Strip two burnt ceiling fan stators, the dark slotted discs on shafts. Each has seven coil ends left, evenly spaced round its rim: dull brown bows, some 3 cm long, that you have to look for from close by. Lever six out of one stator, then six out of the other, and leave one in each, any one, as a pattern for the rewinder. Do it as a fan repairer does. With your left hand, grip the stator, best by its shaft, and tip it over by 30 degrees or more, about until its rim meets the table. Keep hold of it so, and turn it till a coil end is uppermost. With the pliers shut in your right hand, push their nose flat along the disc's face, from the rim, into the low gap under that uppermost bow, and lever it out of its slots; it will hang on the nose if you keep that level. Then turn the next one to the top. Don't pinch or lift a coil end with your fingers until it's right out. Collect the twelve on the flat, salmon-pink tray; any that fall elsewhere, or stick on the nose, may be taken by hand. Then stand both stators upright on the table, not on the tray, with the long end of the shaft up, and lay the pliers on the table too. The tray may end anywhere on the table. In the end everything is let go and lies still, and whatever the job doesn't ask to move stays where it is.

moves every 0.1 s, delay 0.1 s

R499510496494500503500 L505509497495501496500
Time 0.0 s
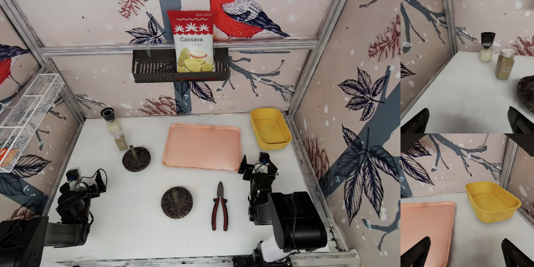C551 R554694375514516598599507485095 L381696358474519595597503526094

R497520492488501506500 L510517494490502492500
R495526484482502509500 L518520489485503487500
R492528477479502512500 L525519486483504483500
R487528467475504511500 L533515484481504480500
R486531458471506510500 L537513483478503479500
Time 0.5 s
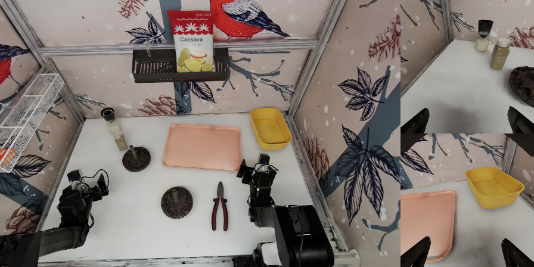C551 R552699371512530594598514483095 L386699355479532592597495524094

R485527454471509507500 L541507484477501479494
R489522453471512504500 L542505483476500480494
R487515452476515501495 L541505481475499481494
R487510451481517499495 L539505479475497482500
R484507450492516495494 L538502479475496483500
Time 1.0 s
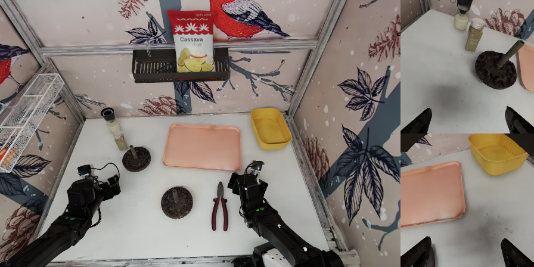C551 R540702356511555583595518476092 L405697352497554584595475519087

R485503451502515493500 L538499480476496483500
R481501452510510489500 L538497480475496484495
R479498454516507486500 L540499479474496485495
R478499460518503487500 L543501477472495487494
R478497468520499489500 L544501475471494488500
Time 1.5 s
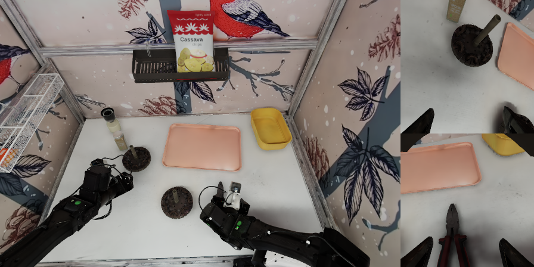C551 R522707335514555582598507479088 L423693348511573568588461528081

R486493479520497495495 L542500475470492492500
R489489487518496498495 L539500474469491495500
R495489494514497498500 L538499473469489498495
R498491496510497496500 L536498471469489501495
R500490499508498496500 L536497470469488504494
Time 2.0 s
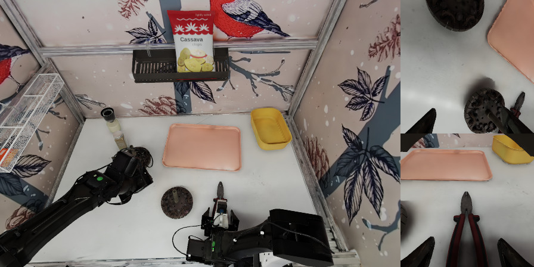C551 R514710326510542590599502488084 L444690344517589542582464544076

R502490501506499496500 L535496470469487506500
R503490502506500496500 L534496471471488508500
R503490502506500496500 L532496472473489510500
R503490502505499496500 L526497475478491511500
R503490502505499496500 L520497479482492511500
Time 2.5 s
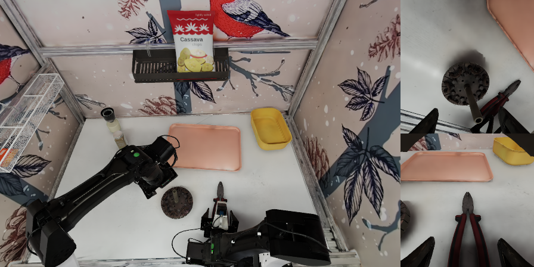C551 R514710326509541591599503489084 L465686341512598517577480560071

R502492502504499496500 L511499483487495509500
R501494501503499497500 L507499489491497506495
R500496500 L499501490493498506500
R500498500 L495501490494499505500
L493503489495499505500
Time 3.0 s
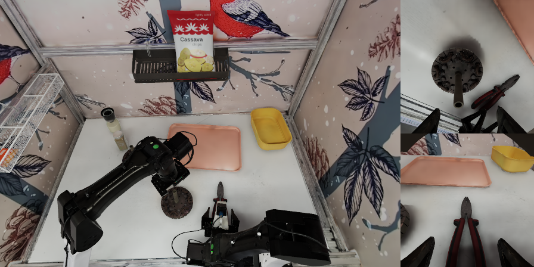C551 R515708326510536593599500490084 L473685340509599509575488565067

L493503489495499505500
L494503490496500505500
L494502490496500504500
L495502493496500504500
L496501496498500503500
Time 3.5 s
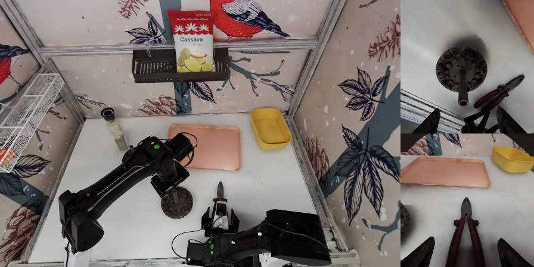C551 R515707326510536593599499490084 L472685338506600506575491565067

L498501498
L498501499
hold
hold
hold
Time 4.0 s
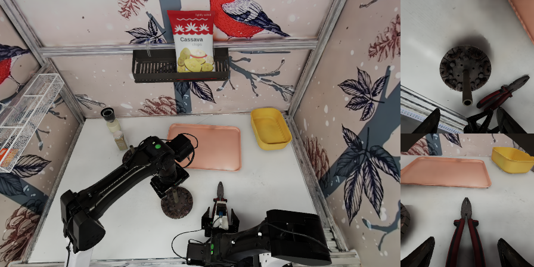C551 R515707326510536593599499490084 L472685337505600504575494566067

R494506503500499504500 L499501500500496501500
R489512505500498506500 L500502499499492501500
R492521506500498505500 L502505499498487501495
R496527507500498504500 L504508500498484501495
R500527504500499502500 L507514503499484501492
R500523502500500502500 L508519504500484500494
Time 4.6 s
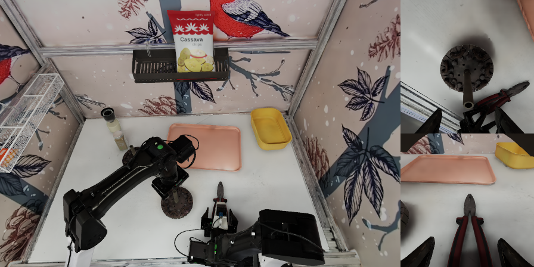C551 R514712328507536593600503492084 L472687337503600503569496573063

R496518501 L507525505501487499490
R498517501500500502500 L505530505501491499493
R499513501 L504525506501494499500
R502512501499500500500 L505518506502496498495
R503510500499501498500 L504515505502497498495
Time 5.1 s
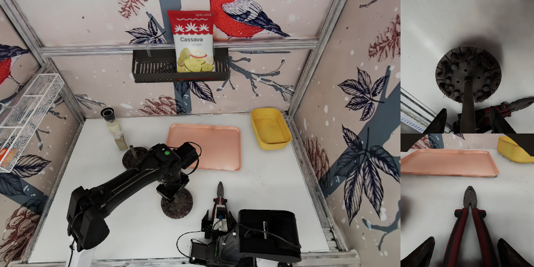C551 R514720328506536593600502493084 L473696337501600501557499582050

R505510500499501497500 L501517502500497500500
R505509500499501497500 L500513502
R503506500 L500511502
R502505500 L499512500499498500500
R502504500 L499510500
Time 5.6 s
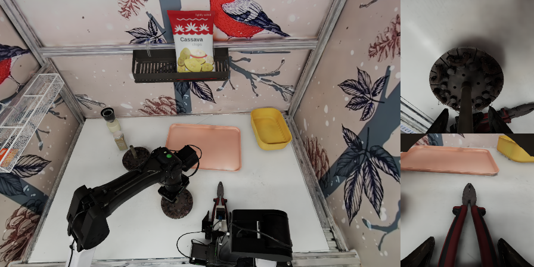C551 R514722328507536593600500492084 L473701337501600501555499583047

R503504500 L499509500499499500500
R502504500 L498511499499499501500
R502504500 L498510499499499501495
R502503500 L499508500499499501495
R501502500 L499506501500499500490
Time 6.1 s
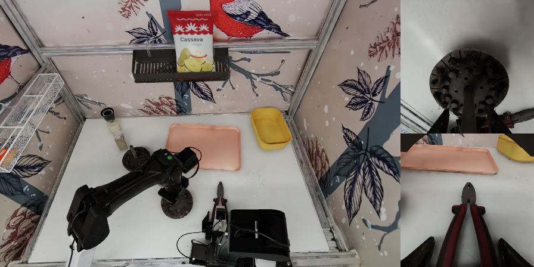C551 R515722328508536593600499492084 L472703336500600500554500584043

R501501500 L499505501500499500492
L499505501500500500488
L499504501500500500491
L499503501500500500470
L499502501500500500474
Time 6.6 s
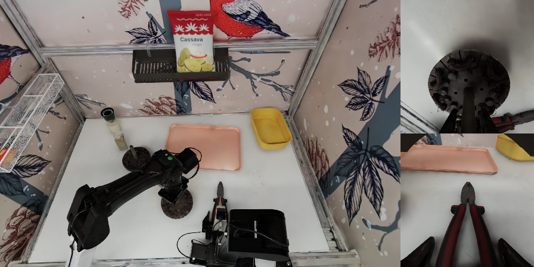C551 R515723328508536593600500492084 L472704336500600500554500584021

L500501500500500500487
L500501500500500500487
L500501500500500500487
hold
R501502500499500500490
R501504501498500500490
R501504501498500500489
R499503500498500499493
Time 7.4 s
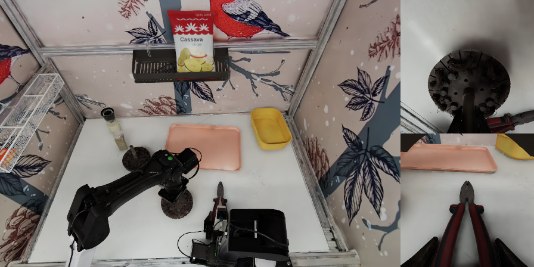C551 R515723328508537592600501491074 L472704336500600500554500584015

R498501500499499499490
R498500500500499499493
hold
hold
hold
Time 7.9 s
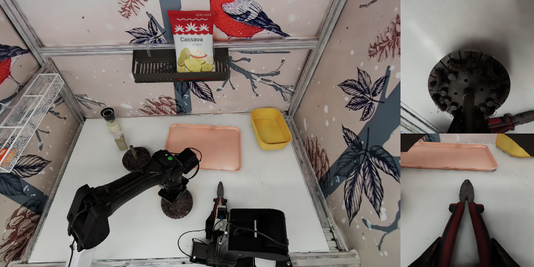C551 R515724328508538592600501491063 L472704336500600500554500584015

hold
R499500500500500499460
R499500500500500500460
R500500500500500500460
R499500500500500500460
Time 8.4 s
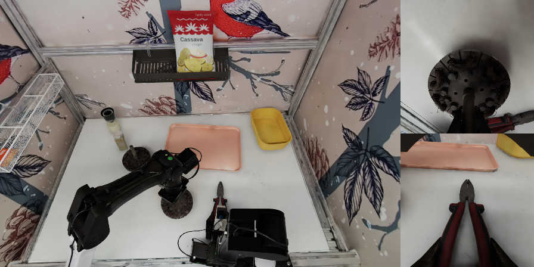C551 R515724328508538592600500491059 L472704336500600500554500584015

R500500500500500500460
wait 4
L499481498500500499490
L499461496501499497490
L496444495500495492490
L494427494500491487490
L489432496497485484490
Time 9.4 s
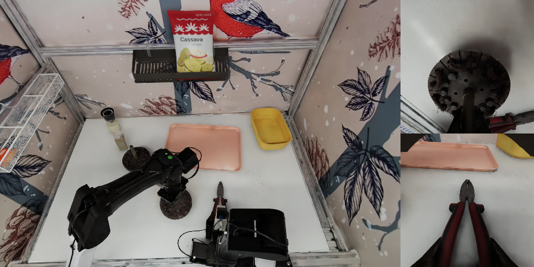C551 R515724328508538592600500491059 L472702335499600497553503585015

L482439497494481483490
L475445496492478483490
L473451493490477484490
L473456488489478484490
L476459484487478483490
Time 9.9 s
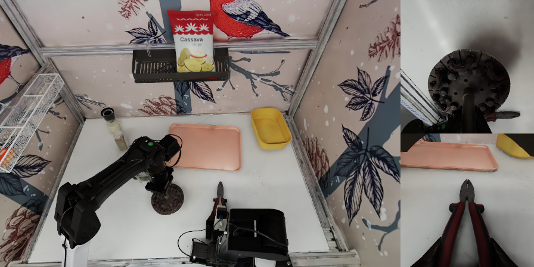C551 R515724328508538592600500491059 L461696338510599487529509595015

R505489500501501496490 L479459483487478482490
R510478501502501492490 L481458484487478481490
R509463499502500490490 L483458486488477480490
R505451497502499490490 L483459486488477479490
R492449490496496487490 L484461485488476478490
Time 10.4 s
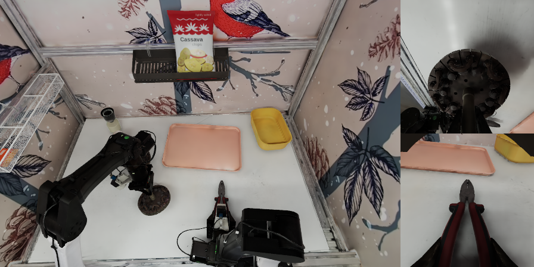C551 R516718328510539591600495491059 L447696338523594476501524597015

R483452482489492484490 L486462486489476477490
R478453478485488482490 L488463487489476477490
R477453476483486483490 L490462489490476476490
R478452478483484484490 L493462490491477476490
R476453479483483485490 L495461490492478476490
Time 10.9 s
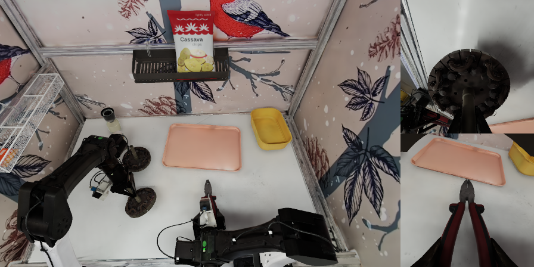C551 R503700321503553585599486506059 L432698337540587472475539589015

R474455480483481487490 L500460491494481478490
R472457481484479489490 L504460492496483479490
R471461481486476491490 L511461494498487481490
R469466482487475493490 L516463494500490482490
R471471483489473495490 L519465495501493483490
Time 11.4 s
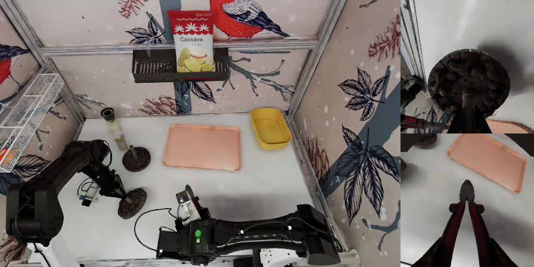C551 R490683314491571570592480533059 L424701336550583475462547580015

R472473485490472497490 L521467495501494483490
R474475487491471499490 L518472495500495485490
R473473489491471502490 L516477494499495487490
R471472490490472503490 L514479495498496489490
R468469491490472505490 L512481496498496490490
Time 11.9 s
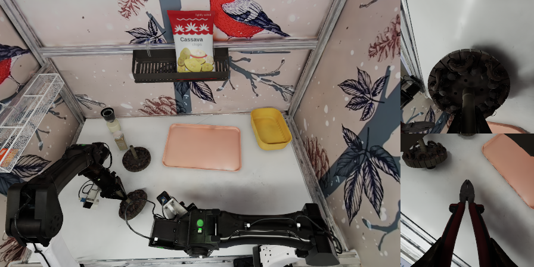C551 R481677309478582552575480564059 L424704336551583476462546580015

R462469494489476504490 L510482497498497492490
R459473496489479501490 L508486497498497493490
R456482498491486499490 L506489496497497494490
R458488499492493498490 L504493496497498496490
R466492499495497500490 L502497497497498497490
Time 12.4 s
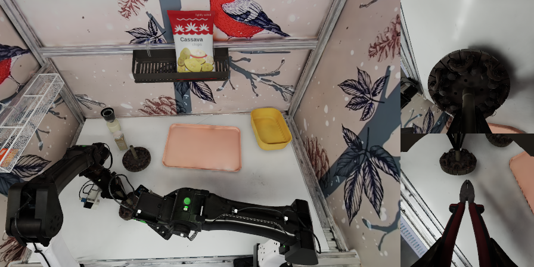C551 R468670309471590534558489581059 L423706337550584477462545581015

R472492502497499502490 L500502497497498499490
R484490502499500504490 L500501497497498499490
R490487502500500506490 L500501497497498499490
R492486501500500507490 L500501497497498499490
R493486501500500507490 L500501497497498498490
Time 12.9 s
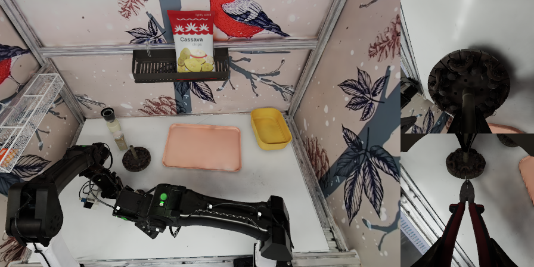C551 R461672309476592530556489582059 L423706337550584477462545581015

R492486502501500507490 L500501497497498499490
R492486502501500507490 L500501497497498499490
R492486502501500507490 L500501497497498499490
R493488502501500506490 L500501497497498499490
R495491501501500505490 L500501497497498499490
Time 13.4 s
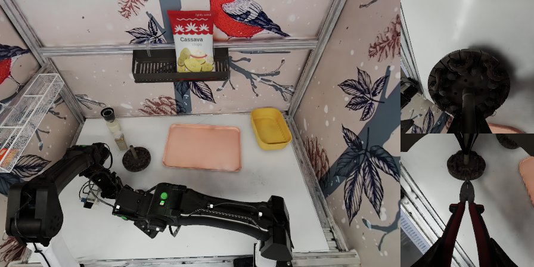C551 R460671309474592530556490582059 L423706337550584477462545581015

R497493500500500504490 L500501497497498498490
R499495500 L500501497497498499490
R500496500 L500501497497498499490
R501497500 L500501497497498499490
L500501497497498499490
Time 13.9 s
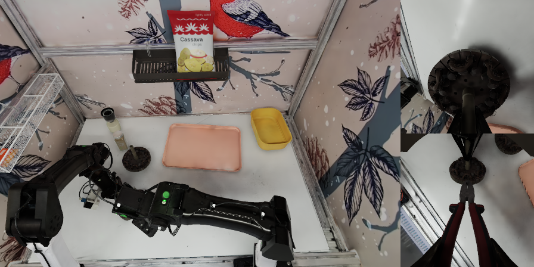C551 R459669309470591530557492582059 L423706337550584477462545581015

L500501497497498498490
L500501497497498499490
L500501497497498499490
R493505503502500503490 L500502497497498499490
R485509507504500506490 L499502497497499499490
R483518509505500507490 L499503497497499499490
R484524510505500505490 L499503497497499499490
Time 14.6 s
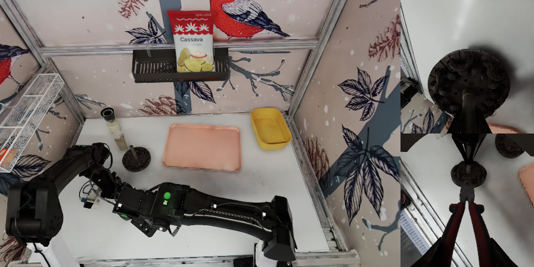C551 R457670309467589530557493582059 L423706337550584477462545581015

R491524509505501502490 L499504497497499500490
R496520507504501500490 L498505497497499500490
R498512506503501500490 L498505497497499500490
R500507505 L498506497497499500490
R500504505 L498506498497499500490
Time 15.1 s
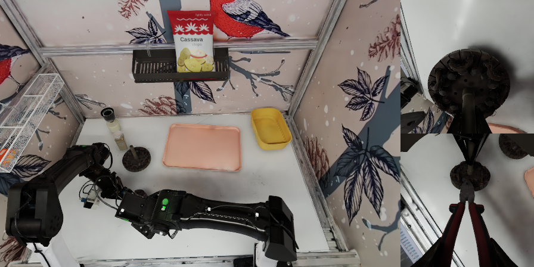C551 R455677311465588532556493582059 L423706337550584477462545581015

R501504504 L498506498497499500490
R502504503 L498506498497499500490
R503505503 L498506497497499500490
R502504503 L498505498497499500490
R501502502 L498505498497499500490
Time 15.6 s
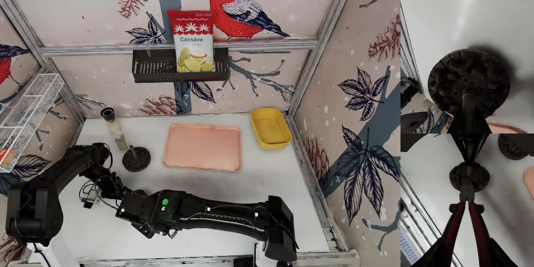C551 R455678311465588533556492582059 L423706337550584477462545581015

L498505498497499500490
L499505498497499500490
L499505498497499500490
L498505498497499500490
L498505498497499500490
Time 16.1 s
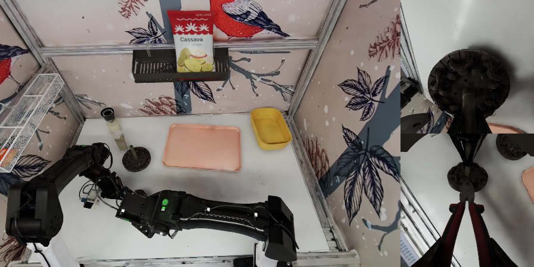C551 R455678312466588534557491582059 L423706337550584477462545581015

R502504499 L499505498497499500490
R505507498 L499505498497499500490
R506510498 L498505498497499500490
R505510497 L498505498497499500490
R503509498 L497509498497499501490
R503509497500500501490 L495512499497500502490
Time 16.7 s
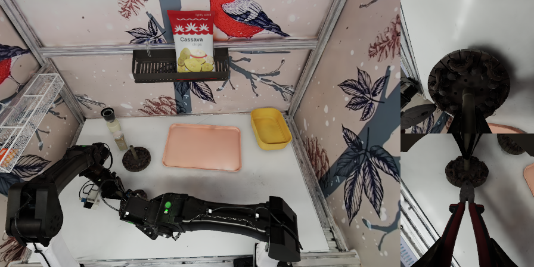C551 R458682311467588534557490582059 L423706337550584477462545581015

R504508497500500499490 L493515499498500504490
R506508497499500497490 L491518500498500505490
R508510496498500495490 L489521500498501506490
R510512495497500493490 L487524501498501507490
R510513495497500493490 L485526501498501509490
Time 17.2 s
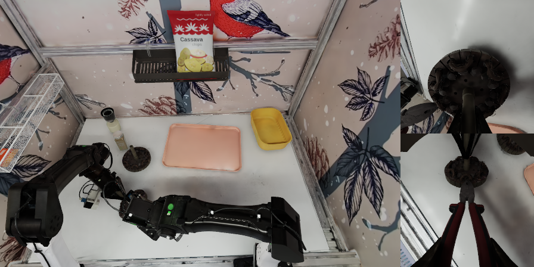C551 R458683311465587535557490582059 L423706337550584477462545581015

R511515495497500492490 L484529502498502510490
R510516496497500492490 L485529501498502509490
R509517497498500493490 L486528499497501508490
R508518498498500494490 L488527498496501508490
R506519499499500495490 L489527497496501507490
R503517500499500496490 L491526495495501506490
R500514501499500496490 L493525494495501505490
R491508506501501502490 L497523491493501503490
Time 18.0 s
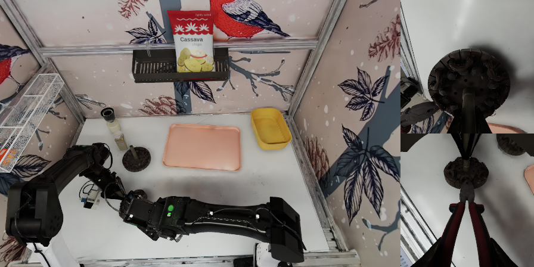C551 R457684312464586536557490581059 L423706337550584477462545581015

R481504512504501508490 L502521489492501501490
R477503514506502511490 L505519486490501499490
R474501516508503514490 L508517484489500497490
R475502515508502515490 L507518485489500497490
R476503514509502517490 L505518485489501498490
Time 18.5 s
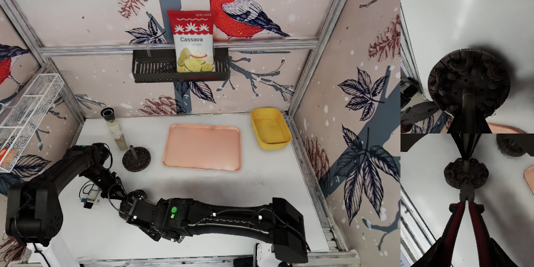C551 R458686312461585537557491582059 L423706337550584477461545581015

R482505510511501518490 L502519488491501500490
R487506507512501519490 L499522489492502502490
R490506505512500519490 L495523492493502504490
R492504504512500518490 L492525494495502505490
R492504503510500517490 L489526497496502507490
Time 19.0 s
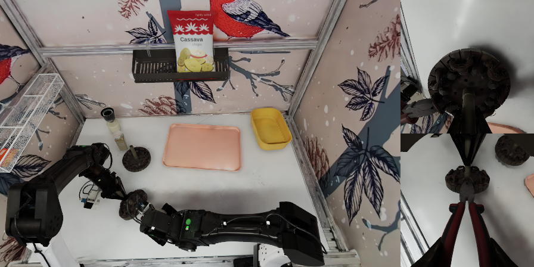C551 R458691312449575542557492582059 L423706337550583478461545580015

R492503502510499516490 L485528500497502509490
R492502503508500513490 L484528500498502509490
R492500503506500510490 L484529501499503510490
R490495504505500507490 L484529501498503510490
R488492504504500507490 L483529500498503510490
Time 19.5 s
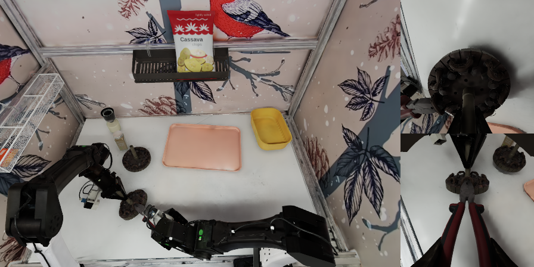C551 R460695311439564548556492582059 L423706337550583478461545580015

R486488504505500509490 L485526500498502509490
R485486504506499512490 L488523499498502508490
R486488504507499514490 L489520499497502506490
R486488503508499517490 L491517498497501505490
R489490502508499518490 L494513499498501503490
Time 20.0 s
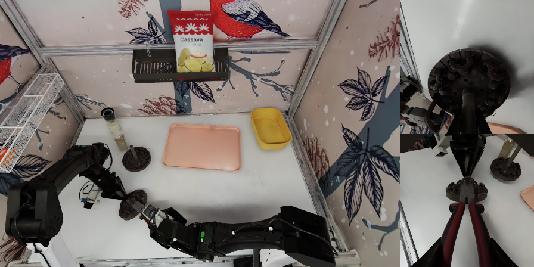C551 R458694313434555551556491582059 L423706337550583478461545580015

R490491501509499518490 L496509498497501502490
R492493499508499517490 L498505497497500500490
R494495497507498515490 L500502497497500499490
R496500495505498511490 L501501497497500498490
R498504493503498507490 L501500497497500498490
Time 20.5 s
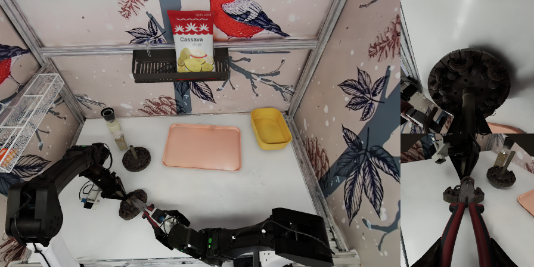C551 R460697313428542555557491581059 L423706337550583478461545580015

R495500494502498506490 L500501497497500499490
R493497495501498505490 L500501496497500499490
R491494496501498505490 L500501496497500499490
R491494496501498504490 L500501497497500499490
R492496496500498504490 L500501497497500499490
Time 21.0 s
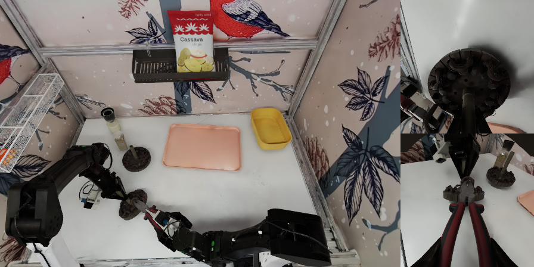C551 R461698313427540556557491582059 L423706337550583478461545580015

R492497496500498503490 L500501496497500499490
R493497496500498503490 L500501496497500499490
R495497497 L500501497497500499490
R496496498 L500501497497500499490
R497497499 L500501497497500499490
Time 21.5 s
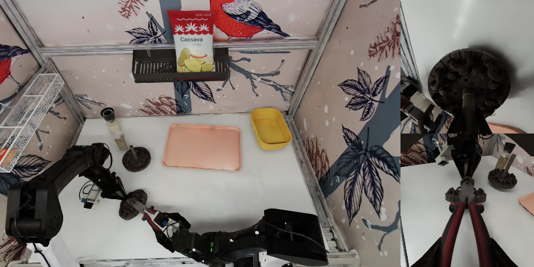C551 R460698312426538555557492582059 L423706337550583478461545580015

R498499499 L500501497497500499490
L500501496497500499490
L500501497497500499490
L500501497497500499490
L500501496497500499490
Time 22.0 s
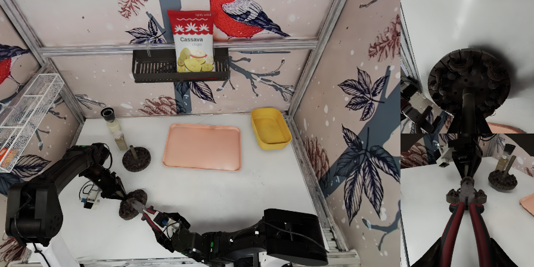C551 R459697312425537555556492582059 L423706337550583478461545580015

L500501497497500499490
L500501496497500499490
L500501496497500499490
L500501497497500499490
R498497502496496502490 L500501497497500499490
R497495504492492504490 L500501496497500499490
R503493521492490505490 L500501497497500499490
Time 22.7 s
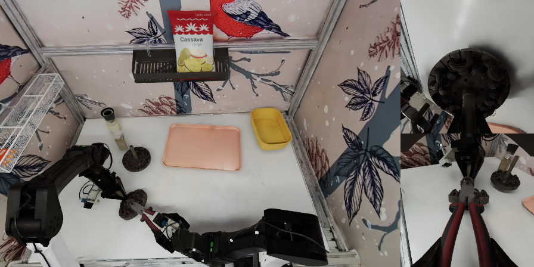C551 R458698312423538552554494584059 L423706337550583478461545580015

R509488537493489506490 L500501497497500499490
R517490554496490505490 L506488494496498494490
R520495561499489503490 L513475491495497489490
R521500564500489502490 L519459487497500483490
R520503564500489501490 L524444484499502477490
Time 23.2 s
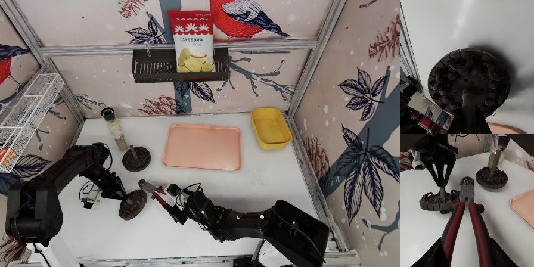C551 R467698336422540548554503584059 L423706337550583478461545580015

R521506562500489500490 L524443484503508476490
R522508561499489500490 L524443487508512475490
R525513560497490500490 L523446492513515475490
R528520558494490499490 L522449494516516476490
R529522553491491499490 L521450495517517476490
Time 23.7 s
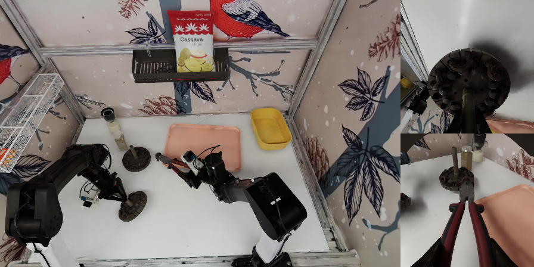C551 R477700366422540548553503585059 L424703335553581474476544587015

R527520549489493501490 L520451495517517476490
R521520536488494503490 L520452495517516476490
R516522525487495505490 L520453495516516477490
R510532505486495505490 L520454495514513478490
R506539493485496505490 L520455495512511479490
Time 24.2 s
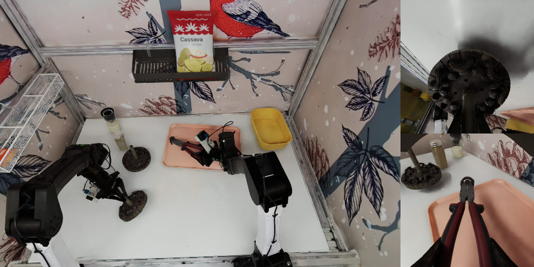C551 R490707394422542546554509584059 L424703335553581474507526596015

R504540484483497505490 L520456495508506480490
R504536483484498505490 L520457494505502481490
R506534479481500504490 L520458494502499482490
R510537475477502502490 L520460495501497483490
R513541471477502499490 L518465495500497485490
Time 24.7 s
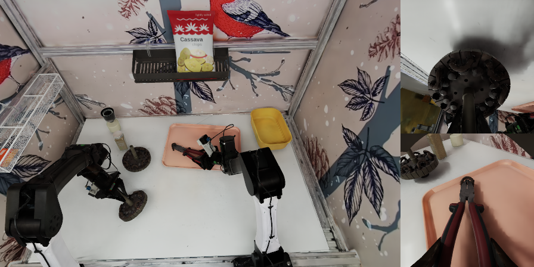C551 R491717393420544540553520583059 L424703335553581474518519596015

R515545468477502497490 L516471497500497486490
R516545468484501492490 L514475497501498488490
R517545467491499488490 L512479497500498489490
R518544468498498484490 L510482497500498491490
R518540470504498481490 L509484497500499493490
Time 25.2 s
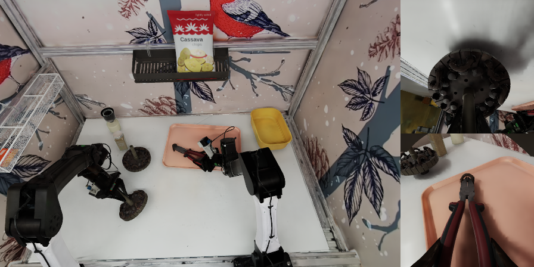C551 R492720391421545541552516584060 L424704336553581476519517597015

R518535473507498481490 L508486498499499494490
R517533474508497480490 L507487498499499494490
R517535475504497482490 L506490498499499495490
R518538474499499484490 L504494499499500497490
R517530479493500491490 L502498500499500498490
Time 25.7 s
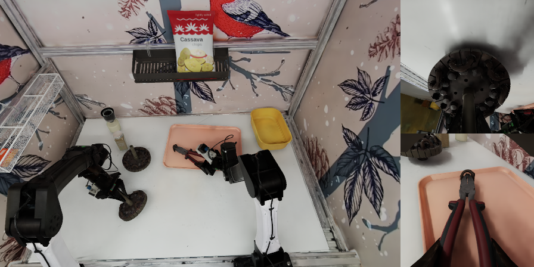C551 R493719390425544549549489586059 L423705336551582476519516597015

R517521483490502496490 L500502500500501500490
R516506485488501501490
R515491488488500506490
R518485485485500507490
R516479481484499509490
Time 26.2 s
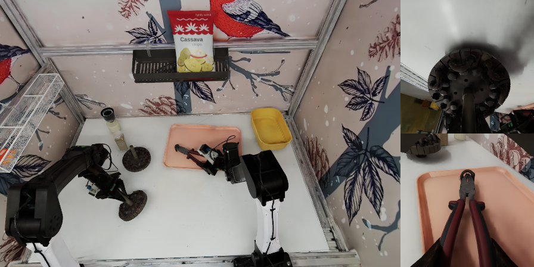C551 R497719390426545550550488586059 L423705336551582476519516597015

R510478479485498509490
R507483479486497509490
R504492480487497507490
R502498482489497505490
R501498484491497504490
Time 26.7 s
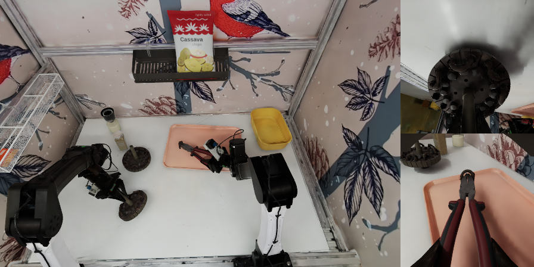C551 R500713388423544547552499586059 L423705336551582476520516597015

R501496486493498504490
R501495487494498504490
R501495487495498504490
R501496488496498503490
R500500491496498502490
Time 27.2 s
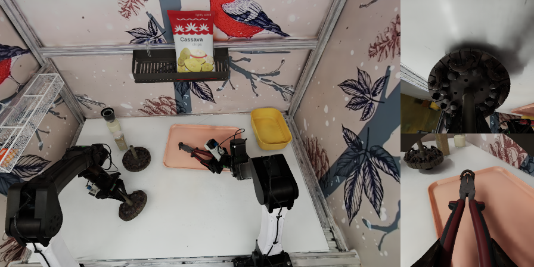C551 R500712387422544545551503586059 L423705336551582476520516597015

R500502494497499501490
R500503497
R500502499
hold
hold
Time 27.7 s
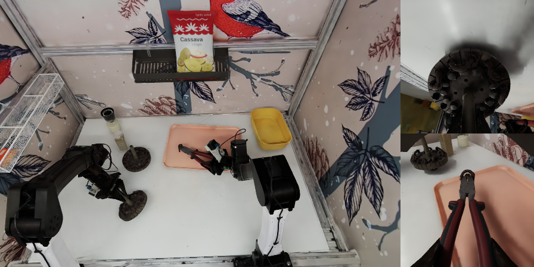C551 R500712384421544542550507586059 L423705336551582476520516597015

hold
R498503502496501497490
R496506504491502495490
R488503512489503494490
R481497521490504494490
R476499521492503497490
R477509517491503500490
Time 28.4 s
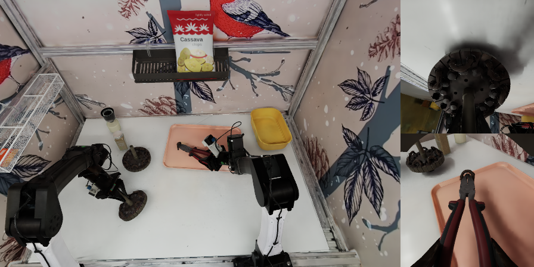C551 R497709388423549540551512585059 L423705336551582476520516597015

R486525509490502500490
R492533505489502500490
R497536501490502499490
R499534500491502499490
R503535497488503498490
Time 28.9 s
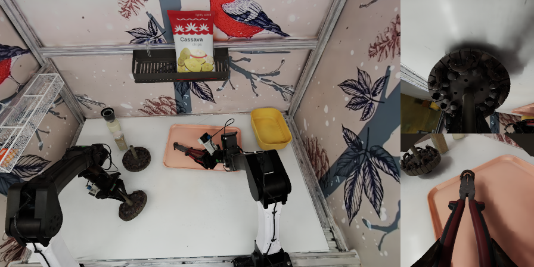C551 R493715390423552536553522582059 L423705336551582476520516597015

R506537493485504497490
R508534492487504496490
R510537488487504494490
R511537487495502489490
R513538486502500485490
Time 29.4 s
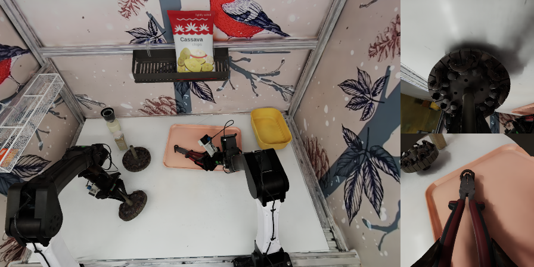C551 R493718389423553534553526581059 L423705336551582476520516597015

R515538486509499480490
R516535487513499477490
R515531488516499476490
R514527491518498476490
R513528491513498479490
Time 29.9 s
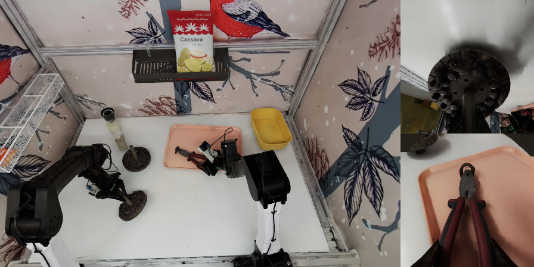C551 R496721387429556543553502585059 L423705336551582476520516597015

R514530490507499482490
R512523493501501489490
R511516496497502495490
R510502498494502501490
R509487501494502505490
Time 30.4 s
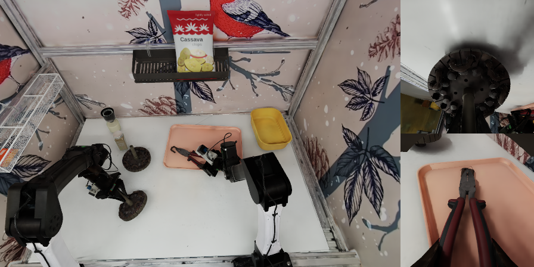C551 R496719387431554549550486586059 L423705336551582476520516597015

R512481498491502507490
R510475496490501508490
R507476496492500507490
R504481497492499506490
R500489498495499504490
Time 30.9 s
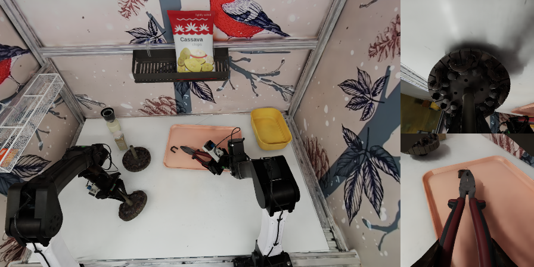C551 R502714386429554545553499585059 L423705336551582476520516597015

R499494500496499502490
R498495501
R498494503
R498492505
R498491506
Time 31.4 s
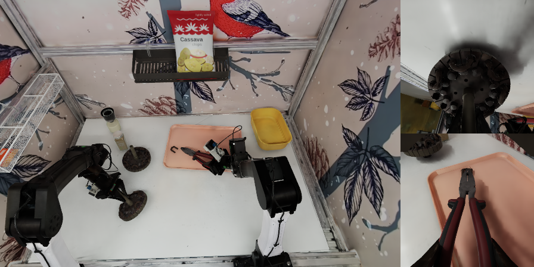C551 R502714384428555542552505585059 L423705336551582476520516597015

R498492505
R498495503
hold
hold
hold
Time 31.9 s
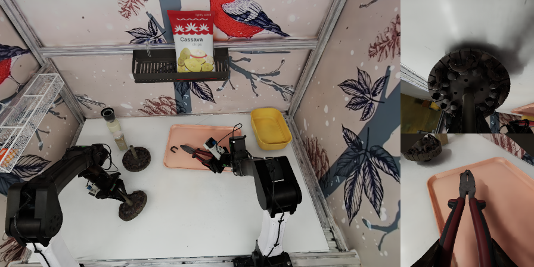C551 R502712386427554542552504585059 L423705336551582476520516597015

R499501489494500498490
R498503478488501496490
R494496462483501492490
R489491450479501488490
R484484438477500484490
R483480432476500480490
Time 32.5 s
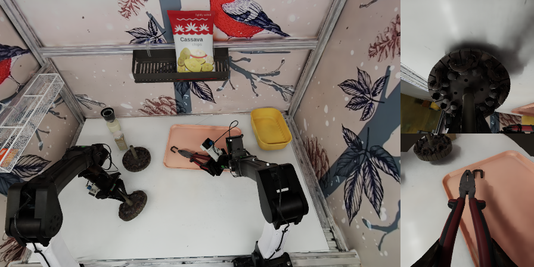C551 R499706375429562534552512585059 L423705336551582476520516597015

R483478432478501477490
R484478434480502474490
R485482435484503471490 L499502501
R488484436488504469490 L499502501
R488486436492503468490 L499503501
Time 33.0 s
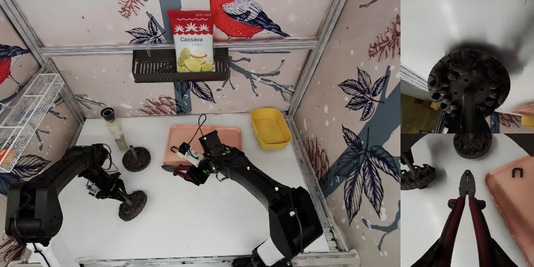C551 R484688352442580519548515586059 L423705336551582476520516597015

R488485439496502468490 L499503501
R484486446498501472490 L499504501
R480491453499501475490 L498505501500501501490
R479505465498502478490 L498505501
R479514473498502481490 L498506501
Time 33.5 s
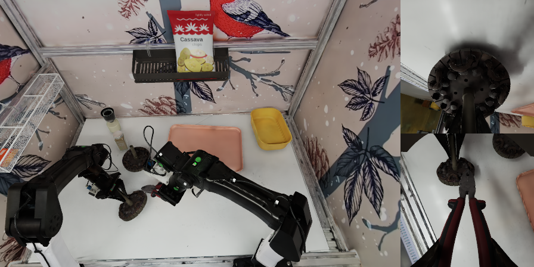C551 R469673328458590513543507590059 L423705336551582476520516597015

R486520484499502485490 L498505501
R490520492500502489490 L498505501
R498519499501502491490 L498505501
R501516503502502492490 L498505501
R503515505503502492490 L498505501
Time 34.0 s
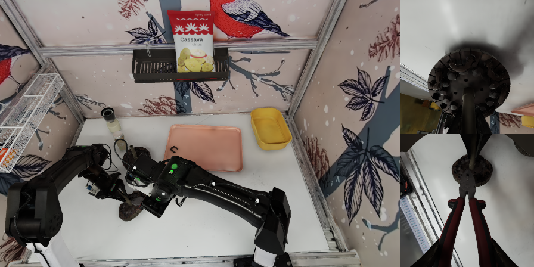C551 R460673319465593508542508591059 L423705336551582476520516597015

R503515505503501492490 L498505501
R503515505503501492490 L498505501
R503514504503501493490 L498505501
R503513504502501493490 L498505501
R503508503502501495490 L498505501
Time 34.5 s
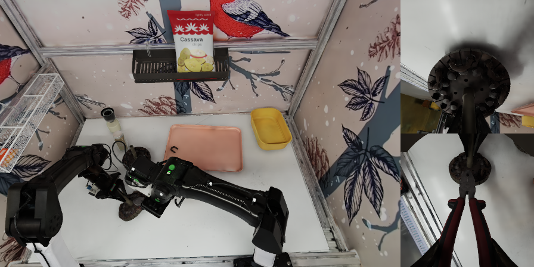C551 R460675319468594510543505590059 L423705336551582476520516597015

R503505502501500497490 L498505501
L498505501
L498505501
L498505501
L498505501
R501505496500499502490 L498505501
R503510493 L498505501
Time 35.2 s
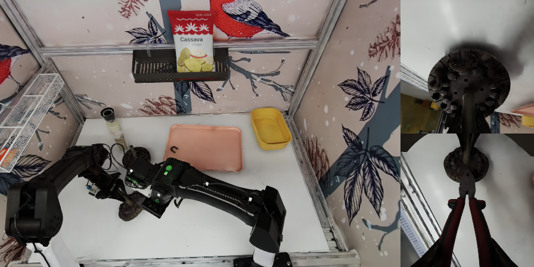C551 R461677320472595511544502590059 L423705336551582476520516597015

R504513493 L498505501
R504509494501499503490 L498505501
R503503497502500505490 L496509502500501502490
R506505496501500503490 L495512502500501504490
R507505496500500500490 L493515503500501505490
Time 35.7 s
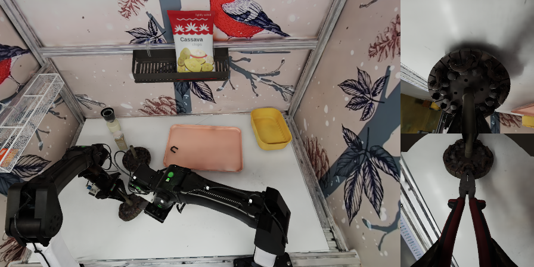C551 R462683318472595511542502591059 L423705336551582476520515597015

R509506495498500498490 L491518503500502506490
R511507494498500496490 L489521504500502507490
R513509493497500495490 L487524504500502509490
R513510493497500495490 L485526505501503510490
R514512493497500494490 L483529504500503511490
R513512494497500495490 L484528503500503511490
R511513494497500495490 L485528503499503510490
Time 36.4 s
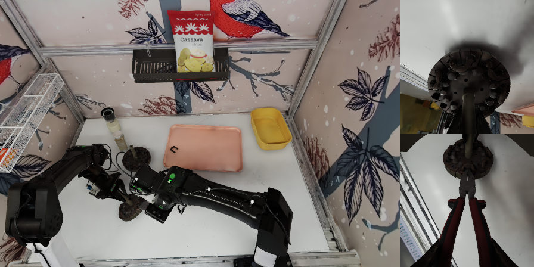C551 R462684318471595512542502591059 L423705336551582476520515597015

R509514495498500496490 L486527502499503509490
R506513496498500498490 L487527501499502509490
R502512498499500499490 L489526500498502508490
R498510500500500500490 L491525499497502507490
R486505506503500507490 L495523496496502505490
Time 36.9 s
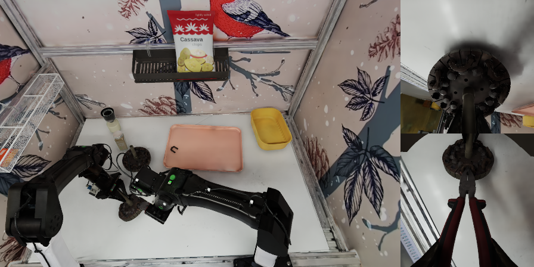C551 R462685318471595512542502591059 L423705336551582476521515597015

R473500512505500514490 L498521493494502503490
R468497514507501518490 L501520491493501501490
R465493515509501521490 L504518490492501500490
R470493513509501522490 L503519490493501500490
R471493512509501523490 L502519491493501501490
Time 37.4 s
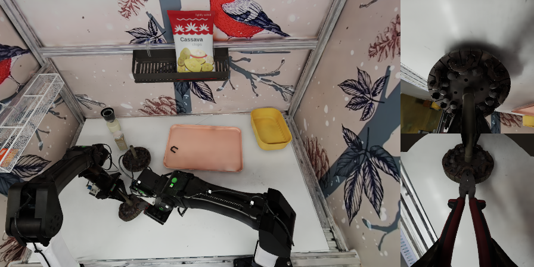C551 R461687319466593514542502591059 L423705336552582476521515597015

R476495510510500524490 L499521493494501502490
R480498508510500524490 L496522495495501504490
R483500507510500524490 L493524497496502505490
R486501506510500523490 L490525499498502507490
R487502505509500521490 L487526502499502509490
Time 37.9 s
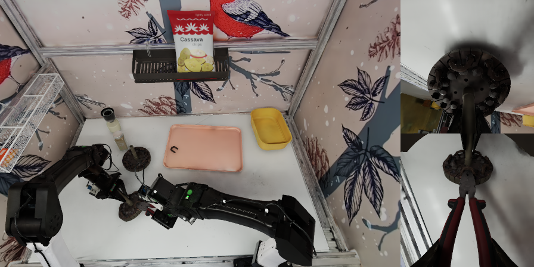C551 R463691318453586520542502591059 L423705336552582476521515597015

R489503503507500519490 L484528504500502510490
R490502503506500516490 L483528504500502511490
R491501503504500513490 L482528505500502512490
R489496504504500511490 L483529504500502512490
R487492504503500510490 L482529505501502512490
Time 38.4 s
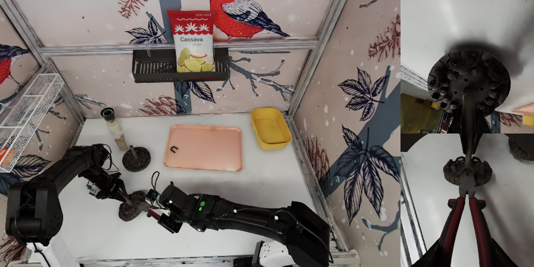C551 R464695318443578524542502591059 L423705336552582476521515597015

R484487506505500513490 L484526504500502510490
R480484508506500517490 L487522503500502509490
R479483508508500521490 L488519503500502508490
R478481509510500525490 L490517502500501507490
R482484507510500526490 L493513502500501505490
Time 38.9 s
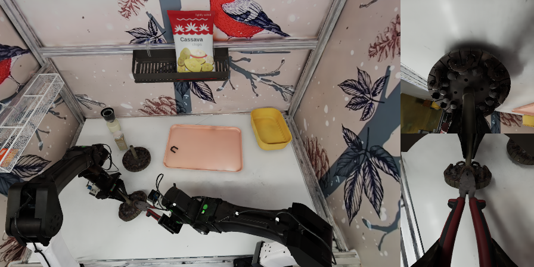C551 R463696318438574527542502591059 L423705336552582476521515597015

R484484506511500526490 L495509501499500503490
R486484505510500524490 L497505501499500502490
R488484504509500523490 L499502501500499500490
R492487503507500518490 L500501501
R495490501505500515490 L500500501
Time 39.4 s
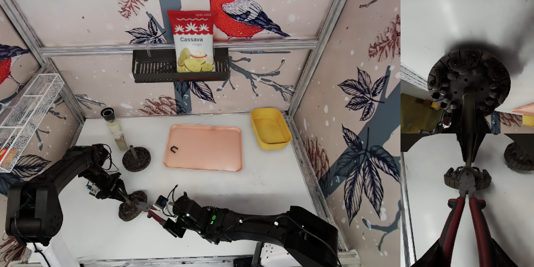C551 R464700317429563531541502591059 L423705336552582476521515597015

R494487501504500512490
R494485502504500511490
R494484502503500510490
R493484502503500509490
R493484502503500509490
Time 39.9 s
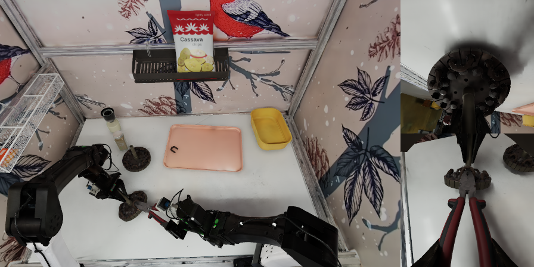C551 R465702317426559532541502591059 L423705336552582476521515597015

R494484502503500509490
R494485502503500508490
R495486502502500507490
R495488502502500506490
R496492501501500504490
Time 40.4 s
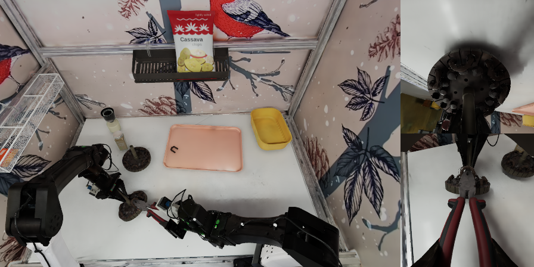C551 R463699318423554533541503591059 L423705336552582476521515597015

R499497500
hold
R501502499
R501502500
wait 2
R502499506
R503498513500499498490
R505495531501501498490
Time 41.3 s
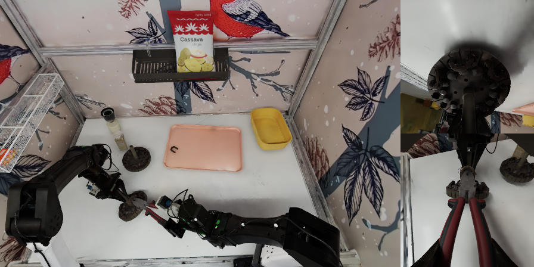C551 R463697318421551534541504591059 L423705336552582476521515597015

R507493547501503499490
R508495564501505499490 L506487497498498495490
R509502573501505498490 L513474494497496490490
R513508577500505497490 L518458489498498485490
R515509577500505497490 L524443485499501479490
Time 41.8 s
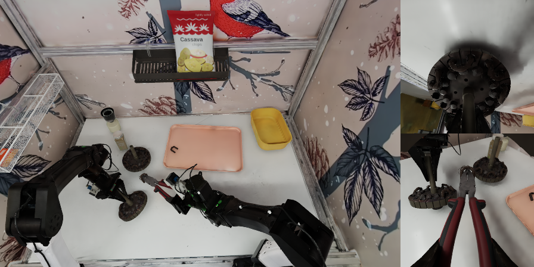C551 R469697341427553542552504585059 L423705336552582476521515597015

R516508576500505498490 L524442485503506477490
R517509575500504498490 L523441487507510476490
R520514572498503498490 L522444491511512476490
R523518570495502498490 L520446493513513477490
R524519564492502500490 L520449494514513477490
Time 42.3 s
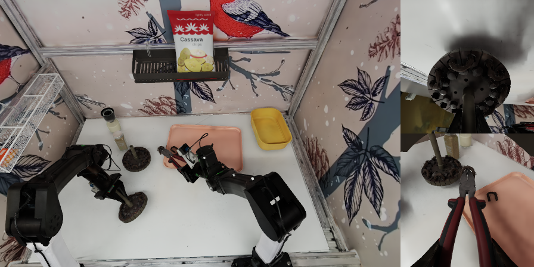C551 R478701374435555552564504577059 L424703334554579472537507593015

R524519560491502501490 L519450494514513478490
R517522543490501504490 L519451494514513477490
R511525529490501505490 L519451494514513477490
R506534509488499505490 L519452494514513477490
R502539499488498505490 L519452494514513477490
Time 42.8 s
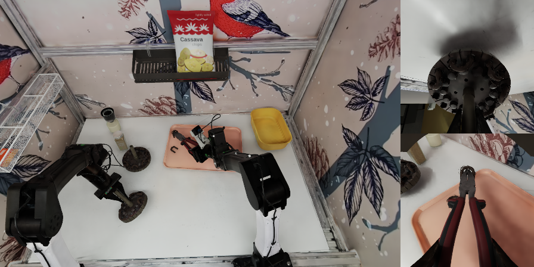C551 R488707397438557554571510570059 L424702333554579472558489581015

R501538494488498505490 L519453495514513478490
R501536492489498505490 L519453495514513478490
R506537487485500505490 L519454496512510478490
R510540482480501504490 L519456495510508479490
R510538480482501501490 L519456495506503481490
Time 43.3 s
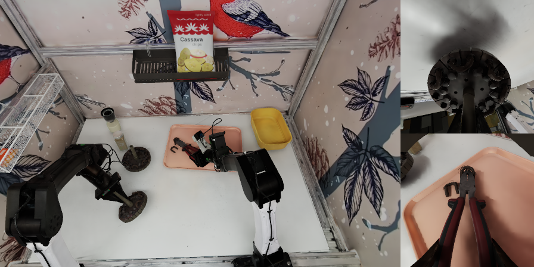C551 R489718395435560548570521568059 L424702333554579472573472563015

R511539477483501498490 L519457495503500482490
R513540477491499489490 L520458495500497483490
R515540477498497482490 L520460495499496484490
R517540478505496475490 L517466496499496486490
R518538478510496470490 L515472498499496487490
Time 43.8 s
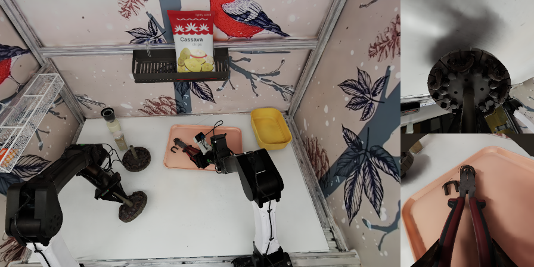C551 R489719395436559550569517570059 L424702333554579472576468556015

R520536479510496469490 L513476499500496489490
R520534482509496469490 L511480500500497491490
R520532483501498477490 L509483499500497492490
R519532482494500485490 L508485499500498493490
R519532480482503497490 L507485498500498494490
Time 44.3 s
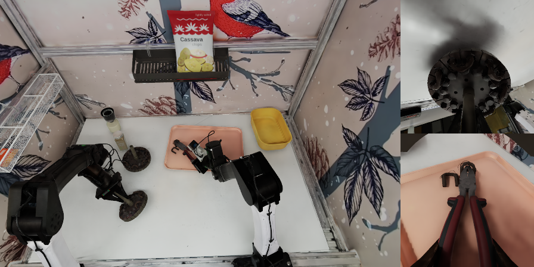C551 R490721393447559561566484573059 L424705335553580473577468555015

R518531479472505506490 L506485499500498495490
R516530477465506513490 L504489500500499496490
R514528477461507518490 L502493501501499498490
R511527478461507518490 L500497502501500499490
R508526478462506518490 L498502503502500501490
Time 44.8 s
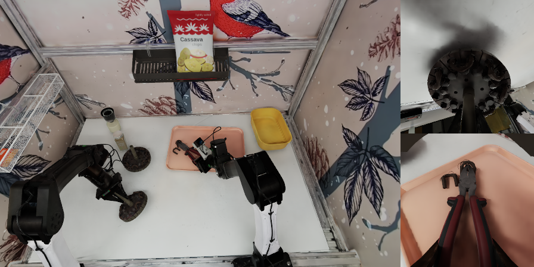C551 R492721392441561554569503572059 L423705335553581473577468555015

R506519483475503511490 L498501503
R504513487487500505490 L498501503
R504500491499498498490 L498501503
R504487495509496495490 L499501503
R508481493512496492490 L499501503
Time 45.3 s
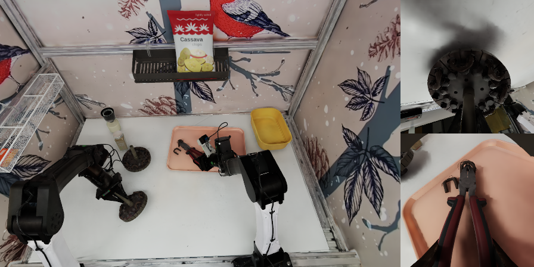C551 R493720391435560547570524567059 L423705335553581473577468555015

R511476493514496490490 L499501503
R509477495513497491490 L499501503
R508483495510497492490 L499501503
R505494495505498494490 L499501503
R503500495502498495490 L499501503
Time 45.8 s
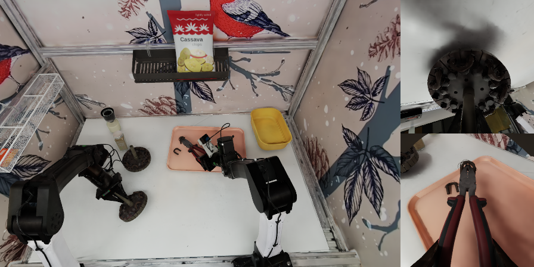C551 R497712390439558554570509570059 L423705335553581473577468555015

R501503495500498497490 L499501503
R500502495499498498490 L499501503
R499501495499498498490 L499501503
R499501495499498498490 L499501503
R499501496 L499501503
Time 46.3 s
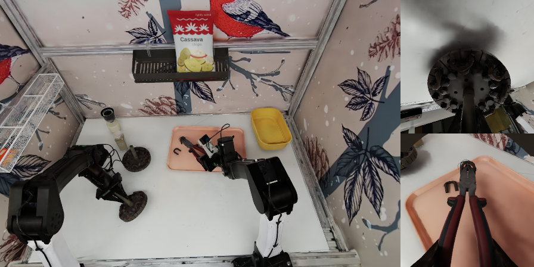C551 R497712389440559555570505571059 L423705335553581473577468555015

R500501497 L499501503
R500501498 L499501503
L499501503
L499501503
L499501503
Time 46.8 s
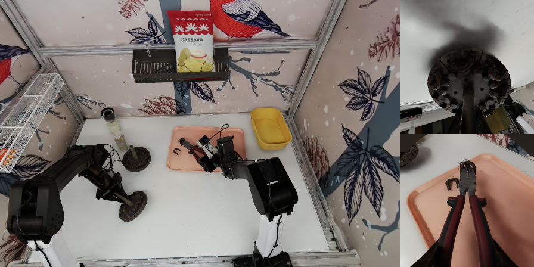C551 R497713388441560554570505572059 L423705335553581473577468555015

L499501503
L499501503
R497500501495500501490 L499501503
R494502501489501501490 L499501503
R488499508487501504490 L499501503
R483497516487501507490 L499501503
R485510514488501508490 L499501503
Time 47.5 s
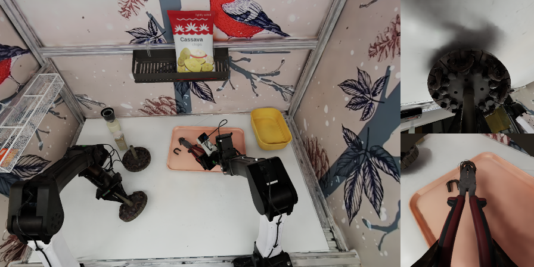C551 R496710390440562551570509571059 L423705335553581473577468555015

R490528509488500506490 L499501503
R497543496486500504490 L499501503
R501546492486501503490 L499501503
R507544487484503502490 L499501503
R511546481480504501490 L499501503
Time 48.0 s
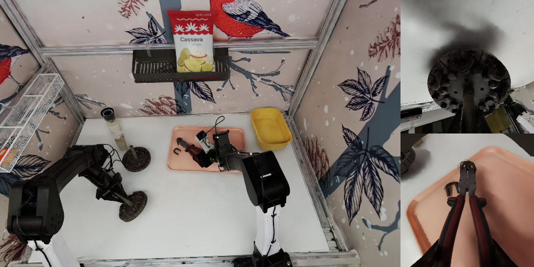C551 R493716392438564545570519569059 L423705335553581473577468555015

R513544479481504499490 L499501503
R515543478483503496490 L499501503
R517543477490501490490 L499501503
R519544475496499484490 L499501503
R520543475501498477490 L499501503
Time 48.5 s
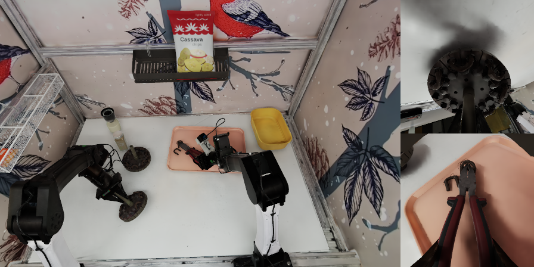C551 R493718391437565543570523568059 L423705335553581473577468555015

R522540476505498473490 L499501503
R522536479507497472490 L499501503
R523535481509497472490 L499501503
R522533483505498476490 L499501503
R521531484501499480490 L499501503
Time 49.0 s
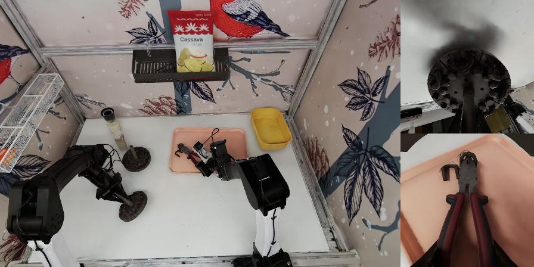C551 R496722387449568552568495573060 L423705335553581473577468555015

R517521490497501490490 L499501503
R514511495496503499490 L499501503
R511495499495503506490 L499501503
R508478504497503512490 L499501503
R509473500494503514490 L499501503
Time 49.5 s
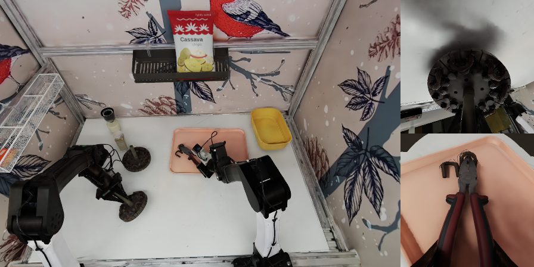C551 R497721387452568556566485574060 L423705335553581473577468555015

R508470497493502515490 L499501503
R507479493491501512490 L499501503
R506488491490501510490 L499501503
R504497493492501507490 L499501503
R502500496494501505490 L499501503
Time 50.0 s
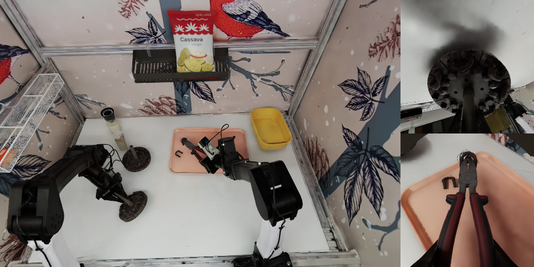C551 R500711386445564554569498573059 L423705335553581473577468555015

R501501499496501503490 L499501503
R502501500497501503490 L499501503
R502500501497501502490 L499501503
R502499501498501502490 L499501503
R502499502 L499501503
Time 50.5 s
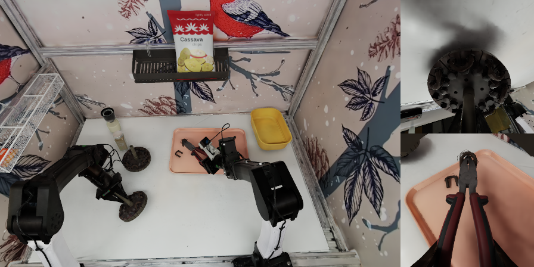C551 R500712385444564552569501573059 L423705335553581473577468555015

R501499503 L499501503
R500498503 L499501503
R499498502 L499501503
R499499502 L499501503
L499501503
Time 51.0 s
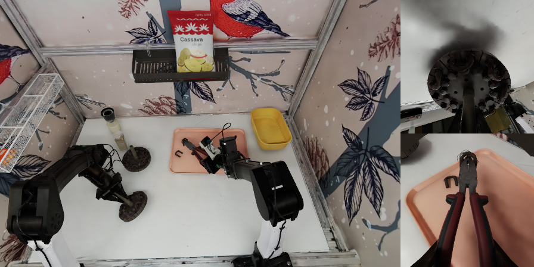C551 R501711385443564552569503572059 L423705335553581473577468555015

L499501503
L499501503
R504502502501500495490 L499501503
R507504504502501489490 L499501503
R510502509505501482490 L499501503
R512501512508501475490 L499501503
R510498515512500470490 L499501503
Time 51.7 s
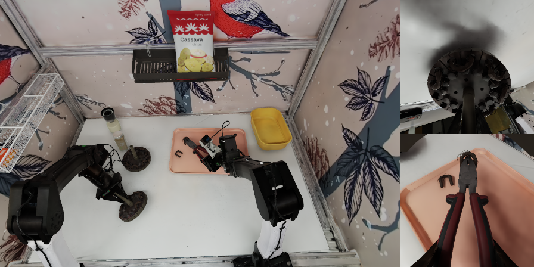C551 R503710388449567554570496571059 L423705335553581473577468555015

R508496516515499467490 L499501503
R507494517517498466490 L499501503
R507494518518499466490 L499501503
R507494519520499467490 L499501503
R505495519521499468490 L499501503
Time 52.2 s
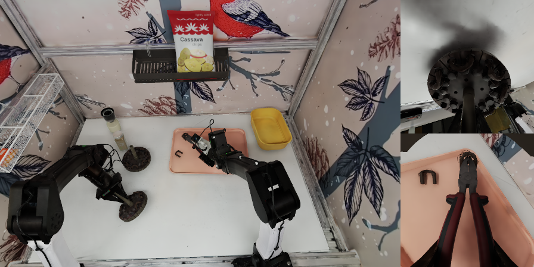C551 R502706394470569566560460569059 L423705335553581473577468555015

R504497519522498469490 L499501503
R503498519524498470490 L499501503
R501499517524498471490 L499501503
R501502513523498472490 L499501503
R500508508520498474490 L499501503
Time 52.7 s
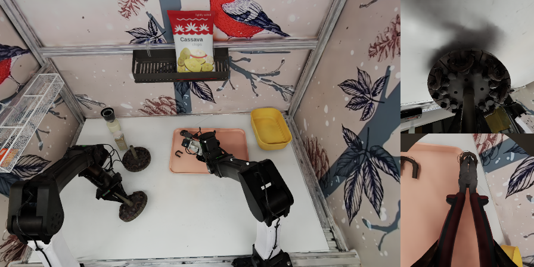C551 R501703400484557581536427559059 L423705335553581473577468555015

R500511504517499477490 L499501503
R501514501512500482490 L498501503
R502515498509501487490 L499501503
R505521496506501490490 L499501503
R508527494503502491490 L499501503
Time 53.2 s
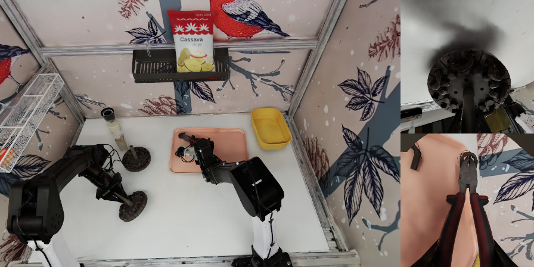C551 R498706401489548587516414549059 L423705335553581473577468555015

R512541487497502488490 L499501503
R516551481491501486490 L499501503
R521559472486500483490 L499501503
R526569463480500479490 L499501503
R533582452474499475490 L499501503
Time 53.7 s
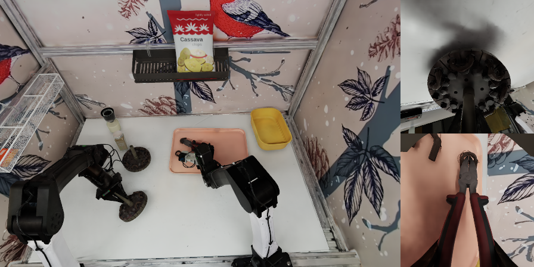C551 R500713399490548587511413549059 L423705335553581473577468555015

R539594443468498471490 L499501503
R539592443469498472490 L499501503
R539591443469498472490 L499501503
R538585446469500476490 L499501503
R536579449469502480490 L499501503
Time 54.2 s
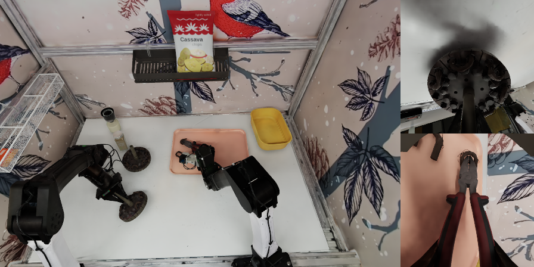C551 R500713398490547588510413548059 L423705335553581473577468555015

R533570453467505487490 L499501503
R531562456466508494490 L499501503
R529555460465510499490 L499501503
R526548463465511503490 L499501503
R522541467467511506490 L499501503
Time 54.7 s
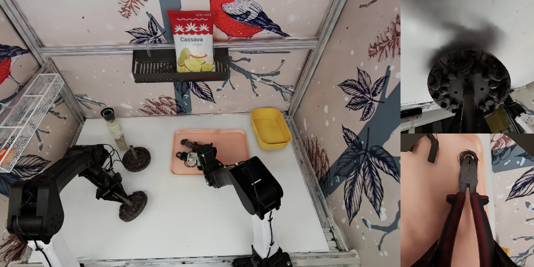C551 R501714397488555583522420556059 L423705335553581473577468555015

R520533470470511509490 L499501503
R517524474475509509490 L499501503
R514513480480508510490 L499501503
R512503484485507512490 L499501503
R511493488489507514490 L499501503
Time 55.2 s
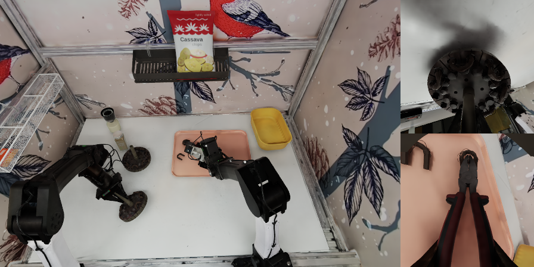C551 R503714395483568571541439568059 L423705335553581473577468555015

R511489487490507515490 L499501503
R510485487490507517490 L499501503
R507487488491505515490 L499501503
R505491488491504512490 L498501503
R503497490493503507490 L499501503
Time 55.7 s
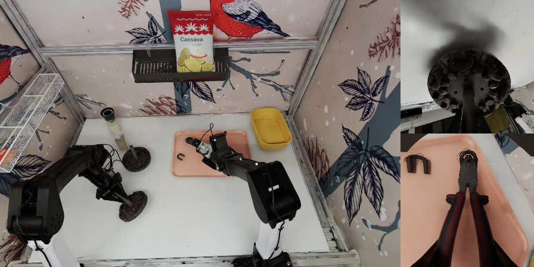C551 R507709392474572564556457571059 L423705335553581473577468555015

R501500493495502504490 L499501503
R501499496 L499501503
R502497499 L499501503
R502496500 L499501503
R503496500 L499501503
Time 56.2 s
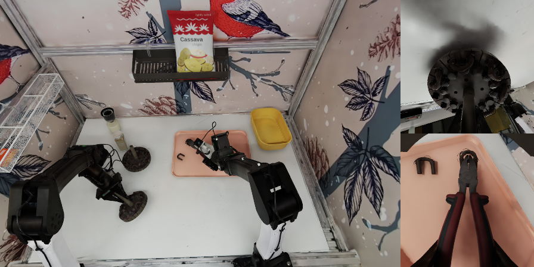C551 R507710389471574560558464573059 L423705335553581473577468555015

R503496500 L499501503
R503496501 L499501503
R502498501 L498501503
L499501503
L499501503
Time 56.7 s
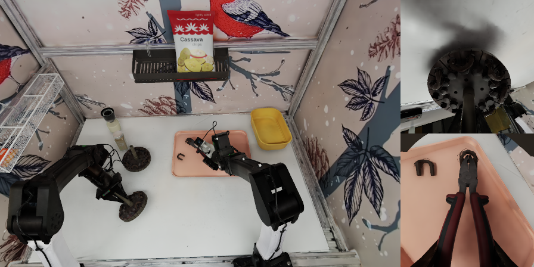C551 R507709389471574561559464572059 L423705335553581473577468555015

L499501503
L499501503
L499501503
L499501503
L499501503
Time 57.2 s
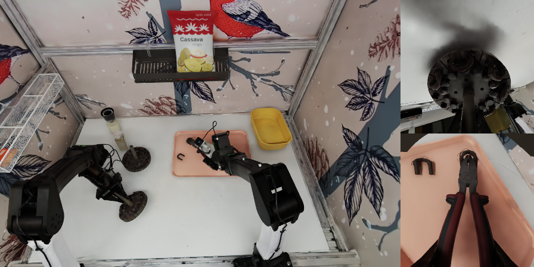C551 R507709390472574561560463571059 L423705335553581473577468555015

L499501503
R497502499498496503490 L499501503
R494503498495493506490 L499501503
R492504500492490510490 L499501503
R491505502490487514490 L499501503
R491511504487485517490 L499501503
R491519503484483518490 L499501503
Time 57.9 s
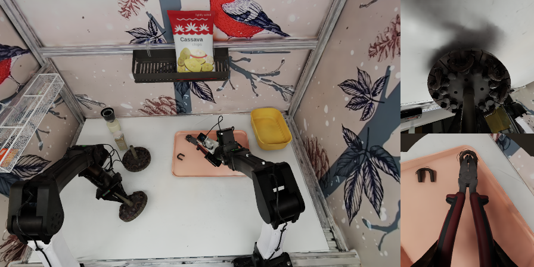C551 R508706392462572557560472575059 L423705335553581473577468555015

R492524503483483518490 L499501503
R491525502483484518490 L499501503
R491524502486486516490 L499501503
R491525501488487514490 L499501503
R492526498491489511490 L499501503
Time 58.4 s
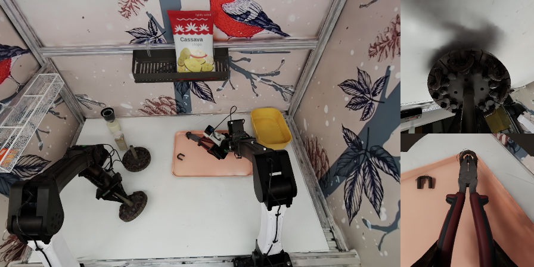C551 R509710400443570543555493583059 L423705335553581473577468555015

R493528496493492508490 L499501503
R493528492494493506490 L498501503
R493526492496494505490 L499501503
R493524493497495504490 L499501503
R494524492497495504490 L499501503
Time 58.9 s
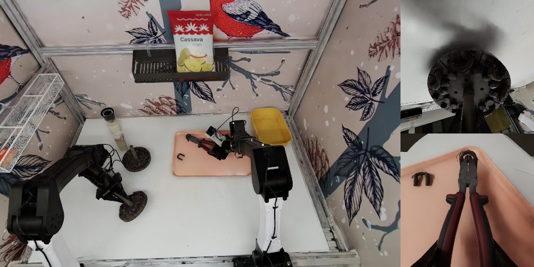C551 R509716402438569538552499585059 L423705335553581473577468555015

R494527489496495504490 L499501503
R495530486494495503490 L499501503
R495528485494495503490 L499501503
R495525485493495503490 L498501503
R495522485494495503514 L499501503
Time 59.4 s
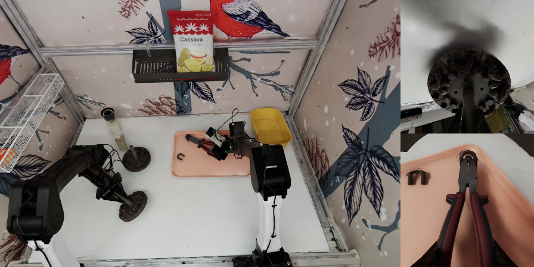C551 R509718403438568539552498585059 L423705335553581473577468555015

R495521485494495503513 L499501503
R495521485494495503512 L499501503
R497523484493496502500 L499501503
R499525484492497501500 L499501503
R500523485492499500500 L499501503
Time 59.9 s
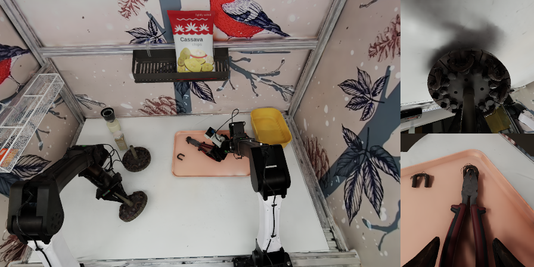C551 R507719403435566538549499587071 L423705335553581473577468555015

R498510493499499504500 L499501503
R496495501505499509500 L499501503
R494486506510499514500 L499501503
R494480509514499519500 L499501503
R495481507515500521500 L499501503
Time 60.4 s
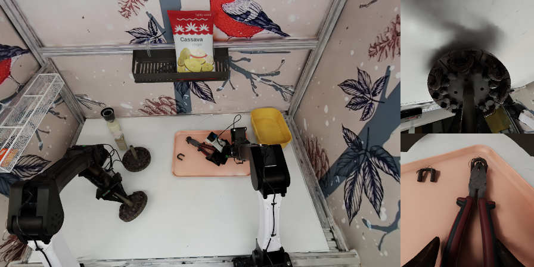C551 R507722400430562536547501588071 L423705335553581473577468555015

R496483506516500522500 L499501503
R497488504513500519500 L499501503
R497492503510500516500 L499501503
R498495502506501511500 L499501503
R499498500502501507500 L499501503
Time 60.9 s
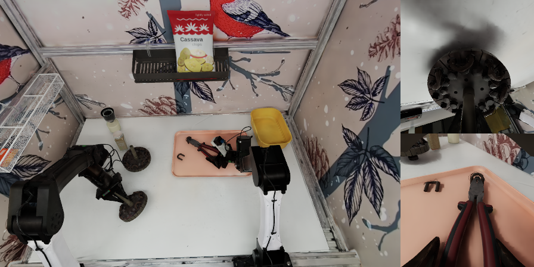C551 R507722400419538544547501588071 L423705335553581473577468555015

R499497501501501504500 L499501503
R499497501 L499501503
R499498502 L499501503
R499498502 L499501503
R499498502 L498501503
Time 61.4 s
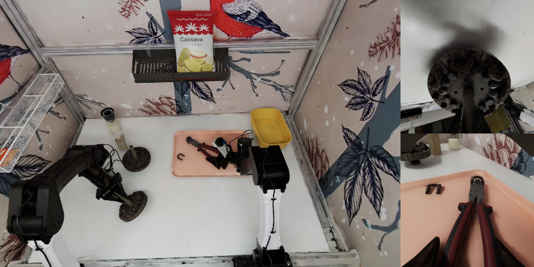C551 R507722399417534544547501588071 L423705335553581473577468555015

R499498502 L499501503
R500499502 L499501503
R500499501 L499501503
L499501503
L499501503
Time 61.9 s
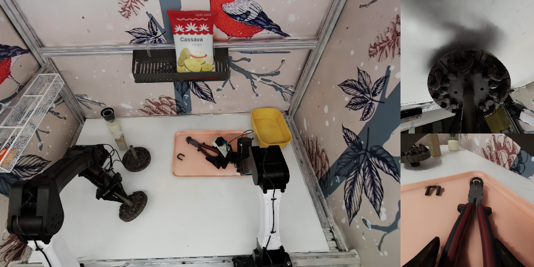C551 R507722400417534545548502588071 L423705335553581473577468555015

L499501503
L498501503
R502500503501504500500 L499501503
R502499507501506500500 L499501503
R503500508502508500500 L499501503
R503500509502509500500 L499501503
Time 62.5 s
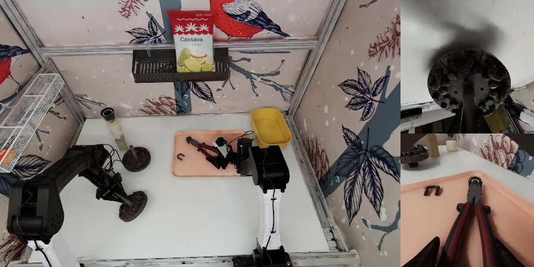C551 R507722400418533547550502586071 L423705335553581473577468555015

R502503505501508500500 L499501503
R500505503500507500500 L499501503
R498503502500504500496 L498501503
R497502502 L499501503
R497502501500502500492 L499501503
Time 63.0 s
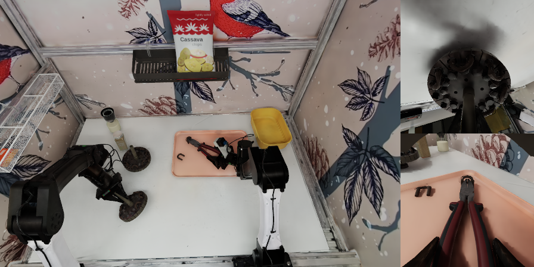C551 R509722401422532553557502582070 L423705335553581473577468555015

R497502501500501500494 L499501503
R497503500 L499501503
R497503501 L499501503
R498503500 L499501503
R498502500 L499501503
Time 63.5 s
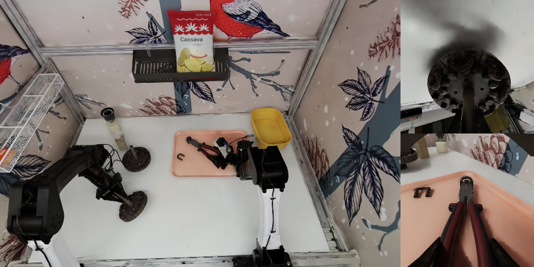C551 R508722401422531554557501582063 L423705335553581473577468555015

R499502500499500499460 L499501503
R499502499498500499460 L499501503
R499502499498500500460 L499501503
R499502499498500500460 L499501503
R500502500499500500460 L499501503
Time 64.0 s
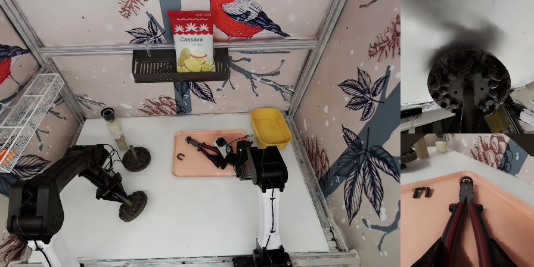C551 R508722402422532555558501582059 L423705335553581473577468555015

R500502500 L499501503
L499501503
L499501503
L499501503
L499501503
L499501503
L499501503
L499501503
L499501503
L499501503
L499501503
L499501503
L499501503
L499501503
R499492501498502500490 L499501503
R497482502498504500490 L499501503
R493465502497506501490 L499501503
R488449501497508501490 L499501503
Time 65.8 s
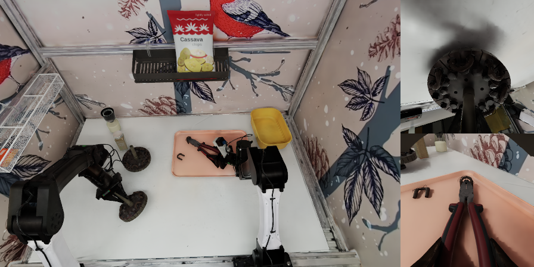C551 R507722402423533554559504581060 L423705335553581473577468555015

R486440501501507501490 L499501503
R485435502506504502490 L499501503
R493449505506503505490 L499501503
R502465507503503507490 L499501503
R508484503496504506490 L499501503
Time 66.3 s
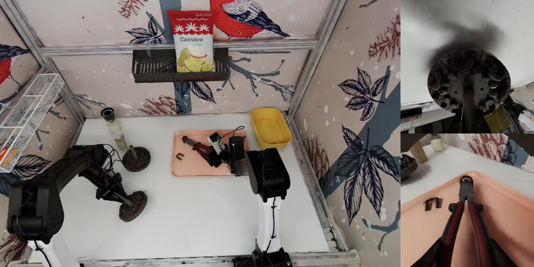C551 R502717398427543553564516575060 L423705335553581473577468555015

R510497499492504506490 L499501503
R510498498495503503490 L499501503
R512504495495503501490 L499501503
R513504494504501493490 L499501503
R514503494512500486490 L499501503
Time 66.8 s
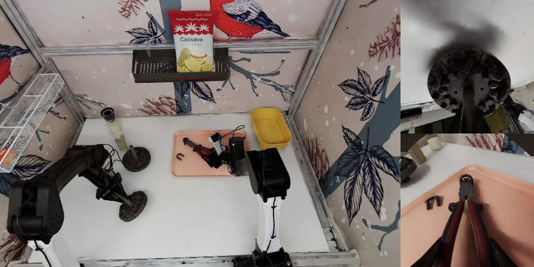C551 R502719397427545551565525572060 L423705335553581473577468555015

R514502495521499480490 L499501503
R513495498528498477490 L499501503
R512491501529498476490 L499501503
R511489502529498477490 L499501503
R511486503521499485490 L498501503
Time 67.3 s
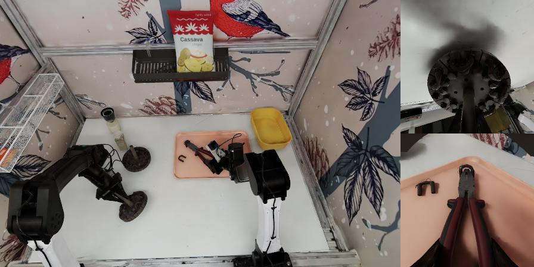C551 R504723394434549557564497576060 L423705335553581473577468555015

R511488503513500491490 L499501503
R513489503500503502490 L499501503
R514489502490505510490 L499501503
R513488501482506516490 L499501503
R512487502478506520490 L499501503
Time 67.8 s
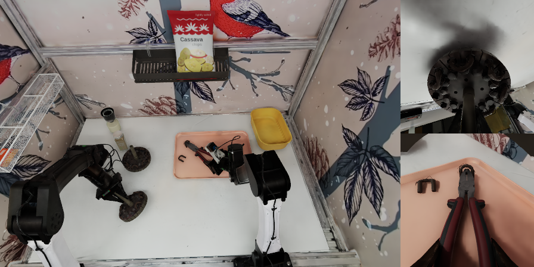C551 R505723393435549558565496576060 L423705335553581473577468555015

R509484503480505521490 L499501503
R509485502480506521490 L499501503
R507476505494503515490 L499501503
R505467507507499509490 L499501503
R504450510522496502490 L499501503
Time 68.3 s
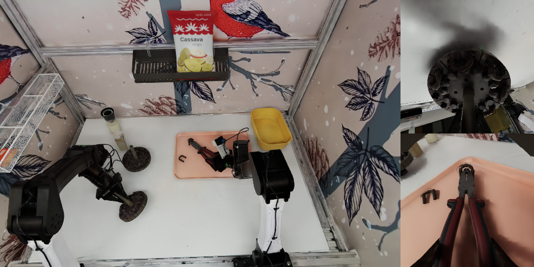C551 R507721393429549551567526569060 L423705335553581473577468555015

R504433512534494498490 L499501503
R507427509537495495490 L499501503
R509421509539495493490 L499501503
R510423511537497494490 L499501503
R511430512533498495490 L499501503
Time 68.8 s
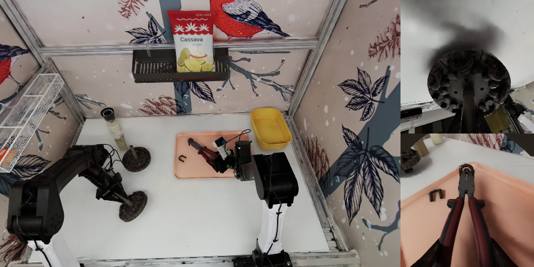C551 R508716391429546553565515574060 L423705335553581473577468555015

R509442512528498497490 L499501503
R507450512524498498490 L498501503
R505453512522499499490 L499501503
R505453512521499500490 L499501503
R505453511521499501490 L499501503
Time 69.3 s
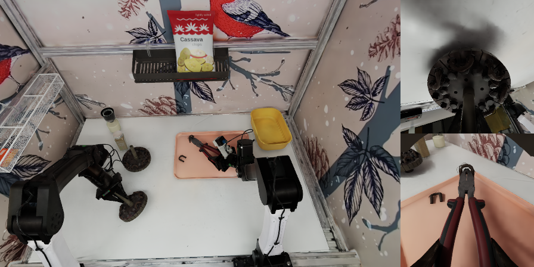C551 R510712391430544556565506576060 L423705335553581473577468555015

R504452512521499501490 L499501503
R503454511520499501490 L499501503
R500460511517498501490 L499501503
R498472507513498501490 L499501503
R498484505508498501490 L499501503
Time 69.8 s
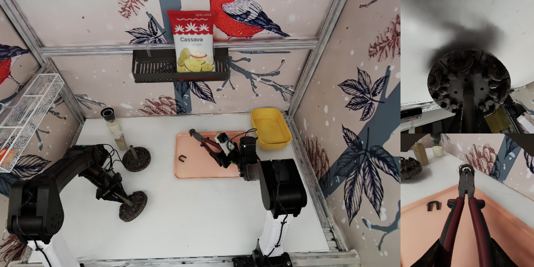C551 R511703393430538561565496576060 L423705335553581473577468555015

R499492504504499501490 L498501503
R499495503 L498501503
R500497502 L499501503
R500499502 L499501503
R500499502 L499501503
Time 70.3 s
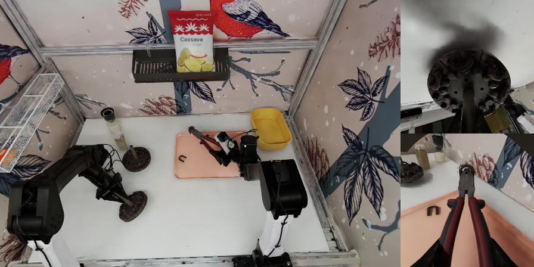C551 R511700394429534562564492577060 L423705335553581473577468555015

L499501503
L499501503
L499501503
L498501503
L499501503
R500502500 L499501503
R500502500 L499501503
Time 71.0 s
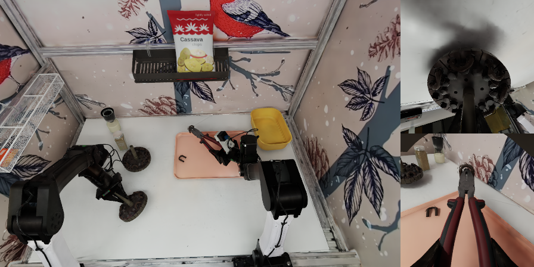C551 R511699394429533562564492577060 L423705335553581473577468555015

R500502500 L498501503
R502505495501501496490 L501497500500500499514
R503509490502502492490 L503492497499500498506
R503513479503502487490 L504488495499499497537
R504516469504503483490 L506483494499499496529
R502516463504502481490 L506483494499499496517
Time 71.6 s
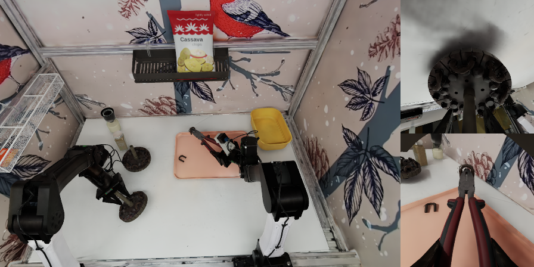C551 R512701392432536564564486575060 L423706335552581472578468555044

R499516462505501480490 L505483495499499496500
R500517462504502480490 L501476493498500496500
R502519462504503480490 L497469490496501496500
R502520461503503480490 L490459498498501496500
R503520462503503480490 L483451506501501497500
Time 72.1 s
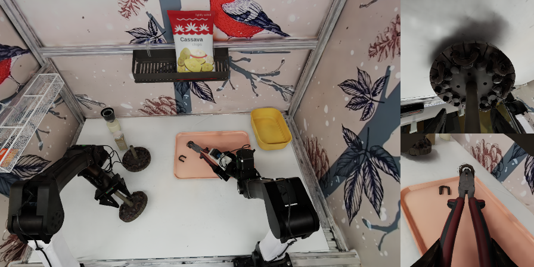C551 R511704377441545567560468574060 L423703333553579469578469555052

R501519464503503482490 L477449512507498499500
R501518465502502483490 L474452512511497502500
R500515471501501487490 L495461515510493508500
R500512477500500491490 L517465521509490514500
R502510486500501494490 L540471527510488516500
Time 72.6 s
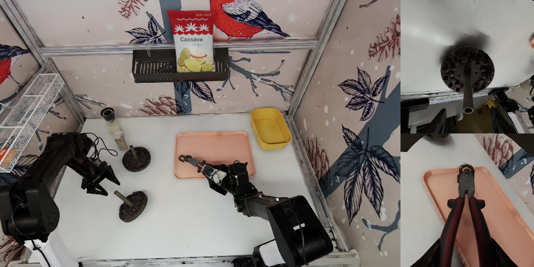C551 R508707364448551569552455573060 L415692341551584479577467555052

R503511491499501495490 L552477533513486516500
R504511493498501496490 L552485535514483514500
R504510493499501497490 L549488538516481514500
R503509493499501497490 L548490542517480512500
R503509493499501497490 L551493544517480510500
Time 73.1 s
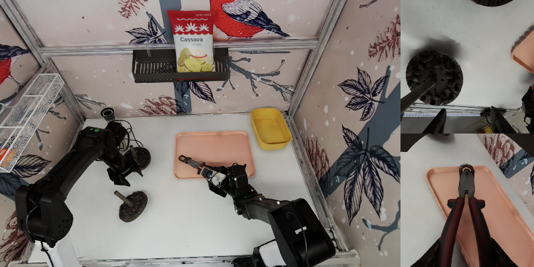C551 R508707363450552569551454572060 L437690349533594492578477558052

R502506495 L553496546517479505500
R501502498 L555497547519478502500
L556494547521478497500
L557490548522478493500
L554493547521479491505
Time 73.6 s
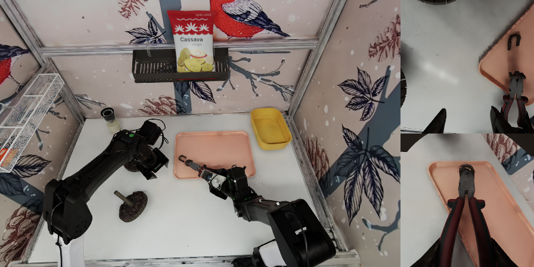C551 R509709361451554569551453572060 L459695361525596513569473567052

L551497547520481490505
L542501541518484490500
L535502536516487490500
L524499527513490493500
L516501520509493495500
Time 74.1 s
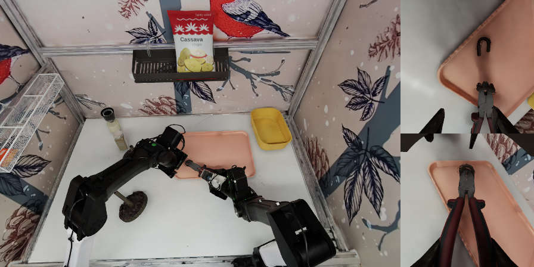C551 R509709361451554569550453572060 L475703372527591532556458572056

L510497514507495497500
L506494510505497497500
L505490507504497497500
L505488506504498497500
L504489505504498498500
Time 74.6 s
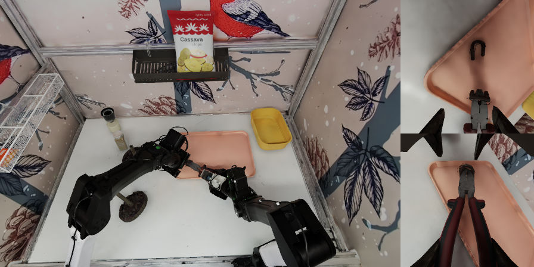C551 R509709361451554569550453572060 L477705374527589536553455572056

L504489505504499498500
L504490504503499498500
L503490503502499498500
L502491502
L502492502
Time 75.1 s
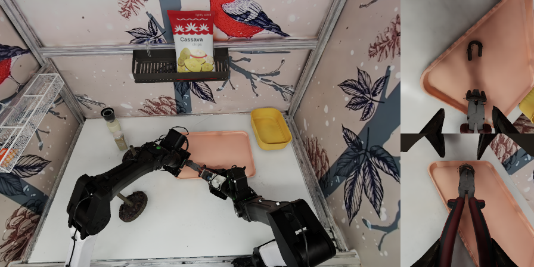C551 R509709361451554569550453572060 L478705375527588538551453572056

L502492502
L502492502
L501492502
L501493502
L501493501
L501494501
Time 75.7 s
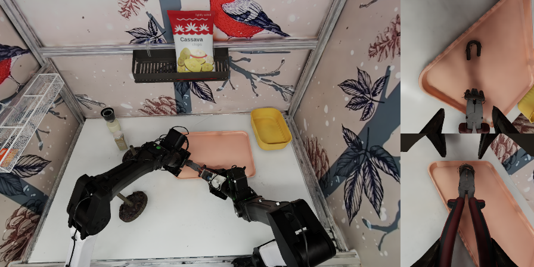C551 R509709361451554569550453572060 L478704376527588539550453572056

L500496500
L500497500
L499498499
L499498499
L499498499
hold
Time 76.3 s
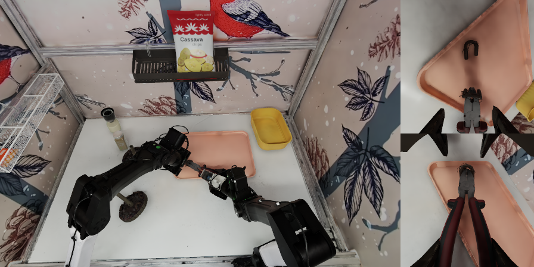C551 R509709361451554569550453572060 L478703376528588539550452572056

hold
L499503499
L499503499
L502507503500501500500
L505511507500502500500
L508517511
L509523514
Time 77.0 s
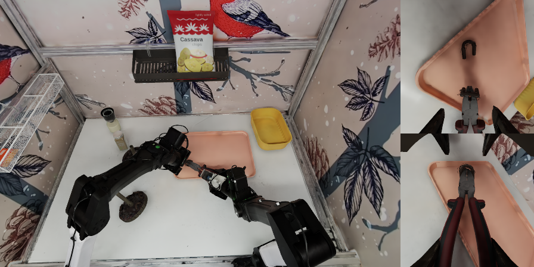C551 R509709361451554569550453572060 L479702376529587540550451571056

L509530514
L507535511498502502500
L506533508498502502500
L505528508498502501500
L504521507499502501490
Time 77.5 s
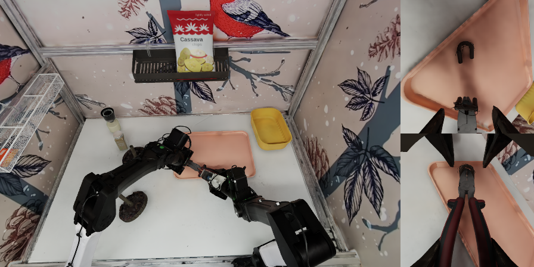C551 R509709361451554569550453572060 L481707379529587541550450571056

L504518505499502501490
L503517504499502501488
L502517504498502501493
L502517503498502501460
L502517503498502501460
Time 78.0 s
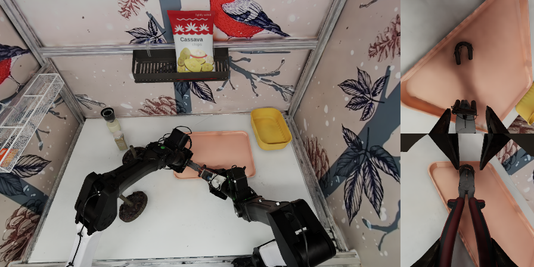C551 R509709361452554569551453572060 L482708380529587541550450571032

R498501498 L503515502499501501478
R498500499 L502511502499501501478
R497499499 L501507502500500501478
R497498500 L499504501
R497498500 L498502500
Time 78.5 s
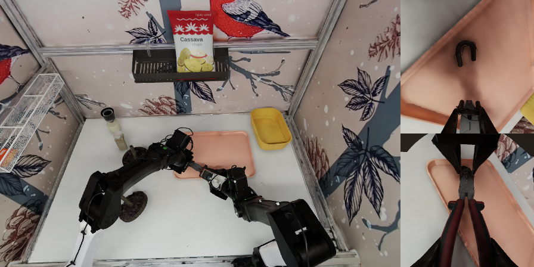C551 R510710361453554569551453572060 L483712381529587539552451570024

R498498500 L498501500
R498498500 L498501500
R498499500 L498501500
R498499500 L498501500
R498499500 L498501500
L498501500
L498501500
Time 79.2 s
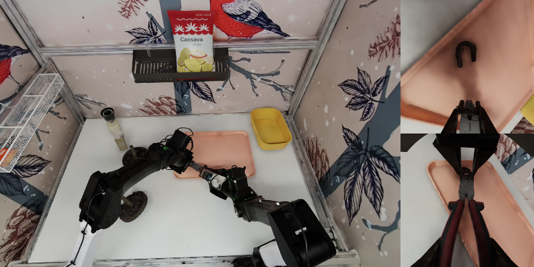C551 R509709361452554569551453572060 L483712381529587539552451570024

hold
hold
hold
hold
hold
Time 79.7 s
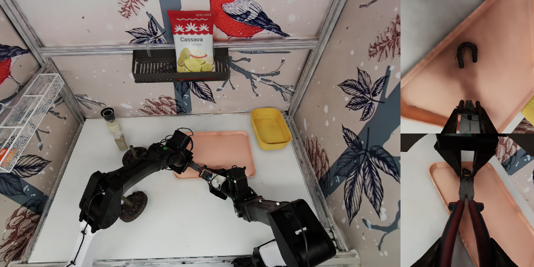C551 R509709361451553569551453572060 L482712381528588539552452571024

R503501500500505499490
R506501499500510499490
R505503492499513498490
R506506486498516498490 L502499500
R508508481495511495490 L502498500
R509511479491505492490 L501498500
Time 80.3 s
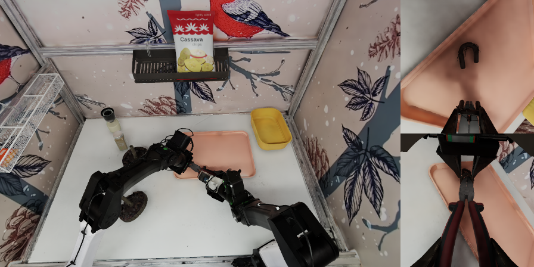C551 R507709359455553572554452569060 L482713381528588539552452571024

R515508482488498489490 L501498501
R518505485485493487490 L500498502
R522500491486491487490 L501497503
R524498492488491489490 L500497503
R528500489491497491490
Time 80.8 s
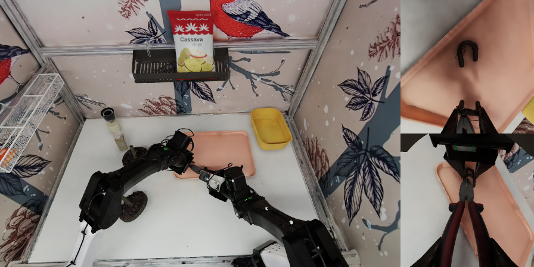C551 R509704357455560566547453575060 L483712381529587540552451570024

R531500487494502494490 L498500498
R529500484496506496490 L498500497
R528500483498509497490 L498500497
R523505483498509497490 L498500497
R521512485496509497490 L498500497
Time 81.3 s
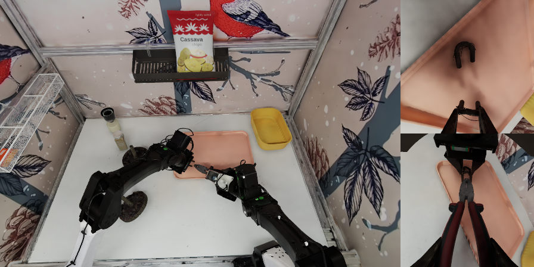C551 R516697353454559566545451575060 L483712381529587540552451570024

R519515491494508496490 L499500498
R518516495494508496490
R516515497494508496490
R515514497495508496490
R515513497495507496490 L501498501
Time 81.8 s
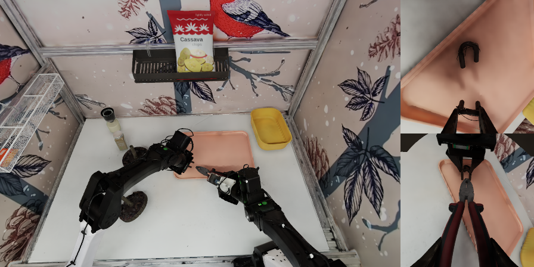C551 R517697351454559566545451575060 L482713380528588539552452571024

R515513497495508496490 L501498501
R514512498496507497490 L501498501
R510508499497506498490 L501498501
R506504500499504499490 L501498501
R503500501 L501498501
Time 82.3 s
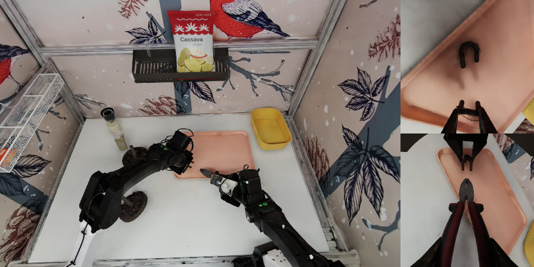C551 R520701350460563566548453574060 L482713380528588539552452571024

L501498501
L501498501
hold
hold
hold
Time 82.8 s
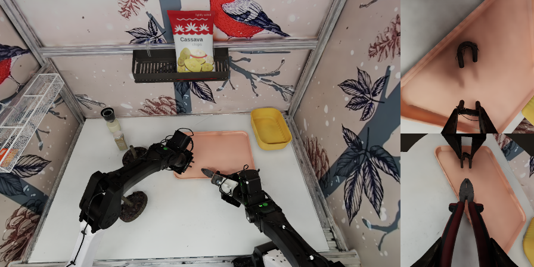C551 R521701350461563567549453573060 L483712381528588539552452570024

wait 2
L498503500501501499490
L496505500502501498490
L492510497
L488510494
L489503494501501499490
L488504492
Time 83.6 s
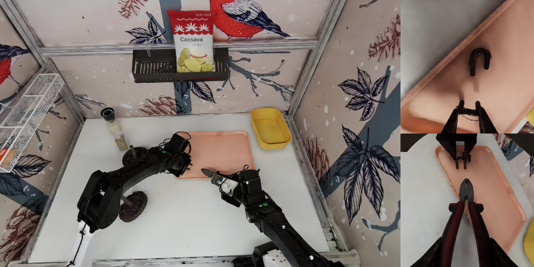C551 R521701350461563567549453573060 L480717380529587539551451571024

L491503493500502501514
L492503493499502501506
L493503494498502502520
L495502494499502502512
L497502493499502501508
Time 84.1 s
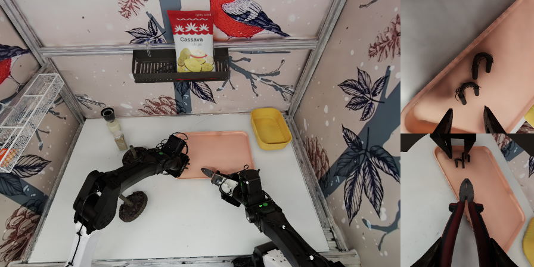C551 R521701350461563567549453573060 L478717380529587540550450571040

L498502493
L496495491498502502500
L497485491498502501500
L494472486498503502509
L491462482497503502509
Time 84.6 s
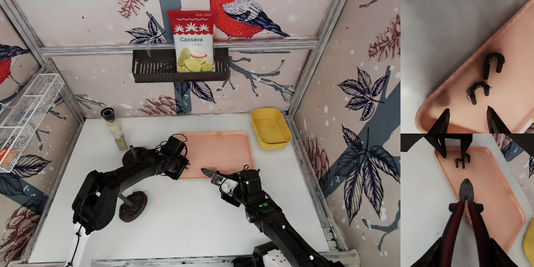C551 R521701350461563567549453573060 L476718377527589537552454572046

L479458474493507504506
L469458467489511507500
L459461465486514507500
L453464464484515507500
L453466462483516505505
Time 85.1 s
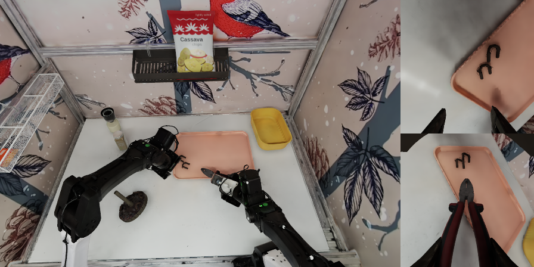C551 R521701350461563567549453573060 L466702369525593527561463570053

L455467461482517502505
L457470462484517498500
L457473463486517495500
L456479461487516492500
L455485458487516489500
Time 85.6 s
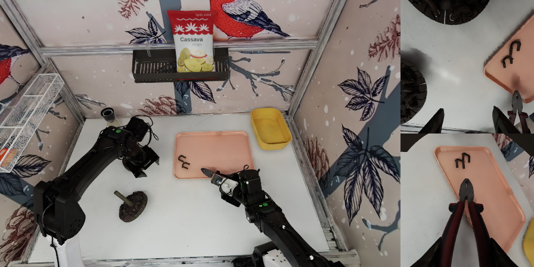C551 R521701350461563567549453573060 L446690359527596508572474564057

L454492455486516488506
L454496454485515487506
L458498460487513487505
L461499464489511487500
L470501470492508487500
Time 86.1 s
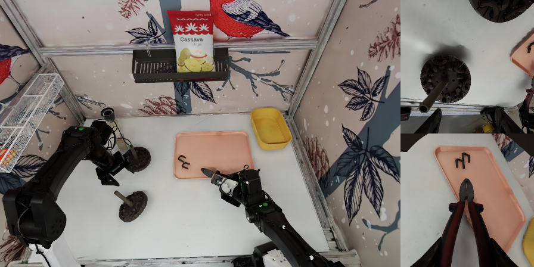C551 R521701350461563567549453573060 L424688348539592491576473559064

L476503474494506488500
L486503479495503490500
L492501484496501493500
L499499489497501495500
L502497491497501496500
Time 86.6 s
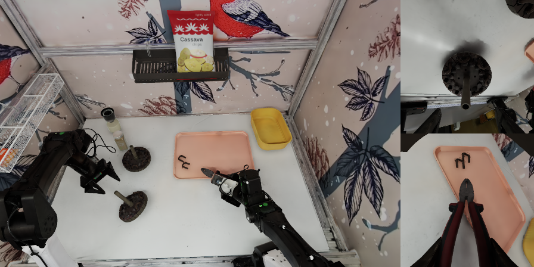C551 R521701350461563567549453573060 L413690342547587485576469558064

L504496492497500496500
L504497492496500497500
L504497492496499497500
L504497492496499497500
L503498493496499497500
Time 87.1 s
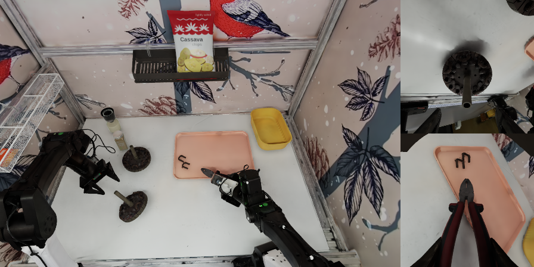C551 R521701350461563567549453573060 L413690341548586485576468557064

L502498495497499498500
L501499497
hold
hold
hold
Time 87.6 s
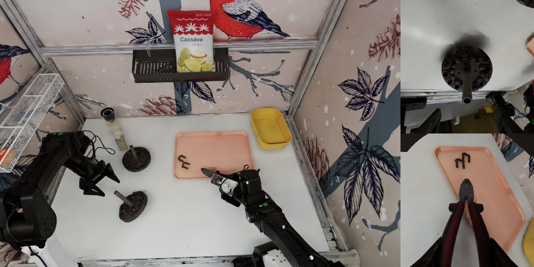C551 R521701350461563567549453573060 L414689339550585483575468559064

hold
L504507502502502500496
L508514503504504500500
L514524502505504500489
L519529503506504500491
L521530502506503500490
L520529503505502500494
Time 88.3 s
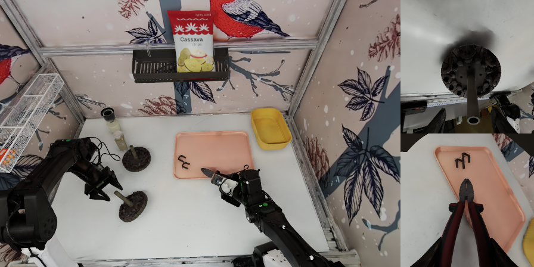C551 R521701350461563567549453573060 L417697336550584479577469556052

L515522504504501500494
L512516505504500500500
L509511505503500500500
L508509503
L506506504
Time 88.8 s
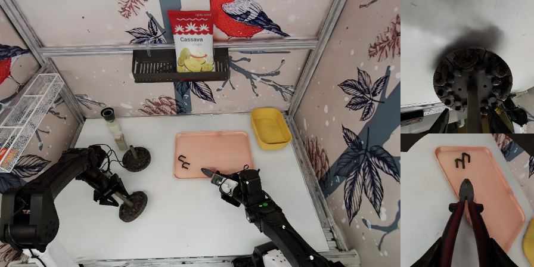C551 R521701350461563567549453573060 L422705334550584478578468554045

L505504504
L504501506502500500490
L504500506502500500490
L503500505502500500486
L503500505502500500491
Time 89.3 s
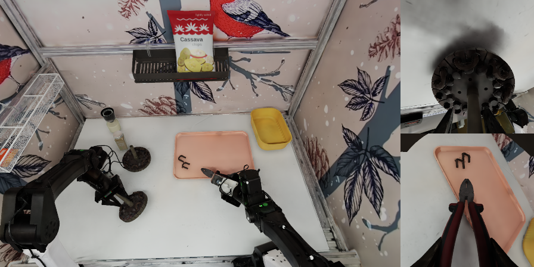C551 R521701350461563567549453573060 L423706333550584478578468554034

L503500505502500501469
L502500504501500501474
L499500503501500501487
L498501503501500501487
L499501503501500501487
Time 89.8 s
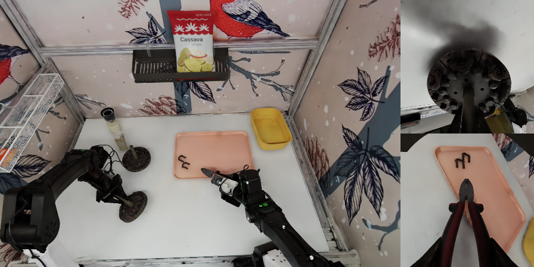C551 R521701350461563567549453573060 L424706334551584479577467554015

L499501503
L499501503
L499501503
L498501503
L498501503
L499501503
L499500503
L499500503
L499500503
L499501502
hold
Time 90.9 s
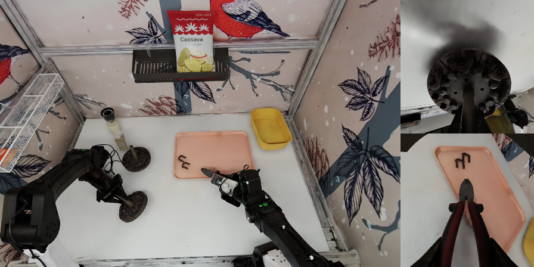C551 R521701350461563567549453573060 L424706334550584479578468554015

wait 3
R496502492493501501490
R492503485487502502490
R481495477481503503490
R470484473479503504490
R458472471477503504490
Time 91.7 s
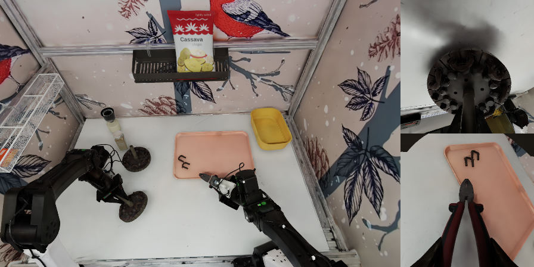C551 R517701345459569559549462578060 L424706334549584479578468554015

R453470468475504503490
R448474465473504500490 L499502501499500501490
R447477463473504497490 L497504501
R447479464474504494490 L496506501498501501490
R448479466475504492490 L495508501499502502490
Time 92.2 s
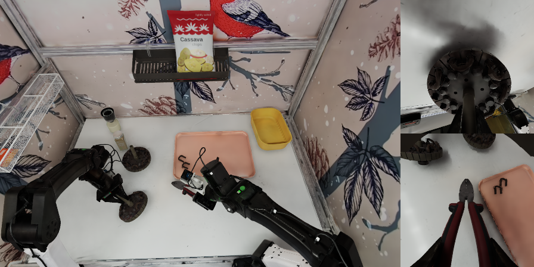C551 R491685334451579537544486588060 L424706334550584478578468554015

R451481470480504491490 L494509501499502502490
R454483472485505491490 L493511501499503503490
R463491473490504491490 L492513501499503504490
R470497474494504491490 L491515501498503504490
R482504479496503492490 L491515501499503504490
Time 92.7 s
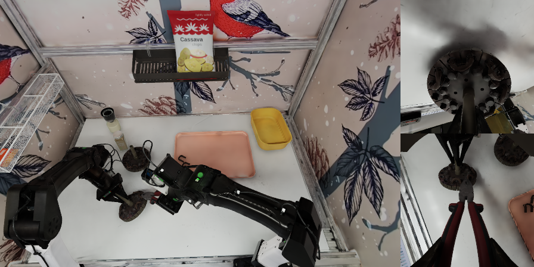C551 R466676324453586520541501591060 L424706335550583476578469555015

R489506485498502493490 L491515501499503504490
R498506493499502494490 L491515500500503504490
R502503498500502495490 L491515500500502504490
R503501499500502496490 L492515500500502504490
R503500499500502496490 L492515500500502504490
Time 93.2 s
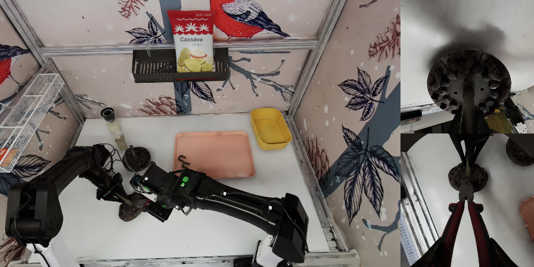C551 R461677319456588518541502591060 L424706335550583475578469554015

R503500499501502496490 L492515500500502504490
R503501499501501496490 L492515500500502504490
R503502499500501497490 L492515500500502504490
R503503499 L492515500500502504490
R502502500 L492515500500502504490
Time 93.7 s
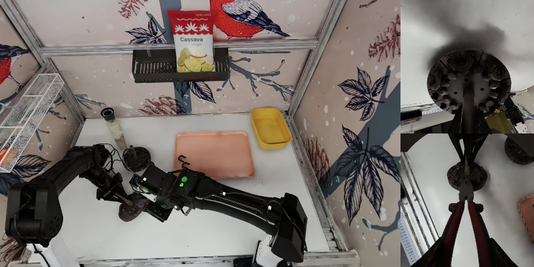C551 R461677319458589518542501591060 L424706335550583475578469554015

L492515500500502504490
L491515500500502504490
L492515500500502504490
L492515500500502504490
R500503501 L492515500500502504490
R500507501498500502490 L492515500500502504490
R501511501 L492515500500502504490
R503515500 L492515500500502504490
R506516498 L490518501500502505490
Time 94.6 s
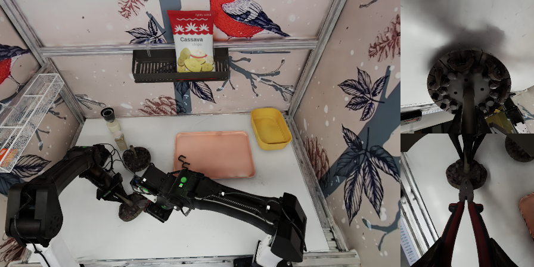C551 R461679319459590518542501591060 L424706335550583475578469554015

R507513498499500501490 L488521501500503506490
R507508498499500501490 L486523502501503508490
R510507496498500498490 L485526502501503509490
R513508495497500496490 L483529503501504510490
R515511495496500495490 L481532503501504511490
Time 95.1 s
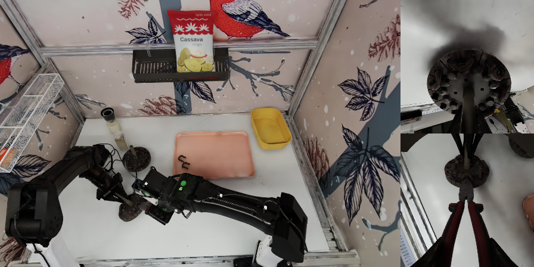C551 R462683319460590518542501591060 L424706335550583475578469554015

R516512495496501494490 L480535504501504512490
R517514494495500494490 L478537504501505513490
R515515494496500494490 L479537503501505513490
R514516494496500495490 L480536502500504512490
R512517495497500496490 L482536502500504511490
R510518497497500497490 L483535501500504511490
R506516499497501498490 L484535499499504510490
R502514501498501499490 L486534498498504509490
R494509503500500504490 L490532495497504507490
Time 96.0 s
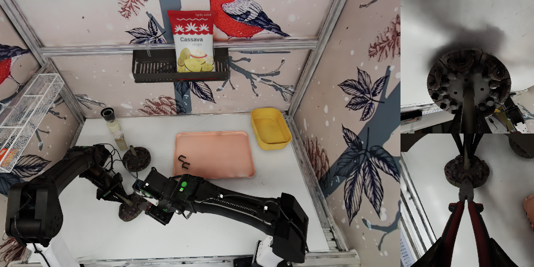C551 R462683319459589518542501591060 L424706335550583475578469554015

R487504507503500509490 L494531492496504505490
R483502509504500513490 L497529490494504504490
R479499511506500516490 L500527488493503502490
R479499511506500517490 L499528488493503502490
R479499510507500518490 L498528489494503503490
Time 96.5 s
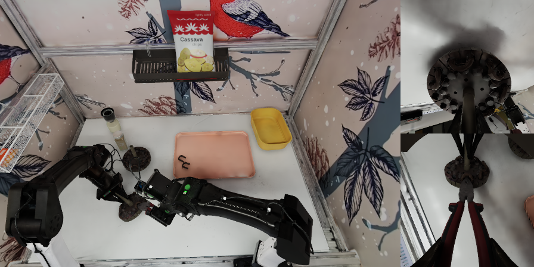C551 R462684318456588519542501591060 L424706335550583475578469554015

R481500509507500520490 L496529491495503504490
R487499507508500521490 L493531493496503506490
R491500505508500521490 L490532496497503508490
R492500504507500521490 L487533498498503509490
R493500504506500519490 L484534500499504511490
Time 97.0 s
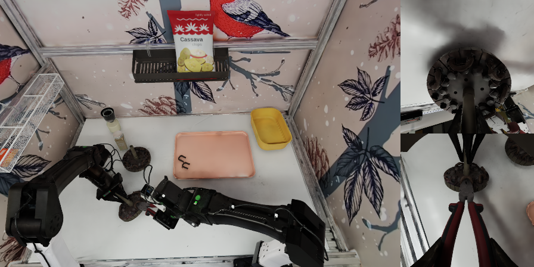C551 R462689319444579525543501590060 L424706335550583475578469554015

R495501503506500516490 L481536502500504512490
R494501502505500514490 L480536503501504513490
R495501503504500512490 L478537504501504514490
R493496505503500511490 L478537504501504514490
R491491506503500510490 L478537504502504514490
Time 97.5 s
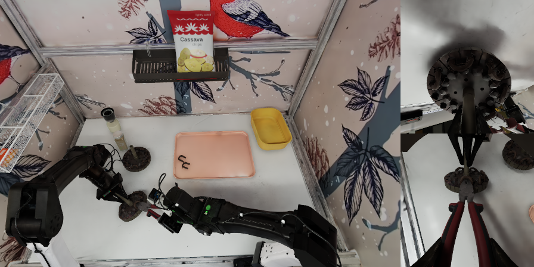C551 R464692318436572528543502590060 L424706335550583475578469554015

R487486506505500514490 L480534504501503513490
R485482507507500518490 L482531503501503511490
R487483507509500522490 L484528503501503510490
R490483507510500525490 L485526502501502509490
R494484505510500526490 L489520501501502507490
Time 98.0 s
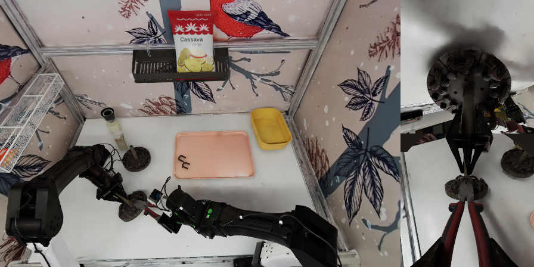C551 R461693319430564531543503590060 L424706335550583475578469554015

R495482504511500527490 L492514501500501505490
R497482502510500526490 L495509500500500502490
R499483502509500524490 L498503499500500500490
R501487501507500518490 L500501499500500499490
R503492500505500513490 L501498498500499498490
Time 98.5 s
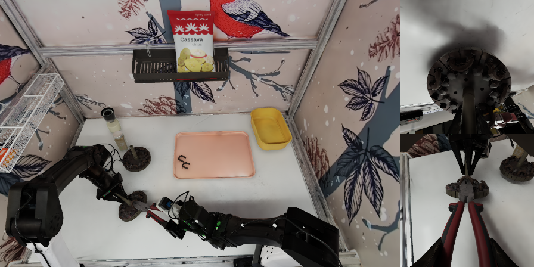C551 R463699317421550535542503591060 L424706335550583475578469554015

R502490502504500511490 L501498498
R500489502503500509490
R499488503503500508490
R499488503503500507490
R499489503502500507490
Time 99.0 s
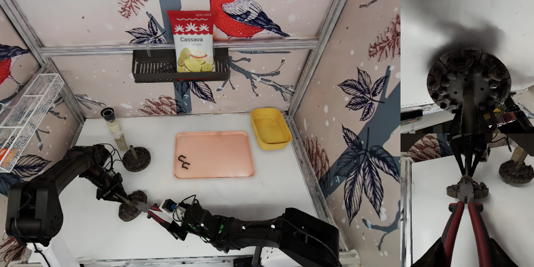C551 R464699317418545536542504591060 L424706335550583475578469554015

R499490503502500506490
R499491502502500506490
R498491501502500505490 L501499498
R498492500502500504490 L501499498
R498494500 L501499498
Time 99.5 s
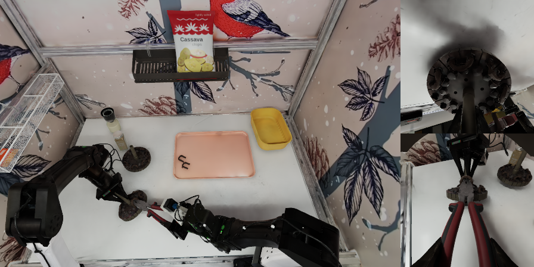C551 R464698318417542536542504591060 L423706335551582475578468554015

R499497500 L501499498
hold
hold
hold
hold
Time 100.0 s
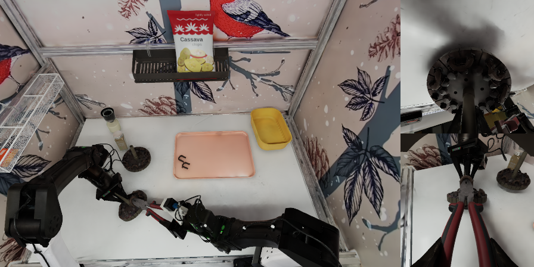C551 R464696318416539537542504591060 L423706335551583476578468554015

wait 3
R501499505500498499490
R501497510501496499490
R504495526501496499490
R505494537502496499490
R509496552501497499490 L506489494497500496490
R513499560501497499490 L512479488495499493490
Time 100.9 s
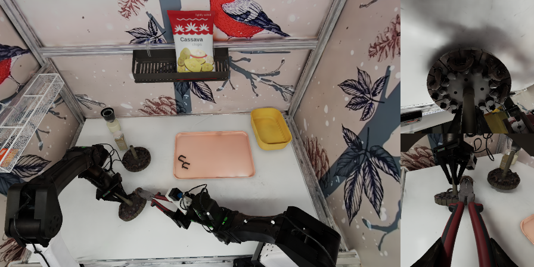C551 R467696329417539539544504590060 L423706335551583476578468554015

R520504564500497498490 L516467482495501488490
R523506563500497498490 L521454476495504483490
R527508559499497498490 L520453476499509482490
R530511556499497497490 L520453478502513481490
R534515552496496497490 L517457484506515482490
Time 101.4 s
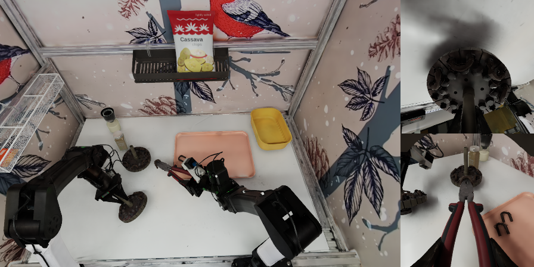C551 R481698359422541547553504585060 L424704333553581473580463547015

R537519550494495498490 L516461488509517483490
R536519545491496500490 L515464490510517483490
R535518539490497501490 L515465490510517483490
R524519525489497503490 L515465489509517483490
R515521515489497505490 L515466489509518483490
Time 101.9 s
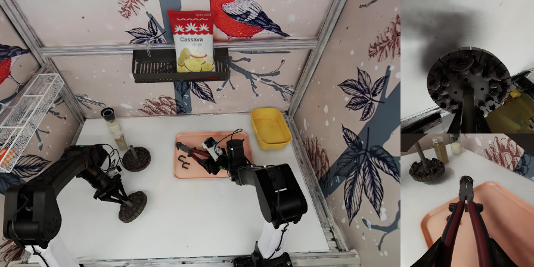C551 R499704384426545550559508580060 L424702332554580473584451521015

R505530501488496506490 L514467489509518483490
R499535493486495506490 L514468489509518483490
R497534490486496506490 L514470489509517484490
R497530490487497506490 L514470489508516484490
R500526488486498505490 L514472490506514485490
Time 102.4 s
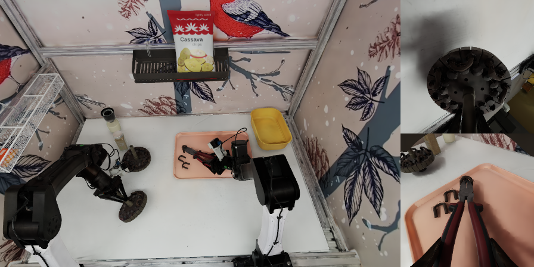C551 R503715386425548545560520578060 L424701333554580473581442491015

R502526485483500504490 L514473490505512486490
R504528482483500501490 L514473490501508488490
R505529480484500500490 L514474489498504489490
R506530480491499494490 L514475489496501490490
R507530480498498490490 L514477490495500491490
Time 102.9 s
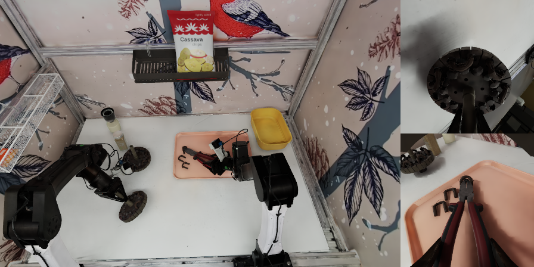C551 R503717386424547544559524577060 L424701333554580473576440475015

R508530480504497485490 L512482491495499492490
R508529481508496482490 L510487493496499493490
R509527482510497480490 L509490495497500494490
R508526483511497479490 L507492495496500496490
R507524484507498482490 L505494494496500497490
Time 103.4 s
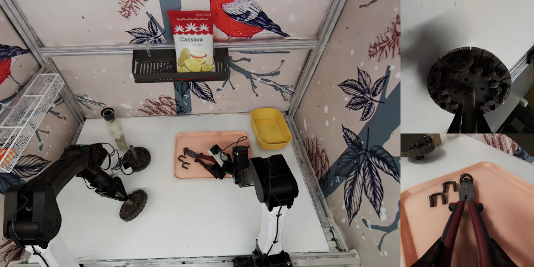C551 R505720384429548551558501581060 L424702334553581475576441472015

R505514490506497487490 L504496494495500498490
R504509492501498494490 L504498494495500498490
R504503495497498499490 L504499495495500498490
R505493495494498504490 L503500495495500498490
R506482494493498508490 L503500495495500498490
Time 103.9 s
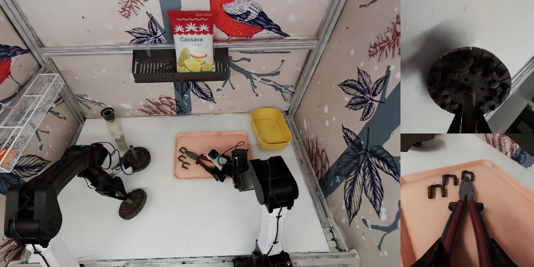C551 R506720383432549555557488581060 L423705336550584477577445469015

R509476490490498510490 L502500495496500499490
R509471487488497511490 L502500495496500499490
R506477484488496510490 L502500495496500499490
R503485483487495509490 L502500495496500499490
R498493485489495507490 L502500495496500499490
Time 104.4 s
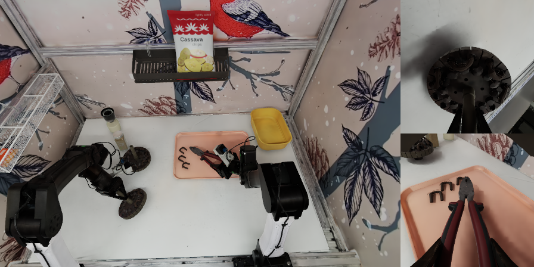C551 R512712382430546554560497580060 L422706337549584477578446468015

R495497488491495505490 L502500495496500499490
R495496491493496504490 L502500495496500499490
R495495493495496504490 L502500495496500499490
R495494494496496504490 L502500495496500499490
R495493495497496503490 L502499495496501499490
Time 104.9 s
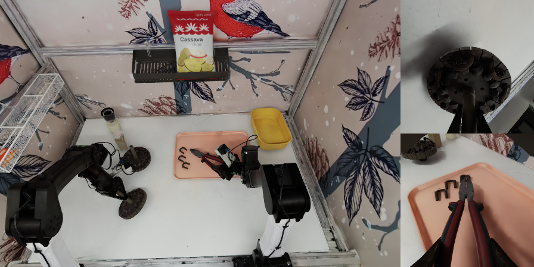C551 R512712380428548550559504581060 L422706337549584477578446469015

R496494496497497503490 L502499495497501499490
R498496497498498502490 L502499495497501499490
R499499497 L502500495
R500502498 L501500495
L501499496
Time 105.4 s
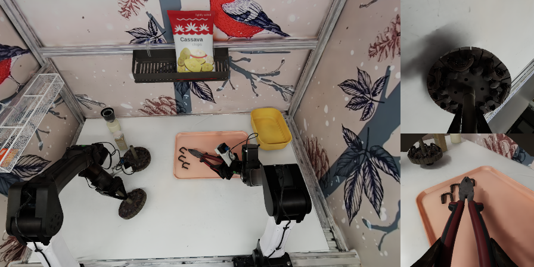C551 R511710379425547547556507582060 L422706337549584476578445468015

L501500496
L501500496
L501500496
L501500496
L501500496
R498502490494500498490 L501500496
R495504479487501496490 L501500497
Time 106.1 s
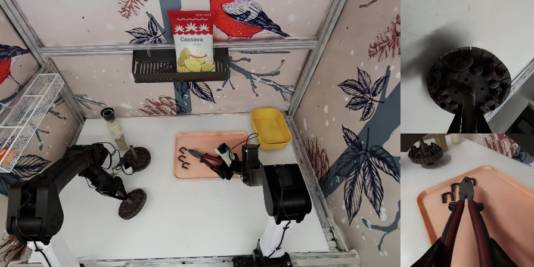C551 R511711379425547547556508582060 L422706336549583476577445468015

R489497465481500492490 L501500497
R483491455478500488490 L500500498
R474482445477499483490
R472476441477499480490
R471474440479500477490
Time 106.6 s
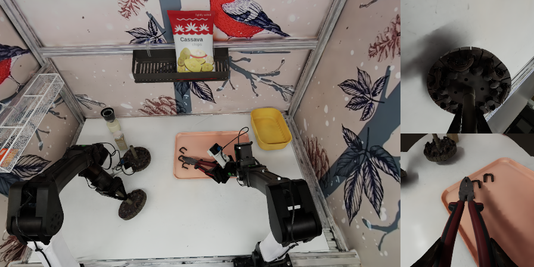C551 R503702366429560536555516582060 L422706336550583475577444469015

R473476443481502476490
R473480444486503473490 L499502499499499501490
R475483445490504472490 L498504499499499502490
R474483445496502471490 L497506500500500503490
R474481448500501471490 L496509500500500504490
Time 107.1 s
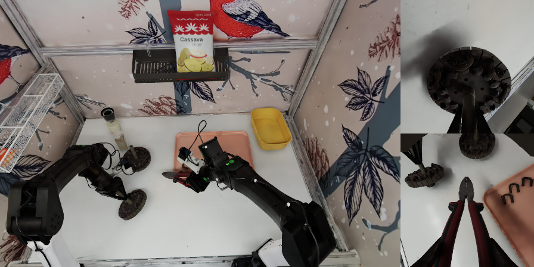C551 R484685344442578522551513585060 L422706336550583475577444469015

R472483453502501475490 L494511500500500504490
R470488459502501477490 L493513501500501505490
R473502467500502481490 L492515501500501506490
R476508473499502484490 L491517501500501507490
R484513483499502488490 L491517501500501507490
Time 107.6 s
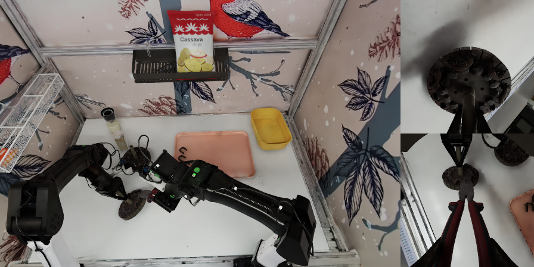C551 R466673325454587519543504590060 L422706336550583475577444469015

R488514490500502491490 L491517501500501507490
R496513497502502493490 L491517501500501507490
R500511501503502494490 L491517501500501507490
R502508504503502494490 L491517501500501507490
R502508504503502494490 L491517501500501507490
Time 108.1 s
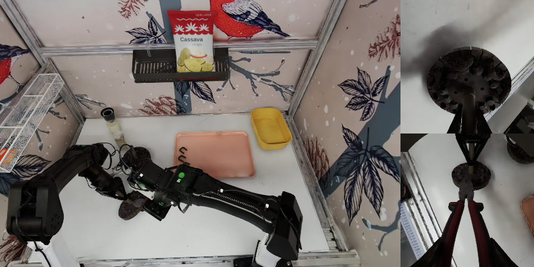C551 R460674319458590515543505590060 L422706336550583475577444469015

R502508504503501494490 L491517501500501507490
R501509504504501494490 L491517501500501507490
R502508504503501495490 L491517501500501507490
R502505502502501497490 L491517501500501507490
R502501502 L491517501500501507490
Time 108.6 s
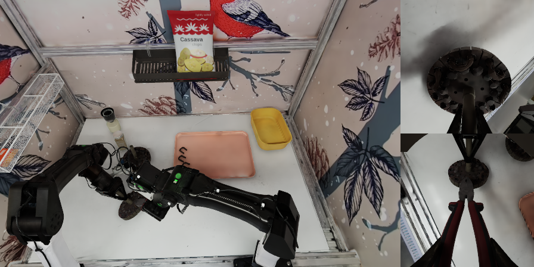C551 R460676319462591517544501590060 L422706336550583475577444469015

L491517501500501507490
L491517501500501507490
L491517501500501507490
L491517501500501507490
R500505499500499500490 L491517502500501507490
R500510499 L491517501500501507490
R501513499 L491517501500501507490
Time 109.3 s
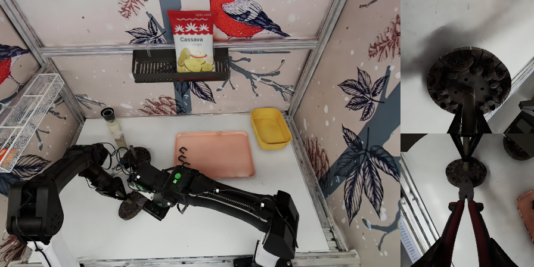C551 R460676320463591518544500590060 L422706336550583475577444469015

R503516498 L491517501500501507490
R504514497 L489520502500501508490
R505512497500499501490 L488523503500502509490
R506508497500499500490 L486526503501502510490
R510507495499499498490 L484528504501502511490
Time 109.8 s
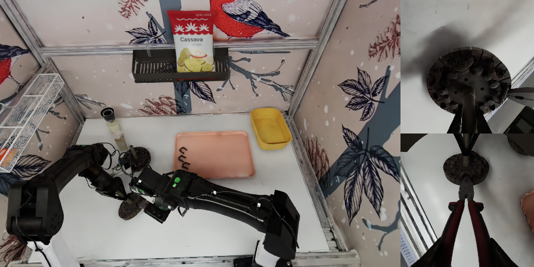C551 R461682320464592518544500590060 L422706336550583475577444469015

R512508494498499496490 L483531504501503513490
R514510493498499495490 L481534505501503514490
R515512493497499494490 L479537506501503515490
R516513492497499493490 L478539506502503516490
R515514493497499494490 L479539506502503515490
R514515493497499494490 L479538506501503515490
R511516494498499495490 L479537507502503515490
R510516495498499496490 L480537507502503515490
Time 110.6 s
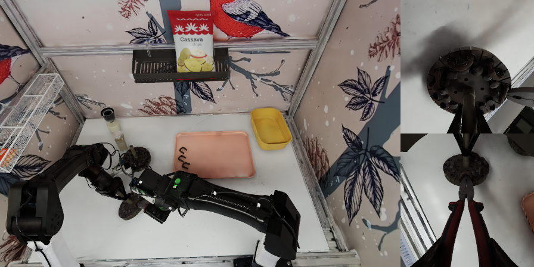C551 R460683320463591518544500590060 L422706336550583475577444469015

R505515497499499498490 L480538506501503514490
R501514499499499499490 L480537507502503514490
R493509502501499503490 L481537506501503514490
R486504506504499508490 L482537505501503513490
R482502508505499512490 L483536504501503513490
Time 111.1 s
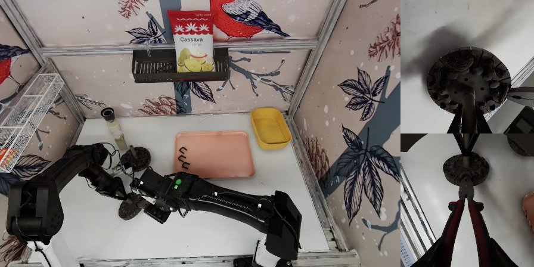C551 R461683320462591519544500590060 L422706336550583475577444469015

R477500509507499515490 L484536504500503512490
R477500509507499517490 L484536504500503513490
R478499509508499518490 L483536504501503513490
R480501508509499520490 L483536504501503513490
R481502507509499521490 L482536505501503513490
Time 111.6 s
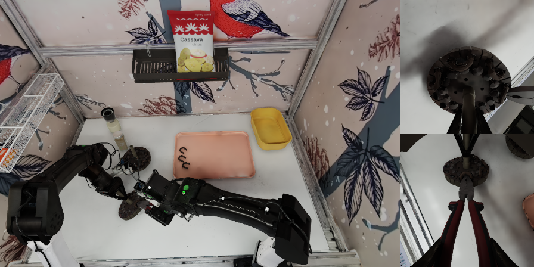C551 R462685319456587522544500590060 L422706336550583475577444469015

R483503507509499521490 L481537506501503514490
R484504506509499521490 L481537506502503514490
R485504506508499519490 L480537507502503514490
R486504505507499517490 L479537508502503515490
R486503505506499515490 L479537508502503515490
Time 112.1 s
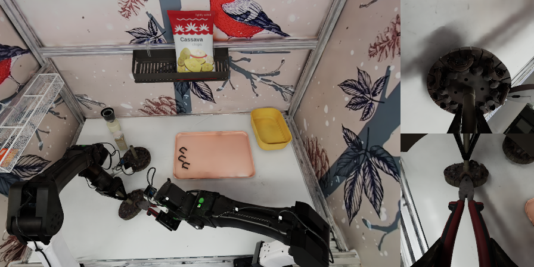C551 R464690318444579527544500590060 L422706336550583475577444469015

R486503505505499513490 L478538508502503515490
R484498506505499512490 L478538507502503515490
R482493507505499511490 L478538507502503515490
R482489507506499514490 L480535506502503514490
R483485507507499517490 L482532506502503513490
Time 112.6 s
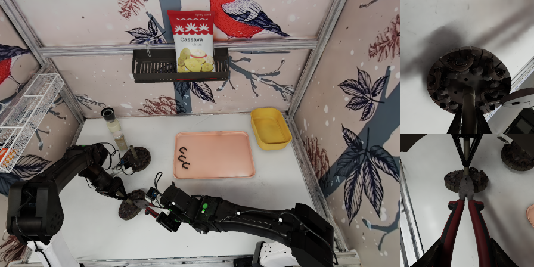C551 R462691319438572530544501590060 L422706336550583475577444469015

R486486505509499521490 L484529506501502512490
R488484505510499524490 L485527505501502510490
R491484503511499526490 L489521503501502508490
R492482503512499527490 L491516502500501506490
R495482503511499525490 L494510501500500504490
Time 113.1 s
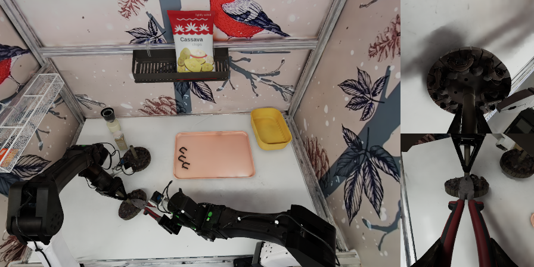C551 R461696319428561533543501590060 L422706336550583475577444469015

R497484502510499523490 L498505500500500502490
R500486501508500518490 L499502499500500501490
R502490500506500514490 L501499499500499500490
R500486502505500511490
R498483503505500510490
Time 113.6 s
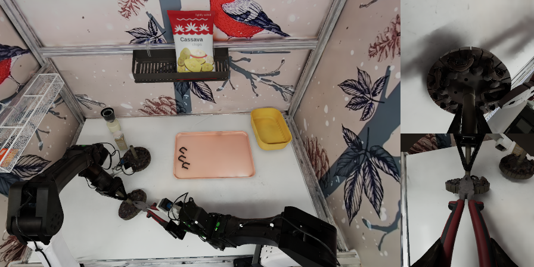C551 R464701318422552536542501591060 L422706336550583475577444469015

R496481504504500510490
R496482503504500509490
R497484503504500508490
R498485503504500508490
R498486503503500507490
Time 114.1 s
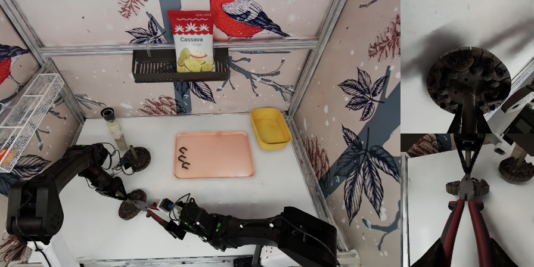C551 R463700318421549536542502591060 L422706336550583475577444469015

R498487502503500506490
R497490501502500504490
R498495501
hold
hold
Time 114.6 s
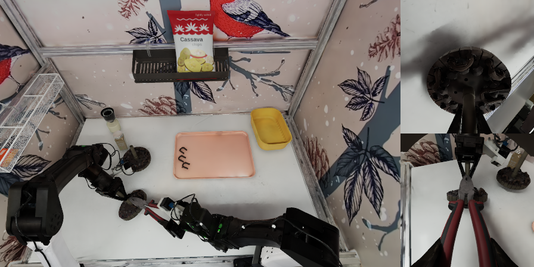C551 R462696318418543537542502591060 L422706336551583475577444470015

R501502500
R501502500
R501502500
R501502500
R501502500
R501502500
R501502500
R501502500
R501502500
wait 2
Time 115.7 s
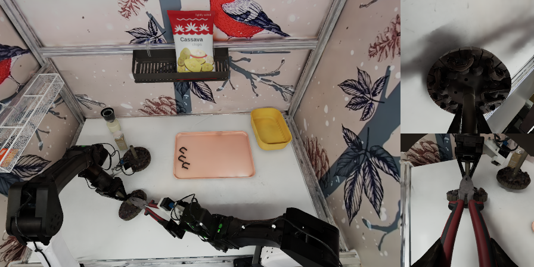C551 R463696318418543537542502591060 L422706336551583475577444470015

hold
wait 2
R505507498497500494490
R511513496494500487490
R514508494492500481490
R514499494490499478490
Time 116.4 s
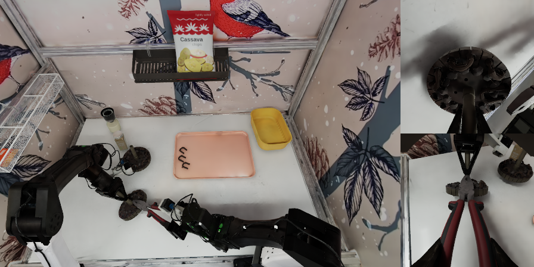C551 R465699317422551536542501591060 L422706336550583475577444470015

R511485494490499477490 L502491504503500498490
R513480493488499475490 L505483507505499495490
R513480493487499473490 L508472509510503492490
R514482492487499471490 L511461511514507488490
R512488492486499469490 L511461512518512487490
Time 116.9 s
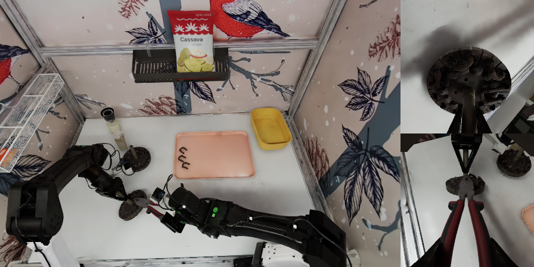C551 R465685318434569531543500590060 L423706335550583474577444469015

R512492492485499468490 L510460513522516486490
R510493493486499471490 L510463515525519486490
R508491494488498474490 L510466515526520486490
R506493495490499479490 L510468515526521486490
R504495496491499482490 L510469515526521486490
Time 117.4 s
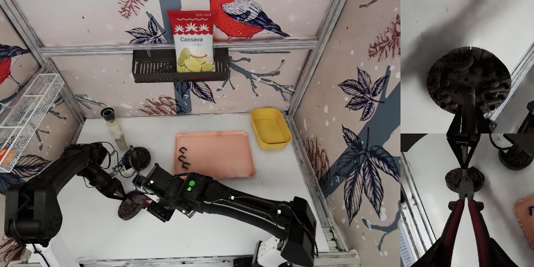C551 R461674320454586523543499590060 L423703335550583475565445448015

R503500497493499486490 L509470516526521486490
R501502498494499490490 L509471516526521486490
R504506496495499492490 L509471516527521486490
R505507495496499493490 L509471517527521486490
R506507494496499494490 L509472517527521486490
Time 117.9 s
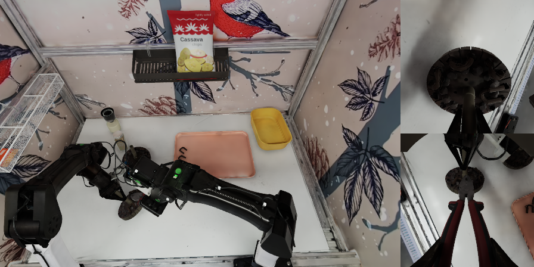C551 R459670321461590520543499590060 L423702335550583475545450426015

R505507495496499495490 L509474517526521487490
R503507495497499495490 L509475518525518487490
R503507496497499496490 L509476518523515488490
R503506496497499496490 L509477517520510489490
R502504497498499497490 L509477516517507490490
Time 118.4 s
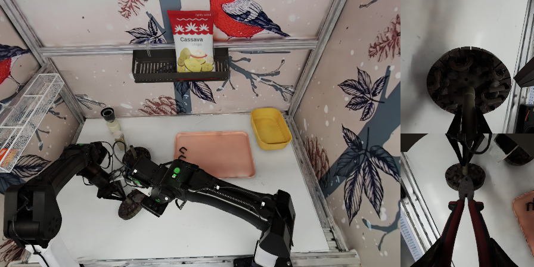C551 R460671321463591518543499590060 L423702335550583476525460412015

R501502497 L509479515514504491490
L509480514513502491490
L508484513511502492490
L507488512510501493490
L506489511509501494490
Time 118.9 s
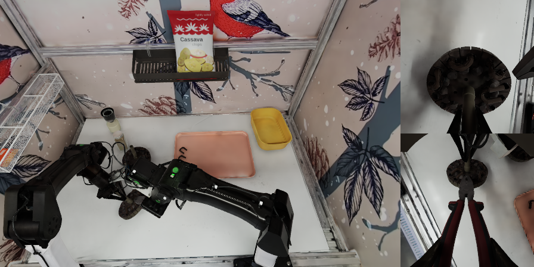C551 R460672320465592516542500591060 L423703336550583477521462410015

L505491511508501495490
L504491511507501496490
L503492511507501496490
L503494510506501496490
L503496509505501496490
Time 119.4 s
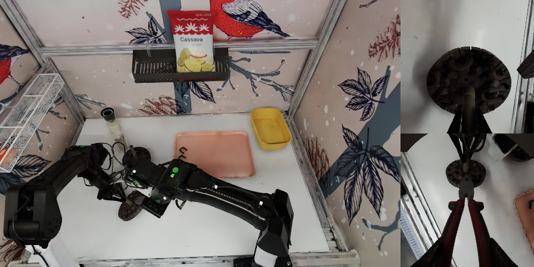C551 R460672320465592516542500591060 L422705335549584476521462410015

L503495510505501496490
L503496510505501496490
L503498509504501496490
L504497509504501496490
L503498509503501496490
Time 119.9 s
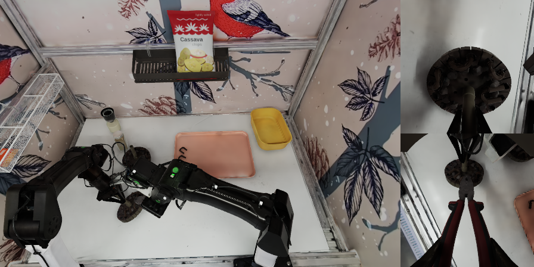C551 R460672320465592516542500591060 L421706334547585475521462410015

L503500508503501497490
L503500508503501497490
L503500508503501497490
L503500508503501497490
L503500508503501497490
L503500508503501497490
L503500508502501497490
L502500508502501497490
L502500507503500497490
L502500507503500497490
L502500506503499498490
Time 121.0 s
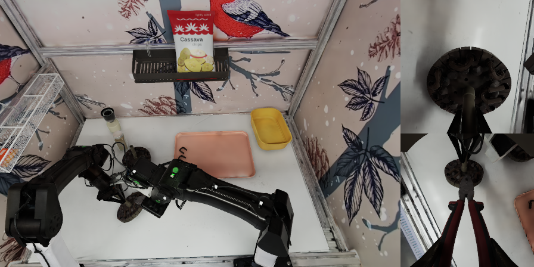C551 R460672320465592516542500591060 L421706334547584474520461410015

L502500506503499498490
L502500506503499498490
L502500505503499498490
L501500504
hold
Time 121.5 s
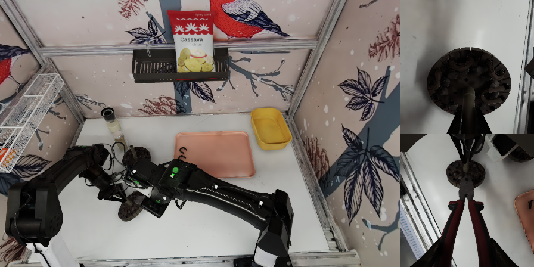C551 R460672320465592517542500591060 L422706336549584476519463409015

hold
hold
R498505501500501502490 L498502500500500502490
R495510502500502504490 L497504500
R499515501500502503490 L496505500500500503490
R503512498499502502490 L495507500500500504490
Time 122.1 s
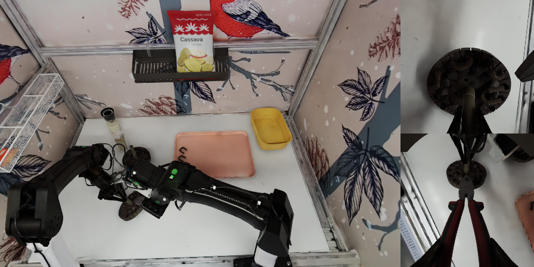C551 R460675320465592517542500591060 L423706336549584476519463409015

R503502498500501503490 L494509500500501505490
R501494499500501504490 L493510501500501505490
R500490499500501504490 L492512501500501506490
R500491499500501503490 L491514501500501506490
R501492498 L491514501500501506490
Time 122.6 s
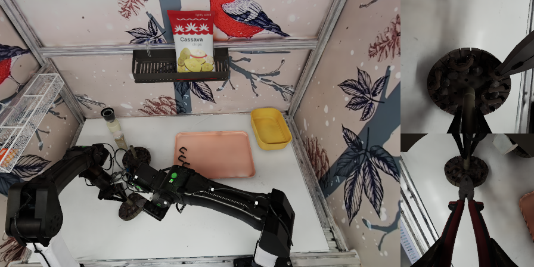C551 R460679320466593516543500590060 L423706336549584476519463409015

R501492498 L491514501500501506490
R501493498 L491513501500501506490
R501494499 L491513500499501506490
R501497499 L491513500499501506490
L492513500499501506490
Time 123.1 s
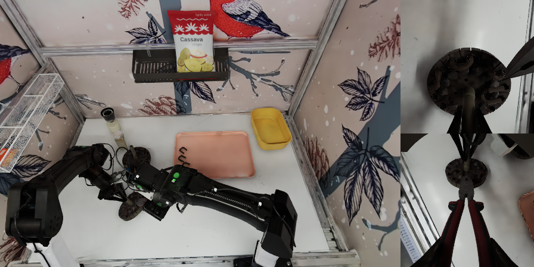C551 R460677320464592517544501590060 L423706336549584476519463409015

L492513500499501506490
L492513500499501506490
R503505499 L491513500499501506490
R505508499499500500490 L491513500499501506490
R507512498 L491513500499501506490
R506514498 L492513500499501506490
R505514499 L490516500500502507490
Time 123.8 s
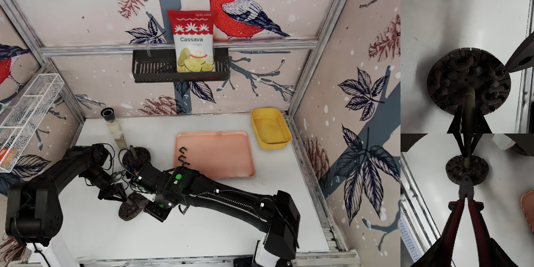C551 R462679319464592516544502590060 L423706336549584476519463409015

R504513499499500500490 L488519501500502509490
R504511500499500499490 L486522502500502510490
R505511499498500497490 L484525502500502511490
R507512498498500495490 L482527503500502512490
R510514497498500494490 L481530503500503513490
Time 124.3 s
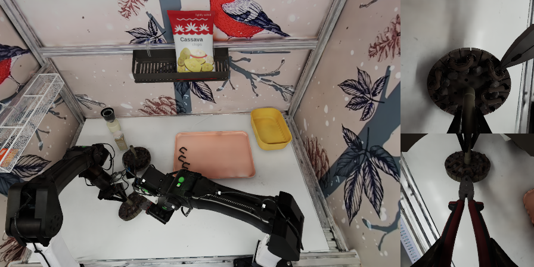C551 R463681318464592515544502590060 L423706336549584476519463409015

R510516496497500493490 L479533504500503514490
R511517496497500492490 L478535504501504515490
R510518497497500493490 L479535504500503515490
R509519497498500494490 L480534503500504514490
R506520498498500495490 L481534503500503513490
R504520499498500496490 L482533502499503513490
R501517501499500497490 L483533501499503512490
R498515502499500498490 L484532500499503512490
R489509506502500503490 L486531498497503511490
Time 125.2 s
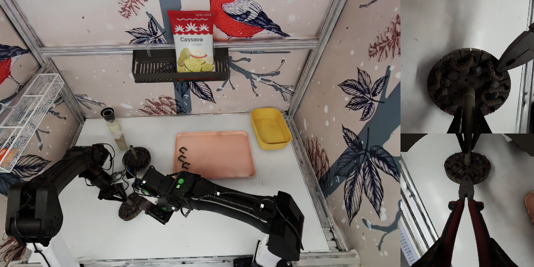C551 R462683319462591516544502590060 L423706336550583476518463409015

R481504510504500508490 L488530496496503510490
R477501512506501512490 L491529494495503508490
R474497513507501515490 L493528492494503507490
R477497512508501517490 L492528492495503507490
R477497512509501518490 L492529493495503508490
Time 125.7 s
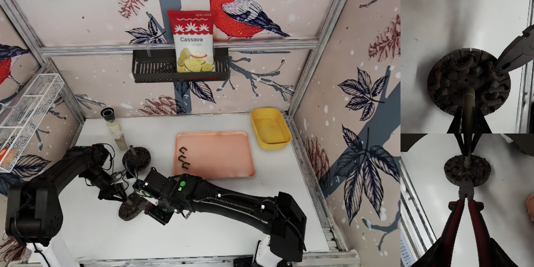C551 R461685319459590517544503590060 L423706336550583476518463409015

R480499510509501519490 L490530494496503509490
R483501509510501520490 L487531496496503510490
R485503508510501521490 L485531498497503511490
R486503507510501520490 L483532500498503512490
R487503507508501518490 L481533501499503514490
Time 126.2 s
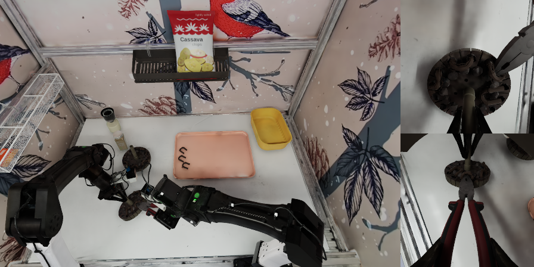C551 R463688318449583522544503590060 L423706336550583476518463409015

R488503507508501516490 L478534503500503515490
R489503506506501513490 L477534504500503515490
R492501504505500510490 L477535504500503516490
R490496506505500509490 L477534504501503515490
R488492507505500509490 L478534505501503515490
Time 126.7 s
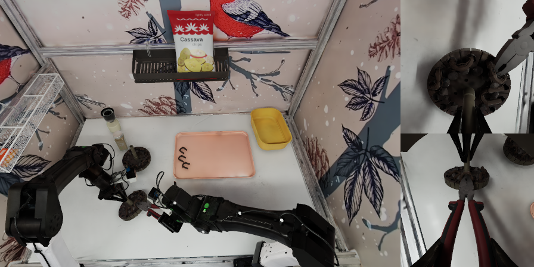C551 R464693318439574527544504590060 L423706336550583476518463409015

R485488508506500512490 L479532504500503514490
R482485509508500515490 L482529503500503513490
R485487507509500519490 L483526503500503512490
R486486506510501522490 L485523502500502511490
R490488505511501523490 L487518501500502509490
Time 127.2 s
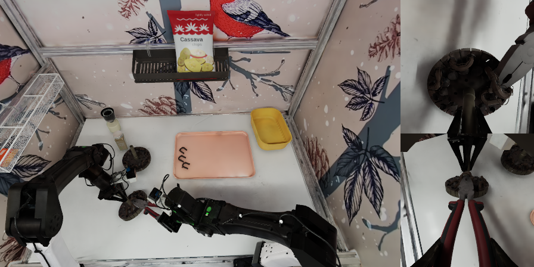C551 R462692319431566530543504590060 L423706336550583476518463409015

R491488505511501523490 L489513501500501507490
R493490505510501521490 L492508500499501505490
R495491504509501519490 L496503499499500503490
R498494503507501515490 L497501499
R501497501505501511490 L498499499500500502490
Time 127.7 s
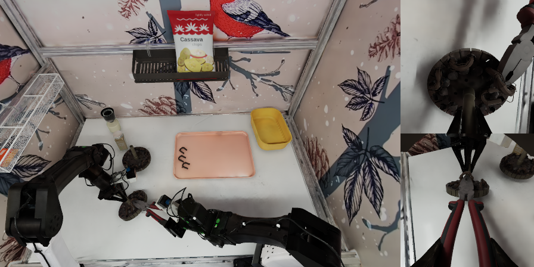C551 R464698318422553534542504590060 L423706336550583476518463409015

R498494502504501509490 L498500500
R496490503504501508490 L497500500
R495488504504501507490 L497500500
R495489504504501506490 L497500500
R496490504503501505490 L497500500
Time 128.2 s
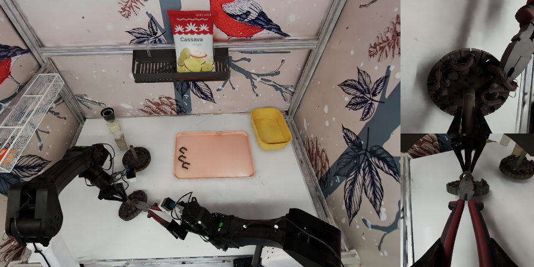C551 R464699317420550534542505591060 L423706336550583476518463409015

R496491504503501505490 L497500500
R497491504503501505490 L497500500
R497493503503501504490 L498500500
R498495503502501502490 L498500500
R499497502 L498500500
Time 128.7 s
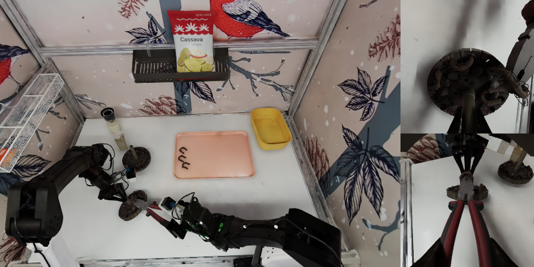C551 R464697318419546536542504590060 L423706336550583476518463409015

L497500500
L497500500
L498500500
L498500500
L498500500
L498500500
L498500500
L498500500
L498500500
L498500500
L498500500
L498500499
L498500500
L498500500
L498500499
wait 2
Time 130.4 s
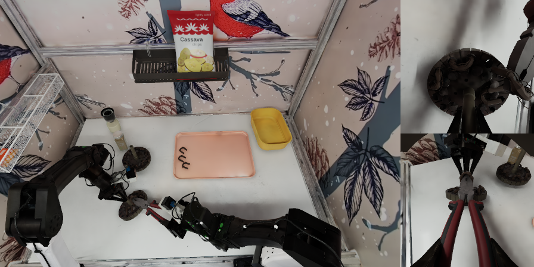C551 R464697318419545537543504590060 L423706336550583476519463409015

hold
hold
hold
hold
hold
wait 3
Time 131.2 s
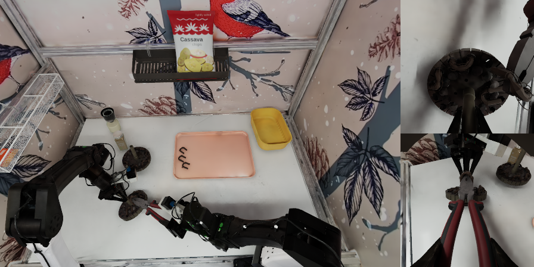C551 R464697318419545537543504590060 L423706336549584476519463409015

hold
R499498506501498501490
R498496511502497502490
R499495526502497502490
R500494537502497502490
R504495551502498502490 L507489496498499494490
R507497558501498502490 L515478493497498489490
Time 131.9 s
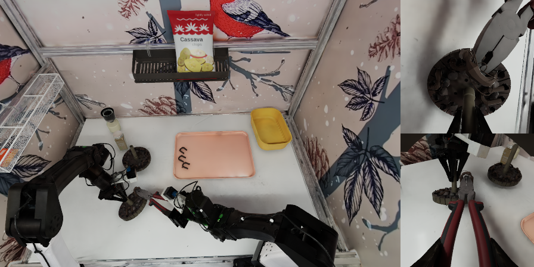C551 R465697327420546538545503589060 L423706336549584476519463409015

R513501562500498501490 L521464489498500483490
R516505562499498501490 L528450485499503477490
R521507559499498500490 L528449486504508474490
R524510556499498499490 L527450489508512473490
R529513552497497499490 L527455493511514472490
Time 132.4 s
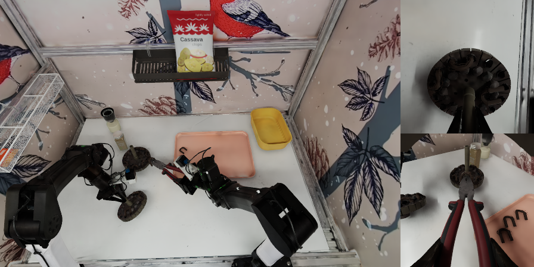C551 R475697361425546547554503584060 L423704334550583475510466407015

R532517549496497499490 L527459496513515472490
R535522546493496499490 L526461496514515471490
R537525542490495500490 L526462496514515471490
R535523537489496501490 L526463497513515471490
R533521532488497503490 L526464497513514472490
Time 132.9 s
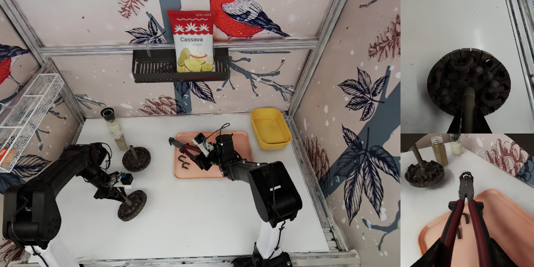C551 R492701388429548551560503580060 L423702334552582475483482403015

R523523519488498505490 L526465496511512473490
R514526509487498507490 L526466497508509473490
R505535495486497507490 L526467496504504475490
R499539487485496507490 L526468496501500477490
R496539484485496507490 L526470495498498478490
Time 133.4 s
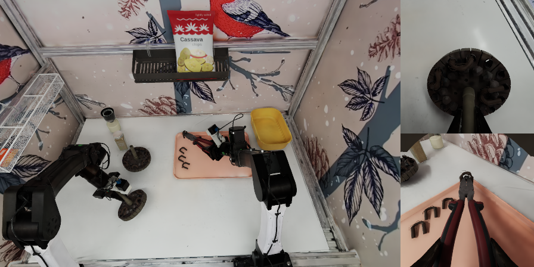C551 R503709400430551550563511577060 L423701335553581476464496407015

R496536483485497507490 L526472496497496479490
R499533480483499507490 L523477496497496481490
R503532478481500506490 L521482497497496483490
R504530476482500504490 L519486498497496484490
R505532474483500501490 L517489497496497486490
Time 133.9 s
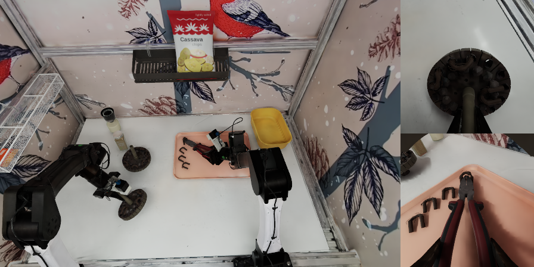C551 R503717398427552545562522575060 L423702335553582477462499408015

R505532474491499495490 L514491496496497488490
R506531475498498491490 L512494496496498490490
R505527477506496486490 L511496496495498491490
R506522481511496483490 L510498496495498491490
R506521480513496481490 L510499496495498491490
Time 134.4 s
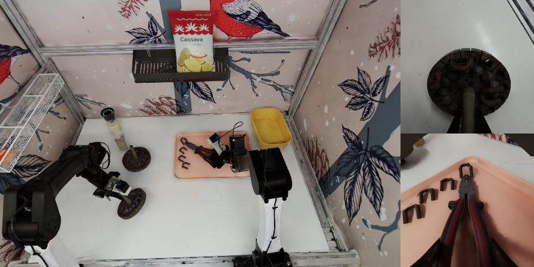C551 R505721396430554547562513577060 L422704337550584479461501408015

R506520480513496481490 L509500495495498492490
R507519481508497484490 L509500495495498492490
R506518481504497488490 L509501495495499493490
R505511484498498495490 L509501495495499493490
R504503487495499501490 L509501495495499493490
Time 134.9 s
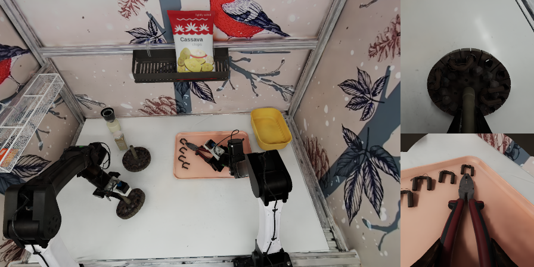C551 R506721396437553557559485579060 L420706338547586480460501408015

R505491488492499507490 L509501495495499493490
R504479487491499511490 L509501495495499493490
R508473483489499512490 L509501495495499493490
R508470480488498513490 L509500495495499493490
R505477478487497512490 L509500495496499494490
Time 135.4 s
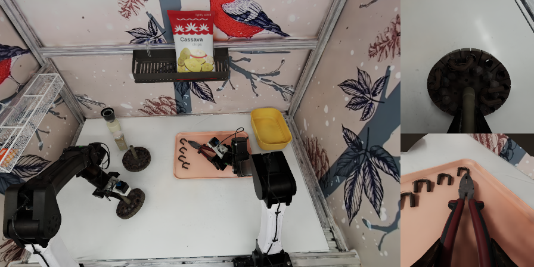C551 R509716396436552556561491578060 L420706338549585480461500408015

R503486477486496511490 L508500496497500496490
R498495479488496508490 L507500496497500497490
R495498481490496507490 L505499496
R494497484493496506490 L505499496
R494495486494496505490 L505499497
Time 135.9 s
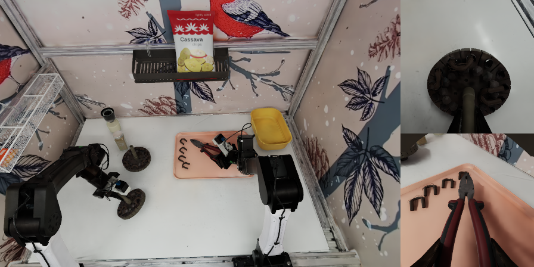C551 R512712393433552553562500579060 L421706337551583479462500407015

R494495487495497505490 L505499497
R495495488495497505490 L504499497
R496495490497497504490 L502499498
R497499492497498503490
R499503494497499501490
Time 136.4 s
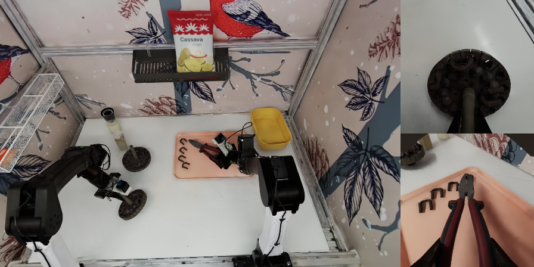C551 R511710391430551550560504580060 L422706337553582477462499408015

R500505495
R501505497
R501504498
R501502499
hold
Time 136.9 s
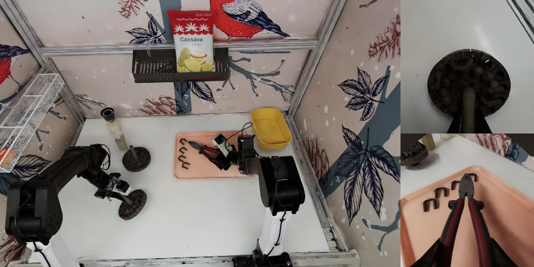C551 R510711390429551548559507580060 L422706337553582477462499408015

hold
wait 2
R497501488495499498490
R494502475489498496490
R486494456483495492490
R479488443479493489490
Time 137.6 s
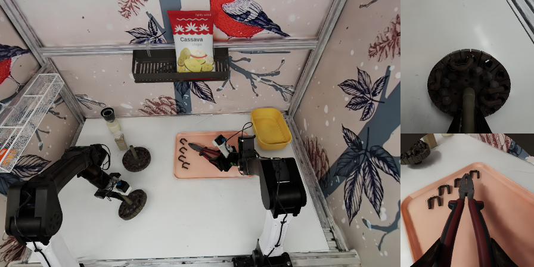C551 R510710386429555545559511580060 L422706337553582477462499408015

R470479431478489485490
R467473426478488482490
R466469428480487478490 L498502499
R466469429482487476490 L497504500500500502490
R466471431485485474490 L496506500
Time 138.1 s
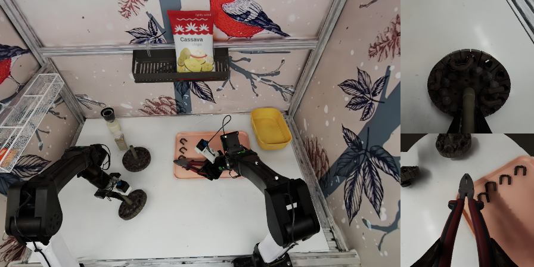C551 R495695362434572522548518586060 L422706337553582477462499408015

R466473433486485472490 L495508500500501503490
R465475439490487473490 L494510500500501504490
R462477447493490476490 L492512500500501505490
R466492456494494480490 L491515501500502506490
R471503464494498482490 L490517501500502507490
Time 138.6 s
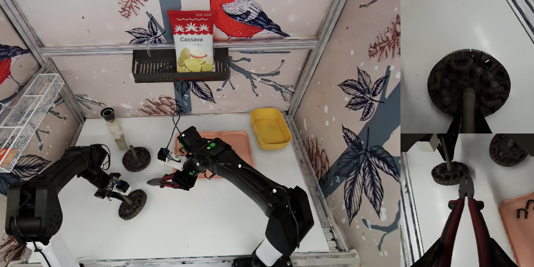C551 R473676339447585504528513595060 L422706337553582477462499408015

R481511474496500486490 L490516501500502507490
R486512483498500490490 L490516501500502507490
R494511492499501493490 L490516501500502507490
R497509499500501494490 L490516501500502507490
R499509502500501495490 L490516501500502507490
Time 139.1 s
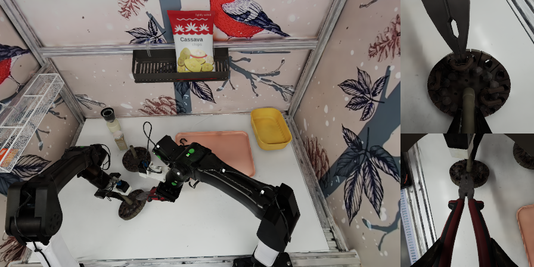C551 R465676329454589499525514596060 L422706337553582477462499408015

R499509502500501495490 L490516501500502507490
R498508502500500495490 L490516501500502507490
R498509502500500495490 L490516501500502507490
R499507501500500496490 L490516501500502507490
R500504500 L490516501500502507490
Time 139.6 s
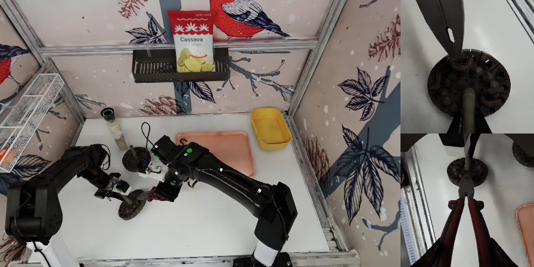C551 R465677330457590499527513595060 L422706337553582477462499408015

L490516501500502507490
L490516501500502507490
L490516501500502507490
L490516501500502507490
L490516501500502507490
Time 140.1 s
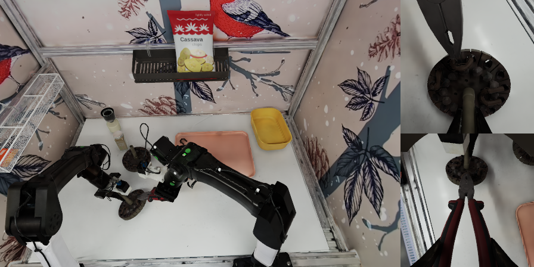C551 R465678330458591500527513595060 L422706337553582477462499408015

L490516501500502507490
L490516501500502507490
L490516501500502507490
R500505499 L490516501500502507490
R501509499500499499490 L490516501500502507490
R502513498 L490516501500502507490
R504517498 L490516501500502507490
R505518497 L488519501500502508490
R506515497501499499490 L487523502501503509490
R506509498501500499490 L485525502501503510490
R509507496500500498490 L483528503501503511490
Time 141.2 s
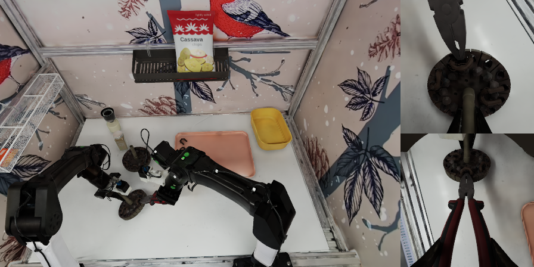C551 R465683330460592498527513595060 L422706337553582477462499408015

R512507494499500496490 L481531503501504513490
R514509493498500495490 L480534504501504514490
R515510492498500494490 L478537504501504515490
R515511491498500493490 L476539505502504516490
R514512492498500494490 L477539505502504515490
R513513492498500495490 L478539505501504515490
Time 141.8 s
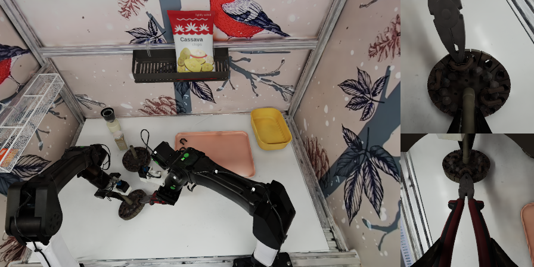C551 R465684330460592499527513596060 L422706337553582477462499408015

R510514493498500496490 L478538505502504515490
R508515493498500497490 L478538505501504515490
R503514495499499498490 L478538504501504515490
R499513496499499499490 L479538504501504514490
R490508500501499505490 L479538503501504514490
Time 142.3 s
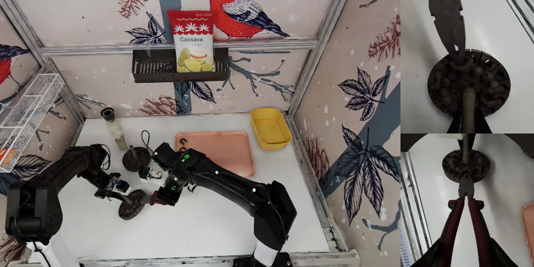C551 R465685330459591500527512596060 L422706337553582477462499408015

R481504504504498510490 L480538503501504514490
R477502505505498514490 L481537502500504513490
R472500507506497517490 L482537503500504513490
R475499506506498519490 L481537502500504513490
R478498506507498520490 L481537502500504513490
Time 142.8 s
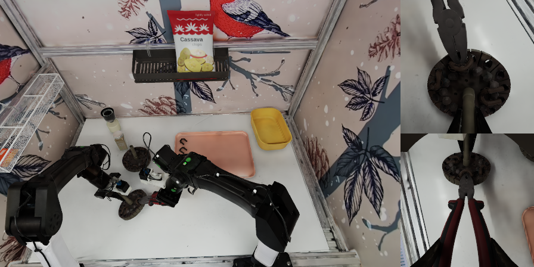C551 R464686330456590501526512596060 L422706337553582477462499408015

R483499505507499521490 L481537502500504514490
R486500505506500522490 L480538503501504514490
R489502505506500522490 L479538503501504514490
R490503504506500522490 L479538504501504514490
R492503504506500520490 L478538505502504515490
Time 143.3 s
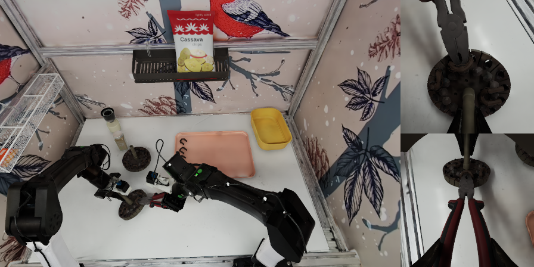C551 R466690328443582505526512596060 L422706337553582477462499408015

R493504504505501518490 L478538505502504515490
R493503503504501514490 L478538505502504515490
R494503502503500512490 L477538506502504515490
R492497504503500510490 L477538505502504515490
R490494505503500510490 L477538505502504515490
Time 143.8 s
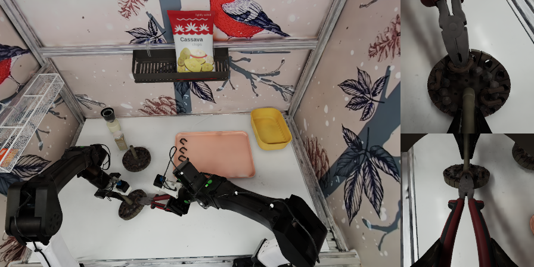C551 R467694328434575508526513596060 L422706337553582477462499408015

R486489507505500513490 L479536504502504514490
R484485508506500518490 L481532505502504513490
R483485509508500522490 L483530504501503512490
R485485508509500525490 L484527503501503510490
R487485507511500527490 L488521502501502508490
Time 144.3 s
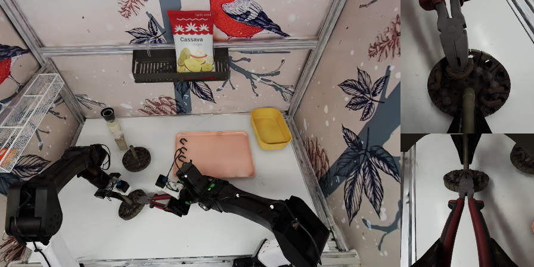C551 R466695328428569510526514595060 L422706337553582477462499408015

R488485506511501527490 L490516501501502507490
R490485506511500525490 L494511500500501504490
R492486505510500523490 L497505499500501502490
R496489503508500518490 L498502499500500501490
R499493502507500514490 L500500499500500500490
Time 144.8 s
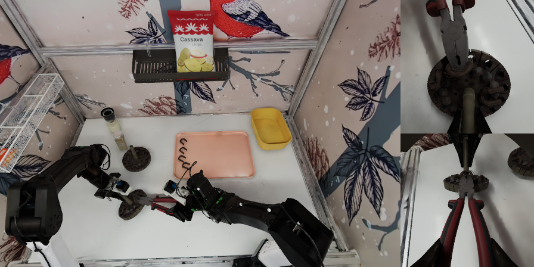C551 R467700327418556514526515595060 L422706337553582477462499408015

R498490503506499511490
R497488503505499509490
R497487503504499508490
R497487503504499508490
R497487503505499508490
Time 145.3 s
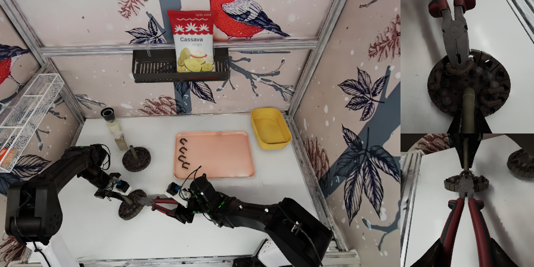C551 R467701327416552515526515595060 L422706337553582477462499408015

R497487503505499508490
R497488503505499507490
R498490503504500505490
R498493503503500503490
R499495502
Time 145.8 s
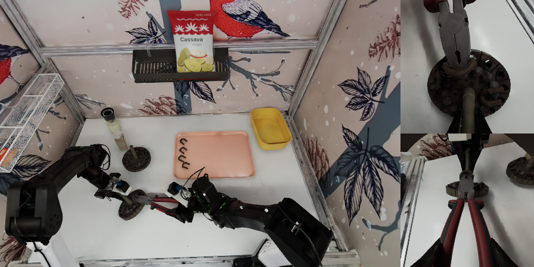C551 R466699327413547515524513596060 L422706337553582477462499408015

R500498501
hold
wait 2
R504499507503501498490
R508498513507502495490
R515496529508504495490
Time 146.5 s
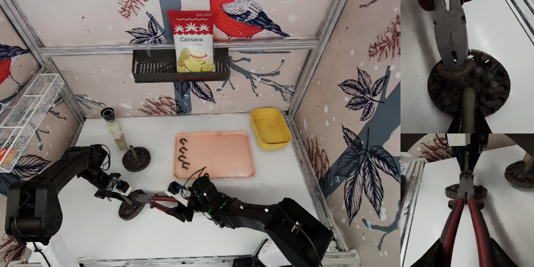C551 R467698328413546517525512596060 L422706337553582477462499408015

R519492542509506495490
R528493559506509497490 L502483500501499498490
R533497566503509498490 L505467500501497495490
R540508565500510497490 L504454502502493495490
R545515560497509495490 L503441506505488495490
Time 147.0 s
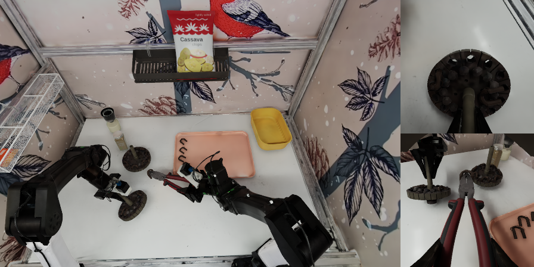C551 R479696350418546534540503592060 L422706335553581475462496408015

R548518553496508495490 L495444511507482500490
R550518550495507496490 L488452512508478504490
R550520544493507498490 L481465508505476507490
R549521539490506500490 L476476505502475509490
R536523527488504503490 L474483503501475510490
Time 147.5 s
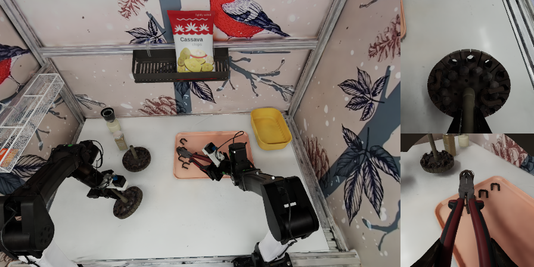C551 R502702375428550548557504582060 L420696334552584484480493402015

R525524518488503505490 L473484504502475511490
R510530503487500506490 L473482508505474512490
R501535494486498506490 L472482510507474512490
R497534492487498506490 L472482512508474512490
R497532491487499506490 L470483513508474512490
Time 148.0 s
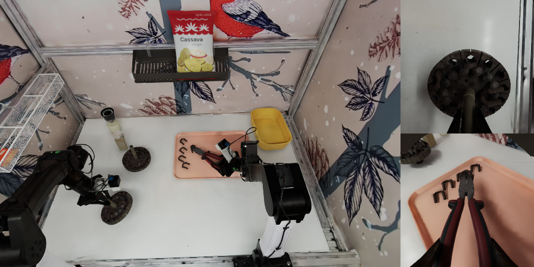C551 R513713381430554547563516576060 L411696329542590488510483402015

R500528488486500505490 L469484514509474513490
R503527484483501504490 L468484514510474513490
R503524482485501502490 L467484515511473514490
R504526481485501499490 L466484517512473514490
R504526481492500494490 L465485518513473514490
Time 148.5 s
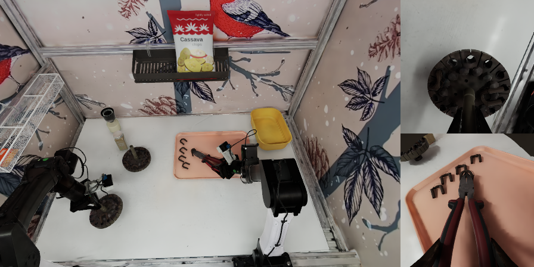C551 R513717381428554544563523574060 L403695325532595495540481410015

R505526480498499489490 L464486519514473515490
R507527480505498484490 L462486520514472516490
R509526482509498480490 L461486521515472516490
R508524484511498478490 L459485522516472516490
R508523486511498478490 L458485523517472517490
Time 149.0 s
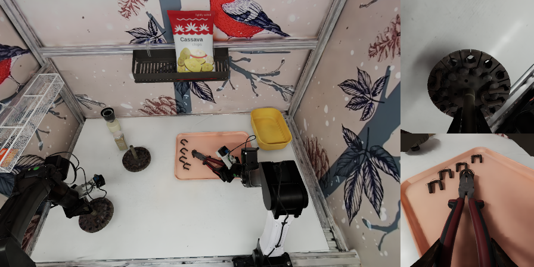C551 R514719379433554550562506578060 L395697321521598500567486427015

R509522487507499482490 L457484523517472518490
R509523487502500485490 L456483524518472518490
R508516490497501492490 L457481524518473518490
R507509493494501498490 L457480525519475518490
R508498493491501503490 L460479527519479517490
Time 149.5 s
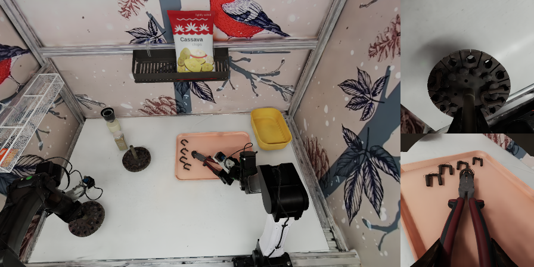C551 R515719379437553557559485579060 L388698318509599504587494451015

R508488493490501507490 L462479529519483516490
R511482489487501509490 L465481531519488515490
R510478487486500510490 L468483532519491515490
R506481486487498509490 L470485533519494514490
R503487484487497509490 L471485534518496514490
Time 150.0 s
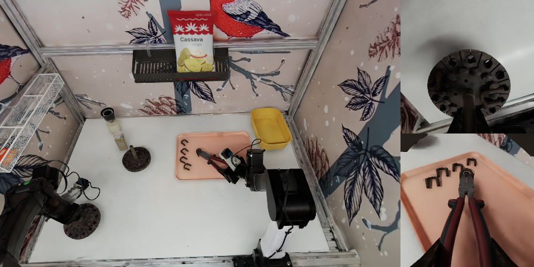C551 R520713378436553556563494578060 L385700316504600506593498463015

R498495485489497507490 L474488531516496513490
R495499487490497505490 L475491527514497512490
R494499490493497504490 L477491525512497511490
R495498493495497503490 L477489524512497511490
R495496495496498503490 L479490522510497510490
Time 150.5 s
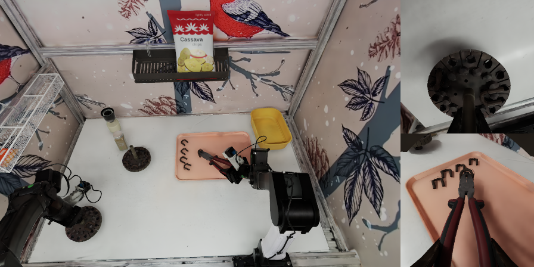C551 R522712375434554552563502578060 L385704315505600505593497464015

R495496495496498503490 L481493519508497508490
R496496496497498502490 L483496516506498507490
R497497498498498502490 L486498512504498506490
R498499498 L487500510503498506490
R499501498 L488502508501498505490
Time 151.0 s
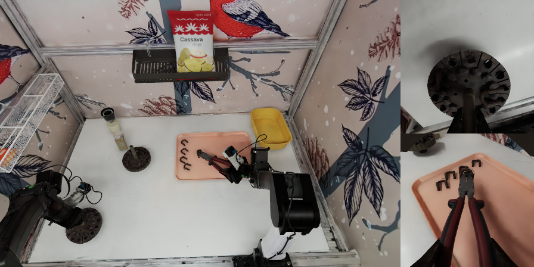C551 R521711374432554549561506579060 L385705314505600503593496464015

R499502499 L488502508502498505490
L487502508502498505490
L487502507502498505490
L487502508502498505490
L488502508502498505490
L488502508502498505490
L488502508502498505490
L488501508502498505490
R502500500503500497490 L491498508503499504514
R504499499507500495490 L493495508503500503506
R506498495511500492490 L490493513505499505537
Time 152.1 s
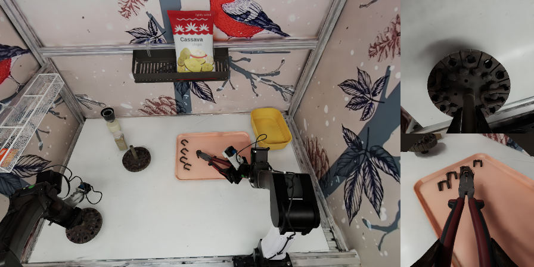C551 R521711374431554548561506579060 L385705314505600503593496464020

R509497491515500488490 L485489519508499507529
R511496486518500485490 L484489520509499508517
R512494486521500483490 L484489520509499508500
R513495484522500482490 L486483515507499507500
R513495483522500482490 L488476509504499506500
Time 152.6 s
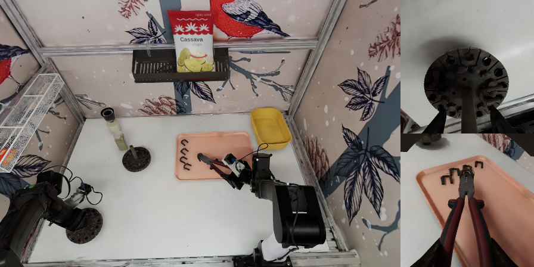C551 R523709368436553556558486580060 L386705313506600501593495464052

R512496484520501483490 L488461509504500506505
R511497485518501485490 L487449509505502507505
R509498488515501487490 L486449511506509510500
R507500489512501489490 L486455510505517513500
R505501492509501492490 L488466509504522514500
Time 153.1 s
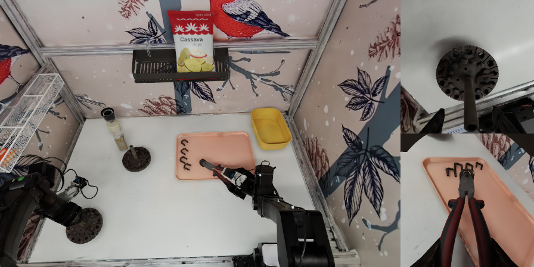C551 R525708360443550565553462576060 L385693314505600501592495462056

R503502493506501494490 L489473510505525515500
R503502497504501495490 L489478511505525515500
R503501499503501496490 L489480512505525515500
R503502500503502497490 L490480513506525515500
R502503500502502497490 L491481513507526515500
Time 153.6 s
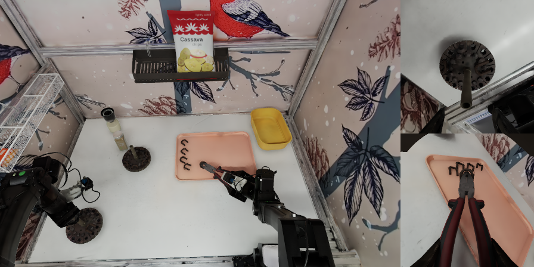C551 R526707358444549567550457575060 L386688313497600498578501437056

R503503500502502497490 L492482513507526515500
R503502500502502497490 L494483513507525514500
R502502501502502498490 L495484512507525514500
L496485512506525514500
L497486511506525513500
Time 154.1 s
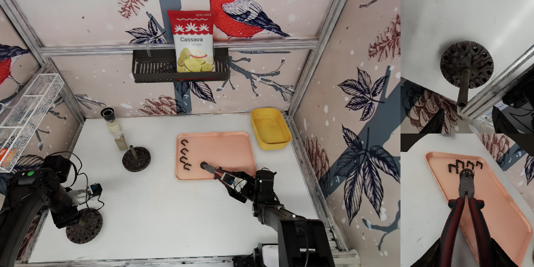C551 R526708357445549568550455574060 L389686313489599499554505416056

L498487510506525513500
L498488509506524513500
L498489509506524513500
L498489510506524513500
R500502499 L498490511506524513500
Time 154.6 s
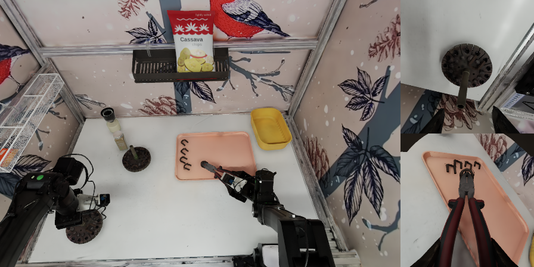C551 R526707358446548569551453572060 L393685313481598502526507404056

R500502499 L499492512506524513500
L500493513506524513500
L501494514507524513500
L501495516509524512500
L502496518510524511500
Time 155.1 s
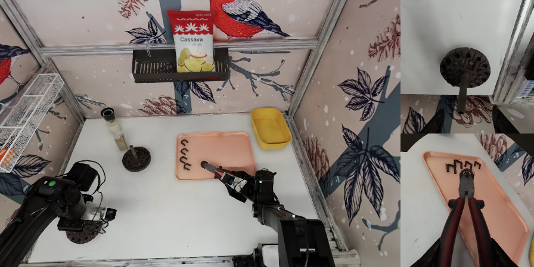C551 R526708358446549569551453572060 L396687311473596505494504400056

L503497520510524511500
L505505519510523509500
L507513518509521508500
L500519516508514506500
L494521518507508504500
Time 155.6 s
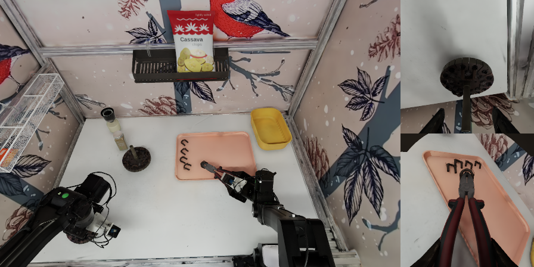C551 R526708358446549569551453573060 L400694308468594511466499406056

L490516515506503502500
L489511511505501502500
L493502514507501502500
L497497516508502501500
L498493519509502501500
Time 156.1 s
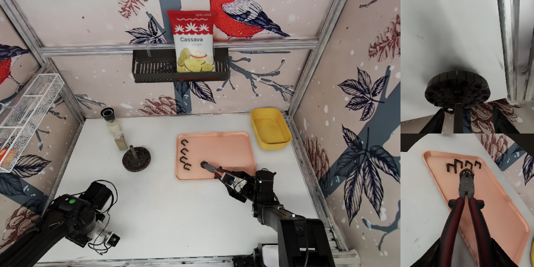C551 R526708358446549569551453573060 L397703306466594506463493407056

L498492518509501501500
L498492518509501501500
L498492518509501501500
L498492516508501501500
L498493512507500501500
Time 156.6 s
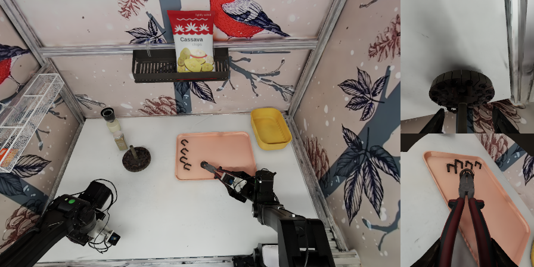C551 R526708358446549569551454573060 L397703308467594509462496408056

L499494509505500501500
L499495506503500501500
L500496504
L500498502
hold
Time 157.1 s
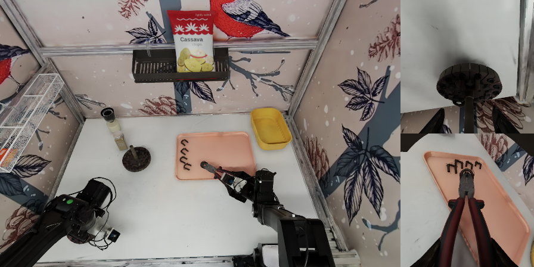C551 R526708358446549569551454573060 L397701310466593514462500408056

hold
hold
L497506502501498500496
L494511506502496499500
L492519505502495499494
L493526502500496500500
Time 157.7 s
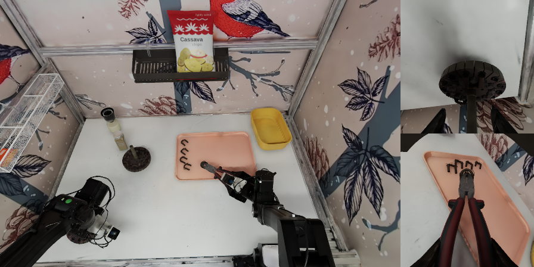C551 R526708358446549569551454573060 L395701312466593516464503407052

L496529498
L498527498
L498523495498500500500
L498521493496500501500
L499515493496500501500
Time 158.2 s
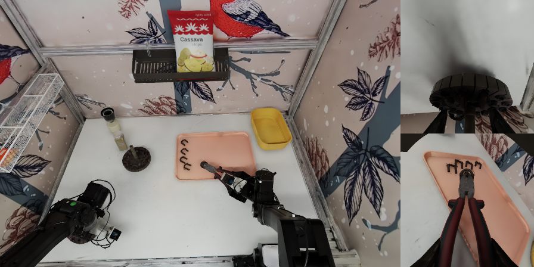C551 R526708358446549569551454573060 L394709312466593515467503406050

L499511494497500500500
L499508494
L499507494
L499507493
L499507493
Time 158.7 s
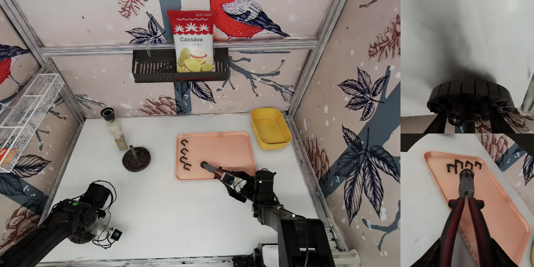C551 R526708358446549569551454573060 L394711312465593514467502406050

L499506494
L500503497
hold
hold
hold
L501501499500500500460
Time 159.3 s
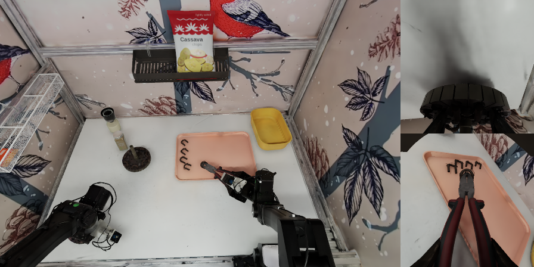C551 R526708358446549569551454573060 L393712311465593513467500406050

L500501499500500500460
L500501499499500500470
L500501498499500500471
L500501498499500500471
L499493494497500501490
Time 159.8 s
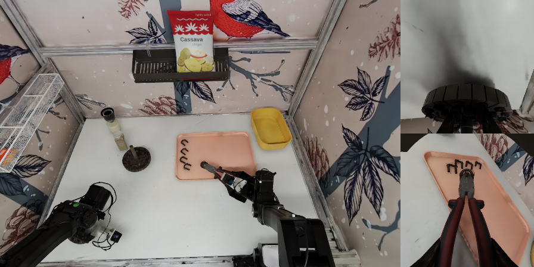C551 R526708358446549569551454573060 L394712311465593513467501406031

L497486489495499501490
L500476490496499501490
L504466494
L508468502502499500490
L509474505504500499490
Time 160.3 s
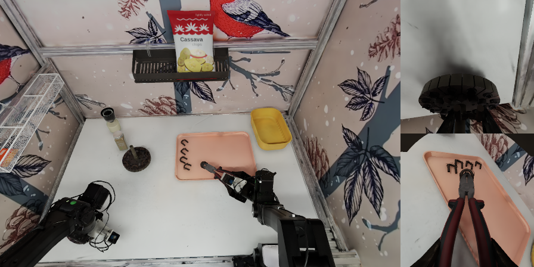C551 R526708358446549569551454573060 L394707309465593509467497406031

L506484502503499499490
L503489502
L502491503503499500490
L502491504503499500490
L502491505503499499490
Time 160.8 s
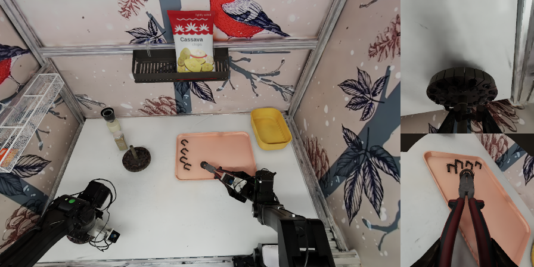C551 R526708358446549569551454573060 L395704309465593509466497406031

L502491505503499499490
L502493505503499500490
L501496502
hold
hold
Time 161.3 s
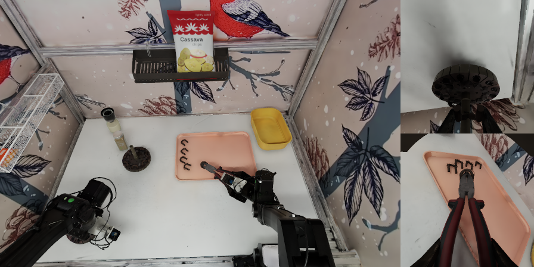C551 R526708358446549569551454573060 L396702310465593511467499406031

hold
hold
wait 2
L505498498501494498490
L510497495501488495490
L521496498503481492490
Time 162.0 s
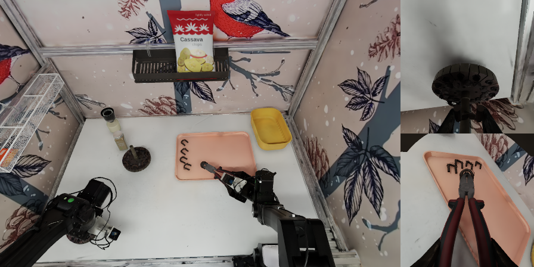C551 R526708358446549569551454573060 L396701310465593512470500405031

L530497501504476489490
L538502513508473487490
L542506524511471486490
L543509532512469485490
L545510539513469484490
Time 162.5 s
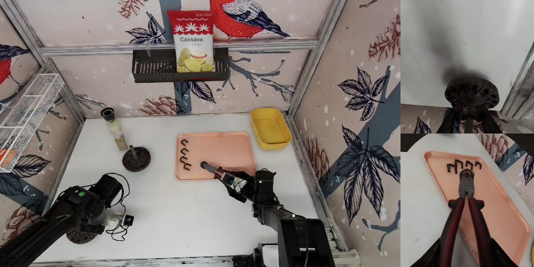C551 R526708358446549569551454573060 L408700314472595513495512401031

L546509540512468483490
L547509539511469482490
L547509538511469482490
L547509538510469482490
L547509538510469482490
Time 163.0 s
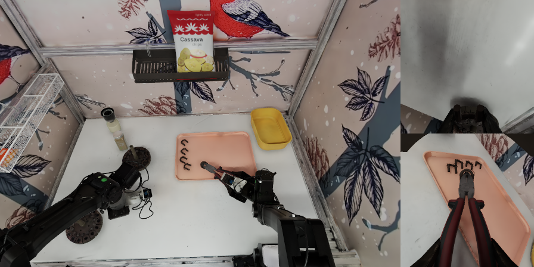C551 R526708358446549569551454573060 L423702328483597518533523408031

L547509539510469481490
L547509539509469481490
L547509539508469481490
L548509539507470481490
L549509538505470480490
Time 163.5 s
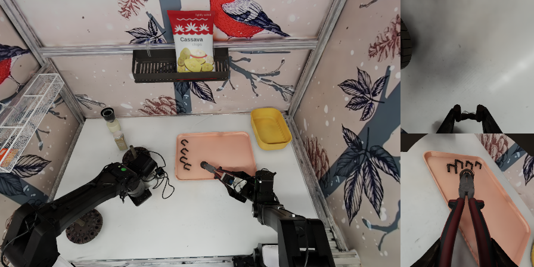C551 R526708358446549569551454573060 L439704341494597524567522429031

L549510538504471479490
L548510538503471478490
L547511537501471478490
L548511537500471478490
L548511538500472478490
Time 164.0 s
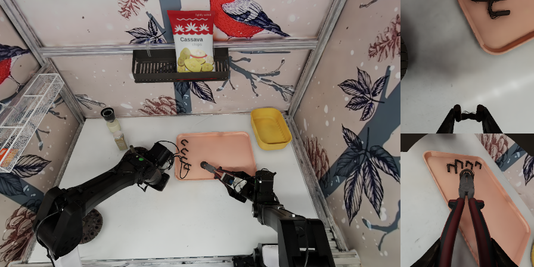C551 R526708358446549568551454573060 L456706355506596528591507459031

L548511537499473479490
L544510534498476481490
L541510532498479482490
L534510526499484485490
L528510522499488487490
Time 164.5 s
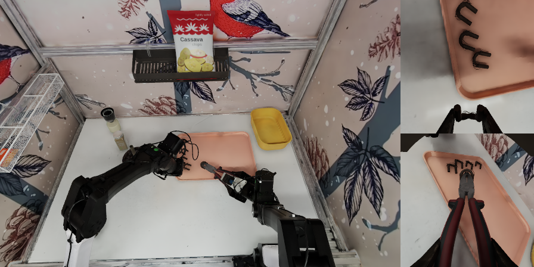C551 R526708358446549568551454573060 L470707368516594531598487486031

L521514516500494491490
L515518513501498494490
L511523508501500496490
L508526507502500497490
L506530504
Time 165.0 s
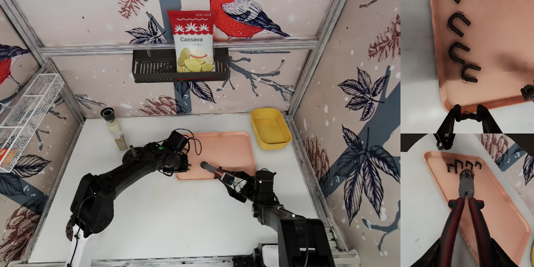C551 R526708358446549568550454573060 L476709373522592533597478496031

L505534502
L504533501499501500490
L503532500
L502527500
L502523499
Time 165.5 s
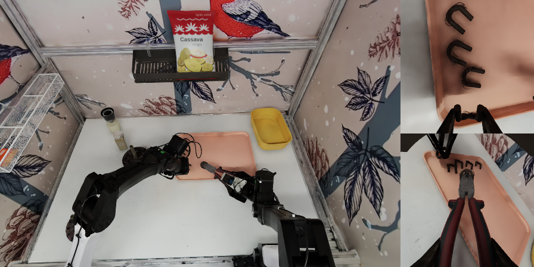C551 R526708358446549568550454573060 L477716373522592533597478496031

L503518501
L503517501
L502517500
L502518500
L501516499
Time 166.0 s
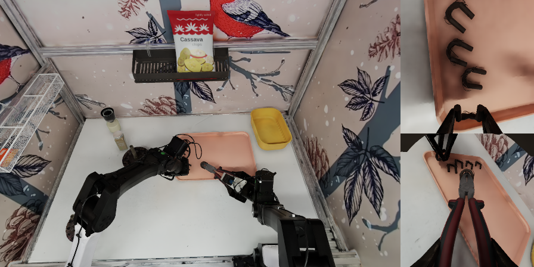C551 R526708358446549568550454573060 L477717373523591534597477496031

L501511499
L502503500
L502498501
L501498501
hold
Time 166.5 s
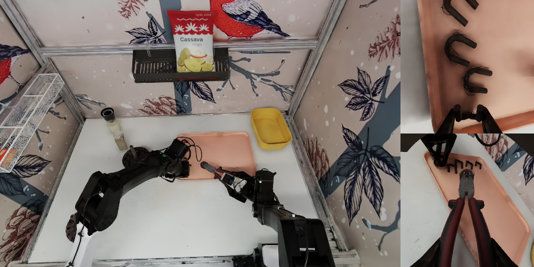C551 R526708358446549568550454573060 L477721373523592533597477496031

hold
hold
L500499500499500501518
L500499500499500501518
L500498500499500501516
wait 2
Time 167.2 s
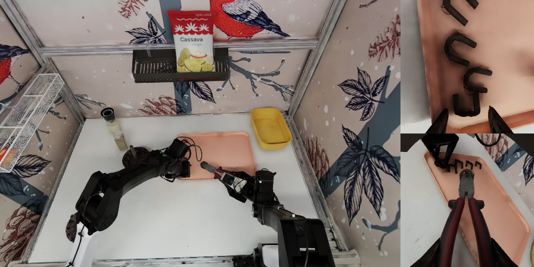C551 R526708358446549568550454573060 L477721373523592532597478496047

hold
L498496498499497499500
L496493495497493498500
L495484494496488495500
L494474492496483493500
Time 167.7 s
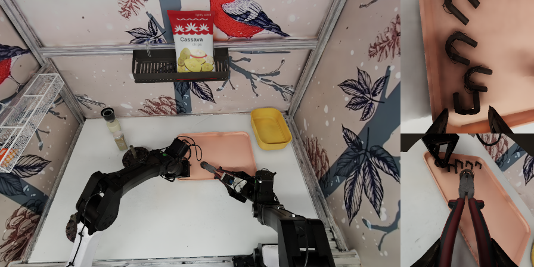C551 R526708358446549568550454573060 L477721372522593531597478498047

L496464494496479490507
L498455496497475488507
L505452500498474487506
L512452503498473487500
L519457505498473486500
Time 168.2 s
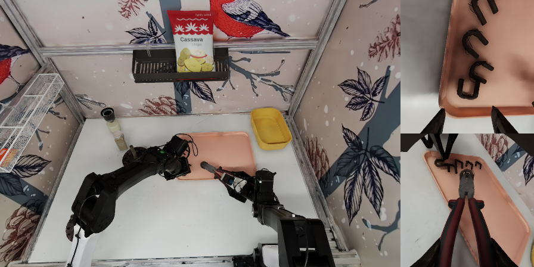C551 R526708358446549568550454573060 L477714371522593530593470523055

L521463504498473487500
L520476502496473488500
L517489503495473489500
L515500502494473490500
L514505501493473491500
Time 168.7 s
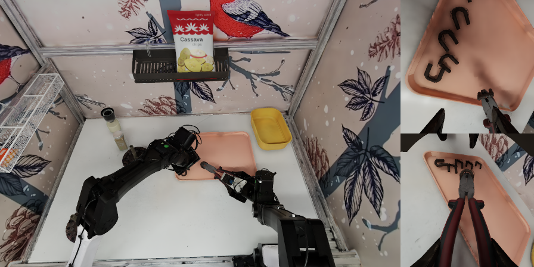C551 R526708358446549568550454573060 L487701373529589536576456548056

L515503500495475491500
L516499501496477492500
L513498501497481493500
L511497503498484494500
L505500502499488497500
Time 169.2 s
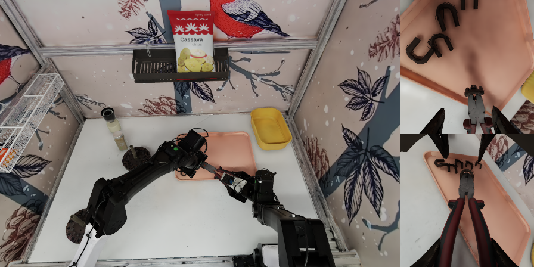C551 R526708358446549568550454573060 L495702372530588537558453566056

L503500502500491498500
L500501502500494500500
L499500503500496500500
L497500504501496500500
L496500503501497501500
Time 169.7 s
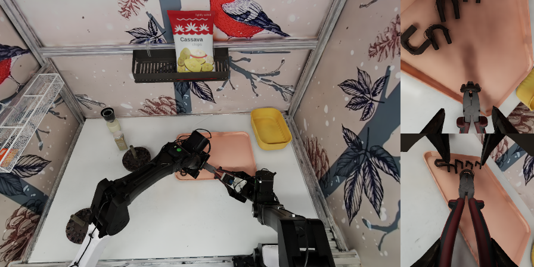C551 R526708358446549568550454573060 L498702372530588538552452570056

L496500503501497501500
L496501503500497501500
L496501502
L497501501
L498500501
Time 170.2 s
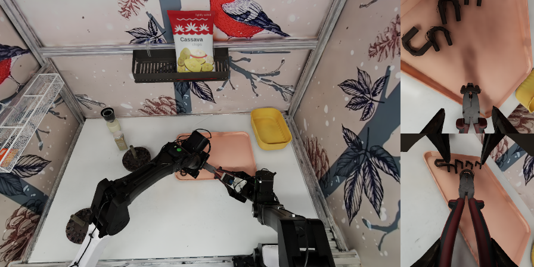C551 R526708358446549568550454573060 L497702372528588539551452571056

hold
hold
hold
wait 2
L502504506501501499500
L504508510
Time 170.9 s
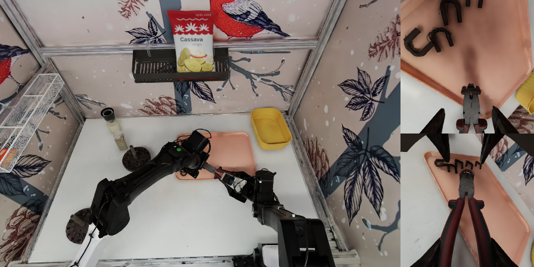C551 R526708358446549568550454573060 L497702372528588539551452572056

L506514513
L506517515502502498500
L504516514
L504513513
L505512510501502499500
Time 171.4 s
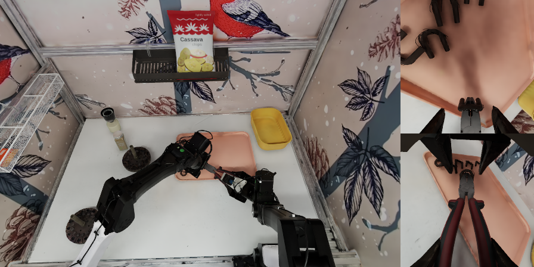C551 R526708358446549568550454573060 L498708376528588539550452572056

L506512507
L505506505501502499491
L503501502501502499491
L503497502501502498488
L503497502501502498493
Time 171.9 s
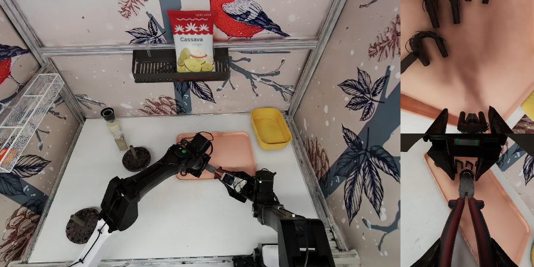C551 R526708358446549568550454573060 L499712377527588539551453572046

L503496502501502498460
L503497502501502499460
L502498501501502499471
L502497501501502499471
L502498501500502499471
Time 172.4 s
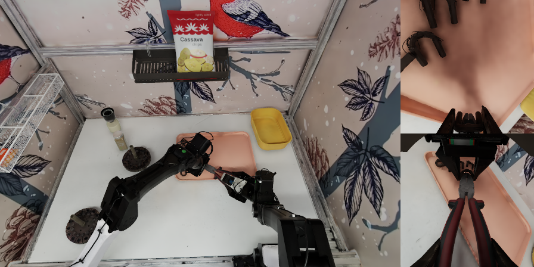C551 R526708358446549568550454573060 L499712378528588539551452571030

L502498501
L502498501
L501498501
hold
hold
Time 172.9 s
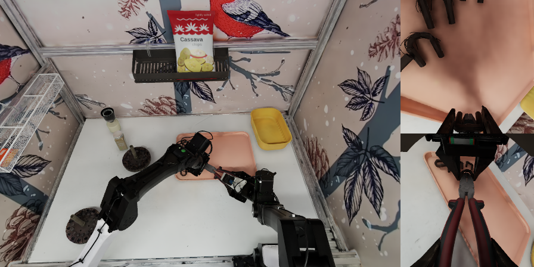C551 R526708358446549568550454573060 L499712378529588539552452571030

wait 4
R502501498499505500490
R504502497498509500490
R503505490497513499490
R502508484496515498490
R502510480493509496490
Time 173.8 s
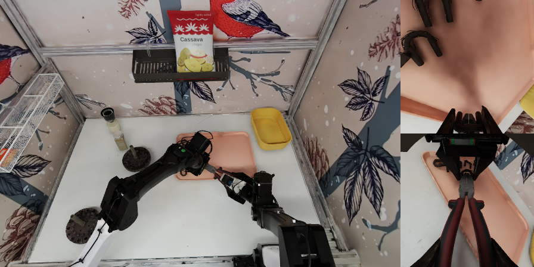C551 R526708357448549570553454571060 L500711378529587539552451570030

R503511478490503494490
R506506482488495492490 L497499503502498501490
R507500485486489490490 L494499505502497501490
R511496489487486491490 L493499508503496501490
R514493489489486492490 L492499508502496501490
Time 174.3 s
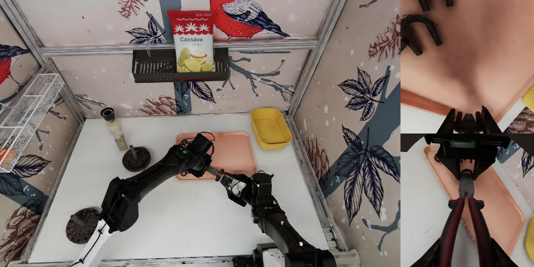C551 R528705353455556570552453571060 L502711376532587537553451570030

R515495484492490496490 L489501507501496502490
R512493483496493499490 L496502499
R510492480499496502490 L505502491
R509487481502499503490 L508502488498503500490
R505487485504500503490 L508502488498503500490
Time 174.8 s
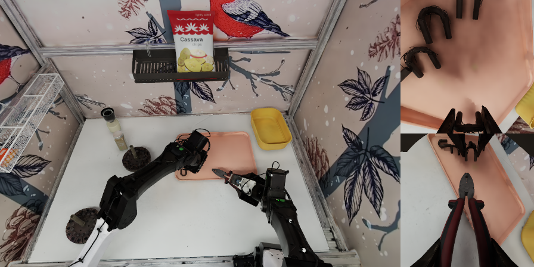C551 R537702350457563565548455576060 L497711381527587542549450571030

R502492487503500503490 L507501490498503499490
R497499489500498503490 L504498495
R496503491498497503490 L501497499
R494502493498497502490 L500495501
R494502494499497502490 L500494501
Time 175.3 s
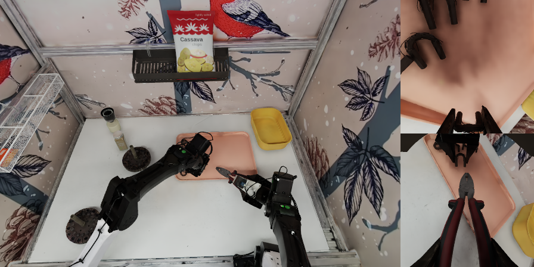C551 R539699348458560568550452572060 L499713378528588539551452571030

R495501495499497502490 L500494501
R496501495500497502490 L500495501
R495500496500497502490 L500495501
R496500497 L500495501
R498500498 L500495501
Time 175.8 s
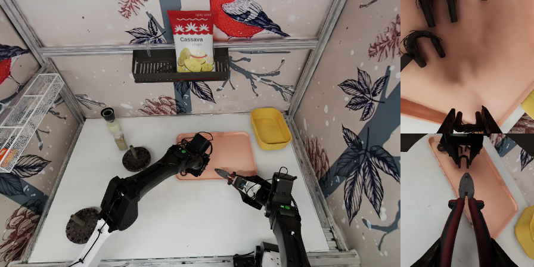C551 R538699347456559567549453573060 L499713378529588539551452571030

L500497501
hold
hold
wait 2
L499502501501500500490
L498504502502500499490
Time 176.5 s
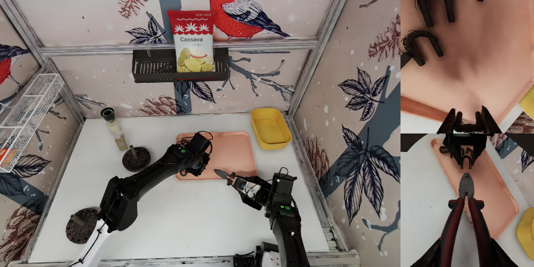C551 R538699346455559567549454574060 L500712378529587539551451571030

L494507501
L493507501
L492506502
L491506504503500498490
L490507503
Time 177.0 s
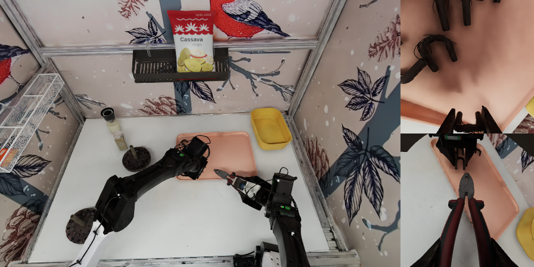C551 R538699346455559567549454574060 L497716376529588539551452571030

L491508503
L492507501501501499490
L492507501500501500490
L495503501500501500514
L496501502501500500505
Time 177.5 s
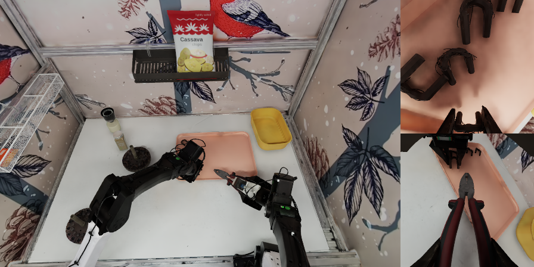C551 R538699346455559567549454574060 L493720375528588539551452571030

L498499502501500500517
L499499502501500500510
L499499502501500500507
L499500502
L499500502
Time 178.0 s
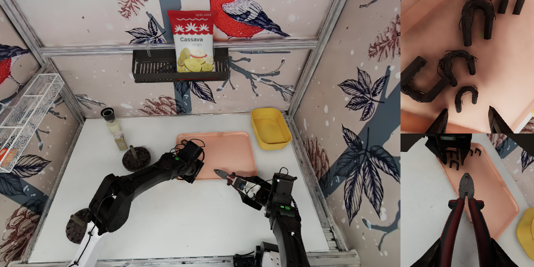C551 R538699346455559567549454574060 L492720375529587539551451571047

L498500501
L498500501
L498501501
L497495497499500501500
L495490492498500502500
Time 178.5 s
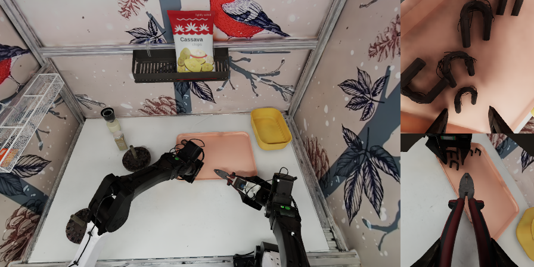C551 R538699346455559567549454574060 L492720375529587539551451571047

L490476487497500503508
L486465484496500503508
L470460490495498504506
L457460498495495505500
L443465507494492506500
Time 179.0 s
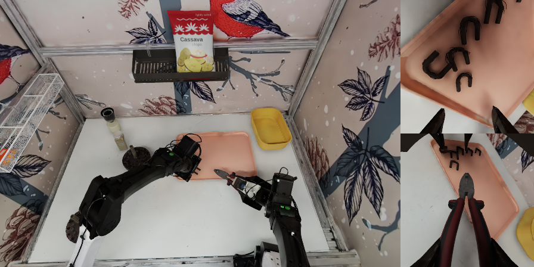C551 R538699346455559567549454574060 L487708373527588539551453572056

L438469511494491505500
L437474509493491505500
L438478506493492505500
L439478504492492505506
L440477503491493504506
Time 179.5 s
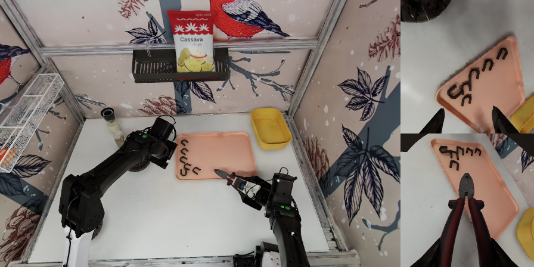C551 R538699346455559567549454574060 L461696380517591538542459581058

L441475505492492503505
L441475505492492503500
L445483506492493503500
L449494507492493502500
L459511506491495502500
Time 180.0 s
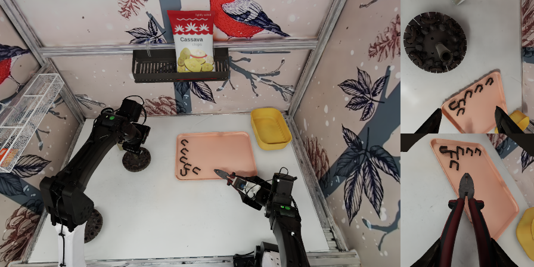C551 R538699346455559567549454574060 L436680387510591540531459586063

L466525505489496502500
L479528503490497501500
L488523503492498500500
L496518501494500500500
L501516501495501500500
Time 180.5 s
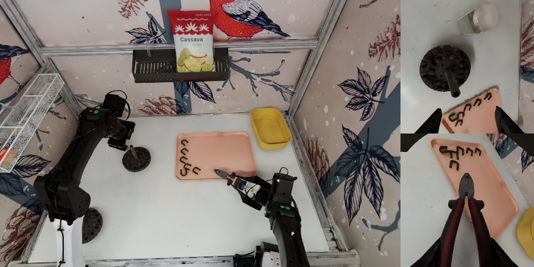C551 R538699346455559567549454574060 L422680390505593537525463590063

L503517500495501500500
L503517500495501500500
L503518500494500500500
L503518500494500500500
L503515500495500499500
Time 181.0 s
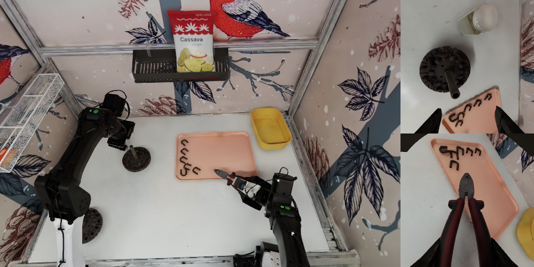C551 R538699346455559567549454574060 L422681390505593536525463590063

L502510498496500499500
L501503499
L501499500
hold
hold
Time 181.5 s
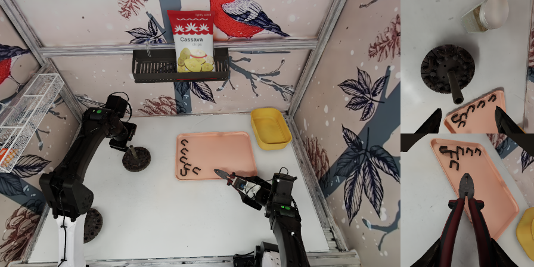C551 R538699346455559567549454574060 L423684390506595532525467591063

hold
hold
hold
hold
hold
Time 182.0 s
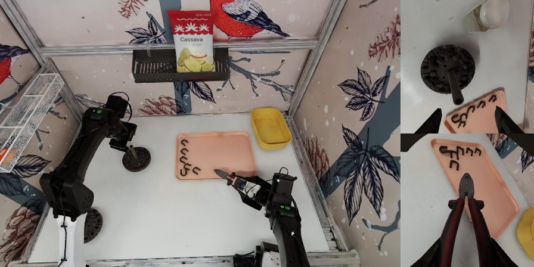C551 R538699346455559567549454574060 L423685390506595532525468591063

L499504498499503500500
L499510495497506501500
L498522494494507501500
L497534493491507502500
L497540496490505502500
L497544497489504502500
L498536498491503502500
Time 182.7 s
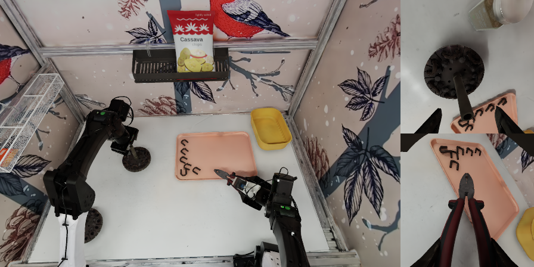C551 R538699346455559567549454574060 L423693388507597524530475592063

L498526497493503502500
L498515500497502501500
L498509502
L497505500500502500492
L496506497501502500492
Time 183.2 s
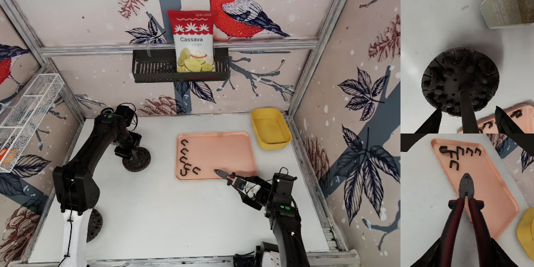C551 R538699346455559567549454574060 L423702388506598517531482593062

L495507491499502501483
L494502487499502501487
L496488493502502500491
L500500500500500500500
hold
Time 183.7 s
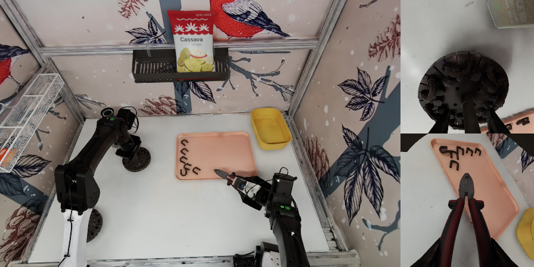C551 R538699346455559567549454574060 L422707388506599515531484594042

hold
hold
L499502497
L499502498
hold
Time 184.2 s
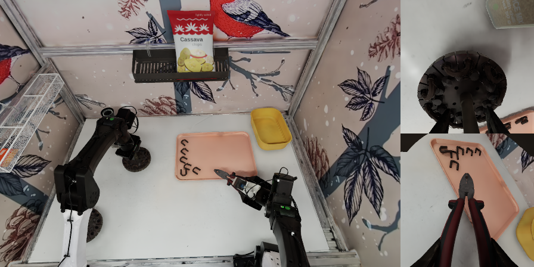C551 R538699346455559567549454574060 L422707388506599515531484594042

hold
hold
hold
L499497497499501500500
L498494494497501501500
L498492493497501501500
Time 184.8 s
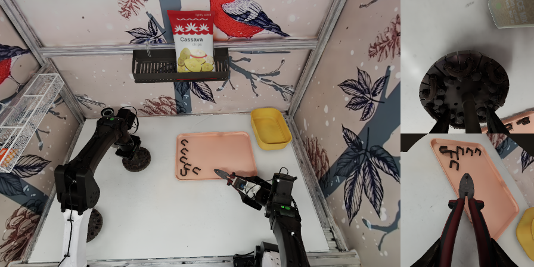C551 R538699346455559567549454574060 L422707388506599514531485594042

L497491493497501502500
L497495493497502502500
L497496495498502502500
L497499497498502502493
L497501498499502502493
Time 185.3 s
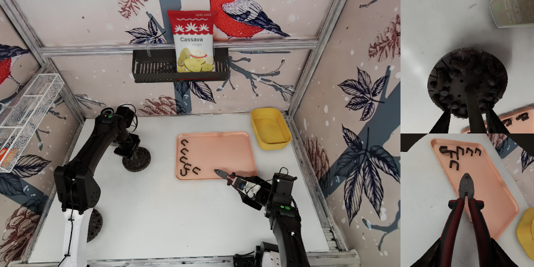C551 R538699346455559567549454574060 L422703386505599512531487594040

L497502499499502501488
L497502498499502501491
L497501498499501502469
L497502497499501501474
L497502497498501501486
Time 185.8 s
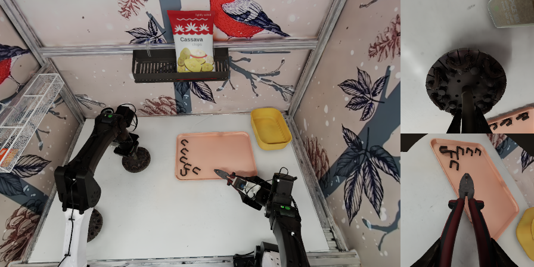C551 R538699346455559567549454574060 L422703386505599512532487594015

L498502498499501501486
L498502499499500501486
L498502499
L498502499
L498502499
L499502499
L499502499
L499502499
L499502499
L499501499
L499502499
L499502499
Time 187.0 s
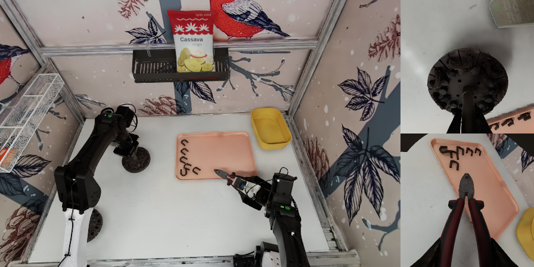C551 R538699346455559567549454574060 L422703386505599511533488594015

hold
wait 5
L504478497502497496490
L508456494504495492490
L515435489506491485490
L522414486510488478490
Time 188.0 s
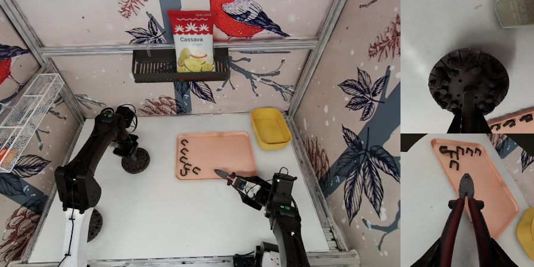C551 R538699346455559567549454574060 L421703384504600508531491595015

L526417480508485473490
L528419476507482471490
L527424468504481471490
L526432463500480472490
L527441463497480472490
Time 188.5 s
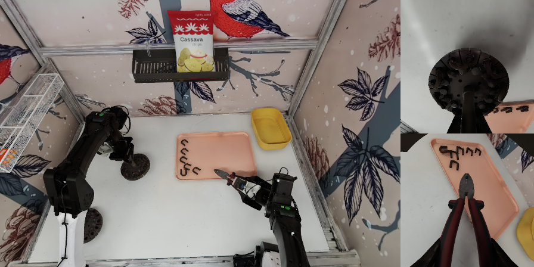C551 R538699346455559567549454574060 L423696372519598498509501600015

L528447464495479472490
L529450464494479471490
L529450464494478471490
L530450465493478471490
L530451466493478471490
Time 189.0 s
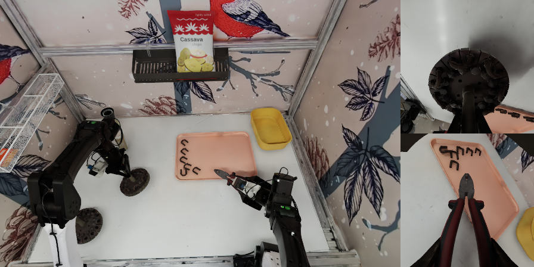C551 R538699346455559567549454574060 L424697356535592483484523596015

R496501495494502502490 L530453468493479472490
R493503490487504504490 L530455468492480473490
R485498485480507505490 L529455474494482475490
R478491482476508506490 L528455479497484476490
R468479480474510504490 L527457487501488478490
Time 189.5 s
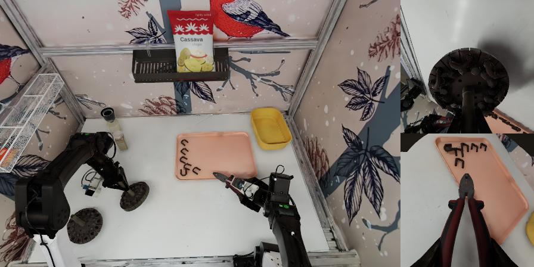C551 R535700344455565561551463577060 L425699343547585476468542585015

R463474477472512503490 L526458493503491479490
R458471476471513500490 L526460498505493480490
R459471478471515498490 L526462500506494480490
R459474480475516494490 L523468499504494483490
R459475480481517492490 L520473498503494485490
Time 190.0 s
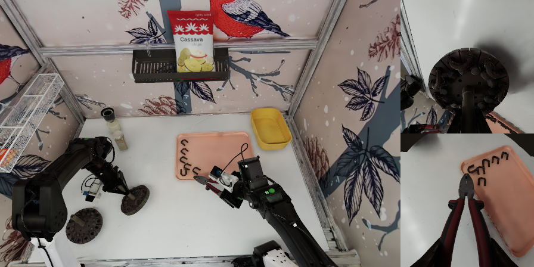C551 R514686338454578542552486584060 L425702341550583476465545582015

R458477477488516490490 L518475498502495487490
R458478476493516490490 L515478499502496488490
R459481474496516489490 L513479500502496490490
R460482473498515489490 L511483500502496491490
R460483474499514488490 L510486499501497493490
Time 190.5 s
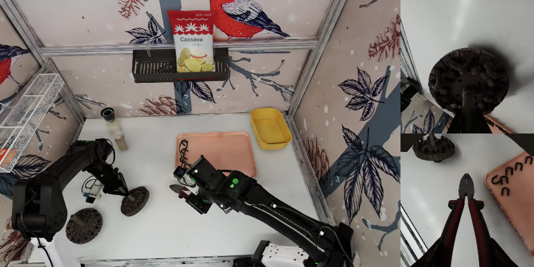C551 R489676326463587532555492583060 L424705341549584477464544582015

R459483474500512488490 L508490499500497494490
R457484479499510489490 L505495500500498496490
R456486482499507490490 L503500500500498498490
R463494491499506491490 L503499500
R469501497499504492490 L504499500
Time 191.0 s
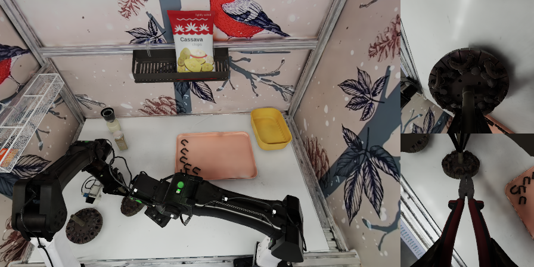C551 R464670315472591529557492582060 L424705341549584477463544582015

R483507501500503493490 L504498500
R490508501500502494490 L504499500
R499505500501502495490 L504498500
R502501499501501496490 L504498500
R504499499501501497490 L504499500
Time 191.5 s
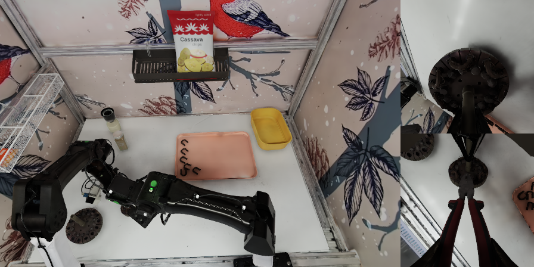C551 R455672315476593527558492581060 L424705341549584477463544582015

R505498499502501497490 L504499500
R505498499502501497490 L503499500
R505498499502501497490 L503499500
R504499500502501497490 L503499500
R503500501502501497490 L503499500
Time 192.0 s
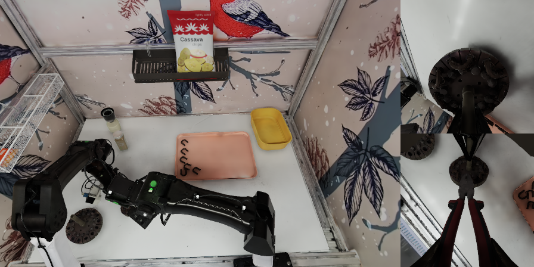C551 R455672314476593527558492581060 L424705341549584477463544582015

R503501502502501498490 L503499500
R502502502 L503499500
R501501501 L503499500
L503499500
L503499500
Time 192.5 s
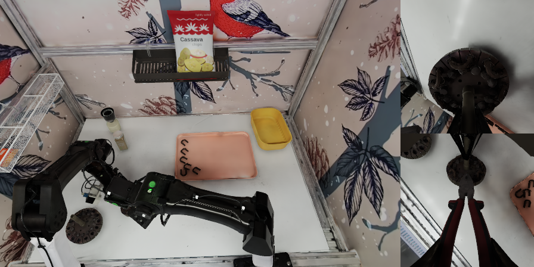C551 R456672315478593529558489581060 L424705341549584477463544582015

L503499500
R497506501500500503490 L501501500500499499490
R494512503501499507490 L499504500499499500490
R500516502500499506490 L498506501
R505509502500499506490 L497507501499498501490
R501494503501500508490 L495510502498498502490
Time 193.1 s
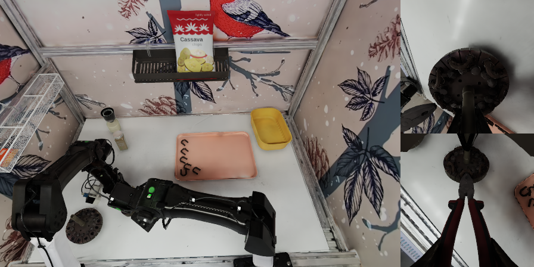C551 R457680315481594528558488581060 L424705341549584477463544582015

R498487502501500508490 L493512502498498502490
R497487502500499507490 L491514502497498503490
R498490502500500506490 L490516503497498504490
R499490502500500505490 L490516502497499505490
R500490502500499505490 L491516502498499505490
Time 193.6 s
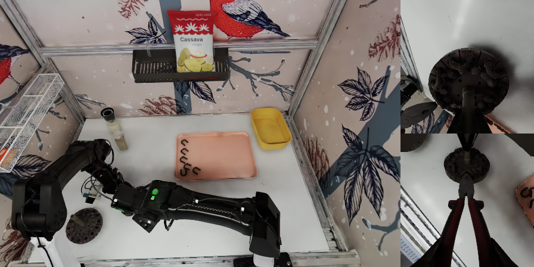C551 R457680315478593529558489581060 L424705341550583477463545581015

R500491501499499504490 L491516502498499505490
R500494501 L491516502498499505490
L491516502498499505490
L491516502498499505490
L491516502498499505490
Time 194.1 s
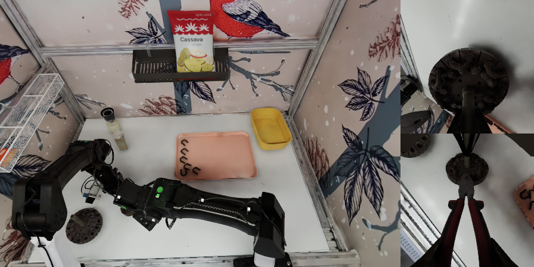C551 R457677315474592529558491581060 L424705341550583477463545581015

L491516502498499505490
L491516502498499505490
L491516502498499505490
R502504501501501500490 L491516502498499505490
R504507502 L491516502498499505490
R506510501 L491516502498499505490
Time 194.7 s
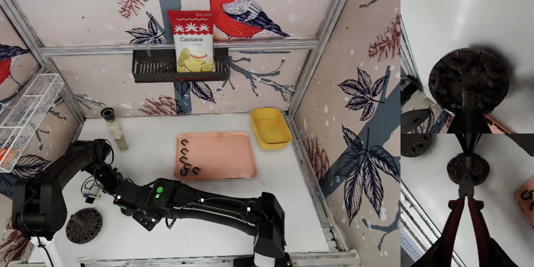C551 R457678315474592528558492581060 L424705341551583477463545581015

R506508501 L491516502498499505490
R505505500501501501490 L489519502498500506490
R505505500 L487523503498500507490
R507506499500501498490 L485526504499500509490
R508507498500501496490 L484529504499501510490
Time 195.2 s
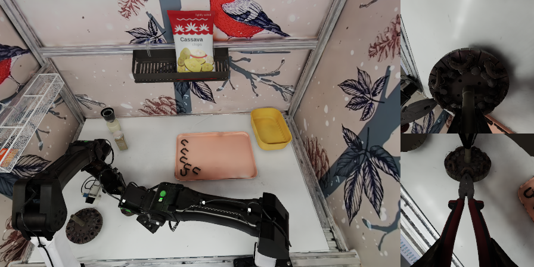C551 R459682314474592528558492581060 L424705341551583477463545581015

R510508497499501494490 L482532505499501511490
R512509497498501493490 L480535505499501512490
R513511497498501492490 L478538506499502513490
R514512496498501492490 L477540507500502514490
R513514497498501492490 L478540505499502514490
R512515498499501493490 L479539503499502513490
R509516499499501494490 L480539503498502513490
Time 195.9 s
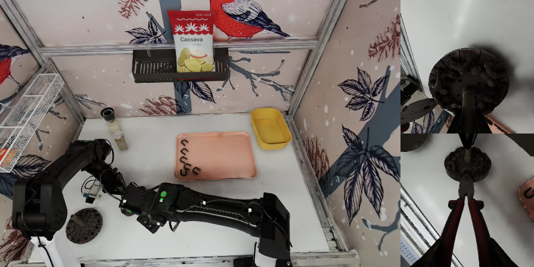C551 R459683315473592528558492581060 L424705341551583476463546581015

R508516501500501495490 L482538502498502512490
R505513503500501496490 L483537501497502511490
R501511505501501497490 L485537499496502510490
R493507509503502502490 L489535496495502508490
R485503513505502507490 L493534493493502506490
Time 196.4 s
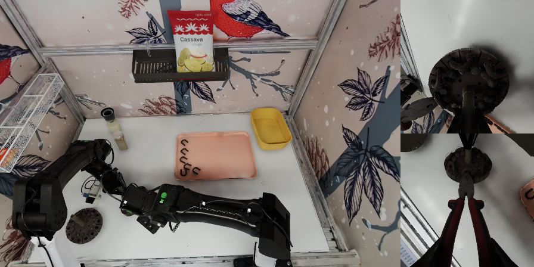C551 R458684315473592529558492581060 L424705341551583476463546581015

R481501515507503511490 L496532492493501505490
R477499517509503514490 L499530490492501503490
R477499517510503515490 L498530492492501503490
R477499516511503516490 L498530492493501504490
R480501514512502518490 L494532494494501505490
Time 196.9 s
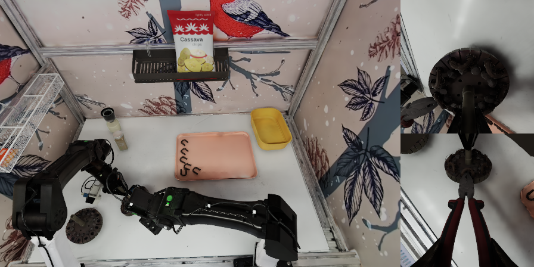C551 R459685315468590530558493581060 L424705341551583476463546581015

R482503512513502519490 L491533497495502507490
R485503510514501518490 L488534499496502509490
R489501507512501517490 L486536501497502510490
R491501506511501515490 L482538502498502512490
R492501505510501513490 L479539504499502514490
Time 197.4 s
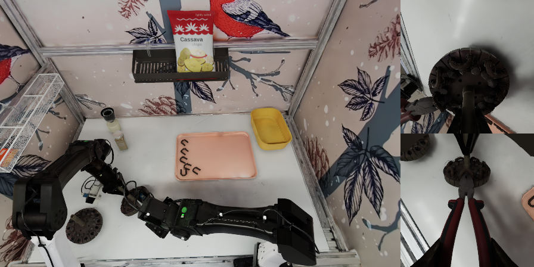C551 R460691315456581538558494581060 L424705341551583476463546581015

R493500505509501511490 L478539505500503514490
R493500504508501508490 L477540505500503515490
R491495505507501508490 L477540505500502515490
R489491506506501507490 L476540505500502515490
R485487508508501511490 L478537505500502514490
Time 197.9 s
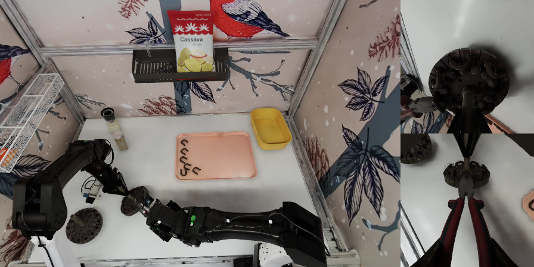C551 R461693315450576542558493581060 L424705341551583476463546581015

R482483509510501515490 L480533505500502512490
R483484508511501519490 L482530504499502511490
R484482507513501522490 L484528503499501510490
R485483506514501524490 L487522502499501508490
R486483506514501525490 L490516502499500506490
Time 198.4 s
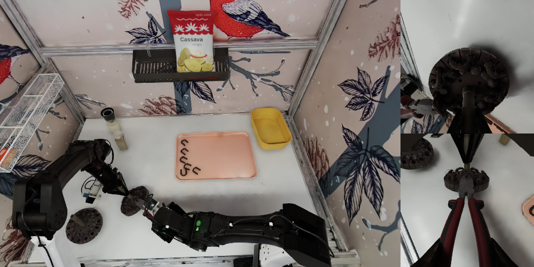C551 R461695316442567546557493582060 L424705341551583476463546581015

R488484505512501523490 L494510501499499503490
R490485504511501521490 L497504500499499501490
R494488502509501517490 L498501500499498500490
R497492500507501513490 L500499500
R495488500505502510490
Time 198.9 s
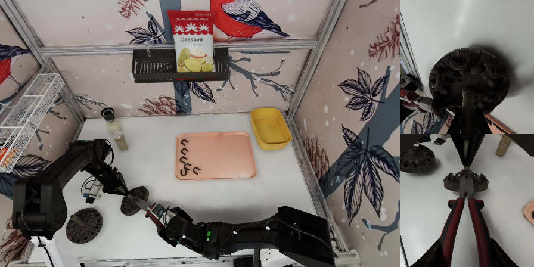C551 R463700315434555551557492582060 L424705341551583476463546581015

R492485501504501509490
R492484501503501508490
R493485501503501507490
R493487501503501506490
R494487501502502506490
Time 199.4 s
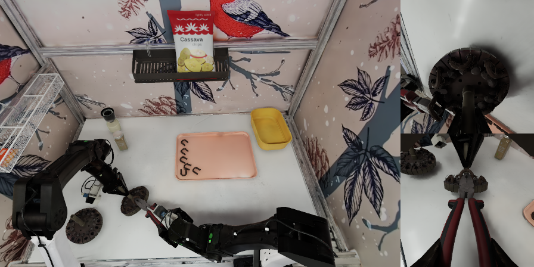C551 R462700315432552552557492582060 L424705341551583476463546581015

R494489501502501506490
R496491501501501504490
R497494501501501503490
R499498500
hold
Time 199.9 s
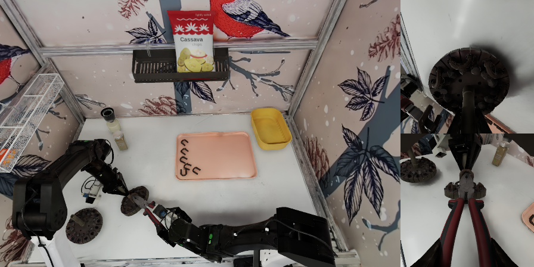C551 R461697316430547554558493581060 L424705341551583476463546581015

hold
hold
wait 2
R499499504496497501490
R498497509492495503490
R502494526491495505490
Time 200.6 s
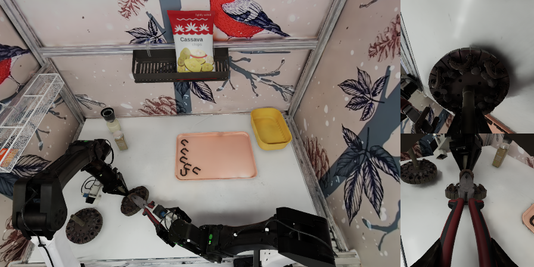C551 R461697316430547554558494581060 L424705341551583476463546581015

R506491542492496506490
R513492557495498504490 L507485498498497494490
R515492565499498503490 L515470496498495488490
R519495569501498502490 L521453492501498482490
R522500569501498501490 L528436489503501476490
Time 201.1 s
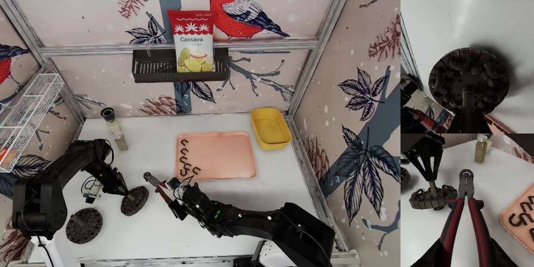C551 R469697336432549554564503577060 L424705341551583476463546581015

R529504565501498500490 L528436489508507474490
R532505562500497500490 L529436491513512473490
R535507559499496501490 L528440494518516473490
R538510557497495501490 L526443496521517474490
R539511550495496503490 L526445497522518475490
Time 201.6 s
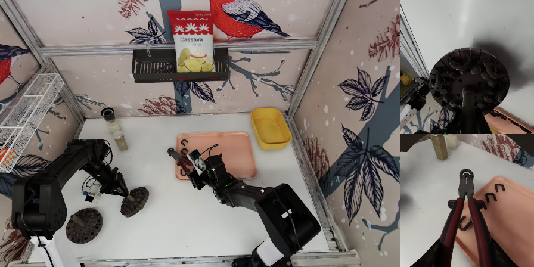C551 R489702369441552561573503568060 L425702339555579473480543588015

R539511545494496505490 L526446497522518475490
R529514531493497507490 L526447497522518475490
R519519521492498509490 L526447497521517475490
R507528505490497509490 L526448497519515476490
R499533497489495509490 L526449497517512477490
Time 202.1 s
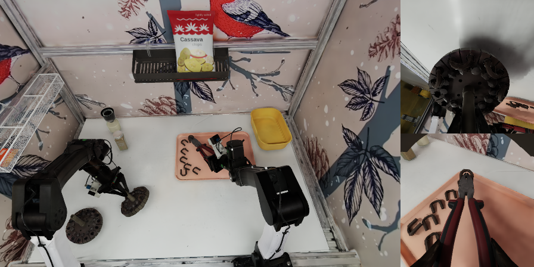C551 R506708387444554563579510561060 L425702339555579474507527596015

R497532493489495509490 L526450497513508478490
R497531490489496508490 L526451497509504479490
R501530485486498507490 L525453497507500481490
R503531479483499507490 L525454497505498481490
R505533475482499504490 L523461498504498483490
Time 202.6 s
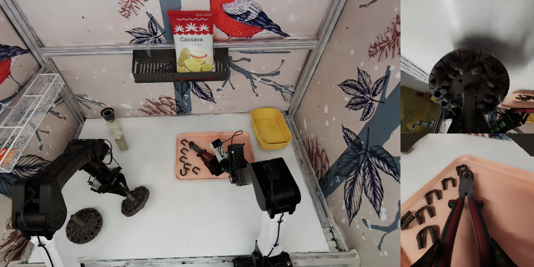C551 R506717387441556558577520560060 L425701339555579474519519596015

R506535472482499501490 L521467499504499485490
R507535472488497494490 L519472499504499487490
R508536472493496488490 L516476500504499489490
R509536472499495481490 L514479499503499491490
R510534473502495477490 L512482500503500492490
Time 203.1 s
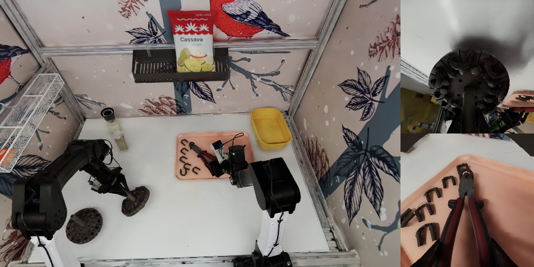C551 R507718386441555559577516562060 L425703340555580475520517596015

R511532475504495475490 L511484500503500493490
R512530477505494474490 L510486500502500494490
R509520484505495480490 L510487500502501494490
R509519483501496484490 L507491500502501496490
R507512487497497493490 L505496501502502498490
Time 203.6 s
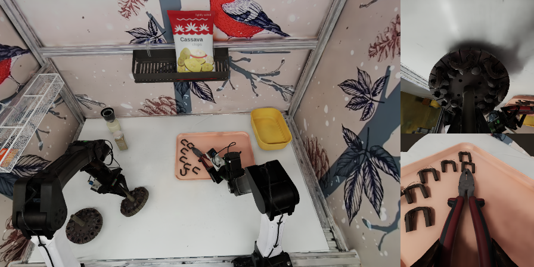C551 R508721383452558566575488565060 L424705340552581475521517596015

R506505491496498501490 L502500502502502500490
R506492493495498507490 L503500502502502500490
R505479494495498512490 L503499502502502499490
R506474489493498514490 L503499502502502499490
R506473483491497515490 L503499502502502499490
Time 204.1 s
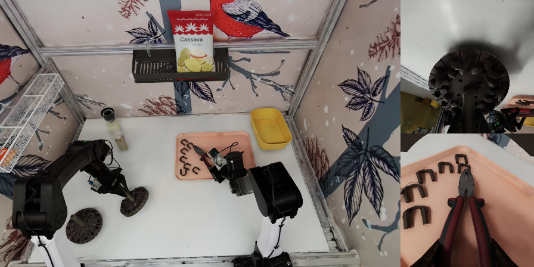C551 R511718383453556568576487563060 L424705340552581475521517596015

R504483479489496513490 L503499502502502499490
R502494477487495511490 L503499502502502499490
R499504479488495508490 L503499502
R497508481489495506490 L503499502
R496508484491496505490 L503499502
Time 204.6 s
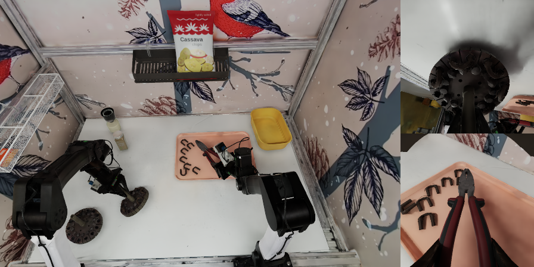C551 R514710381447553567578498563060 L424705340552581475521516596015

R497505487493496504490 L503499502
R497503489495496504490 L503499502
R497502490495496504490 L503499502
R497501491496497503490 L503499502
R498501494497497502490 L503499502
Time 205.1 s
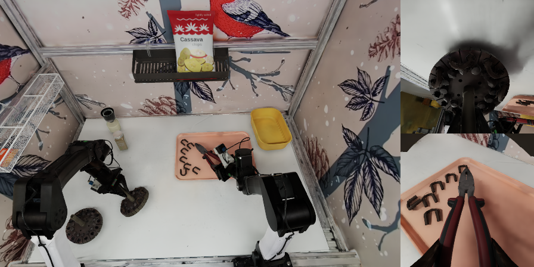C551 R513711379445555563576503564060 L424705340552581475521516596015

R498501496 L503499502
R499501498 L503499502
L503499502
L503499502
L503499502
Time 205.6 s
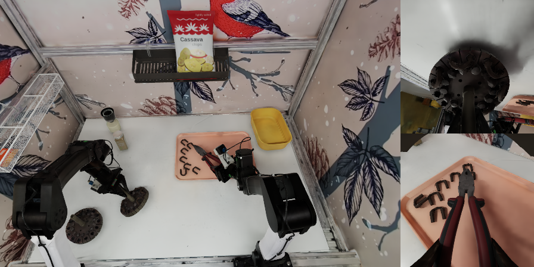C551 R513711377442555560575506566060 L424705340552581475521516596015

L503499502
R498504487493500498490 L503499502
R496508473484499495490 L503499502
R489499455478497491490 L503499502
R482491442474494488490 L503499502
R473474437474492484490 L503499502
R472465436474491481490 L503499502
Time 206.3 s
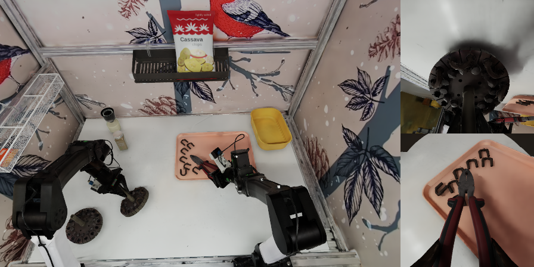C551 R508707365443568547572513569060 L424705340552581475521516596015

R470463436477491476490 L502500502
R471467435479491473490 L502500502
R472471435483489469490 L502501502
R473472438486488466490 L502502502
R468476447489489468490 L501502502502501500490
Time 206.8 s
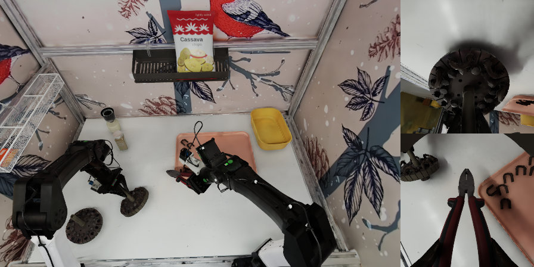C551 R487684343452584524557510581060 L424705340552582475521516596015

R464481452491491470490 L501503502
R467492460493495477490 L501503503
R470498467495498482490 L500504503
R481506478497501487490 L500504503
R486510487499501490490 L500504503
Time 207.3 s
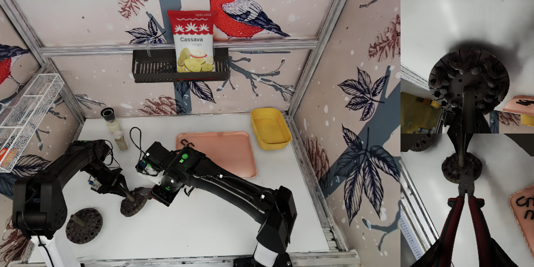C551 R465673327466593510544506590060 L424705340552582475521516596015

R496511494500502492490 L500504503
R502509499500502493490 L500504503
R504507501501502494490 L500504502
R504506501501501494490 L500504502
R503506501501501494490 L500504503
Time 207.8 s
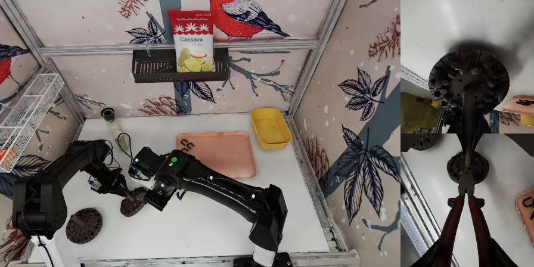C551 R462674324469594509544506589060 L424705340552582475521516596015

R503506501501501494490 L500504503
R503506501501501495490 L500504503
R503505500501500496490 L500504503
R502502499 L500504503
L500504503
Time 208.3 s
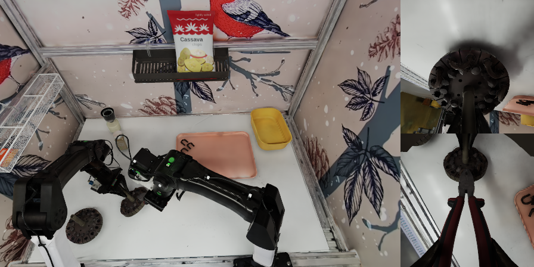C551 R462676324473596510545503589060 L424705340552582475521516596015

L500504503
L500504503
L500504503
R500505498500499501490 L500504503
R501511496500499502490 L500504503
R502515495 L500504503
R504513495 L500504503
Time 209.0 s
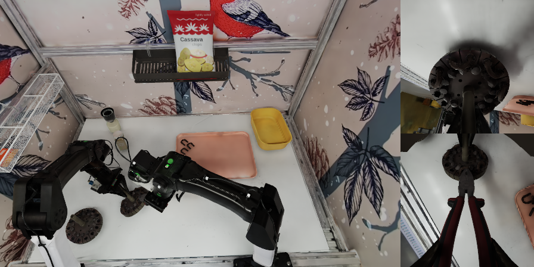C551 R463679324475596510545503589060 L424705340552582475521516596015

R504504496501500504490 L498507503502502502490
R507503495 L496511504502502504490
R509503494499500501490 L494514504502502505490
R510504494498500498490 L492517505502503506490
R512505493498500497490 L491520506503503507490
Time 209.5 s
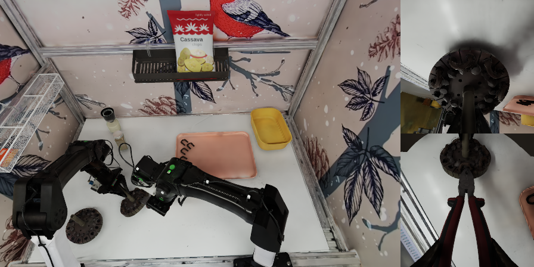C551 R463683323473596511545502589060 L424705340552582475522516596015

R514506492497500495490 L489523506503503509490
R515508492497500495490 L487527507503504510490
R515509491496500494490 L484529507503504511490
R513510492497500495490 L485529506502503511490
R512511493497500496490 L486528505502503510490
R509512494498500497490 L487527504501503509490
R506512495498500498490 L488527504501503509490
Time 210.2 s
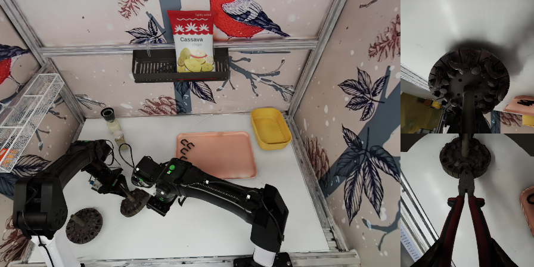C551 R463683323474596511545502589060 L424705340552582474522516596015

R502511498499500500490 L489526502500503508490
R497510500500500501490 L491526501500503507490
R488506504502499507490 L494524499498503505490
R479502509505499512490 L498522496497502504490
R474500511507500516490 L501521495496502502490
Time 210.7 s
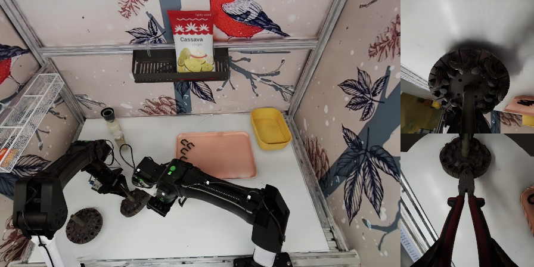C551 R464684323473596511545503589060 L424705340552582474522516596015

R469498514508500519490 L504520493495502501490
R470498514509500520490 L503520494496502501490
R470497513509500522490 L502521494496502502490
R474499512510500523490 L500522496497502503490
R476500511510500524490 L497523498498503504490
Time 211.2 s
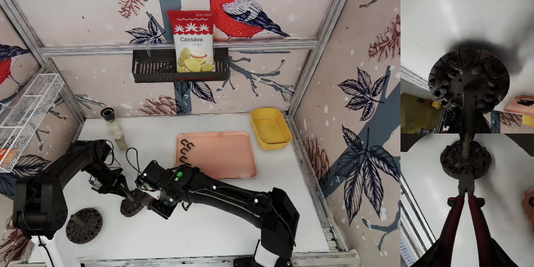C551 R464686323466593514545503589060 L424705340552582474522516596015

R481500509510500524490 L494524500499503505490
R484501508510500523490 L492526502500503507490
R487500507509500520490 L489527504501503508490
R489500506508501518490 L486528506502503510490
R490500506506501515490 L485528506502503510490
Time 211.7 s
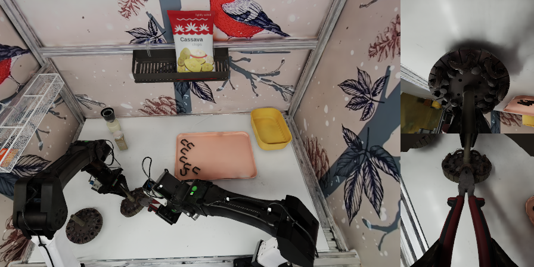C551 R465691322452586520544503590060 L424705340552582474522516596015

R491500505505501513490 L484528506502503511490
R489495507505500512490 L484528507502503511490
R487490508505500512490 L484529507502503511490
R483486509506500515490 L486525506502503509490
R480482511508500519490 L488522506502502508490
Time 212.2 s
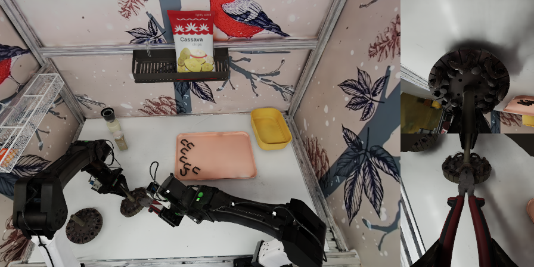C551 R466693321448582523544503590060 L424705340552582474522516596015

R479482512510501524490 L490519505502502507490
R477480512512501528490 L492516504502502506490
R481483510512501529490 L494512504502501504490
R483483509513500530490 L496508504502501502490
R486483508512500528490 L499504504502500501490
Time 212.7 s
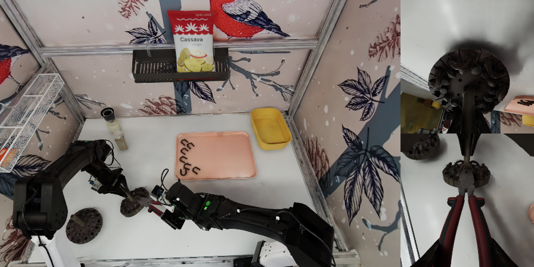C551 R465696321437573528544504590060 L424705340552582474522516596015

R488483507511500525490 L501500503502500499490
R491485505509500520490 L501499503
R495489503507500516490 L502499503
R495485505505500514490 L502499503
R494483505505500512490 L501499503
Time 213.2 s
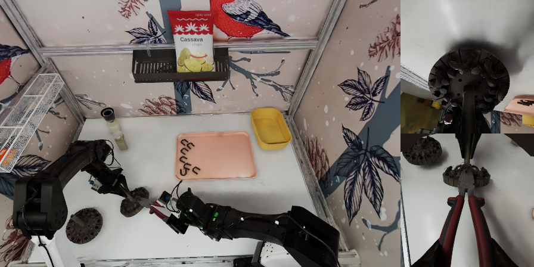C551 R466701321429563532544504590060 L424705340552582474522516596015

R494482504504500511490 L501499503
R493482504504499510490 L501499503
R494482504504499510490 L501499503
R494481504504499510490 L501499503
R493481504504499510490 L502499503
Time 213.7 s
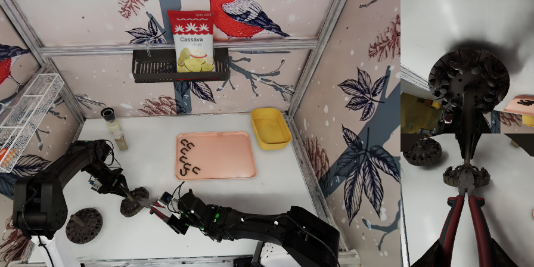C551 R466701321428561532544505590060 L424705340552582474522516596015

R493482504504500509490 L502499503
R494486503503500506490 L501499503
R497493502502500503490 L501499503
L502499503
L501499503
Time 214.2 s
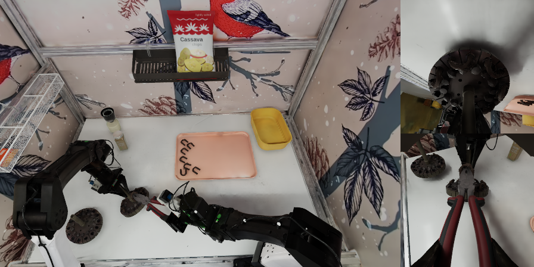C551 R464696322423554533543505590060 L424705340552582474522516596015

R501502500 L501499503
R501502500 L501499503
R501502500 L502499503
R501502500 L502499503
L501499503
R501502500 L501499503
L501499503
R501500506 L501499503
R502499512500498498490 L501499503
R504496529501499498490 L501499503
R504493541502498498490 L502499503
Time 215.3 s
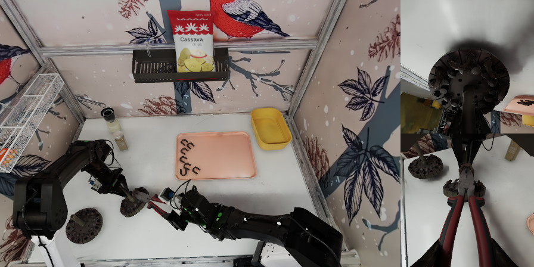C551 R466696324423554535544505590060 L424705340552582474522516596015

R507494556502500498490 L508485499500498494490
R511497563501500499490 L515471496499496488490
R518504566499501498490 L520455492501498483490
R522509566498501498490 L527439487502501477490
R526510563498500498490 L527439487506506475490
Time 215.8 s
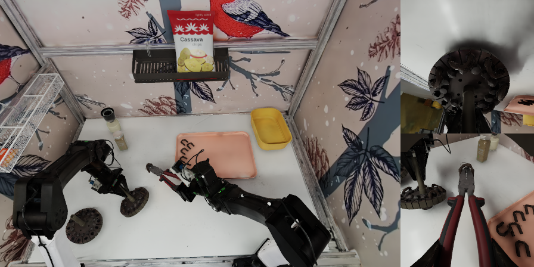C551 R473695349427554542552504585060 L424705340552582474523516596015

R529511561498500497490 L526438489510510474490
R534513557497499497490 L524442492514512475490
R536516554496499498490 L523445495516513476490
R539519549493498499490 L522447495517514476490
R541522545491497500490 L521447495517514477490
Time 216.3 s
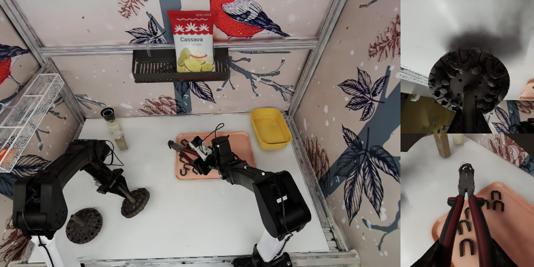C551 R492700380435557550562503578060 L426702338555578471543503590015

R539521540490498502490 L521448495517514476490
R536519535489499504490 L521449495516514476490
R524521522489499506490 L521450495516514476490
R513524513489499507490 L521451495516514477490
R503531500487497507490 L521453495516513477490
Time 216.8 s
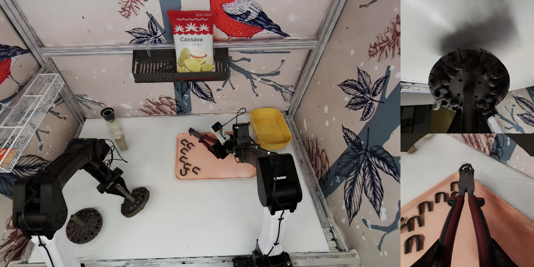C551 R510705399438559552569508572060 L426700338555578471562486578015

R496536493486496508490 L521455496516513477490
R494536489486496508490 L521456496514511478490
R494534488486497508490 L521456496512508479490
R498530486485499507490 L521457496508504480490
R500529482483500506490 L520458496505501481490
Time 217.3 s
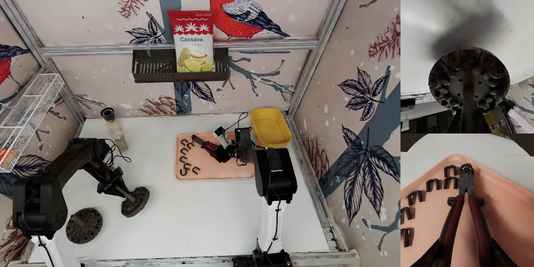C551 R513717400436562545568520570060 L426700338555578471575469558015

R500527480484500503490 L521459496503498482490
R502529478484500501490 L521461496501496483490
R503529478491499495490 L518467497501496485490
R504530478497498490490 L516473499501496487490
R506530478503497484490 L514478500501497489490
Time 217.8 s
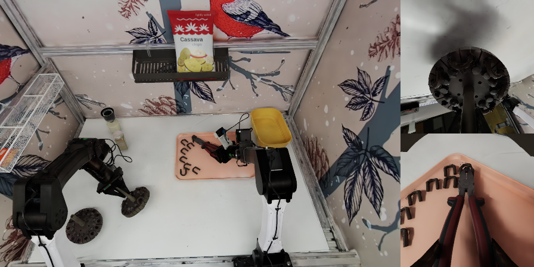C551 R513718399435561545568521570060 L426700338555578471577466554015

R508528478506497480490 L512482500501497490490
R508526480508497478490 L510485500501498492490
R508525482509497477490 L509486499501498493490
R508525483505498481490 L508486500501498494490
R508524483500498485490 L508486500501499494490
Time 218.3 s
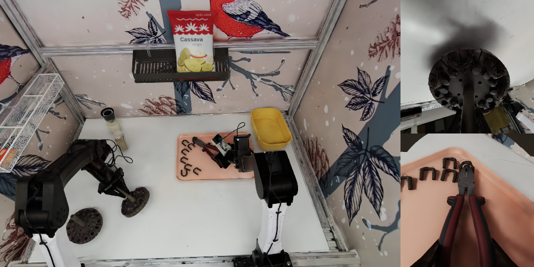C551 R514720398444561556566492574060 L424704339552580471579468552015

R507517487495499493490 L507487500501499495490
R506509489492500499490 L505491501502499496490
R506498490490500504490 L502496503502500498490
R506487490489500508490 L500500504503500499490
R509482486487500511490 L500500504
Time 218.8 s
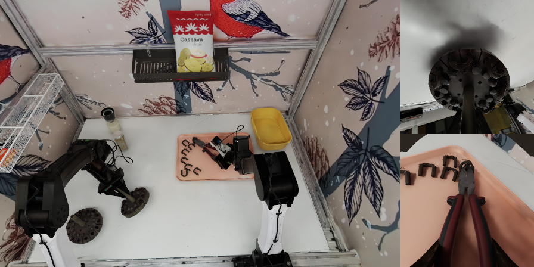C551 R515720397446560559565485575060 L424705339552581471579468552015

R509477484486499512490 L501499504
R504477484488498512490 L501499504
R500479485489497511490 L501499504
R495486487491496508490 L501500504
R492492489492496506490 L501500504
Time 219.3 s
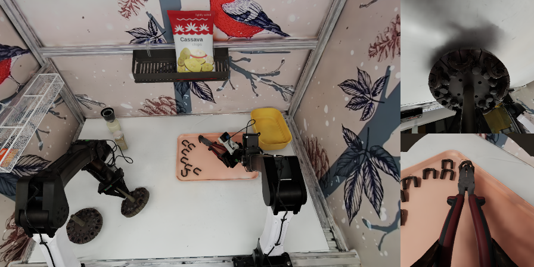C551 R521714394443562554569499573060 L424705339552581471579468552015

R492494491494496505490 L501499503
R492493493496497505490 L501499503
R492492494497497505490 L501500503
R492492495497497505490 L501500504
R494493496497497504490 L501499503
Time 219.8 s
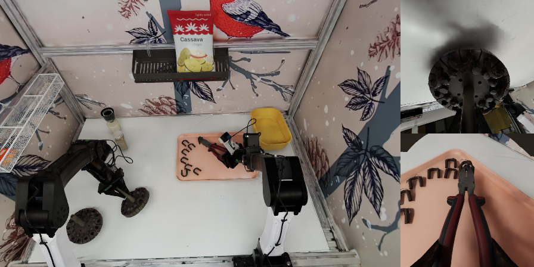C551 R521714393441562551568504573060 L424705339552581471579468552015

R496494497498498503490 L501500503
R497497498 L501500503
R499500498 L501499503
L501500503
L501499503
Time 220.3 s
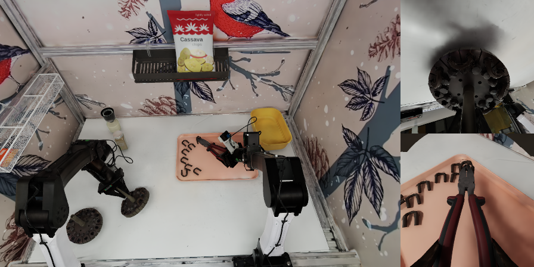C551 R519712392438561549566508575060 L424705339552581471579468552015

L501500503
L501500504
R501499498505500496490 L502495500501500499514
R502498496509500493490 L502491496499500498506
R502497486513499489490 L504487495499500497537
R501497478517499486490 L506483493499500497529
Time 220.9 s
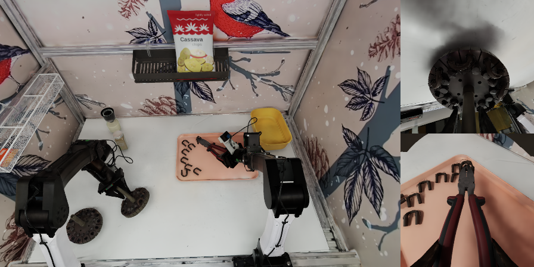C551 R519711391438561550566506575060 L424705339552581471579468552024

R498498470518498484490 L505483493499499497517
R497498468519498483490 L505483494499499497500
R499498469519499482490 L500477493498500497500
R501498471520500482490 L497470490496501497500
R501498470519500483490 L490461503501501497500
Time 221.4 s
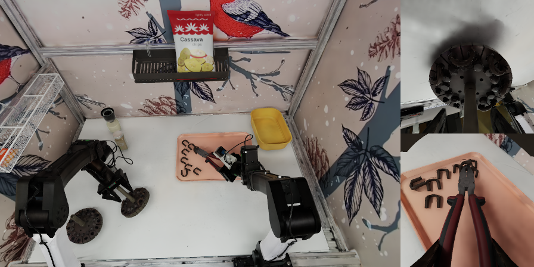C551 R517709375445560558561482577060 L424704338552580469579469552052

R501498470519500483490 L483457516506500497500
R501499472516500485490 L478456518512499498500
R500500475514500487490 L477458511513499500500
R501501483510500490490 L485467508512496504500
R501503487507500493490 L492470512515493508500
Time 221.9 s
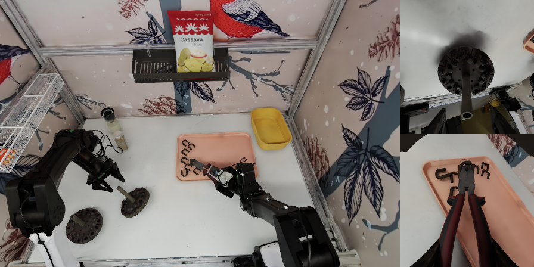C551 R514708360450557565552461576060 L417693344552582477579463550052

R503504495505502495490 L512478524513490513500
R504506498504502495490 L528487535511486516500
R504505501503503496490 L543495542510484516500
R504504503503503496490 L547499547511482514500
R504503503503503497490 L546502547512480512500
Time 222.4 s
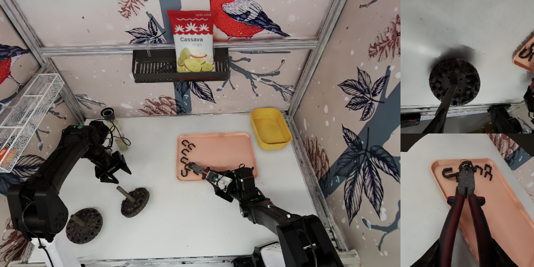C551 R514708357451557566550457575060 L425691352538592491581471551052

R504503503503502497490 L546503545512479510500
R504503502503502497490 L551499541514478507500
R503503502502501498490 L556496539515478504500
R501502501 L559494536517478500500
L560493535518479497500
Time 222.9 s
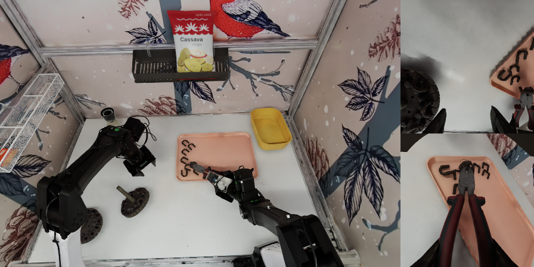C551 R515708358453556568550453573060 L447696363526596507575476562052

R500502500 L561492532518479494500
R500503499 L561492529517479492500
R500503499 L559494526516481491505
L557495524515482490505
L549495521514485490500
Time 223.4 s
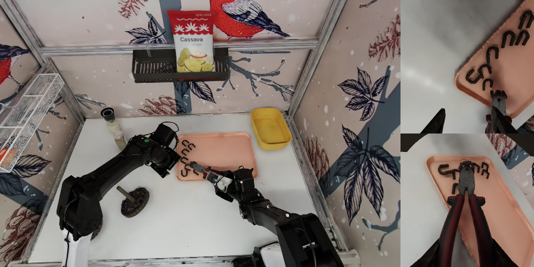C551 R515709358454556568550453573060 L470701368525594525563465570056

L542494519512487491500
L530492516510491492500
L521493514508493494500
L514490513507495495500
L510488511506496496500
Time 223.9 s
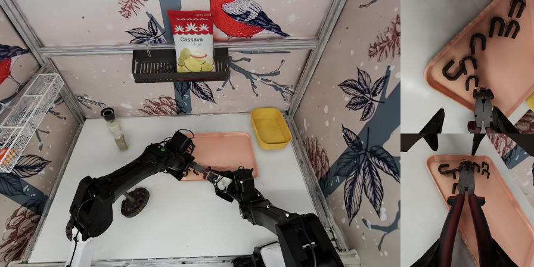C551 R515709358454556568550453573060 L482705370526590535554456572057

L508488508505498496500
L507487507504498497500
L507488506504498497500
L507488505504498497500
L507488505504499497500
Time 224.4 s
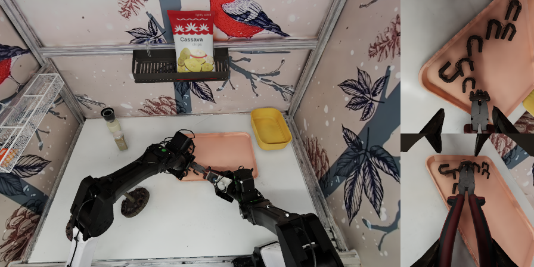C551 R515709358454556568550453573060 L482705372526589537552455572057

L505489505503500497500
L503490504502500498500
L502492503
L500495502
hold
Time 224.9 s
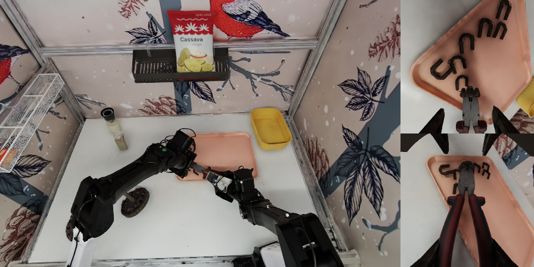C551 R515709358453556568550453573060 L484702373528587540551451571057

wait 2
L501504504500500499500
L503508508
L505513511
L506520512
L504525510
L503524509
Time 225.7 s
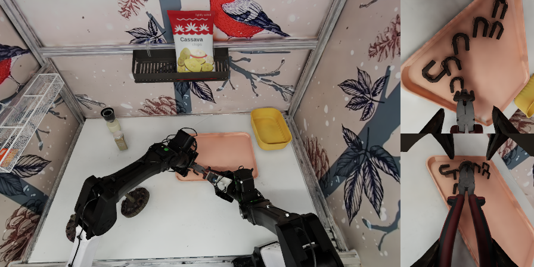C551 R515709358453556568550453573060 L486704375529587541550450571057

L503519508
L503515507
L502511505500500499490
L501509504500500500490
L500508503499500500488
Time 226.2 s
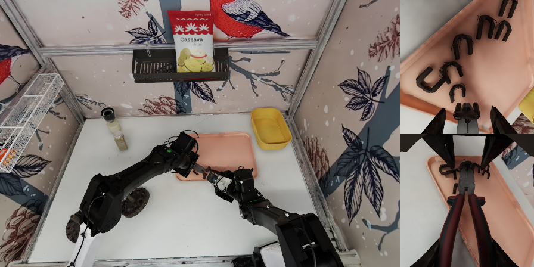C551 R515709358453556568550453573060 L487709377529587541550450571050

L500509502499500500493
L499508502499500500460
L499508501499500500460
L499507502499500500471
L499506502499500500471
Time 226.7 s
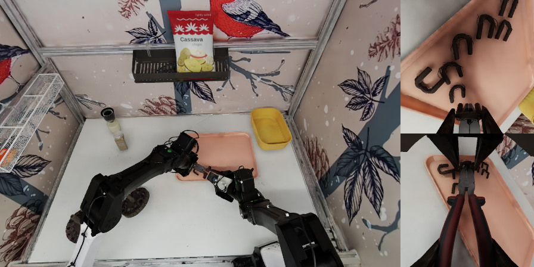C551 R515709358454556569550453573060 L487709377529587540550450571030

L499505502500500500471
R498498500 L498503502
R498497500 L498501502
R498497500 L498501502
R498497500 L498501502
R498497500 L498501502
R498497500 L498501502
R498498500 L498501502
R499498500 L498501502
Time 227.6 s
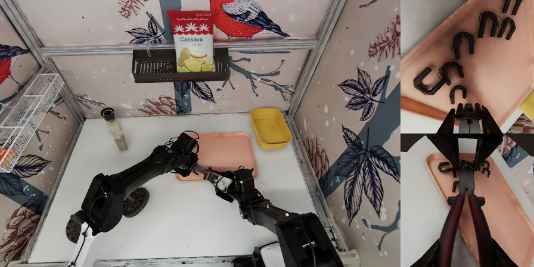C551 R515709358454557568550453573060 L488711377529587539550451571030

R499498500 L498501501
R499498500 L498500501
R499498500 L498500501
R499498500 L498500501
R499498500 L498500501
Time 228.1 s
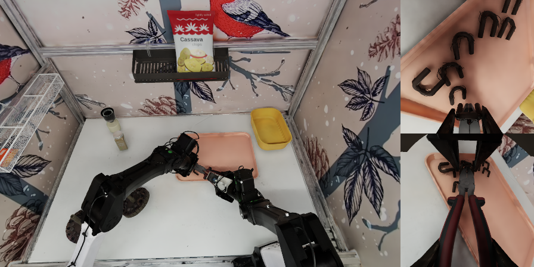C551 R515709358454557568550453573060 L488711377530587540550450571030

R499498500 L498500500
R499498500 L498500500
L498500500
L498500500
L498500500
L498500500
L498500500
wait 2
R502501499500505500490
R505502498500511500490
R504505491499514499490
R506508485498516497490
R508510482495511494490
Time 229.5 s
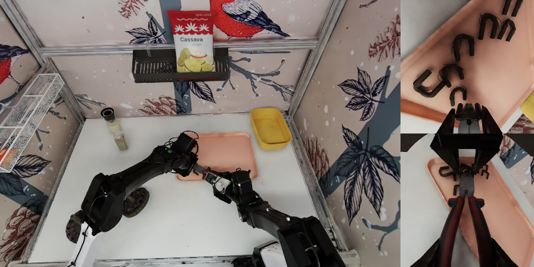C551 R513708356456556570553453570060 L487711377529587540550451571030

R512514480491505491490
R517511484488499488490 L503498500
R521507489486494486490 L509499495499503498490
R524497497489493487490 L513499492498504497490
R528490502493494488490 L511499492498503498490
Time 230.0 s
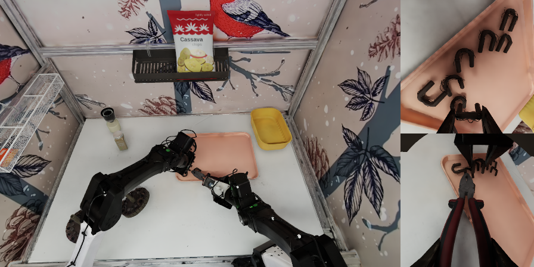C551 R514706351457563564548456576060 L484711380525587542549451572030

R528494496495498491490 L510499493498503498490
R528499490496501493490 L509499494498503498490
R526502484497505496490 L506499496
R525503483498508497490 L502500498
R521506485498508498490
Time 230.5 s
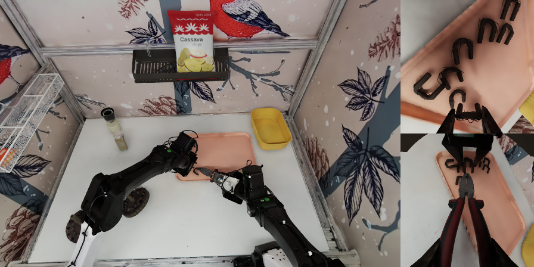C551 R521699351457564564544454577060 L487711378529587541550450571031

R519512487496507497490
R516517492494506496490
R513518495494506496490
R511517496495505496490
R511516497495505496490
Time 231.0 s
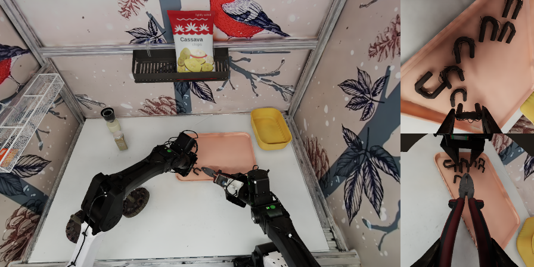C551 R524696348458562567547452574060 L487711378529587539550451571031

R511515498495505496490
R511514498496505496490
R510513498496505496490
R509511499497504497490
R506506500498503498490
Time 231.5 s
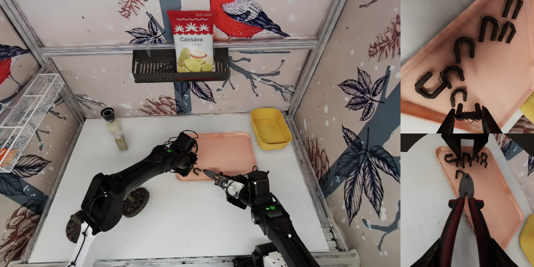C551 R526699347461564566548453574060 L487711378529587539550451571031

R503503501
hold
hold
hold
hold
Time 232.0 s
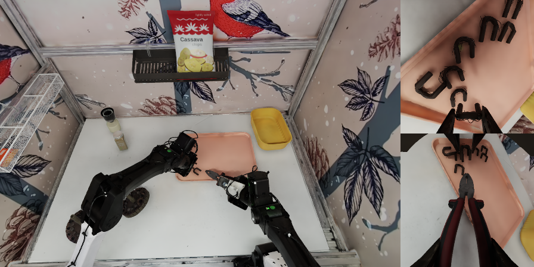C551 R527700347464566566549453574060 L487711378529587539550451571031

L501503504
L502506508
L503509512
L503510513499500501490
L502510514
L500510514
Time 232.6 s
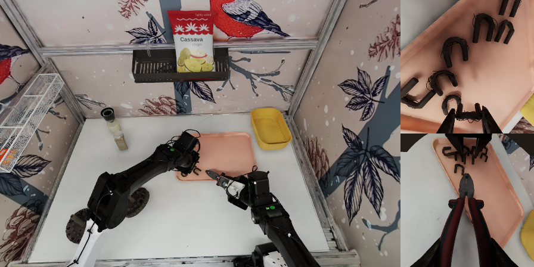C551 R527700347464566566549453574060 L489714382529587540551450571031

L499510513
L499511513
L500509513
L501508512
L500505507499500500509
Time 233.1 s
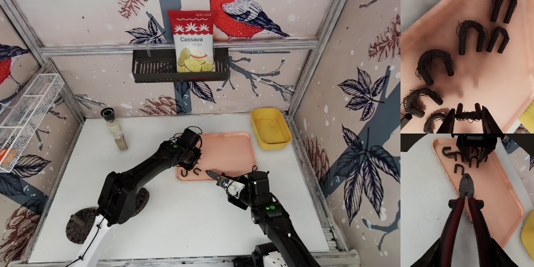C551 R527700347464566566549453574060 L491717388529587541550450571031

L498504501
L496503498498500500514
L496503498498500500513
L496503498498500500508
L496503498
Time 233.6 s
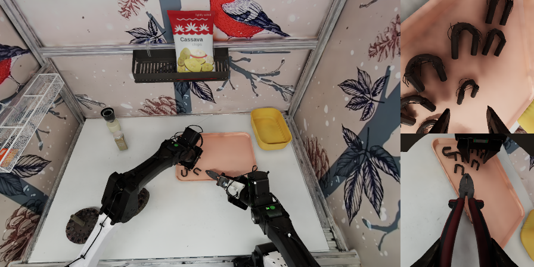C551 R527700347464566566549453574060 L492717390529586541550450570043

L495497494497500501500
L494491490496500502500
L489476485496503503510
L486460482497505502510
L467453484496510503507
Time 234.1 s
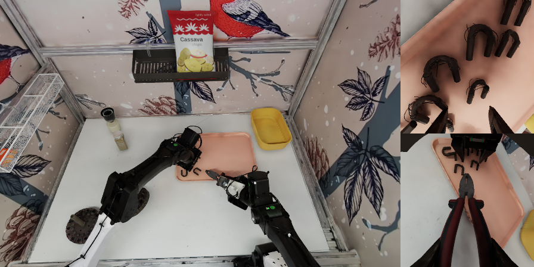C551 R527700347464566566549453574060 L489718387527589536553455572050

L447454484493514505500
L433460485491515505500
L427468483490515505500
L431473473488516504500
L439473466488518502500
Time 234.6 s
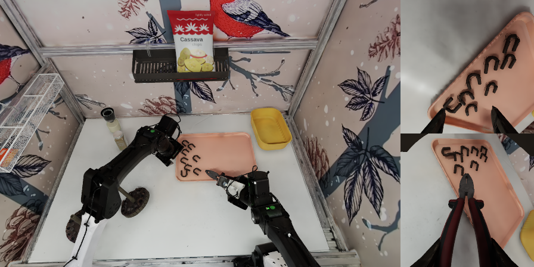C551 R527700347464566566549453574060 L466707384525594523563466570054

L445469461489519498505
L447468459491518495505
L447468455492517492505
L448469453493517490500
L452470447493516488500
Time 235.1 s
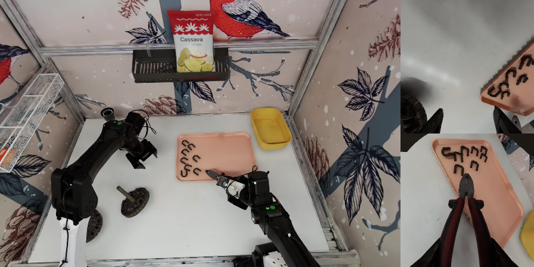C551 R527700347463566566549453574060 L443701375528596507573474563060

L456471443492516487500
L463473442493514487500
L469475444494513486500
L477478450496510487506
L484481457498507487506
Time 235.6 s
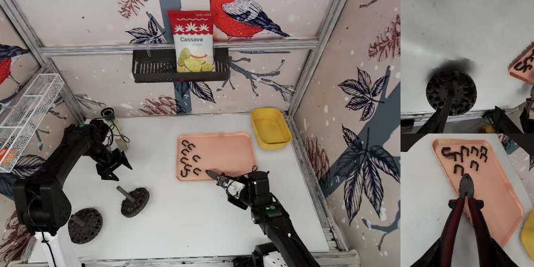C551 R527700347463566566549453574060 L420693355542591491577470556062

L491484467499504490500
L496486475499502493500
L501487484500501495500
L503489488500501496500
L504489490
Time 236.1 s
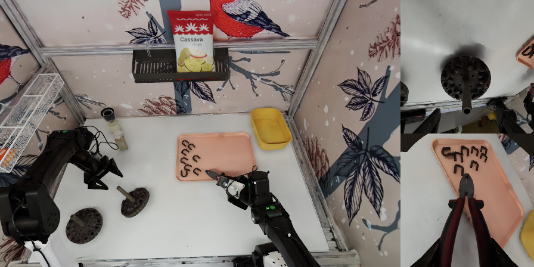C551 R527700347463566566549453574060 L414692347548587488577465554066

L504489491
L504489491
L504489491
L503491493
L502494495
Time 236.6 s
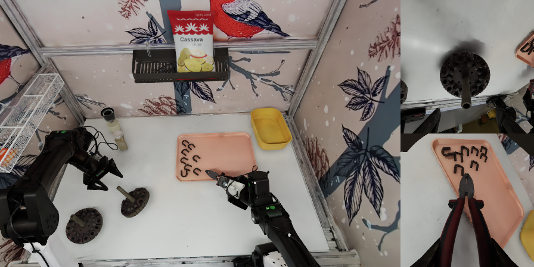C551 R527700347463566566549453574060 L415690346549586488576463553066

L501499498
hold
hold
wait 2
L503507500498501501495
L505513499497502502495
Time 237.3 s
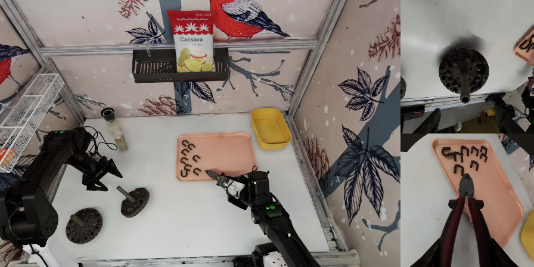C551 R527700347463566566549453574060 L416689344551585488576463554065

L512524498496503502489
L517534499496503502491
L520539498496502502489
L520540499497501502493
L515533500498500501494
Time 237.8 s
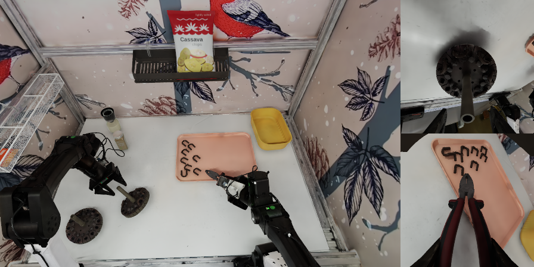C551 R527700347463566566549453574060 L420696340550585482578466552049

L512526502498500501500
L508520503
L508517501498500501500
L506514501
L505511502
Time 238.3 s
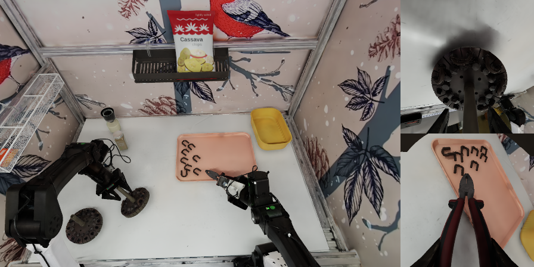C551 R527700347463566566549453574060 L423703339549585480579467552045

L504510503498499501490
L503510502498499501490
L503509502498499501486
L503509502498500501490
L503507502498500501469
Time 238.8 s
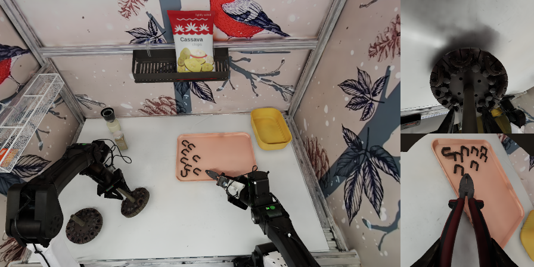C551 R527700347463566566549453574060 L424704339549585479579467552029

L502505501499500500474
L500502501500500501487
L500502501500500500487
L500502501500500500487
L500501501
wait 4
R496500494494502501490
R491501488488503503490
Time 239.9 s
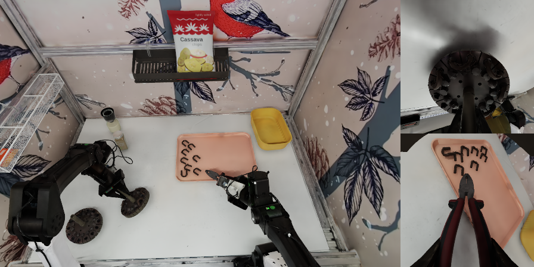C551 R527700347463566566549453574060 L425705339549584478579468553015

R478494481481504504490
R469484479478504505490
R456472477476504504490
R451469475474505503490
R446471472473504499490 L500502501
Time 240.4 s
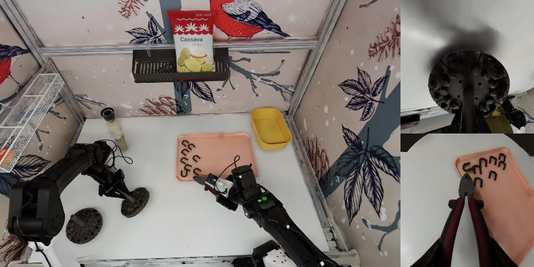C551 R515696341458574552549470582060 L425705339549584478579468553015

R446473471474504496490 L500502501
R446476472475504492490 L499503501500500501490
R446477474476504490490 L499504501
R450479477481505489490 L499504501
R454480478485505489490 L498505501
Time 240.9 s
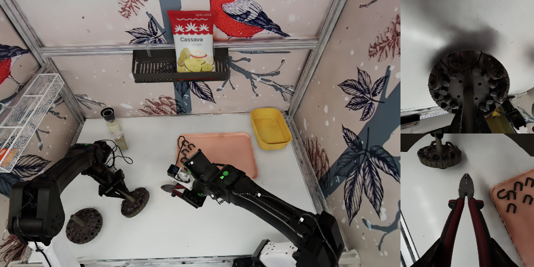C551 R485682333455586526543496590060 L425705339549584478579468553015

R465487477490504489490 L498505501500501502490
R472492478494503490490 L498506501
R485500481497502491490 L498506501
R492504485499501493490 L498506502
R501503492500501494490 L498506501
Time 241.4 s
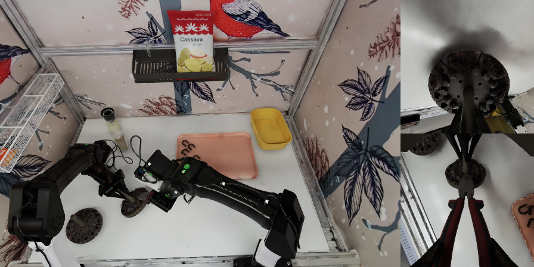C551 R463676324460591514542505591060 L425705339549584478579468553015

R505500497501502495490 L498506501
R506499500501502496490 L498506501
R506498500501501496490 L498506502
R506498499501501496490 L498506501
R506498500501501496490 L498506501
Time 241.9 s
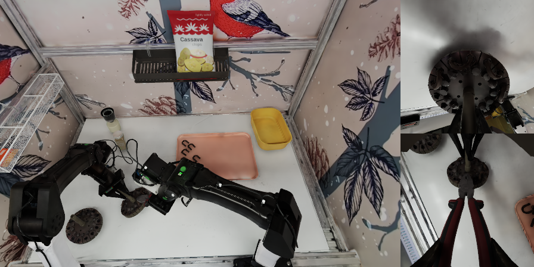C551 R463677323461591514543504590060 L425705339549584478579468553015

R505499499501501496490 L498506501
R504500499 L498506502
R503502499 L498506501
R502501500 L498506501
L498506501
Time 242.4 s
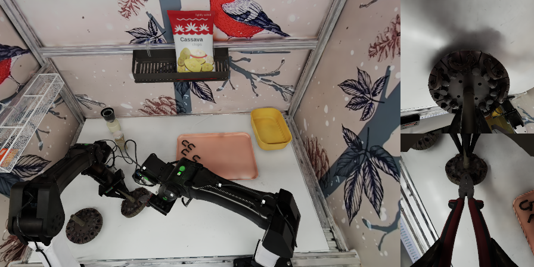C551 R464677323465592515543502590060 L425705339549584478579468553015

L498506501
L498506501
L498506501
R500504499500500502490 L498506501
R500508497 L498506501
R501512497 L498506501
R504513496 L498506501
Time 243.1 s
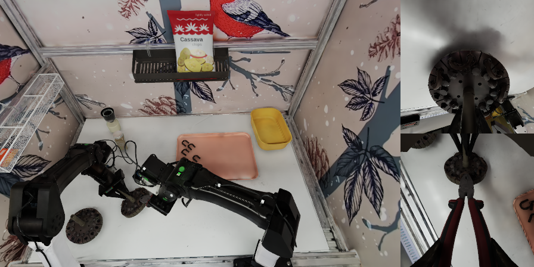C551 R464678323465593515544502590060 L425705339549584478579468553015

R505510496 L496509502500501504490
R505507496501499503490 L494512502500501505490
R508505495500499500490 L492515502500501506490
R510506494499499498490 L491518503500502507490
R512508493498499496490 L489521503500502508490
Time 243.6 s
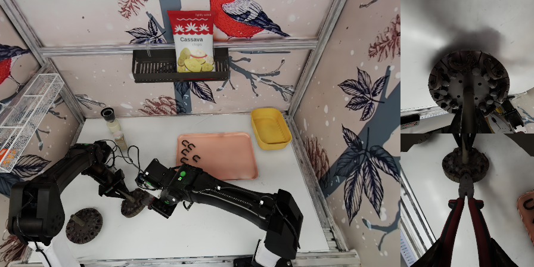C551 R465683323465592515544502590060 L425705339549584478579468553015

R514510492498499495490 L487524503499502509490
R515511492497500495490 L485526502499502510490
R515513491497499494490 L484529502499503512490
R514513491497499495490 L484529502499503511490
R513514492497499495490 L484529502499503511490
R511515493498499496490 L485529501499503511490
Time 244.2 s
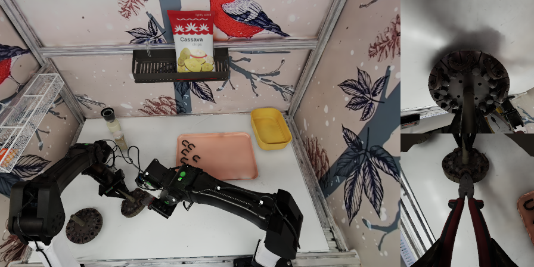C551 R464683323465592515544502590060 L425705339549584478579468553015

R508515494498499497490 L485529501499503511490
R504514496499499498490 L486528501499503511490
R500513498499499500490 L486528500499503510490
R491508502502499505490 L487528500498503510490
R483503506504499510490 L488527499498503509490
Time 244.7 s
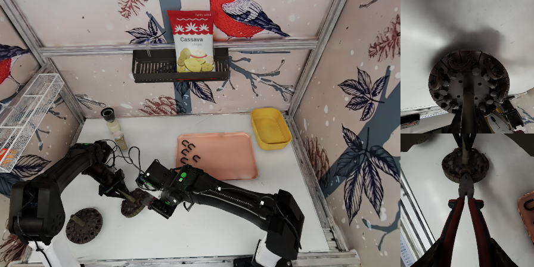C551 R464683323464592515544502590060 L425705339549584478579468553015

R478501509506499513490 L489527498498503509490
R474499511507499517490 L490527497497503508490
R476497509508499518490 L490527497497503508490
R477497509509499520490 L490527497498503508490
R480499508509500521490 L489527498498503509490
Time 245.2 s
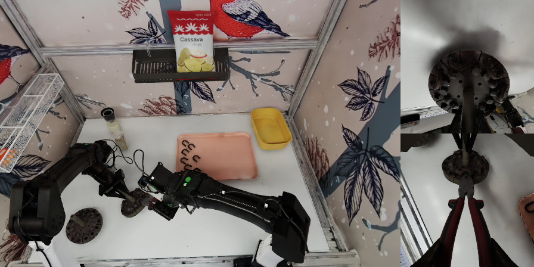C551 R465686323459589518543502590060 L425705339549584478579468553015

R482501507509500522490 L488527499498503509490
R484502506509500522490 L487528499498503510490
R486503506509499521490 L486528500499503510490
R487503505508499520490 L485529501499503511490
R490502505507500518490 L484529502499503511490
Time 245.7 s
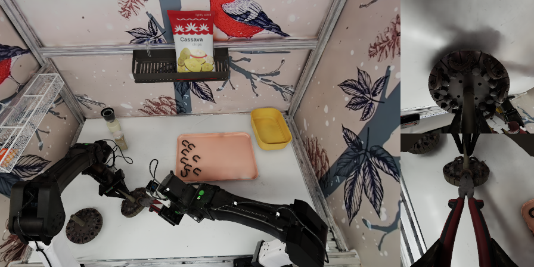C551 R466691322447581523543502590060 L425705339549584478579468553015

R492499504506500515490 L484529502500503511490
R492499504505500512490 L484529502500503511490
R490494505504500511490 L484529502500503511490
R489490506504500511490 L484529502500503511490
R485486508506500515490 L486526502500502510490
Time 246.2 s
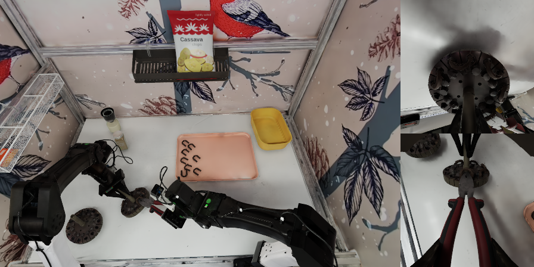C551 R466693321440576527543502590060 L425705339549584478579469553015

R483483508507500519490 L488523502500502509490
R486484507509499522490 L489520501500502508490
R488482506510499525490 L491517501500502506490
R491482504511499526490 L494513501500501505490
R492481504512500527490 L496510500500501503490
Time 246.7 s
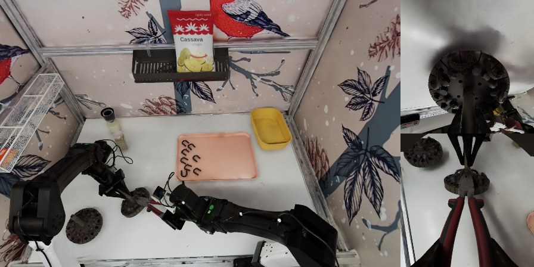C551 R464696322431566530542503590060 L425705339549584478579469553015

R495482504511500525490 L498506500500500502490
R497484503510500523490 L500502500500500500490
R500486502507500518490 L501501501
R502489501506500515490
R501486502505500512490
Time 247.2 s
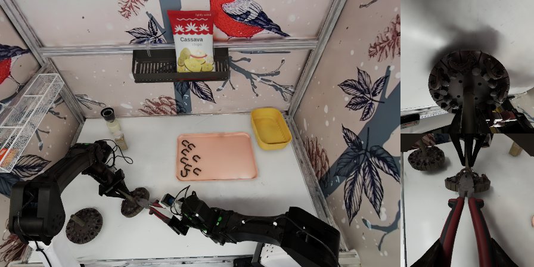C551 R466701321423555534542503591060 L425705339549584478579469553015

R499484502504500511490
R498483503504500509490
R498483503503500509490
R498483503503500509490
R498484503503500509490
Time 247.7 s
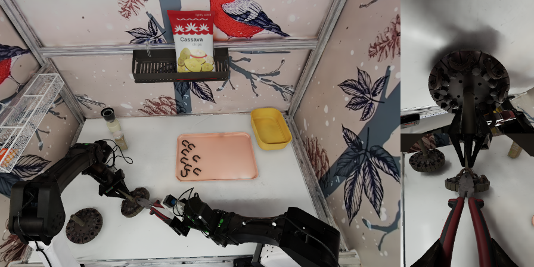C551 R467701320422552534542503591060 L425705339549584478579469553015

R498484502503500508490
R497486502503499506490
R497490501502499505490
R498495501
hold
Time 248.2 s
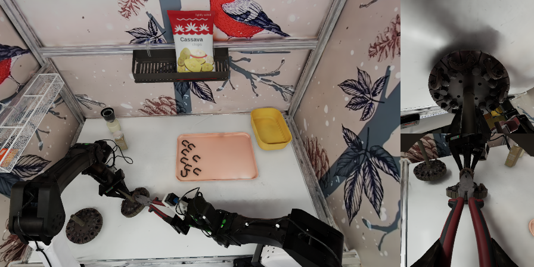C551 R466697321418546535542504591060 L425705339549584478579469553015

hold
R500502500
R501503500
R501503500
R501503500
R501502500
R500502500
R500502500
R500502500
R500502500
hold
R500502500
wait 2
R501501505499499497490
R502500510499498496490
R503495527500499496490
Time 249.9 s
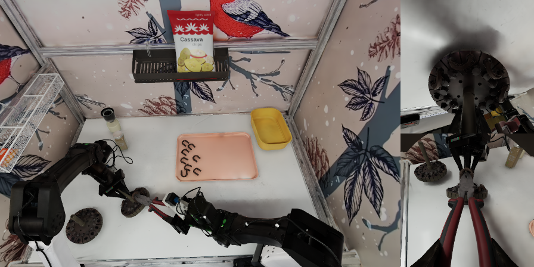C551 R467698322418546535542505591060 L425705339549584478579469553015

R502487540
R506486556502501500490 L505489498500499496490
R511490564502501501490 L511476495500499492490
R518498566501501500490 L516462490502502486490
R522502566501501500490 L521448486504505481490
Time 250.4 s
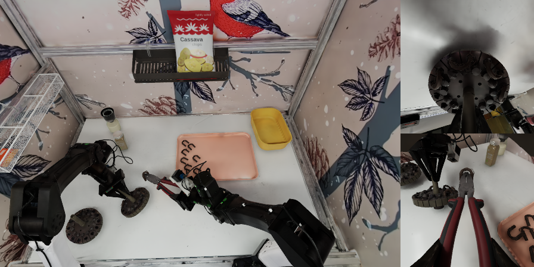C551 R472697344423549541550505587060 L425705339549584478579469553015

R526502563501501499490 L520447487508511479490
R528502562501501499490 L520446488511514478490
R533504558500500499490 L518447492515517478490
R536507555499500499490 L517450494517518478490
R540512550496499500490 L516451495518518479490
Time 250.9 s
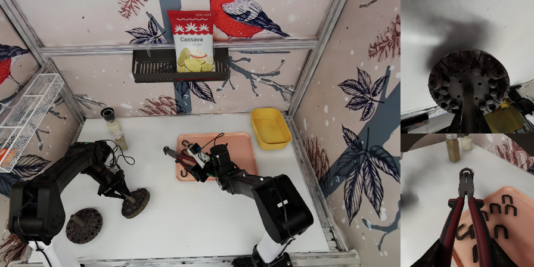C551 R488700374430551550560505580060 L426703337551582475583459537015

R541514547494498500490 L515453494518518479490
R539513542493499502490 L515454494518518479490
R537511537492499503490 L515454494518518479490
R525513524492499506490 L515455495518518478490
R515515514492499507490 L515455495518518478490
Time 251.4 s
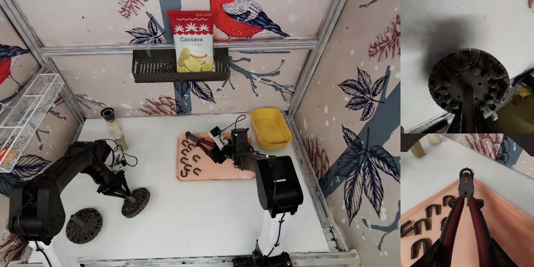C551 R508706397435554553567509573060 L426702337552582475585448508015

R504523501490498507490 L515455496518517478490
R497527494490497508490 L514456497518516478490
R495526492490497508490 L514457497515514479490
R495524492490498508490 L514458497514512480490
R498522488488499507490 L514459497510507481490
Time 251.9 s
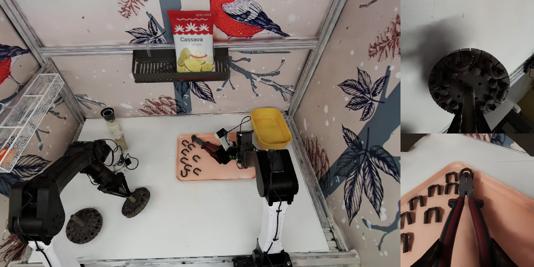C551 R513717399433556549568520570060 L426701338553581475579443479015

R501525484484500505490 L515460496506503483490
R501526481485501502490 L515462496504500484490
R502527479485501500490 L515463496503498484490
R504528479491500494490 L513469497502498486490
R505528478498499489490 L511475499502498487490
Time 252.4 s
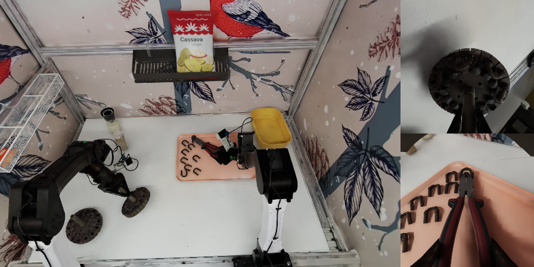C551 R513718399431554548567524570060 L426701338553581475576442471015

R506528478504498483490 L510479500502498489490
R508526479507497479490 L508483500502499490490
R507522482509497478490 L506486499502499492490
R507519484511497478490 L504487498501499493490
R507516485508498482490 L503488498501500494490
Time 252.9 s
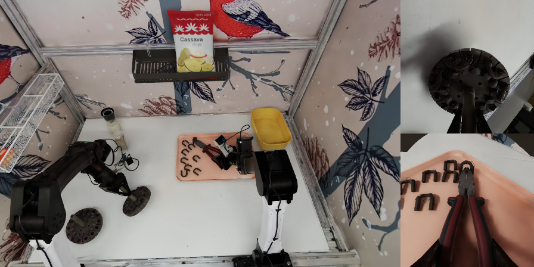C551 R515723396439557555567501574060 L426704339552582477576443469015

R504510488506497486490 L502489498501500495490
R504504491501499493490 L502490498501500495490
R504497494498500500490 L500493499501500497490
R505486494496500505490 L498497500502500498490
R505475494495499509490 L496501501502500500490
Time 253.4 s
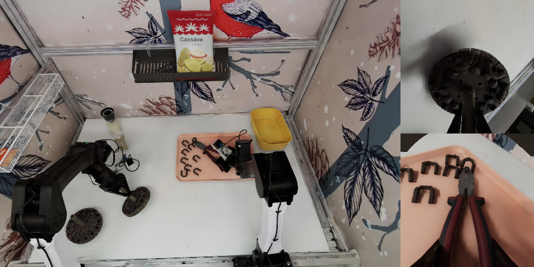C551 R515722396442557559565488575060 L425705340551583477577444469015

R508469490492499511490 L496500501
R508465486491498512490 L497500501
R503468485491497511490 L497500501
R500474486491497511490 L497500501
R496482488493497508490 L497500501
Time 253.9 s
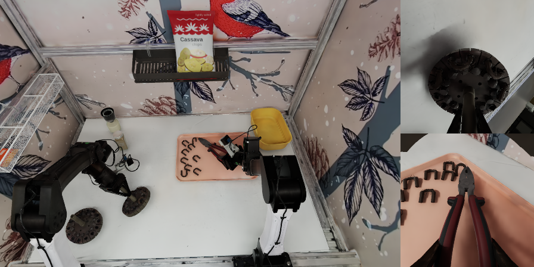C551 R521716394440556557568498573060 L425705340551583477577444469015

R494487490495497506490 L496500501
R494488493497497505490 L497500501
R494487494498497504490 L497500501
R494486495499497504490 L497500501
R494486495499497504490 L497500501
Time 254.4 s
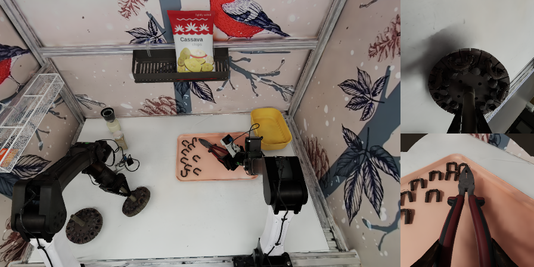C551 R521715392438557554568505573060 L425705340551583477577444469015

R495487497500497504490 L497500501
R496491499500498503490 L497500501
R498496500 L497500501
L497500501
L497500501
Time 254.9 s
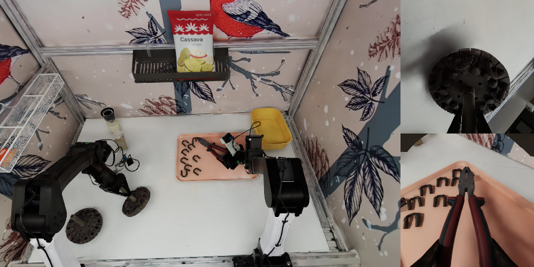C551 R519711391434554552566507575060 L425705340551583477577444469015

L497500501
L497500501
L497500501
R497502488494500498490 L497500501
R494503476488499496490 L497500501
R486496458482498493490 L497500501
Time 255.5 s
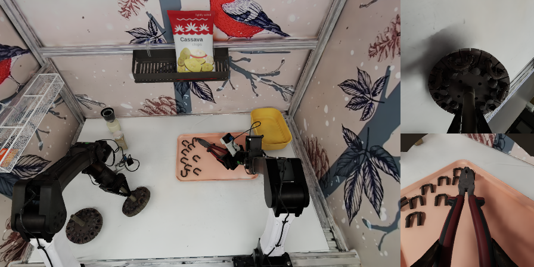C551 R519711390434556551566510575060 L425705340551583477577444469015

R479490445478496490490 L497500501
R469481433476494486490 L497500501
R466477427475494482490 L497500501
R466476428477495479490 L497500501
R469478430478497476490 L497500501
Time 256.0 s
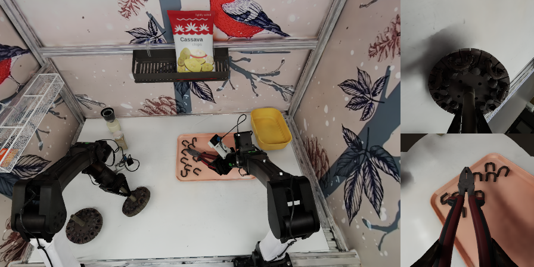C551 R509700373436568536561517577060 L425705340551583477577444469015

R471482432482498473490 L496501501
R473485433486498471490 L496502501
R472486434491496469490 L496502501
R472485436494495469490 L495503501
R470485443496495472490 L495503501502501501490
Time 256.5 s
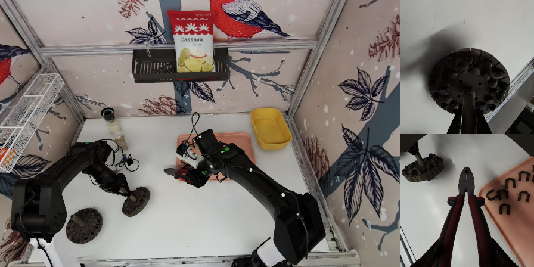C551 R486682346453587517552512585060 L425705340551583477577444469015

R468491450497496474490 L495504501
R471504461496499477490 L494505501
R473511468497501481490 L494505501
R483517479498501485490 L494505501
R488518487499501489490 L494505501
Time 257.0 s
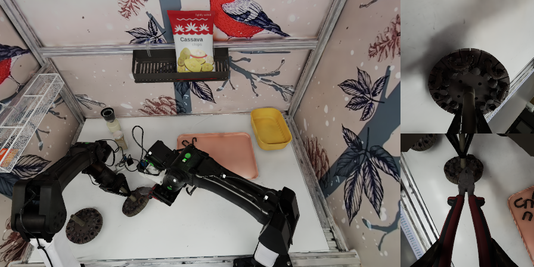C551 R467672327464593510543506590060 L425705340551583477577444469015

R497517496500501490490 L494505501
R501516501501502491490 L494505501
R503514503502501492490 L494505501
R504514502502501492490 L494505501
R504514502502501492490 L494505501
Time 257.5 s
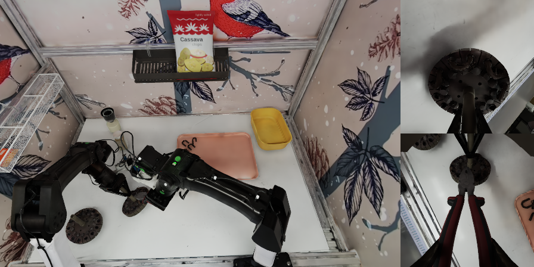C551 R463673324467594508543507590060 L425705340551583477577444469015

R504514502502500492490 L494505501
R503513502502500493490 L494505501
R503508502502500495490 L494505501
R502504501 L494505501
L494505501
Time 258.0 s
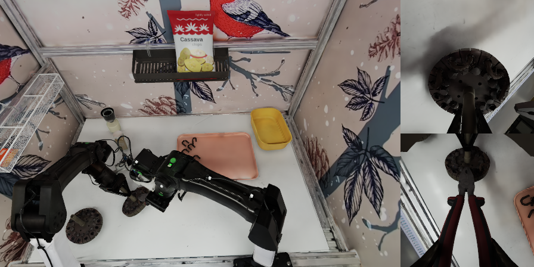C551 R464676324473596510544503590060 L425705340551583477577444469015

L494505501
L494505501
L494505501
L494505501
R503505497 L494505501
R505509495 L494505501
R507512495 L494505501
R506508496 L494505501
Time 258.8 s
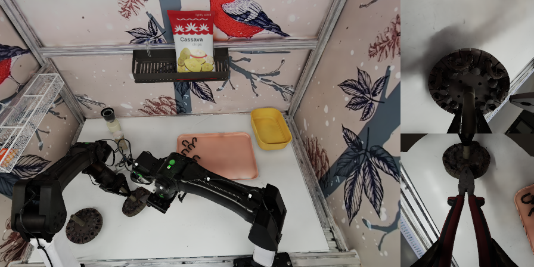C551 R465680323476597509544502590060 L425705340551583477577444469015

R505502497501500504490 L492509502501501503490
R507503496 L490512502502502504490
R509504495499500500490 L488515503502502505490
R510504495499500498490 L487518503502502506490
R512505494498500496490 L485521502501502507490
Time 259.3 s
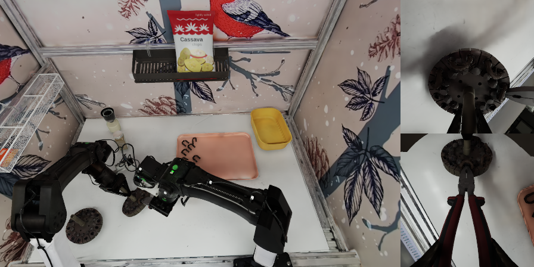C551 R466682323474596510543502590060 L425705340551583477577444469015

R514507493497500495490 L483524502501503509490
R515508493497500494490 L481527503501503510490
R515509492496500493490 L479530503501503511490
R514510493497500494490 L481529502501503511490
R512512494497500495490 L482529502500503510490
R509513495498500496490 L482528501500503510490
R507513496498500497490 L483528500500503509490
R503511498499500499490 L485527500499503509490
R498509500499500501490 L486527498499503508490
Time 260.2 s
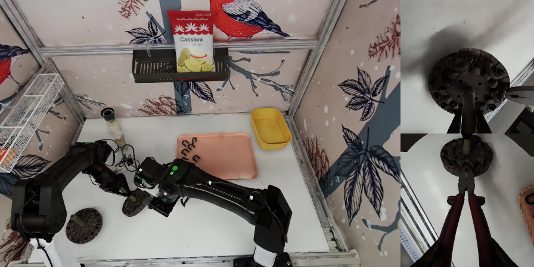C551 R465684323474596510543502590060 L425705340551583477577444469015

R489504504502500506490 L489526496498503507490
R480499509505500511490 L492524494497503505490
R476497511506500515490 L494523492495503504490
R472494513508500518490 L496522490494503503490
R474493512508500520490 L495522491495503503490
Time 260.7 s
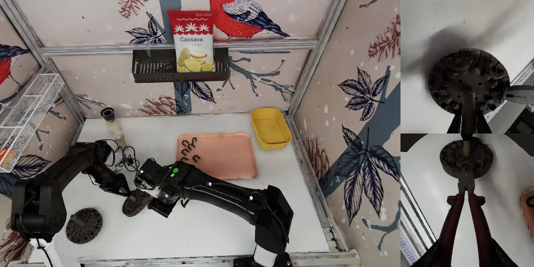C551 R465686323472595512543502590060 L425705340551583477577444469015

R475493511509500521490 L494523492495502503490
R478495510509500522490 L492524494496503504490
R482496509509500523490 L490525496497503505490
R484498507509501523490 L488526497498503507490
R487499506509501522490 L485527499499503508490
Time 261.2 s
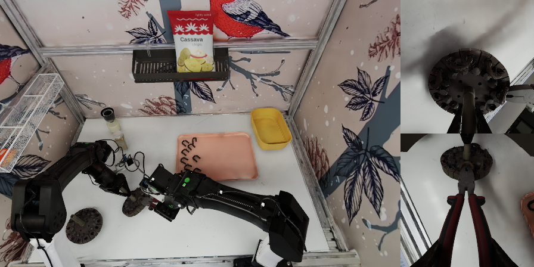C551 R466689322461591517543501590060 L425705340551583477577444469015

R488499506507501520490 L483527500499503509490
R490500505506500517490 L481528502500503510490
R491499504505500514490 L481529502501503511490
R492498504504500512490 L480529503501503511490
R490494505503500511490 L480529503501503511490
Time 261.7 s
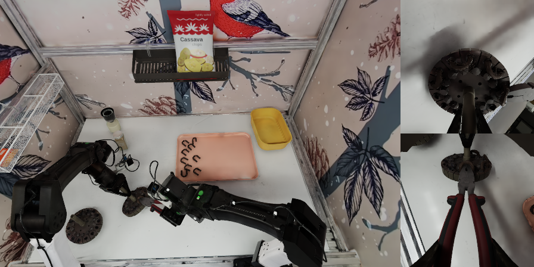C551 R468693322450584523543501590060 L425705340551583477577444469015

R488490506503500511490 L480529503501503511490
R484485508504500515490 L482526503501503510490
R481482509506500519490 L484523503501503508490
R479481510509500524490 L486520502501502507490
R478480510510499528490 L488517502501502506490
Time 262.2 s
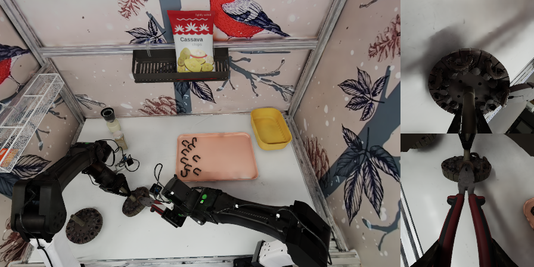C551 R467694322446580525543501590060 L425705340551583477577444469015

R481482509511500528490 L490513501501501504490
R483482508511499529490 L492509501501501502490
R485483507510499527490 L495505501501501501490
R487483506509499525490 L497501500501500499490
R491485504507499520490 L497500501
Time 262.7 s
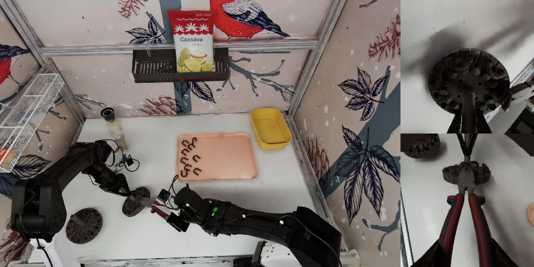C551 R468699321433568530543502590060 L425705340551583477577444469015

R495488502506499516490 L497500501
R494485503504499513490 L497500501
R493483503504499512490 L497500501
R492481503503499510490 L497500501
R493482504503500510490 L497500501
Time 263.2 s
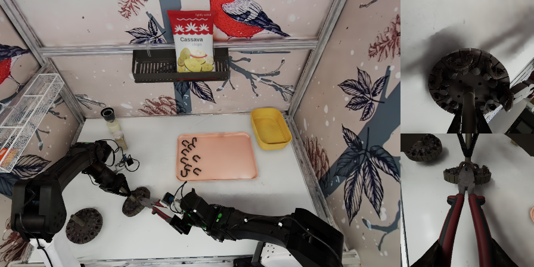C551 R469702321429563532542503591060 L425705340551583477577444469015

R493481504503500510490 L497500501
R493481505503500510490 L497500501
R493482504503500509490 L497500501
R493483504503500508490 L497500501
R495488503502500505490 L497500501
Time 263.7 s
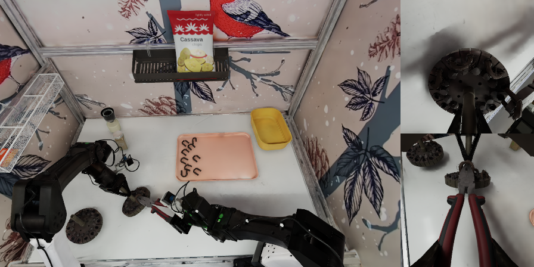C551 R468700321426560532542504591060 L425705340551583477577444469015

R498494502501500503490 L497500501
L497500501
L497500501
L497500501
L497500501
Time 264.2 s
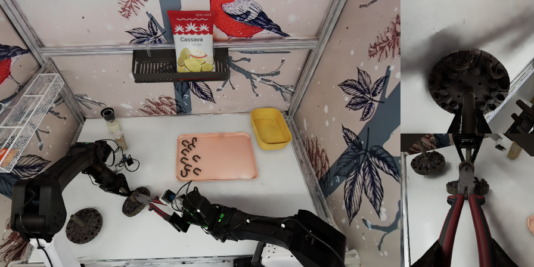C551 R467697322423555533542504591060 L425705340551583477577444469015

L497500501
L497500501
L497500501
R503501505500499497490 L497500501
R507500510499498495490 L497500501
R512496525499498495490 L497500501
R514490537501498497490 L497500501
R520490551502500499490 L502487498501499495490
R524497558501500499490 L508474495501499490490
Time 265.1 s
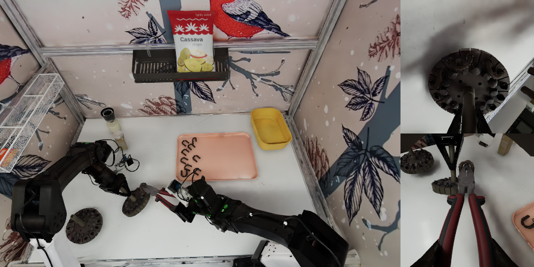C551 R473695332426557536546505589060 L425705340551583477577444469015

R533508560499501497490 L513459491503502485490
R537513559498500496490 L518444486504505479490
R541514553499500496490 L518443487508509478490
R543514549499499497490 L518443488512513477490
R546518543496499498490 L518446492516515477490
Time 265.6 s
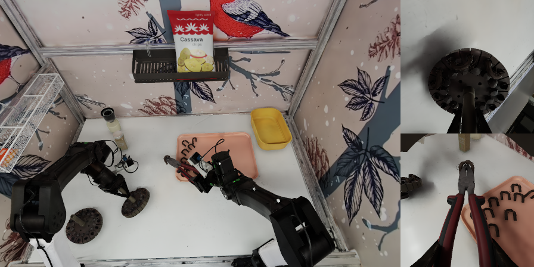C551 R491698360433558545558503581060 L425704338552581474572442462015

R548521540493498499490 L517448495518516478490
R545522535491498501490 L516448496519516478490
R541520530489498503490 L516448496519516478490
R527522518489498505490 L516449495518516478490
R516524509489499507490 L516450495518516478490
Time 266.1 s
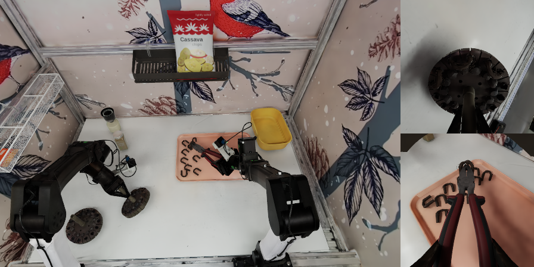C551 R515704380439562549567507574060 L425703338553581474554444438015

R504532497487497507490 L517451495518516478490
R497535491486496508490 L517452495518517478490
R495534490487496508490 L517452495518516478490
R496530489487497508490 L517453495517516478490
R498527486486499507490 L517454495515513479490
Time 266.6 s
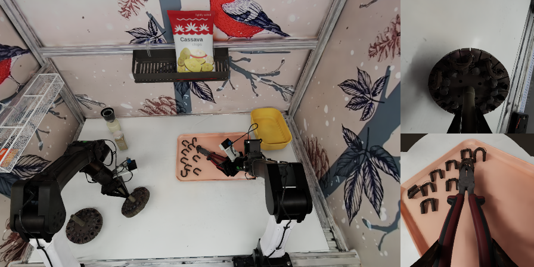C551 R519716381437564543568519571060 L425702338553581474532453418015

R499526481483500506490 L516455496513511480490
R499523480485500503490 L517456495509506481490
R500524478485500501490 L517456495506502482490
R501525478492498495490 L516458495504499483490
R503525477498497490490 L516459495502498483490
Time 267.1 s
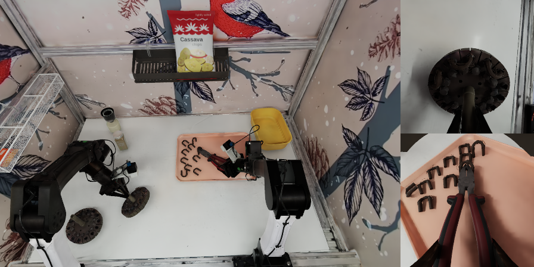C551 R520718381435564542567523570060 L425702338553581474517460410015

R504526477504496485490 L515465496502498485490
R506525478507496480490 L514471497502498487490
R506524481509496478490 L512475498502498489490
R507524483509496478490 L511479499501498490490
R508523483505497482490 L509483497500498491490
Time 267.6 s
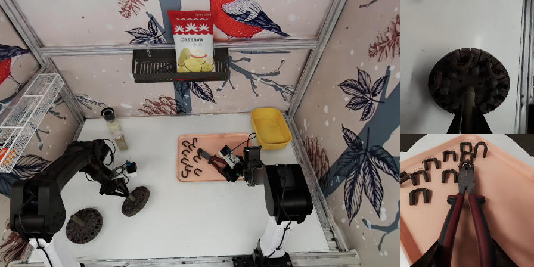C551 R521719379443564552566498575060 L425703339554581476516463409015

R508524483501498485490 L507486496499499493490
R507517486496499493490 L506488496499499494490
R505511489493500499490 L505489496499499495490
R505500490490500504490 L505489497499499495490
R505490490489499508490 L503492497499499497490
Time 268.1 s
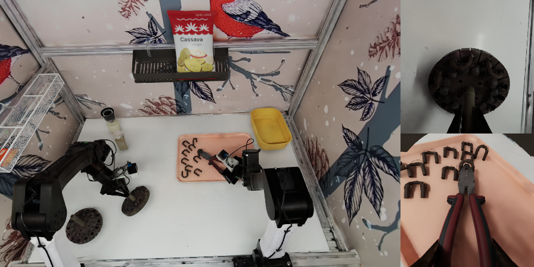C551 R521719379447562558564484575060 L424705341552582477516464408015

R508484486486499511490 L502496498500499498490
R507480483486498512490 L500500499500500499490
R502482481486497512490
R498488480486496511490
R494495482488496509490
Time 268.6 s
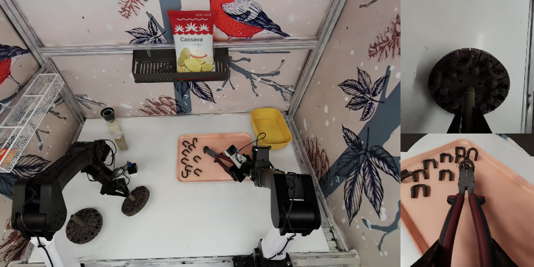C551 R528713377444563554568496574060 L424705341552582477516464408015

R492499485490496507490
R492499488492496505490
R492498491494496505490
R493497493495496504490
R493496494496496504490
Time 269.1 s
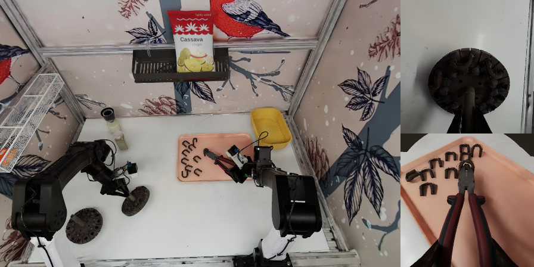C551 R528713375442564550567503574060 L424705341552582477516464408015

R494497494497497504490
R496500494497498503490
R498501495
R499501497
hold
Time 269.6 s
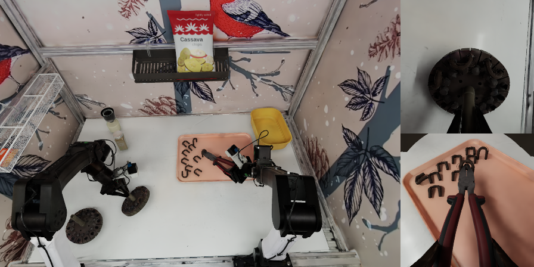C551 R526712373438564546565508576060 L424705341552582477516464408015

hold
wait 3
R501498502504500497490 L501497499500499499514
R501497503508500494490 L502494498500500499506
R499496499513500491490 L502490497500500498537
R498498495516501487490 L503485497500499498529
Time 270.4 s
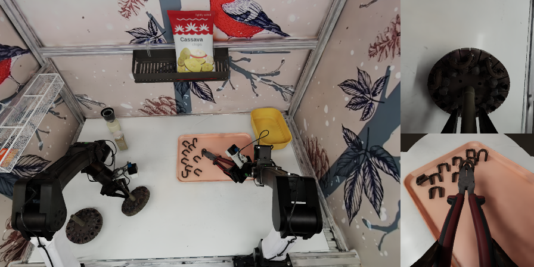C551 R526711373438563547565507576060 L424706340552582477516464408024

R494501488517500484490 L502485497500499498517
R492499487520500482490 L503485497
R492497487521500481490 L499479493498500498500
R493496487522501481490 L496473490496501498500
R494496489521501483490 L489461494497501498500
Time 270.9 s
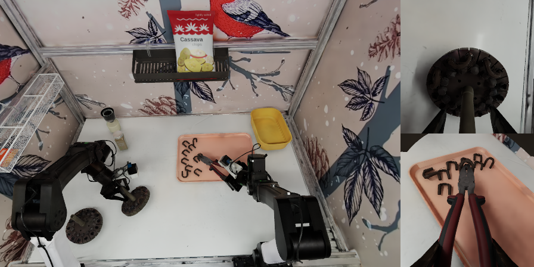C551 R521709365446561558560480577060 L424705340552582476516463409052

R496497489519502484490 L483453500499502498500
R497499491516502487490 L476449506505500499500
R497499492513501489490 L472450507508499501500
R498501494509501492490 L483463506505493505500
R498503495506501494490 L495472507502488510500
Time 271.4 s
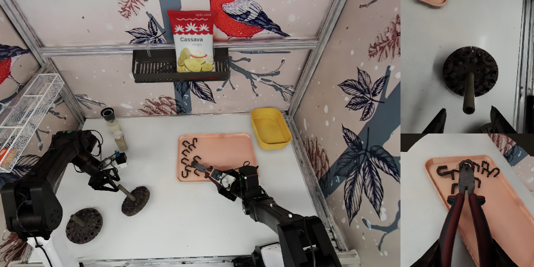C551 R517708358451558565552459575060 L416692345553583482519468407052

R500503498505502496490 L510479503497484511500
R502503501504502497490 L519480504495482511500
R504501504504503497490 L522481507496480510500
R504500505504503497490 L521481510497478510500
R504500505504503497490 L519482512498476509500
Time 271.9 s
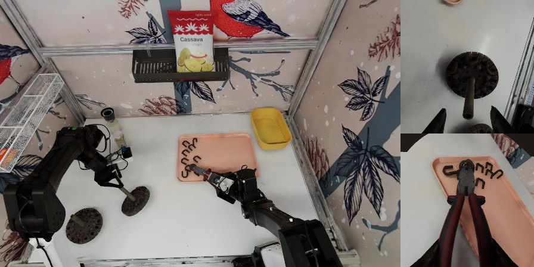C551 R516709356451558565549457576060 L422690347546587484537464415052

R504500505504503497490 L519482513500476509500
R503501504503503498490 L518483513502475509500
R502501502502502499490 L518482513503475509500
R501501501 L518482513503475508500
L517483512503475508500
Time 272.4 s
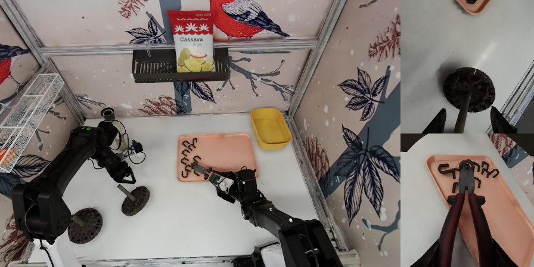C551 R517708357453557568550454573060 L431690350540591490562465430052

L517485512502475508500
R499502499 L517485512503475508500
R499503499 L518484513503475507500
R500503499 L518483515504475506500
R500502499 L511483514505481504500
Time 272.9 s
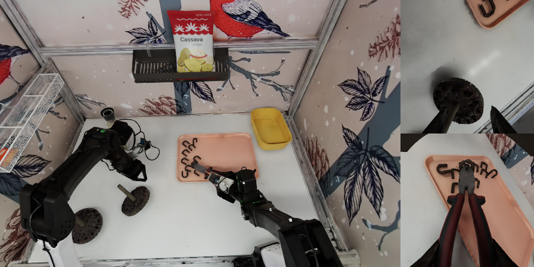C551 R517708357454556569550453573060 L439691351533594495581470450052

L504485512505487503500
L499486509504492502500
L499486508505495502500
L498486508505497501500
L498487507505498501500
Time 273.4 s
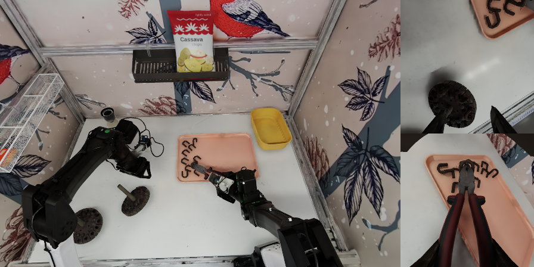C551 R517708357454556568550453573060 L442690353530595499587472460052

L499488505504499500500
L499492503
L499494501
L499495500
L500496499
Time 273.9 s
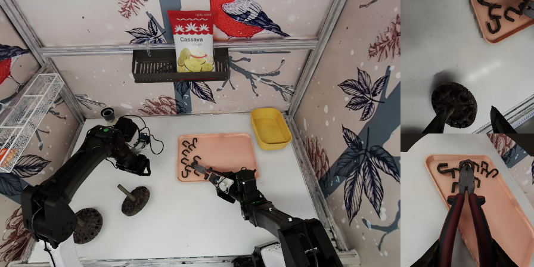C551 R517708357454556568550453573060 L441688355529596503588474461052

L500496499
L500496499
L500497499
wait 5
L508501502499494501500
L515502504498487501500
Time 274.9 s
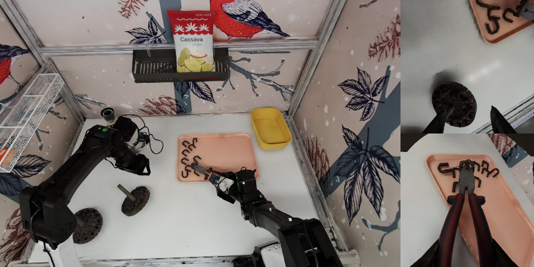C551 R516709357454557568550454573060 L441687355530595504588474461052

L522503507497482501500
L525506509496479501500
L525510513496477500500
L524516516495476499500
L523520517495476499500
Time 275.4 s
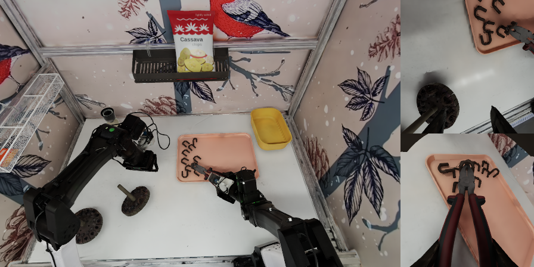C551 R516709357454557568550454573060 L450684356530595508594472479052

L523519518496475498500
L524518518498475498500
L524517518499475497500
L524518519500475497500
L523520519500475498500
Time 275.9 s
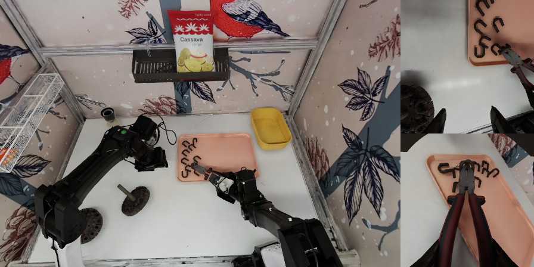C551 R516709357454557568550454573060 L459685359531594514594468506052

L522523518500475498500
L521526516499475498500
L521527516499475498500
L520529515498475498500
L520531514497475499500
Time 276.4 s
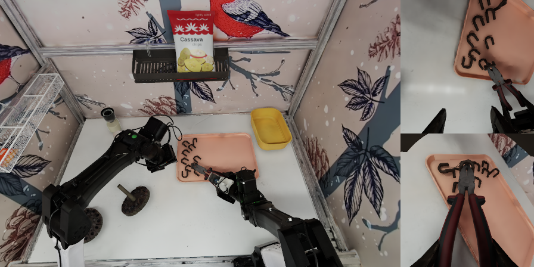C551 R516709357454557568550454573060 L468686363531592525587462531052

L519530513497475499500
L521527514498475497500
L523523517499475495500
L524519519501476493505
L525519520501477492505
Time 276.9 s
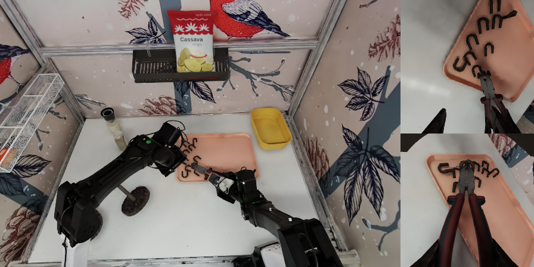C551 R516709357454557568550454573060 L476691365528591530573459554053

L522523518501479492500
L521526518501481493500
L518528516501484495500
L514531514500487497500
L510533511500490499500
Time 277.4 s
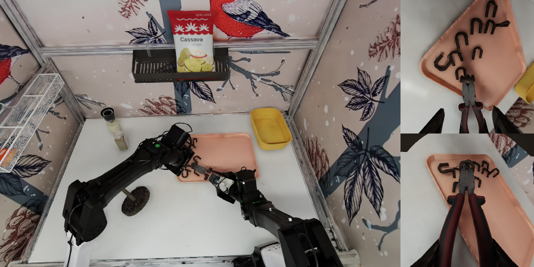C551 R516709357454557568550454573060 L483693370531587538555451568057

L506533508499493501500
L503530506499496502500
L501529503499497503500
L500528502498498504500
L500527501498499504500
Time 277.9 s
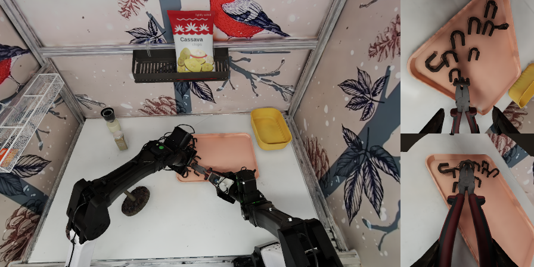C551 R516709357454557568550454573060 L486695372532586541549449570057

L500526501498499504500
L500526501498499504500
L500524500498499504500
L499516500499499503500
L499505500
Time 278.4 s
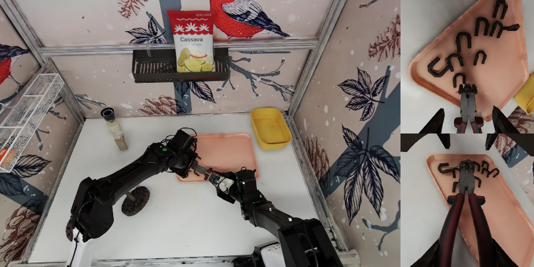C551 R516709357454557568550454573060 L486701372528588539550452572057

L500498501
L500497501
L500498500
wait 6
L500498500
L500498500
L500498500
L500498500
L500498500
L500498500
L500498500
L502502504500501499500
L504506508501502499500
L506512511
L508518514
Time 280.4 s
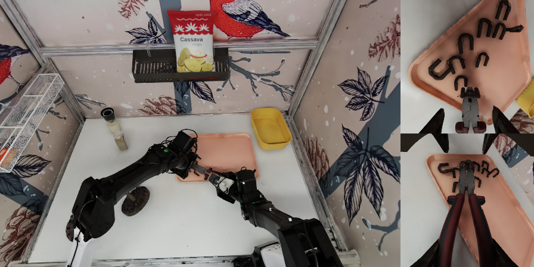C551 R516709357454557568550454573060 L486703372528587540550451572057

L509522514
L508521513
L507516511
L507511510500502499500
L506507510501502499490
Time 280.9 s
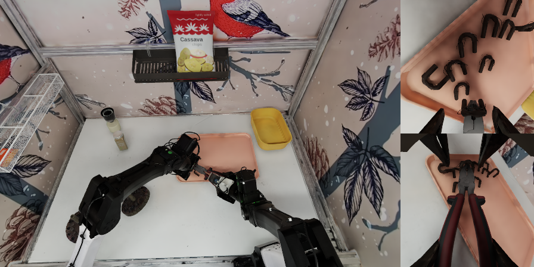C551 R516709357454557568550454573060 L487709374527588539551452572057

L505506508500502499490
L502506506500502499488
L502505505500502499493
L502506505500501499460
L501506505500501500460
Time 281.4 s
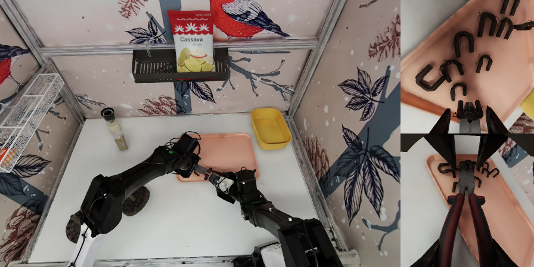C551 R516709357454557568550454573060 L488709375528587540550451571036

L501506505500501500471
L500505504500501500471
R499499501 L498503504500500500471
R498498501 L498502503
R498498501 L498501503
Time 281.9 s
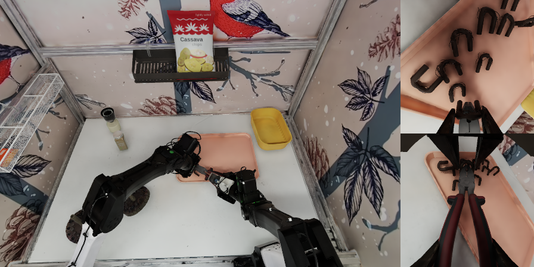C551 R517709357455558568551454573060 L489710376530587538551451571030

R498498501 L497501503
R498498501 L497500503
R498498501 L497500502
R498498500 L497500502
R498498500 L497500502
R498499500 L497501501
L498501501
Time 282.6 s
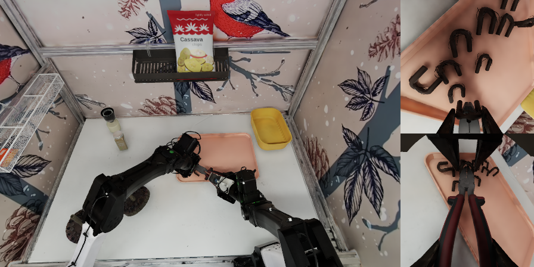C551 R517709357454557568551454573060 L490711376530587539551451571030

L498501501
hold
hold
hold
hold
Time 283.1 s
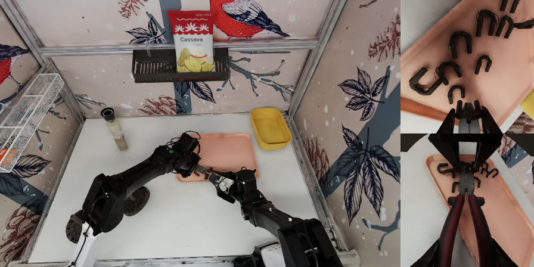C551 R517709357454557568550454573060 L489711376530587539551451571030

R504503499500506499490 L502499498
R508503498499511498490 L505499495
R507506491498515497490 L506498494
R507509484497516496490 L506498494
R508511479494511494490 L505499494
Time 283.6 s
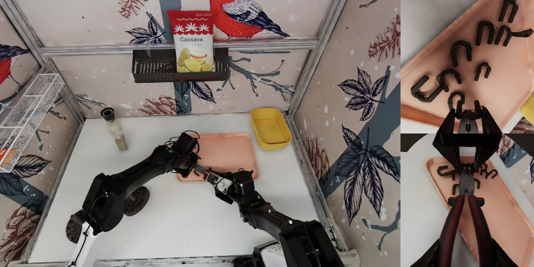C551 R515708356456556570553453571060 L487711378527587541550451571030

R510513477491505491490 L504499495
R515508481489498489490 L503499496
R519505485486493486490 L503498497
R522499491487491486490 L503498498
R525497493489491488490 L502498499
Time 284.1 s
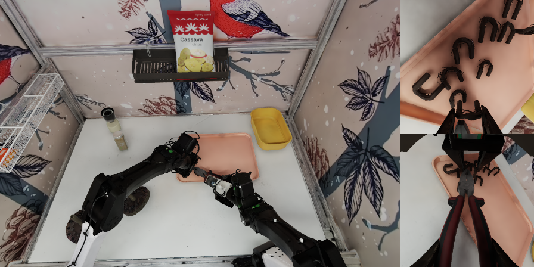C551 R516704352459561567550453573060 L488711377528588539551452572030

R526500486491495491490 L502498499
R526503480493498494490 L501498500
R522504475494502496490 L501498500
R521504475495505498490
R516508477495505498490 L500498501
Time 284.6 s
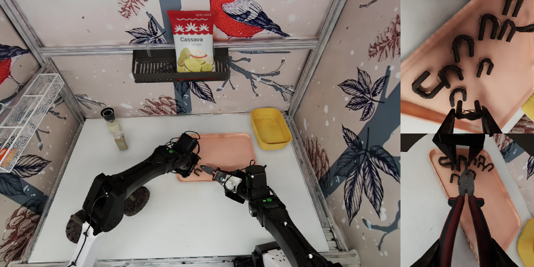C551 R524698352460564566546452575060 L488711377529588539551452571030

R515514479495505498490 L500498501
R511521482492504498490
R509523486491503497490
R508521489491503497490 L500498501
R507519490492503497490
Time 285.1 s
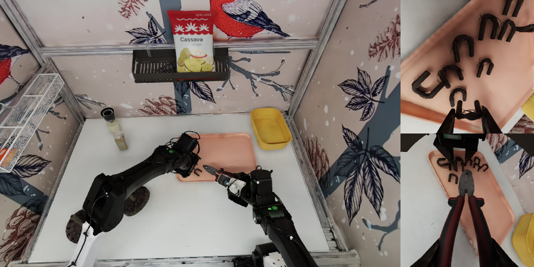C551 R526695348461560569548449572060 L488711377529588539551452572030

R507519490492503497490
R507519490493503497490
R507517491493503497490
R507513494495503498490
R505505498498502499490
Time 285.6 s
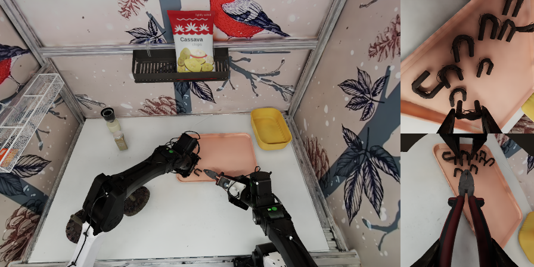C551 R527699346462565566548453574060 L488711377529588539551452571030

R503501500
hold
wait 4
L503501502
L507504503500500501490
L511506505
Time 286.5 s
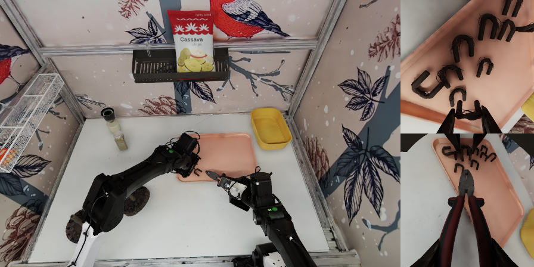C551 R528700345464566566549454574060 L488711377529588539551452571030

L513513505
L511524501496499504490
L509530500495499505490
L508529500495499505490
L507526500495499505490
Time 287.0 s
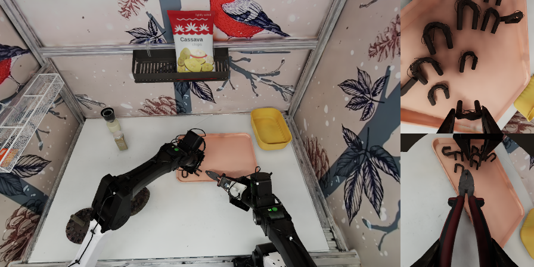C551 R528700345464566566549453574060 L495709380531585541550448570030

L508524501496499504490
L508524501496499505490
L507524501497499504490
L507524502497499504490
L502522499497499504514
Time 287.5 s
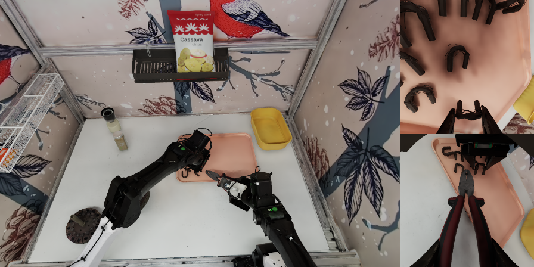C551 R528700345464566566549453574060 L501712383532585541549448569030

L499520498497499504500
L495520495496499505513
L495519496497499504500
L496518496497499504500
L496519496497499504500
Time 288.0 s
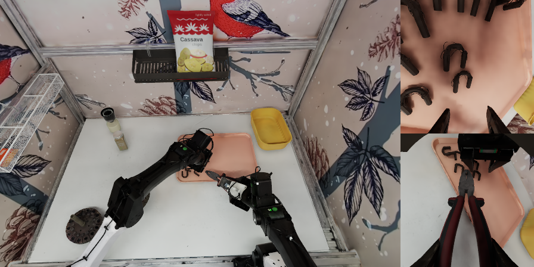C551 R528700345464566566549453574060 L502713384532585541549448570043

L494514493496500505500
L492506490495500505500
L491484489497501504509
L492464490500503502509
L486459488502510504506
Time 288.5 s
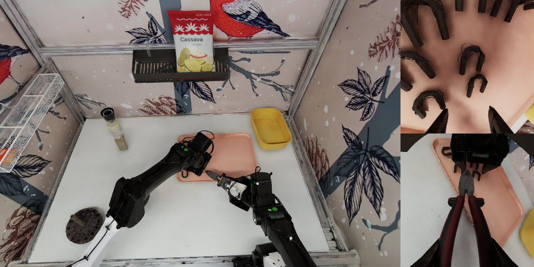C551 R528700346463566566549453574060 L500717381527589537552455572049

L479454486503517506500
L476455487504521507500
L476460489503524507500
L474471492502524507500
L472479491501525508500
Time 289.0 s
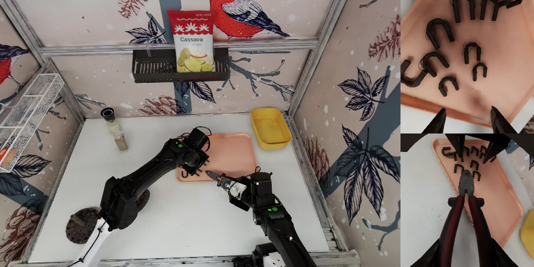C551 R528700346463566566549453574060 L494708376525591533568459561053

L470480488501526507500
L471475486501527504500
L471470485501528502500
L472468486501528501500
L480473490502521500500
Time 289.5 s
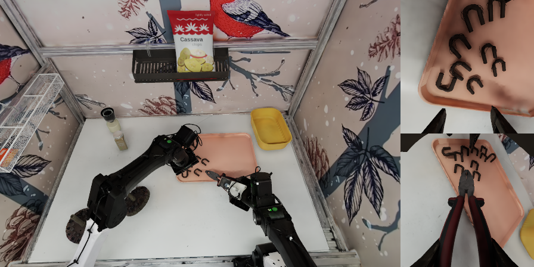C551 R528700346463566566549453574060 L483706372524594524586468540053

L489479492501514499500
L496484493501509498500
L498485494501505498500
L499485495501504498500
L499484496501503498500
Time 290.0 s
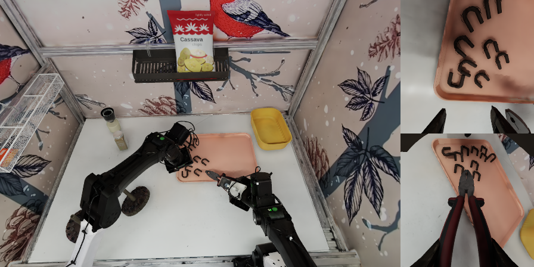C551 R528700346463566566549453574060 L479704371525595521591470528053

L499485497501502497500
L500488498
L499493500
hold
L499504502
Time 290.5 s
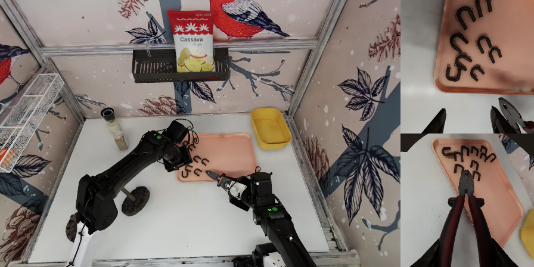C551 R528700346463566566549453574060 L480699370529594521591467525053

L499504502
L499503501
L500503501
L500503501
L500503501
L500503501
L500503501
L500503500
L500503500
L500503500
L500503500
L500503500
L500503500
L500503500
L491500496500507502500
L482497492499513503500
L474493489499519504505
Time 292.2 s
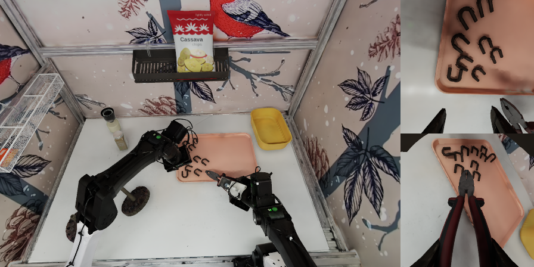C551 R528700346463566566549453574060 L478700370528594520592468524053

L471485487500523504505
L471477484501526503500
L473472482502527502500
L474472481503528501500
L473475481503528501500
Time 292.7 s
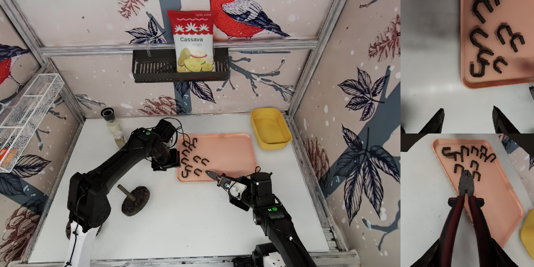C551 R528700346463566566549453574060 L466700367525596511597474503057

L473478481504529501500
L473479482504529500500
L473479481505529499500
L474478481505529497500
L475479480505529495500
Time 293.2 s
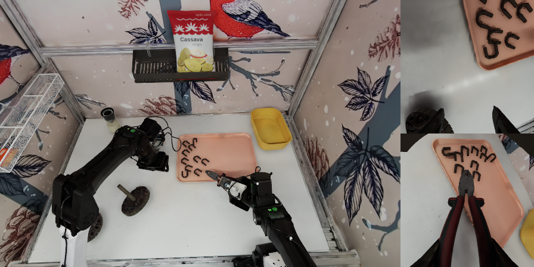C551 R528700346463566566549453574060 L456697363525597505594477476057

L476479480505529494500
L476480479505529493505
L476481479505529492505
L477481479504529490500
L477481478504528490500
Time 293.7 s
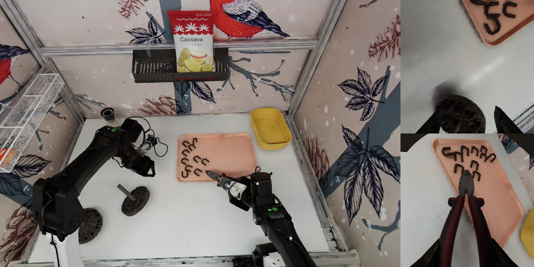C551 R528700346463566566549453574060 L442694358531595500580474447061

L477482477504528490500
L478482475504529489500
L478482476505529489500
L478483476506529489500
L478484476507527488500
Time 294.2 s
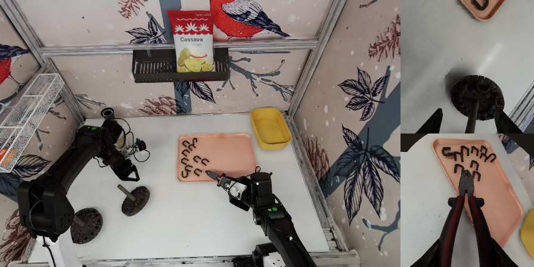C551 R528700346463566566549453574060 L431693354537593493562470427061

L479483477508527488500
L481483478508524487505
L483484480509522487505
L488485480507517488500
L491485482506514489500
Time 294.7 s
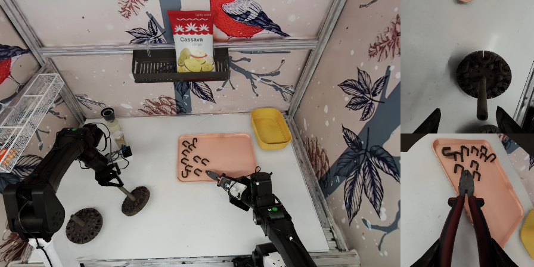C551 R528700346463566566549453574060 L419692350543589489538471412066

L497485485504510491500
L500485487503506493500
L504486488502504494500
L506486489501503494500
L507485490501502495500
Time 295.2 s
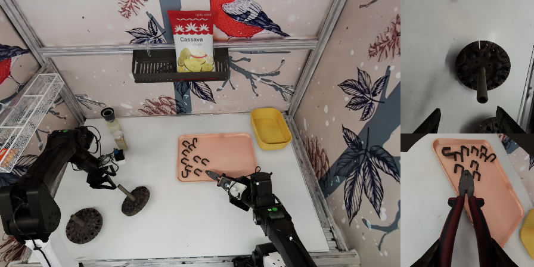C551 R528700346463566566549453574060 L414692348547588489528473408066

L507485490500501495500
L507485490500501495500
L507485491500501495500
L506487492500501496500
L504492494
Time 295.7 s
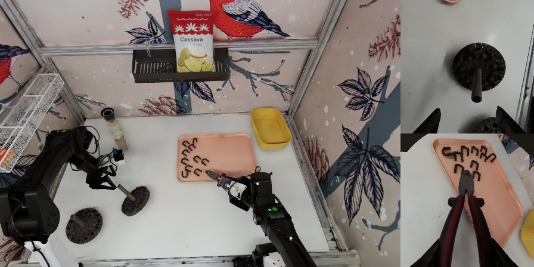C551 R528700346463566566549453574060 L415690346549586489526473407066

L503497497
hold
hold
hold
hold
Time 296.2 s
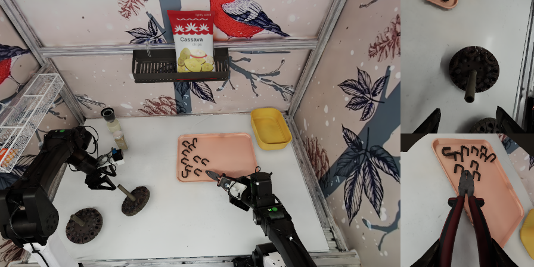C551 R528700346463566566549453574060 L416688345551585488525472407066

L501505500499502501500
L503508499498504501500
L508517499496506502490
L512526500495507502490
L516536498494506502489
L517541498495505502494
L514539498497503502492
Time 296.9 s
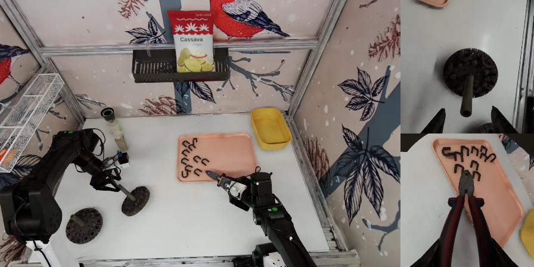C551 R528700346463566566549453574060 L419692344551585483520470407054

L512534499498502502495
L509528500498500502500
L507523501498500502500
L506519502498500502500
L505517501497500502500
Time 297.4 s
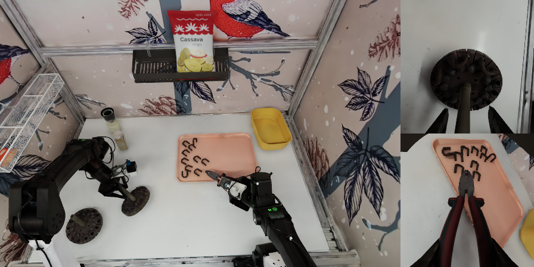C551 R528700346463566566549453574060 L424701341549584478516466407047

L504515501497500502494
L502514501497499502494
L501513501497499502490
L501512501497499502493
L501511502498500502488
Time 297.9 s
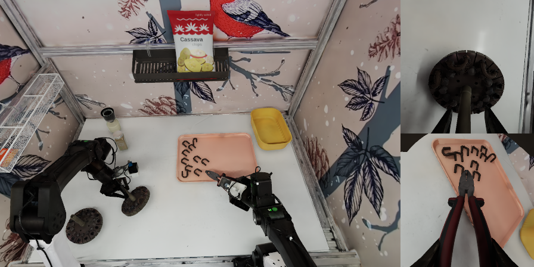C551 R528700346463566566549453574060 L425703340549584478516466407037

L501511501498500502491
L500509501498500502470
L499506501498500502474
L499503500499500501488
L499503500499500501487
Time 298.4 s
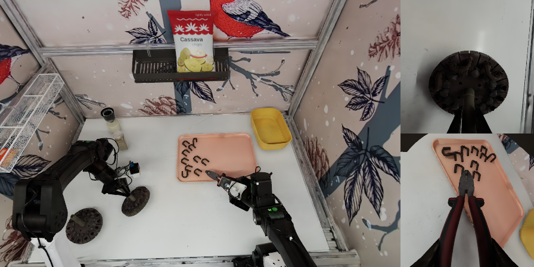C551 R528700346463566566549453574060 L425705341549584477516465408015

L499503500499500501487
L499503500
L499503500
L499503500
L499503500
L499503500
R496501495494502501490 L499503500
R491502489488504503490 L499503500
R479495482481505504490 L499503500
R468487479476505505490 L499503500
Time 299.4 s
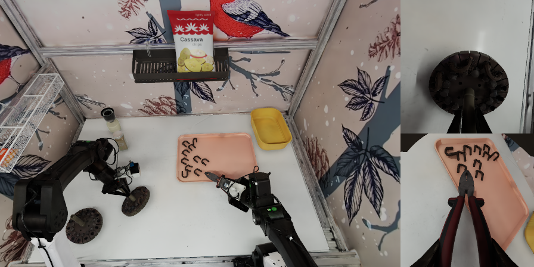C551 R526700344463569562550458576060 L425705341549584477517465408015

R455476478474505503490 L499503500
R449472476471506501490 L499503500
R444474473472505497490 L497505500
R445476472473505494490 L496506500
R446480472474505490490 L495508501499501502490
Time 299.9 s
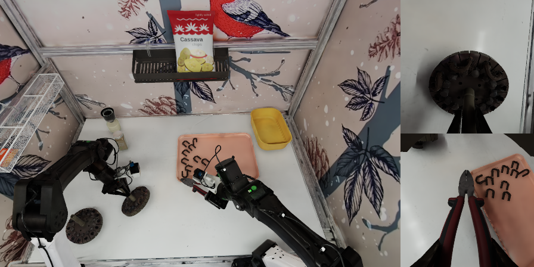C551 R501688337456581539547484587060 L425705341549584477517465408015

R447481474476505487490 L493509501
R449483477481505486490 L492511501499502502490
R452484478485504486490 L491512501500502503490
R462490477490504487490 L491514501500503503490
R470496478494503489490 L490516502500503503490
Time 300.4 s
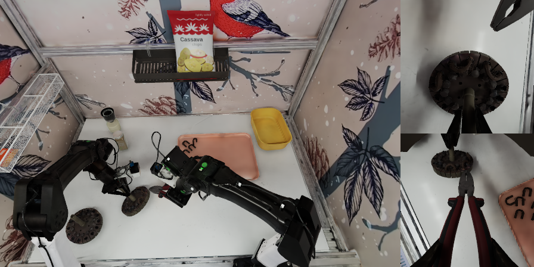C551 R475678330461590519544500590060 L425705341549584476517464408015

R483503480496502490490 L490515502500503503490
R491507484498501492490 L491515502500503503490
R500507492499501493490 L491515501500502503490
R505505496500501494490 L491515502500502503490
R506503498500501494490 L491515502500502503490
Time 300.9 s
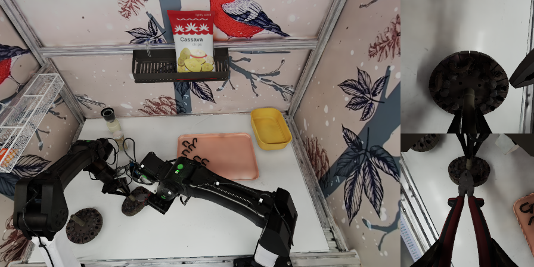C551 R463676323464592513543504590060 L425705341549584476516464408015

R506503498500501494490 L491515502500502503490
R506503499501501494490 L491515501500502503490
R506503499501501494490 L491515501500502503490
R505503499501500495490 L491515502500502503490
R504502498500500497490 L491515502500502503490
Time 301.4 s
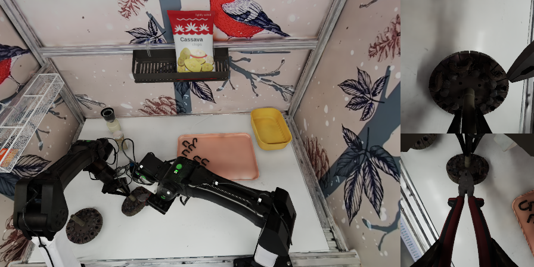C551 R463677323467593514544502590060 L425705341549584476516464408015

R502501499 L491515502500502503490
L491515501500502503490
L491515502500502503490
L491515502500502503490
L491515501500502503490
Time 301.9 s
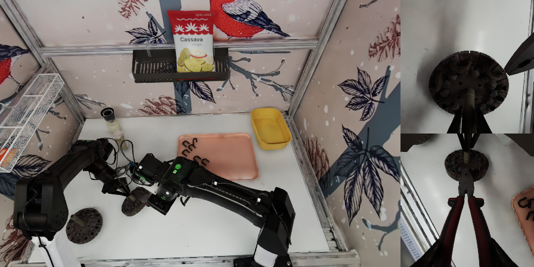C551 R464677323469594514544501590060 L425705341549584476516464408015

L491515502500502503490
R500504501 L491515501500502503490
R502508502499500502490 L491515502500502503490
R503511501 L491515502500502503490
R505514500 L491515502500502503490
R506511498 L489518502500503504490
R506508499500500502490 L487521503500503505490
R509505497499500501490 L486524504501503506490
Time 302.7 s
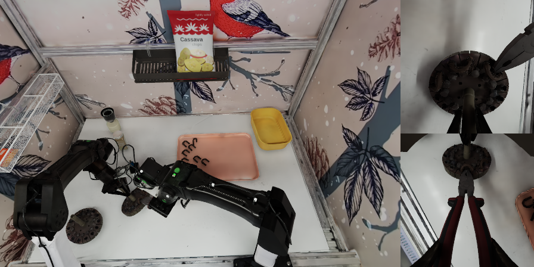C551 R465682323471595513544501590060 L425705341549584476516464408015

R512505496498500498490 L484527504501503507490
R514506495497500497490 L482530505501504509490
R516508494496500495490 L481533505501504510490
R517510494496500495490 L479536505501504511490
R517511493496500494490 L477539505501505512490
R516512494496500495490 L478538505501505512490
R514513494496500496490 L479538504501504511490
R512514496497500497490 L480538503500504511490
R509515497497500498490 L481537503500504510490
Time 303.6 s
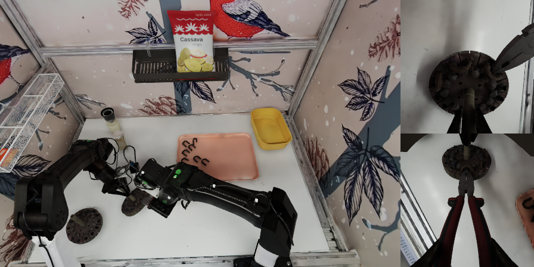C551 R464683323469594514544501590060 L425705341549584476516464408015

R504514499498500499490 L482537502500504510490
R499513501499500500490 L483536501499504509490
R491508505501500505490 L486535499498504507490
R483504510503500510490 L490534497497504506490
R479502512505500514490 L492533495496504505490
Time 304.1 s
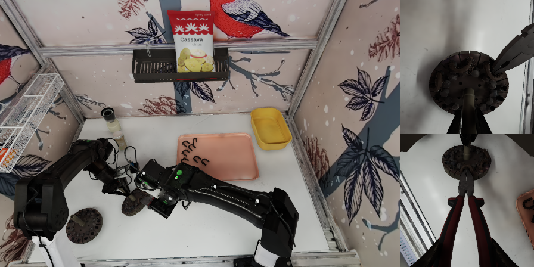C551 R465683323468594515544501590060 L425705341549584476516464408015

R474500514507500517490 L494532493495504504490
R476499513507500519490 L492532494495503504490
R480497512508500520490 L491532494495503504490
R483498510508500521490 L489534496497504505490
R485500509508500522490 L487534498498504506490
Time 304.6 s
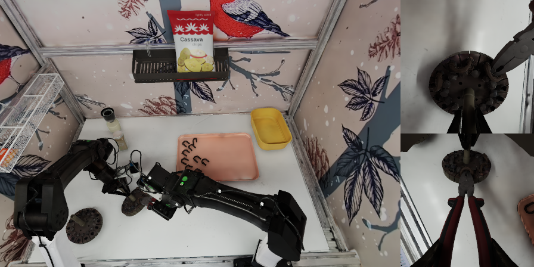C551 R464686323462591517544501590060 L425705341549584476516464408015

R487501508508500522490 L485535500498504508490
R489502506508500521490 L483536501499504509490
R491501505507500519490 L481537502500504510490
R492502505506500517490 L478538504501504511490
R493502504505499514490 L478538505501504512490
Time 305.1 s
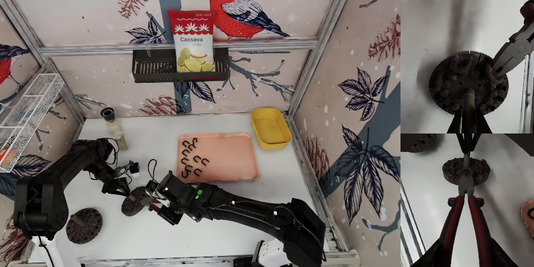C551 R466691322448582524544502590060 L425705341549584476516464408015

R494502504504499512490 L478538505501504512490
R491497505503499511490 L477538505501504512490
R489492506503499510490 L477538505501504512490
R486487508505500514490 L479535505501504511490
R482484509507500518490 L481532504501504510490
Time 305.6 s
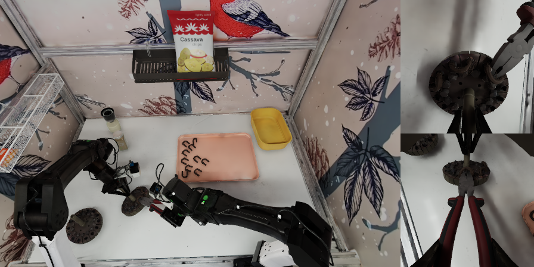C551 R466693322444579526544502590060 L425705341549584476516464408015

R481484510510500524490 L483529503501503509490
R480482510512499528490 L484526503501503508490
R485485509512500528490 L488520502500502505490
R486484508512499529490 L491514501500502503490
R488485507511499526490 L494508500500501501490
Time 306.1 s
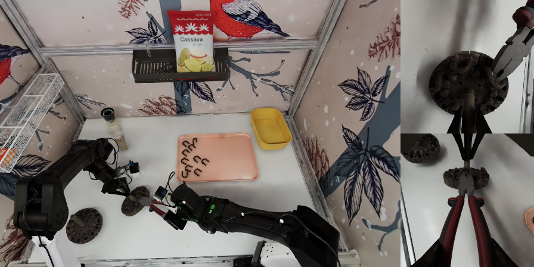C551 R466696322434568531544503590060 L425705341549584476516464408015

R490485506510499524490 L498503500500500499490
R494488504508499519490 L500500500500500498490
R498492502506500515490 L501497499500500497490
R498489502505500513490 L500498500
R497486503504500511490 L500498499
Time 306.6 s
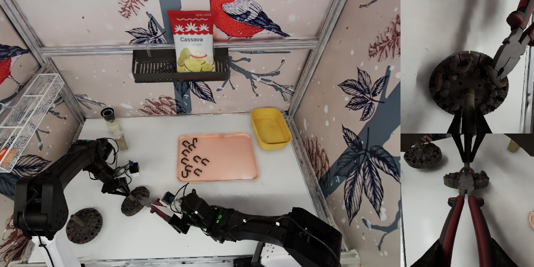C551 R467701321426558534544503590060 L425705341549584476516464408015

R496484503504499509490 L500498499
R495484503503499509490 L500498499
R496484503503499508490 L500498499
R496485504503500508490 L500498499
R497485504503500508490 L501498499
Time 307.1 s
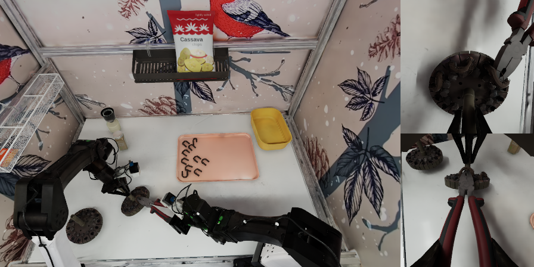C551 R467701321424556534543504590060 L425705341549584476516464408015

R497487503503500507490 L501498499
R497489502503500505490 L501498500
R497493501502500503490 L501498500
R498497500 L501498500
L502498500
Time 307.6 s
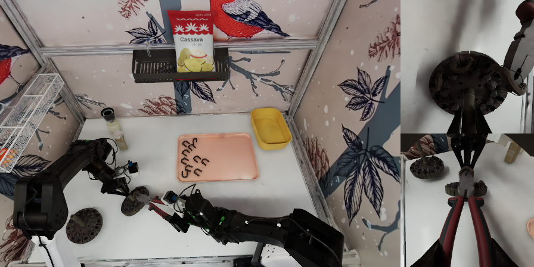C551 R466697322421550535543504590060 L425705341550583476515464408015

L502498499
R501502500 L502499500
R501502501 L502499500
R501502501 L502499499
L501499500
L501499500
L501499500
L501499500
L501499500
L501499500
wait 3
R502500505500499499490
R503499510500498499490
R508496525
R511493536501499499490
R516494551501501500490 L505490498500499497490
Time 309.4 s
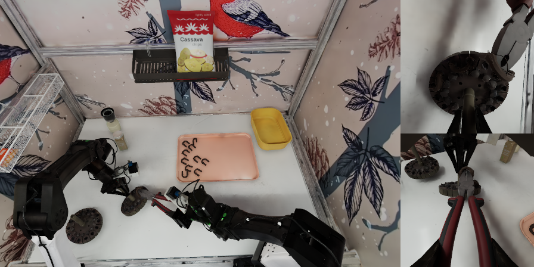C551 R469697328422550537545504589060 L425705341551583476515464408015

R519495558501501500490 L510481496500498494490
R526500561500502500490 L513469492502501490490
R529502560500502499490 L517458489504504486490
R533503556500501499490 L516458490509510485490
R536504554500501499490 L513459492513515486490
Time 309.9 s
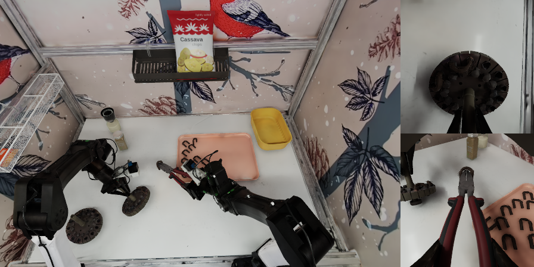C551 R481698352428552546556504583060 L426704341553581475513463408015

R540506549499500499490 L510461495518519487490
R543509546498500499490 L509462498521520487490
R545512541495499500490 L509464499522521487490
R546515538493499501490 L508464499522521487490
R545515533492499503490 L508465499522521487490
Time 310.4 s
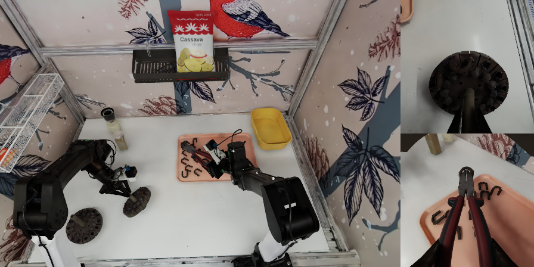C551 R505702379436554555567504574060 L427702339556579473487476404015

R542514529491499505490 L508465499522520487490
R529516519491499507490 L508467498519517488490
R517519511491499508490 L508468499517514489490
R505526499490498509490 L508469498513510491490
R497530493489496509490 L507470498510506492490
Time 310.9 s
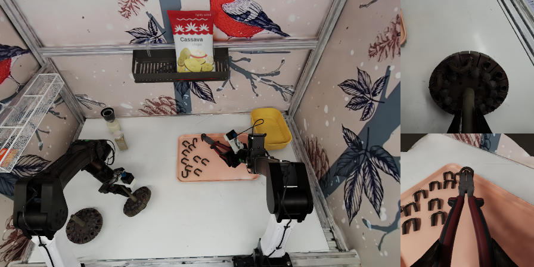C551 R523709391440557556574512567060 L427702339556578473465493407015

R495529491489496509490 L507471498508503493490
R495527490489497509490 L507473498507501493490
R497524488487499509490 L506477499506501495490
R498523484485500508490 L505481499506501496490
R499524481484501505490 L503484499505501497490
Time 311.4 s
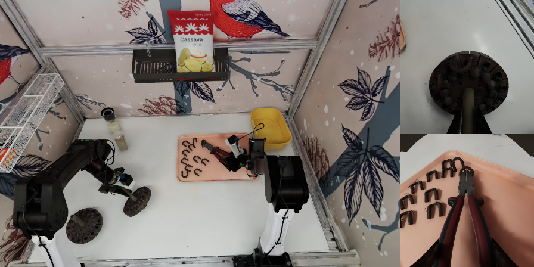C551 R524718390436557551572522566060 L427702339556579474461497408015

R500526479485501502490 L502486499505501498490
R501526479491499496490 L501487499505501499490
R503527478497498490490 L499489500504501500490
R504527478502497484490 L498491500504502501490
R506526478506497480490 L497492500504502502490
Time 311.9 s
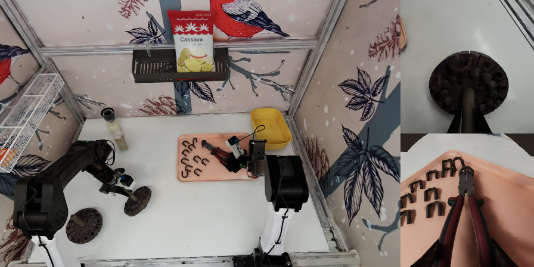C551 R524718390436556552572520567060 L427703340556579475461498408015

R506523480508497478490 L496494500503502502490
R507522482508497478490 L495496499503502503490
R507521484504498482490 L495498499502502503490
R506521484501498486490 L494500499502503504490
R505514487496499494490 L494500499502503504490
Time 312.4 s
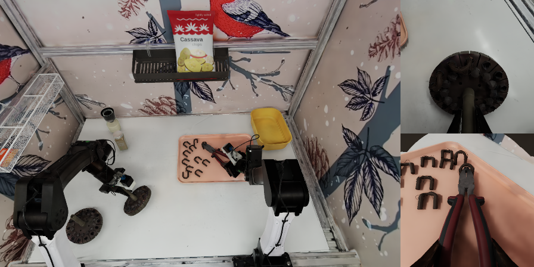C551 R525720388446557562570489571060 L426704341555580476460499408015

R505507489494500500490 L494500499502502504490
R506496489491500506490 L494500499502502504490
R506486490490500510490 L494500499502503504490
R509480486488500512490 L494500499502502504490
R507475484488499513490 L494500499502503504490
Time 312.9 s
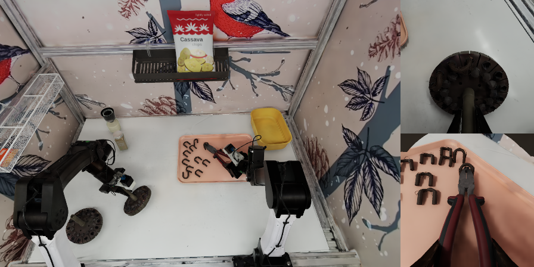C551 R528719387447558562571490570060 L426704341555580476460499408015

R502476483490497513490 L494500499502502504490
R499480484490496512490 L494500499502502504490
R495488486492496510490 L494500499501502504490
R493493489493496508490 L494500500501502503490
R491493491495496506490 L495500500501501503490
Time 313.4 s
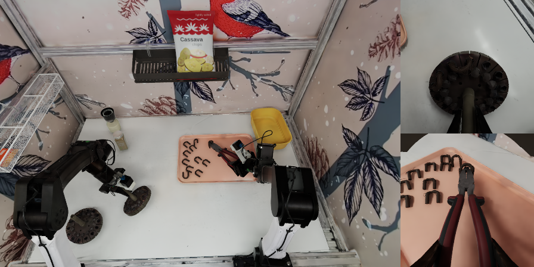C551 R532713384444558559573501568060 L426704341554580475459500409015

R492492493497496506490 L495500500501500503490
R493491495498496505490 L496500500
R493490495498496505490 L497499501
R494491497499497504490 L499499501
R496493498499498503490
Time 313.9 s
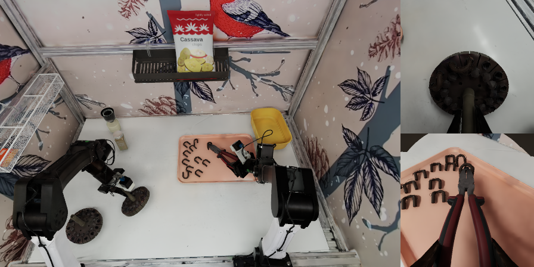C551 R531713382441558556571506570060 L425704340551582475457499410015

R498498498
hold
hold
hold
hold
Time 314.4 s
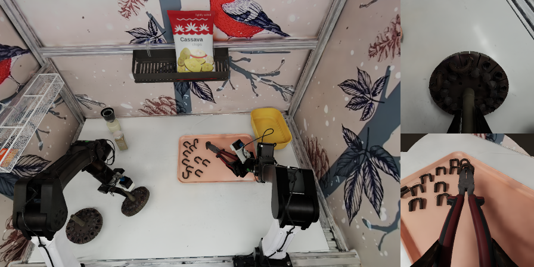C551 R530711382438557554570508571060 L425704340551582475457499410015

hold
hold
R496501505496502500490
R491502510492504501490
R484502519490504503490
R476507524488503504490
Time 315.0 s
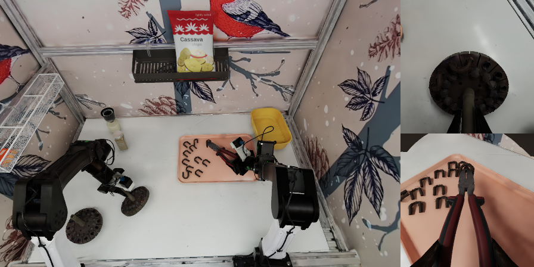C551 R529709384438557555571510570060 L425705340551582476458499409015

R480521517488502504490 L502499500
R487532508488501503490
R496540497489502501490
R499540495490502500490
R502535492488503501490
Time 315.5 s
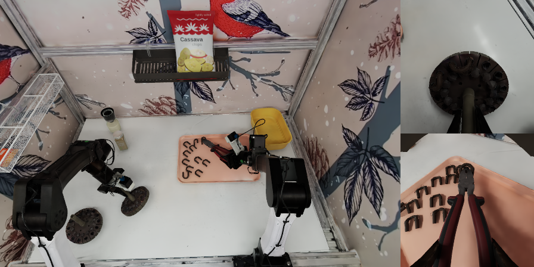C551 R524714390436559549571522567060 L424705340551582476458499409015

R504534488486504501490
R505529487488503500490
R505526486490502498490
R505526486496501492490
R506527486502500486490
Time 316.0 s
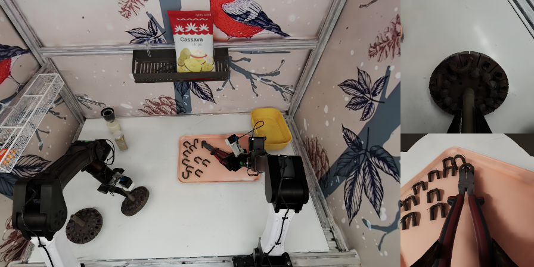C551 R524718389436561546572527565060 L424705340551582476458499409015

R507527485507499481490
R509526485510499478490
R509525486511499476490
R509525487511499475490
R510524488510499476490
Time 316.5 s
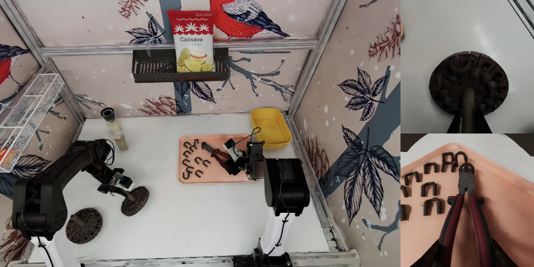C551 R524719388443561555571504570060 L424705340551582476458499409015

R511523488508500478490
R511523487499502486490
R511523487492504494490
R511523486484505501490
R510523486478506507490
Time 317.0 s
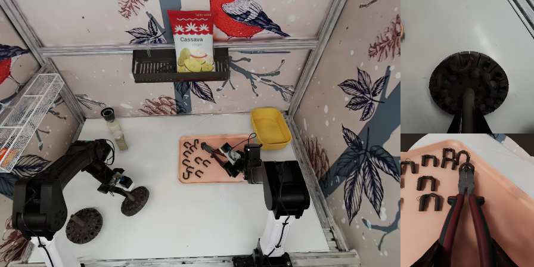C551 R524719387448560561569487571060 L424705340551582476458499409015

R509522486474507511490
R507522486473507514490
R504522486473507515490
R502522486472506517490
R502518487479504512490
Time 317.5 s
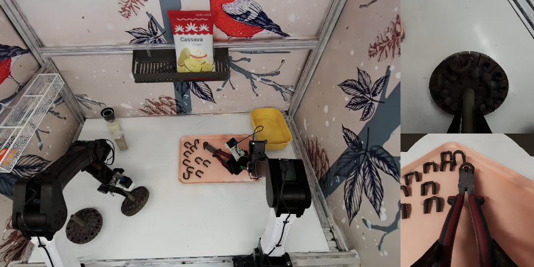C551 R526718387441562551572513568060 L424705340551582476458499409015

R501514489487502508490
R502503490498500500490
R503492493508497496490
R507486489511497492490
R511481487514497489490
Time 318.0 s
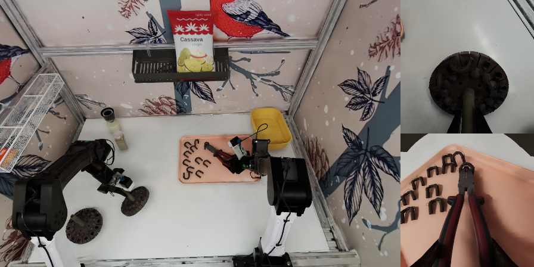C551 R527717386437561548572522566060 L424705340551582476458499409015

R512483490513498489490
R512490492510499490490
R508501494505499492490
R506507495502500494490
R504509496500500495490
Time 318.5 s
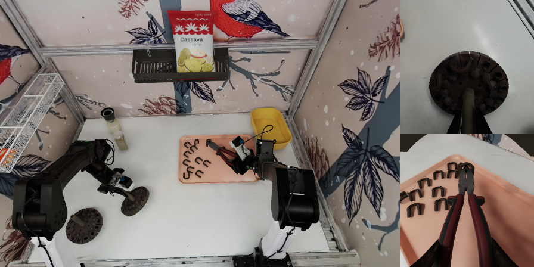C551 R530709384440558555571508570060 L425705340551582476458499409015

R503509496500500496490
R503509496500501496490
R503508496499501496490
R503507497500501497490
R502503499
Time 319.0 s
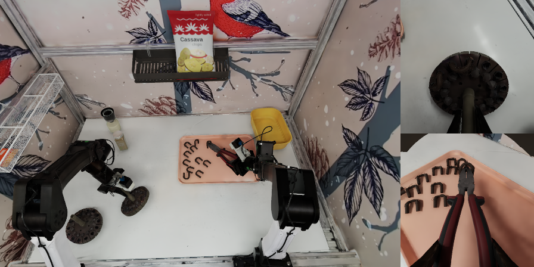C551 R530711383442560554571506570060 L425705340551582476458499409015

hold
hold
R500497502
R499497502
R499498501
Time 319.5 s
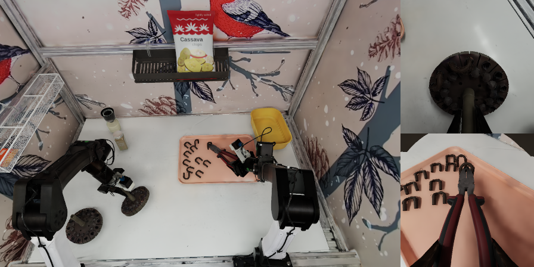C551 R531712382443561555572505570060 L425705341551582476458499409015

hold
hold
hold
hold
R499498498503499497490 L496503500500501502514
R498497497507499495490 L493507499499501505506
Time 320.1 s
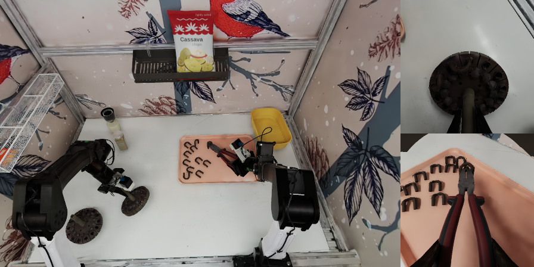C551 R531711383443560555572504570060 L425704341552582476458500409015

R495496490511498491490 L490510499499502507537
R490495485514496488490 L481518498498503513529
R485494480515495487490 L480519498498503514516
R484493479517495486490 L480519498499503514500
R485494479517495486490 L476512494496503514500
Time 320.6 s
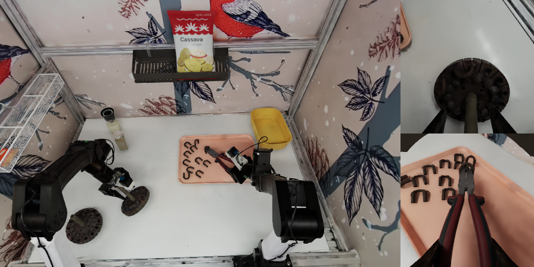C551 R528710375447559560568488572060 L427703341556580477460502409052

R486494479517496485490 L473505491493503514500
R487494480517496486490 L465493495492501515500
R487493480516496486490 L459483503492499515500
R488494482514497488490 L455481510497496517500
R488495483512497490490 L454485511500493518500
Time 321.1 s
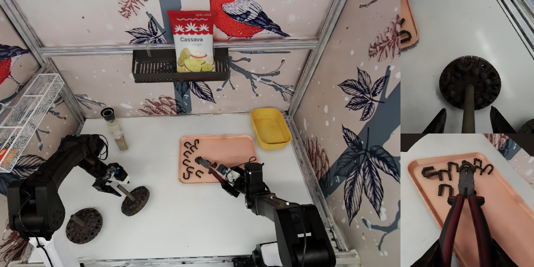C551 R520709362450556566558465574060 L422694343556580479464500407052

R490497488508497493490 L462499508497487520500
R493499491505498495490 L469505509496482521500
R497499498503499497490 L481508509494480523500
L489511511493479524500
R500501503 L496514513492479525500
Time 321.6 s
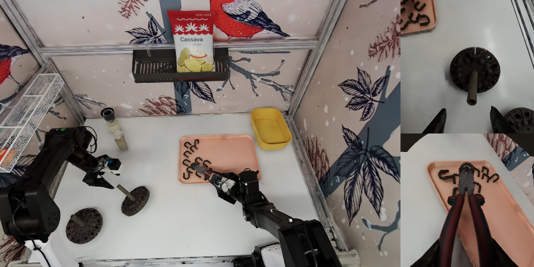C551 R516708356450554567551455574060 L417688346553584487484494401052

R500502503 L501515515491479525500
R500502503 L502514519494478523500
R500501502 L501514522495476522500
R499501502 L499517523497475521500
R499501502 L499517525498474520500
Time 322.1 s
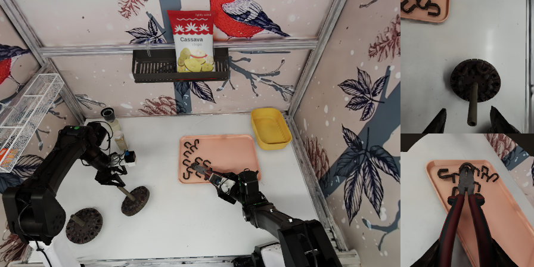C551 R517708356451554568550454573060 L426687347546588487509481402052

L498517526500474520500
R500499502 L498516526501473520500
R500497502 L499516526502473520500
R500498501 L499515526503473520500
R500498501 L499515525503472520500
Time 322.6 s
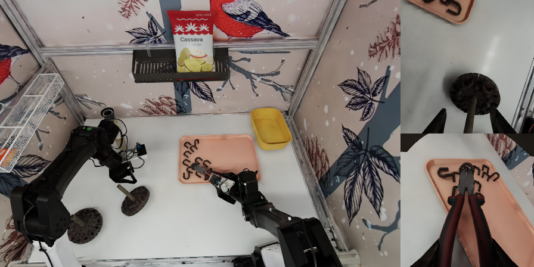C551 R517709356451555568550454573060 L433688350542591492538475411052

R500498501 L498514525504472520500
L498514526504472519500
L498513526504472519500
L498513527504471518500
L499513529505471518500
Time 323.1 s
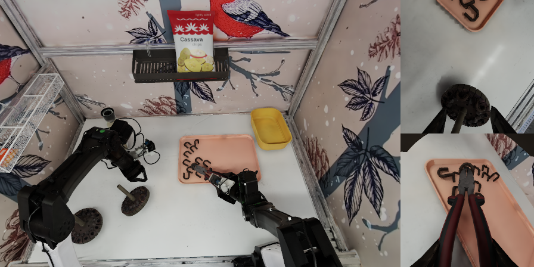C551 R516709356451555568550454573060 L441689352535594497563474427052

L494512529506478516500
L489513529507485515500
L484515528507490514500
L484517526507493514500
L483517526507495514500
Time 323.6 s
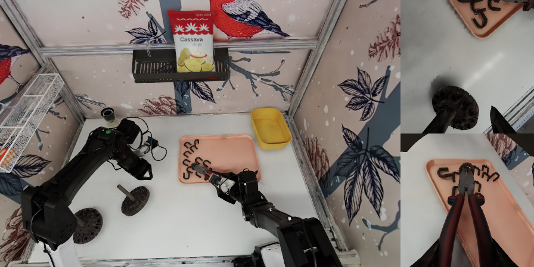C551 R516709356451555568550454573060 L444688352532595500576475440052

L484517526508496514500
L484515523507497513500
L484510517506498512500
L486505512505499510500
L488502508504499508500
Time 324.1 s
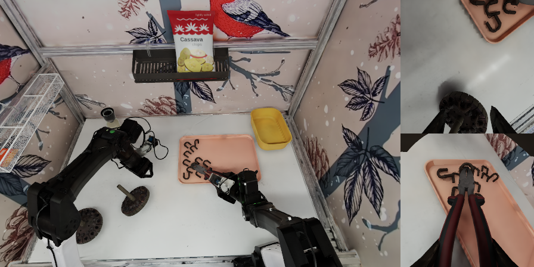C551 R516709357451555568550454573060 L443692357526596504579481442052

L490502504503499506500
L493502501501500505500
L495501500500500503500
L497501498
L499501497
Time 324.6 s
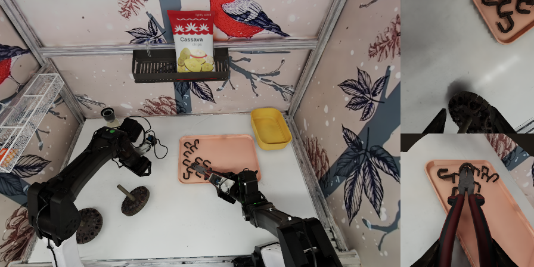C551 R516709357451554568550454573060 L440692359520598508581488442052

L500501497
L500500497
L500500498
hold
hold
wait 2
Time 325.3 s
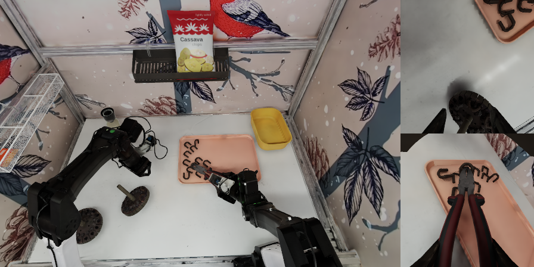C551 R516709357451554568550454573060 L440693359520598508581489442052

L508501502499494499500
L515502504498487500500
L521502507498481499500
L523503507497477499500
L521503509498475498500
L520503512499473497500
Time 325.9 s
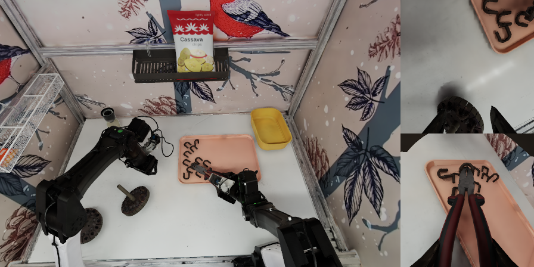C551 R516709357451554568550454573060 L447693360520598508588486455052

L519503513500472497500
L521502515502472496500
L521503516503472496500
L521503517504472495500
L520503517505472495500
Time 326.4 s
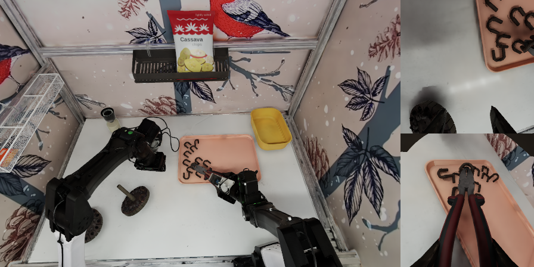C551 R516709357451555568550454573060 L454695363521597512597481484052

L519504517505472495500
L518506516505472495500
L517509514504472495500
L516512513503472496500
L516512512503472496500
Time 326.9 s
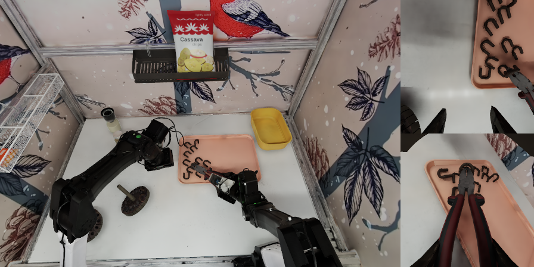C551 R516709357451555568550454573060 L463695367523595523596474512052

L516512512503472496505
L515512511503472496505
L515511511503472495500
L515511512503472495500
L516510513503473493500
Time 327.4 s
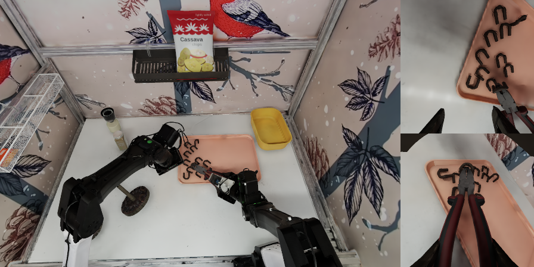C551 R516709357451555568550454573060 L470698369520593530586469539056

L518508514503473492500
L519505516504474490500
L520502517505475489500
L521500515505478487500
L522498512504480486500
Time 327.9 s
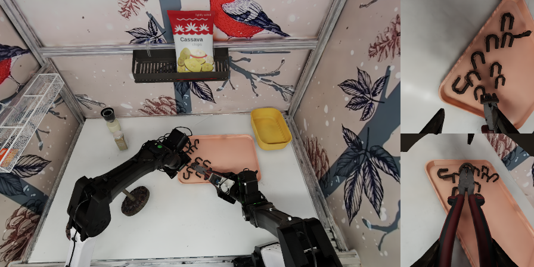C551 R516709357451555568550454573060 L477703371520592535569462561056

L521498509503484487500
L518500504501487489500
L515502500500492492500
L513503497498496494500
L509504498499498496500
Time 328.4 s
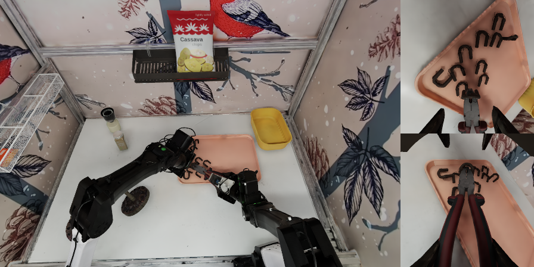C551 R516709357451555568550454573060 L483701372526588540553452570056

L506505499
L504504500
L503504500
L502505500
L502505500
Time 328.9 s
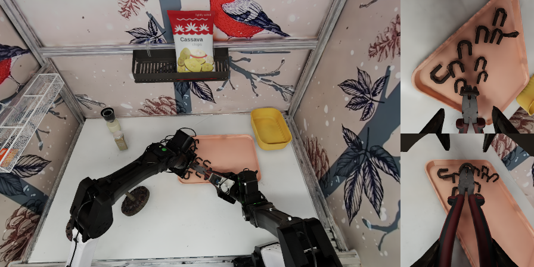C551 R516709357451555568550454573060 L485701372528588539551452571056

L502505500
L501503500
L500503500
L499503500
L498502500
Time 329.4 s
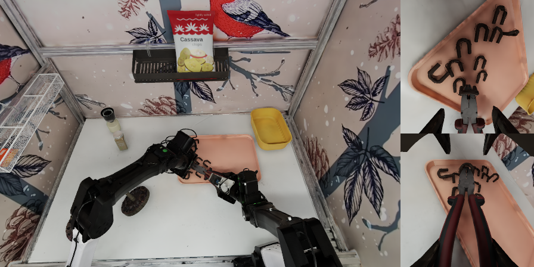C551 R516709357451555568550454573060 L486702372529587540550451571056

hold
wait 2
L501505505
L503509509
L505513512
L507512515
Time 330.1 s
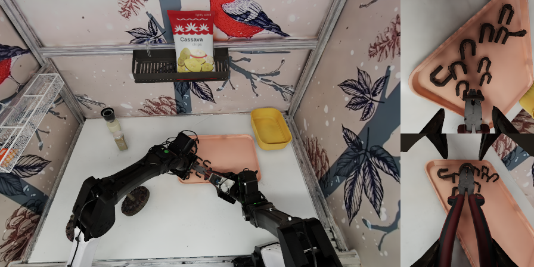C551 R516709357451555568550454573060 L486706372527588538551453572056

L507506516503500498500
L507501516503500497500
L506500514503500498500
L506499512503500498500
L504496509503500498491
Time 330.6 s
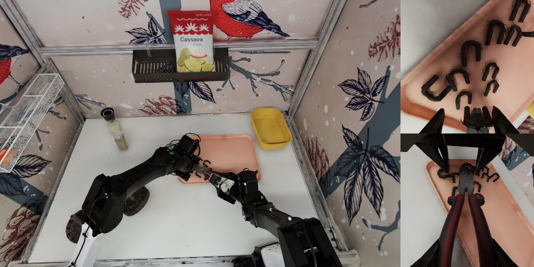C551 R516709356451555568550454573060 L488713374527589537551454572056

L503493508502500498491
L502491507502500498488
L502492506502500499492
L501492506502500499460
L500493505501500499460
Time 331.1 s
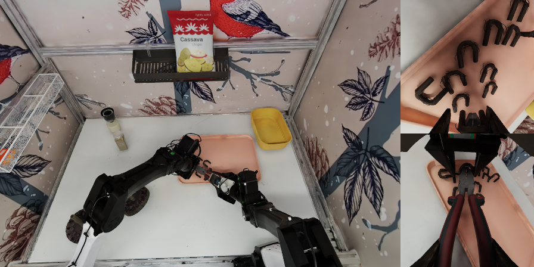C551 R516709356450555567550455574060 L489713376527588539551453572036

L499495503500500500471
L500496502500501500471
L500496502500501499471
L499497501
hold
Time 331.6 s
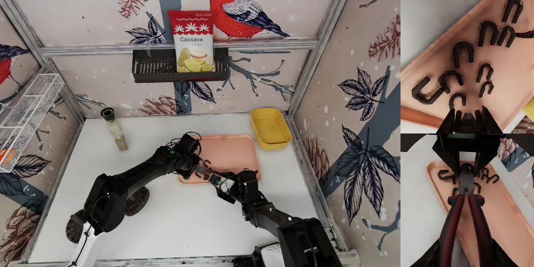C551 R516708357450554568550454574060 L489712376528588539551452572031

hold
hold
hold
hold
hold
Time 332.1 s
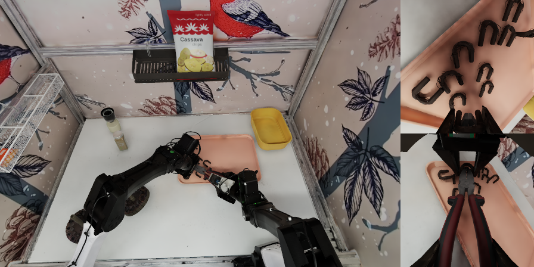C551 R516708357450554568550454574060 L489712376528588538551452572031

R503502499500506500490
R506503497499511500490
R505506490498514499490
R505509483497515498490
R505511479494509496490 L498500499
R506513477491503493490 L497500500
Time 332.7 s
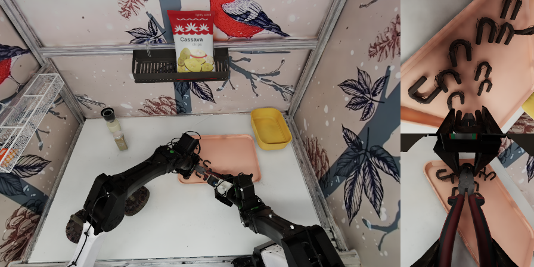C551 R515708354457554572555453569060 L490712376530588538551452571031

R509507481488495491490 L496500502501498502490
R511502484486489489490 L493499504502497502490
R514497489487487490490 L492498508503496502490
R516495490489487492490 L493498507502497501490
R515497485492489495490 L503498499
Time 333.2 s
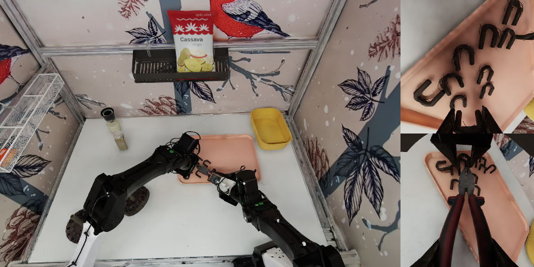C551 R519704353461562569551452572060 L488712377527588539551453572031

R513498480494492498490 L511499493499502498490
R511499476496496501490 L512499492499503497490
R508498475497498503490 L511498493499502498490
R504501478498499503490 L508499495499502498490
R502507480497498503490 L505499497
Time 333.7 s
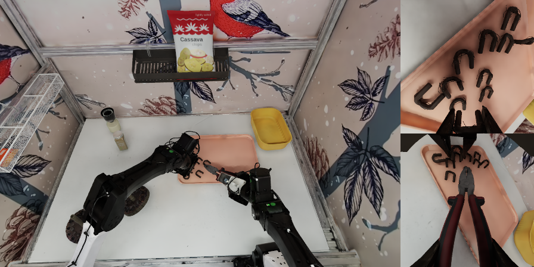C551 R528697350463562569550450571060 L487712377526588540551452572031

R499514483495497502490 L502499499
R497516486493497502490
R495515489494496501490
R494513490495496502490
R494512490495496502490 L499499501
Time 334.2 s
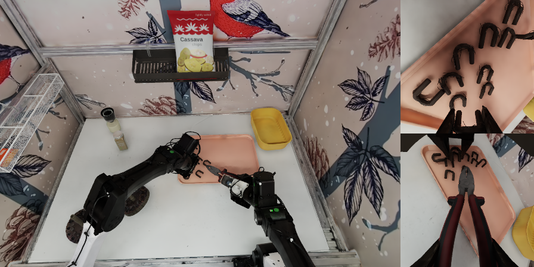C551 R530697348464561570551450570060 L488712377527588539551453572031

R494512490495496502490 L499499501
R495510492496497501490
R497506495497497501490
R498503497
R499501499
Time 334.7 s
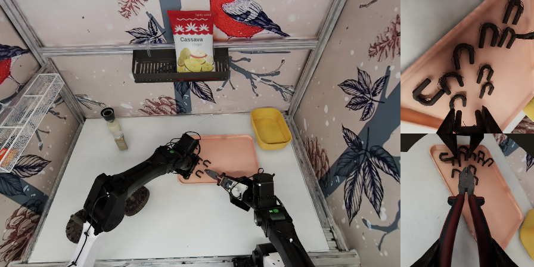C551 R528699346461563567550454573060 L488712377528588539551453572031

hold
hold
hold
hold
hold
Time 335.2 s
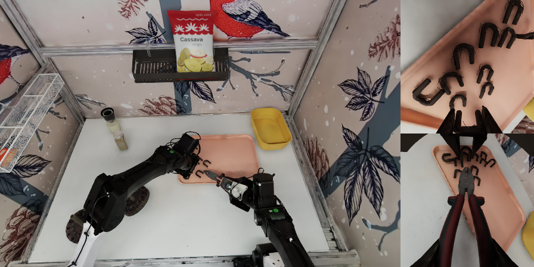C551 R528700345460564566549454574060 L488712377528588539551453572031

hold
R501500499499499503490
R501500497497498506490
R506501495494499511490 L505500498
R509502494492499514490 L511501496499498501490
R516501495490501518490 L519501494
R520500496489502521490 L527504492
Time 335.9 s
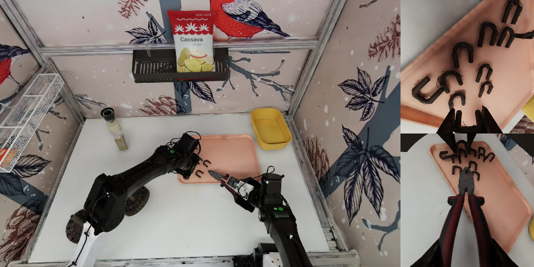C551 R533702345457564563557465574060 L490710377528587539550451572031

R522496498489503522490 L529516489498499503490
R521493499490503523490 L525530487495499506490
R518492498492503522490 L523537488494498507490
R516493497492503521490 L522535490495498506490
R510493497493502518490 L521533492497498505490
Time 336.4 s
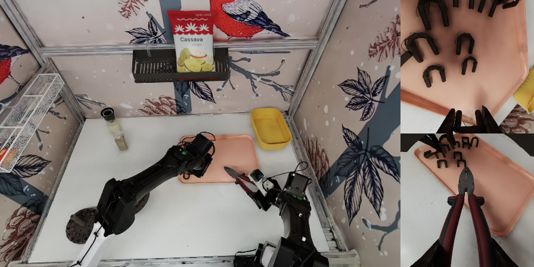C551 R548704346451563561573491568060 L503707374531586541549448570031

R507493498494502516490 L520533493498499504490
R502493498496501513490 L512535496498499504490
R500494498496500511490 L505536498498499504490
R495494497497499509490 L498537499497499505490
R492494496498498508490 L496538499497499505490
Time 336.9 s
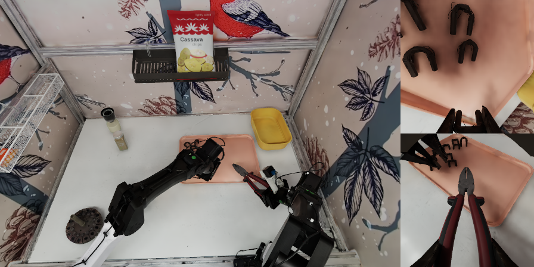C551 R555704347449561560577503563060 L511710372532586541549448570031

R490495495499498507490 L496537498497499505509
R490495495499498507490 L495537498497499505500
R491495496499498507490 L495534498497499505500
R491495496499498507490 L496532498497499505500
R492495496499498506490 L496530498497499505500
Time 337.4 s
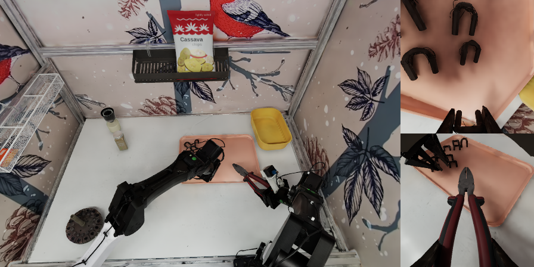C551 R554703347447560560577505563060 L511712372532585541549448570031

R494496498499499504490 L496530498497499505500
R497498499 L496526498497499504514
L497517499498499503513
L499506499500499501507
hold
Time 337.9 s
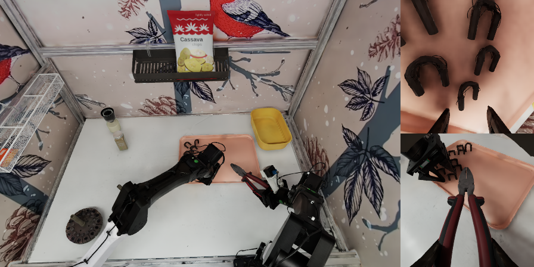C551 R553702346444558559576509564060 L510719372528588539551452572044

hold
L501497499
L501496499
L501497499
L498490496499501501500
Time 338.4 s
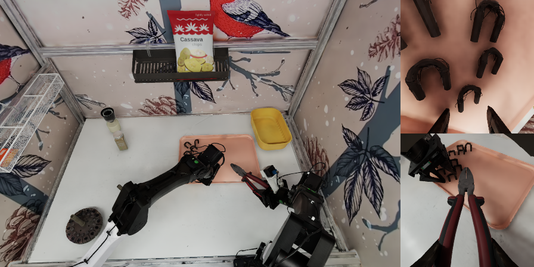C551 R553702346444558558576509564060 L509721372527588539550452572044

L496483493498501502500
L490468487497502503509
L486453483497503503509
L472439480495506504507
L459430479492509504500
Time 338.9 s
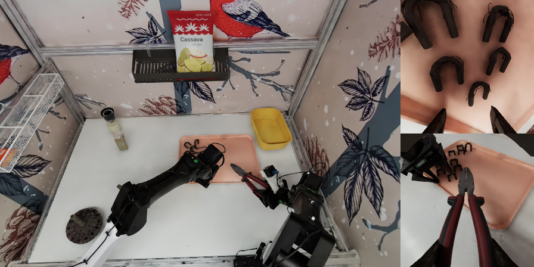C551 R553702346444558558576509564060 L506718368523591535553458574052

L447434479490511504500
L436446479487512505500
L428463478484512504500
L428474475482514504500
L430479472483514500505
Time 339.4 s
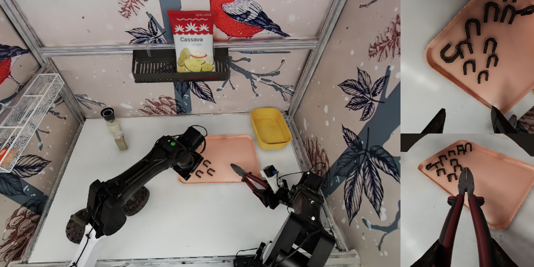C551 R553702346444558558576509564060 L486697364522595524561468572054

L434478471484514497505
L435475470487513492505
L436471471489513489500
L436471469489512487500
L437471469489512486500
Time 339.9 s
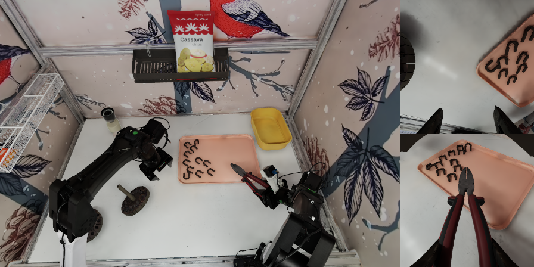C551 R553702346444558559576509564060 L457691357526597505567479571060

L438475469489512485500
L438478469489511484500
L442486472492509484505
L447492475495508484505
L459499477497506485500
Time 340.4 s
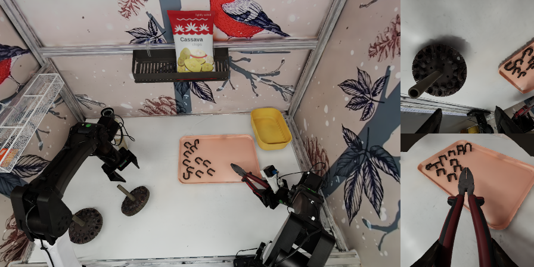C551 R553702346444558559576509564060 L428686352539592493567477571064

L468502482499504486500
L481500484499502489500
L488497487499501491500
L497492491500501493500
L502489492501501494500
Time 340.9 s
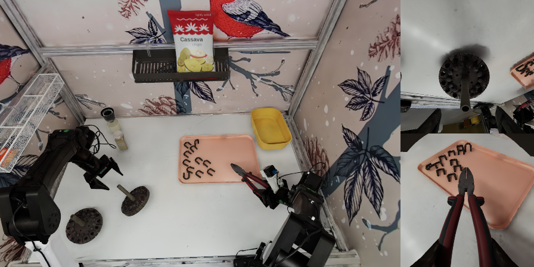C551 R553702346444558559576509564060 L415691347546588489565475572065

L504489493501500494500
L504489493501500495500
L503488495501500495500
L503488496501500495500
L502489495501500496500
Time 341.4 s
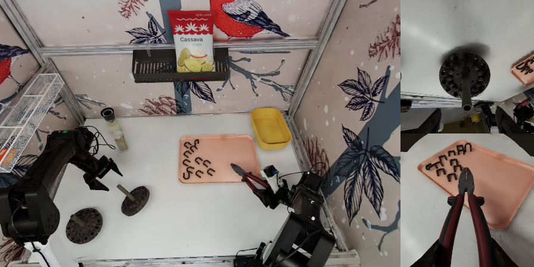C551 R553702346444558559576509564060 L415691346548587489565473571065

L502492496
L501495497
L501499498
hold
hold
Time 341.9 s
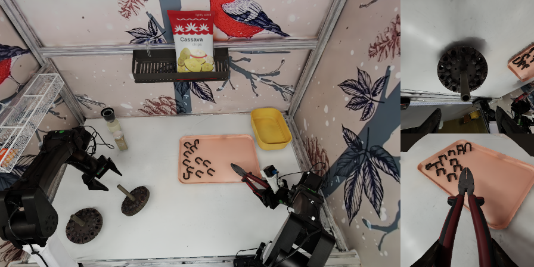C551 R553702346444558559576509564060 L416688345551585490564470571065

hold
L501505500498501501500
L502508500497503501500
L507518500495505502491
L512528502494506502491
L516536501495505502489
L518540499496504502494
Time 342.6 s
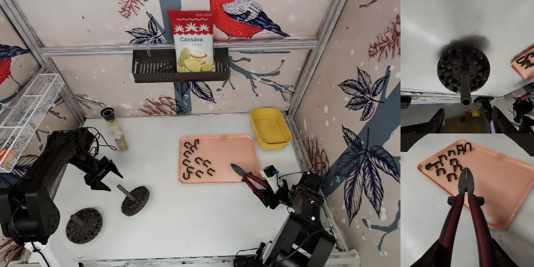C551 R553702346444558559576509564060 L418691345551585485566472570055

L515538496497502502493
L513534497497501502495
L510527499498500502495
L509522499498500502500
L507519499497500502500
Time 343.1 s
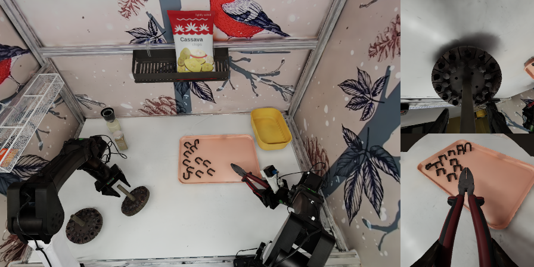C551 R553702346444558559576509564060 L423701342550584480569475568045

L506517498497500502500
L504515498497500502500
L503515498496500502500
L502513499497500502490
L502512499497500502490
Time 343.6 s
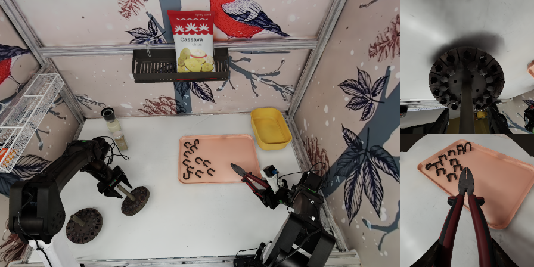C551 R553702346444558559576509564060 L424703341550584480570475567043

L502512499497500502486
L502512499497500502491
L501511499497500501470
L500507499498499501474
L500503500499499501487
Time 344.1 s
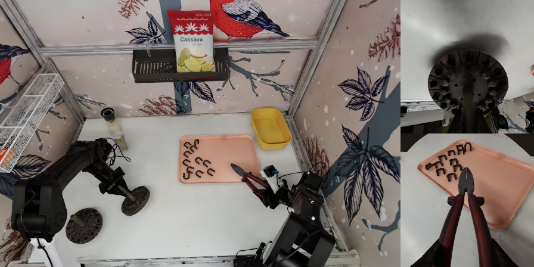C551 R553702346444558559576509564060 L425705341549584478570477568015

L500503500499499501486
L500503500499499501486
L499503500
L499503500
L499503500
L499503500
L500503500
L505491497499499496490
L512479494498498492490
L517463489499500486490
L523447484501502480490
L522446486505506479490
L521446489509509477490
L519449493512509478490
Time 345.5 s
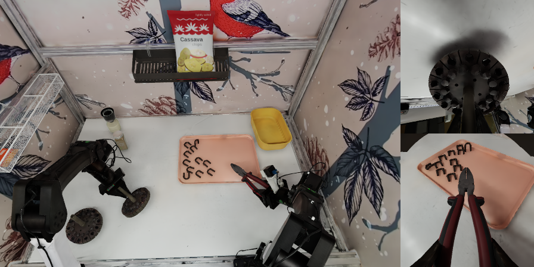C551 R553702346444558559576509564060 L426703339551582475572476565015

L518452496513508479490
R493499494494499501490 L517455497510505481490
R487498488487499502490 L515458496507502483490
R476491484480497500490 L515460496505500484490
R467485482476495498490 L515462496504498484490
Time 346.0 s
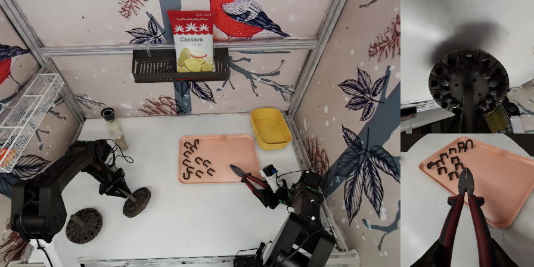C551 R551702345443562554576513564060 L427702338553581475577466554015

R455475482474493492490 L513467497503498486490
R449470482473494488490 L511473498503498488490
R441467485476494484490 L510477499503498489490
R441467488480496482490 L508481500503498491490
R439473490487498481490 L506483501503498492490
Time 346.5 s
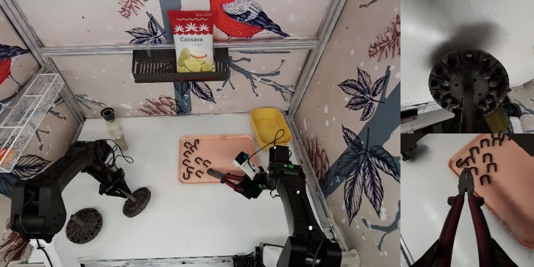C551 R529688343445579527564520574060 L426703339553581475577465553015

R438479493492500482490 L504485501502499494490
R437487492498501482490 L503487501502499495490
R436489494503500482490 L502489500501499495490
R436489492507499483490 L502491500501499496490
R435488491509499483490 L501494501501499496490
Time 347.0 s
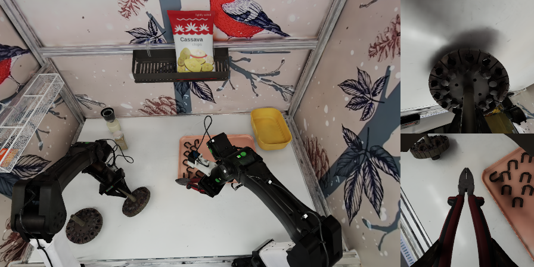C551 R497679336458590513553513584060 L425705340551583477579466551015

R439489487508499485490 L498498502501500498490
R443490484506500486490 L496501503501500499490
R456494484503501489490 L495504503501500500490
R465497484502502491490 L493507503501501501490
R479501487501502493490 L492510503501501503490
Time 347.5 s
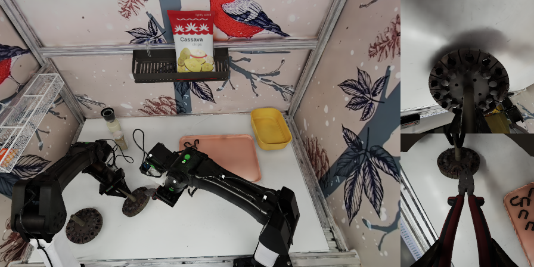C551 R468675327470595511544503590060 L425705340551583477579466551015

R486504489501501495490 L490513503501501504490
R495503496502501497490 L489515503501501504490
R499501502504502498490 L488518503501502505490
R500498505505502499490 L488518503501502505490
R500498506505501499490 L488518503501501505490
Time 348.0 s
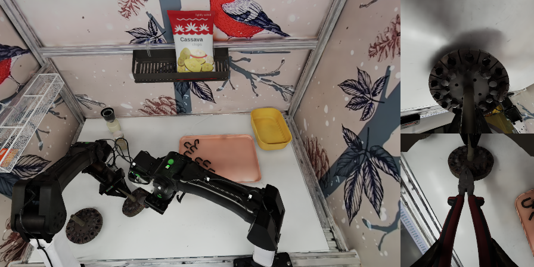C551 R463676322474596508544505590060 L425705340551583477579466551015

R499498505505501499490 L488518503501501505490
R499498505505501499490 L488518504501501505490
R499498505504500499490 L488517503501502505490
R499498504503500500490 L488518503501502505490
R500500503 L488518503501501505490
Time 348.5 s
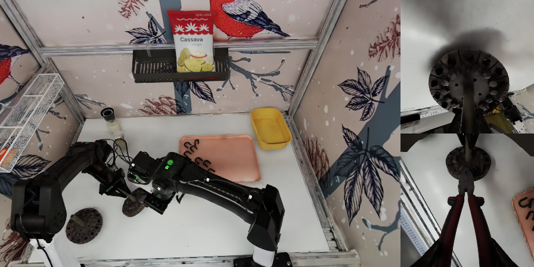C551 R463676323475596511545502589060 L425705340551583477579466551015

R500501502 L488518503501501505490
L488518503501501505490
L488518503500501505490
L488517503500501505490
R503506500500499502490 L488517503501501505490
R508512499500498504490 L488517503501501505490
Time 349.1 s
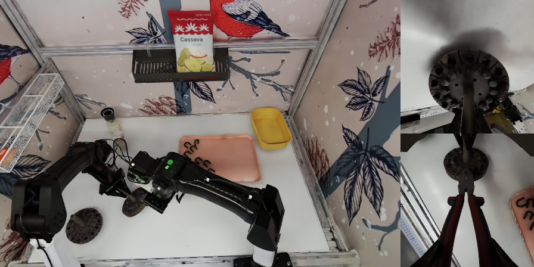C551 R463676323475596512545500589060 L425705340551583477579466551015

R510514498500498504490 L488518503501502505490
R509506498501499504490 L488518504501501505490
R506502498500499504490 L486521504501502506490
R505504499500499503490 L485524504501502508490
R507503497499499501490 L483527505501502509490
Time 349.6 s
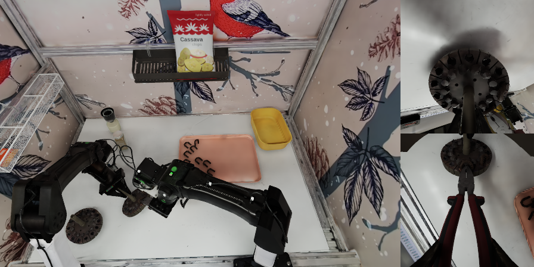C551 R465683322475596512544500590060 L425705340551583477579466551015

R510502496498500499490 L481530505501503510490
R512503495497500497490 L479532505501503511490
R514505494496500496490 L477535505501503512490
R514506494496500495490 L476538505501503514490
R515508494496500495490 L474541506501504515490
R514509494496500496490 L475541505500504514490
R512510495496500496490 L476540504500503514490
R509511496497500498490 L477540504500503513490
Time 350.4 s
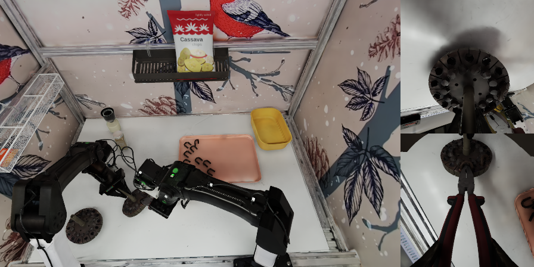C551 R466683322474596513544500590060 L425705339551583477579466551015

R506511497 L478539503499503513490
R501510500498500500490 L479538503499503512490
R497508502499500502490 L480538501498503511490
R488504506501500507490 L484536499497503510490
R480499510504499512490 L487535496496503508490
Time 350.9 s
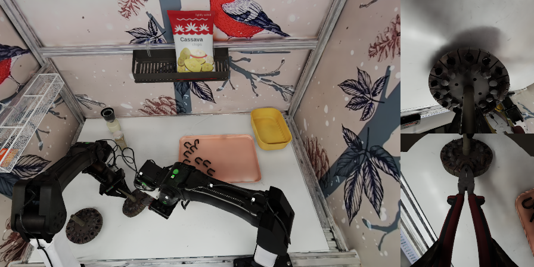C551 R466684322474596513544500590060 L426705339551583476579466551015

R476496511505499516490 L490534494495503507490
R473493513507499519490 L493533492494503505490
R475492512507499520490 L491533493494502506490
R475491512508499521490 L490533494494502506490
R478493510508499523490 L488534495495502507490
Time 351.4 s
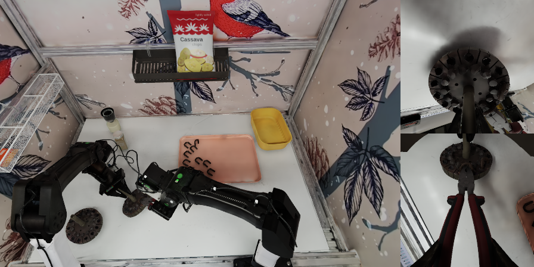C551 R465687322468593515544500590060 L425705339551583476579466551015

R481495509508499524490 L485535497496502508490
R484497508508499524490 L483536499497502510490
R486497507508499522490 L480538501498503511490
R487498506507499520490 L478539503499503512490
R489499505506500518490 L476539505500503514490
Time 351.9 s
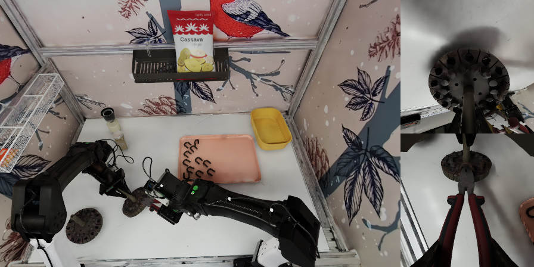C551 R467691322455587521543501590060 L425705339551583476579466551015

R490498504505500515490 L475540506500503514490
R491498504504500513490 L474540506501503515490
R488493505503499512490 L473540506501503515490
R486488506503499512490 L473540507501503515490
R483484507505499515490 L475537506501503514490
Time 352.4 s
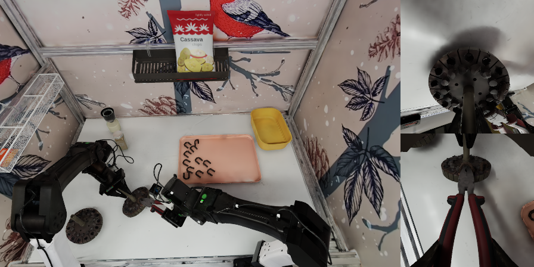C551 R468694321448582524543501590060 L425705339551583476579466551015

R479480509507499519490 L477534506501502513490
R478480510509500524490 L479531505501502511490
R477479510510499528490 L481528505501502510490
R482482508511499529490 L484522504500501508490
R483481507511499529490 L488516504500501506490
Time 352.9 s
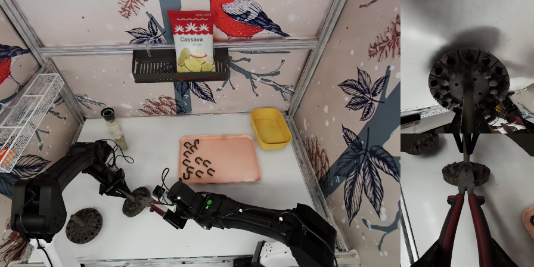C551 R467695322441576527543501590060 L425705339551583476579466551015

R485482506510499527490 L491511503500500503490
R487482505509499525490 L494505503501500501490
R491484503507499520490 L496502503501499500490
R495488502505499516490 L497499503501499499490
R494484502504499513490 L497500503
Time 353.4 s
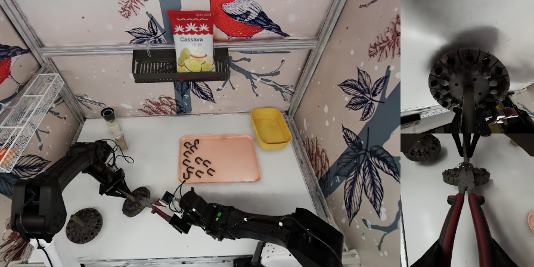C551 R469701321429563532543502590060 L425705339551583477579466551015

R493482502503499512490 L496500503
R493481502503499510490 L496500503
R493481502503499510490 L496500503
R493481502503499510490 L496500503
R493480502503499510490 L496500503
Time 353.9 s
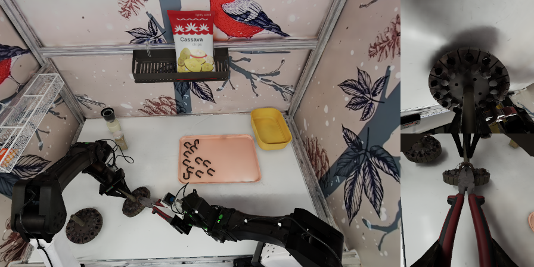C551 R469702321427561533542502591060 L425705339551583477579466551015

R494482503502500509490 L496500503
R495486503502500507490 L496500503
R497492503501501504490 L497500503
R499498501 L498500502
hold
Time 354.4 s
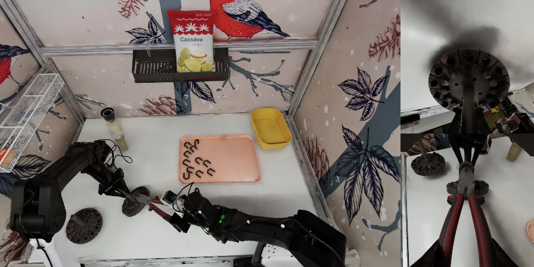C551 R467697322422553534542504591060 L425705340552582477578465552015

R501502500
R501502500
R501502500
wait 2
R504501505499499497490
R508500511498498495490
R514496528498499495490
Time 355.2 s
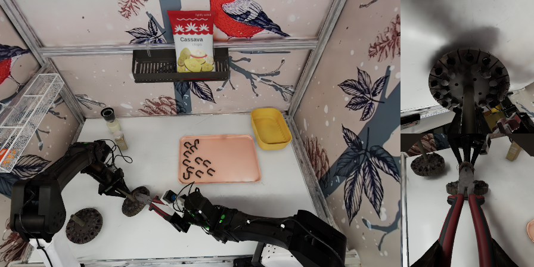C551 R468697322423554534542505590060 L425705340552582477578465552015

R516489541499499497490
R523489555501501499490 L502499497501503502490
R528496561501501499490 L503498493500505504490
R537508561499502497490 L505496489501510507490
R542512559498502497490 L508494485502513510490
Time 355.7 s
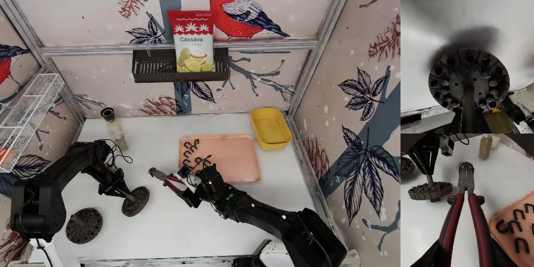C551 R478694342427554541552504585060 L425705340551583477579465551015

R546513554498501497490 L508494486505516513490
R548513551499501498490 L509494485507518515490
R551516545496500499490 L508495485508518516490
R553520540494499500490 L508495486508518516490
R551519534492499502490 L507496487508517516490
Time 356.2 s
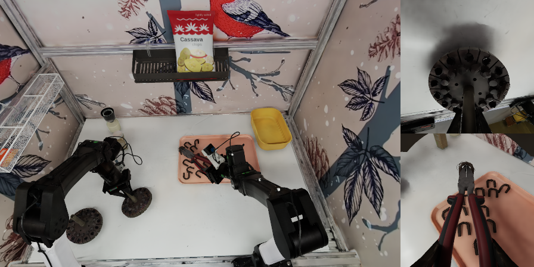C551 R505701371438559552566504575060 L428704338534591477591473531015

R548518529490499504490 L506497487508517515490
R534520519490499506490 L506497487508517515490
R522523511489499508490 L506498488509516514490
R507530498488497509490 L506499487509516514490
R497535491487495510490 L506500487509515513490
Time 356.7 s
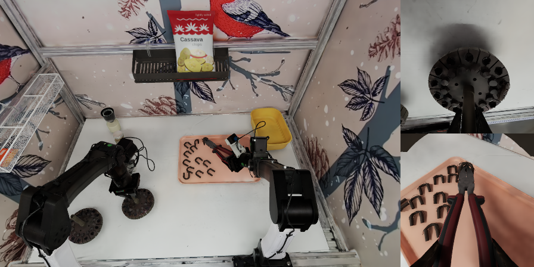C551 R526709385442561554574511567060 L432703336513598483599488507015

R494533488487496509490 L505500487508514511490
R493531487487497509490 L505501487507512509490
R497528483485499508490 L504502490505508506490
R499528479482500507490 L505502493504506504490
R500528476482500504490 L504502497504503502490
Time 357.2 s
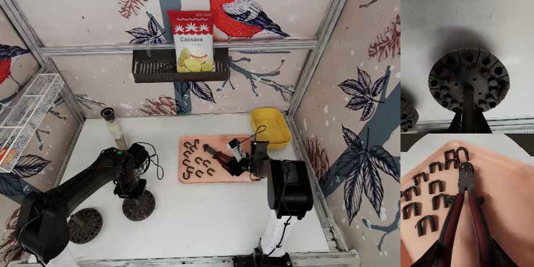C551 R526718384439563548573521566060 L434703334500600491600499491015

R501529473482500502490 L503502500504502501490
R502529473488499496490 L502502502504501500490
R503530472494498490490 L503503505505500500490
R505531472500497484490 L503503505505500500490
R506529472503497480490 L504503505505501500490
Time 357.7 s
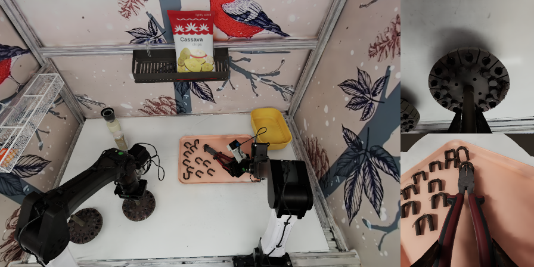C551 R527719383439562550572517567060 L435703334499600492599500489015

R506527476505496478490 L504503505505501500490
R507526479506496478490 L504503504505501500490
R507525480502496482490 L504503504505501500490
R507524480499497486490 L504503504505501500490
R505516485495498494490 L504503504505501500490
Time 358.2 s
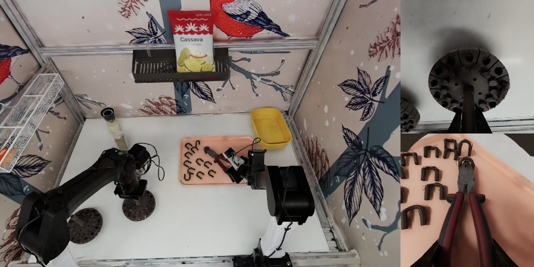C551 R528721381451563560571488570060 L435703334499600492599500489015

R503508489493499501490 L504503504505500500490
R503496490491499506490 L504503505505500500490
R503485491491498510490 L504503505505500500490
R506479487489498513490 L504503504505500500490
R505475484488497514490 L503503505505500500490
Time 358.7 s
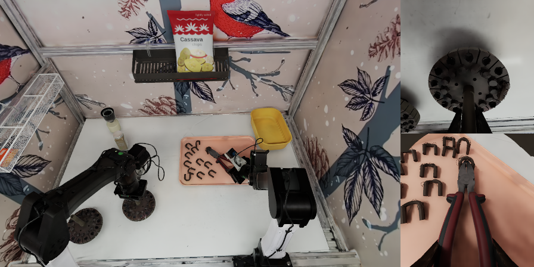C551 R531719380451563560571489569060 L434703334499600492599500489015

R500480481488496513490 L503503505505500500490
R497486480488495512490 L503502505505500500490
R493494481489495510490 L503503505505500500490
R491498485491495508490 L503502506504500500490
R491498488493495507490 L503503506504500500490
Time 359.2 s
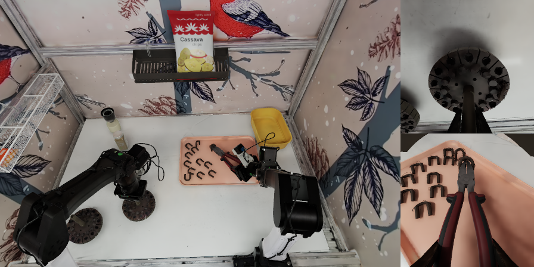C551 R534713378447563557573500568060 L434703334499600493599500489015

R491496491495496506490 L503502506504500500490
R492495493496496506490 L503502505504500500490
R492494494497496505490 L503502506504500500490
R493495495497497505490 L503502506504500500490
R495497496498498503490 L503502506504500500490
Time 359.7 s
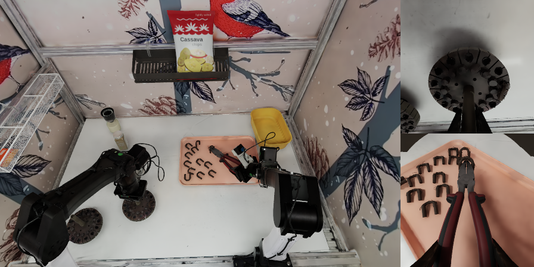C551 R533713376443563553571505570060 L434703334499600493599500489015

R497499496498498502490 L503502506504500500490
R499500497 L502502506504499500490
L503502506504499500490
L503502505504499500490
L503502505504500500490
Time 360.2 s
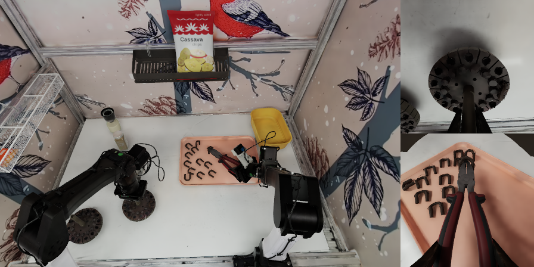C551 R532712375440562551570509571060 L435703334499600493599501489015

L502502506504500500490
L502502506504499499490
L502502506504499499490
L501499499501499500514
L500495492498500500505
L500493487496500500536
L499491478493499500529
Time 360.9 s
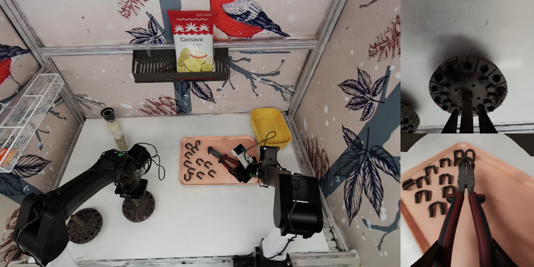C551 R532712375440562551570509571060 L435704336499600496599501488024

L499491478493499500517
L499491479493499500500
R500500501504500497490 L498485479494499500500
R500499502507500494490 L497479477495500500500
R498498498511500490490 L496465475496500500506
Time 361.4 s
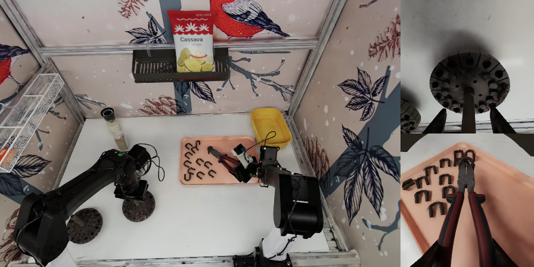C551 R532711375441562551570507571060 L434703334498600494599502488052

R496501493512500486490 L495452474497500500506
R490503486514498483490 L498439479498498499500
R488503485516498481490 L499432483498497499500
R488502483517498480490 L507446492501491498500
R489500484518499479490 L515463499503485497500
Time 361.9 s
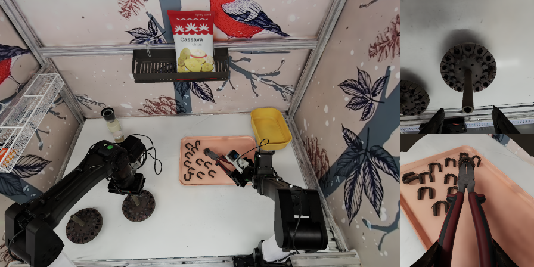C551 R528709370448561559566485574060 L435686334500600499599500489057

R489499486517499481490 L522486503502481496500
R491499487516500483490 L528498509503478495500
R493500490513500486490 L531505513503476494500
R495501491511501488490 L534505516504476493500
R497501495508501491490 L535503518505476492500
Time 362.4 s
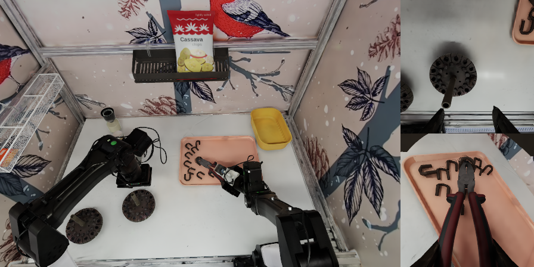C551 R521708362454559566554460574060 L444683340505600507599495509057

R498502496506502494490 L534502519506476491500
R501502499504503496490 L534502519505476491500
R502503500503503497490 L534502519505476490500
R503504501502503498490 L535502519504476489500
R503504501502503498490 L535502518503477489500
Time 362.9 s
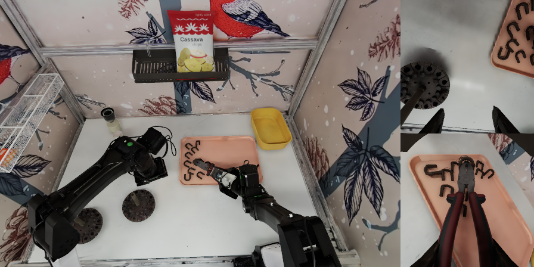C551 R519707360456559568551454573060 L456686348511598517593484533057

R503504501502503498490 L535501518503477488500
R503504501502503498490 L534501518503478487500
R502503501502503498490 L533501517502478487500
R501502502 L534501519502478486500
R501500502 L535502519502480487500
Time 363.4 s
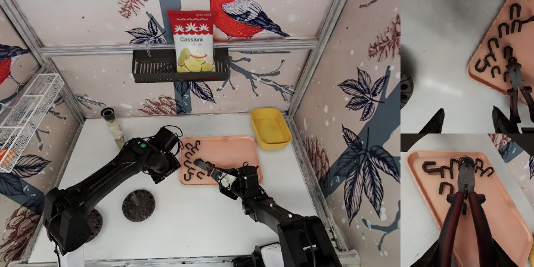C551 R520708360458558569551452571060 L468690357518595526579470553057

L534503518501481487500
L532505516500484488500
R500503499 L530506515500486489500
R500503499 L528509514500488490500
R500503499 L527511514500489490500
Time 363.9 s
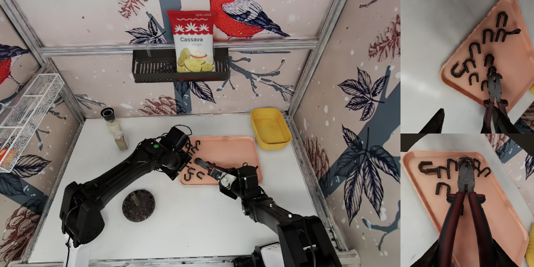C551 R520708361459557571552450570060 L478693364524591533564460565057

R499502499 L525514517500490491500
R500502499 L524516521501491492500
L519513520502494494500
L514511517502496496500
L508503510501497497500
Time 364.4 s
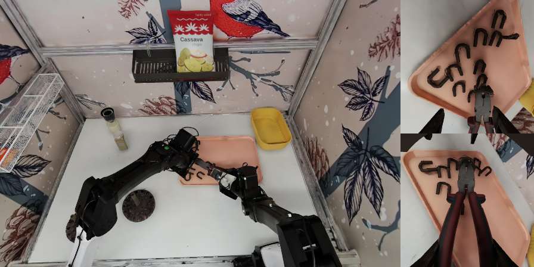C551 R520708361459558571552451570060 L486702373527589538553454571057

L506497505501498498500
L505495500
L504495499
L504496498
L503496498
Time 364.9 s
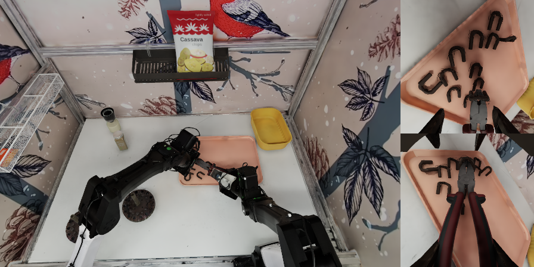C551 R520708361459558571552451570060 L487703375527587540552451570057

L502498497
L500502496
L499504495
L500503496
L501502497
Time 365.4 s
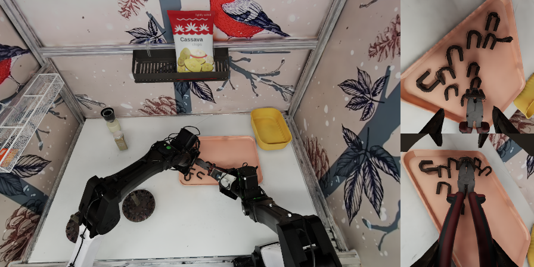C551 R520708361459558571552451570060 L488702375527587541550451571057

L501501498
L502500499
L502499499
L502499499
hold
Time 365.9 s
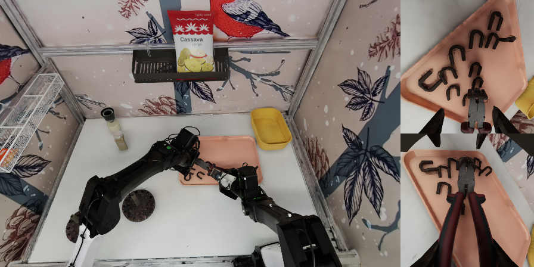C551 R520708361459558571552451570060 L488703375527588540550452572057

L505501505502502498500
L509503512503503497500
L512508516504503497500
L512512519504503497500
L509512517503502498500
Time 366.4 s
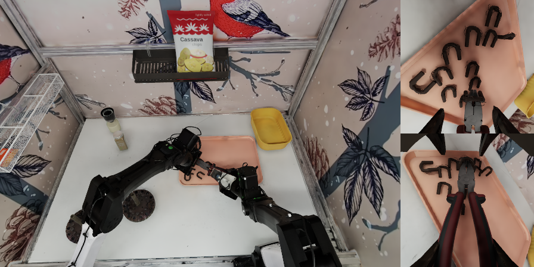C551 R520708361459558570552451570060 L490705377530587540550451571057

L507510515503502499500
L505507512503501499500
L503506510
L501503508502501500490
L501500507502501499490
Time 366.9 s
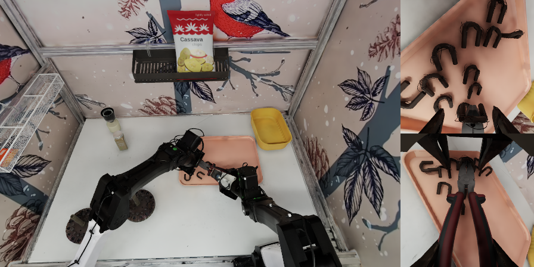C551 R520708361459558570552451570060 L493710379530587539551450570055

L500498506502501499487
L499498505502501500493
L499498505502501500460
L498498506502501500460
L498499504502500500470
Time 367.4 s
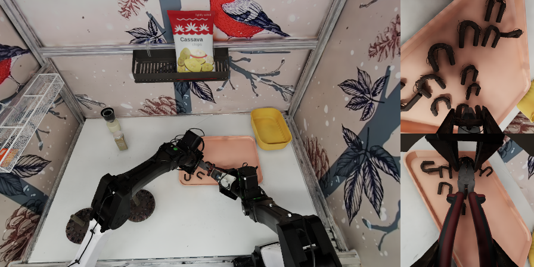C551 R520708361458558570552452571060 L494710380531586540551450570031

L498499504502500500470
L498499504502500500470
L498499504
L498499504
L498500503
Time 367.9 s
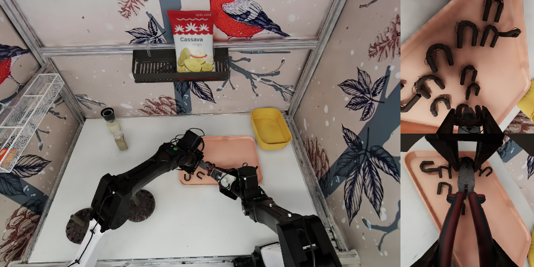C551 R520708361459558570552451570060 L494710380532586540552449569031

L498500502
L497500502
L497500501
L497500501
L496499501
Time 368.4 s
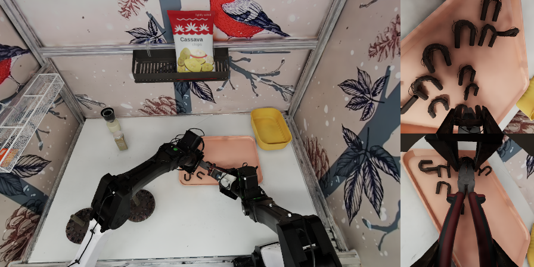C551 R520708361459558571552451570060 L494710381532585541552448568031

L497499501
L496499501
L497499501
L497499501
L497499501
L497499501
L497499500
L497499501
L497499501
L497499501
L498499501
L498499501
L498499501
L498499501
R502500499500505500490 L498499501
R505500498500510500490 L499499501
R504503491499513500490 L499499501
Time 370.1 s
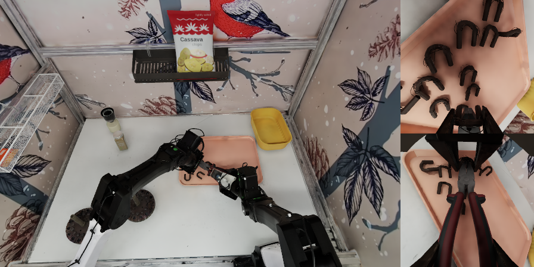C551 R520709361459558570552452570060 L494711381532586540552449568031

R504505484499515498490
R505506481496510495490 L501498500
R507504482494504493490 L511498493499503498490
R513495491493499490490 L517498489498505497490
R515488496492493489490 L518498488498505497490
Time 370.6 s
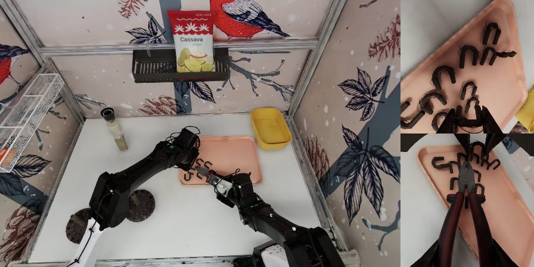C551 R519711353464564568555455570060 L488711384527586544550449570031

R517479504495491490490 L515498490498504497490
R520475506498491492490 L510498494498503497490
R520480498500494494490 L504498498
R519484492501497497490 L500498501
R517486487502501499490 L499498502
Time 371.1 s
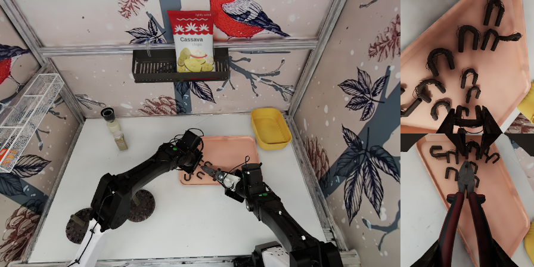C551 R526704354466570563547455576060 L493711381531586541551449569031

R516487487503504500490 L499498502
R512491489503504500490 L499499501
R510497490502503500490
R507502493
R505502496
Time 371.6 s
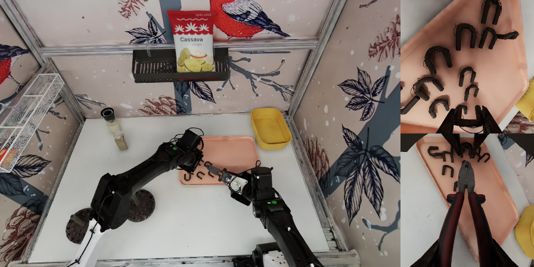C551 R531699350467567567550452572060 L493710381532586541551448569031

R503501499
R503500500
R503500500
R503500501
R502500501
R502499501
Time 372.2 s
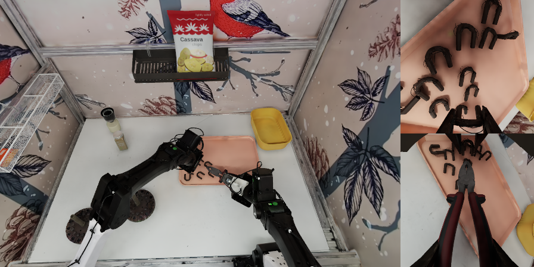C551 R531700349467567566550453573060 L493710381532586540551449569031

R502499501
R502499501
R502500501
R502500501
hold
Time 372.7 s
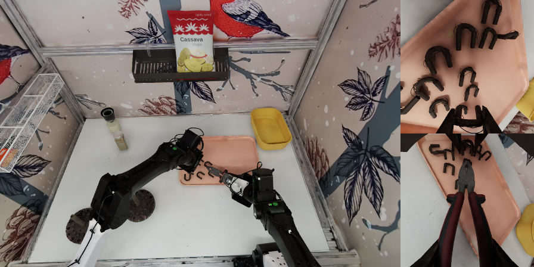C551 R532700349467567567550452572060 L493710381532586541551449569031

hold
hold
hold
hold
R497502495497496502490 L504500508503500499490
R494504489492493503490 L508498516505500497490
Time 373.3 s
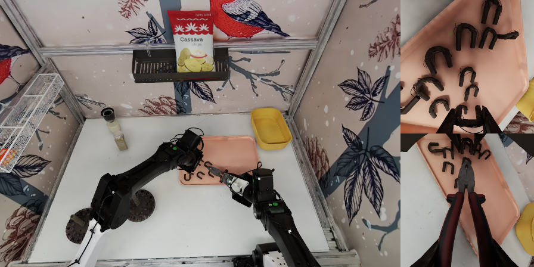C551 R532700349468567567550452572060 L493710381532586541551449569031

R491505484487488506490 L512498526508500495490
R488503480483485509490 L516499534510500493490
R487500482483483514490 L517506536510500493490
R486498482483482517490 L517510535509501494490
R485505480485484521490 L519511534509502494490
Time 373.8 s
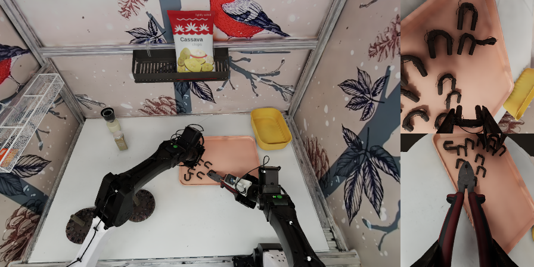C551 R533702346459574553547467582060 L497708389536580548547440565031

R484508479487485525490 L520510534510502494490
R484514478490488526490 L517513529509502494490
R485518478491490527490 L515517525508502495490
R485524478492493524490 L510518516505502497490
R486525480493495522490 L508517511504503498490
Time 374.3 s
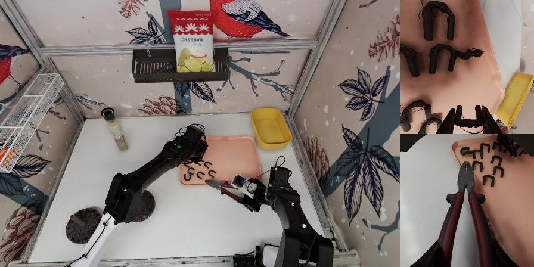C551 R534710341440569539545489589060 L501713399540574554542432560031

R487519486495496517490 L506516506503503499490
R488515490496497513490 L505517504502503499490
R489509493498497510490 L504519502501503500509
R489509492498497510490 L503518501
R488509491497497510490 L504515501500503500514
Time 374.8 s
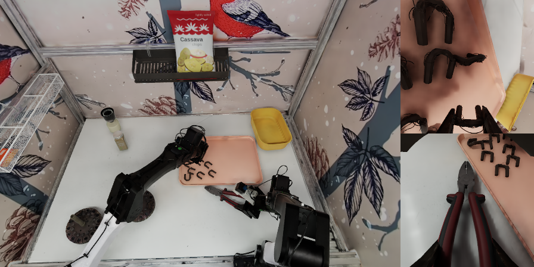C551 R533719339434566536544496589060 L502716401541572556541431559031

R488510490496497510490 L503515501500503500510
R487509487495498510490 L503515501500503501505
R486508485493498510490 L503515501
R486504485493498510490 L501508498
R487502485493498509490 L499495496
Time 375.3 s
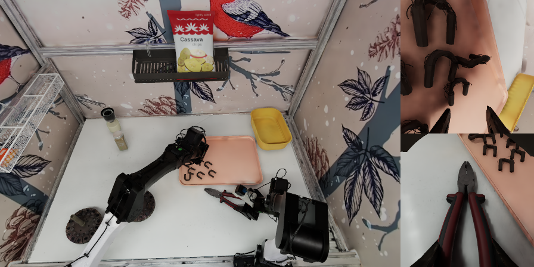C551 R533724339432564536544496590060 L502718401541573555543431559042

R489502485492499508490 L494475490500501500506
R489502484492499508490 L489461484499500500506
R489502484492499508490 L490462485
R489502484492499508490 L486457482498500502500
R490502485492499507490 L482455477497500503500
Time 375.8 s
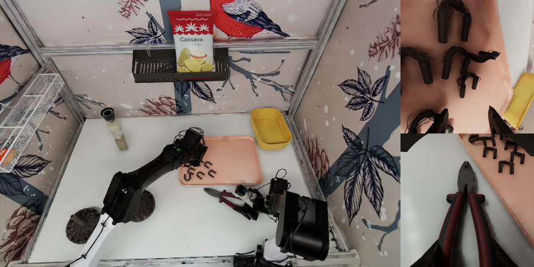C551 R532724339431563536544496590060 L499716397540575553545434560047

R493501488493499505490 L476454469494500504500
R495501491495499504490 L482457477496500503500
R497500494497500502490 L483458479496500503505
R498500496 L482466478495500504505
R499501497 L480470475493500505500
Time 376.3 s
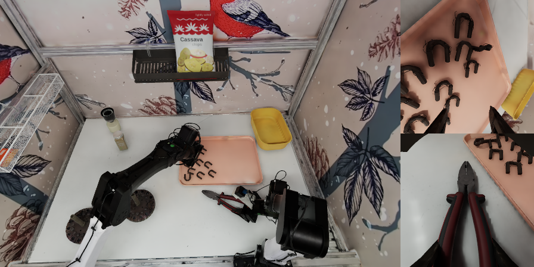C551 R531724337428561533543502590060 L494707390537579549547439563049

R500501498 L480469477494500504500
L485471482496500503500
L487473484497500502500
L488475485
L489473487498500501500
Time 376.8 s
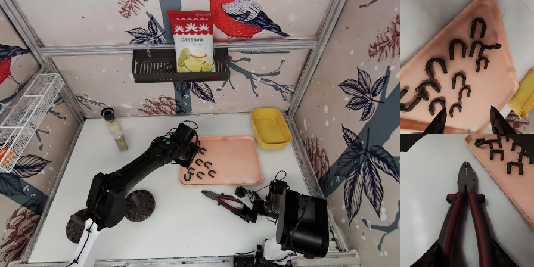C551 R530724336427560533543503590060 L489704384532585542551447568051

L489471488
L491470489500500501500
L493470491
L494469493
L495467495
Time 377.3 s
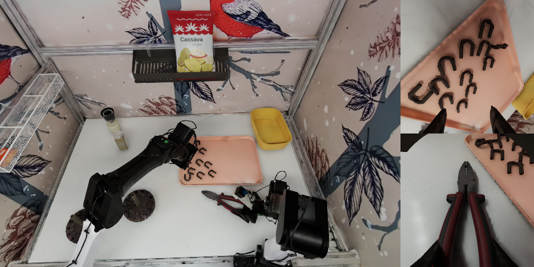C551 R530724336427560533543503590060 L486703381530587539552451570051

L496468496503500498500
L497467497504500498500
L497468498504499498500
L497470498503499498500
L497473498503499498500
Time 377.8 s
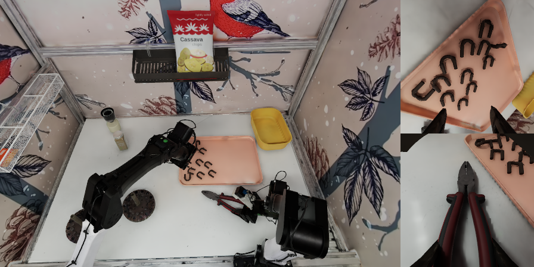C551 R530724336427560532543504590060 L486701381530587538552451570051

L497473498503499498500
L498474499503499498500
L499482499
L499492500
L499502500
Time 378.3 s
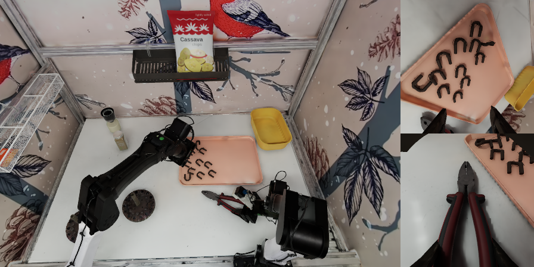C551 R530724336427560532543504590060 L485694380532585541551448568051

L499505500
L500504501
L500504501
L500504501
L500504501
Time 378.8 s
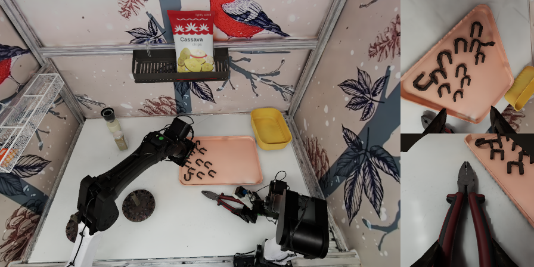C551 R530724336427560532543504590060 L485693380532586541551448569051

L501504501
L501504501
L501504501
L501504501
L501504500
L501503500
L501503500
L501503500
L501503500
L501503500
L501503500
L500503500
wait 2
R500500500500500500524
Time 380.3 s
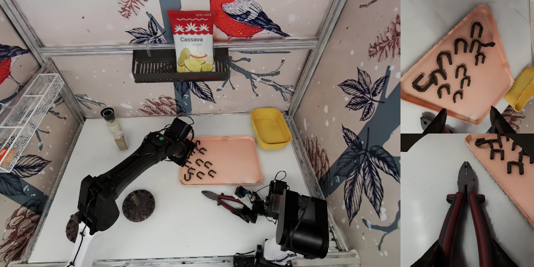C551 R530724336427560532543504590060 L485694380531586541551448569051

R500500500500500500524
R500500500500499500521
hold
hold
hold
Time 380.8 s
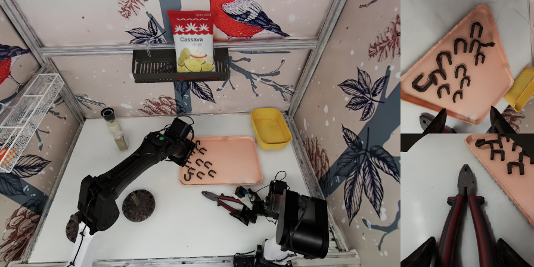C551 R530724336427560532543504590082 L485694380531586541551448569051

R499494495497499501500
R497488489493499502500
R497474488493499502500
R497461489496499503500
R500453498502498503500
R502454502505498504500
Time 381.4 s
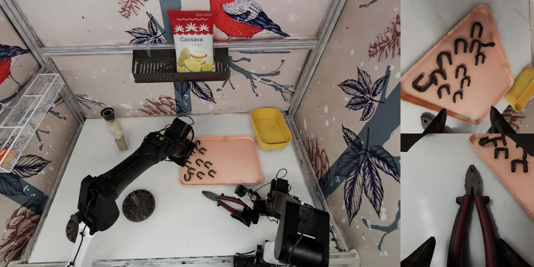C551 R531718333429564528543509590082 L485694380531586541551448569051

R503464504505499504500
R504472507507500503500
R502479507507499503500
R501483508507499503500
R500486508507499503500
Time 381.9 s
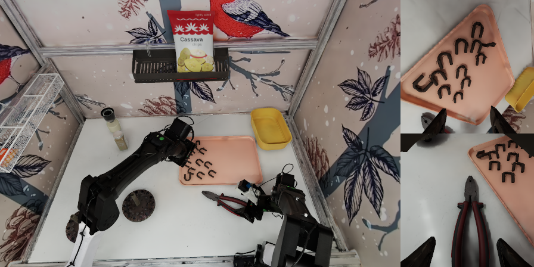C551 R532709333429564528544509590082 L485694380531586541551449569051

R499487508507499503500
R500488508508499503500
R500488509508499503500
R499488508507499503500
R498489507506499503500
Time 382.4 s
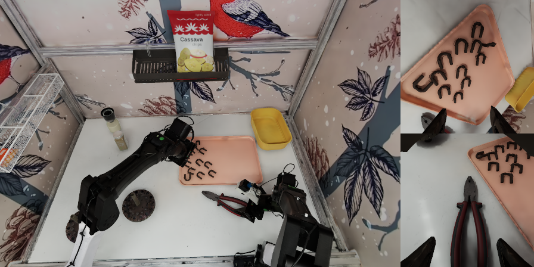C551 R533709334429564529543507590082 L485694380531586541551449569051

R498492504504499503500
R498496502
R499498501
hold
hold
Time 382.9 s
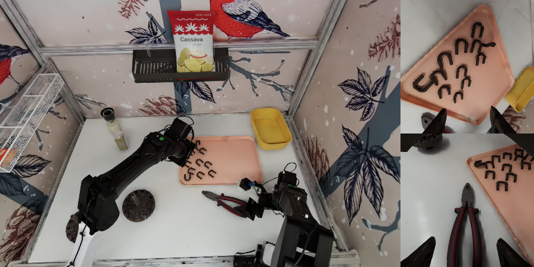C551 R532706335427560531542504591082 L485694380531586541551449569051

hold
hold
hold
hold
hold
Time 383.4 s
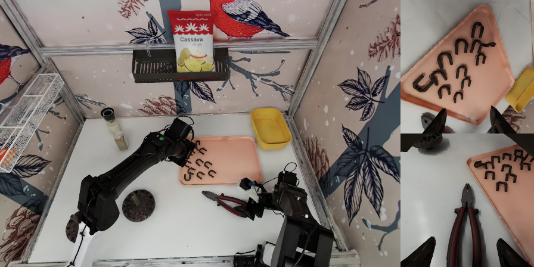C551 R532706335427560532542504591082 L485694380531586541551449569051

hold
hold
hold
hold
hold
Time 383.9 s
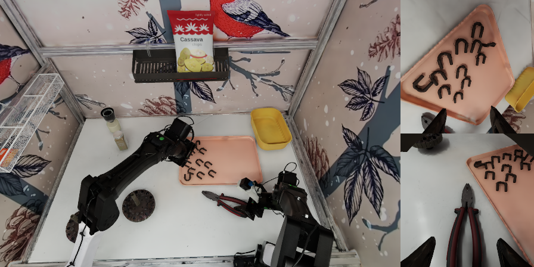C551 R532706335427560532542504591082 L485694380531586541551449569051

hold
hold
hold
hold
hold
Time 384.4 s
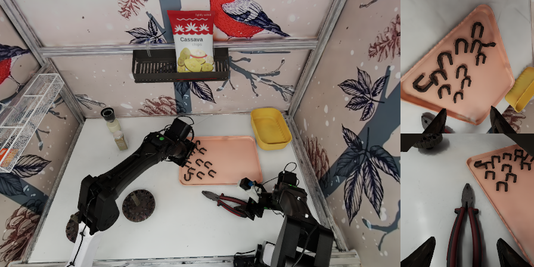C551 R532706335427560531542504591082 L485694380531586541551449569051

done
